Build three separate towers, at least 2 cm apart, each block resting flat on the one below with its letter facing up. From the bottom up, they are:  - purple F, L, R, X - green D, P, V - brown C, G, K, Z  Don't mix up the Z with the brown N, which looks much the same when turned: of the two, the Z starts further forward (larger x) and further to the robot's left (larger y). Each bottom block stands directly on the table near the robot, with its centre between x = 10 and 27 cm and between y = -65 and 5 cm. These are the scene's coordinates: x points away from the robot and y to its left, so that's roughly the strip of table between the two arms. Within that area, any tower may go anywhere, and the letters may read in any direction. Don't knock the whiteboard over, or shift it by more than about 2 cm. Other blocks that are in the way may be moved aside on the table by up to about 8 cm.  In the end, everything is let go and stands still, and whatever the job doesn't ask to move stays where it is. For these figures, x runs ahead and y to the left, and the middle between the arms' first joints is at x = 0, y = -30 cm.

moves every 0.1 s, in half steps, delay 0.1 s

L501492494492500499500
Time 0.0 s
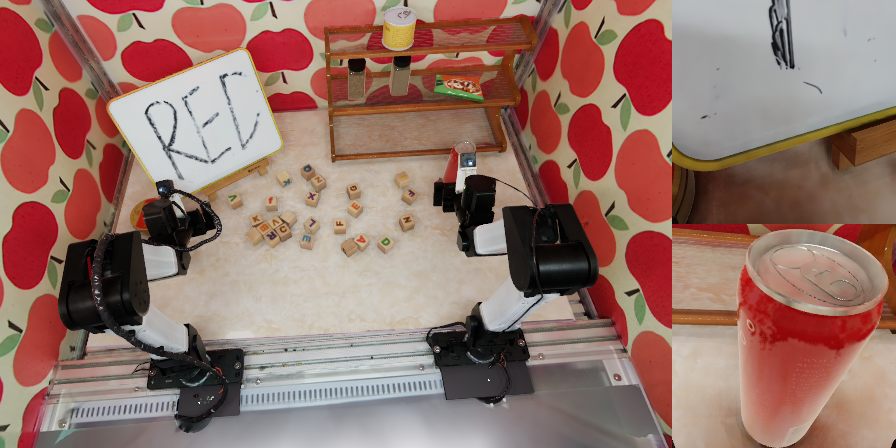C560 R574705400509539592599486496095 L402712385487551585598493520095

L504482486482500496500
L517466462466488496485
L527450445454476496485
L574462408431462487491
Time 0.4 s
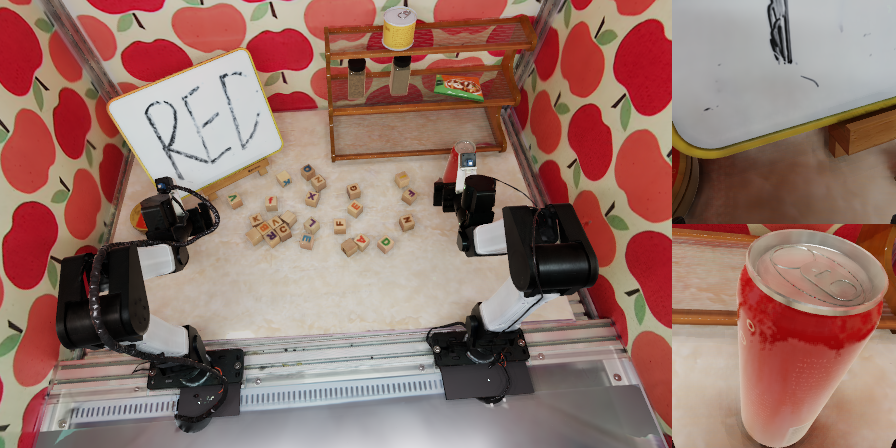C560 R574705400509539592599486496095 L405706383486558580597493522081

L605488372406448478500
L612498363398438477500
L596492359395428483500
L609480383402430480500
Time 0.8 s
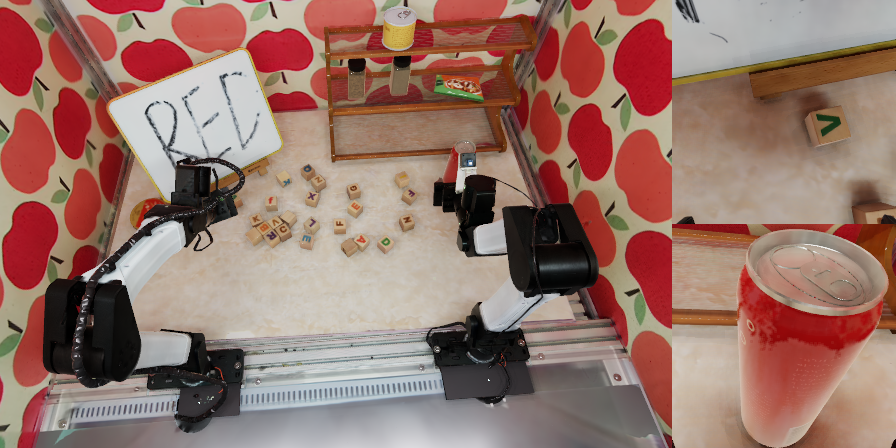C560 R574705400509539592599486496095 L427697375486584553592491538081

L625472405413434473500
L620480424432450477500
L613492436448466483500
L585520448465482492500
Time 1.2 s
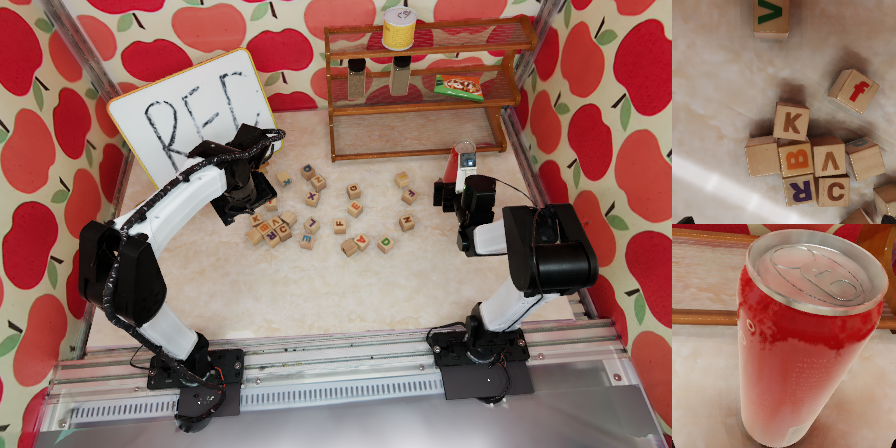C560 R574705400509539592599486496095 L451692371492597523581494558081

L565542462478492495500
L526552467484494502500
L501552472487494504500
L490538481489494505500
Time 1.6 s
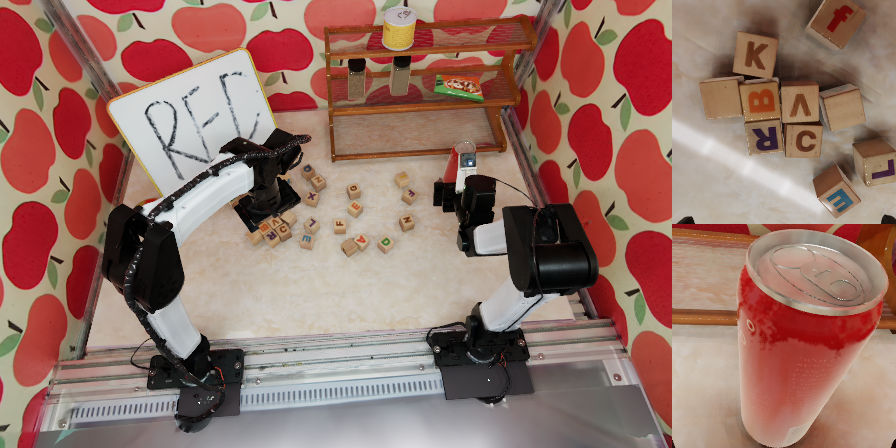C560 R574705400509539592599486496095 L459697368494599515580496559081

L492522487491496505500
L495510491494498503500
L495508489494498503500
L493508489494498503500
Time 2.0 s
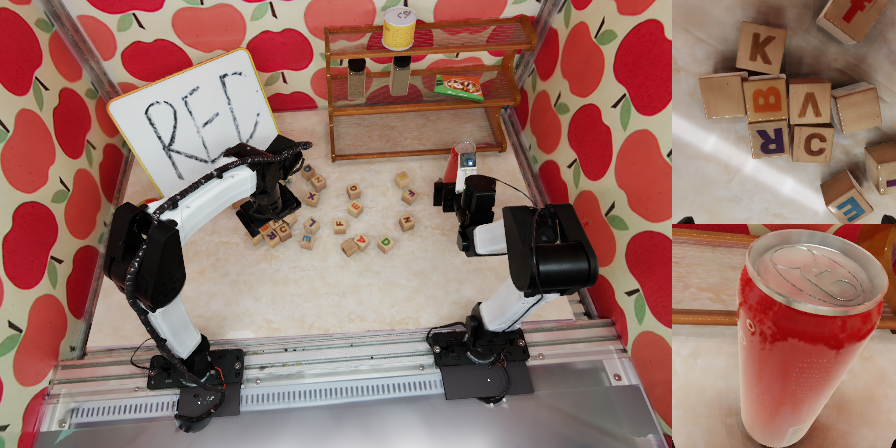C560 R574705400509539592599486496095 L459700367493599514580497560081

L493508489494498503500
L493508489494498503500
L493506489494498503500
L493504489496498503500
L495502491
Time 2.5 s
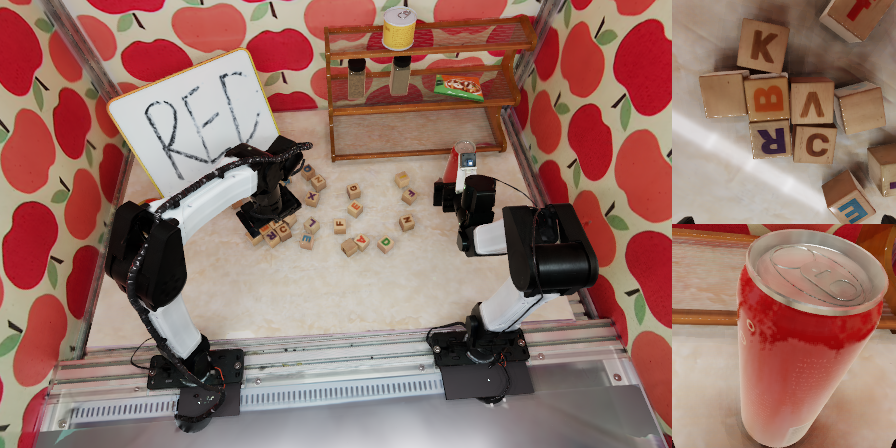C560 R574705400509539592599486496095 L459701366492599512579498561081

L497500494
L497500496
hold
hold
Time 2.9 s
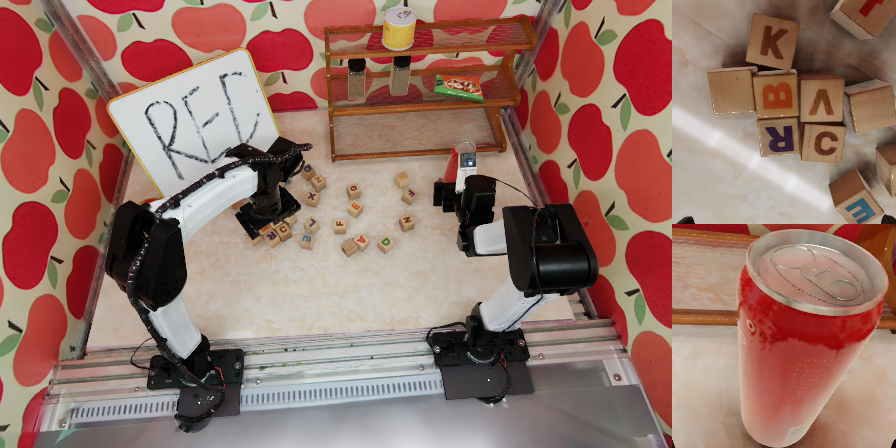C560 R574705400509539592599486496095 L458701365492599511579500561081

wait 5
L500496502
L500496502
L511512509504508499506
L524526517506514497506
L528544522506516497500
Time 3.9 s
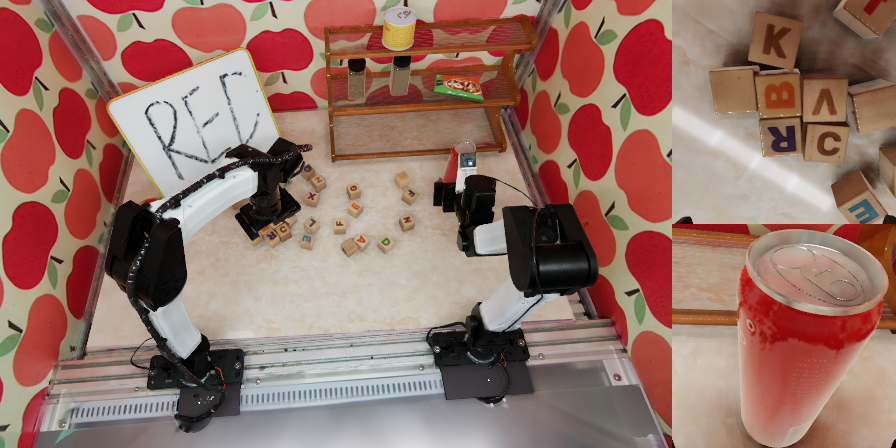C560 R574705400509539592599486496095 L458702365492599511579500561084

L529558526506516497500
L521570527504512499500
L515574526504508499500
L511570526506506497500
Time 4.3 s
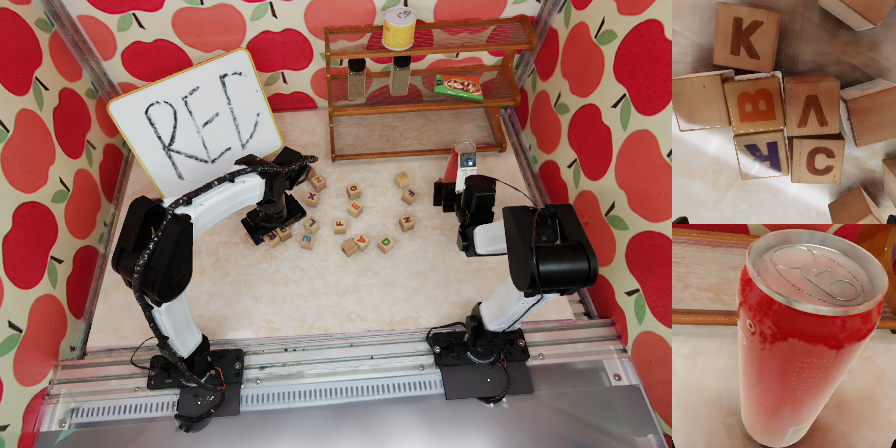C560 R574705400509539592599486496095 L460712366492599512582500557086

L507564525506506497500
L502556516502506498500
L501548510500506500500
L499532510
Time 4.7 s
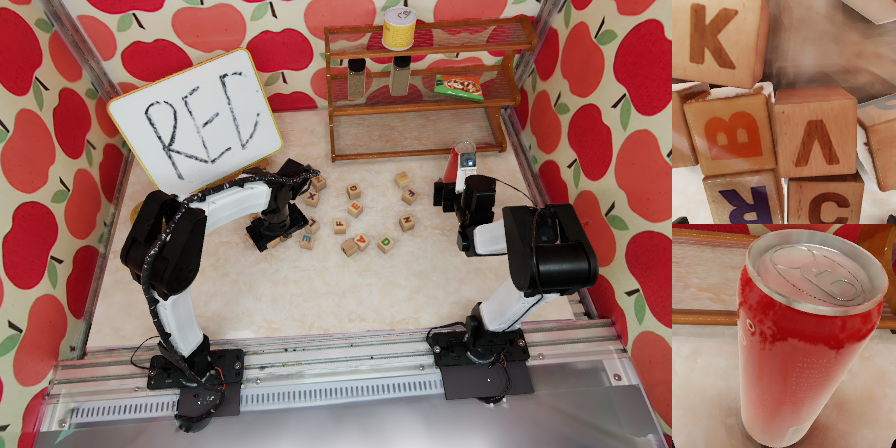C560 R574705400509539592599486496095 L460720367492599512583500556086

L501520510
L502512512
L501510510
L499510508
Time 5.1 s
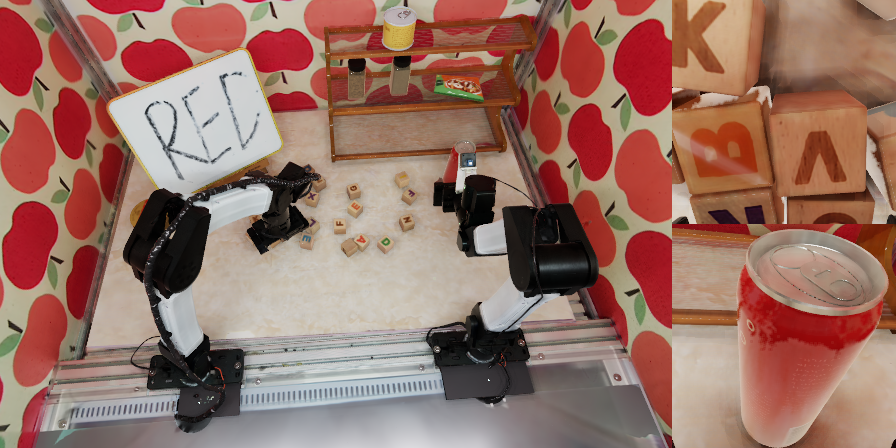C560 R574705400509539592599486496095 L461721367492599512583500556086

L499510508
L499510506
L500508504
hold
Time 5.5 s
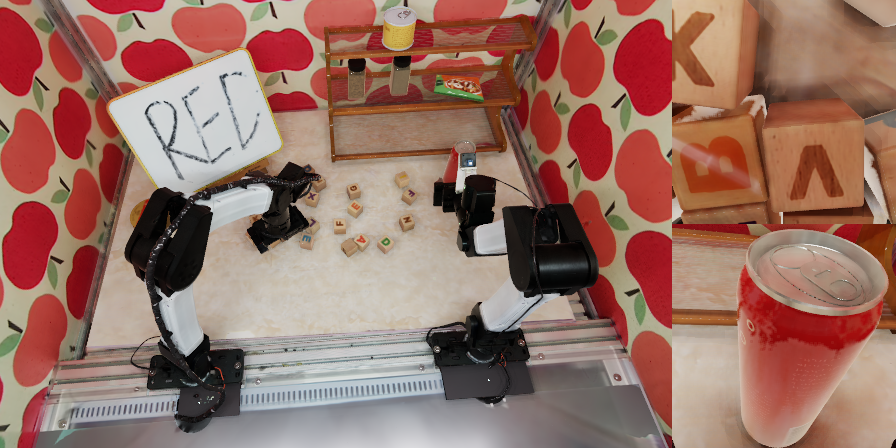C560 R574705400509539592599486496095 L460723368492599512584500555086

hold
hold
hold
hold
L500500498498498500460
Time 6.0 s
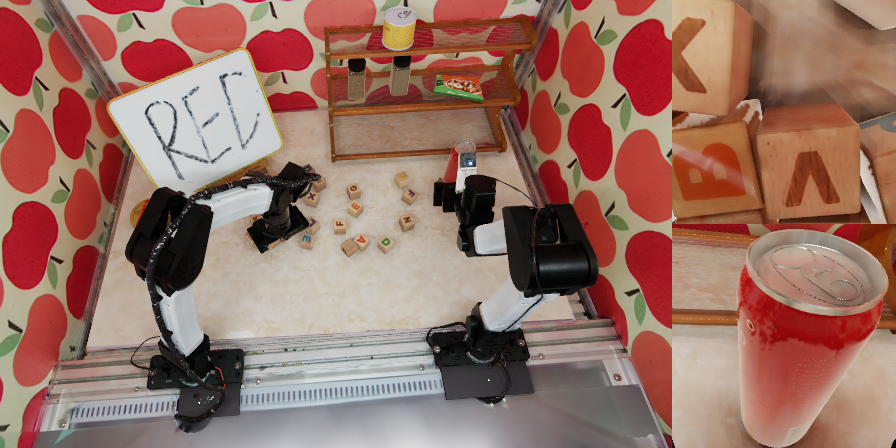C560 R574705400509539592599486496095 L460723368493599512584499555086

L500500498498498500460
L500500498498498500460
L500500498498498500460
L500500498498500500460
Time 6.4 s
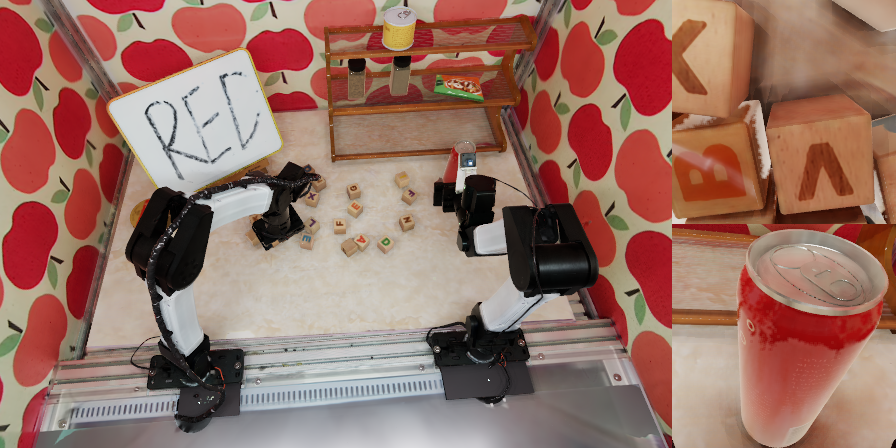C560 R574705400509539592599486496095 L460723368493599512584499555060

L500500498498500500460
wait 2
L500496498
L500492498
L505468476498506502490
L509444459500514502490
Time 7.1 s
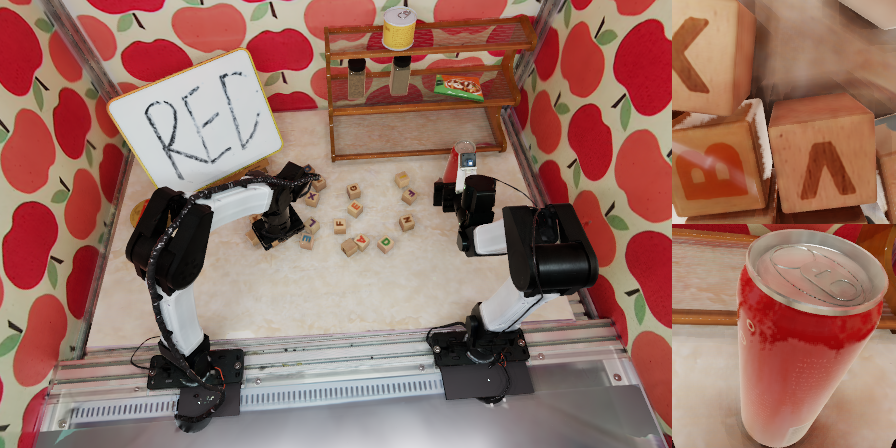C560 R574705400509539592599486496095 L460723367492599511584501555060

L514436435508552497490
L520432420519588492490
L516458405520588488490
L519484410520574488490
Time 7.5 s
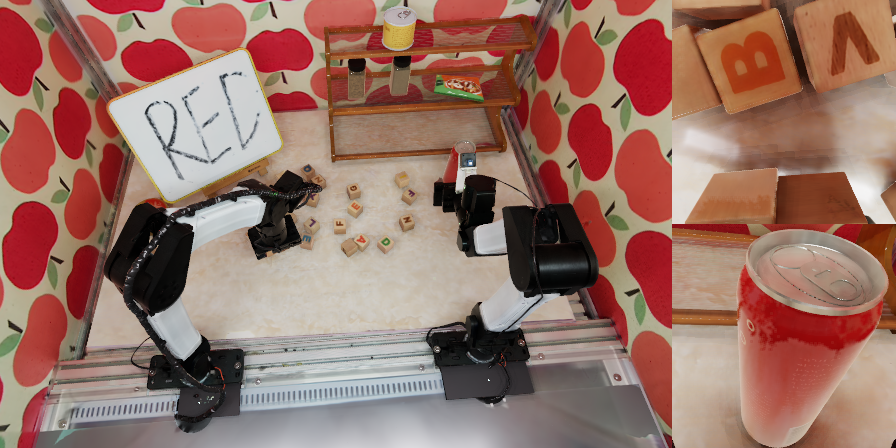C560 R574705400509539592599486496095 L460716353496599514596499529060

L518514438513548492490
L515528464509528495490
L517516496509514493490
L519502508511508491490
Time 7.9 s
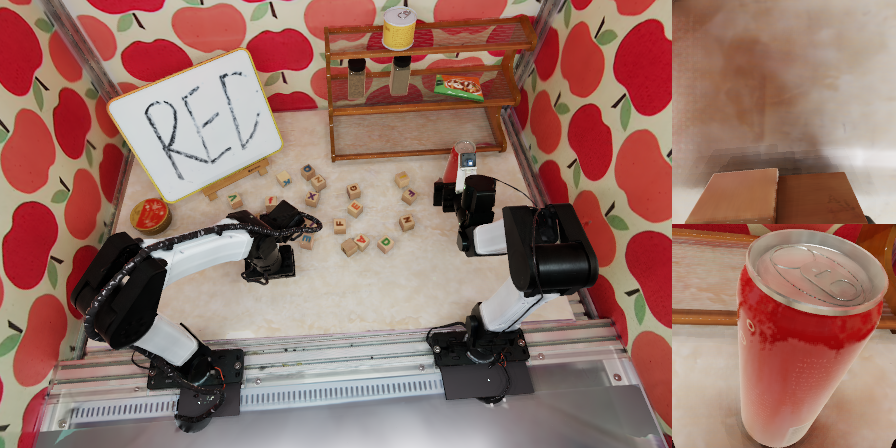C560 R574705400509539592599486496095 L459719343499599513599500512060

L521494513511508491490
L517494510509506493490
L513494506509506495490
L513494506509506495490
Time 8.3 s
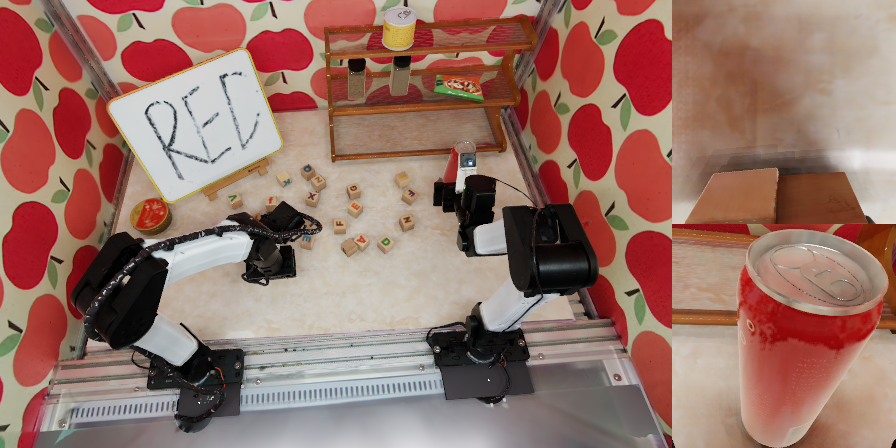C560 R574705400509539592599486496095 L460720344501599515599498511060

L511494505506504497490
L507492507506502497490
L505490507506502497490
L501492504
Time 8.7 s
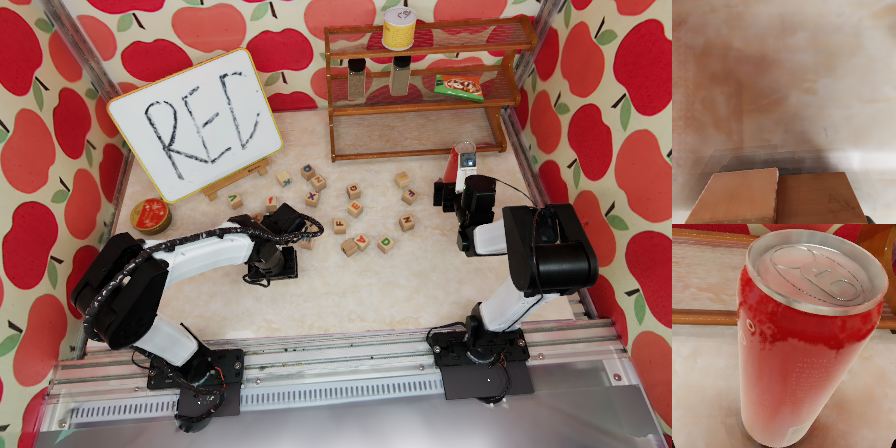C560 R574705400509539592599486496095 L461720344503599517600496509060

L500496502
hold
L496502500
L496502500
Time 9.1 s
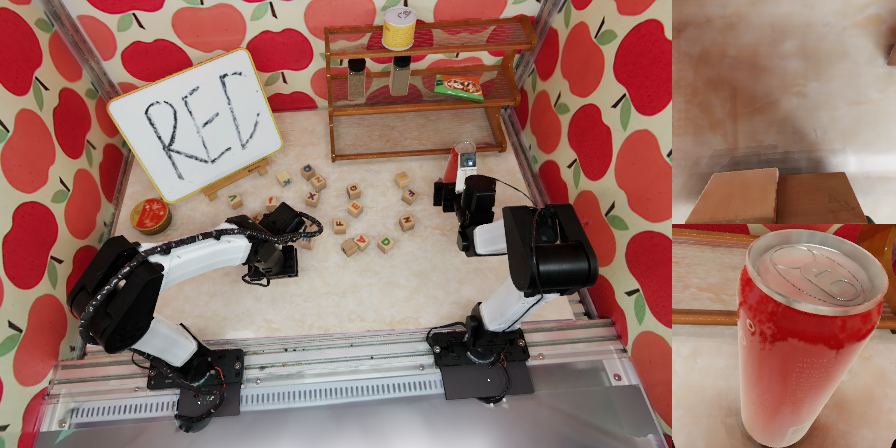C560 R574705400509539592599486496095 L461719344504598518600495508060

L496502500
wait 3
L500514500496500503490
L500524500493500505490
L498528498493500505490
L498524498493500505490
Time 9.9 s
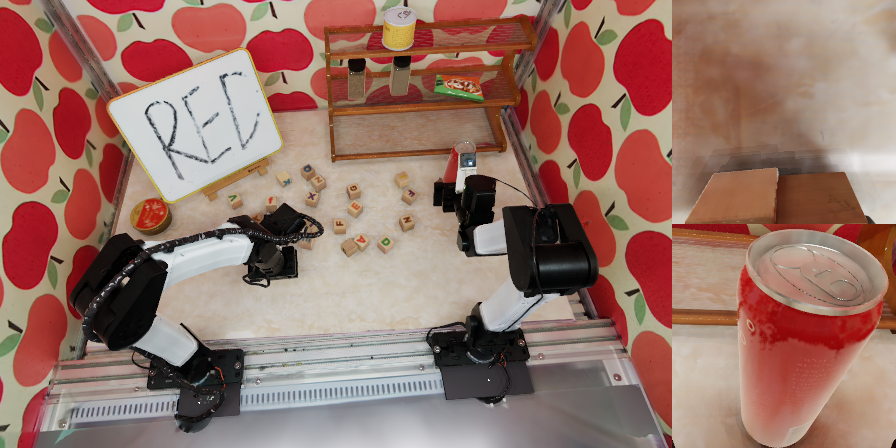C560 R574705400509539592599486496095 L461722344501599516600498508060

R494516465480492499500 L498518498496500503490
R489532428460486497500 L498518498493500505490
R472528384424458495464 L497520496493498505490
R458530350394434493464 L497522496493498505490
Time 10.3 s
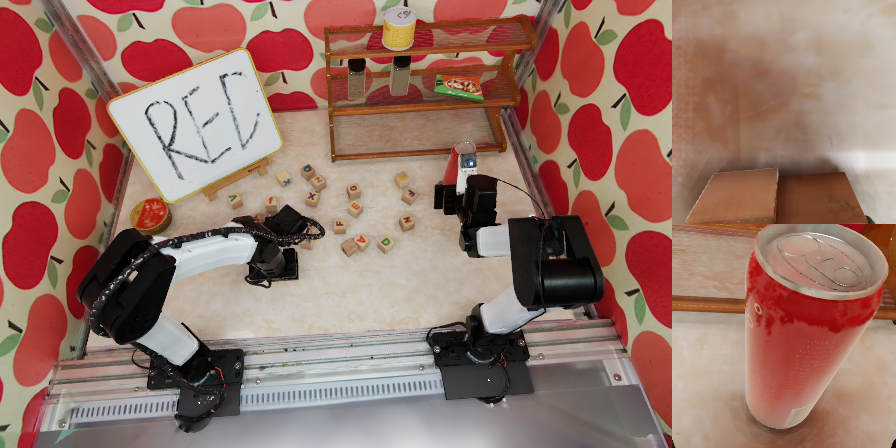C560 R573704394505548588599485503078 L461723344500599515600499508060

R454512371389426486481 L498516498496498503516
R445498390390422480500 L498512498496498501516
R437494411392420476500 L491486489491498507515
R433494427394420475500 L484454480487498510500
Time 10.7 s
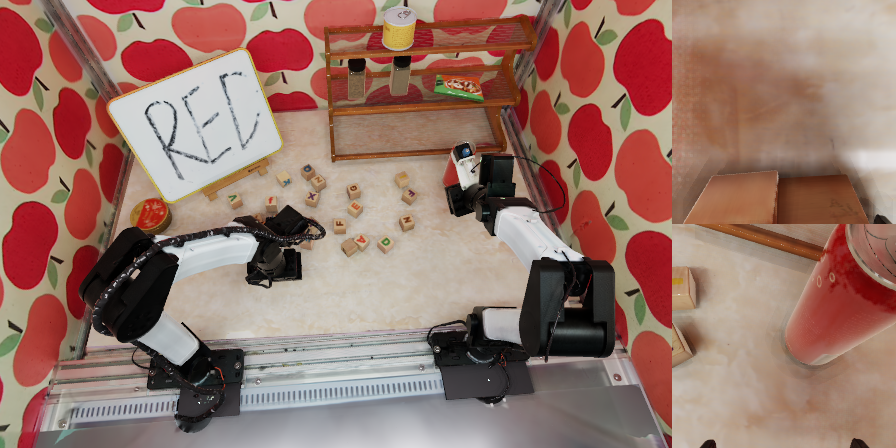C560 R568696388489577563592483536059 L460723344499599514600499508075

R437512440395426471500 L475416487487516510500
R443522440393434466500 L470386496487532506500
R440524482412442463500 L452396526492560501500
R436518526433448459500 L434420548494582497500
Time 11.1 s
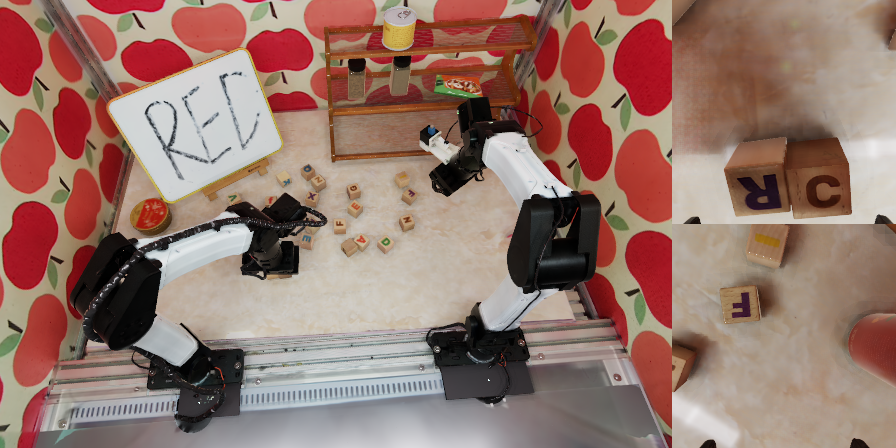C560 R557695393488597521571494570059 L458709346499599513600502496075

R438540527452462468500 L427454555494570497500
R448560512465476477500 L437470553497554496500
R481566473470488484500 L460476545501532492500
R500558470477494489500 L473480539501518492500
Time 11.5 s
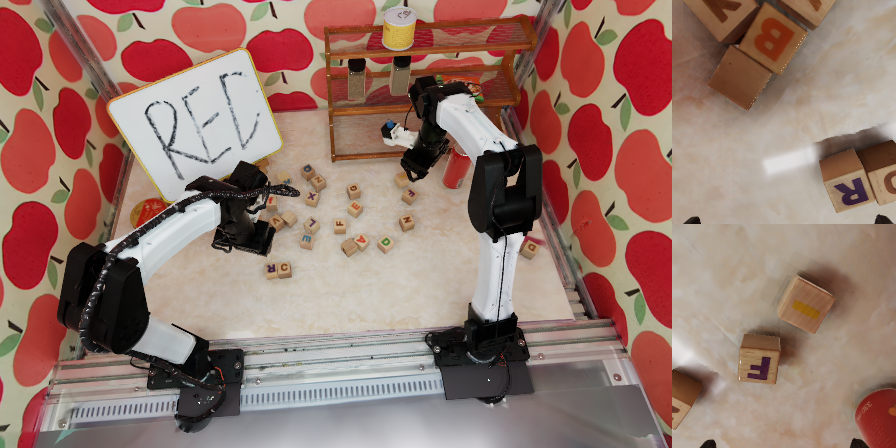C560 R545703402497600505558497581059 L445703356501599514596502472075

R507536475485498492500 L491488523499510494500
R507526475487498494500 L502492514497506494500
R505520476489498495500 L507496505497504494500
R505518476488498497500 L507496505497502494500
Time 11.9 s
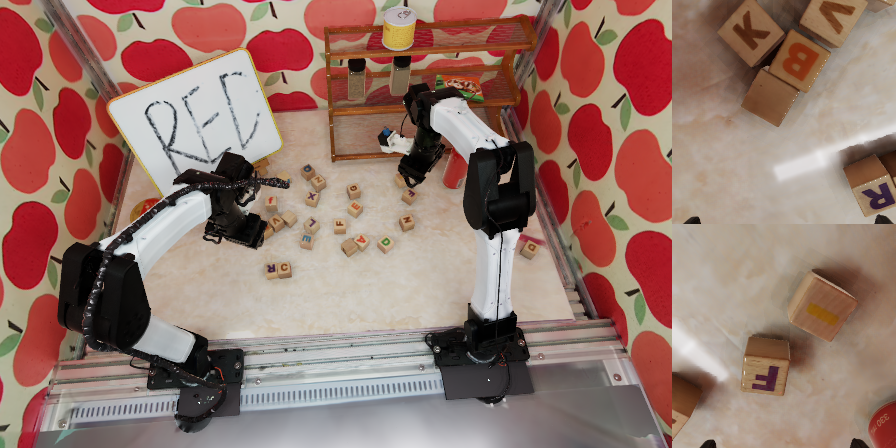C560 R546705401498600504558498581059 L443702358502599515595502469075

R505518476488498497500 L507496505497500494500
R505516476488498497500 L505496505497498494500
R502512480488498497500 L505496505
R502510482490498497500 L504498502
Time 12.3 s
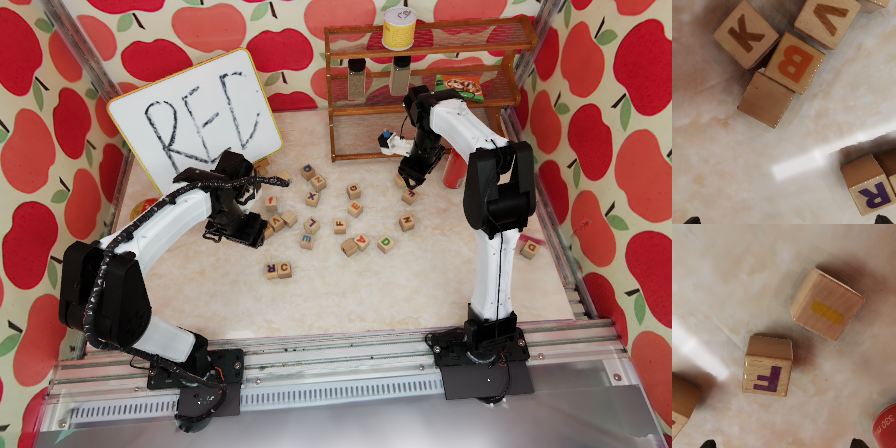C560 R546706400499600502558499581059 L443702359504599514595500468075

R502508486492498497500
R501502490
R499500494
hold
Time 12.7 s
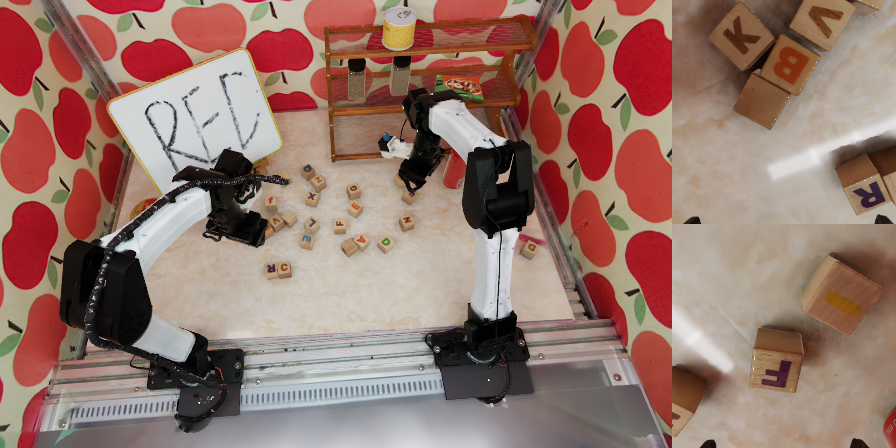C560 R546707399500600499558500582059 L444702358505599513595499468075

hold
hold
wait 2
R492530513506518503500
R483560524509538505500
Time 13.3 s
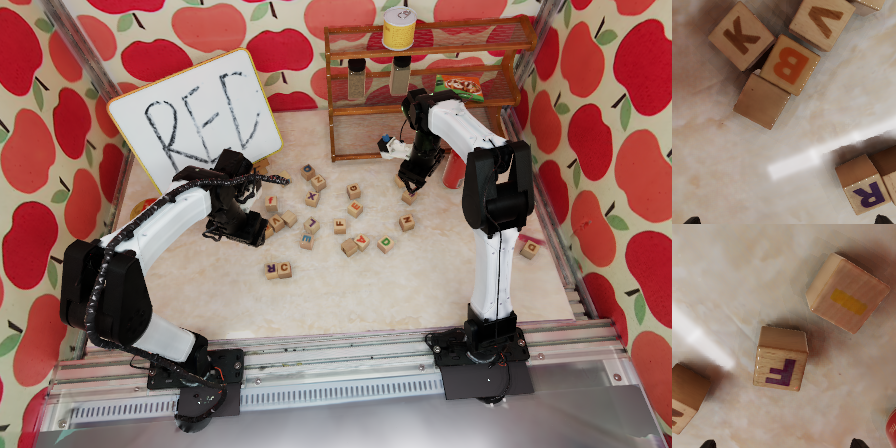C560 R546708398500600499558501582059 L444702358505599513595499468075

R483580520508536503500
R483582520508528503500
R492560513506518503500
R499542510506512503500
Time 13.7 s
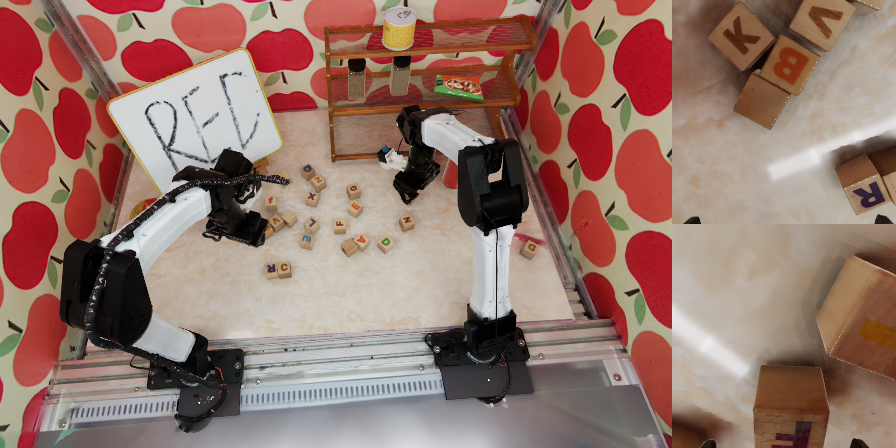C560 R545720397501600496567502574059 L444702358505599513595499468075

R498518514506508503500
R496508516506506503500
R496502516506506503500
R496500516506506503500
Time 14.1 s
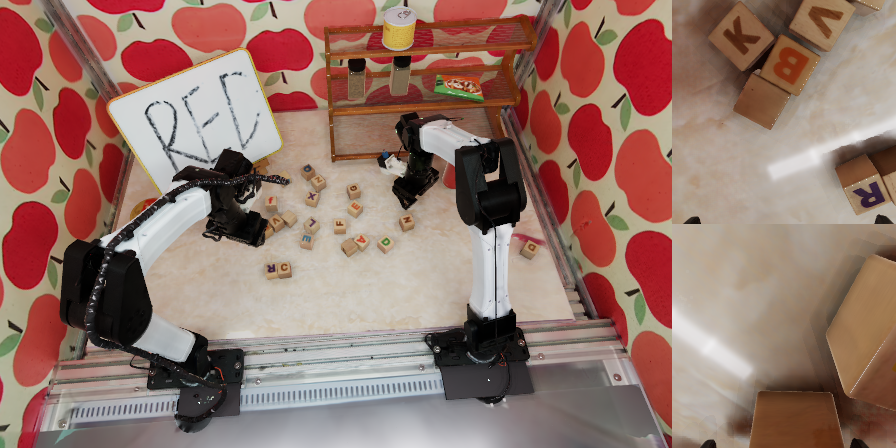C560 R545724396501600496569502572059 L444702358505599513595499468075

R496498514506506503500
R498498514506504503500
R499498512506504503500
R499498510
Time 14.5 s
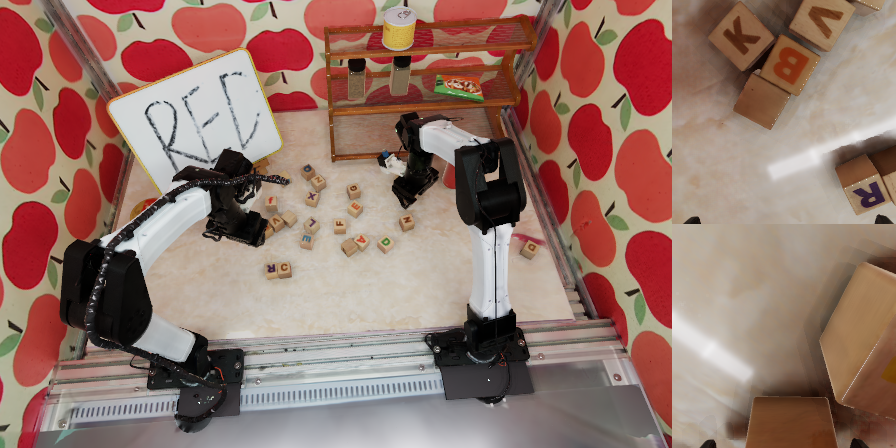C560 R545724397501600497570501572059 L444702358505599513595499468075

R499498506
hold
hold
hold
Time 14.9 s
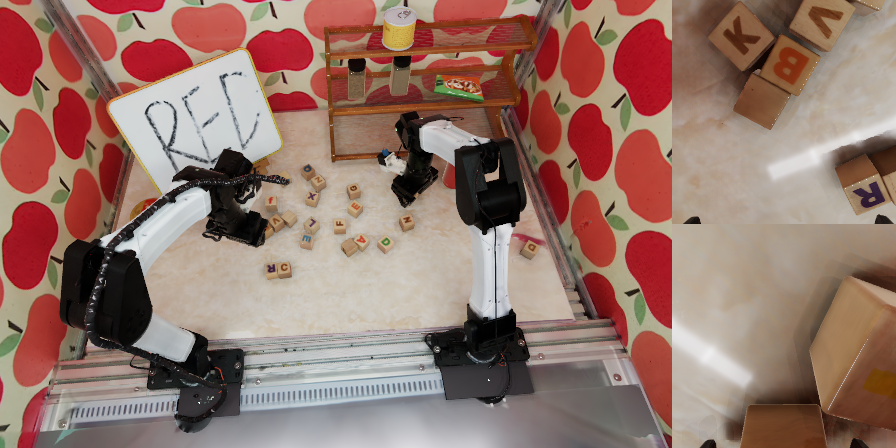C560 R545724398500600499570501571059 L444702358505599513595499468075

hold
R498494498500500500460
R499488496500500500460
R499490496500500500461
R500490498502500500470
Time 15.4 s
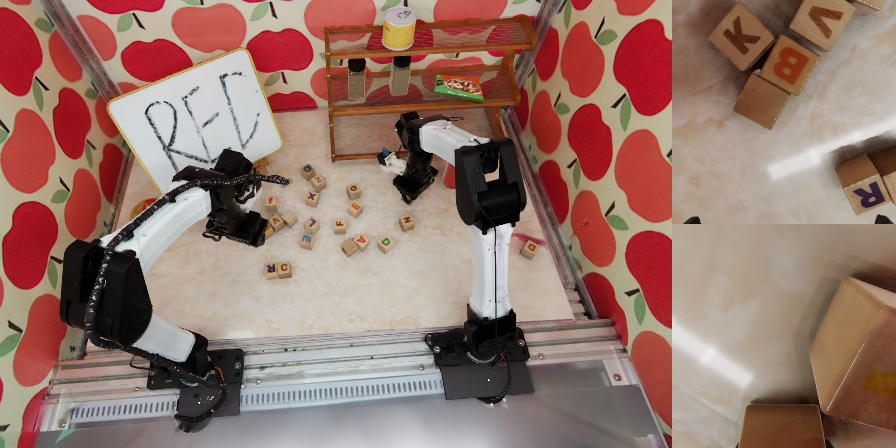C560 R545724398500600499571501571031 L444702358505599513595499468075

R500486498500500500470
R500482498500500500470
R503450488498500500490
R506416481496500500490
R491388475500494500490
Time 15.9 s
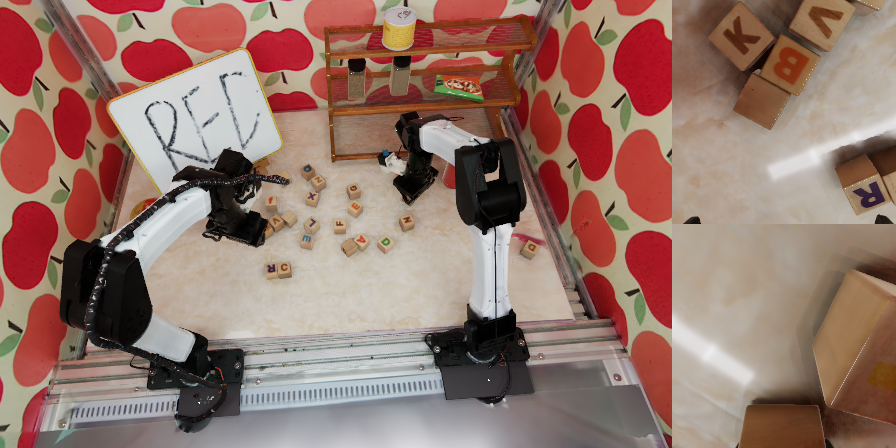C560 R545722397501600496571502571031 L444702358505599513595499468075

R475370475508486503490
R437398442513464506490
R405434407515444506490
R385470371510422503490
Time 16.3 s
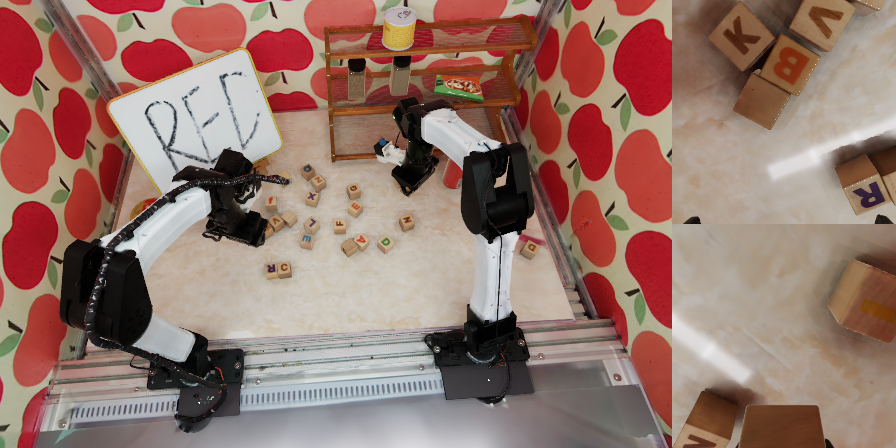C560 R538708390499600502562499579031 L444702358505599513595499468075

R380488366510412503490
R383490372509414505490
R385488375509420507490
R388492377509430507490
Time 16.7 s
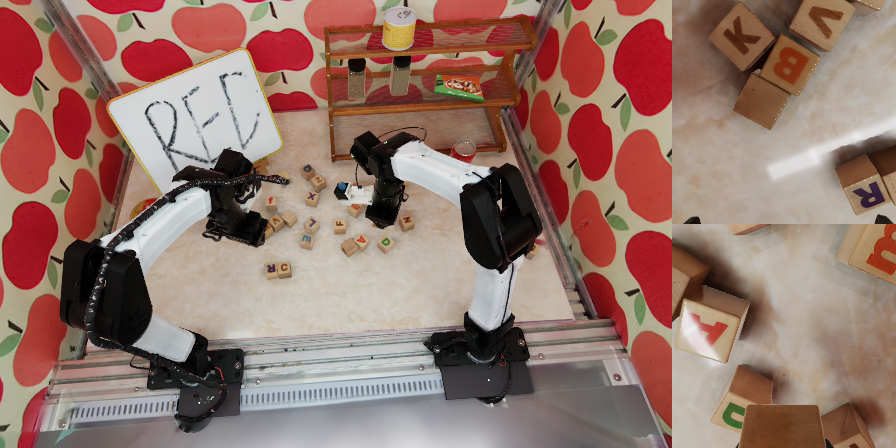C560 R520709369499600501526499597031 L444702358505599513595499468075

R392502380507438509490
R413528408505458509490
R431550439505476509490
R466556469503492504490
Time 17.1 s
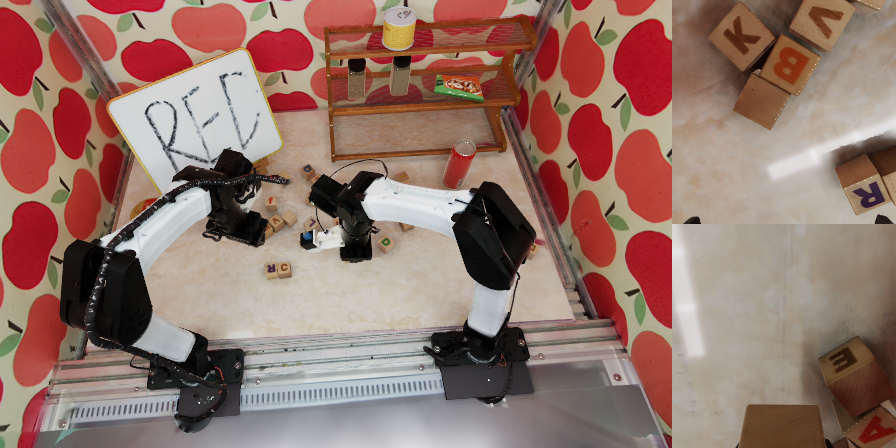C560 R503712349497600502493498600031 L444702358505599513595499468075

R492558487500500498490
R500538496
R498518500
R494504501
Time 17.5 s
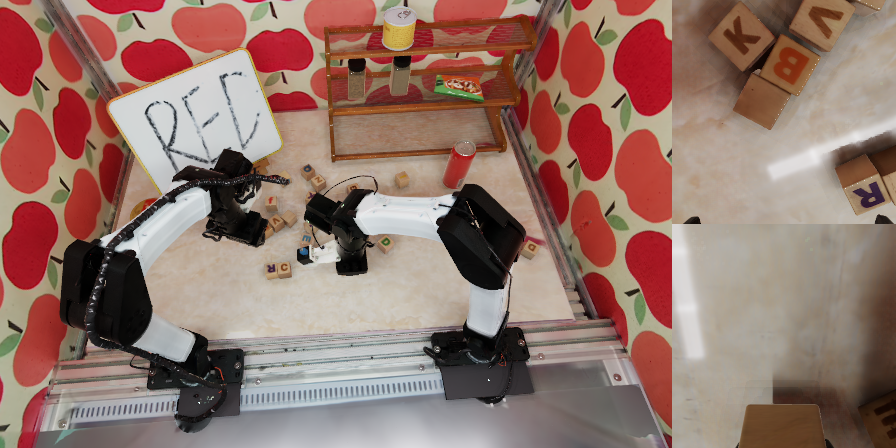C560 R502719346497600501493499600031 L444702358505599513595499468075

R496502500
hold
hold
hold
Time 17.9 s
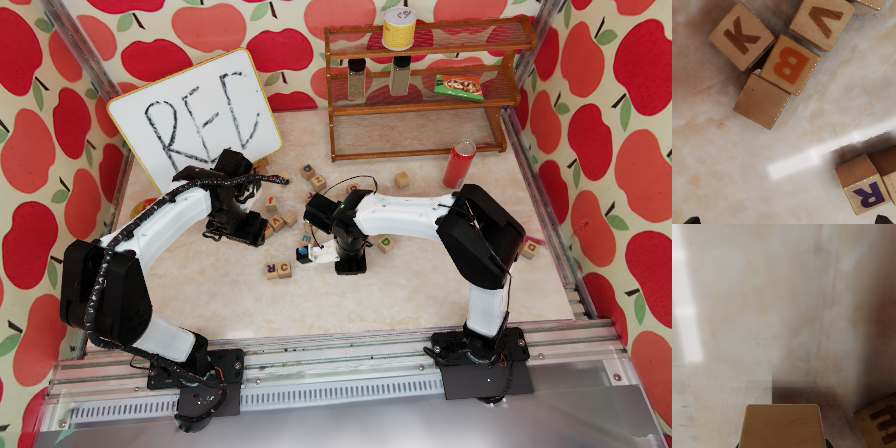C560 R501720347496600502493498600031 L444702358505599513595499468075

hold
hold
hold
hold
hold
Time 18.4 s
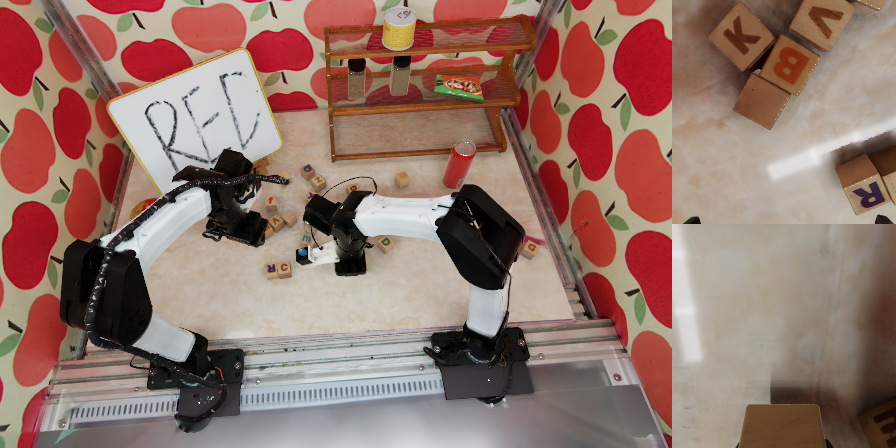C560 R501720346497600502492498600031 L444702358505599513595499468075

R494502501500500502490
R484506500501498504490
R488516497500498500490
R495524495497500496490
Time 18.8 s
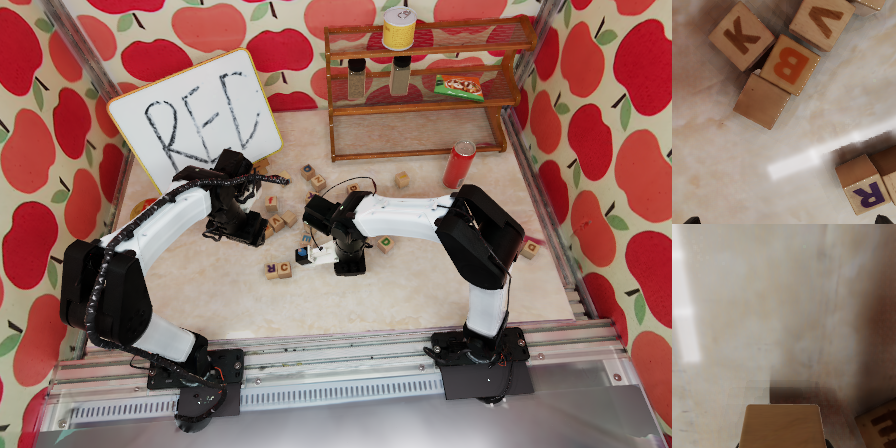C560 R501720346496600502492497600031 L444702358505599513595499468075

R500524496497500494490
R504520499497502496490
R502514500497500496490
R502514498
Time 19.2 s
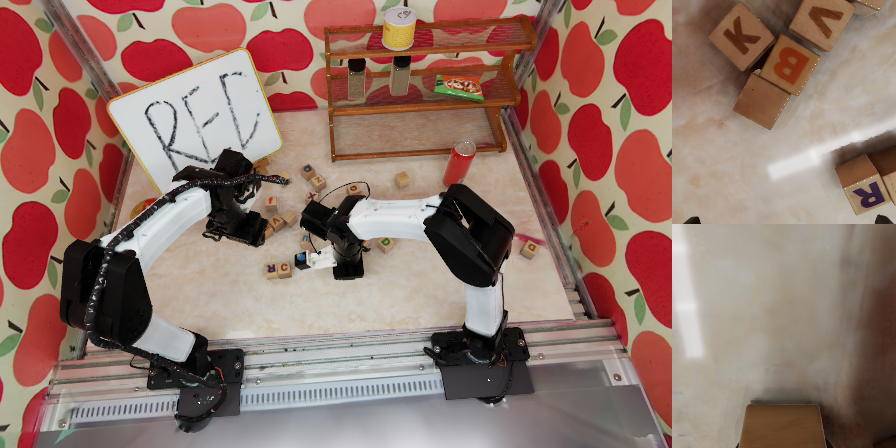C560 R501724346499600501492499600031 L444702358505599513595499468075

R504518499497500496490
R506522497495500493490
R502514498497500496521
R500508500498500498521
R513476494493500491518
R522438489492500487500
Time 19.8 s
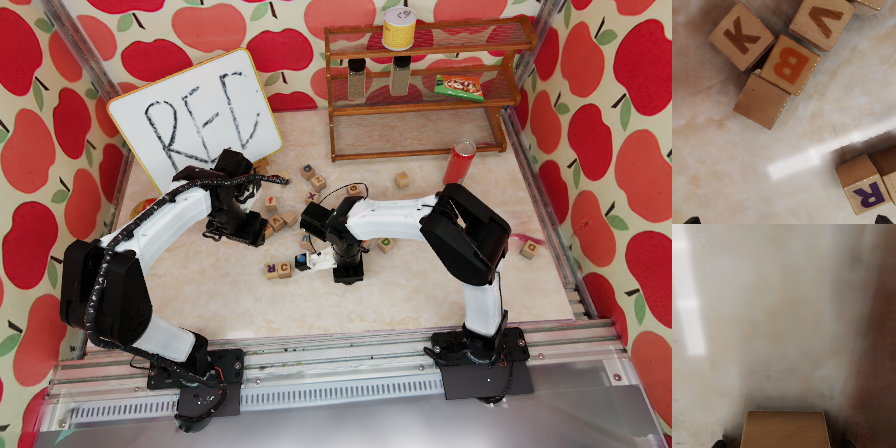C560 R501725345501600499492501600050 L444702358505599513595499468075

R540400489491520489500
R556374491495538495500
R596382494500568502500
R623398499503590506500
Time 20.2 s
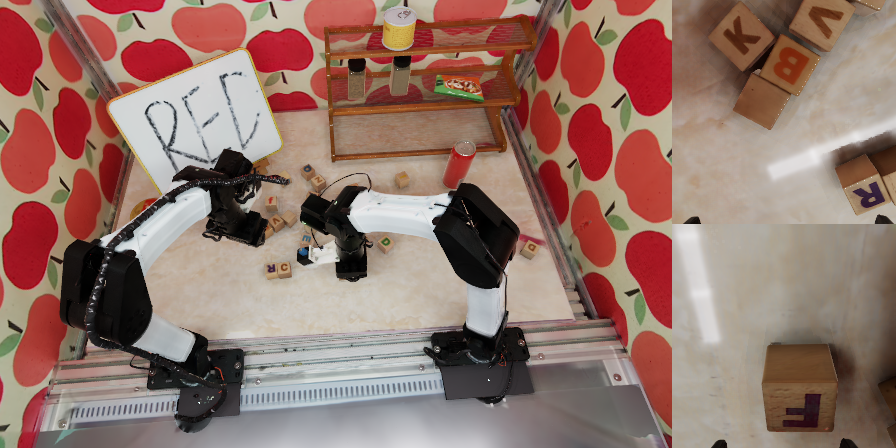C560 R507712344504600498505502600050 L444702358505599513595499468075

R637428497501602506500
R636450491499604506500
R624458489499602506500 L520492502494506503474
R618458489501600506500 L539484507489512505474
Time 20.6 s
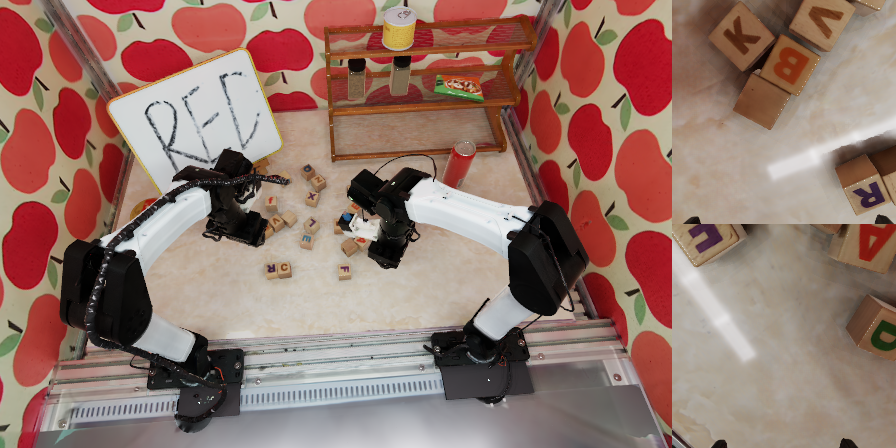C560 R529702346499600501554499584050 L444701359505599512595499468064

R616456488501594506500 L580476520479534509485
R617458486501588504500 L610476524470554514500
R618460489503586504500 L635482547474560513500
R620460491505584505500 L643492562483556510500
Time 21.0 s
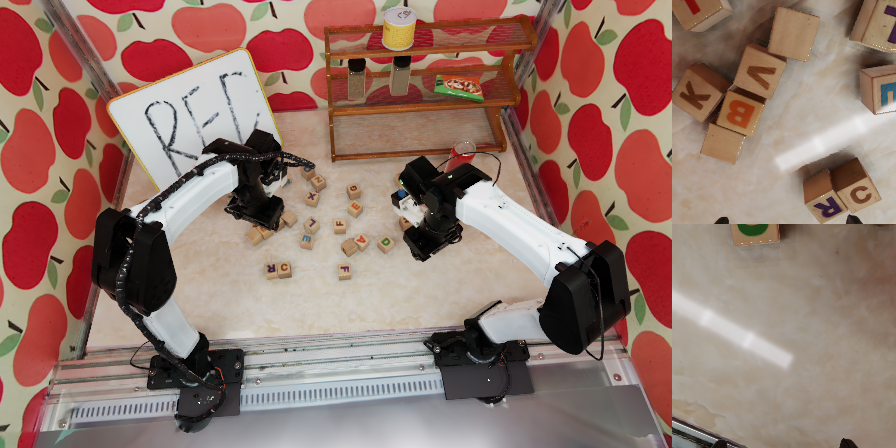C560 R548696346497600506587499548050 L461697369503600504587499450050

R609462500508570503500 L615516547489540509500
R596464506510554503500 L587538529491526507500
R570470507508536503500 L539552497489514507500
R553472509510524503500 L513552490491508505500
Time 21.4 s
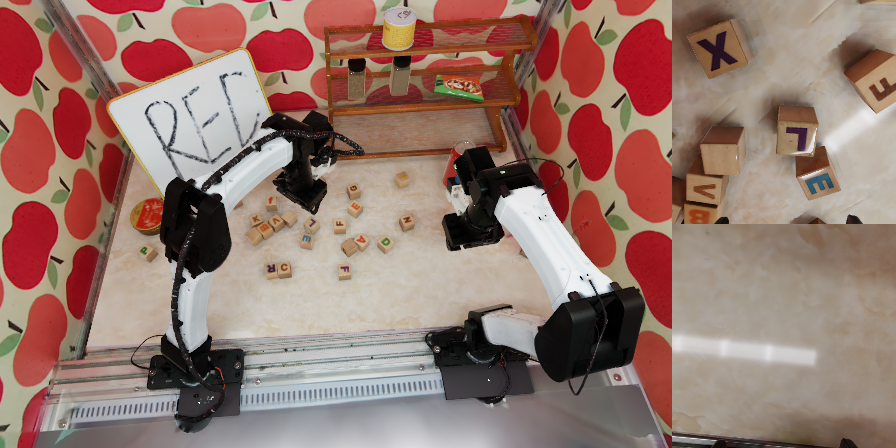C560 R566692347499599510599500513050 L479701378501600500578500438050

R528472505510510501500 L501534488496506503500
R511474505508502501500 L503522490498506502500
R501476504508498501500 L505514495
R501478504508498503500 L503510494
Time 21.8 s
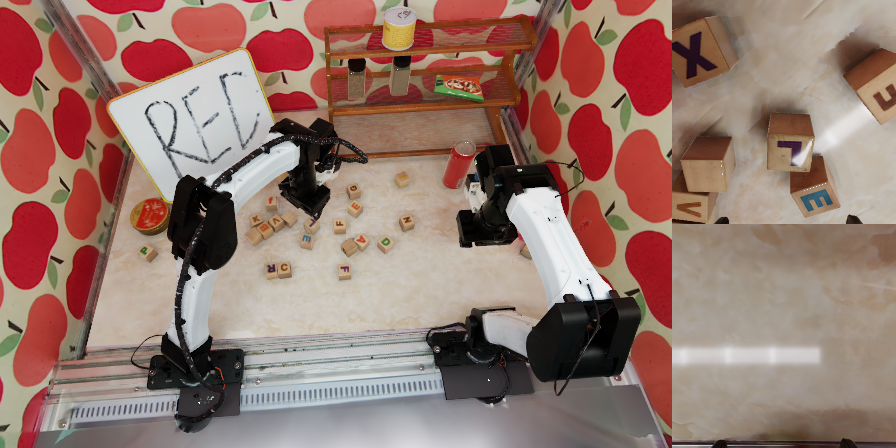C560 R569691347500599511600499507050 L479704377500600499578499437050

R501480504506498503500 L503510492
R500480504506498503500 L501510492
R500482504506498503500 L501510492
R498490500 L503506494
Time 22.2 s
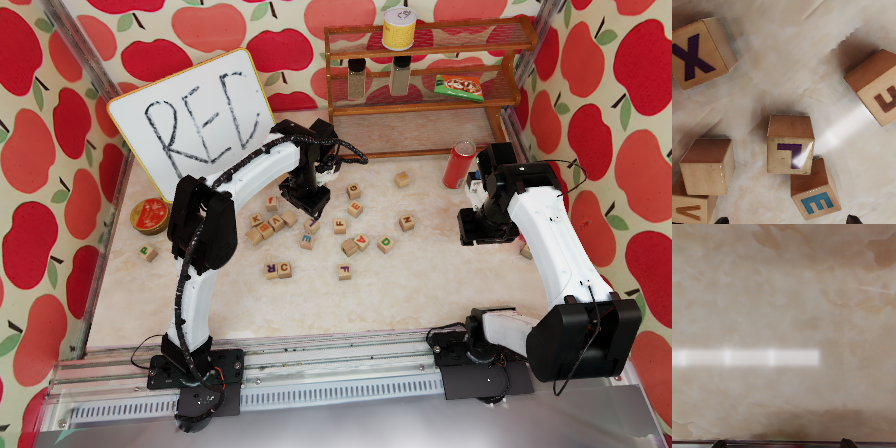C560 R569689348499599513600499508050 L478705377500600499577499437050

R498496498 L502502496
hold
hold
hold
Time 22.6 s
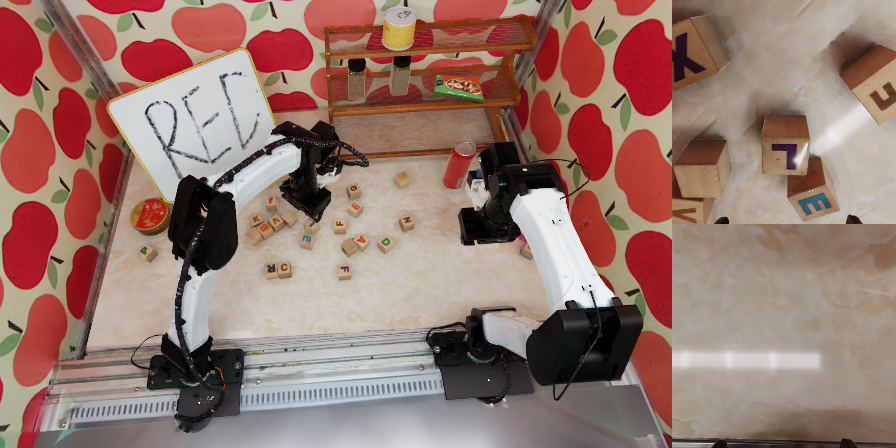C560 R569689348499599514600500509050 L479706376500600498576499435050

hold
L509532509504502497500
L516562520511504493500
L512580514507504495500
L511576511506504497500
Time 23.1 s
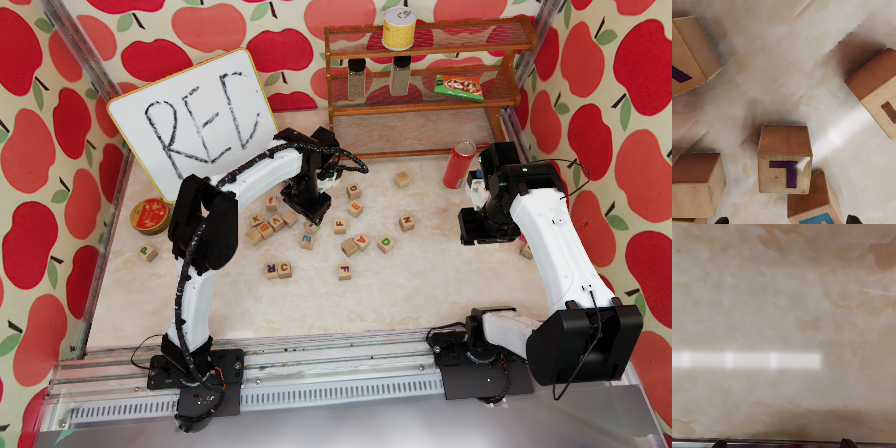C560 R569689348498599514600500509050 L479713376500600499576499434050

L507558509502502498500
L502548500500502500500
L502528500
L502516500
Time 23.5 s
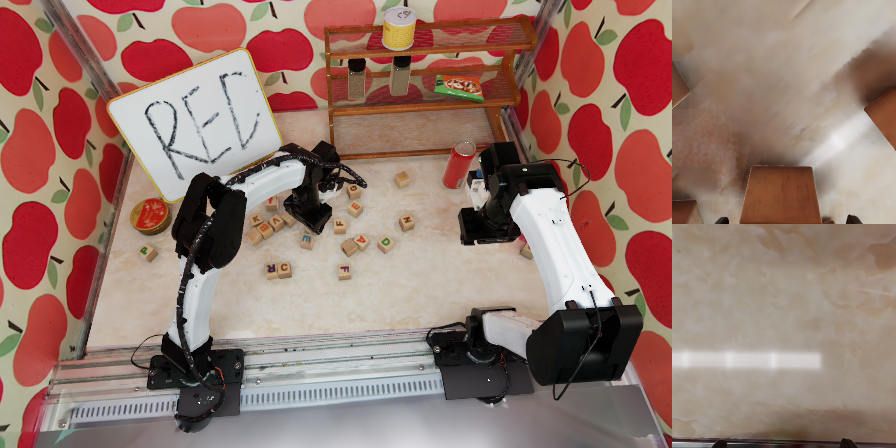C560 R569689348498599514600500509050 L479721376500600499575499434050

L503508504
L502506502
L500506500
L500506500
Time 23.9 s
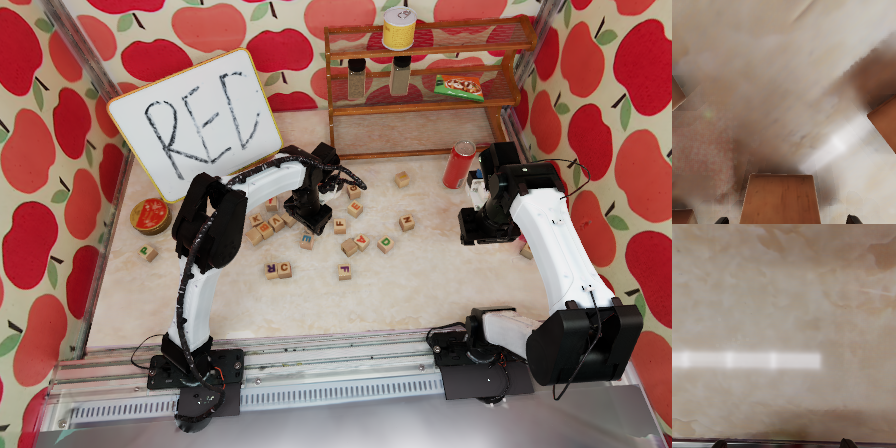C560 R569689348498599514600500509050 L479721376500600499575499434050

L500506500
L500504500
L500502500
hold
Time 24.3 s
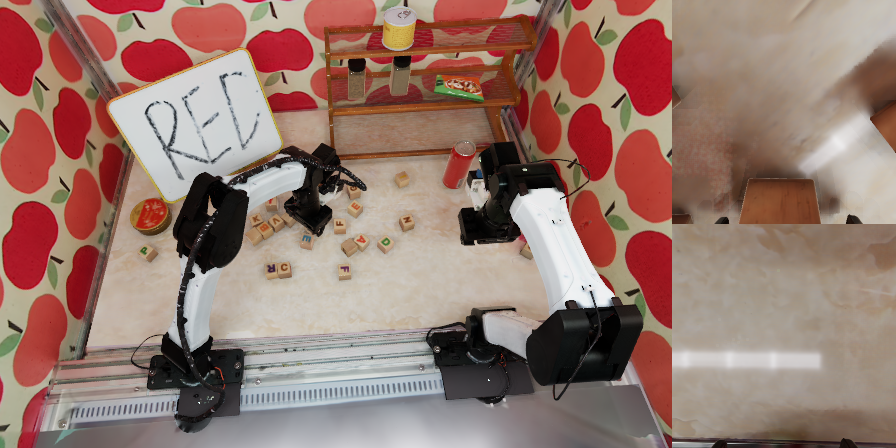C560 R569689348498599514600500509050 L479722376500600499575499434050

hold
hold
L502494500500500500460
L502492502500500500460
L502488502500500500469
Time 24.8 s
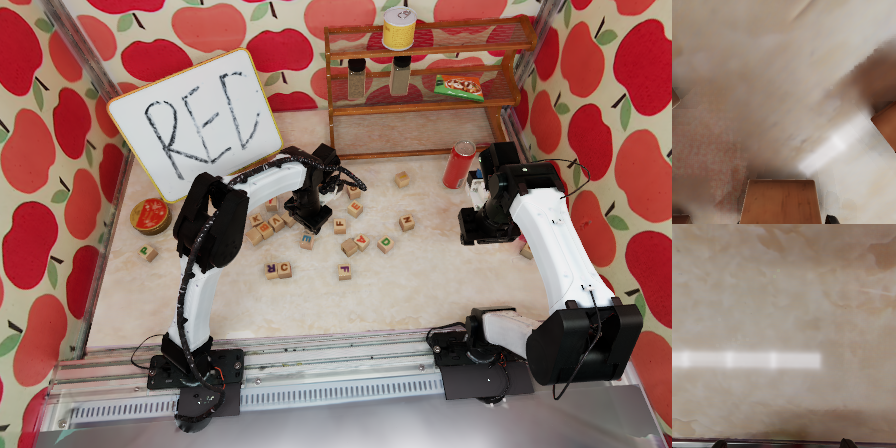C560 R569689348498599514600500509050 L479722376500600499575499433030

L502484502500500500471
L497452494498500502471
L492422487496500501471
L500394482500510500490
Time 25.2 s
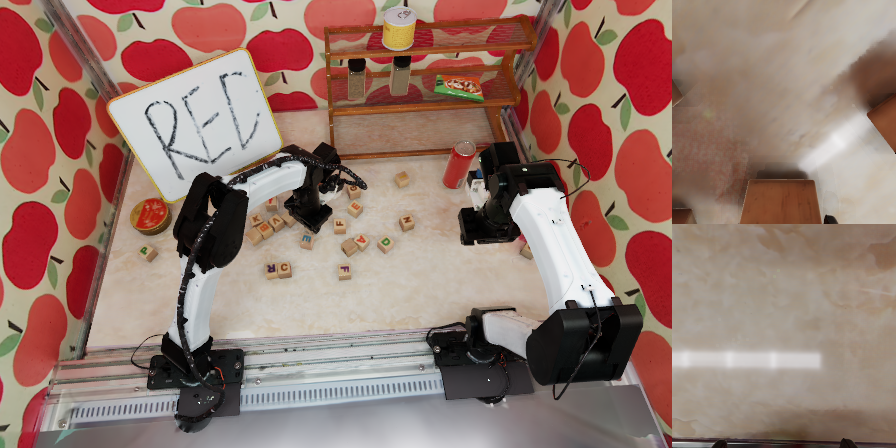C560 R569689348498599514600500509050 L479720376499600497575499433030

L511376479506520497490
L529386445506552497490
L541406412506578497490
L553430400507590495490
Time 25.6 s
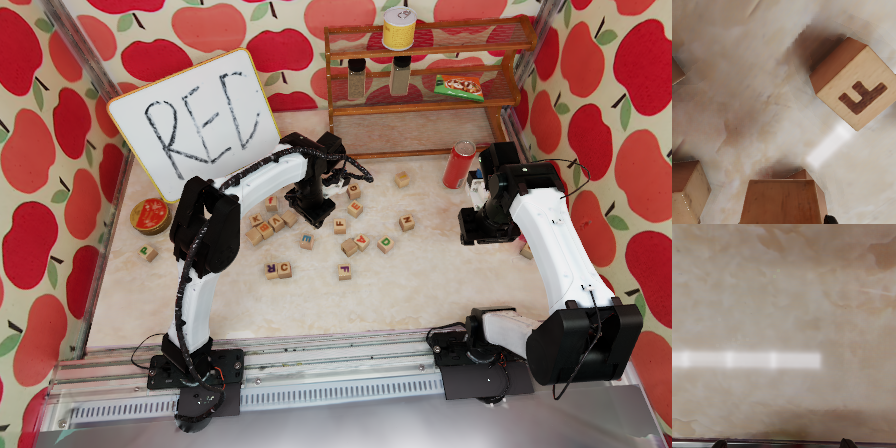C560 R569689348498599514600500509050 L484707370500600500560499420030

L557450400509592495490
L560466409509580493490
L564476409507570493490
L557502431507546491490
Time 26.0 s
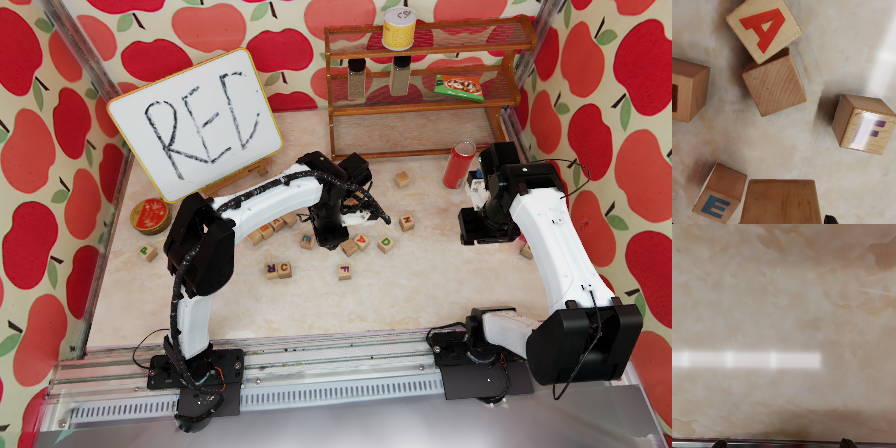C560 R569689348498599514600500509050 L495704352500600500519500402030

L548524454507524491490
L521532478505506493490
L505528495503498494490
L501512504503496494490
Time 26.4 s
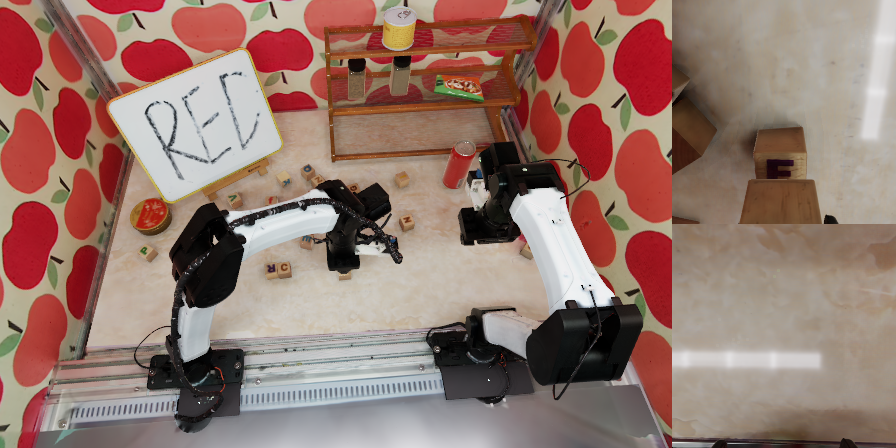C560 R569689348498599514600500509050 L499711344500600500506500400030

L503498506505496495490
L505490507505496495490
L503490506502496496490
L499490506
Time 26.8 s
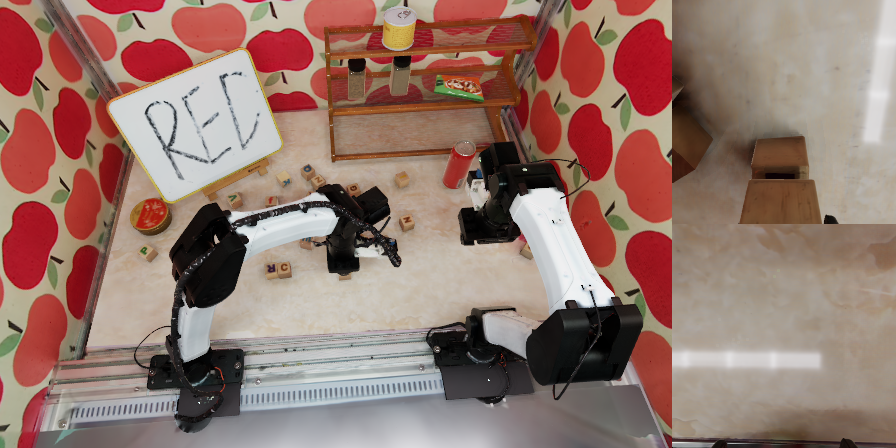C560 R569689348498599514600500509050 L499712344501600500506500400030

L499490506
L500490504
L500490504
L500490504
L500490504
L500490504
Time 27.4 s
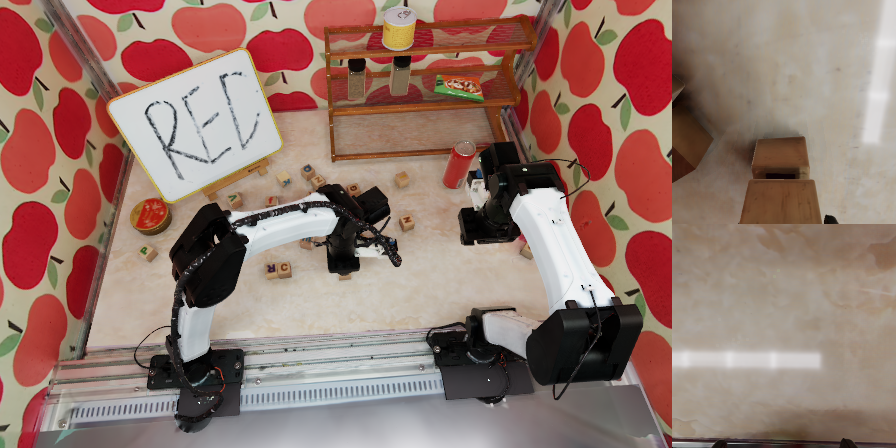C560 R569689348498599514600500509050 L499712344501600500507500400030

L500490502
L500492502
L500494500
hold
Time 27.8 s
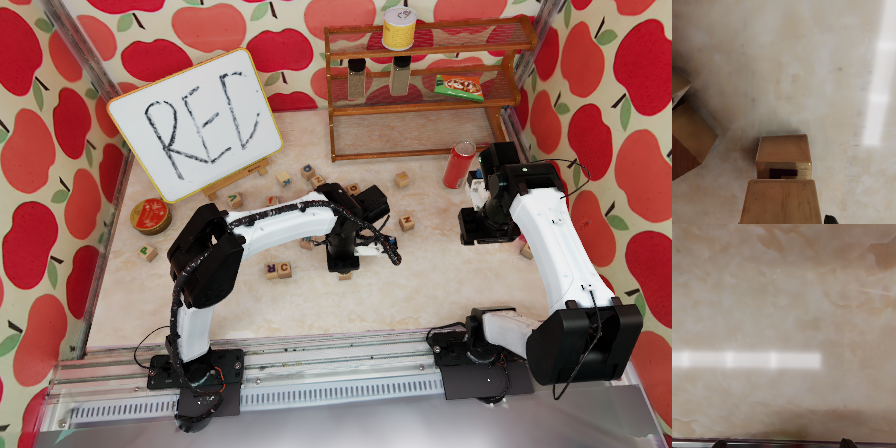C560 R569689348498599514600500509050 L499711345502600501508501400030

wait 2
L500512500498500502490
L500524502498500504490
L500530500495500505490
L498534500495500507490
L498540498495500509490
L496544498493500509490
L496544498493500509490
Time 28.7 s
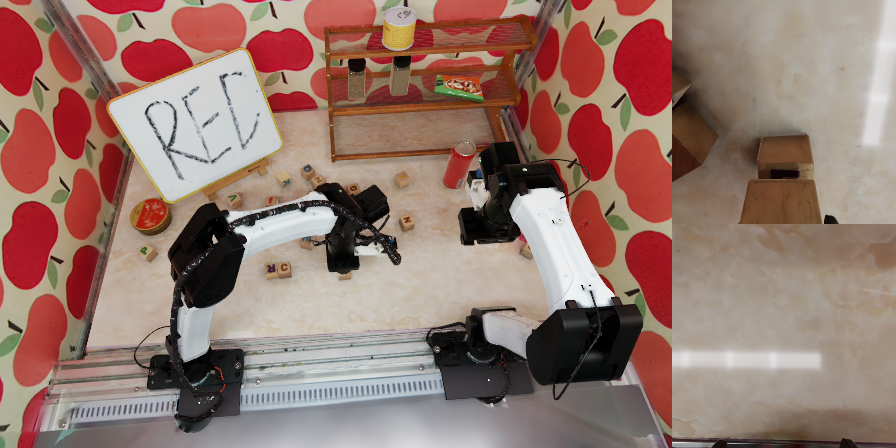C560 R569689348498599514600500509050 L499712345501600500508500400030

L497544496493502509490
L498532498495502507521
L500520498498502504521
L491486493495502507519
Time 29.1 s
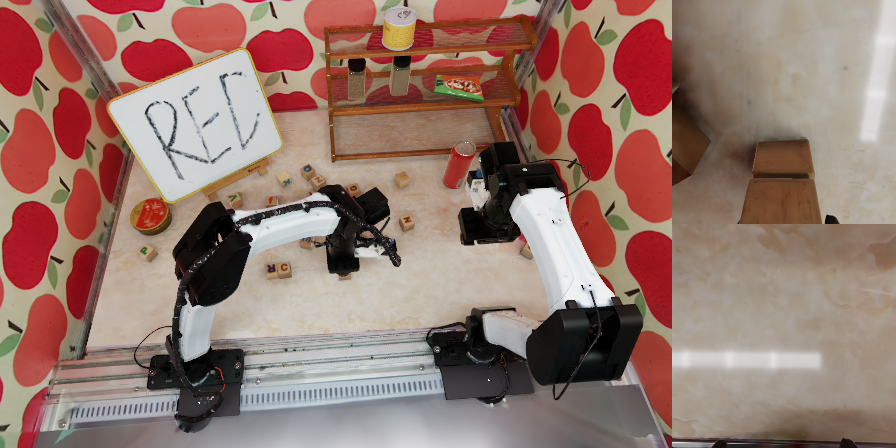C560 R569689348498599514600500509050 L499714345499600499508499400040

L482456486493502511500
L506428501496476501500
L532412518501452492500
L564426538505424478500
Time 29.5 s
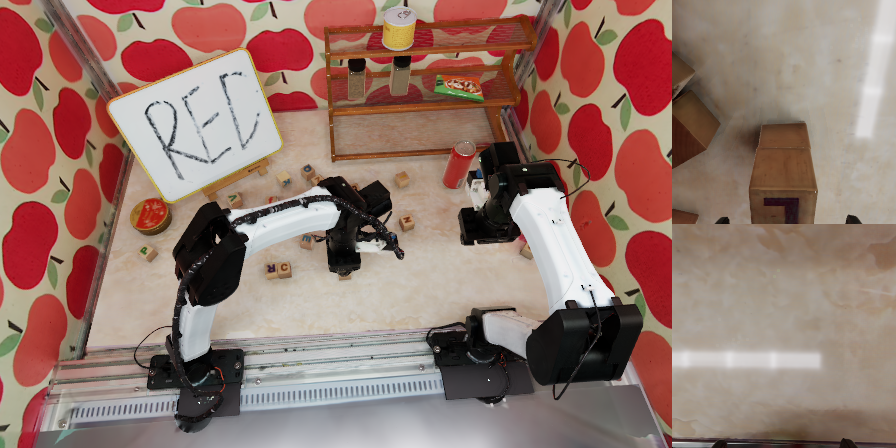C560 R569689348498599514600500509050 L501704346501600500516500401049

L583450549506406470500
L587490549503414476500
L589516549502428482500
L581552544499454492500
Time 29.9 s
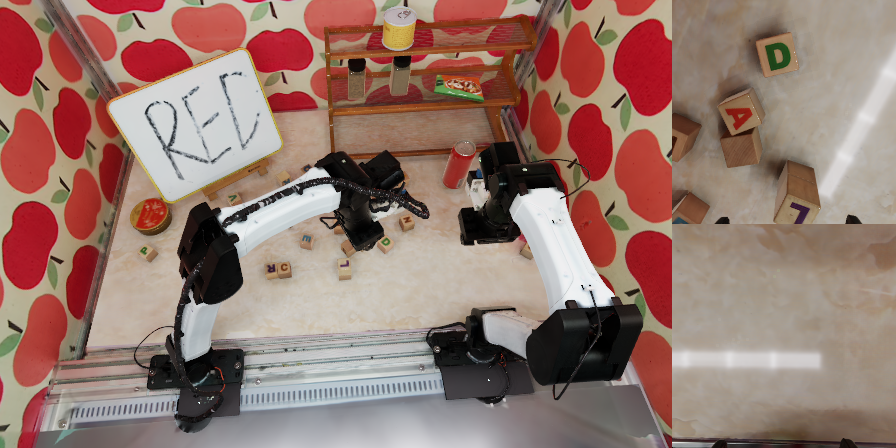C560 R569689348498599514600500509050 L512693354515598509550500414049

L568574537498474498500
L544580522498488504500
L529576512499496506500
L520554504
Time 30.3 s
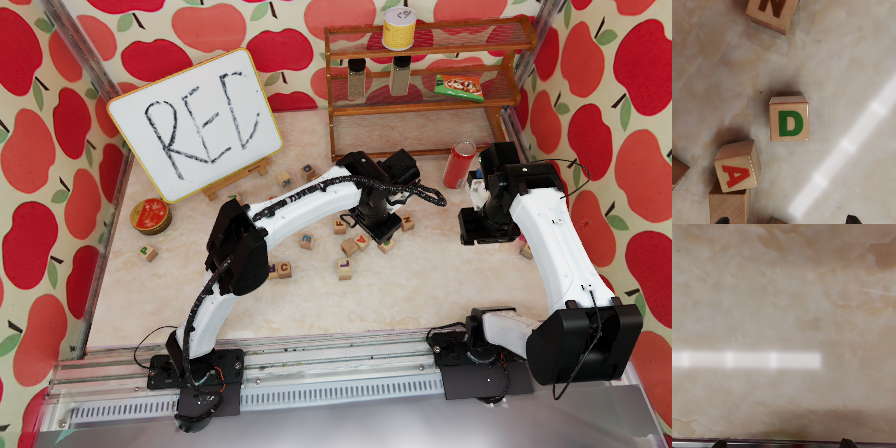C560 R569689348498599514600500509050 L519700359516598510563498423049

L516538502
L512536500
L511538495
L509538495
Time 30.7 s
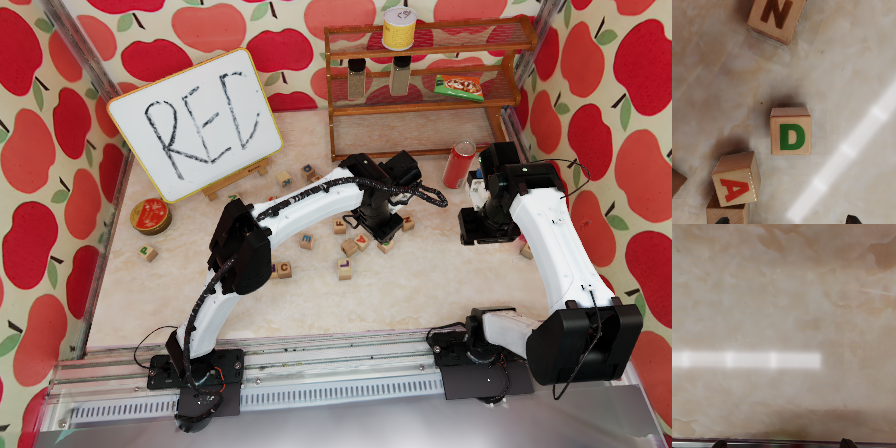C560 R569689348498599514600500509050 L521701360517598511564498423049

L509538495
L507536495497502506500
L502528496
L500512500
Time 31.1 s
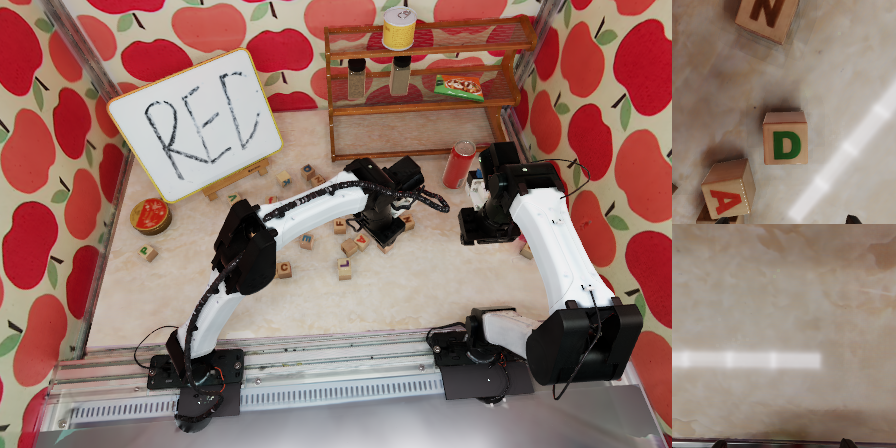C560 R569689348498599514600500509050 L522705360515598511563499423049

hold
L502496502
L502496500
L500496500
L500496500
L500496500
L500496500
L500496500
L500496500
L500496500
L515522510503498494500
L528548518505496493500
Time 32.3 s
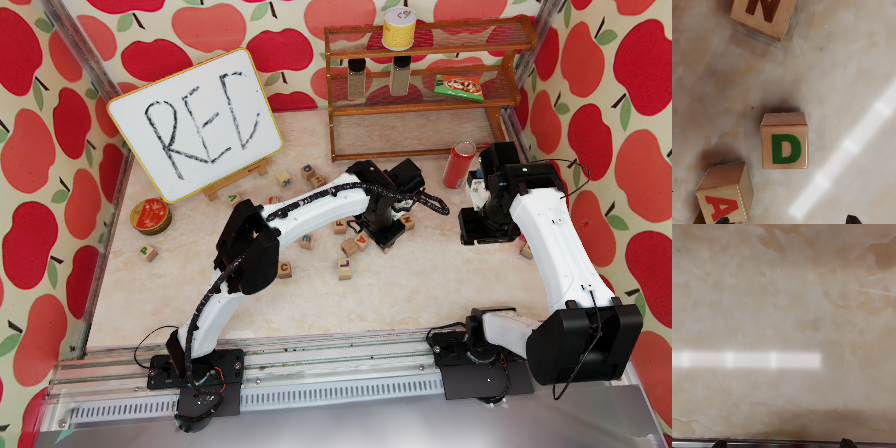C560 R569689348498599514600500509050 L522707360514598511563499423049

L526570517503496494500
L521586513
L509580505498498504500
L502564500497498506500
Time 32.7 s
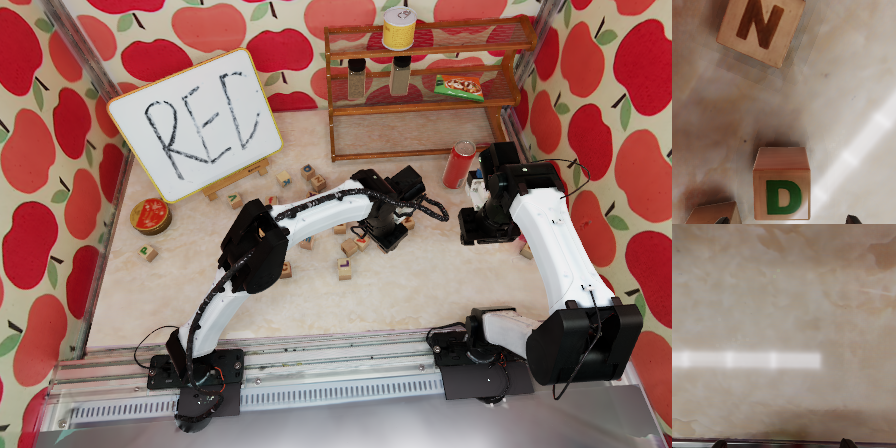C560 R569689348498599514600500509050 L524717362515598511565499424049

L502538500
L500520500
L500514500
L498514498
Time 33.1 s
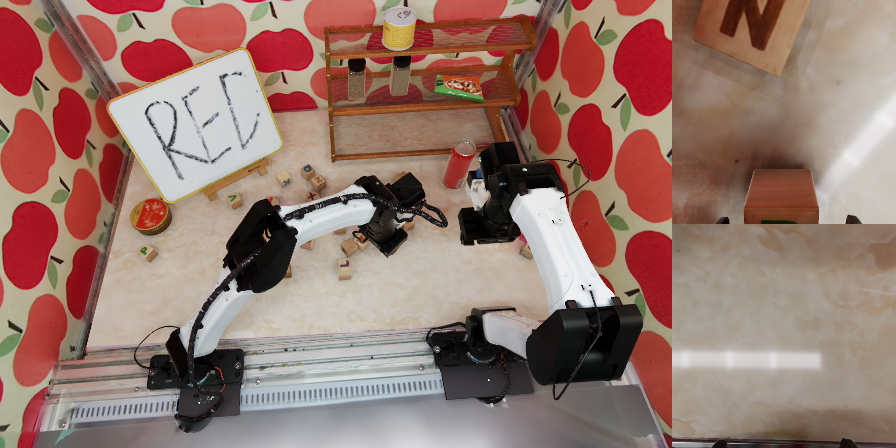C560 R569689348498599514600500509050 L525720362515598511565499424049

L498514498
L498514498
L497514496
L499512496
L498508498
hold
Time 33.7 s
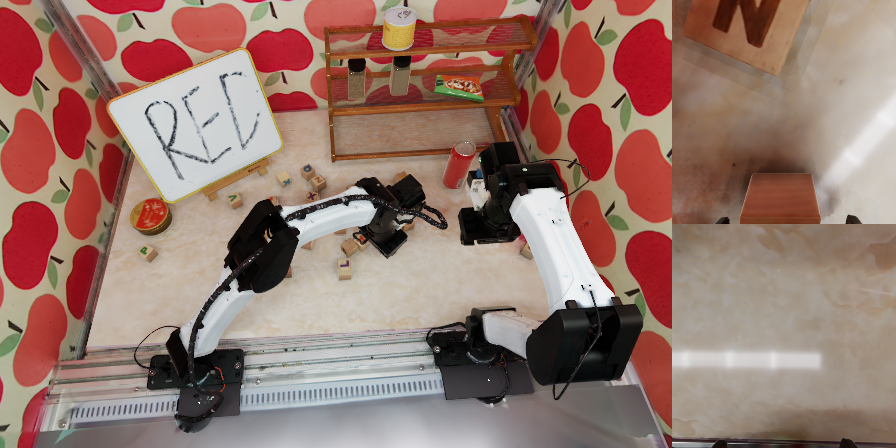C560 R569689348498599514600500509050 L525722362514598511565499424049

hold
hold
hold
L500498500500500498460
L500498502500500498460
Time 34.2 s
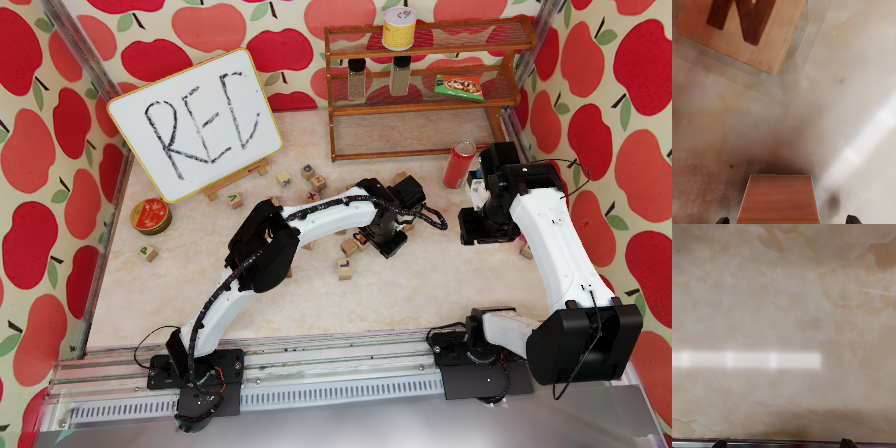C560 R569689348498599514600500509050 L525722362514598511565499424040

L498496500500500500469
L498492500500500500471
L496450500500500498471
L494410497500500496471
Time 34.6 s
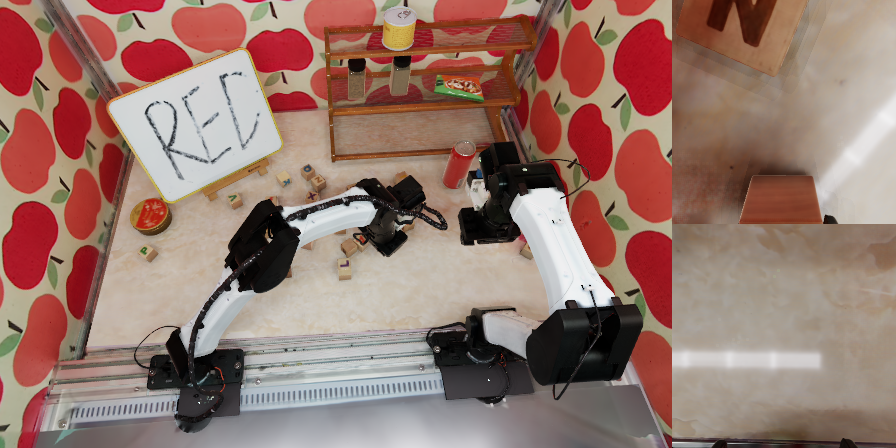C560 R569689348498599514600500509050 L525722362514598511565499424030

L476374497502494496490
L458348495503488494490
L416364497508472487490
L382390505515460478490
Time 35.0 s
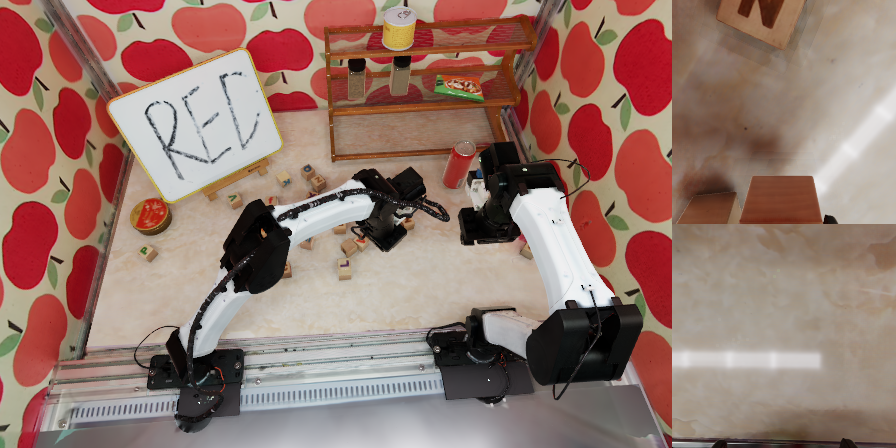C560 R569689348498599514600500509050 L522712360513599511567499426030

L336434506514446482490
L325462510514436484490
L332476509514436486490
L331484501514436488490
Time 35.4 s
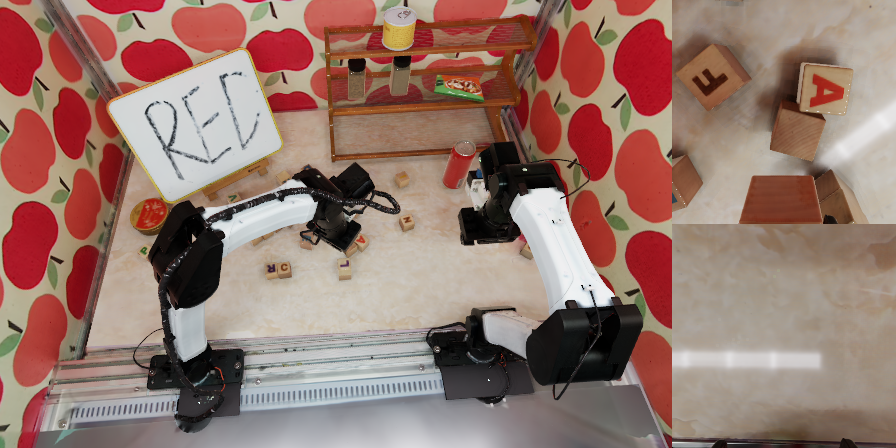C560 R569689348498599514600500509050 L490705356511598516586499449030

L329484497513438490490
L325484494513438492490
L326484492513442494490
L324490490513446496490
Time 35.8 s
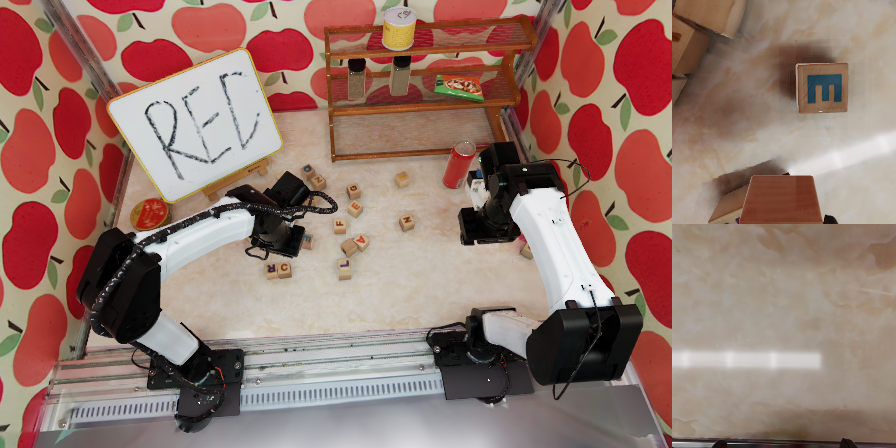C560 R569689348498599514600500509050 L463706353507598520597499476030

L330500491510458497490
L338508492510470499490
L374530504512482498490
L409548515514490498490
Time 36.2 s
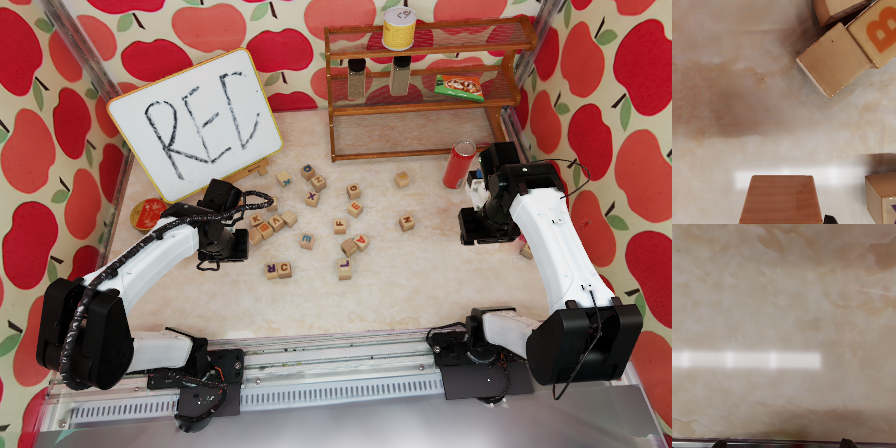C560 R569689348498599514600500509050 L430710350499597524600500508030

L459554509508500497490
L487548504504506497490
L503524508504508497490
L503506510506506497490
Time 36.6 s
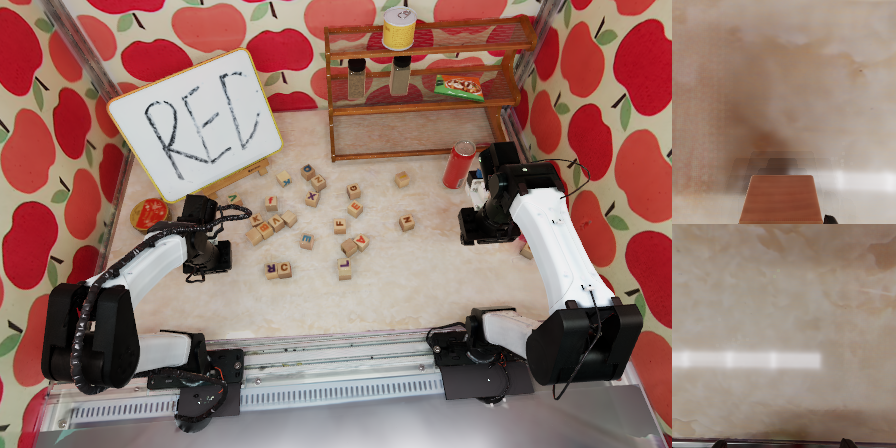C560 R569689348498599514600500509050 L425720348499598521600499510030

L502494514508504497490
L500492512506504497490
L501494508504504497490
L501494506
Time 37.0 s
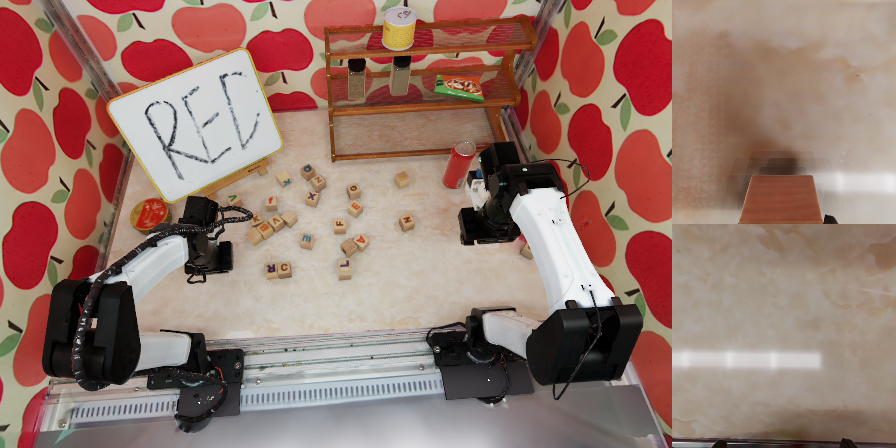C560 R569689348498599514600500509050 L425720349499597523600499509030

L501494504
L501494504
L502494502
L500494502
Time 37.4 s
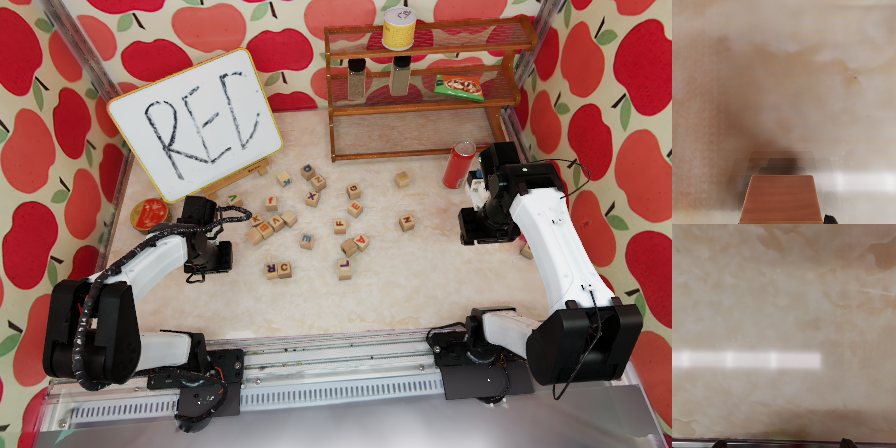C560 R569689348498599514600500509050 L425720349500597524600498507030

L500494502
hold
hold
hold
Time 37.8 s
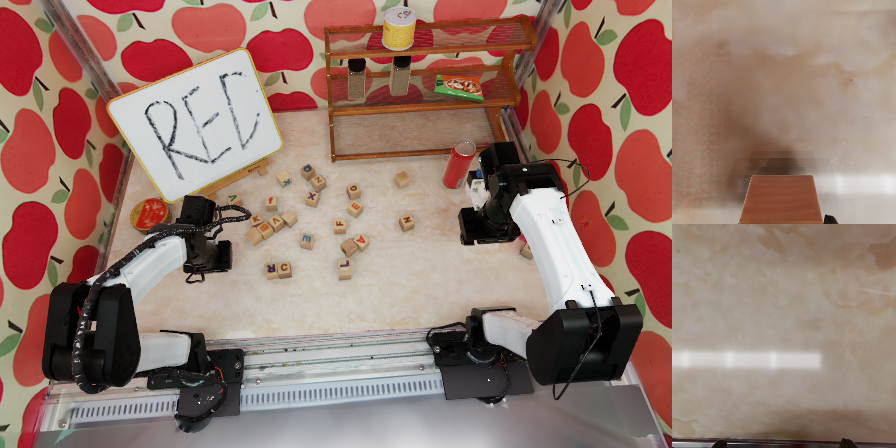C560 R569689348498599514600500509050 L425719350500597525600498507030

hold
L498510500498498502490
L498518502494498501490
L498522498492500503490
L499526496490500503490
L499520496492500501490
L499518496492500501490
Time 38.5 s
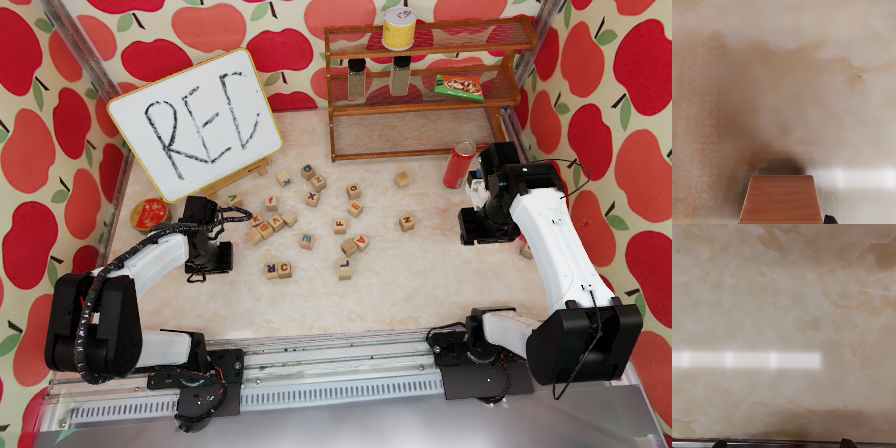C560 R569689348498599514600500509050 L425722349500598521600498507030

L499518494492500501490
L497520492492500501490
L499516494494500501521
L498510498496500501521
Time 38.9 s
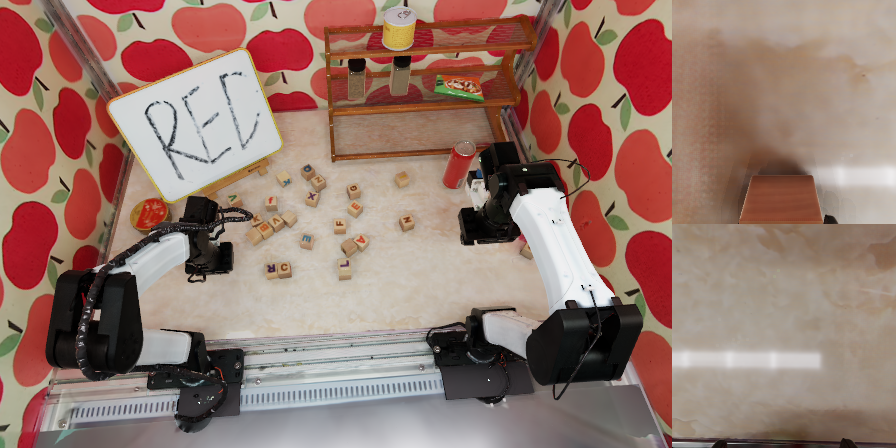C560 R569689348498599514600500509050 L425722349500598520600498507031

L496484481488500502519
L496456467480500501500
L482420469476520501500
L467398474476540497500
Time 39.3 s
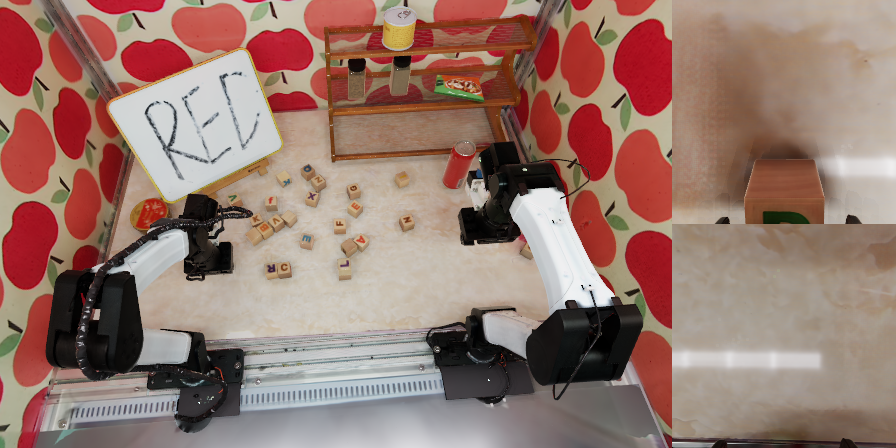C560 R569689348498599514600500509050 L425719348500599516600499507049

L423406484474574499500
L390424490470602500500
L364448507469612504500
L358464523471614504500
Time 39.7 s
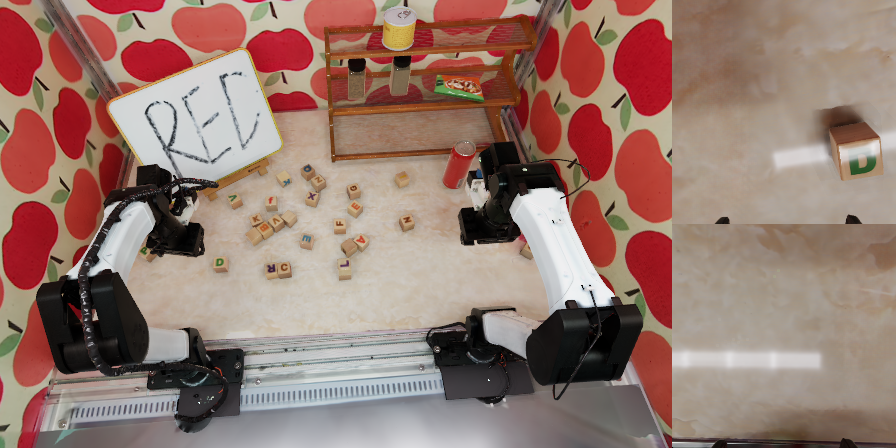C560 R569689348498599514600500509050 L405701353501600510597502476049

L370476524475588503500
L378484521480562501500
L405512514486534502500
L426538513492516501500
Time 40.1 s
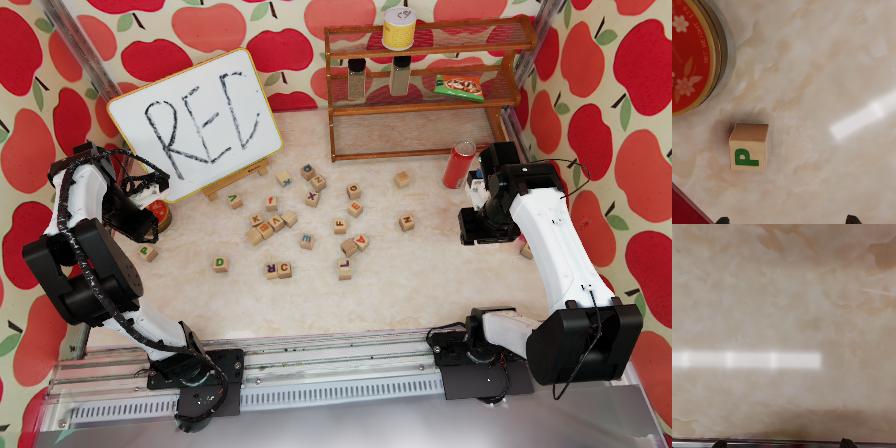C560 R569689348498599514600500509050 L382697360499600503585503448049

L468554498490510499500
L490554497492508497500
L503542494492506497500
L505530493492504497500
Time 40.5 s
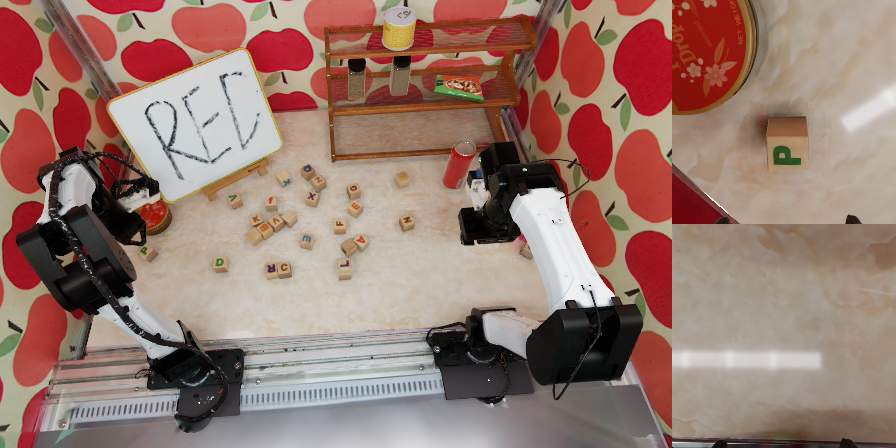C560 R569689348498599514600500509050 L378703360499600501583501445049

L502520496494502497500
L505518495492502497500
L505518493493500495500
L507518491493500495500
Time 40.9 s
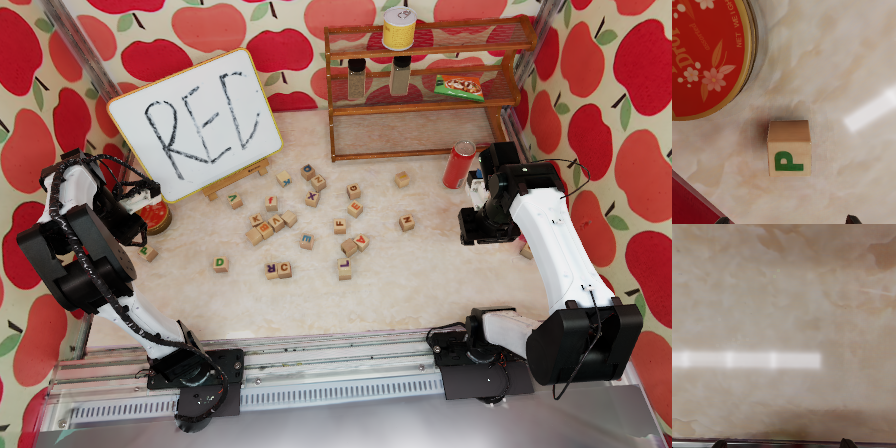C560 R569689348498599514600500509050 L378704361499600502583502445049

L507516491493500495500
L505510493494500497500
L505504495
L502502496
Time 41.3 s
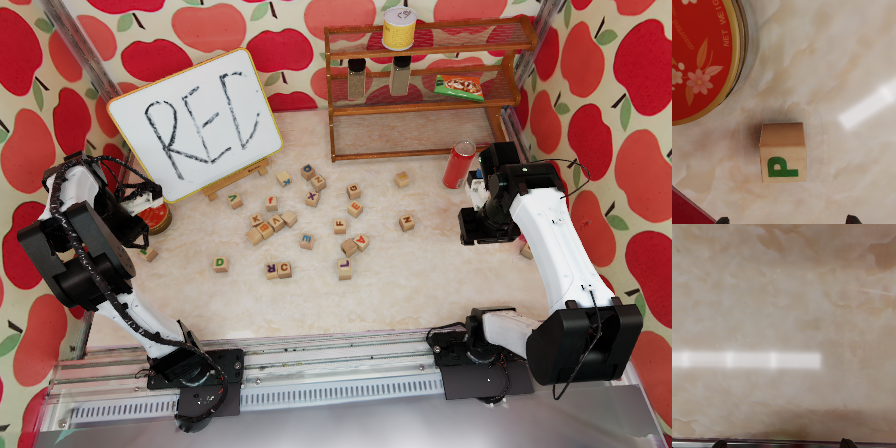C560 R569689348498599514600500509050 L378706360500600499583500445049

L502500496
L502500496
L502500496
hold
hold
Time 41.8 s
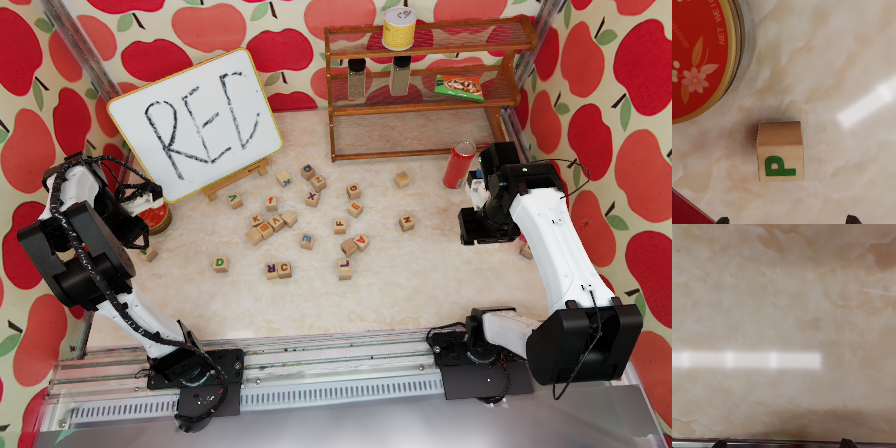C560 R569689348498599514600500509050 L378706359500600499583499445049

hold
hold
L489530507506494503500
L476560511511488505500
L479578509509490505500
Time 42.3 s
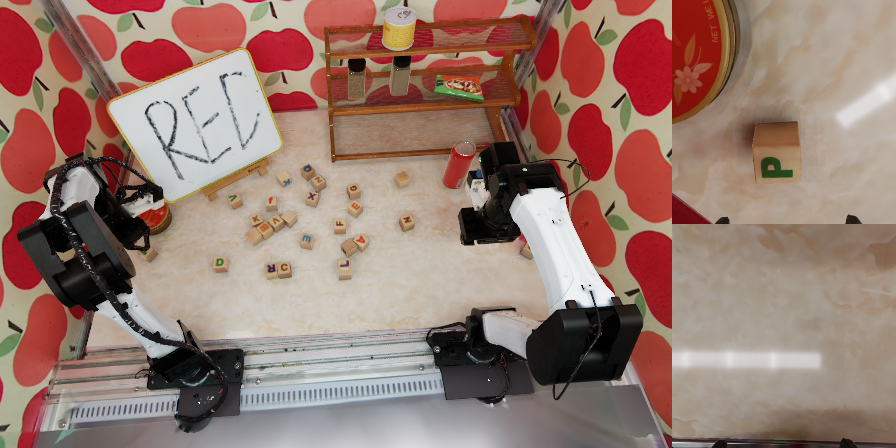C560 R569689348498599514600500509050 L379708359501600498583498445049

L476578511509490505500
L484558512507492505500
L491542509504494502500
L489520511506494503500
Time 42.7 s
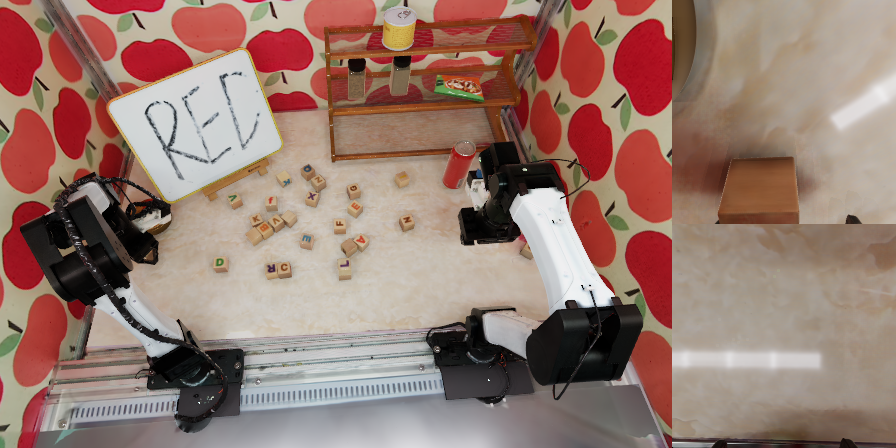C560 R569689348498599514600500509050 L379721356502600496585496447049

L488508513506496503500
L489500511506496503500
L491500509506496503500
L491500509506496503500
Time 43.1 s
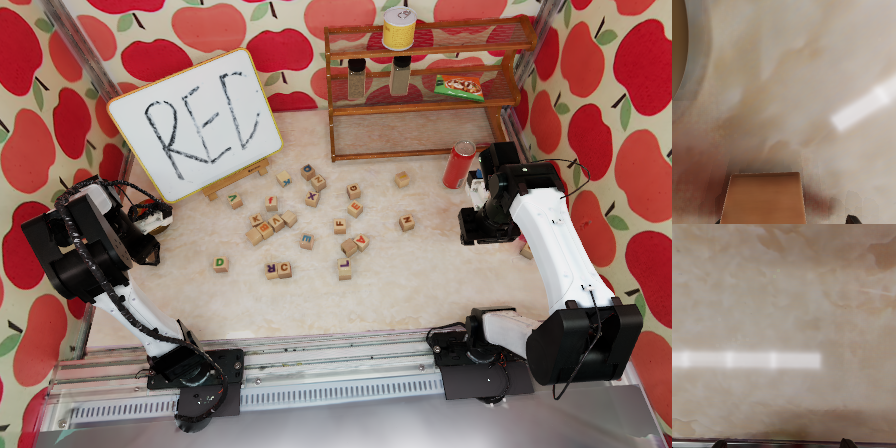C560 R569689348498599514600500509050 L378722357502600496585496447049

L491500509506496503500
L491498507504496502500
L495498505
L498498504
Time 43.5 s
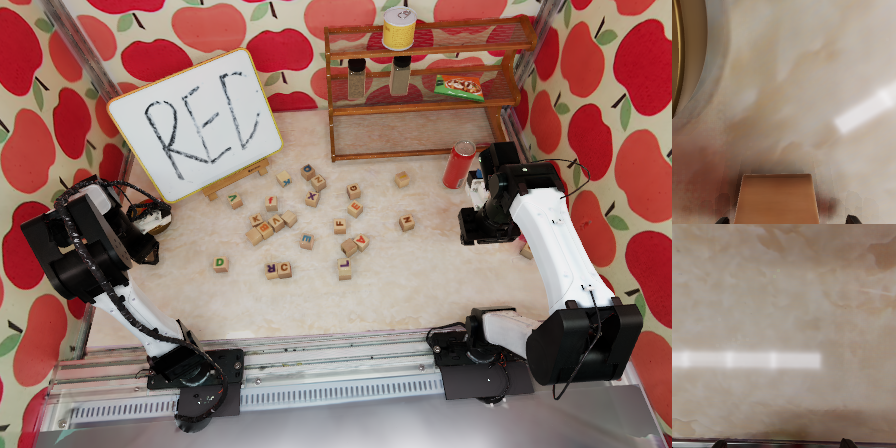C560 R569689348498599514600500509050 L377722357501600498585498448049

hold
hold
hold
L495494507502500500460
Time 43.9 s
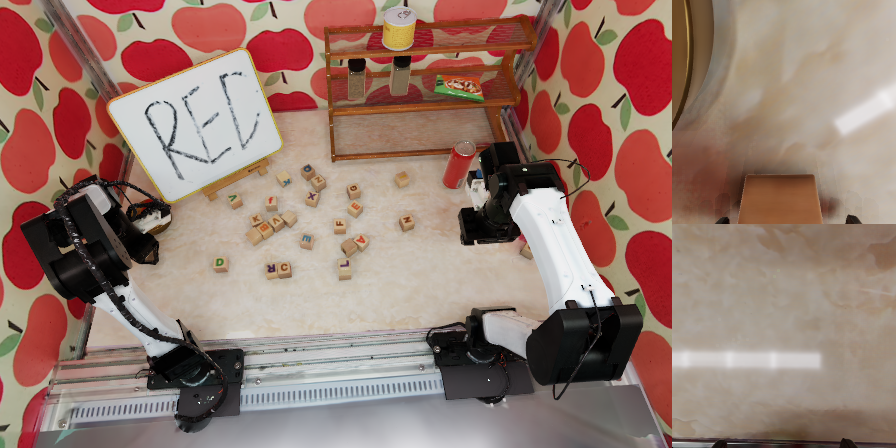C560 R569689348498599514600500509050 L377722358501600498586498449049

L490490513504500500460
L493486511502500500469
L495486507502500500471
L507462493496500498471
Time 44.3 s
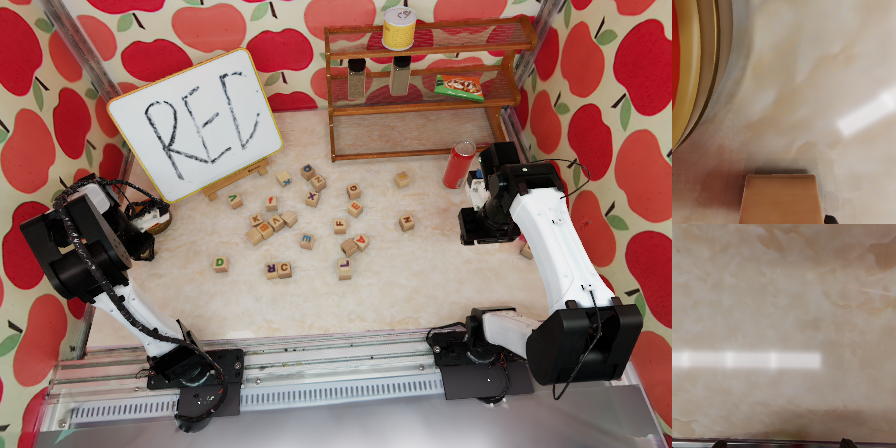C560 R569689348498599514600500509050 L376722359500600499586500449030

L515438478493500495471
L537408478497482496490
L557386481502464498490
L602400476506436499490
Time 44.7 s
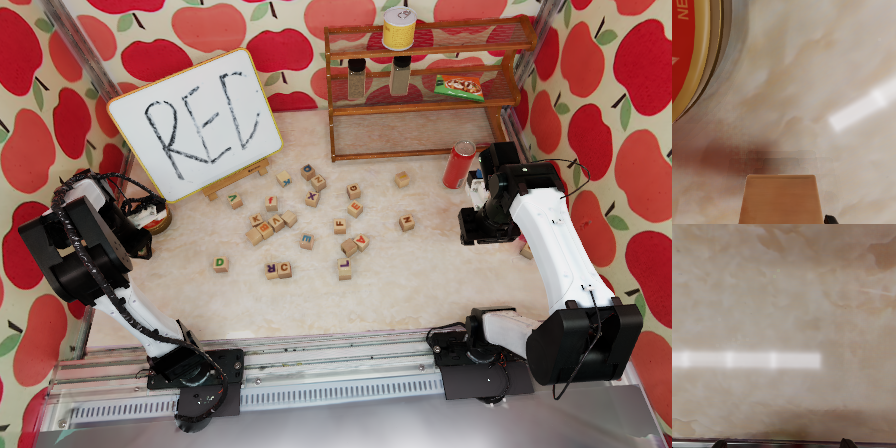C560 R569689348498599514600500509050 L379713356501600498590498456030

L639424471506414497490
L666456460505404493490
L669476453501398490490
L654486465505422493490
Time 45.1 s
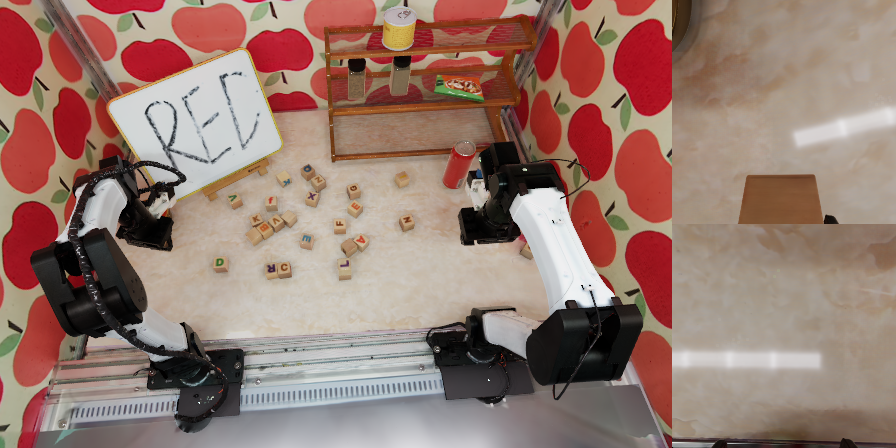C560 R569689348498599514600500509050 L398704354500600503599500485030

L640492479506444497490
L605516495508470497490
L577538510512486500490
L538546505508492501490
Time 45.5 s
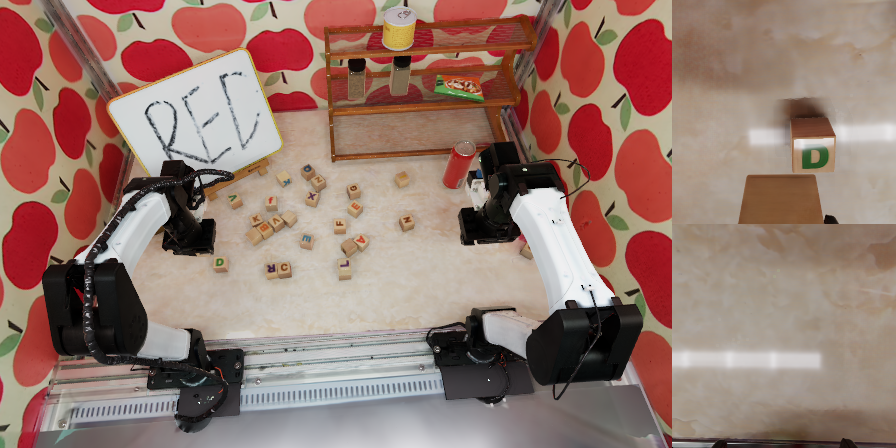C560 R569689348498599514600500509050 L423706349502600503600498505030

L514542500504494500490
L503524504
L501514506
L501504506
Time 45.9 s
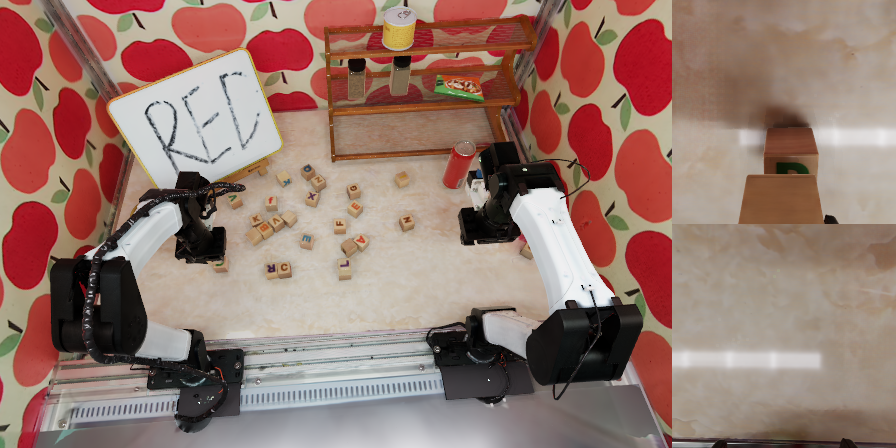C560 R569689348498599514600500509050 L424711349502600504600498509030

L501502504
hold
hold
hold
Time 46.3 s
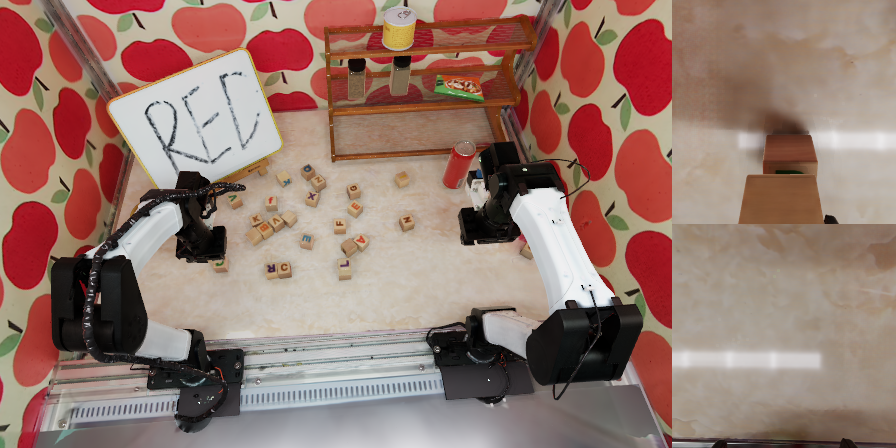C560 R569689348498599514600500509050 L424711350502600505600497509030

hold
hold
hold
hold
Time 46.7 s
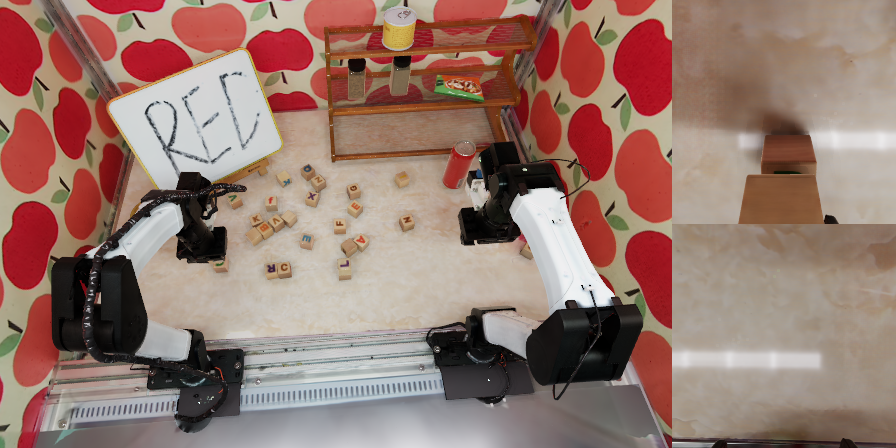C560 R569689348498599514600500509050 L424711350502600505600498509030

hold
hold
L504510499496500501490
L509520495490502501490
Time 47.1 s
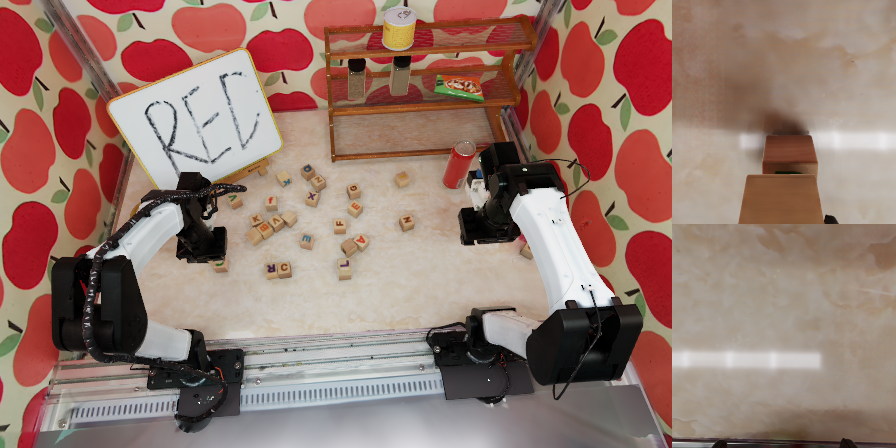C560 R569689348498599514600500509050 L424711350501600505600498508030

L509524493488500500490
L505524493488500500490
L501518494490498501490
L501516494492500501490
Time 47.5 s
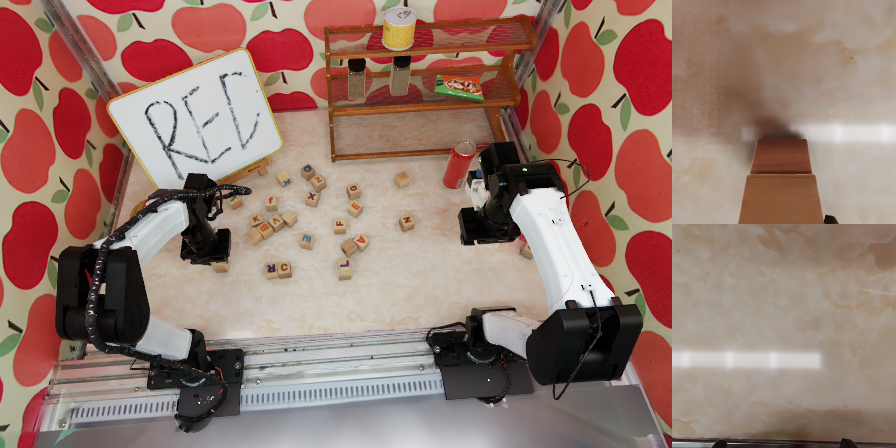C560 R569689348498599514600500509050 L425714349501600501600499508030

L501518494492500501490
L499518494490500501490
L499512496494500499521
L500508498496500500521
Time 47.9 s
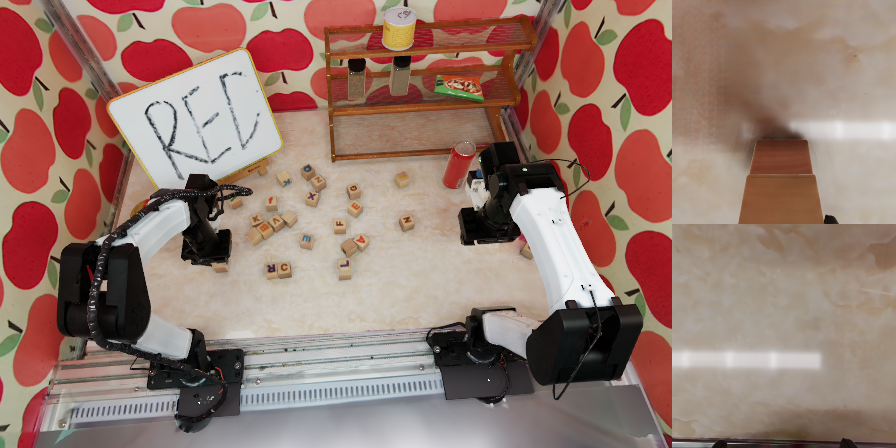C560 R569689348498599514600500509050 L425715349501600499600499508031

L499476494496498500519
L499440494
L507412537520480502500
L516396581544462505500
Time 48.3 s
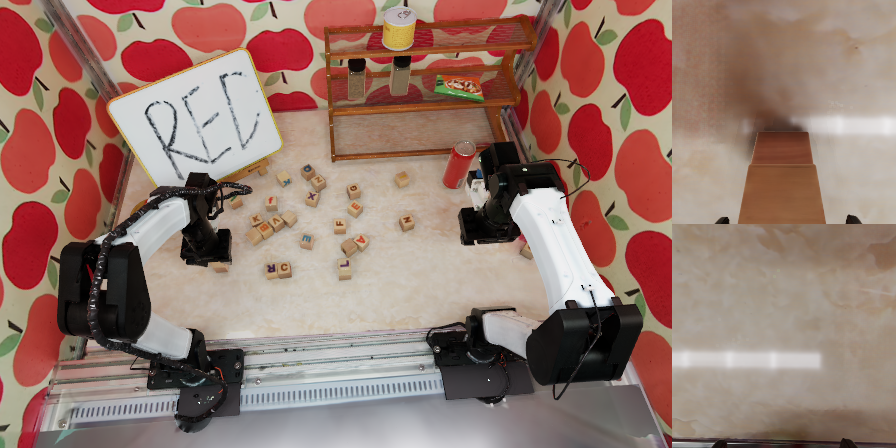C560 R569689348498599514600500509050 L425712349500600499600500509049

L523414622571442511500
L524436648589426515500
L538458662591436515500
L549466669587450515500
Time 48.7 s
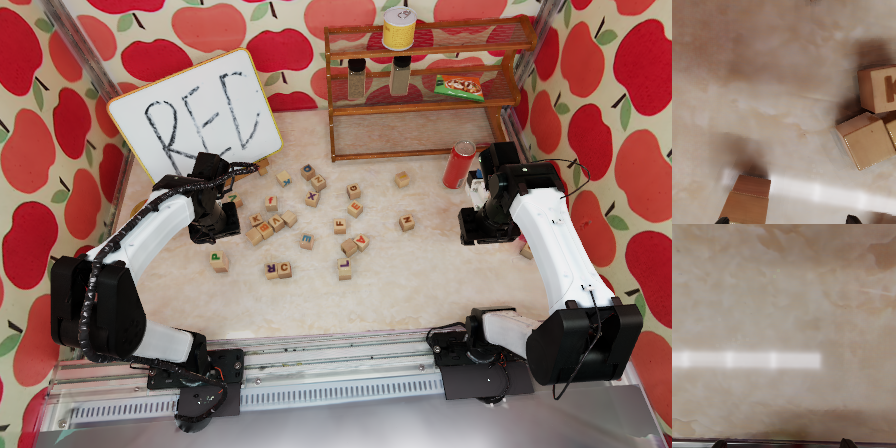C560 R569689348498599514600500509050 L431701364491595529596500529049

L526504644557464513500
L499532619535474512500
L477534584519480508500
L471528557509486505500
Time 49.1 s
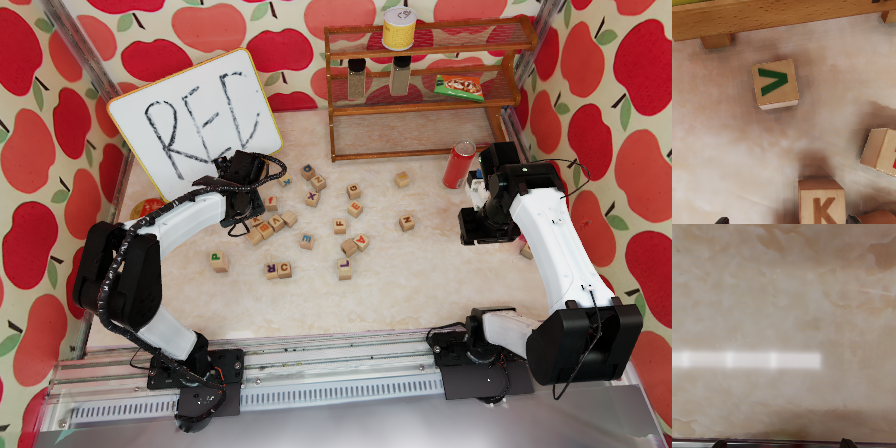C560 R569689348498599514600500509050 L437708382478586547591500542049

L477508539510490503500
L484496530508494501500
L491490525508496501500
L491490521506496501500
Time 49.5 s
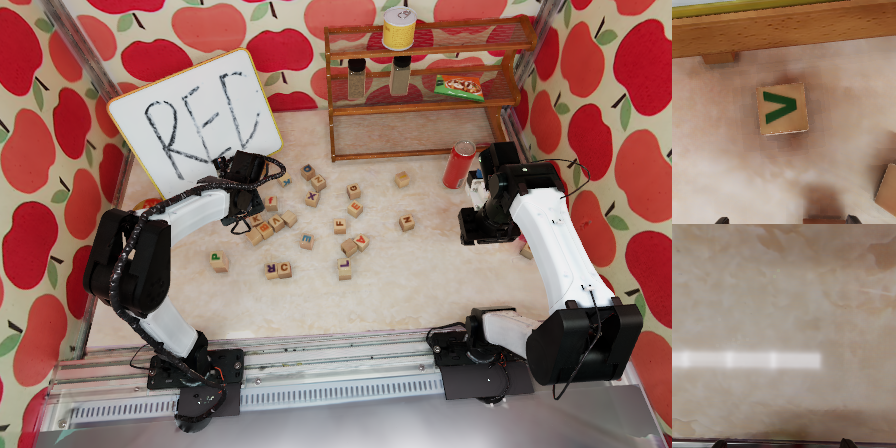C560 R569689348498599514600500509050 L435710384476585547589500545049

L491490521506496503500
L492490519506496503500
L492492517506498501500
L495494511
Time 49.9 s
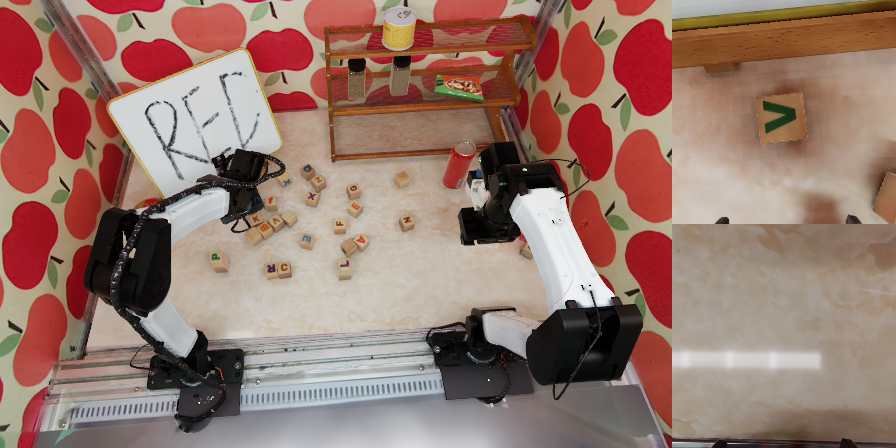C560 R569689348498599514600500509050 L435709385475584548589500546049

L497496506
hold
hold
hold
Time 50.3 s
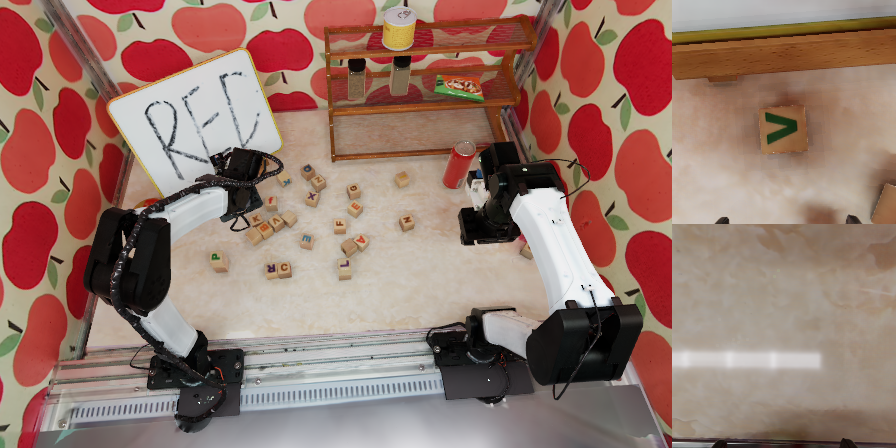C560 R569689348498599514600500509050 L434709386475583549588499547049

L494520532504492500500
L486538561506482499500
L480560564506482499500
L474566549504484499500
L479552524500490498500
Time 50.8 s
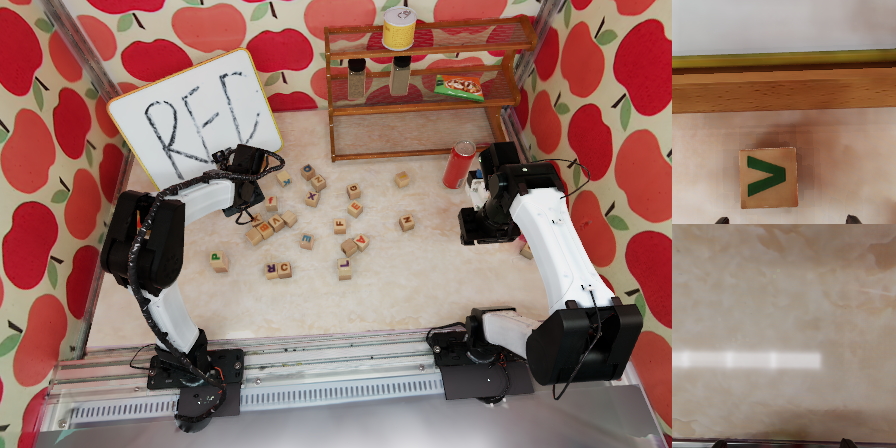C560 R569689348498599514600500509050 L431718395471583547585500552049

L484538514500494498500
L493520507
L498508504
hold
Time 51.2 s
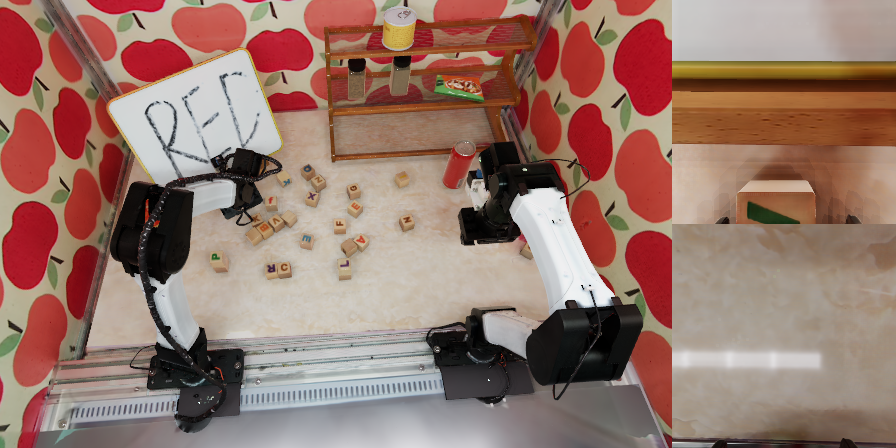C560 R569689348498599514600500509050 L429722397470583547584500554049

L500504498
L499506496
L499506494
L499506494
L501506494
L501506494
L501506494
L501506494
L501506494
L500506496
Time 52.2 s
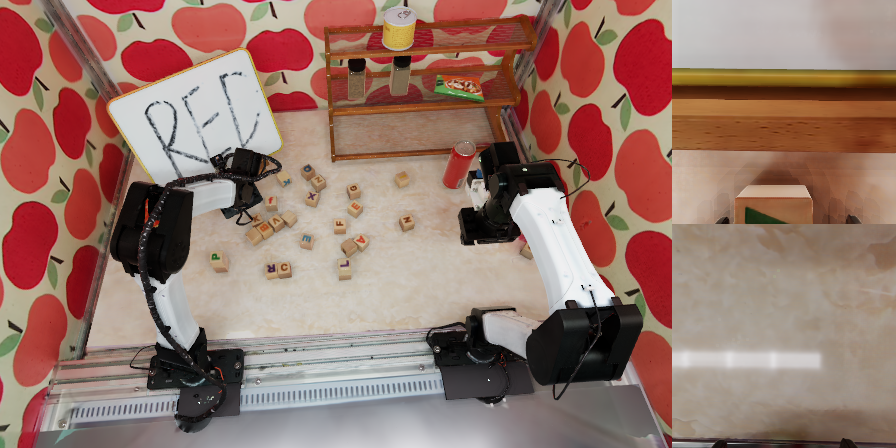C560 R569689348498599514600500509050 L429722397470583547584500554049

L500504498
hold
hold
L500500498498500500460
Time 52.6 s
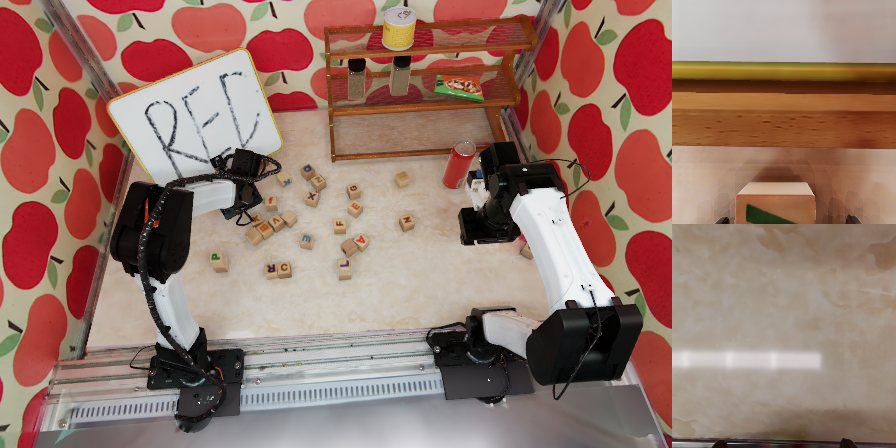C560 R569689348498599514600500509050 L429722396470583547584499554049

L498500498500500500460
L498496498500500500468
L498492498500500502471
L503474476496500503471
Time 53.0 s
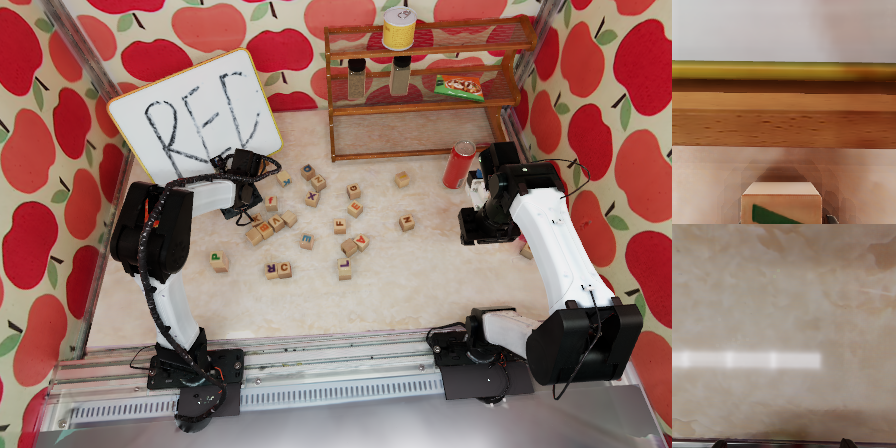C560 R569689348498599514600500509050 L429722396471583547584499554030

L505456456492500503471
L513426425491512505490
L522398408498526504490
L524390386503550504490
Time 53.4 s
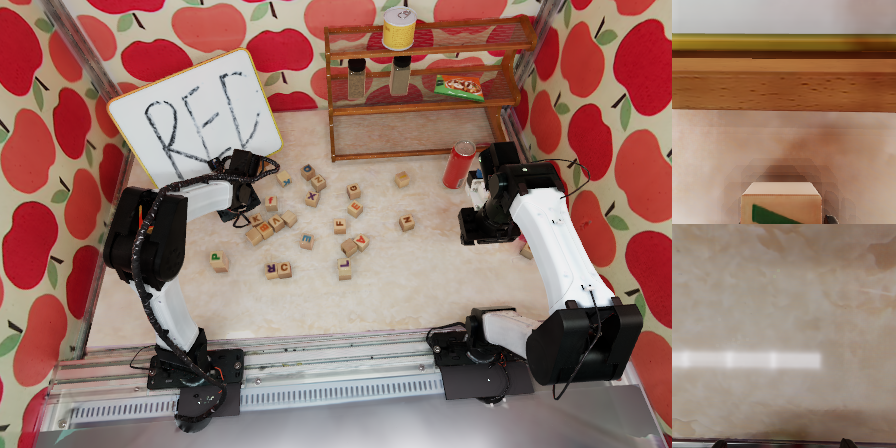C560 R569689348498599514600500509050 L430716388471585545585501553030

L520398375508570503490
L504426353502578502490
L497446344500580502490
L489456364504560502490
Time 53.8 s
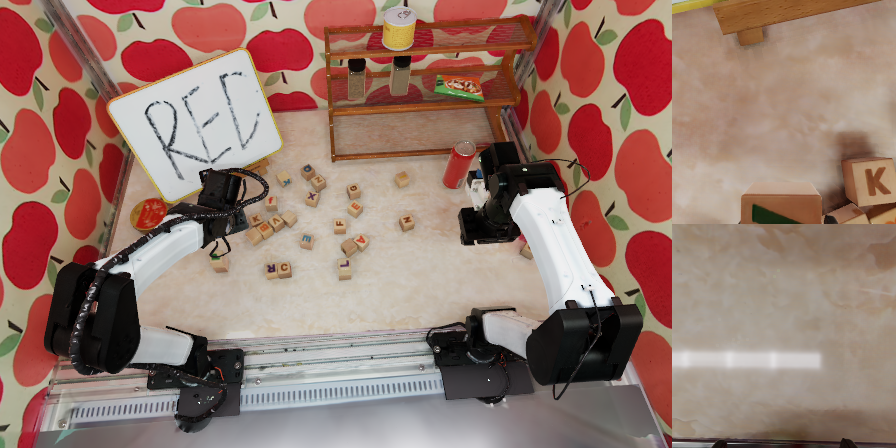C560 R569689348498599514600500509050 L430703369486582555596498528030

L478464382508538501490
L484494415506524503490
L492526436500516502490
L501544462496512503490
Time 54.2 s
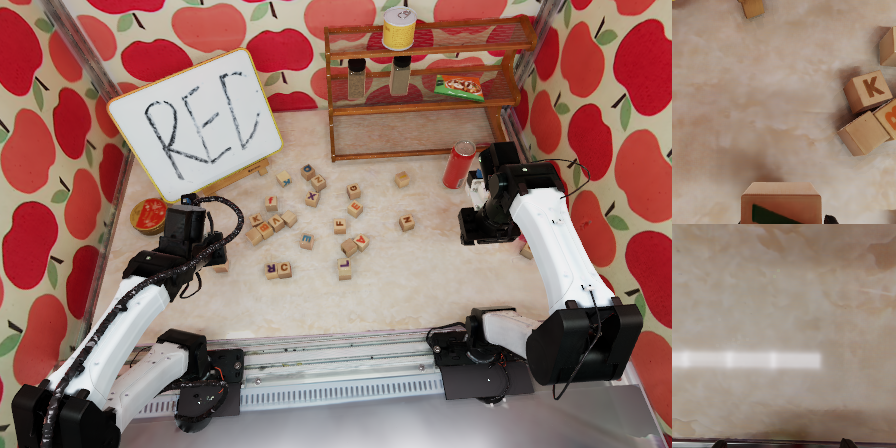C560 R569689348498599514600500509050 L426698350497578563599495511030

L502544482496508503490
L504520499502508502490
L505498509508506501490
L506484515510506499490
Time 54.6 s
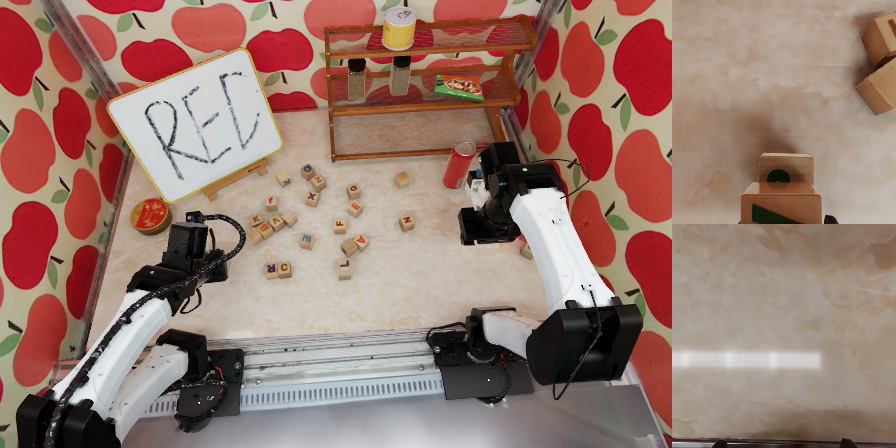C560 R569689348498599514600500509050 L425706346497582557600498509030

L506482515510506499490
L506484513508506499490
L505484511508506499490
L505486511508504501490
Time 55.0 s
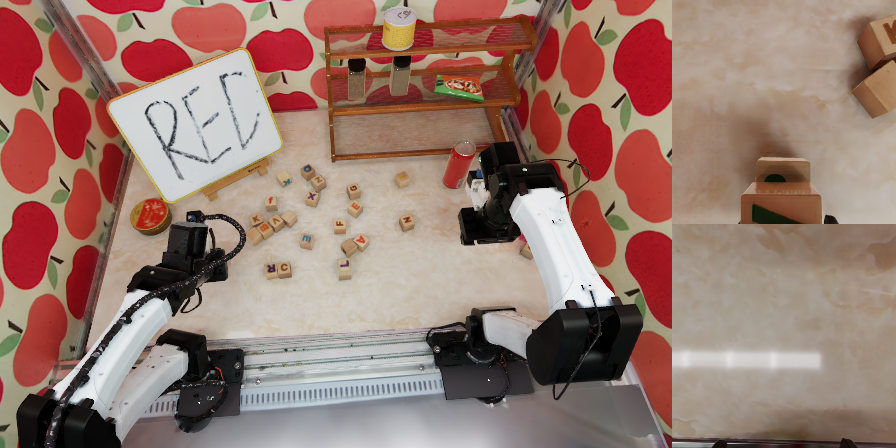C560 R569689348498599514600500509050 L426706347498581559600497508030

L503490508506502501490
L503492504
L500494502
L500496502
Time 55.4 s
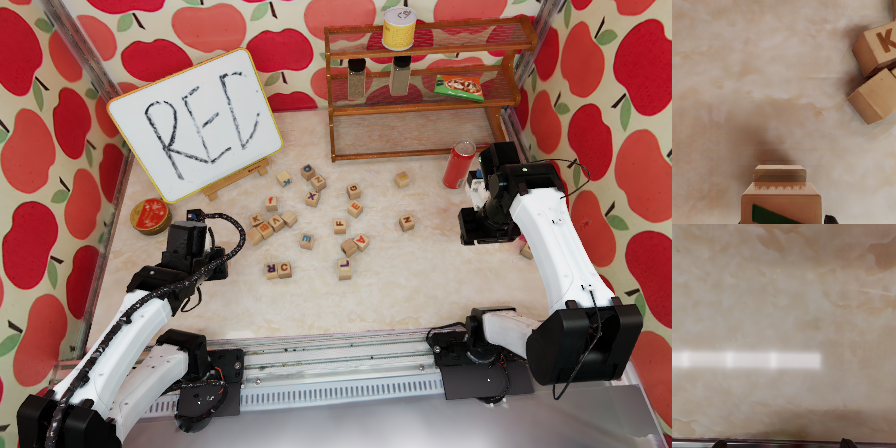C560 R569689348498599514600500509050 L426705348498580560600497507030

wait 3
L495508505496498501490
L495516511494498503490
L495516511494498503490
L497514508494500503490
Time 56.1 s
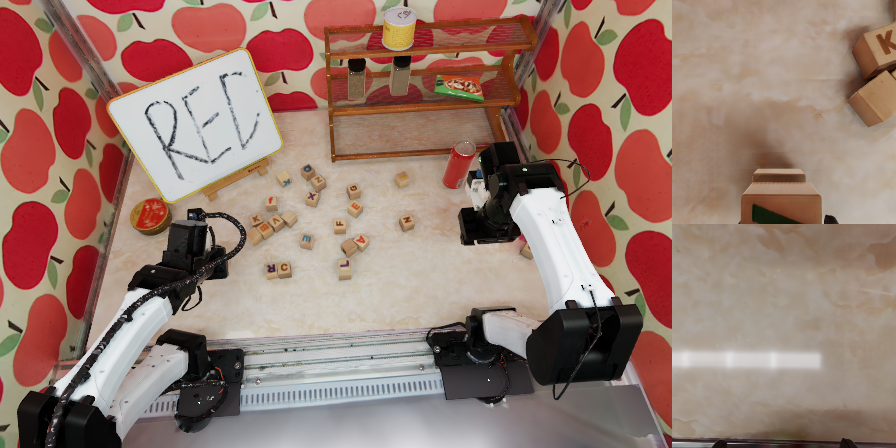C560 R569689348498599514600500509050 L426707349497582558600498507030

L496508503496500501490
L496512498494500501490
L495516495492498503490
L495518491490498503490
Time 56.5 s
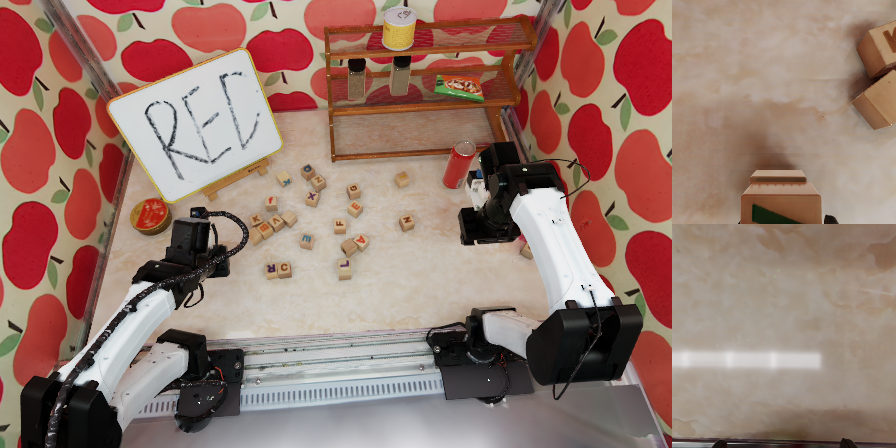C560 R569689348498599514600500509050 L426707350497581558600499507030

L495512493492498501521
L497506492494500501521
L495484473486500500519
L493460459476500501500
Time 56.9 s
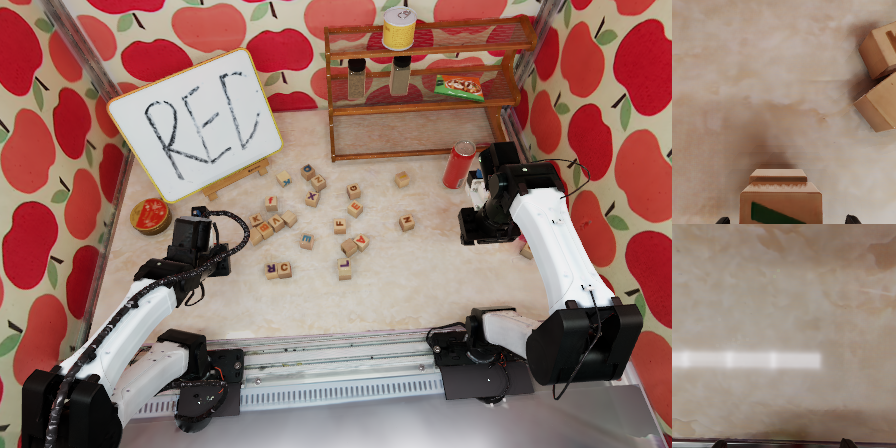C560 R569689348498599514600500509050 L426708350496583556600500507049

L521438458470538500500
L549438460462574497500
L558468459455598504500
L558492459452608510500
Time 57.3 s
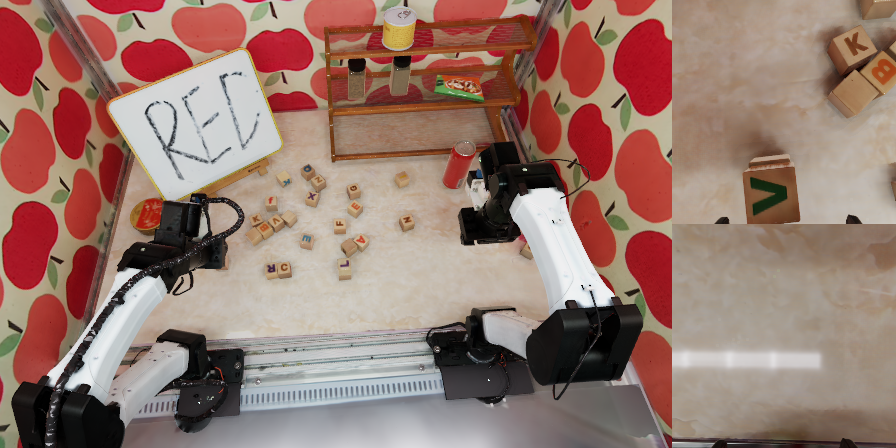C560 R569689348498599514600500509050 L428696349504586551599501490049

L552508456452610516500
L548508456456608517500
L547498460460608517500
L549498462461606519500
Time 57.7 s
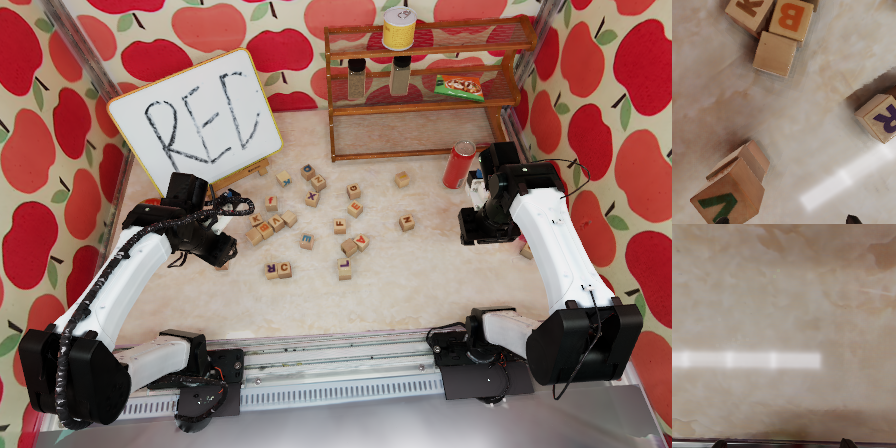C560 R569689348498599514600500509050 L435695349515595526582503443049

L552500470467606524500
L549502478474602529500
L551506478478592531500
L551510476480582534500
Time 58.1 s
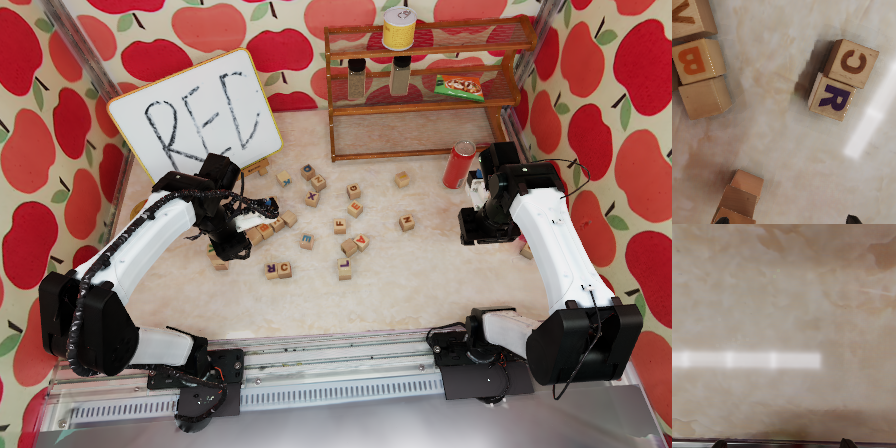C560 R569689348498599514600500509050 L446695350509599508536504407049

L557532479487558525500
L560552485492538513500
L531560482491518509500
L505564474487506506500
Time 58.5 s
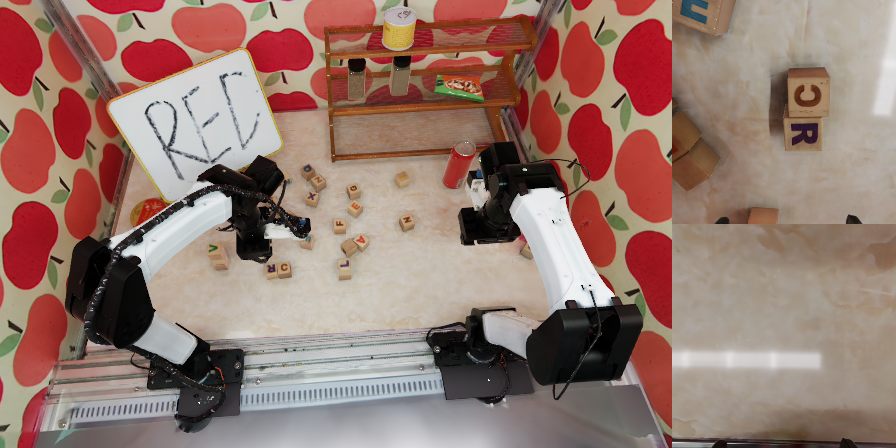C560 R569689348498599514600500509050 L456699349502600504510504401049

L491546475487500506500
L491526479489500505500
L494512483492500503500
L492512481490500503500
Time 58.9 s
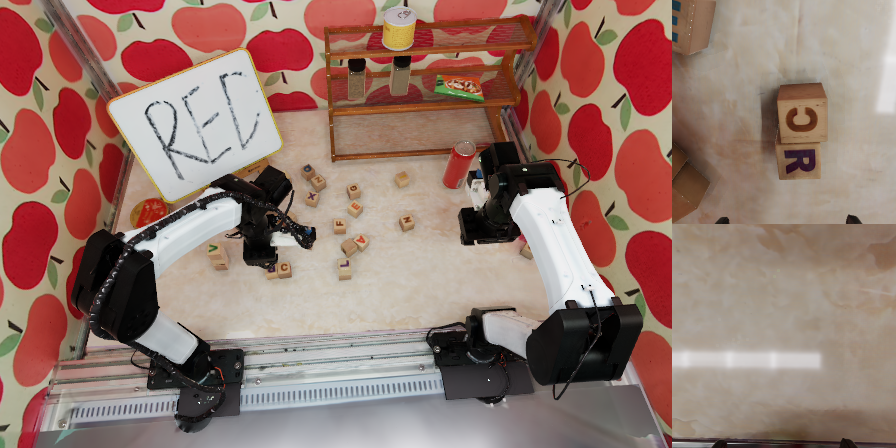C560 R569689348498599514600500509050 L457704349501600504508504400049

L491512479487500504500
L491512477487500504500
L491510477487500504500
L493508479490500503500
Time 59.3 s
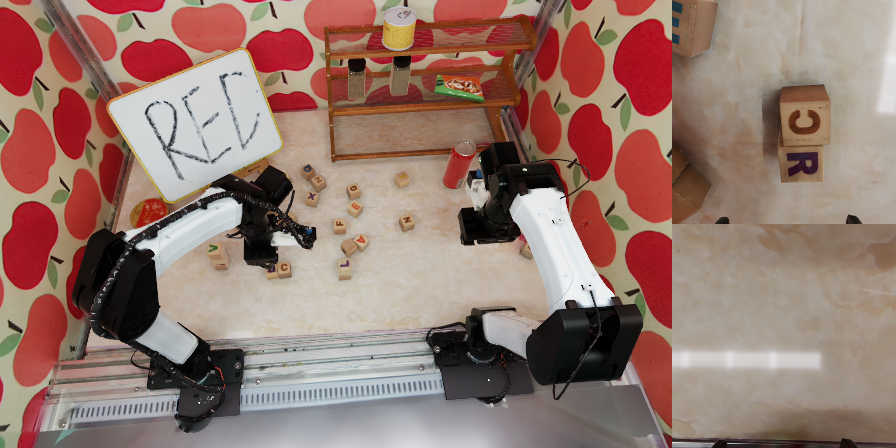C560 R569689348498599514600500509050 L456705348500600502508502400049

L494504485492498501500
L499502490
L501500494
hold
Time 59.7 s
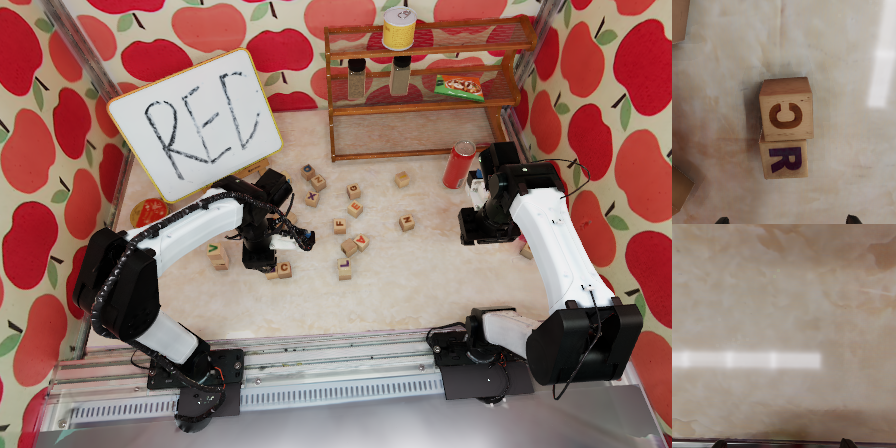C560 R569689348498599514600500509050 L456706346499600499508499400049

hold
hold
hold
L500530516506490497500
L498562530511480493500
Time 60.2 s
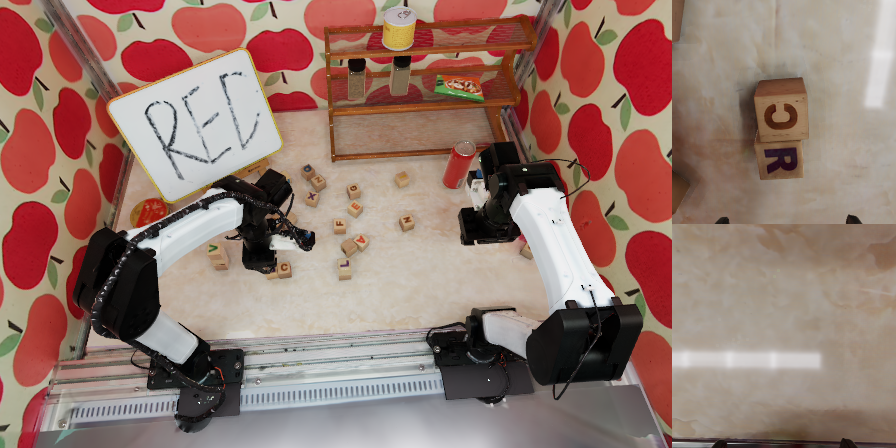C560 R569689348498599514600500509050 L456707346499600498508499400049

L495580526511480495500
L497578526511482495500
L504556519508490497500
L505540511506496499500
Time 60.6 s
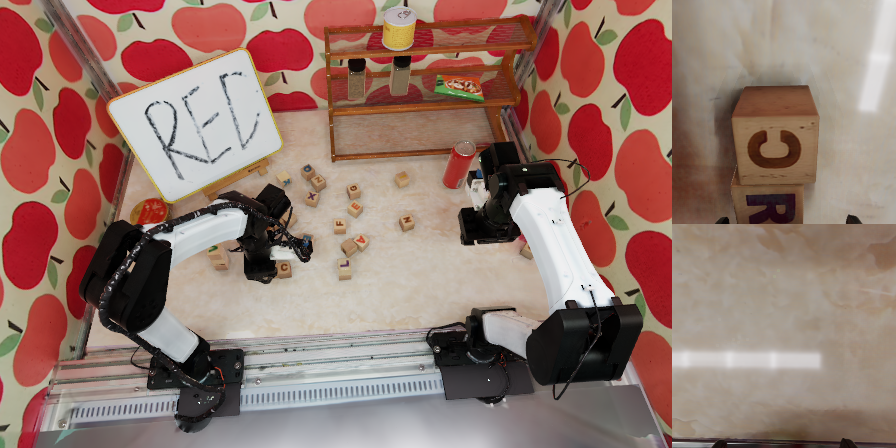C560 R569689348498599514600500509050 L453720345498600496515497401049

L504520513506498499500
L504508513506498499500
L504502515506498497500
L504500513506498499500
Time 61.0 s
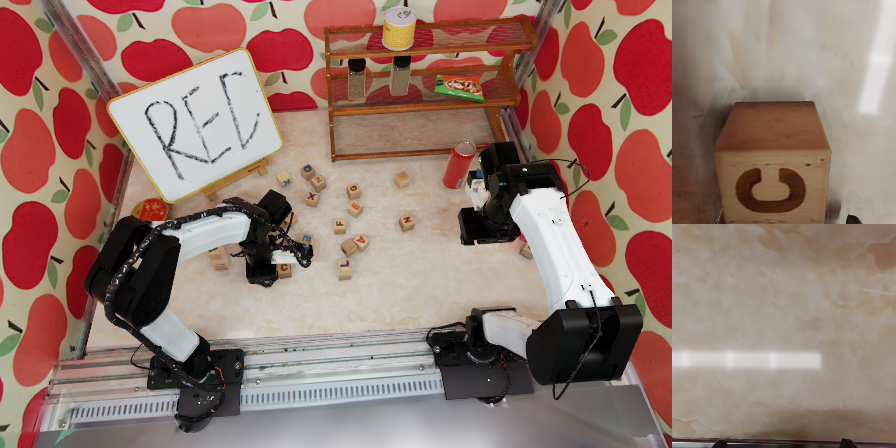C560 R569689348498599514600500509050 L453722345498600497515497401049

L504500513506498499500
L503500510
L503500510
L501500506
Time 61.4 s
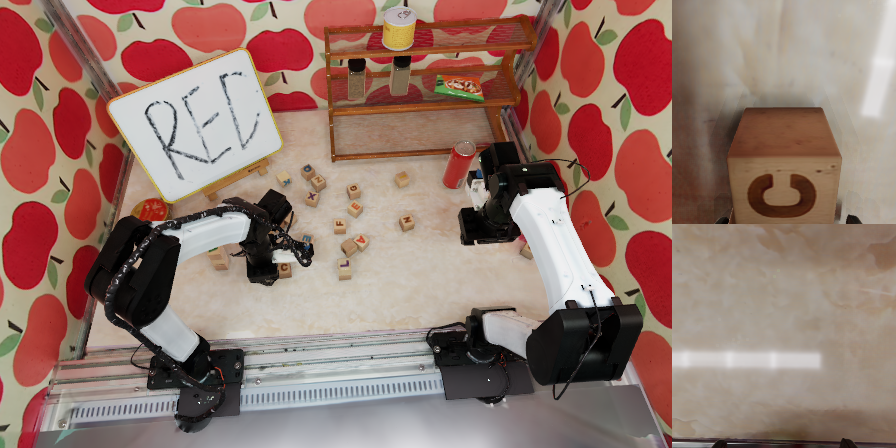C560 R569689348498599514600500509050 L454722346499600498516498401049

hold
hold
hold
hold
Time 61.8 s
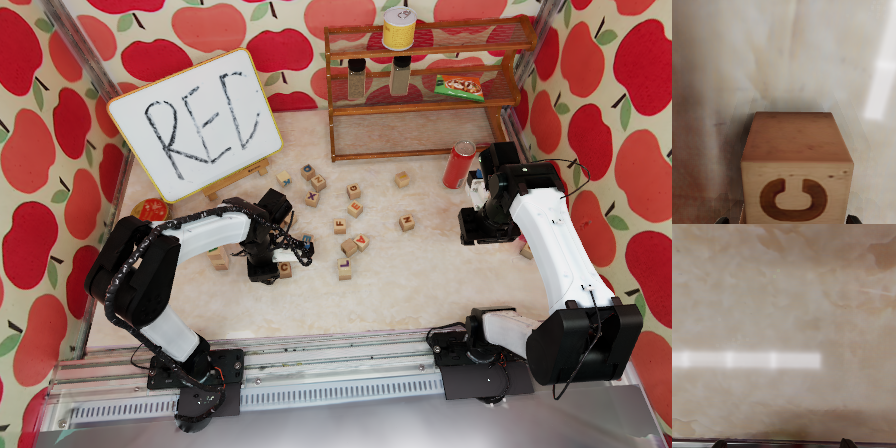C560 R569689348498599514600500509050 L454722346499600499516499401049

hold
hold
hold
L498500500500500500460
L496498500500500498460
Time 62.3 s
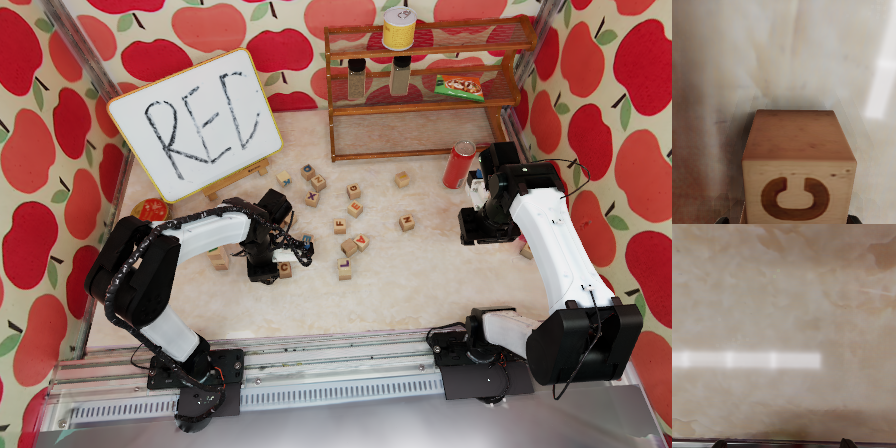C560 R569689348498599514600500509050 L454722346499600499516499401032

L496494500500500498468
L496490498500500498471
L491464489496500501471
L486438482494500503471
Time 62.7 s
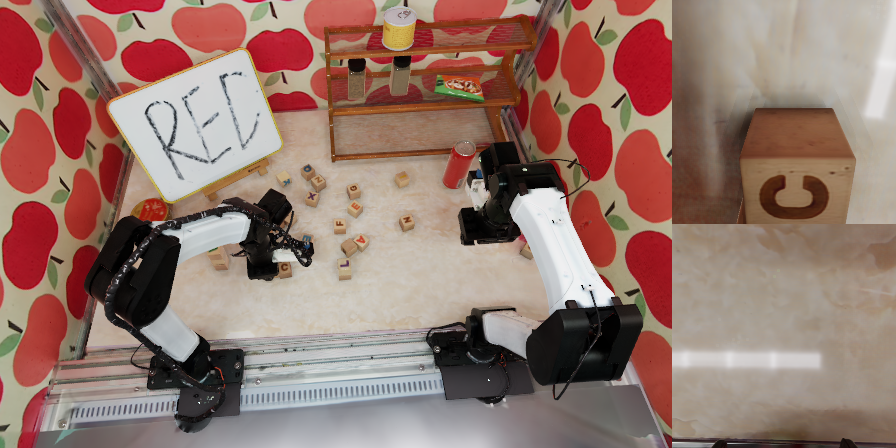C560 R569689348498599514600500509050 L454722346498600499516499401029

L497402477492500503490
L512378481494498503490
L560390485496498501490
L601412484496498501490
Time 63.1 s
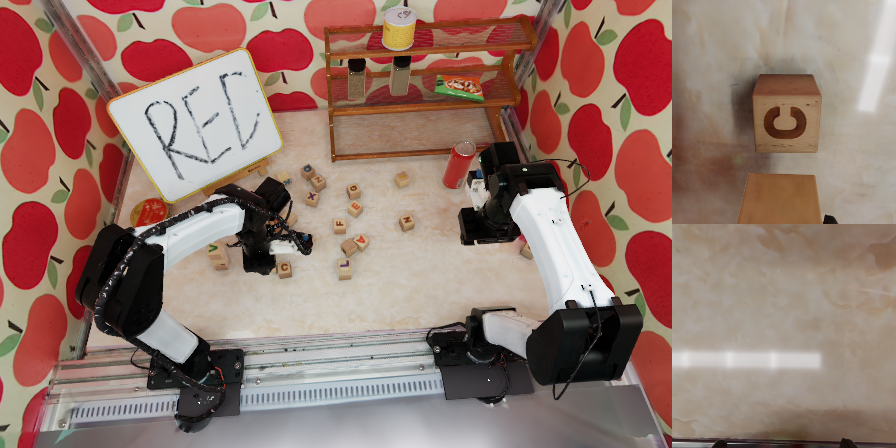C560 R569689348498599514600500509050 L457707346498600499517499401029

L633434484498502500490
L644448490498502500490
L640458495500502498490
L635464499503502494490
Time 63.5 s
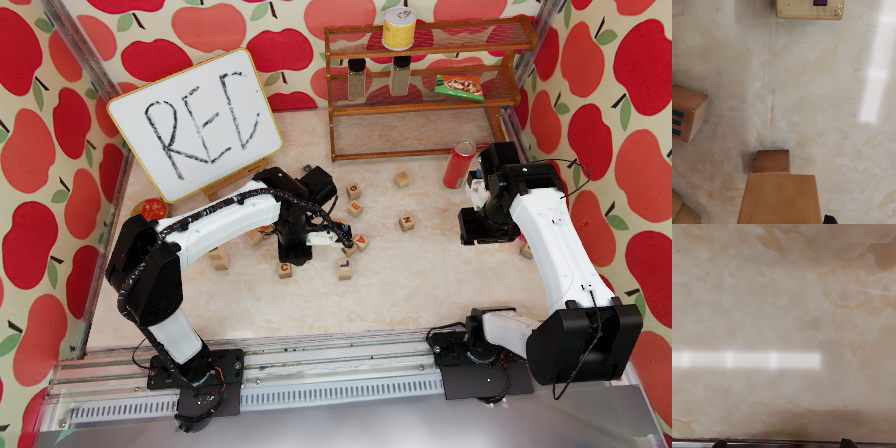C560 R569689348498599514600500509050 L478699345500600501511501401029

L605494501501502494490
L582522502500502496490
L540538499
L522540499498500498490
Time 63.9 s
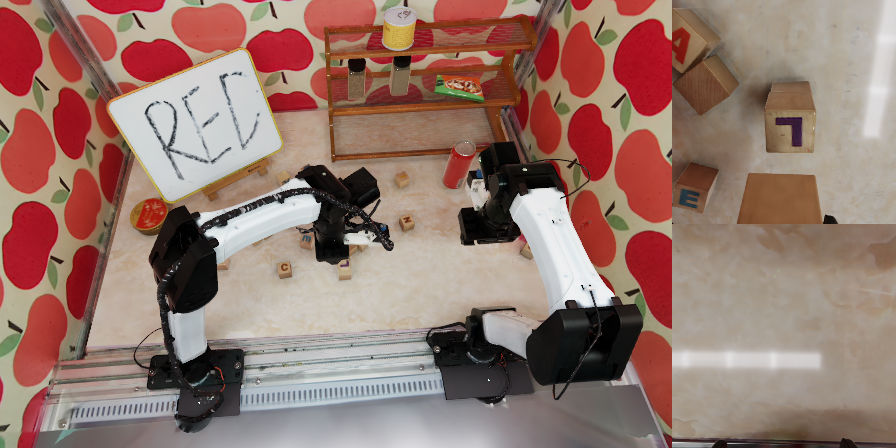C560 R569689348498599514600500509050 L495701345501600501508501400029

L512522501
L510512499
L512502501
L510500499
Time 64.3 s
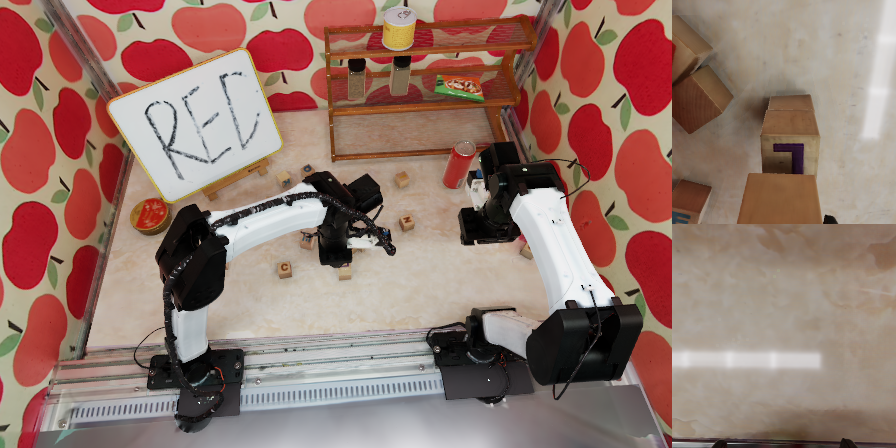C560 R569689348498599514600500509050 L496703346501600502508501400029

L508500499
L508500499
L506500499
L506500499
L506500499
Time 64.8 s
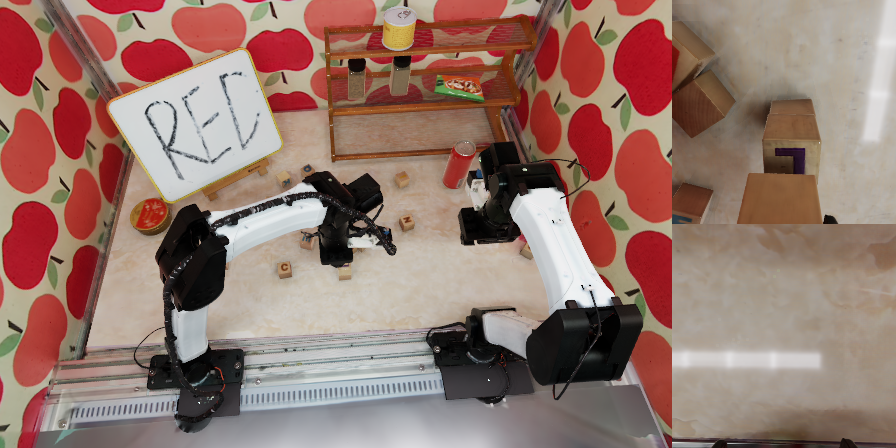C560 R569689348498599514600500509050 L496703346502600502508501400029

L504500499
hold
hold
hold
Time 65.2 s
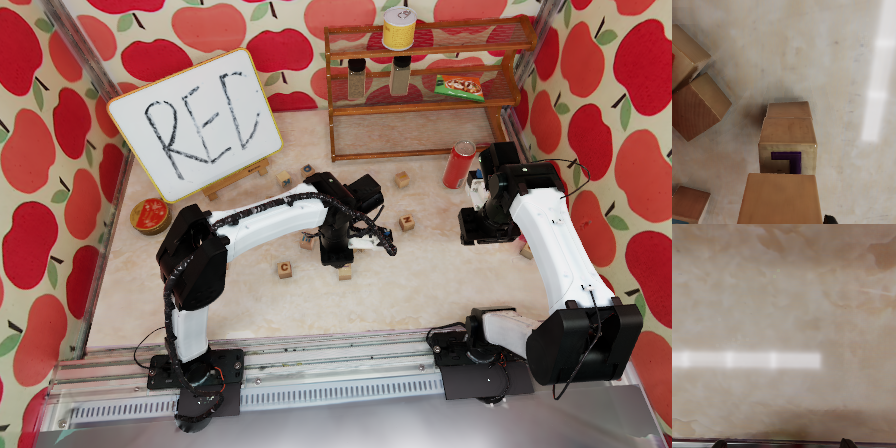C560 R569689348498599514600500509050 L496704345502600501508501400029

hold
L510500501502500498490
L520504499504500497490
L518510500502500498490
L512514501
L503516504500498502490
L500514504500498504490
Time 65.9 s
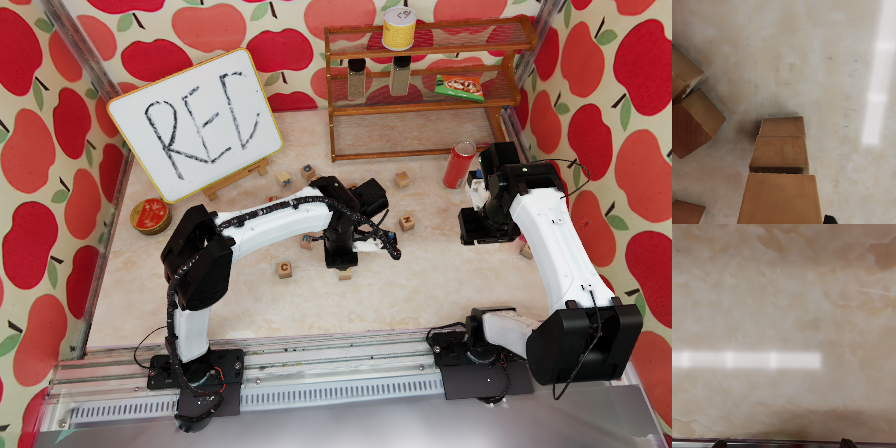C560 R569689348498599514600500509050 L499706345503600501508501400029

L498516502
L496516501497500506490
L498500504502500502521
L498486504502500498521
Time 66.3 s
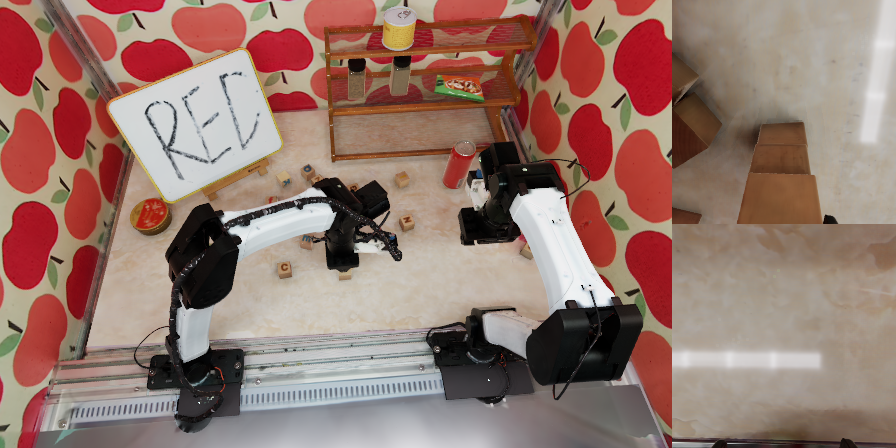C560 R569689348498599514600500509050 L499707345501600500508500400030

L481462492495500509519
L464438481487500521500
L466422516492478513500
L464430550495456505500
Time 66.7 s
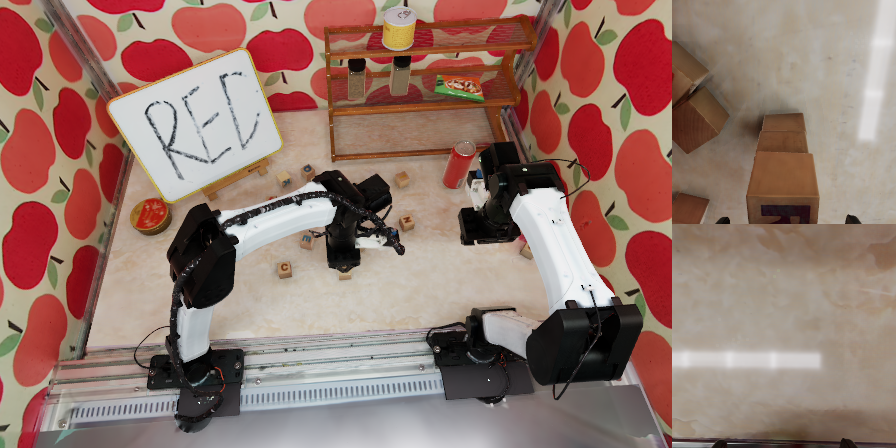C560 R569689348498599514600500509050 L500701345501600500508500400049

L448458578498424504500
L433482600496400501500
L431498600496388501500
L441504597498388500500
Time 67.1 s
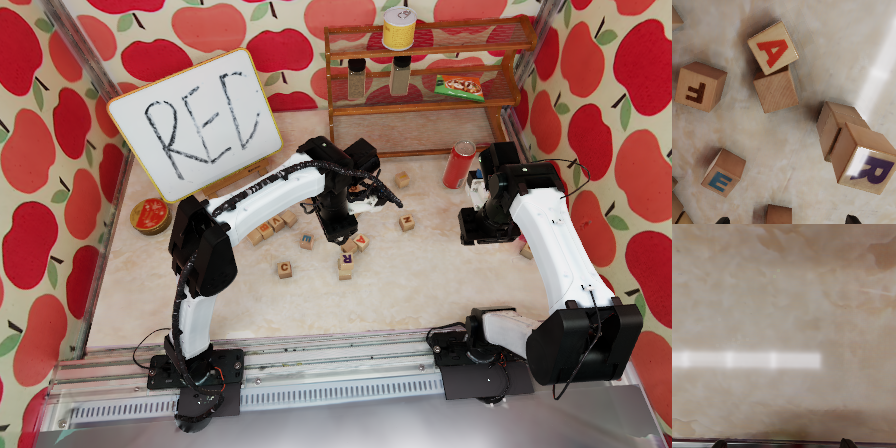C560 R569689348498599514600500509050 L495693359503600501543500410049

L448502594500390498500
L446502594502390500500
L440508607504402500500
L439516619504414500500
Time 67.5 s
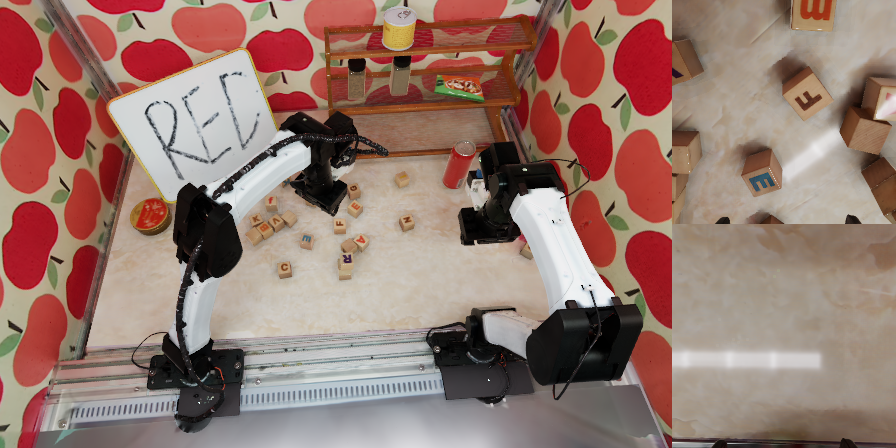C560 R569689348498599514600500509050 L487694377505600505587498451049

L446538610506442503500
L454554595506462503500
L467560552501482506500
L480552530501492504500
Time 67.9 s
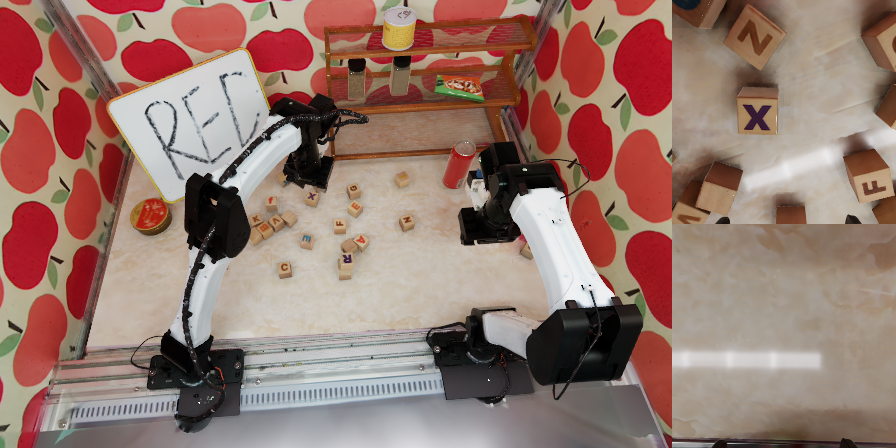C560 R569689348498599514600500509050 L481702392504600506596497474049

L488530517503496504500
L485518510503496504500
L485506510503496504500
L483506506501496504500
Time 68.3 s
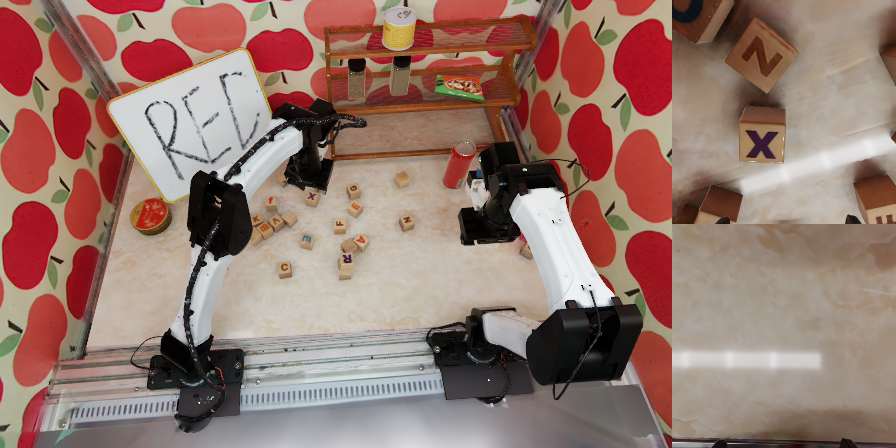C560 R569689348498599514600500509050 L482705393505600507597497474049

L481504506501498506500
L481504504501498506500
L483504504
L486502502
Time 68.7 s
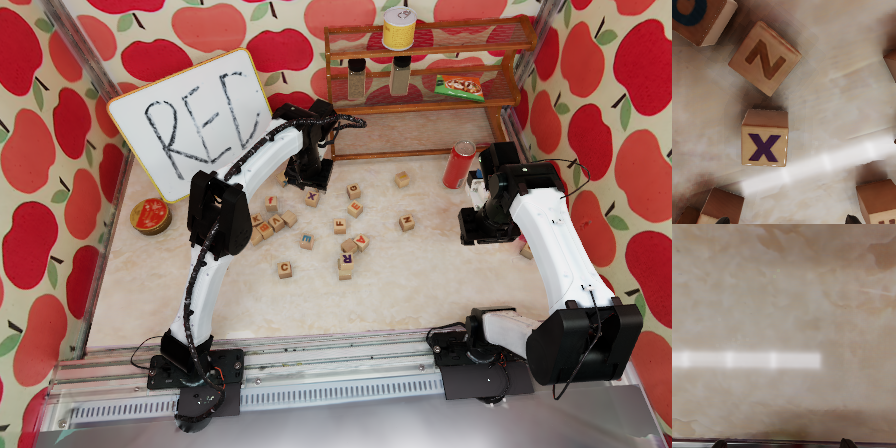C560 R569689348498599514600500509050 L481706393503600507597499475049

L492498503
L496498501
hold
hold
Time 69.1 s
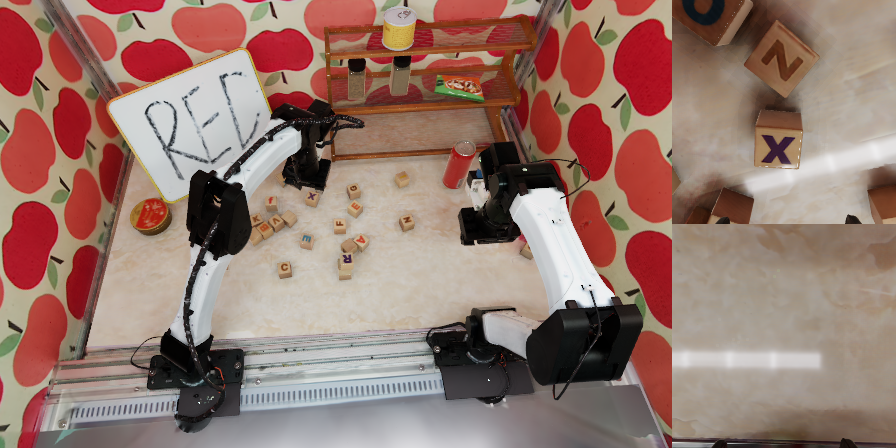C560 R569689348498599514600500509050 L480706394502600508597500476049

hold
L504528515504508497500
L508556531511516493500
L504576529507514495500
L505572525507512495500
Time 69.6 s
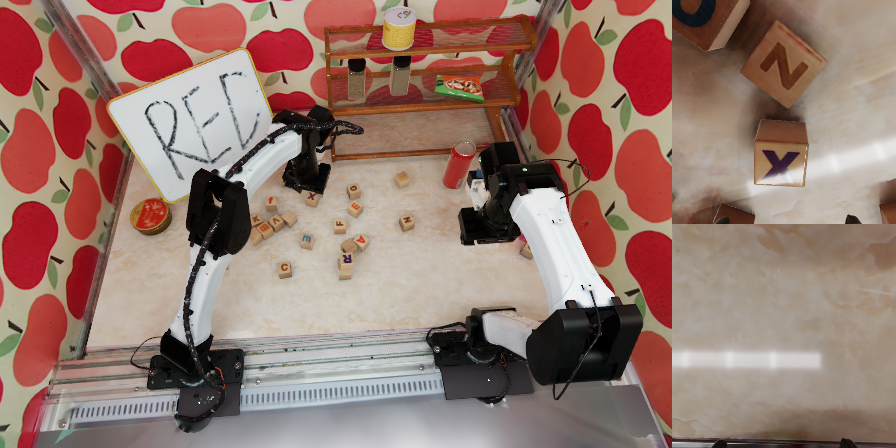C560 R569689348498599514600500509050 L479712394502600507596500473049

L510556515502508496500
L508554501498506500500
L508538499496506500500
L506526497
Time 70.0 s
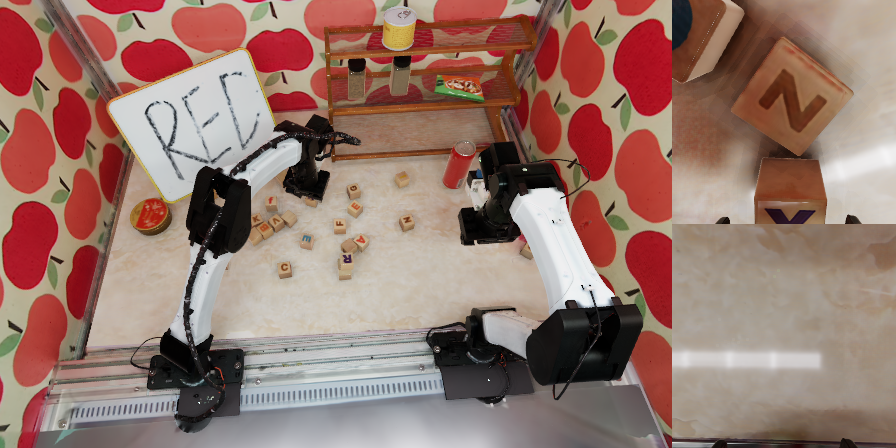C560 R569689348498599514600500509050 L478719396502600508596500471049

L508518499
L508514497
L506514497
L506514497
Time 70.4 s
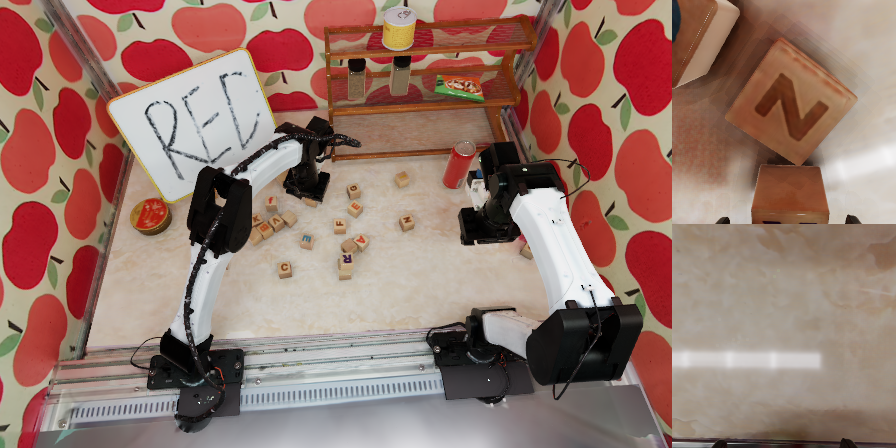C560 R569689348498599514600500509050 L478720396502600509596500471049

L507514495
L504510497
L504504497
L504500499
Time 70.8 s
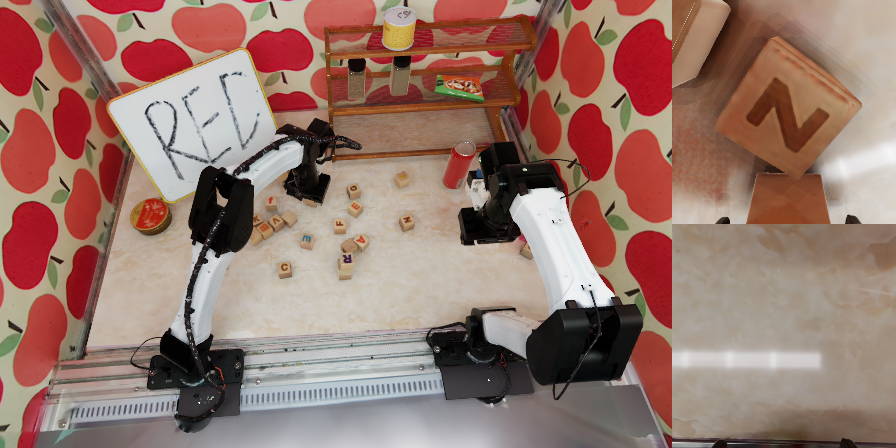C560 R569689348498599514600500509050 L479722396502600507595500469049

hold
hold
hold
L500500500500498500460
L500502500500498500460
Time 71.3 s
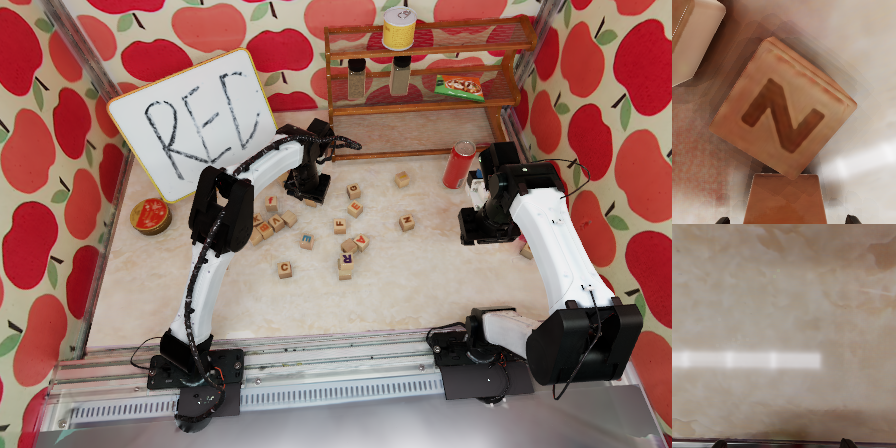C560 R569689348498599514600500509050 L479722396503600507595500469031

L500498498500498500469
L498494498500498500471
L493460489498500502471
L487424478494500503471
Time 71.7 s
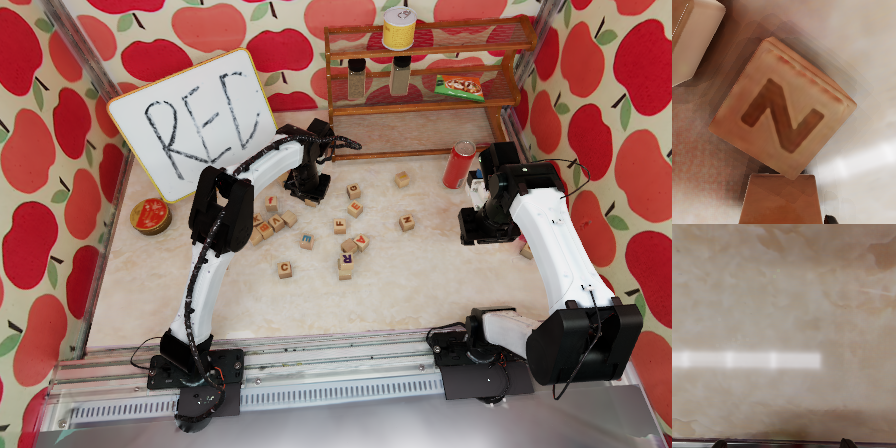C560 R569689348498599514600500509050 L479722396503600507595500469030

L502382470500516500490
L517348464511532495490
L533356428513568494490
L549366395515596492490
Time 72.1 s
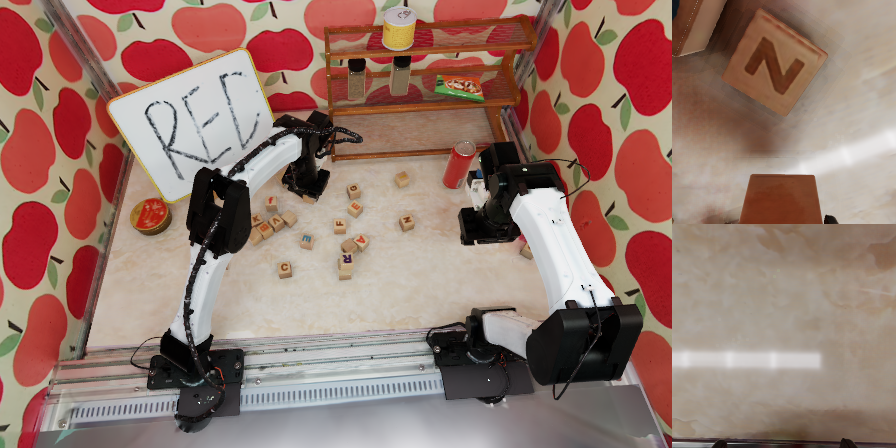C560 R569689348498599514600500509050 L480709392503600507591500458030

L552392373513612494490
L550416371511616495490
L540430374506610497490
L531434369502604498490
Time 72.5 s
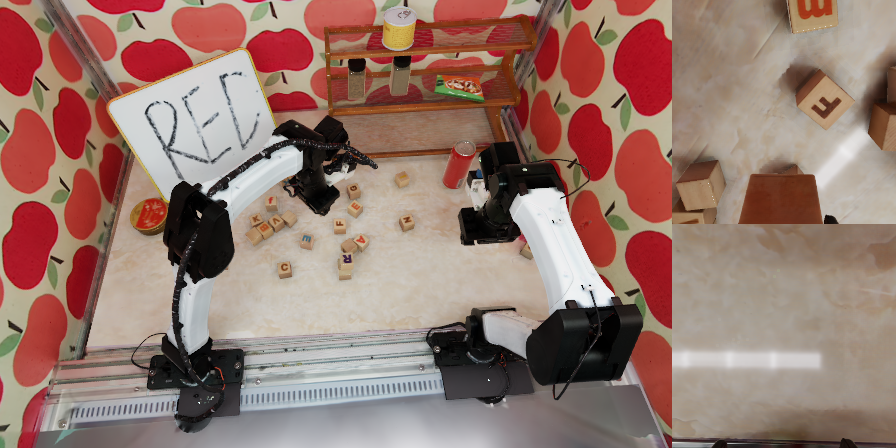C560 R569689348498599514600500509050 L487698373507600506560501420030

L535434365502590498490
L539436364502580496490
L544464391505554493490
L543494417505532491490
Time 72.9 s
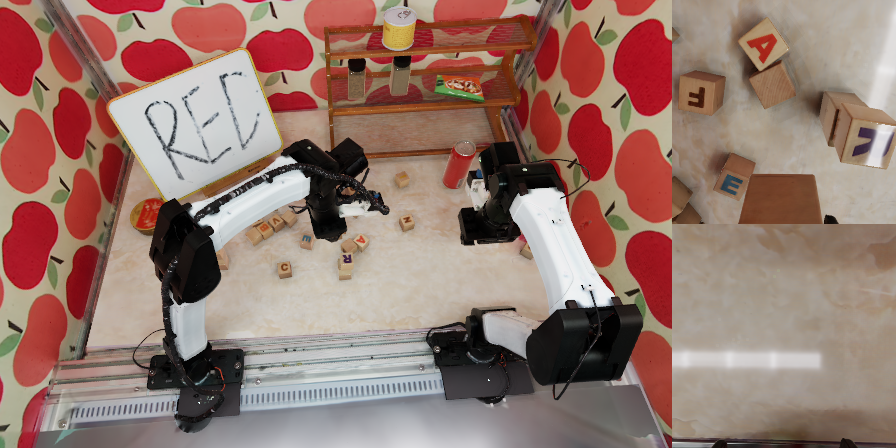C560 R569689348498599514600500509050 L495691351509600502514501401030

L522518454503514492490
L508526481503504494490
L504506499503498490490
L508486503505498489490
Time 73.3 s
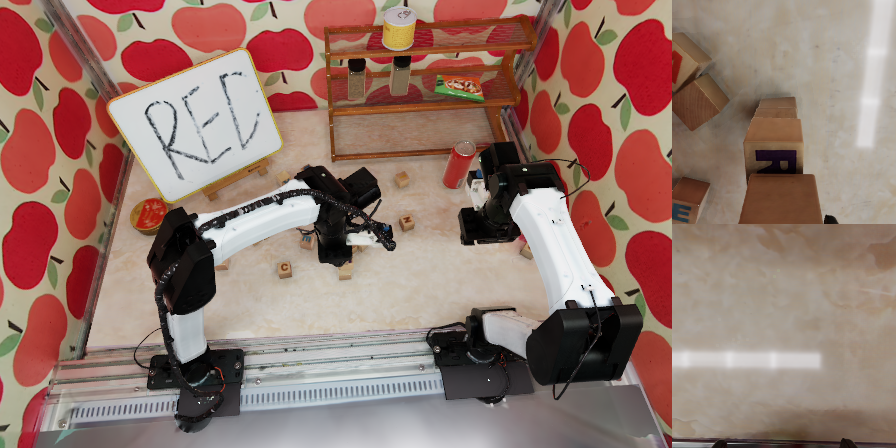C560 R569689348498599514600500509050 L496699343506600499507499400030

L509474505505498489490
L506474503505498491490
L504474500503498492490
L504474500503498492490
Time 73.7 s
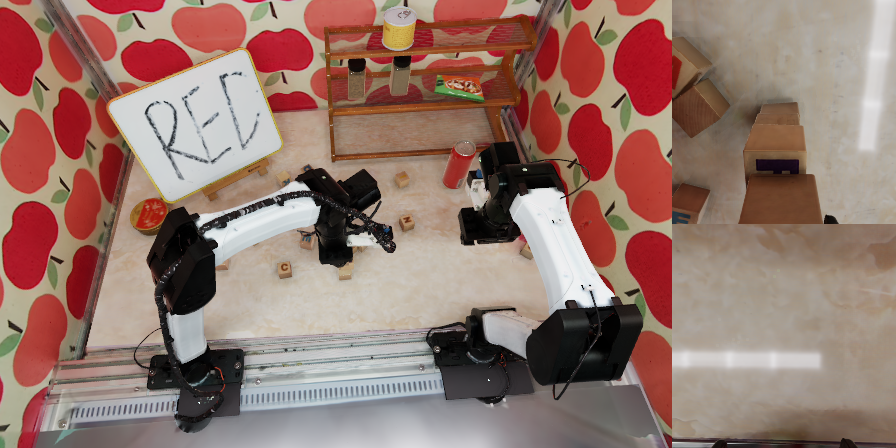C560 R569689348498599514600500509050 L497699344508600500507500400030

L502476500503498492490
L502480500503498492490
L502488500
hold
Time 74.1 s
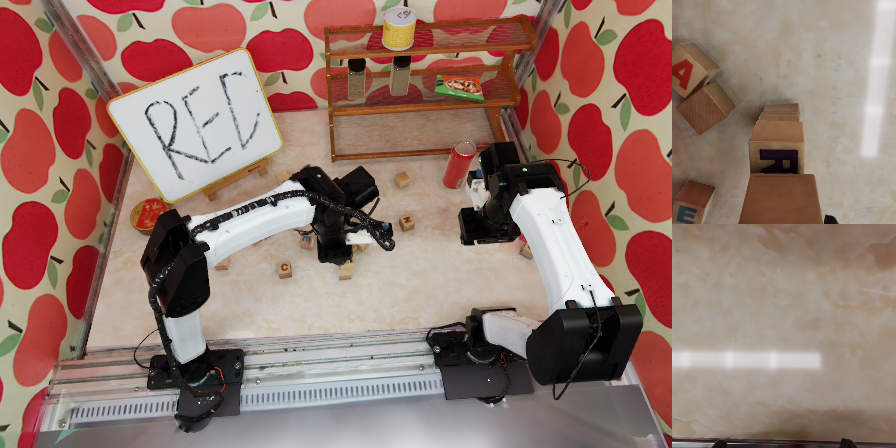C560 R569689348498599514600500509050 L498695344512599502507502400030

L500506502
L498506502
L498506502
L498506500
L498506500
L498506500
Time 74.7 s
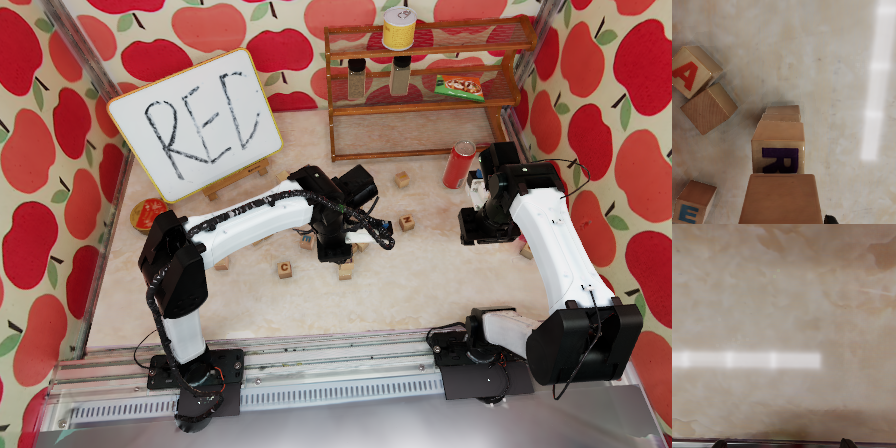C560 R569689348498599514600500509050 L498695344512599502508501400030

L500504500
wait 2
L505514505
L511524507
L511530507498500504490
L507532505495500507490
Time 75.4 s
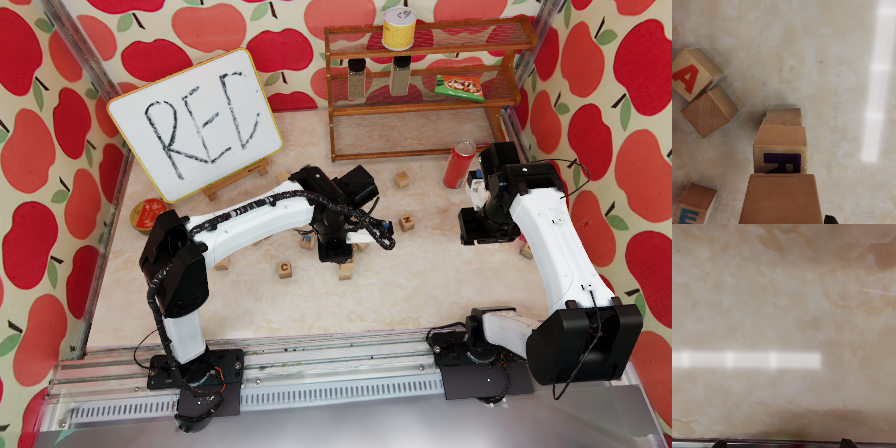C560 R569689348498599514600500509050 L499697344512599502508501400030

L504528502495500507490
L502522500497500506490
L502522500497500506490
L500528500495500507490
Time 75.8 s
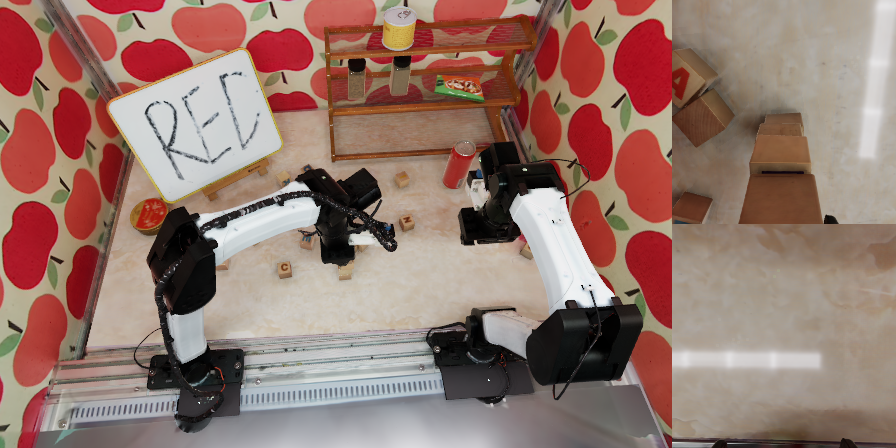C560 R569689348498599514600500509050 L499699345511599501508500400030

L502520500497500506521
L502512500498500504521
L498478498497500506519
L495438495495502507500
L495420524498500502495
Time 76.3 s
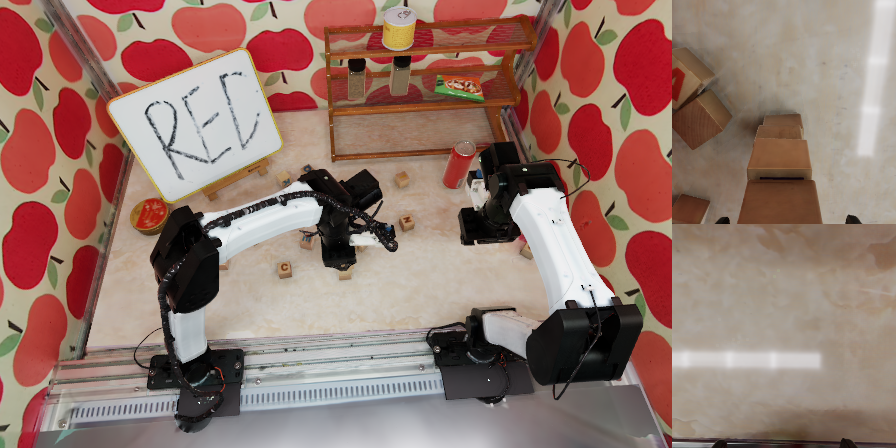C560 R569689348498599514600500509050 L499697345510600500508499400049

L490428549496500498495
L489472605498492486500
L501502649503490472500
L504522674506484465500
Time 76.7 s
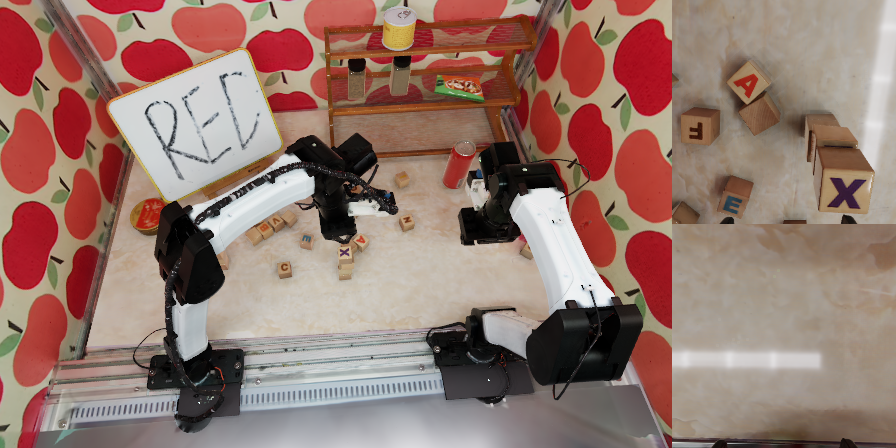C560 R569689348498599514600500509050 L499688357517599503515500401045

L513524683511484459500
L512528675513484463500
L509534666512486471500
L517550625506494483500
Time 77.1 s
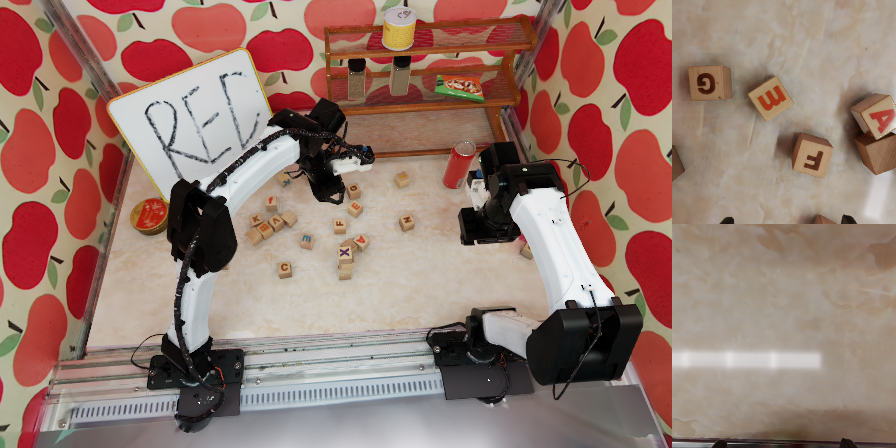C560 R569689348498599514600500509050 L495695389532594510532499405045

L525564590503502490500
L531562542500506496500
L532552518500508496500
L527526507502508496500
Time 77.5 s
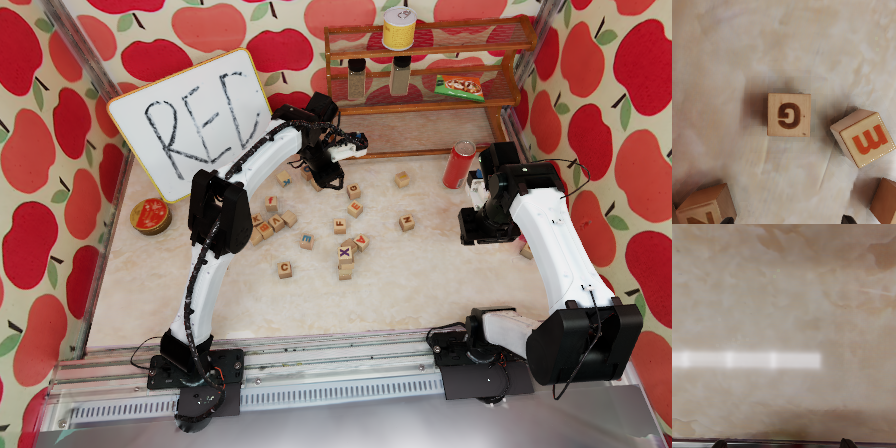C560 R569689348498599514600500509050 L496706400533594509535497406045

L526508505505508495500
L522506501502508496500
L520506499502508498500
L518508498502508498500
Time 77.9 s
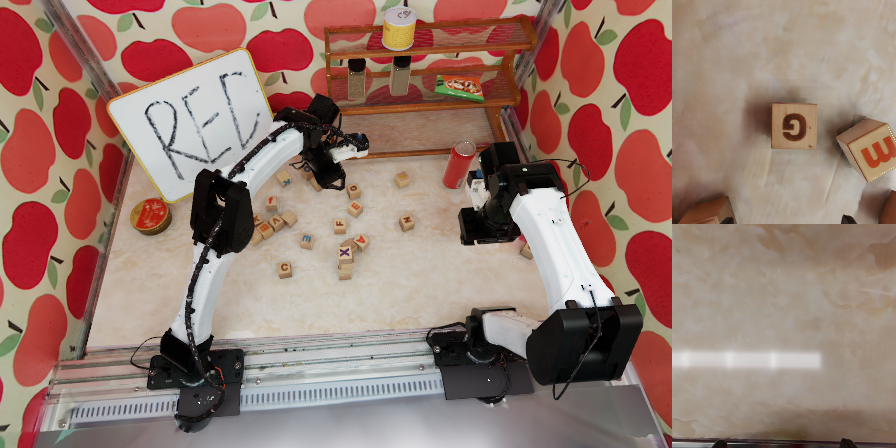C560 R569689348498599514600500509050 L497706401535593511535498406045

L518508498502508498500
L516506498502506498500
L510502499
L506498503
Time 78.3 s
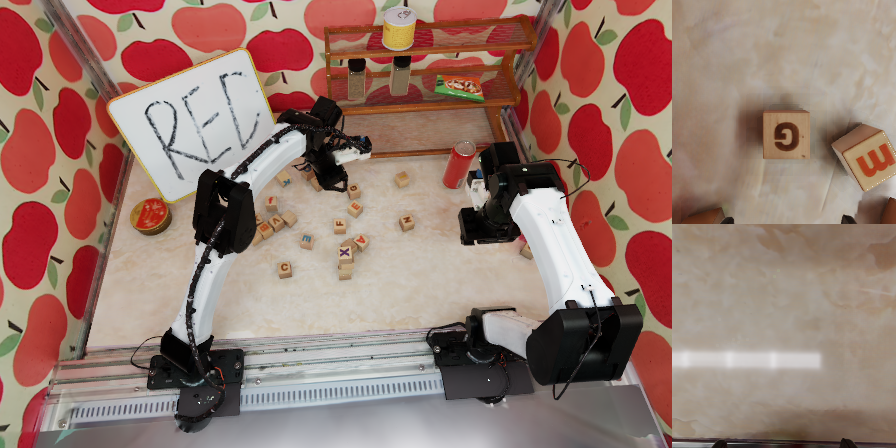C560 R569689348498599514600500509050 L499708401536593510532498405045

L502496502
hold
hold
L519522506502500498500
L541546513504502497500
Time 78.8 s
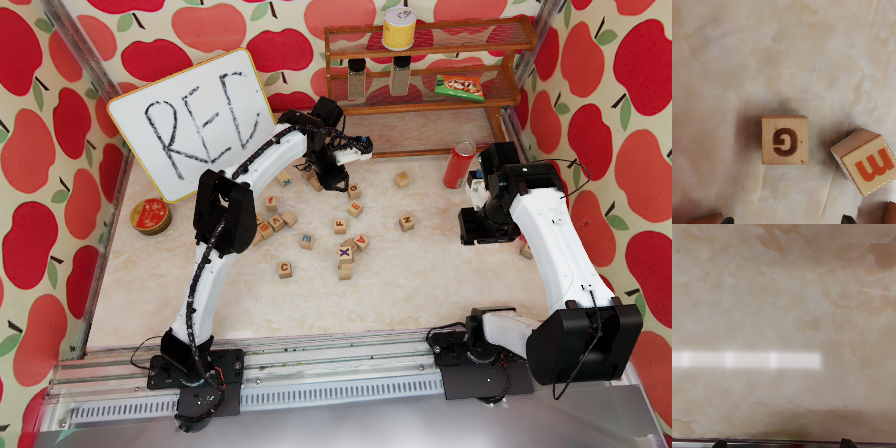C560 R569689348498599514600500509050 L499708401536593511532498405045

L547568512
L541576507500500500500
L519560508498496502500
L501544510498494502500
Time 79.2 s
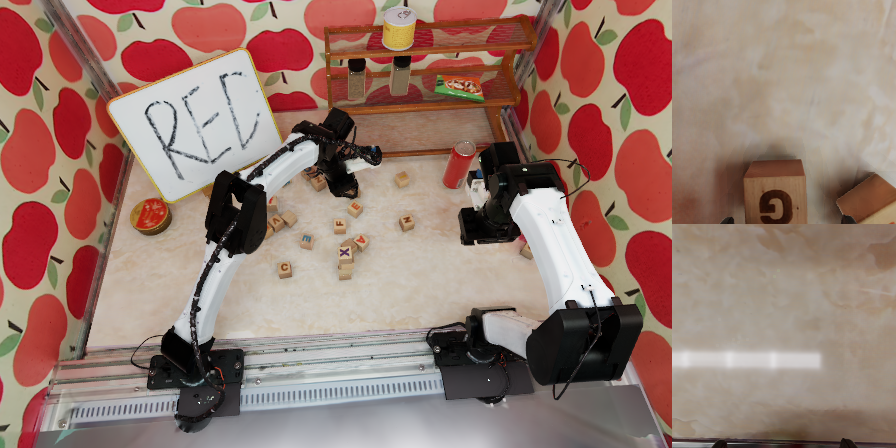C560 R569689348498599514600500509050 L506719402537593509528499404045

L495522511498492502500
L497506510500494500500
L495502507500494500500
L495502505500494502500
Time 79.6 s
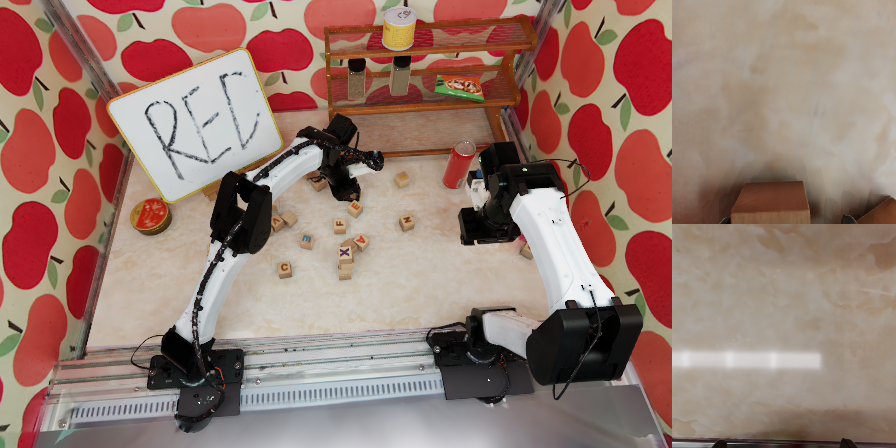C560 R569689348498599514600500509050 L507721402537593509528498404045

L494504503500494502500
L494504503498494502500
L494504503
L494504501
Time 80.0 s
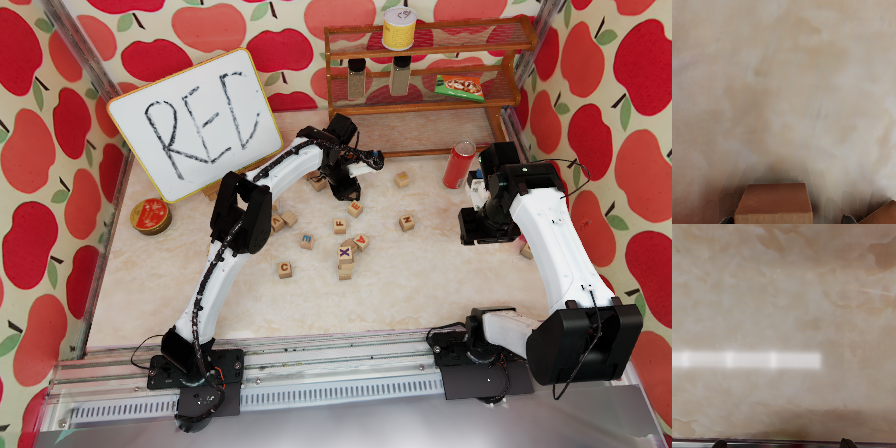C560 R569689348498599514600500509050 L507721402537592510529498404045

L494504499
L494502499
L494502499
L494502499
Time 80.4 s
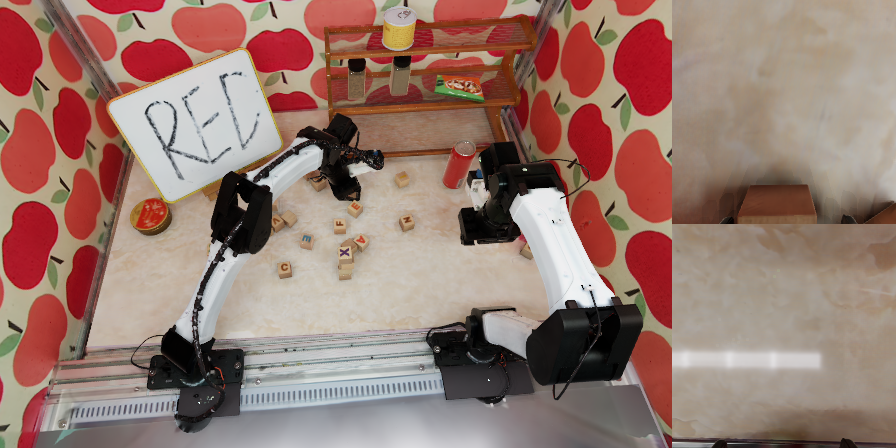C560 R569689348498599514600500509050 L507722403537593510531498405045

L496502498
hold
hold
hold
L498494500502500500460
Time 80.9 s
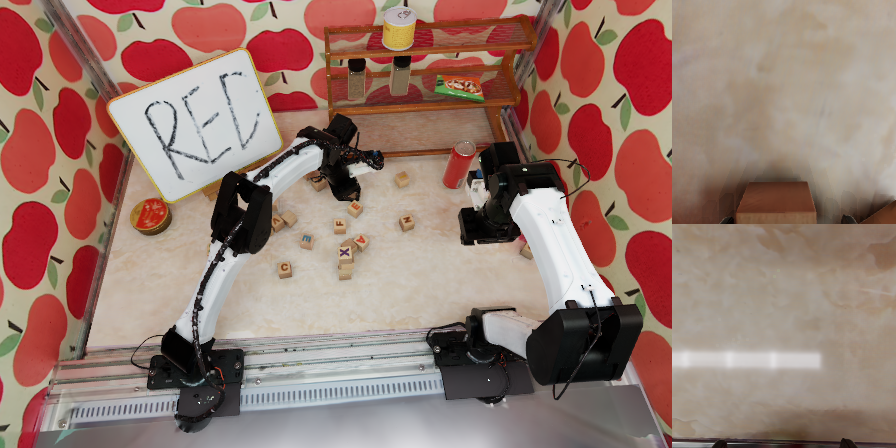C560 R569689348498599514600500509050 L506722402536593510531498405045

L498490500504500499460
L498486500502500498471
L498482500502500498471
L497454496502500498471
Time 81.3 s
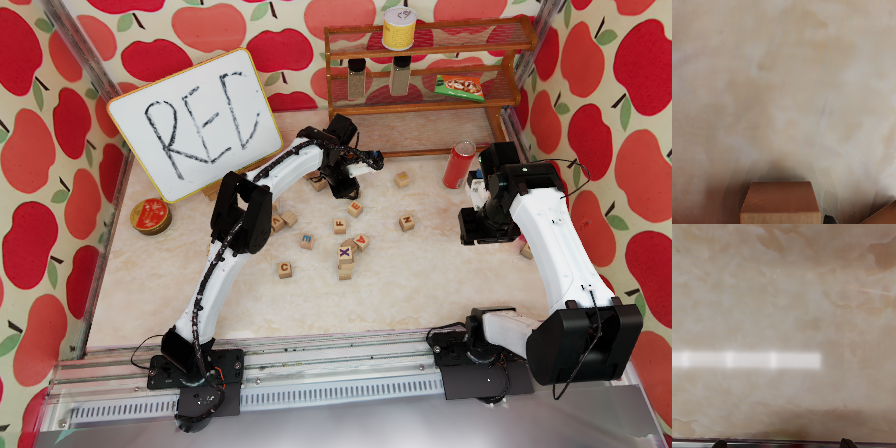C560 R569689348498599514600500509050 L506722402536593510531498405029

L495428493500500500490
L486392484504486497490
L480364481509472491490
L455374454512436483490
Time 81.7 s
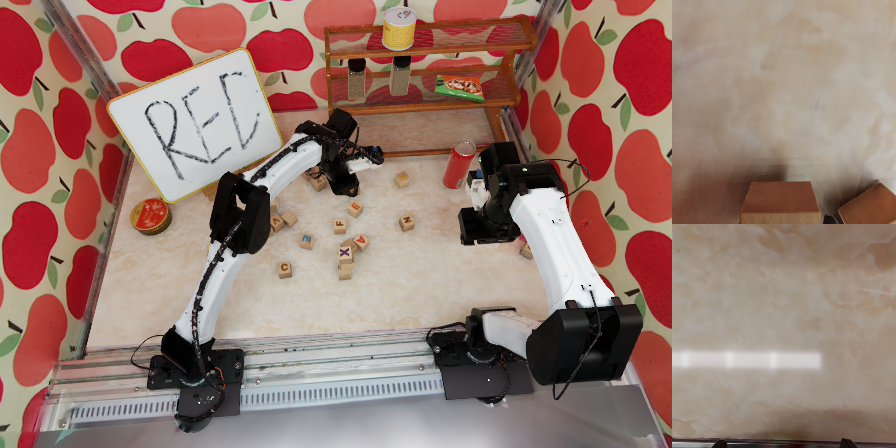C560 R569689348498599514600500509050 L504715400534594510535497407029

L444378447519404474490
L422416416514386482490
L419442407512380487490
L425460408512380487490
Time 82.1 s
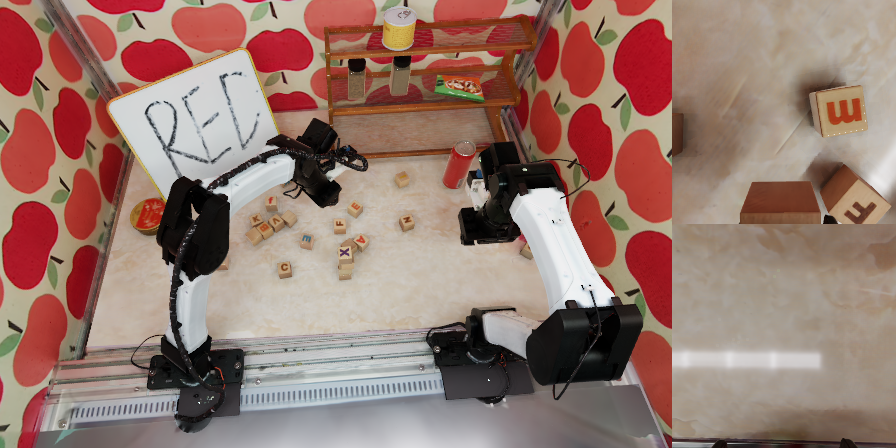C560 R569689348498599514600500509050 L489705383526593524575497433029

L424468412512380485490
L415470409513378490490
L402470397513378494490
L405478389513398494490
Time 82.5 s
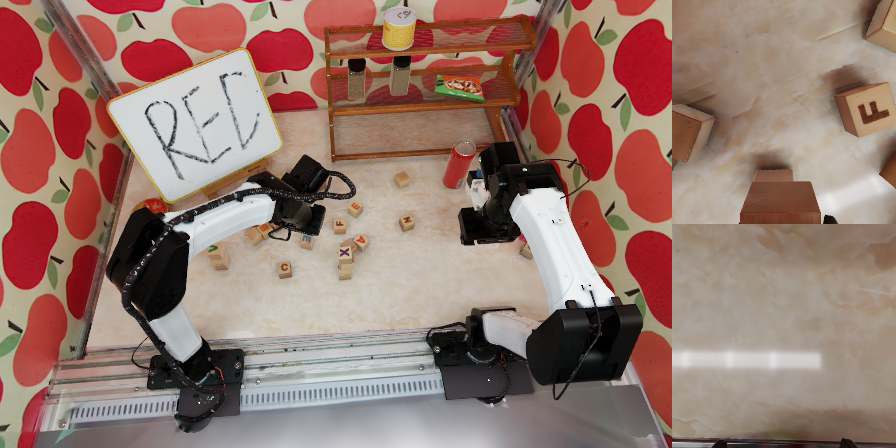C560 R569689348498599514600500509050 L476704364510593535598496483029

L408488382511416495490
L429512404511446495490
L448532431511468495490
L464544463508482499490
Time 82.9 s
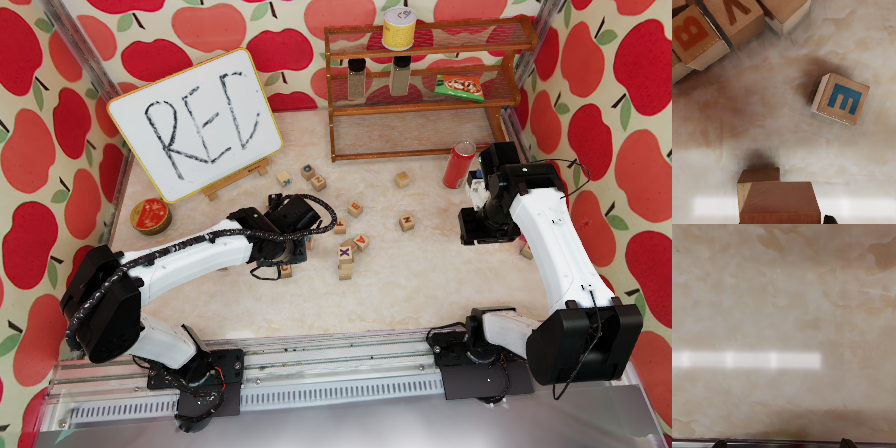C560 R569689348498599514600500509050 L466705348500593538599495511029

L480544485508490501490
L496520503510494497490
L501506508510498497490
L501500508510500499490
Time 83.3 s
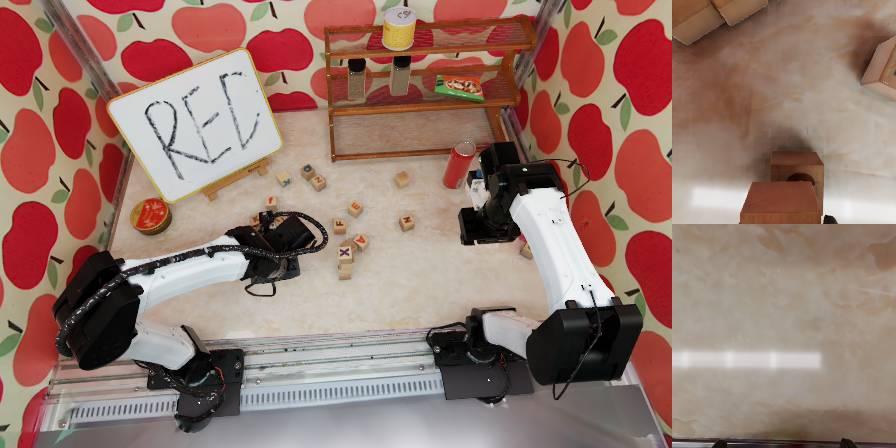C560 R569689348498599514600500509050 L463712344498593537598496517029

L498498504508500501490
L496500501508500503490
L494500501506500503490
L496500501
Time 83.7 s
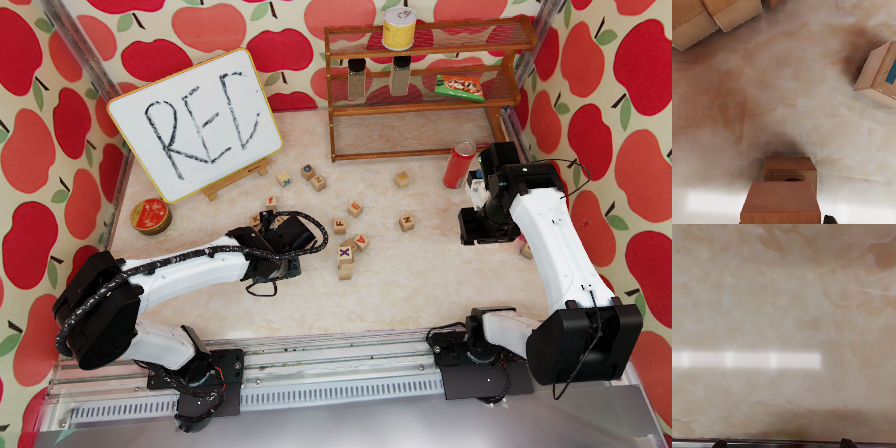C560 R569689348498599514600500509050 L463712344498592539598495517029

L498496502
L500496502
L500496500
hold
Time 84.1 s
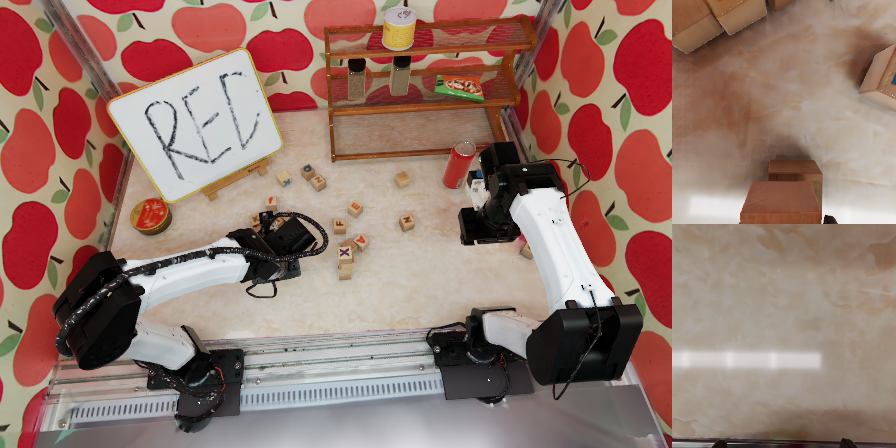C560 R569689348498599514600500509050 L463712345497592540598496517029

L500496500
hold
hold
hold
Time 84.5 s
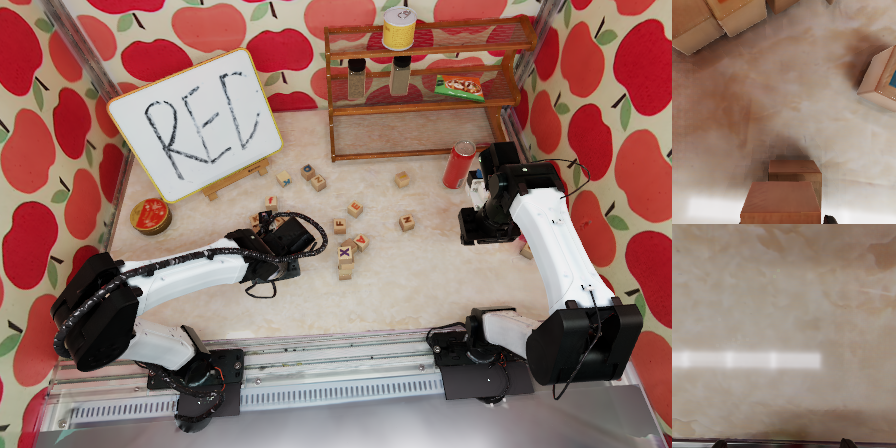C560 R569689348498599514600500509050 L463712345497591541598495517029

hold
L512502503502502498490
L523504509505504495490
L519510506502504496490
L512516503500502502490
L502522500495502505490
L498526498493502507490
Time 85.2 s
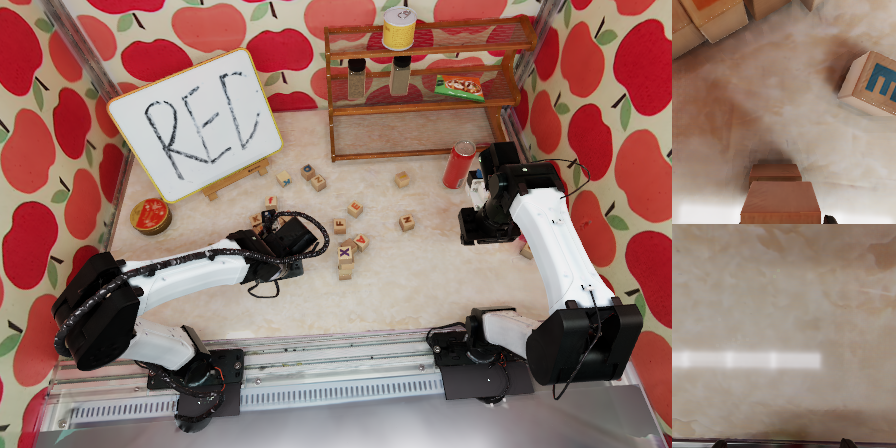C560 R569689348498599514600500509050 L465712345500591542599493516029

L498524498493502507490
L496524498493502507490
L497526496493502507490
L497526496493500507490
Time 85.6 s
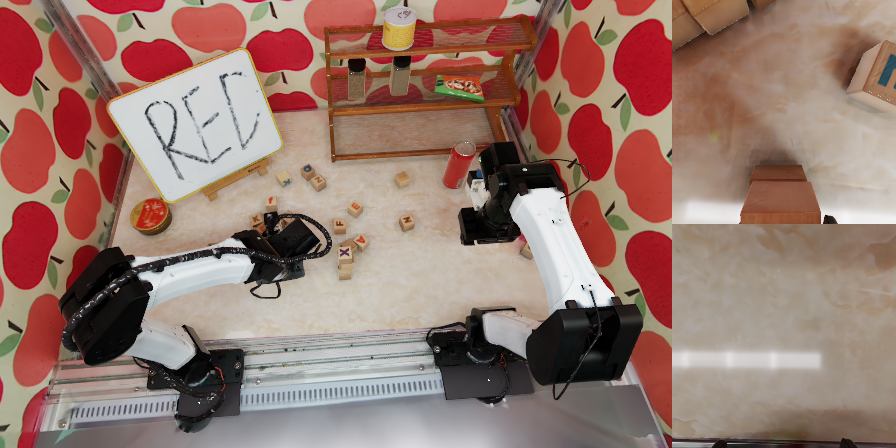C560 R569689348498599514600500509050 L465714345498591541599495516029

L498518498495502505521
L500512498498502504521
L484484486488498515519
L469454474479496524500
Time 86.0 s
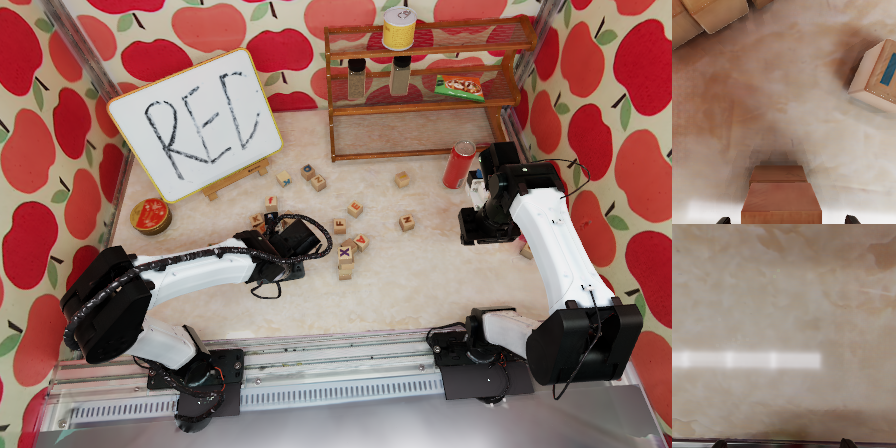C560 R569689348498599514600500509050 L465714345497592540599496516049

L464428498467494518500
L459420521461494507500
L439440555440482495500
L429462570421474486500
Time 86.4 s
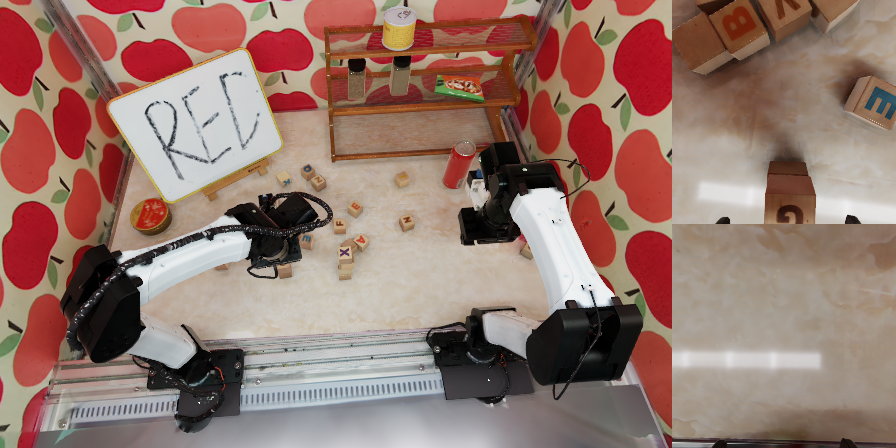C560 R569689348498599514600500509050 L460699352494595530597499524049

L426484606430472483500
L432496626448476481500
L447522600468486484500
L463542572479492487500
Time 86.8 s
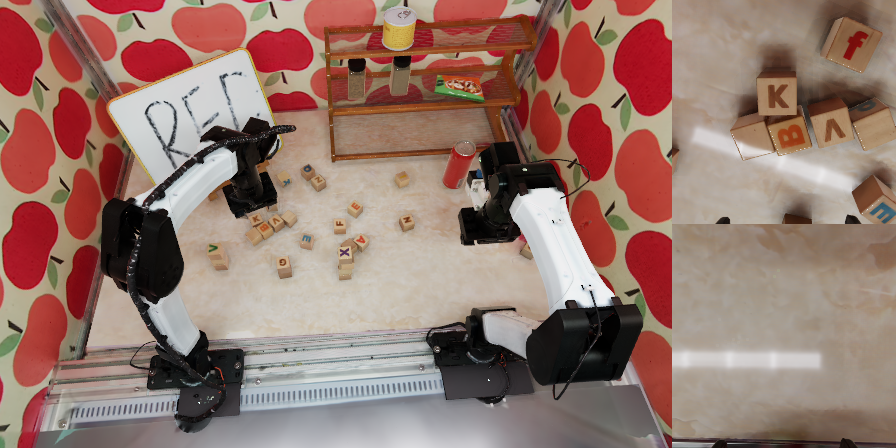C560 R569689348498599514600500509050 L447697379497600507589499545049

L484556518483500492500
L500556498485504494500
L507540495491506495500
L507530495491504495500
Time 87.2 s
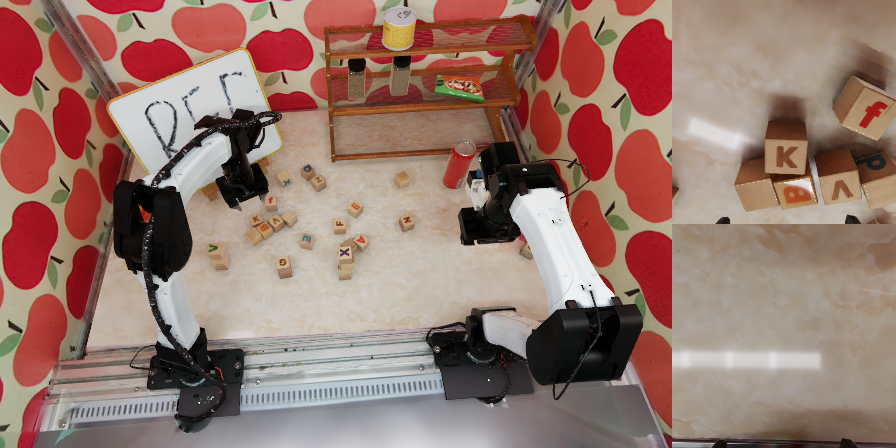C560 R569689348498599514600500509050 L444703381499600503589500546049

L506524497493504495500
L507522495491504495500
L507522493490504497500
L507522491490504497500
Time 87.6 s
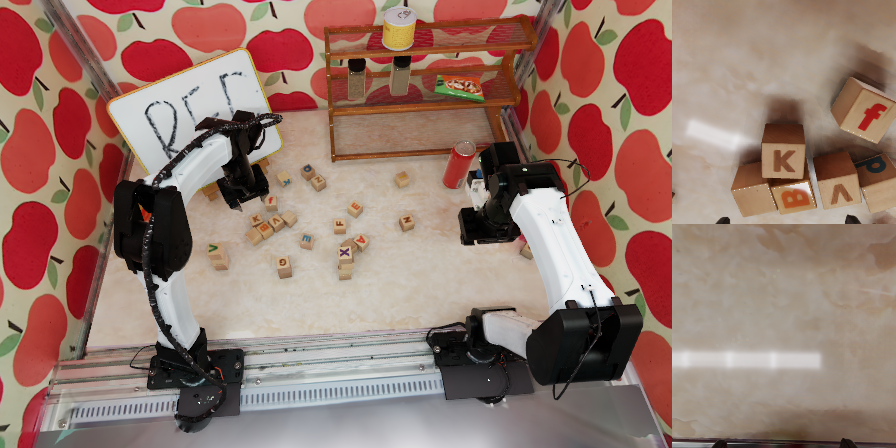C560 R569689348498599514600500509050 L444703381499600503589499546049

L505518493490502497500
L503510494494502497500
L500502496
L500498496
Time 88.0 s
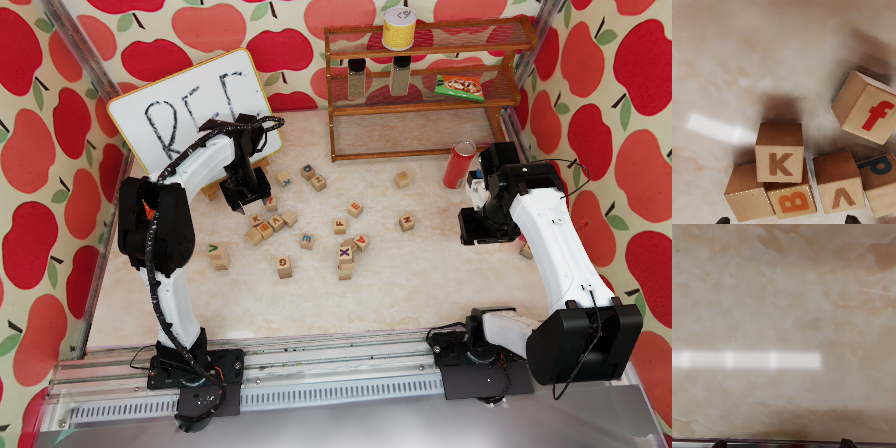C560 R569689348498599514600500509050 L445706381501600499590499544049

hold
hold
hold
hold
hold
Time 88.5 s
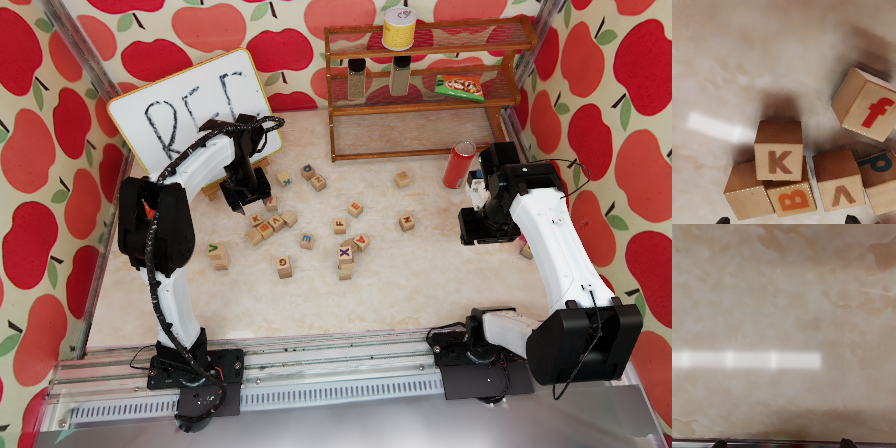C560 R569689348498599514600500509050 L445706380501600499590500544049

hold
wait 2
L500528512506502499500
L501558524512504498500
L499578520510504499500
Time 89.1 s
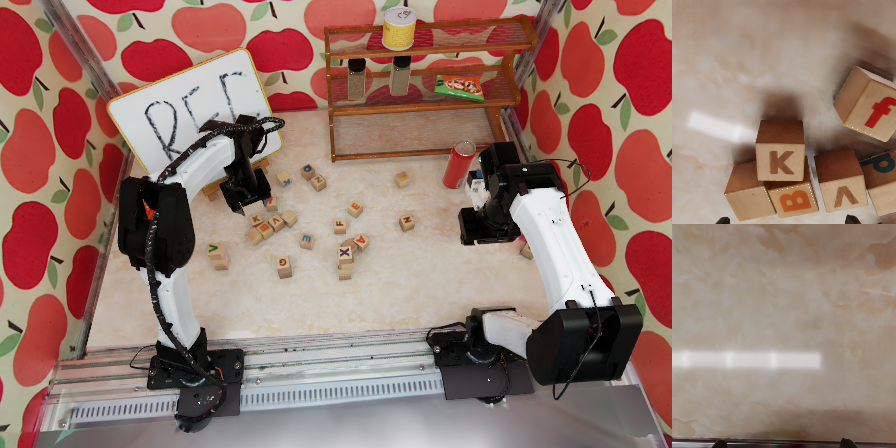C560 R569689348498599514600500509050 L445709380501600498590500544049

L499580520508502499500
L498566516504500499500
L497554506502500500500
L497532508
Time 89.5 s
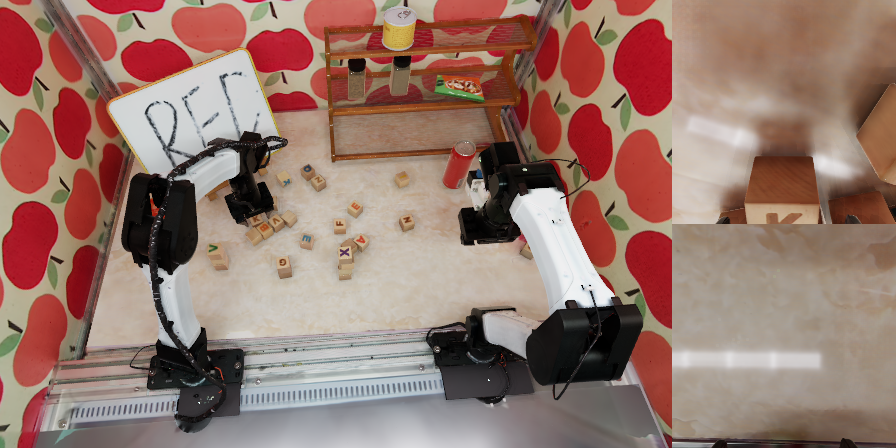C560 R569689348498599514600500509050 L445720379501600497590500543049

L497516510
L499510512
L497510510
L497510508
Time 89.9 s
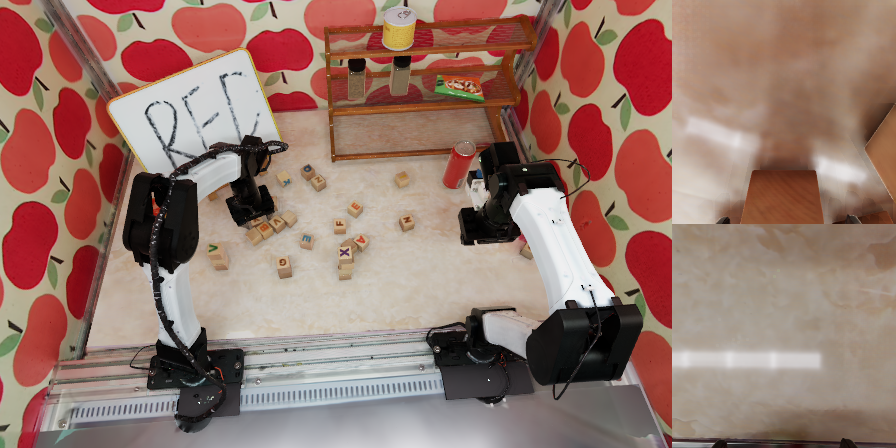C560 R569689348498599514600500509050 L445721379501600498590500543049

L497510508
L497508506
L496506503
L496502501
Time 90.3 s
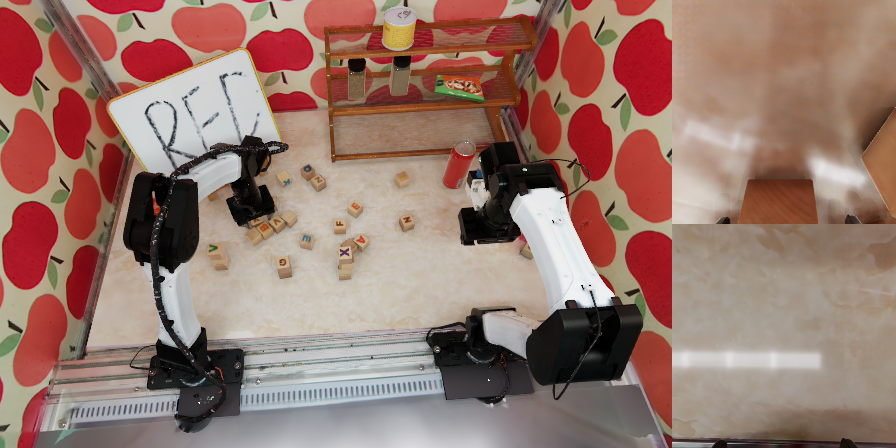C560 R569689348498599514600500509050 L445722380501600499590499543049

hold
hold
hold
hold
L500500500500500502460
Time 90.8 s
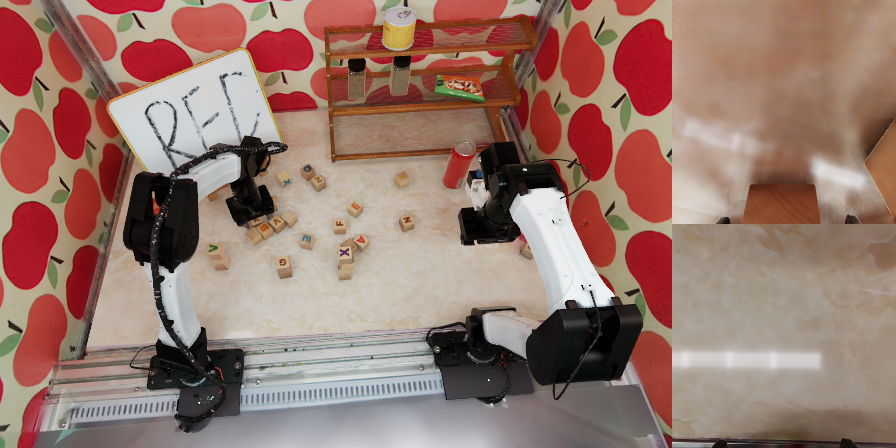C560 R569689348498599514600500509050 L445722380501600499590499543049

L502502502500500500460
L502498500500500500469
L502494500498500500471
L499456490496500501471
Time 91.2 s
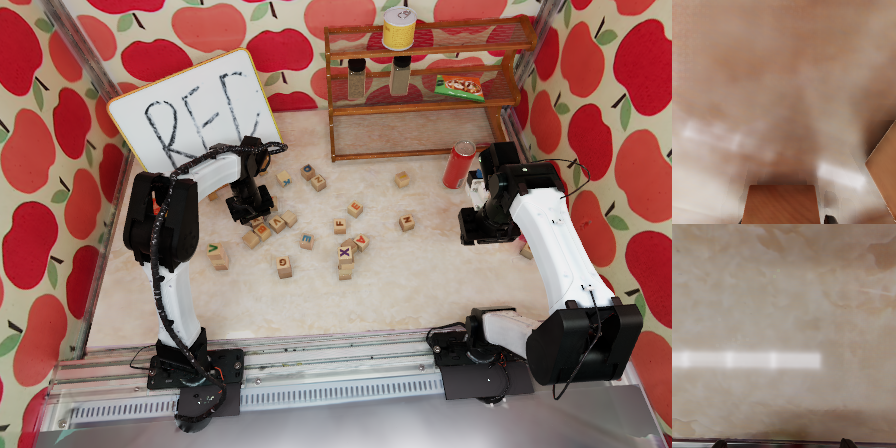C560 R569689348498599514600500509050 L444722380501600499590499543030

L497420479494500501471
L509386463496504501490
L521362448500510500490
L548368407506524497490
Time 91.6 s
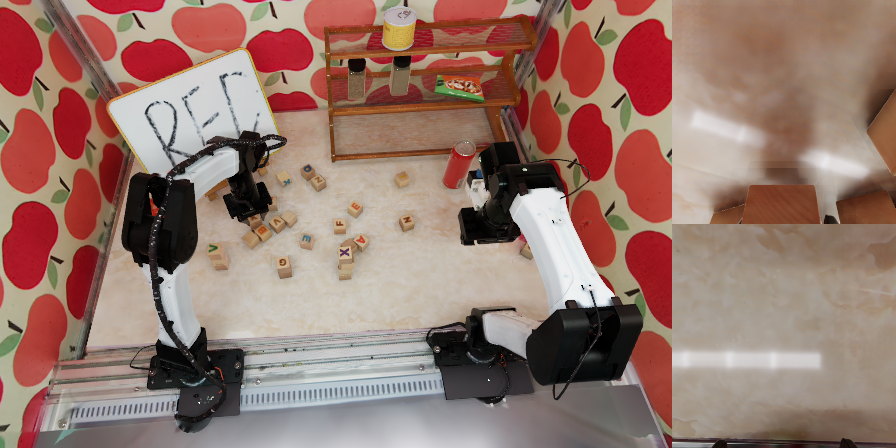C560 R569689348498599514600500509050 L444715378500600496590502543030

L574388376511536495490
L585420353509538495490
L583442355507532495490
L569478396507518495490
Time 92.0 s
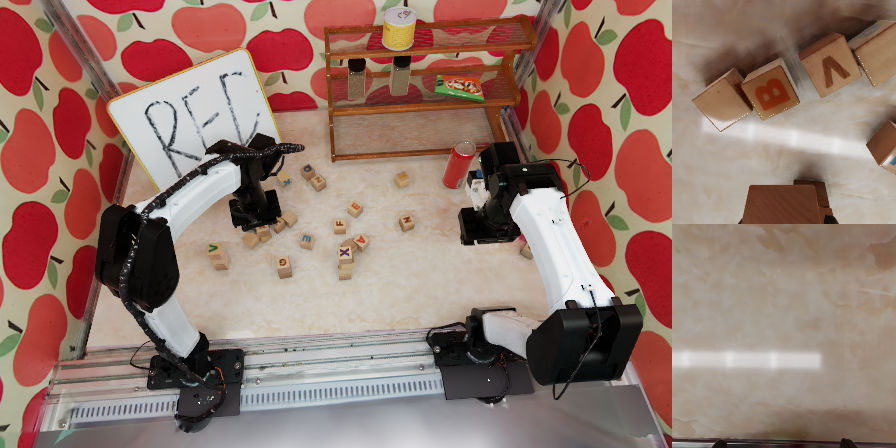C560 R569689348498599514600500509050 L457699357502600502598498521030

L562506427507508493490
L535528460505500495490
L516536482502494496490
L510516499505494495490
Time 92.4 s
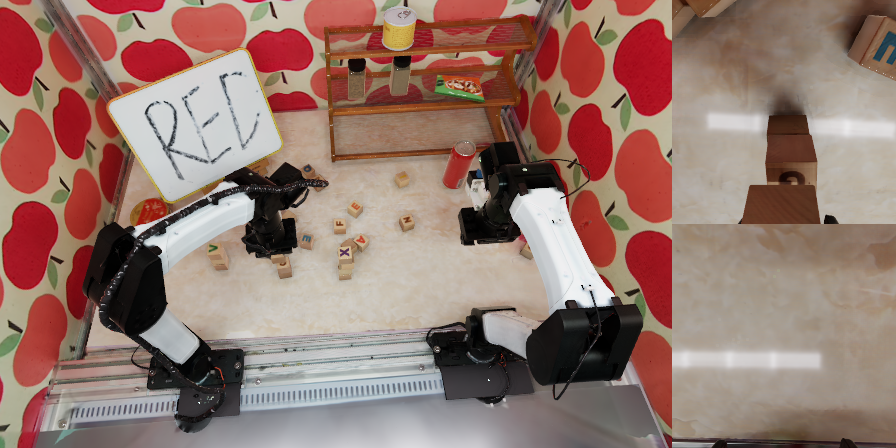C560 R569689348498599514600500509050 L463704346501600500599499514030

L511500505507494493490
L513492508507496493490
L510490503505496495490
L508490501504496497490
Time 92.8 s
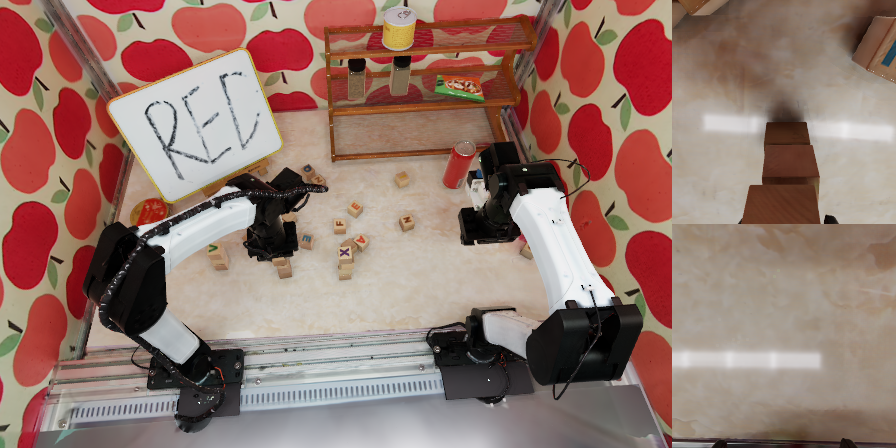C560 R569689348498599514600500509050 L463705347502600501599498515030

L506490499504496497490
L506490501
L504490500
L502492500
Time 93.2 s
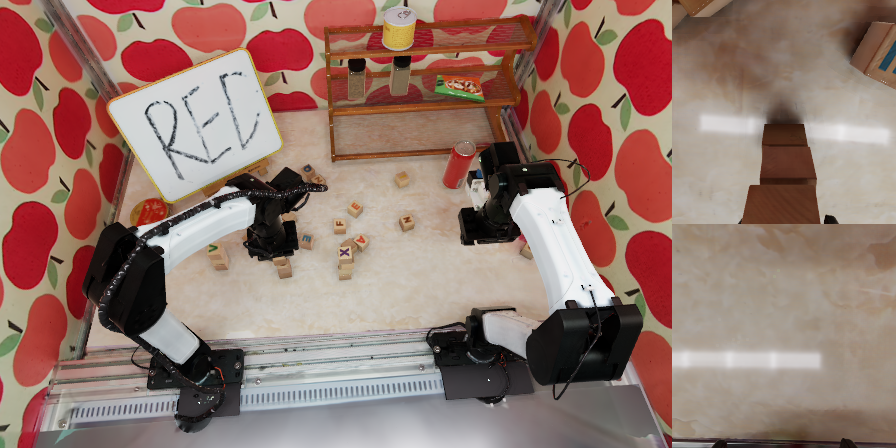C560 R569689348498599514600500509050 L464704347503600503598497518030

L502494498
hold
hold
hold
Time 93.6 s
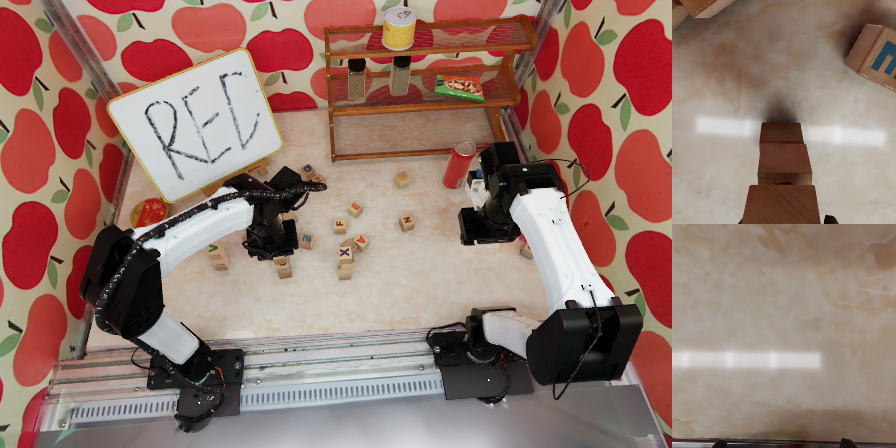C560 R569689348498599514600500509050 L464703347504600504598496518030

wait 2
L502510498498502502490
L504518499496502503490
L504522499493502505490
L502526498491500505490
R479496524506502501509 L500528498491500507490
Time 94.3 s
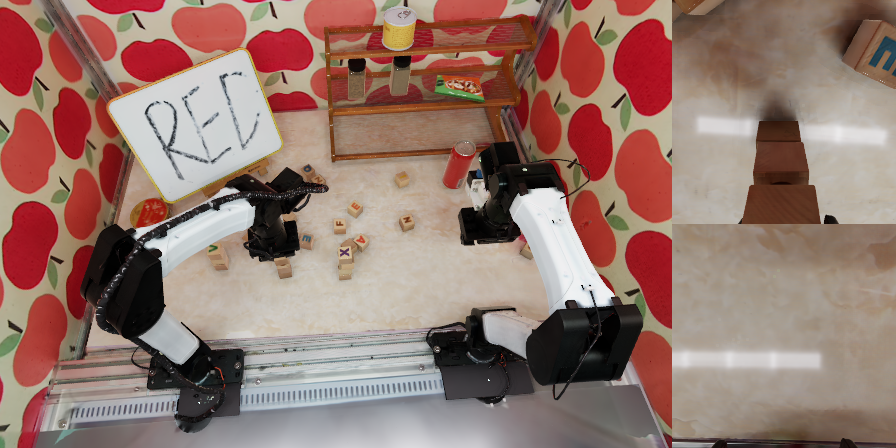C560 R569689348498599514600500509050 L465704346503600503598496517030

R460490547510504501509 L500526498491500507490
R415494580514492502505 L500526498491500507490
R384494608520482502500 L498526498491500507490
R360500622520476504500 L500516500496500503521
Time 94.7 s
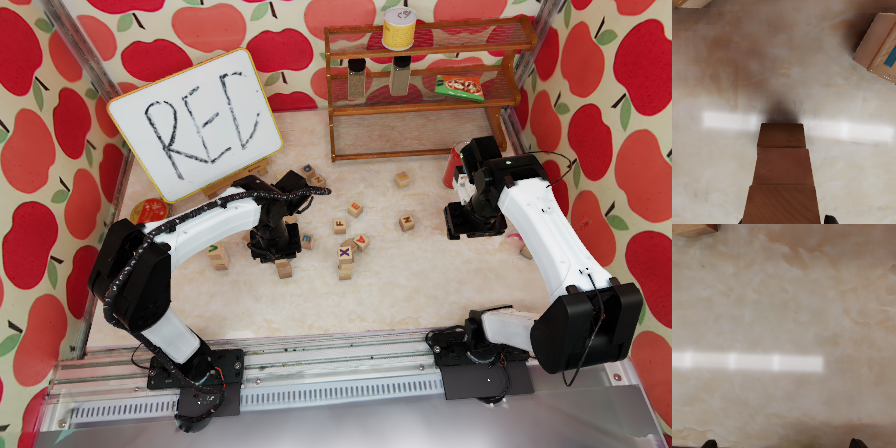C560 R558689355497599514599501516059 L465707346501600500599499517030

R353502625519476506500 L500508502498500502521
R354504619518474504500 L489474489491498507519
R357504611516468504500 L479438477484498512500
R355504609516466504500 L454416500493506507500
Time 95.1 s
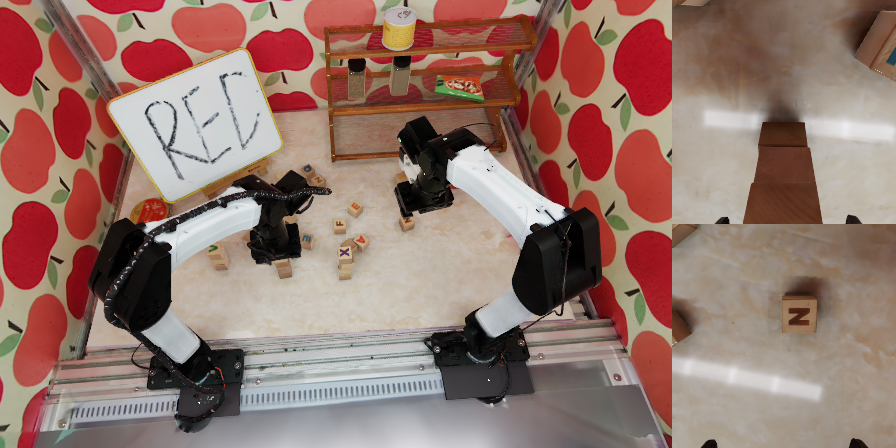C560 R534692372493598517594501533059 L464704345500600498599501517049

R353504613516462504500 L429410523504514502500
R356510605512462503500 L375436533508524503500
R361516593506462501500 L340454538509532505500
R366522592506468501500 L329468549513534506500
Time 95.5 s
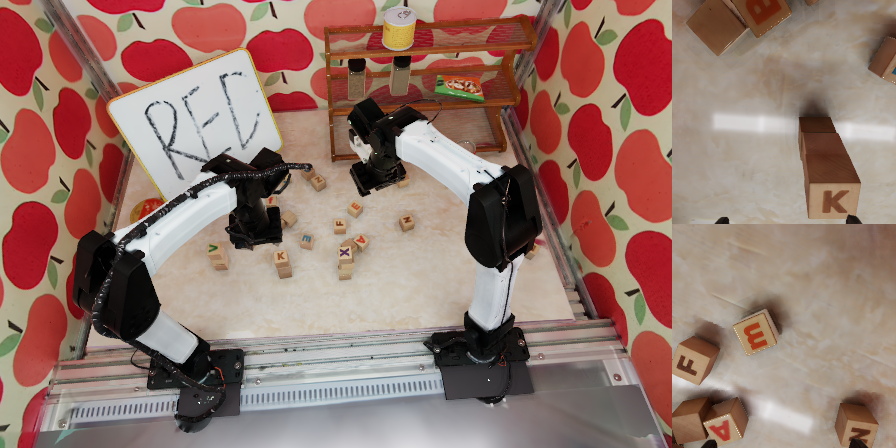C560 R511694390488597521587500549059 L449692352502600505599498515049

R366528592506474503500 L332478556515536508500
R390546575504482500500 L359484549511528505500
R414562558500488500500 L380486543510520503500
R452566526496492498500 L415486536510512501500
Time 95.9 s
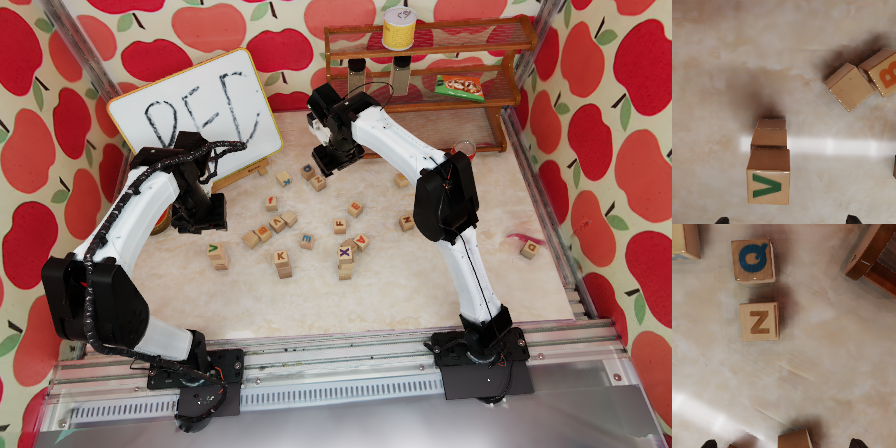C560 R491700406483595525582500557059 L423689358499600509599500510049

R474560513496494498500 L435484534508506499500
R488536502 L468488528506506497500
R488520502 L485494524504506497500
R490520501 L498498518502506496500
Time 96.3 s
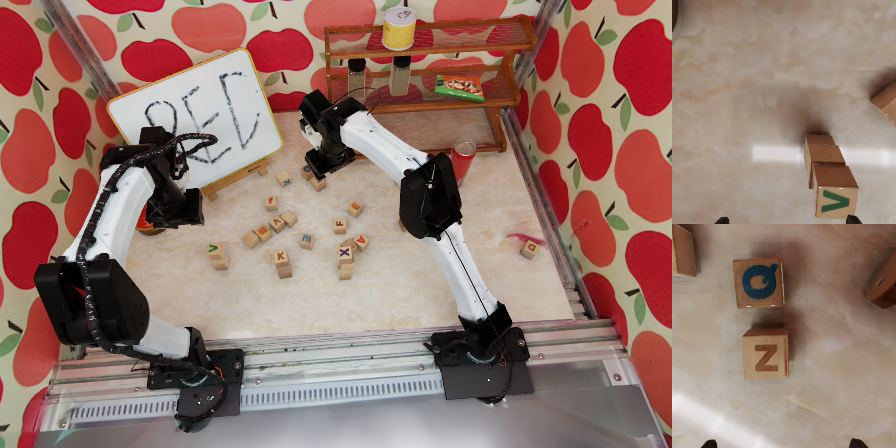C560 R490705408484596523582500558059 L415688360498599512599501510049

R490520499 L500500518502504496500
R492520497 L500500518
R492518497 L500500518
R492518497 L500500516
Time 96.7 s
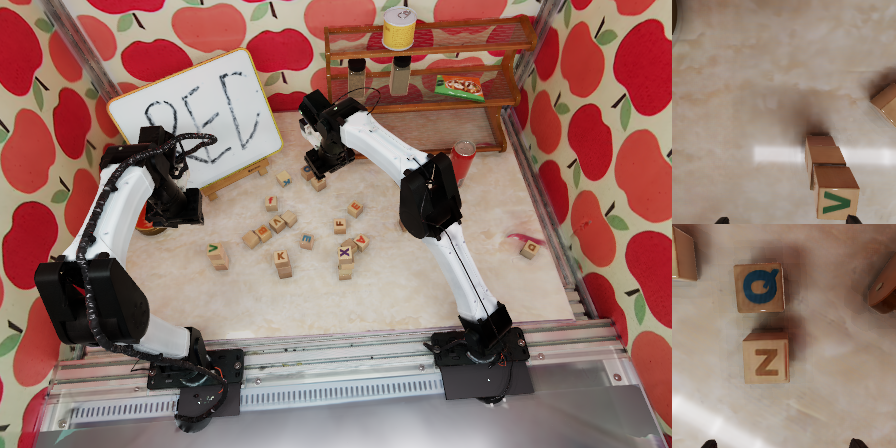C560 R489706408484596523581499558059 L415688361498599512600500509049

R492514497 L499498510
R492510497 L499498506
R496504498 L500498502
hold
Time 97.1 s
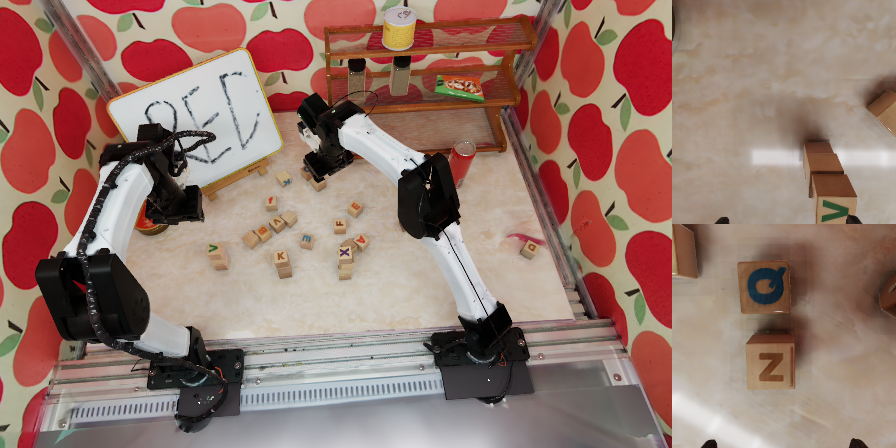C560 R488708408484596522580500559059 L415688362500599513600499508049

hold
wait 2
R485526510502498502500
R469552520505496505500
R467574522504496502500
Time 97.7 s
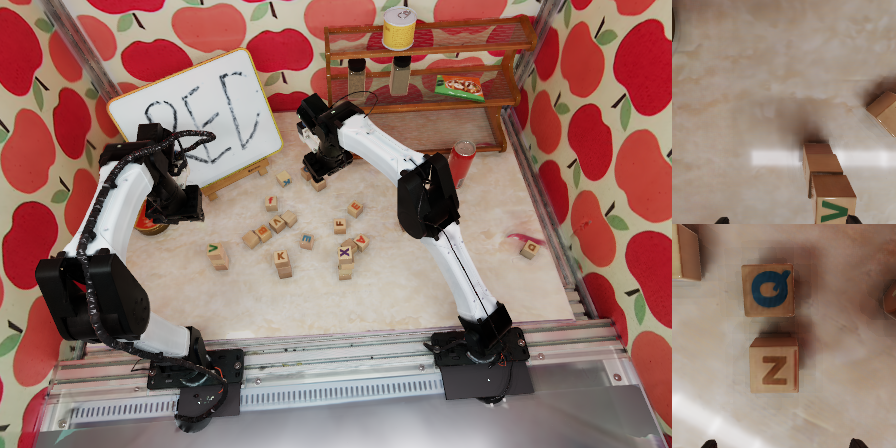C560 R487710409483596523580500560059 L415687362500599513600499508049

R474582517
R484564512500498498500
R493544509500498498500
R495518509
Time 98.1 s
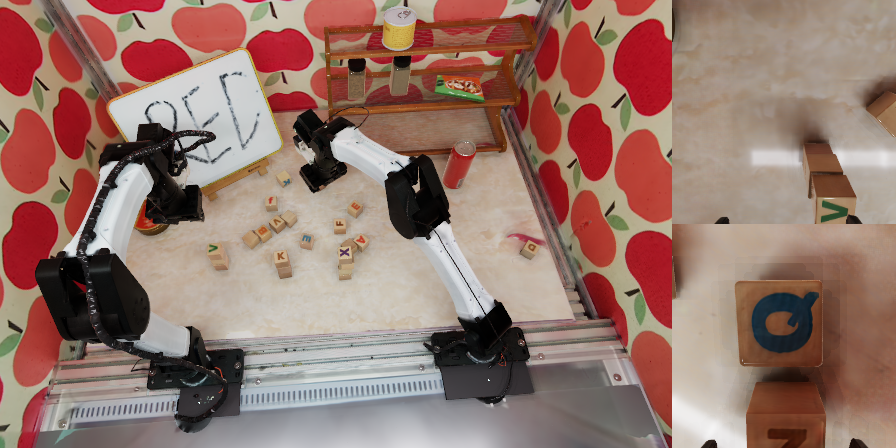C560 R485723410484596521579500561059 L415687362500599513600499508049

R495500509
R495492507
R497492508
R497492508
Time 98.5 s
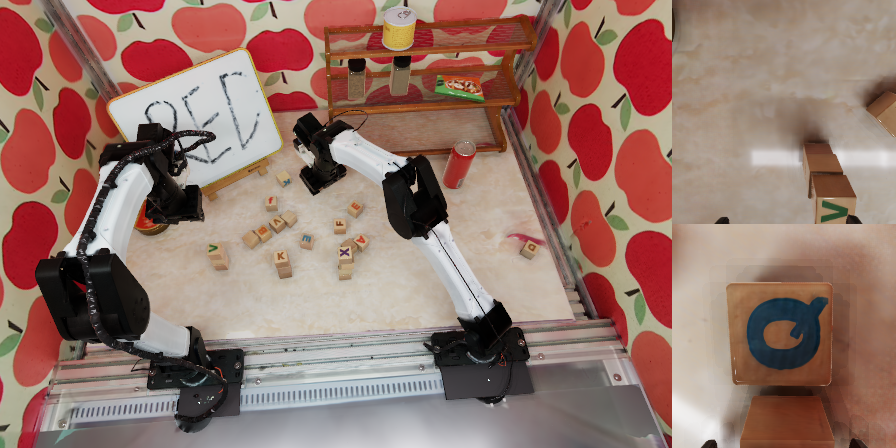C560 R484724410484596521579500562059 L415687362500599513600499508049

R497492506
R497492506
R497492506
R497492506
R499494506
R500498502
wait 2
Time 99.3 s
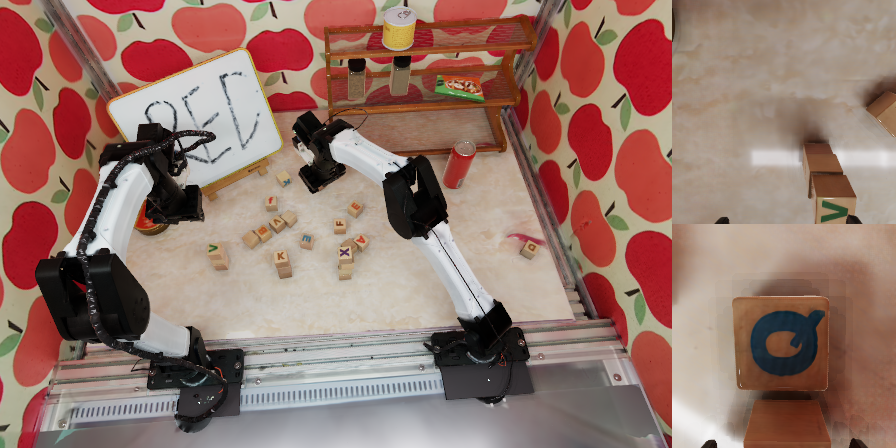C560 R484723411483596522579500562059 L415687362500599513600499508049

R502502500498502500460
R500502498498500500460
R500502498498500500461
R502504498498502500471
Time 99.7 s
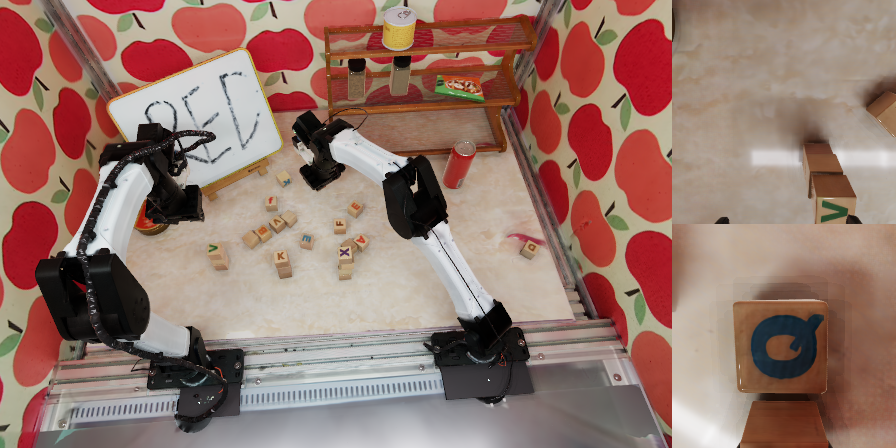C560 R484723411483596523579500562030 L415687362500599513600499508049

R502500498498502500471
R504496497498502500471
R509472489494500497490
R516450482491500493490
R504394468498488500490
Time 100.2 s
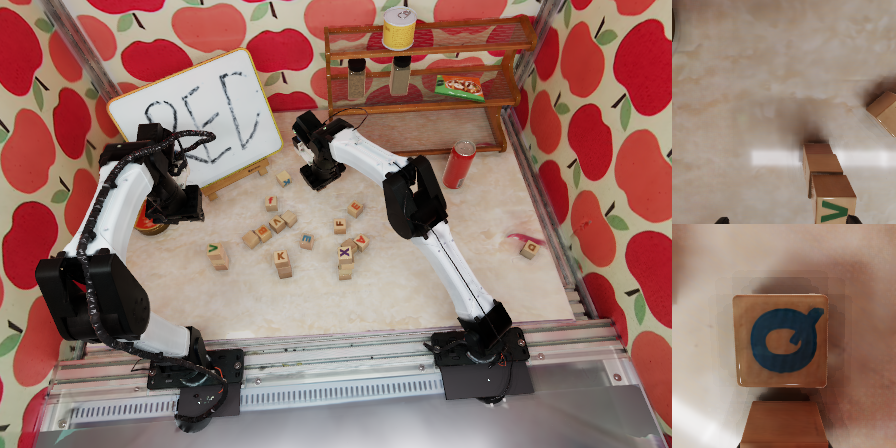C560 R484722410484596522579500562030 L415687362500599513600499508049

R494358453505476505490
R478370399505442505490
R457370358509414507490
R451386329509394509490
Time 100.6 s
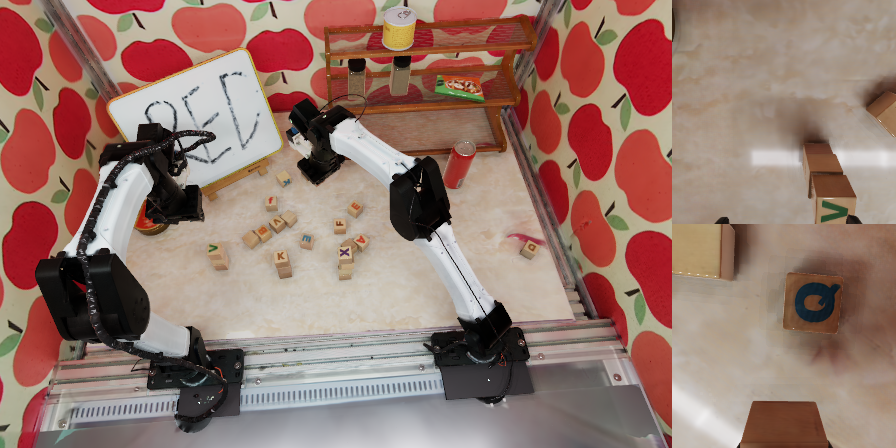C560 R483709403482596519569499572030 L415687362500599513600499508049

R447404326509384511490
R459422330505392509490
R475432332500400504490
R476442334498414504490
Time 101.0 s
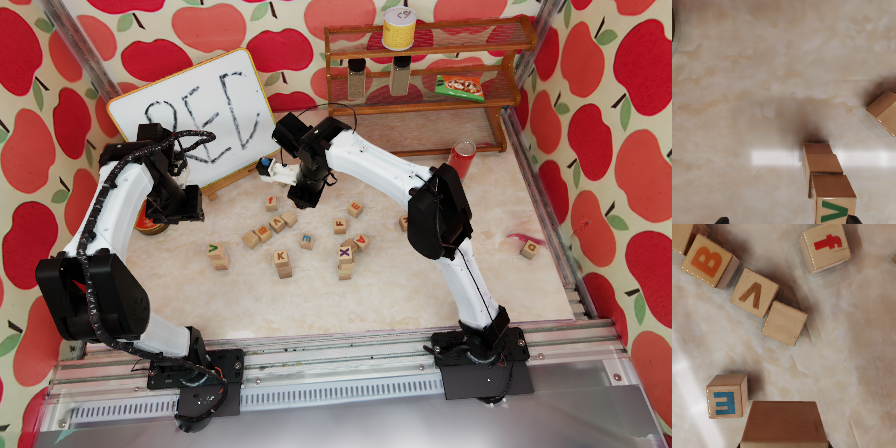C560 R473695373472596507516498599030 L415687362500599513600499508049

R476446336498426504490
R472476368499450506490
R468502399501470510490
R487524442499488508490
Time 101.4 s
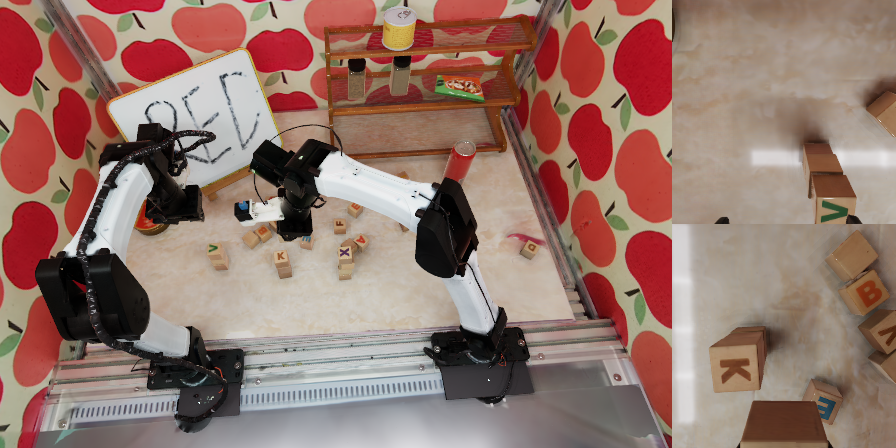C560 R468693353472596498486498599030 L415687362500599513600499508049

R501532472497496506490
R503508492499500508490
R498484498501500510490
R498476498501502510490
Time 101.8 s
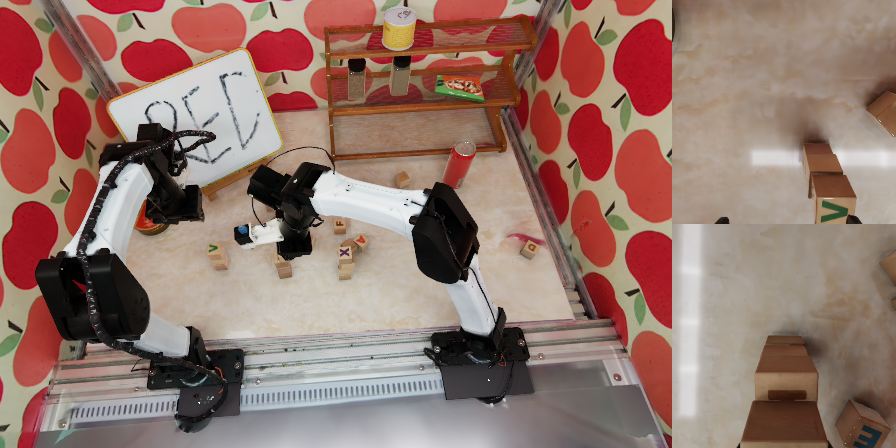C560 R467700348473596496482499598030 L415687362500599513600499508049

R502476496499502508490
R504476497499502506490
R507478495499502506490
R505478495499500506490
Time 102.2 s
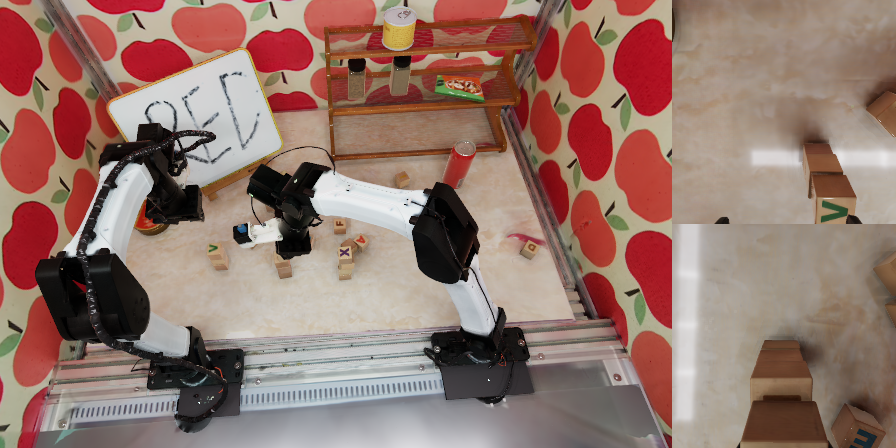C560 R467700348472596496482499598030 L415687362500599513600499508049

R503482494
R498490498
hold
R500504500
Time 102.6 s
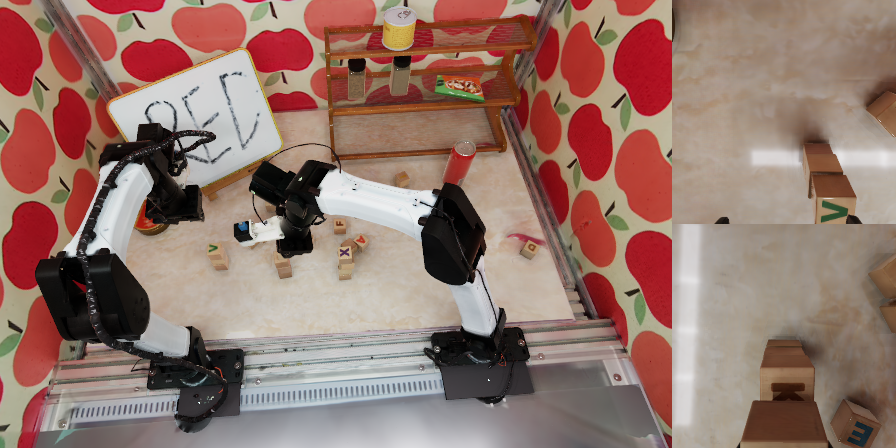C560 R467697347469595496482498598030 L415687362500599513600499508049

R500504500
R500504500
R500506500
R500506500
R500504500
R502504500
R502504500
R502504500
R488508500500502502490
R474510501501502506490
R476520501
R482530502498502500490
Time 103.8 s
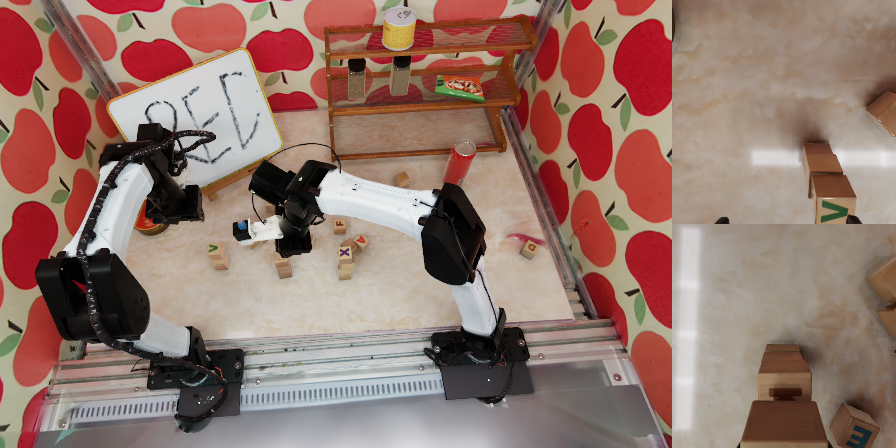C560 R465696348467594497483497599030 L415687362500599513600499508050

R490536499
R492534497497498494490
R492530497497498496490
R492528497497498496490
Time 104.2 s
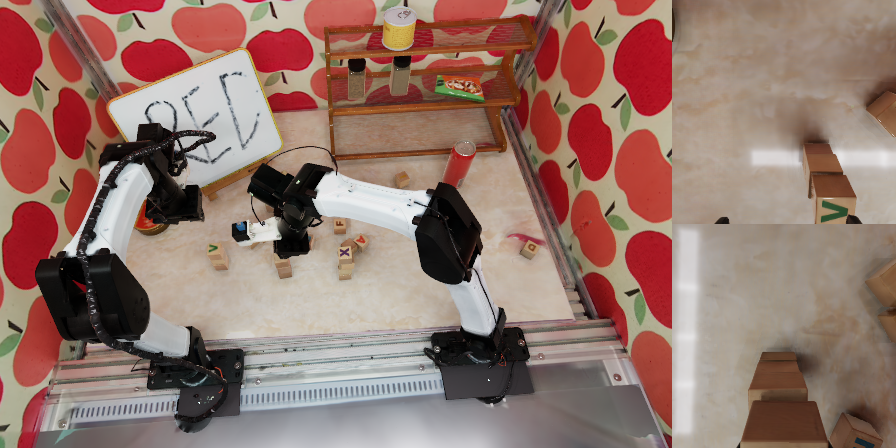C560 R465700348468595496484498599030 L415687362500599513600499508050

R492528497497498496490
R494530497497498494490
R494534497497498494490
R494540497497498492490
R494530497499498494521
R494520499499498496521
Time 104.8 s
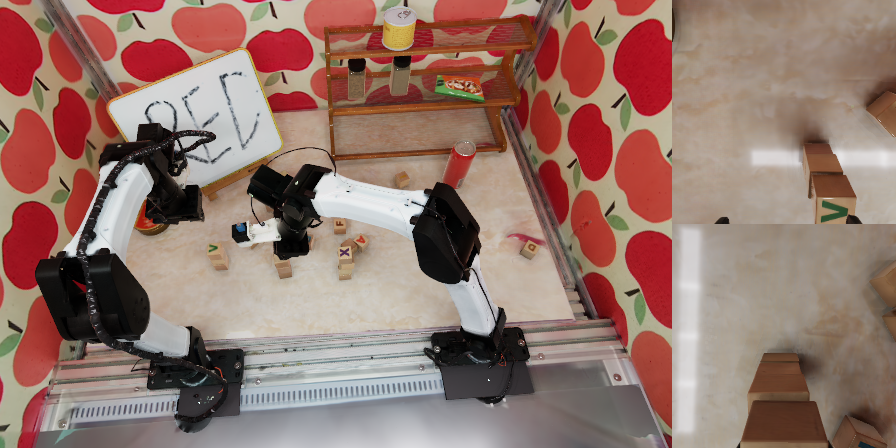C560 R465700348468595496484499599031 L415687362500599513600499508050

R502488496497498490519
R509448495496498487500
R534428498496510485500
R565436498496524483500
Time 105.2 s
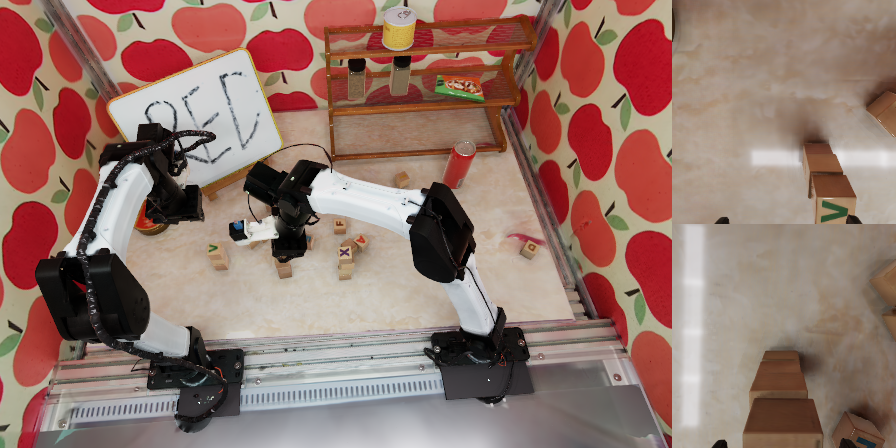C560 R463694349469595496484499599050 L415687362500599513600499508050

R620468507497556479500
R653470521502582484500
R671472532506600485500
R663472537507606489500
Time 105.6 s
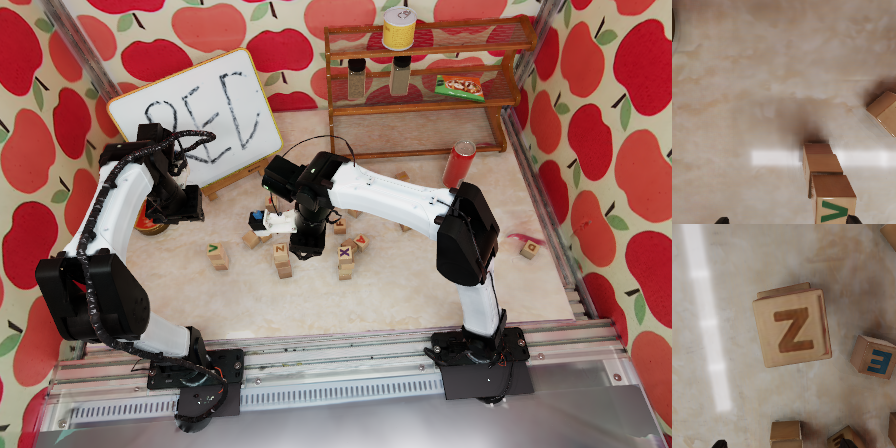C560 R485692348479598499516504599050 L415687362500599513600499508050

R654484525504596486500
R657498516498586482500
R635498517498568486500
R617496519501552490500
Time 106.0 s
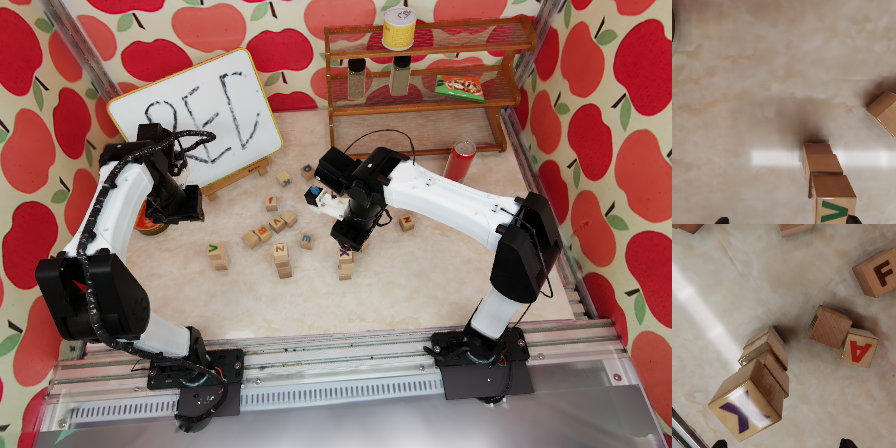C560 R506690350485599506554504584050 L415687362500599513600499508050

R585494517503534492500
R567496512505524495500
R541496507505512495500
R528498503503506494500
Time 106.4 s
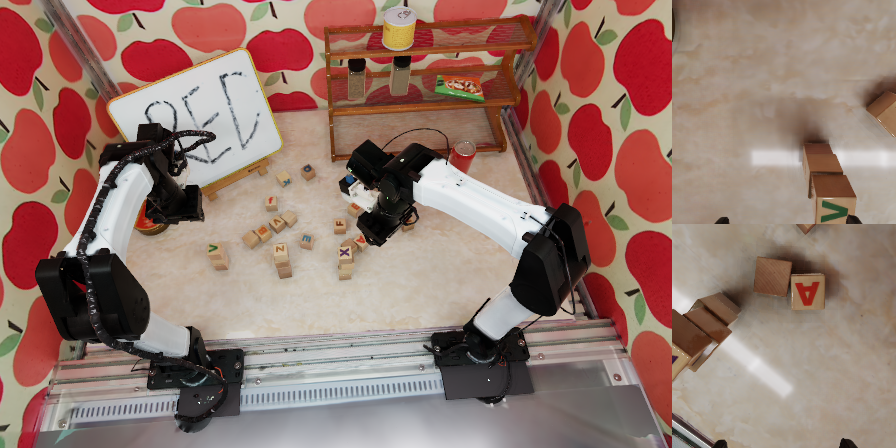C560 R519690352487599508570503572050 L415687362500599513600499508050

R516496504505502495500
R514496504505502495500
R514496504503502494500
R514496504503502494500
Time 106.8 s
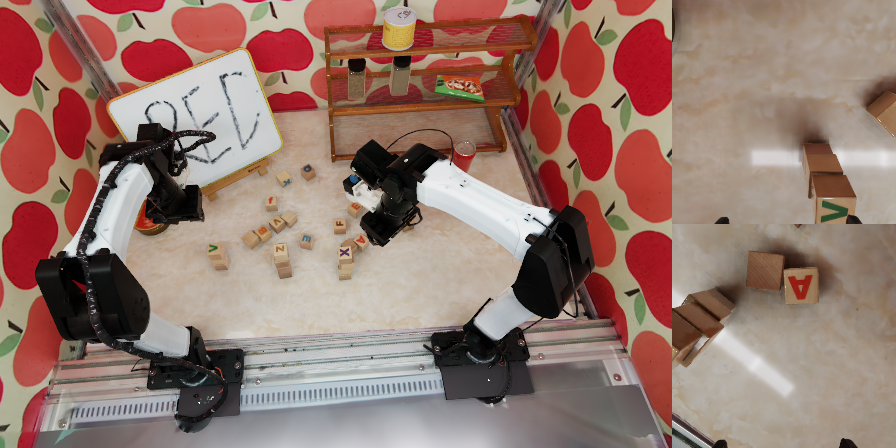C560 R520690353487599508570503571050 L415687362500599513600499508050

R512496501503502494500
R510496501
R506496501
R502496500
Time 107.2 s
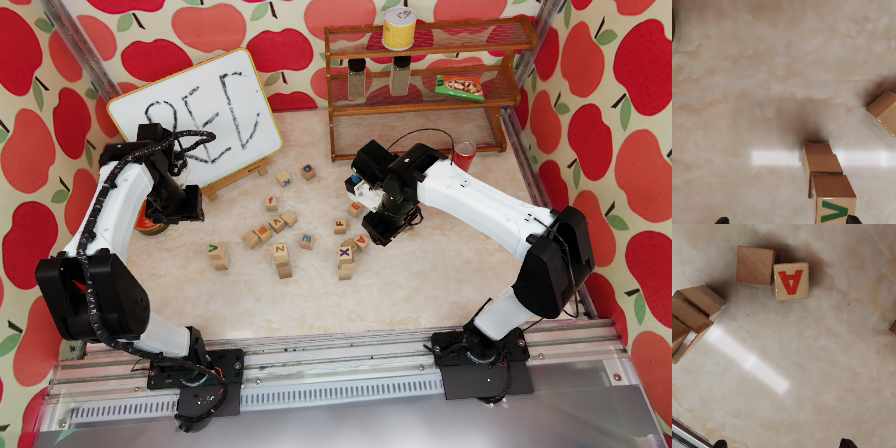C560 R521690353490599509571501571050 L415687362500599513600499508050

hold
hold
hold
hold
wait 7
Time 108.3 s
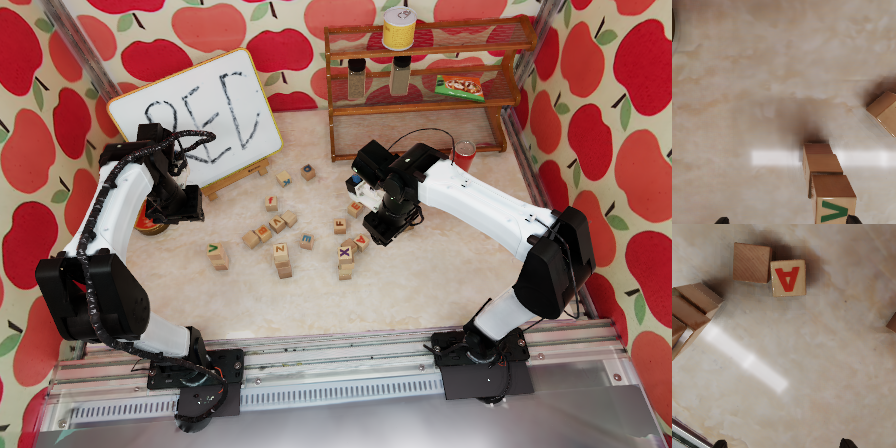C560 R521689353490599509571500571050 L415687362500599513600499508050

hold
hold
hold
hold
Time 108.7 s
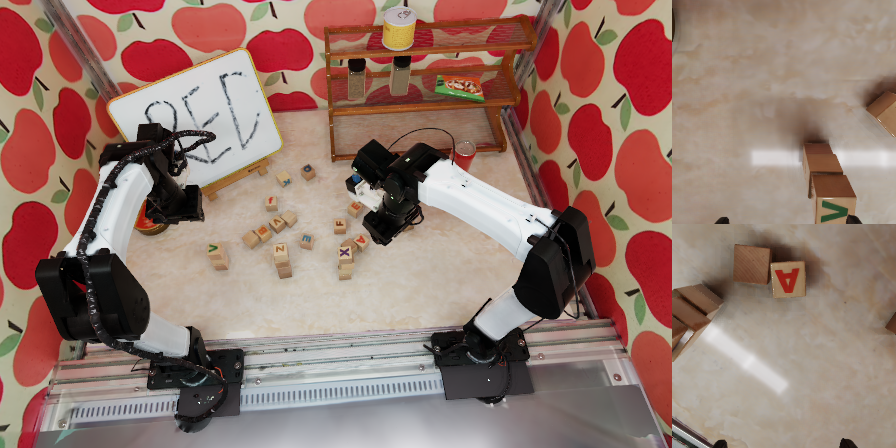C560 R521689353490599509571500571050 L415687362500599513600499508050

hold
hold
hold
hold
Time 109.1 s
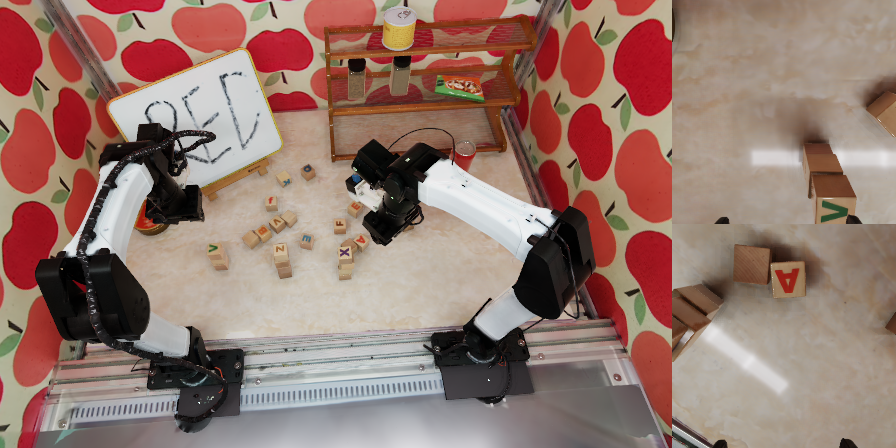C560 R521689353490599509571500571050 L415687362500599513600499508050

done
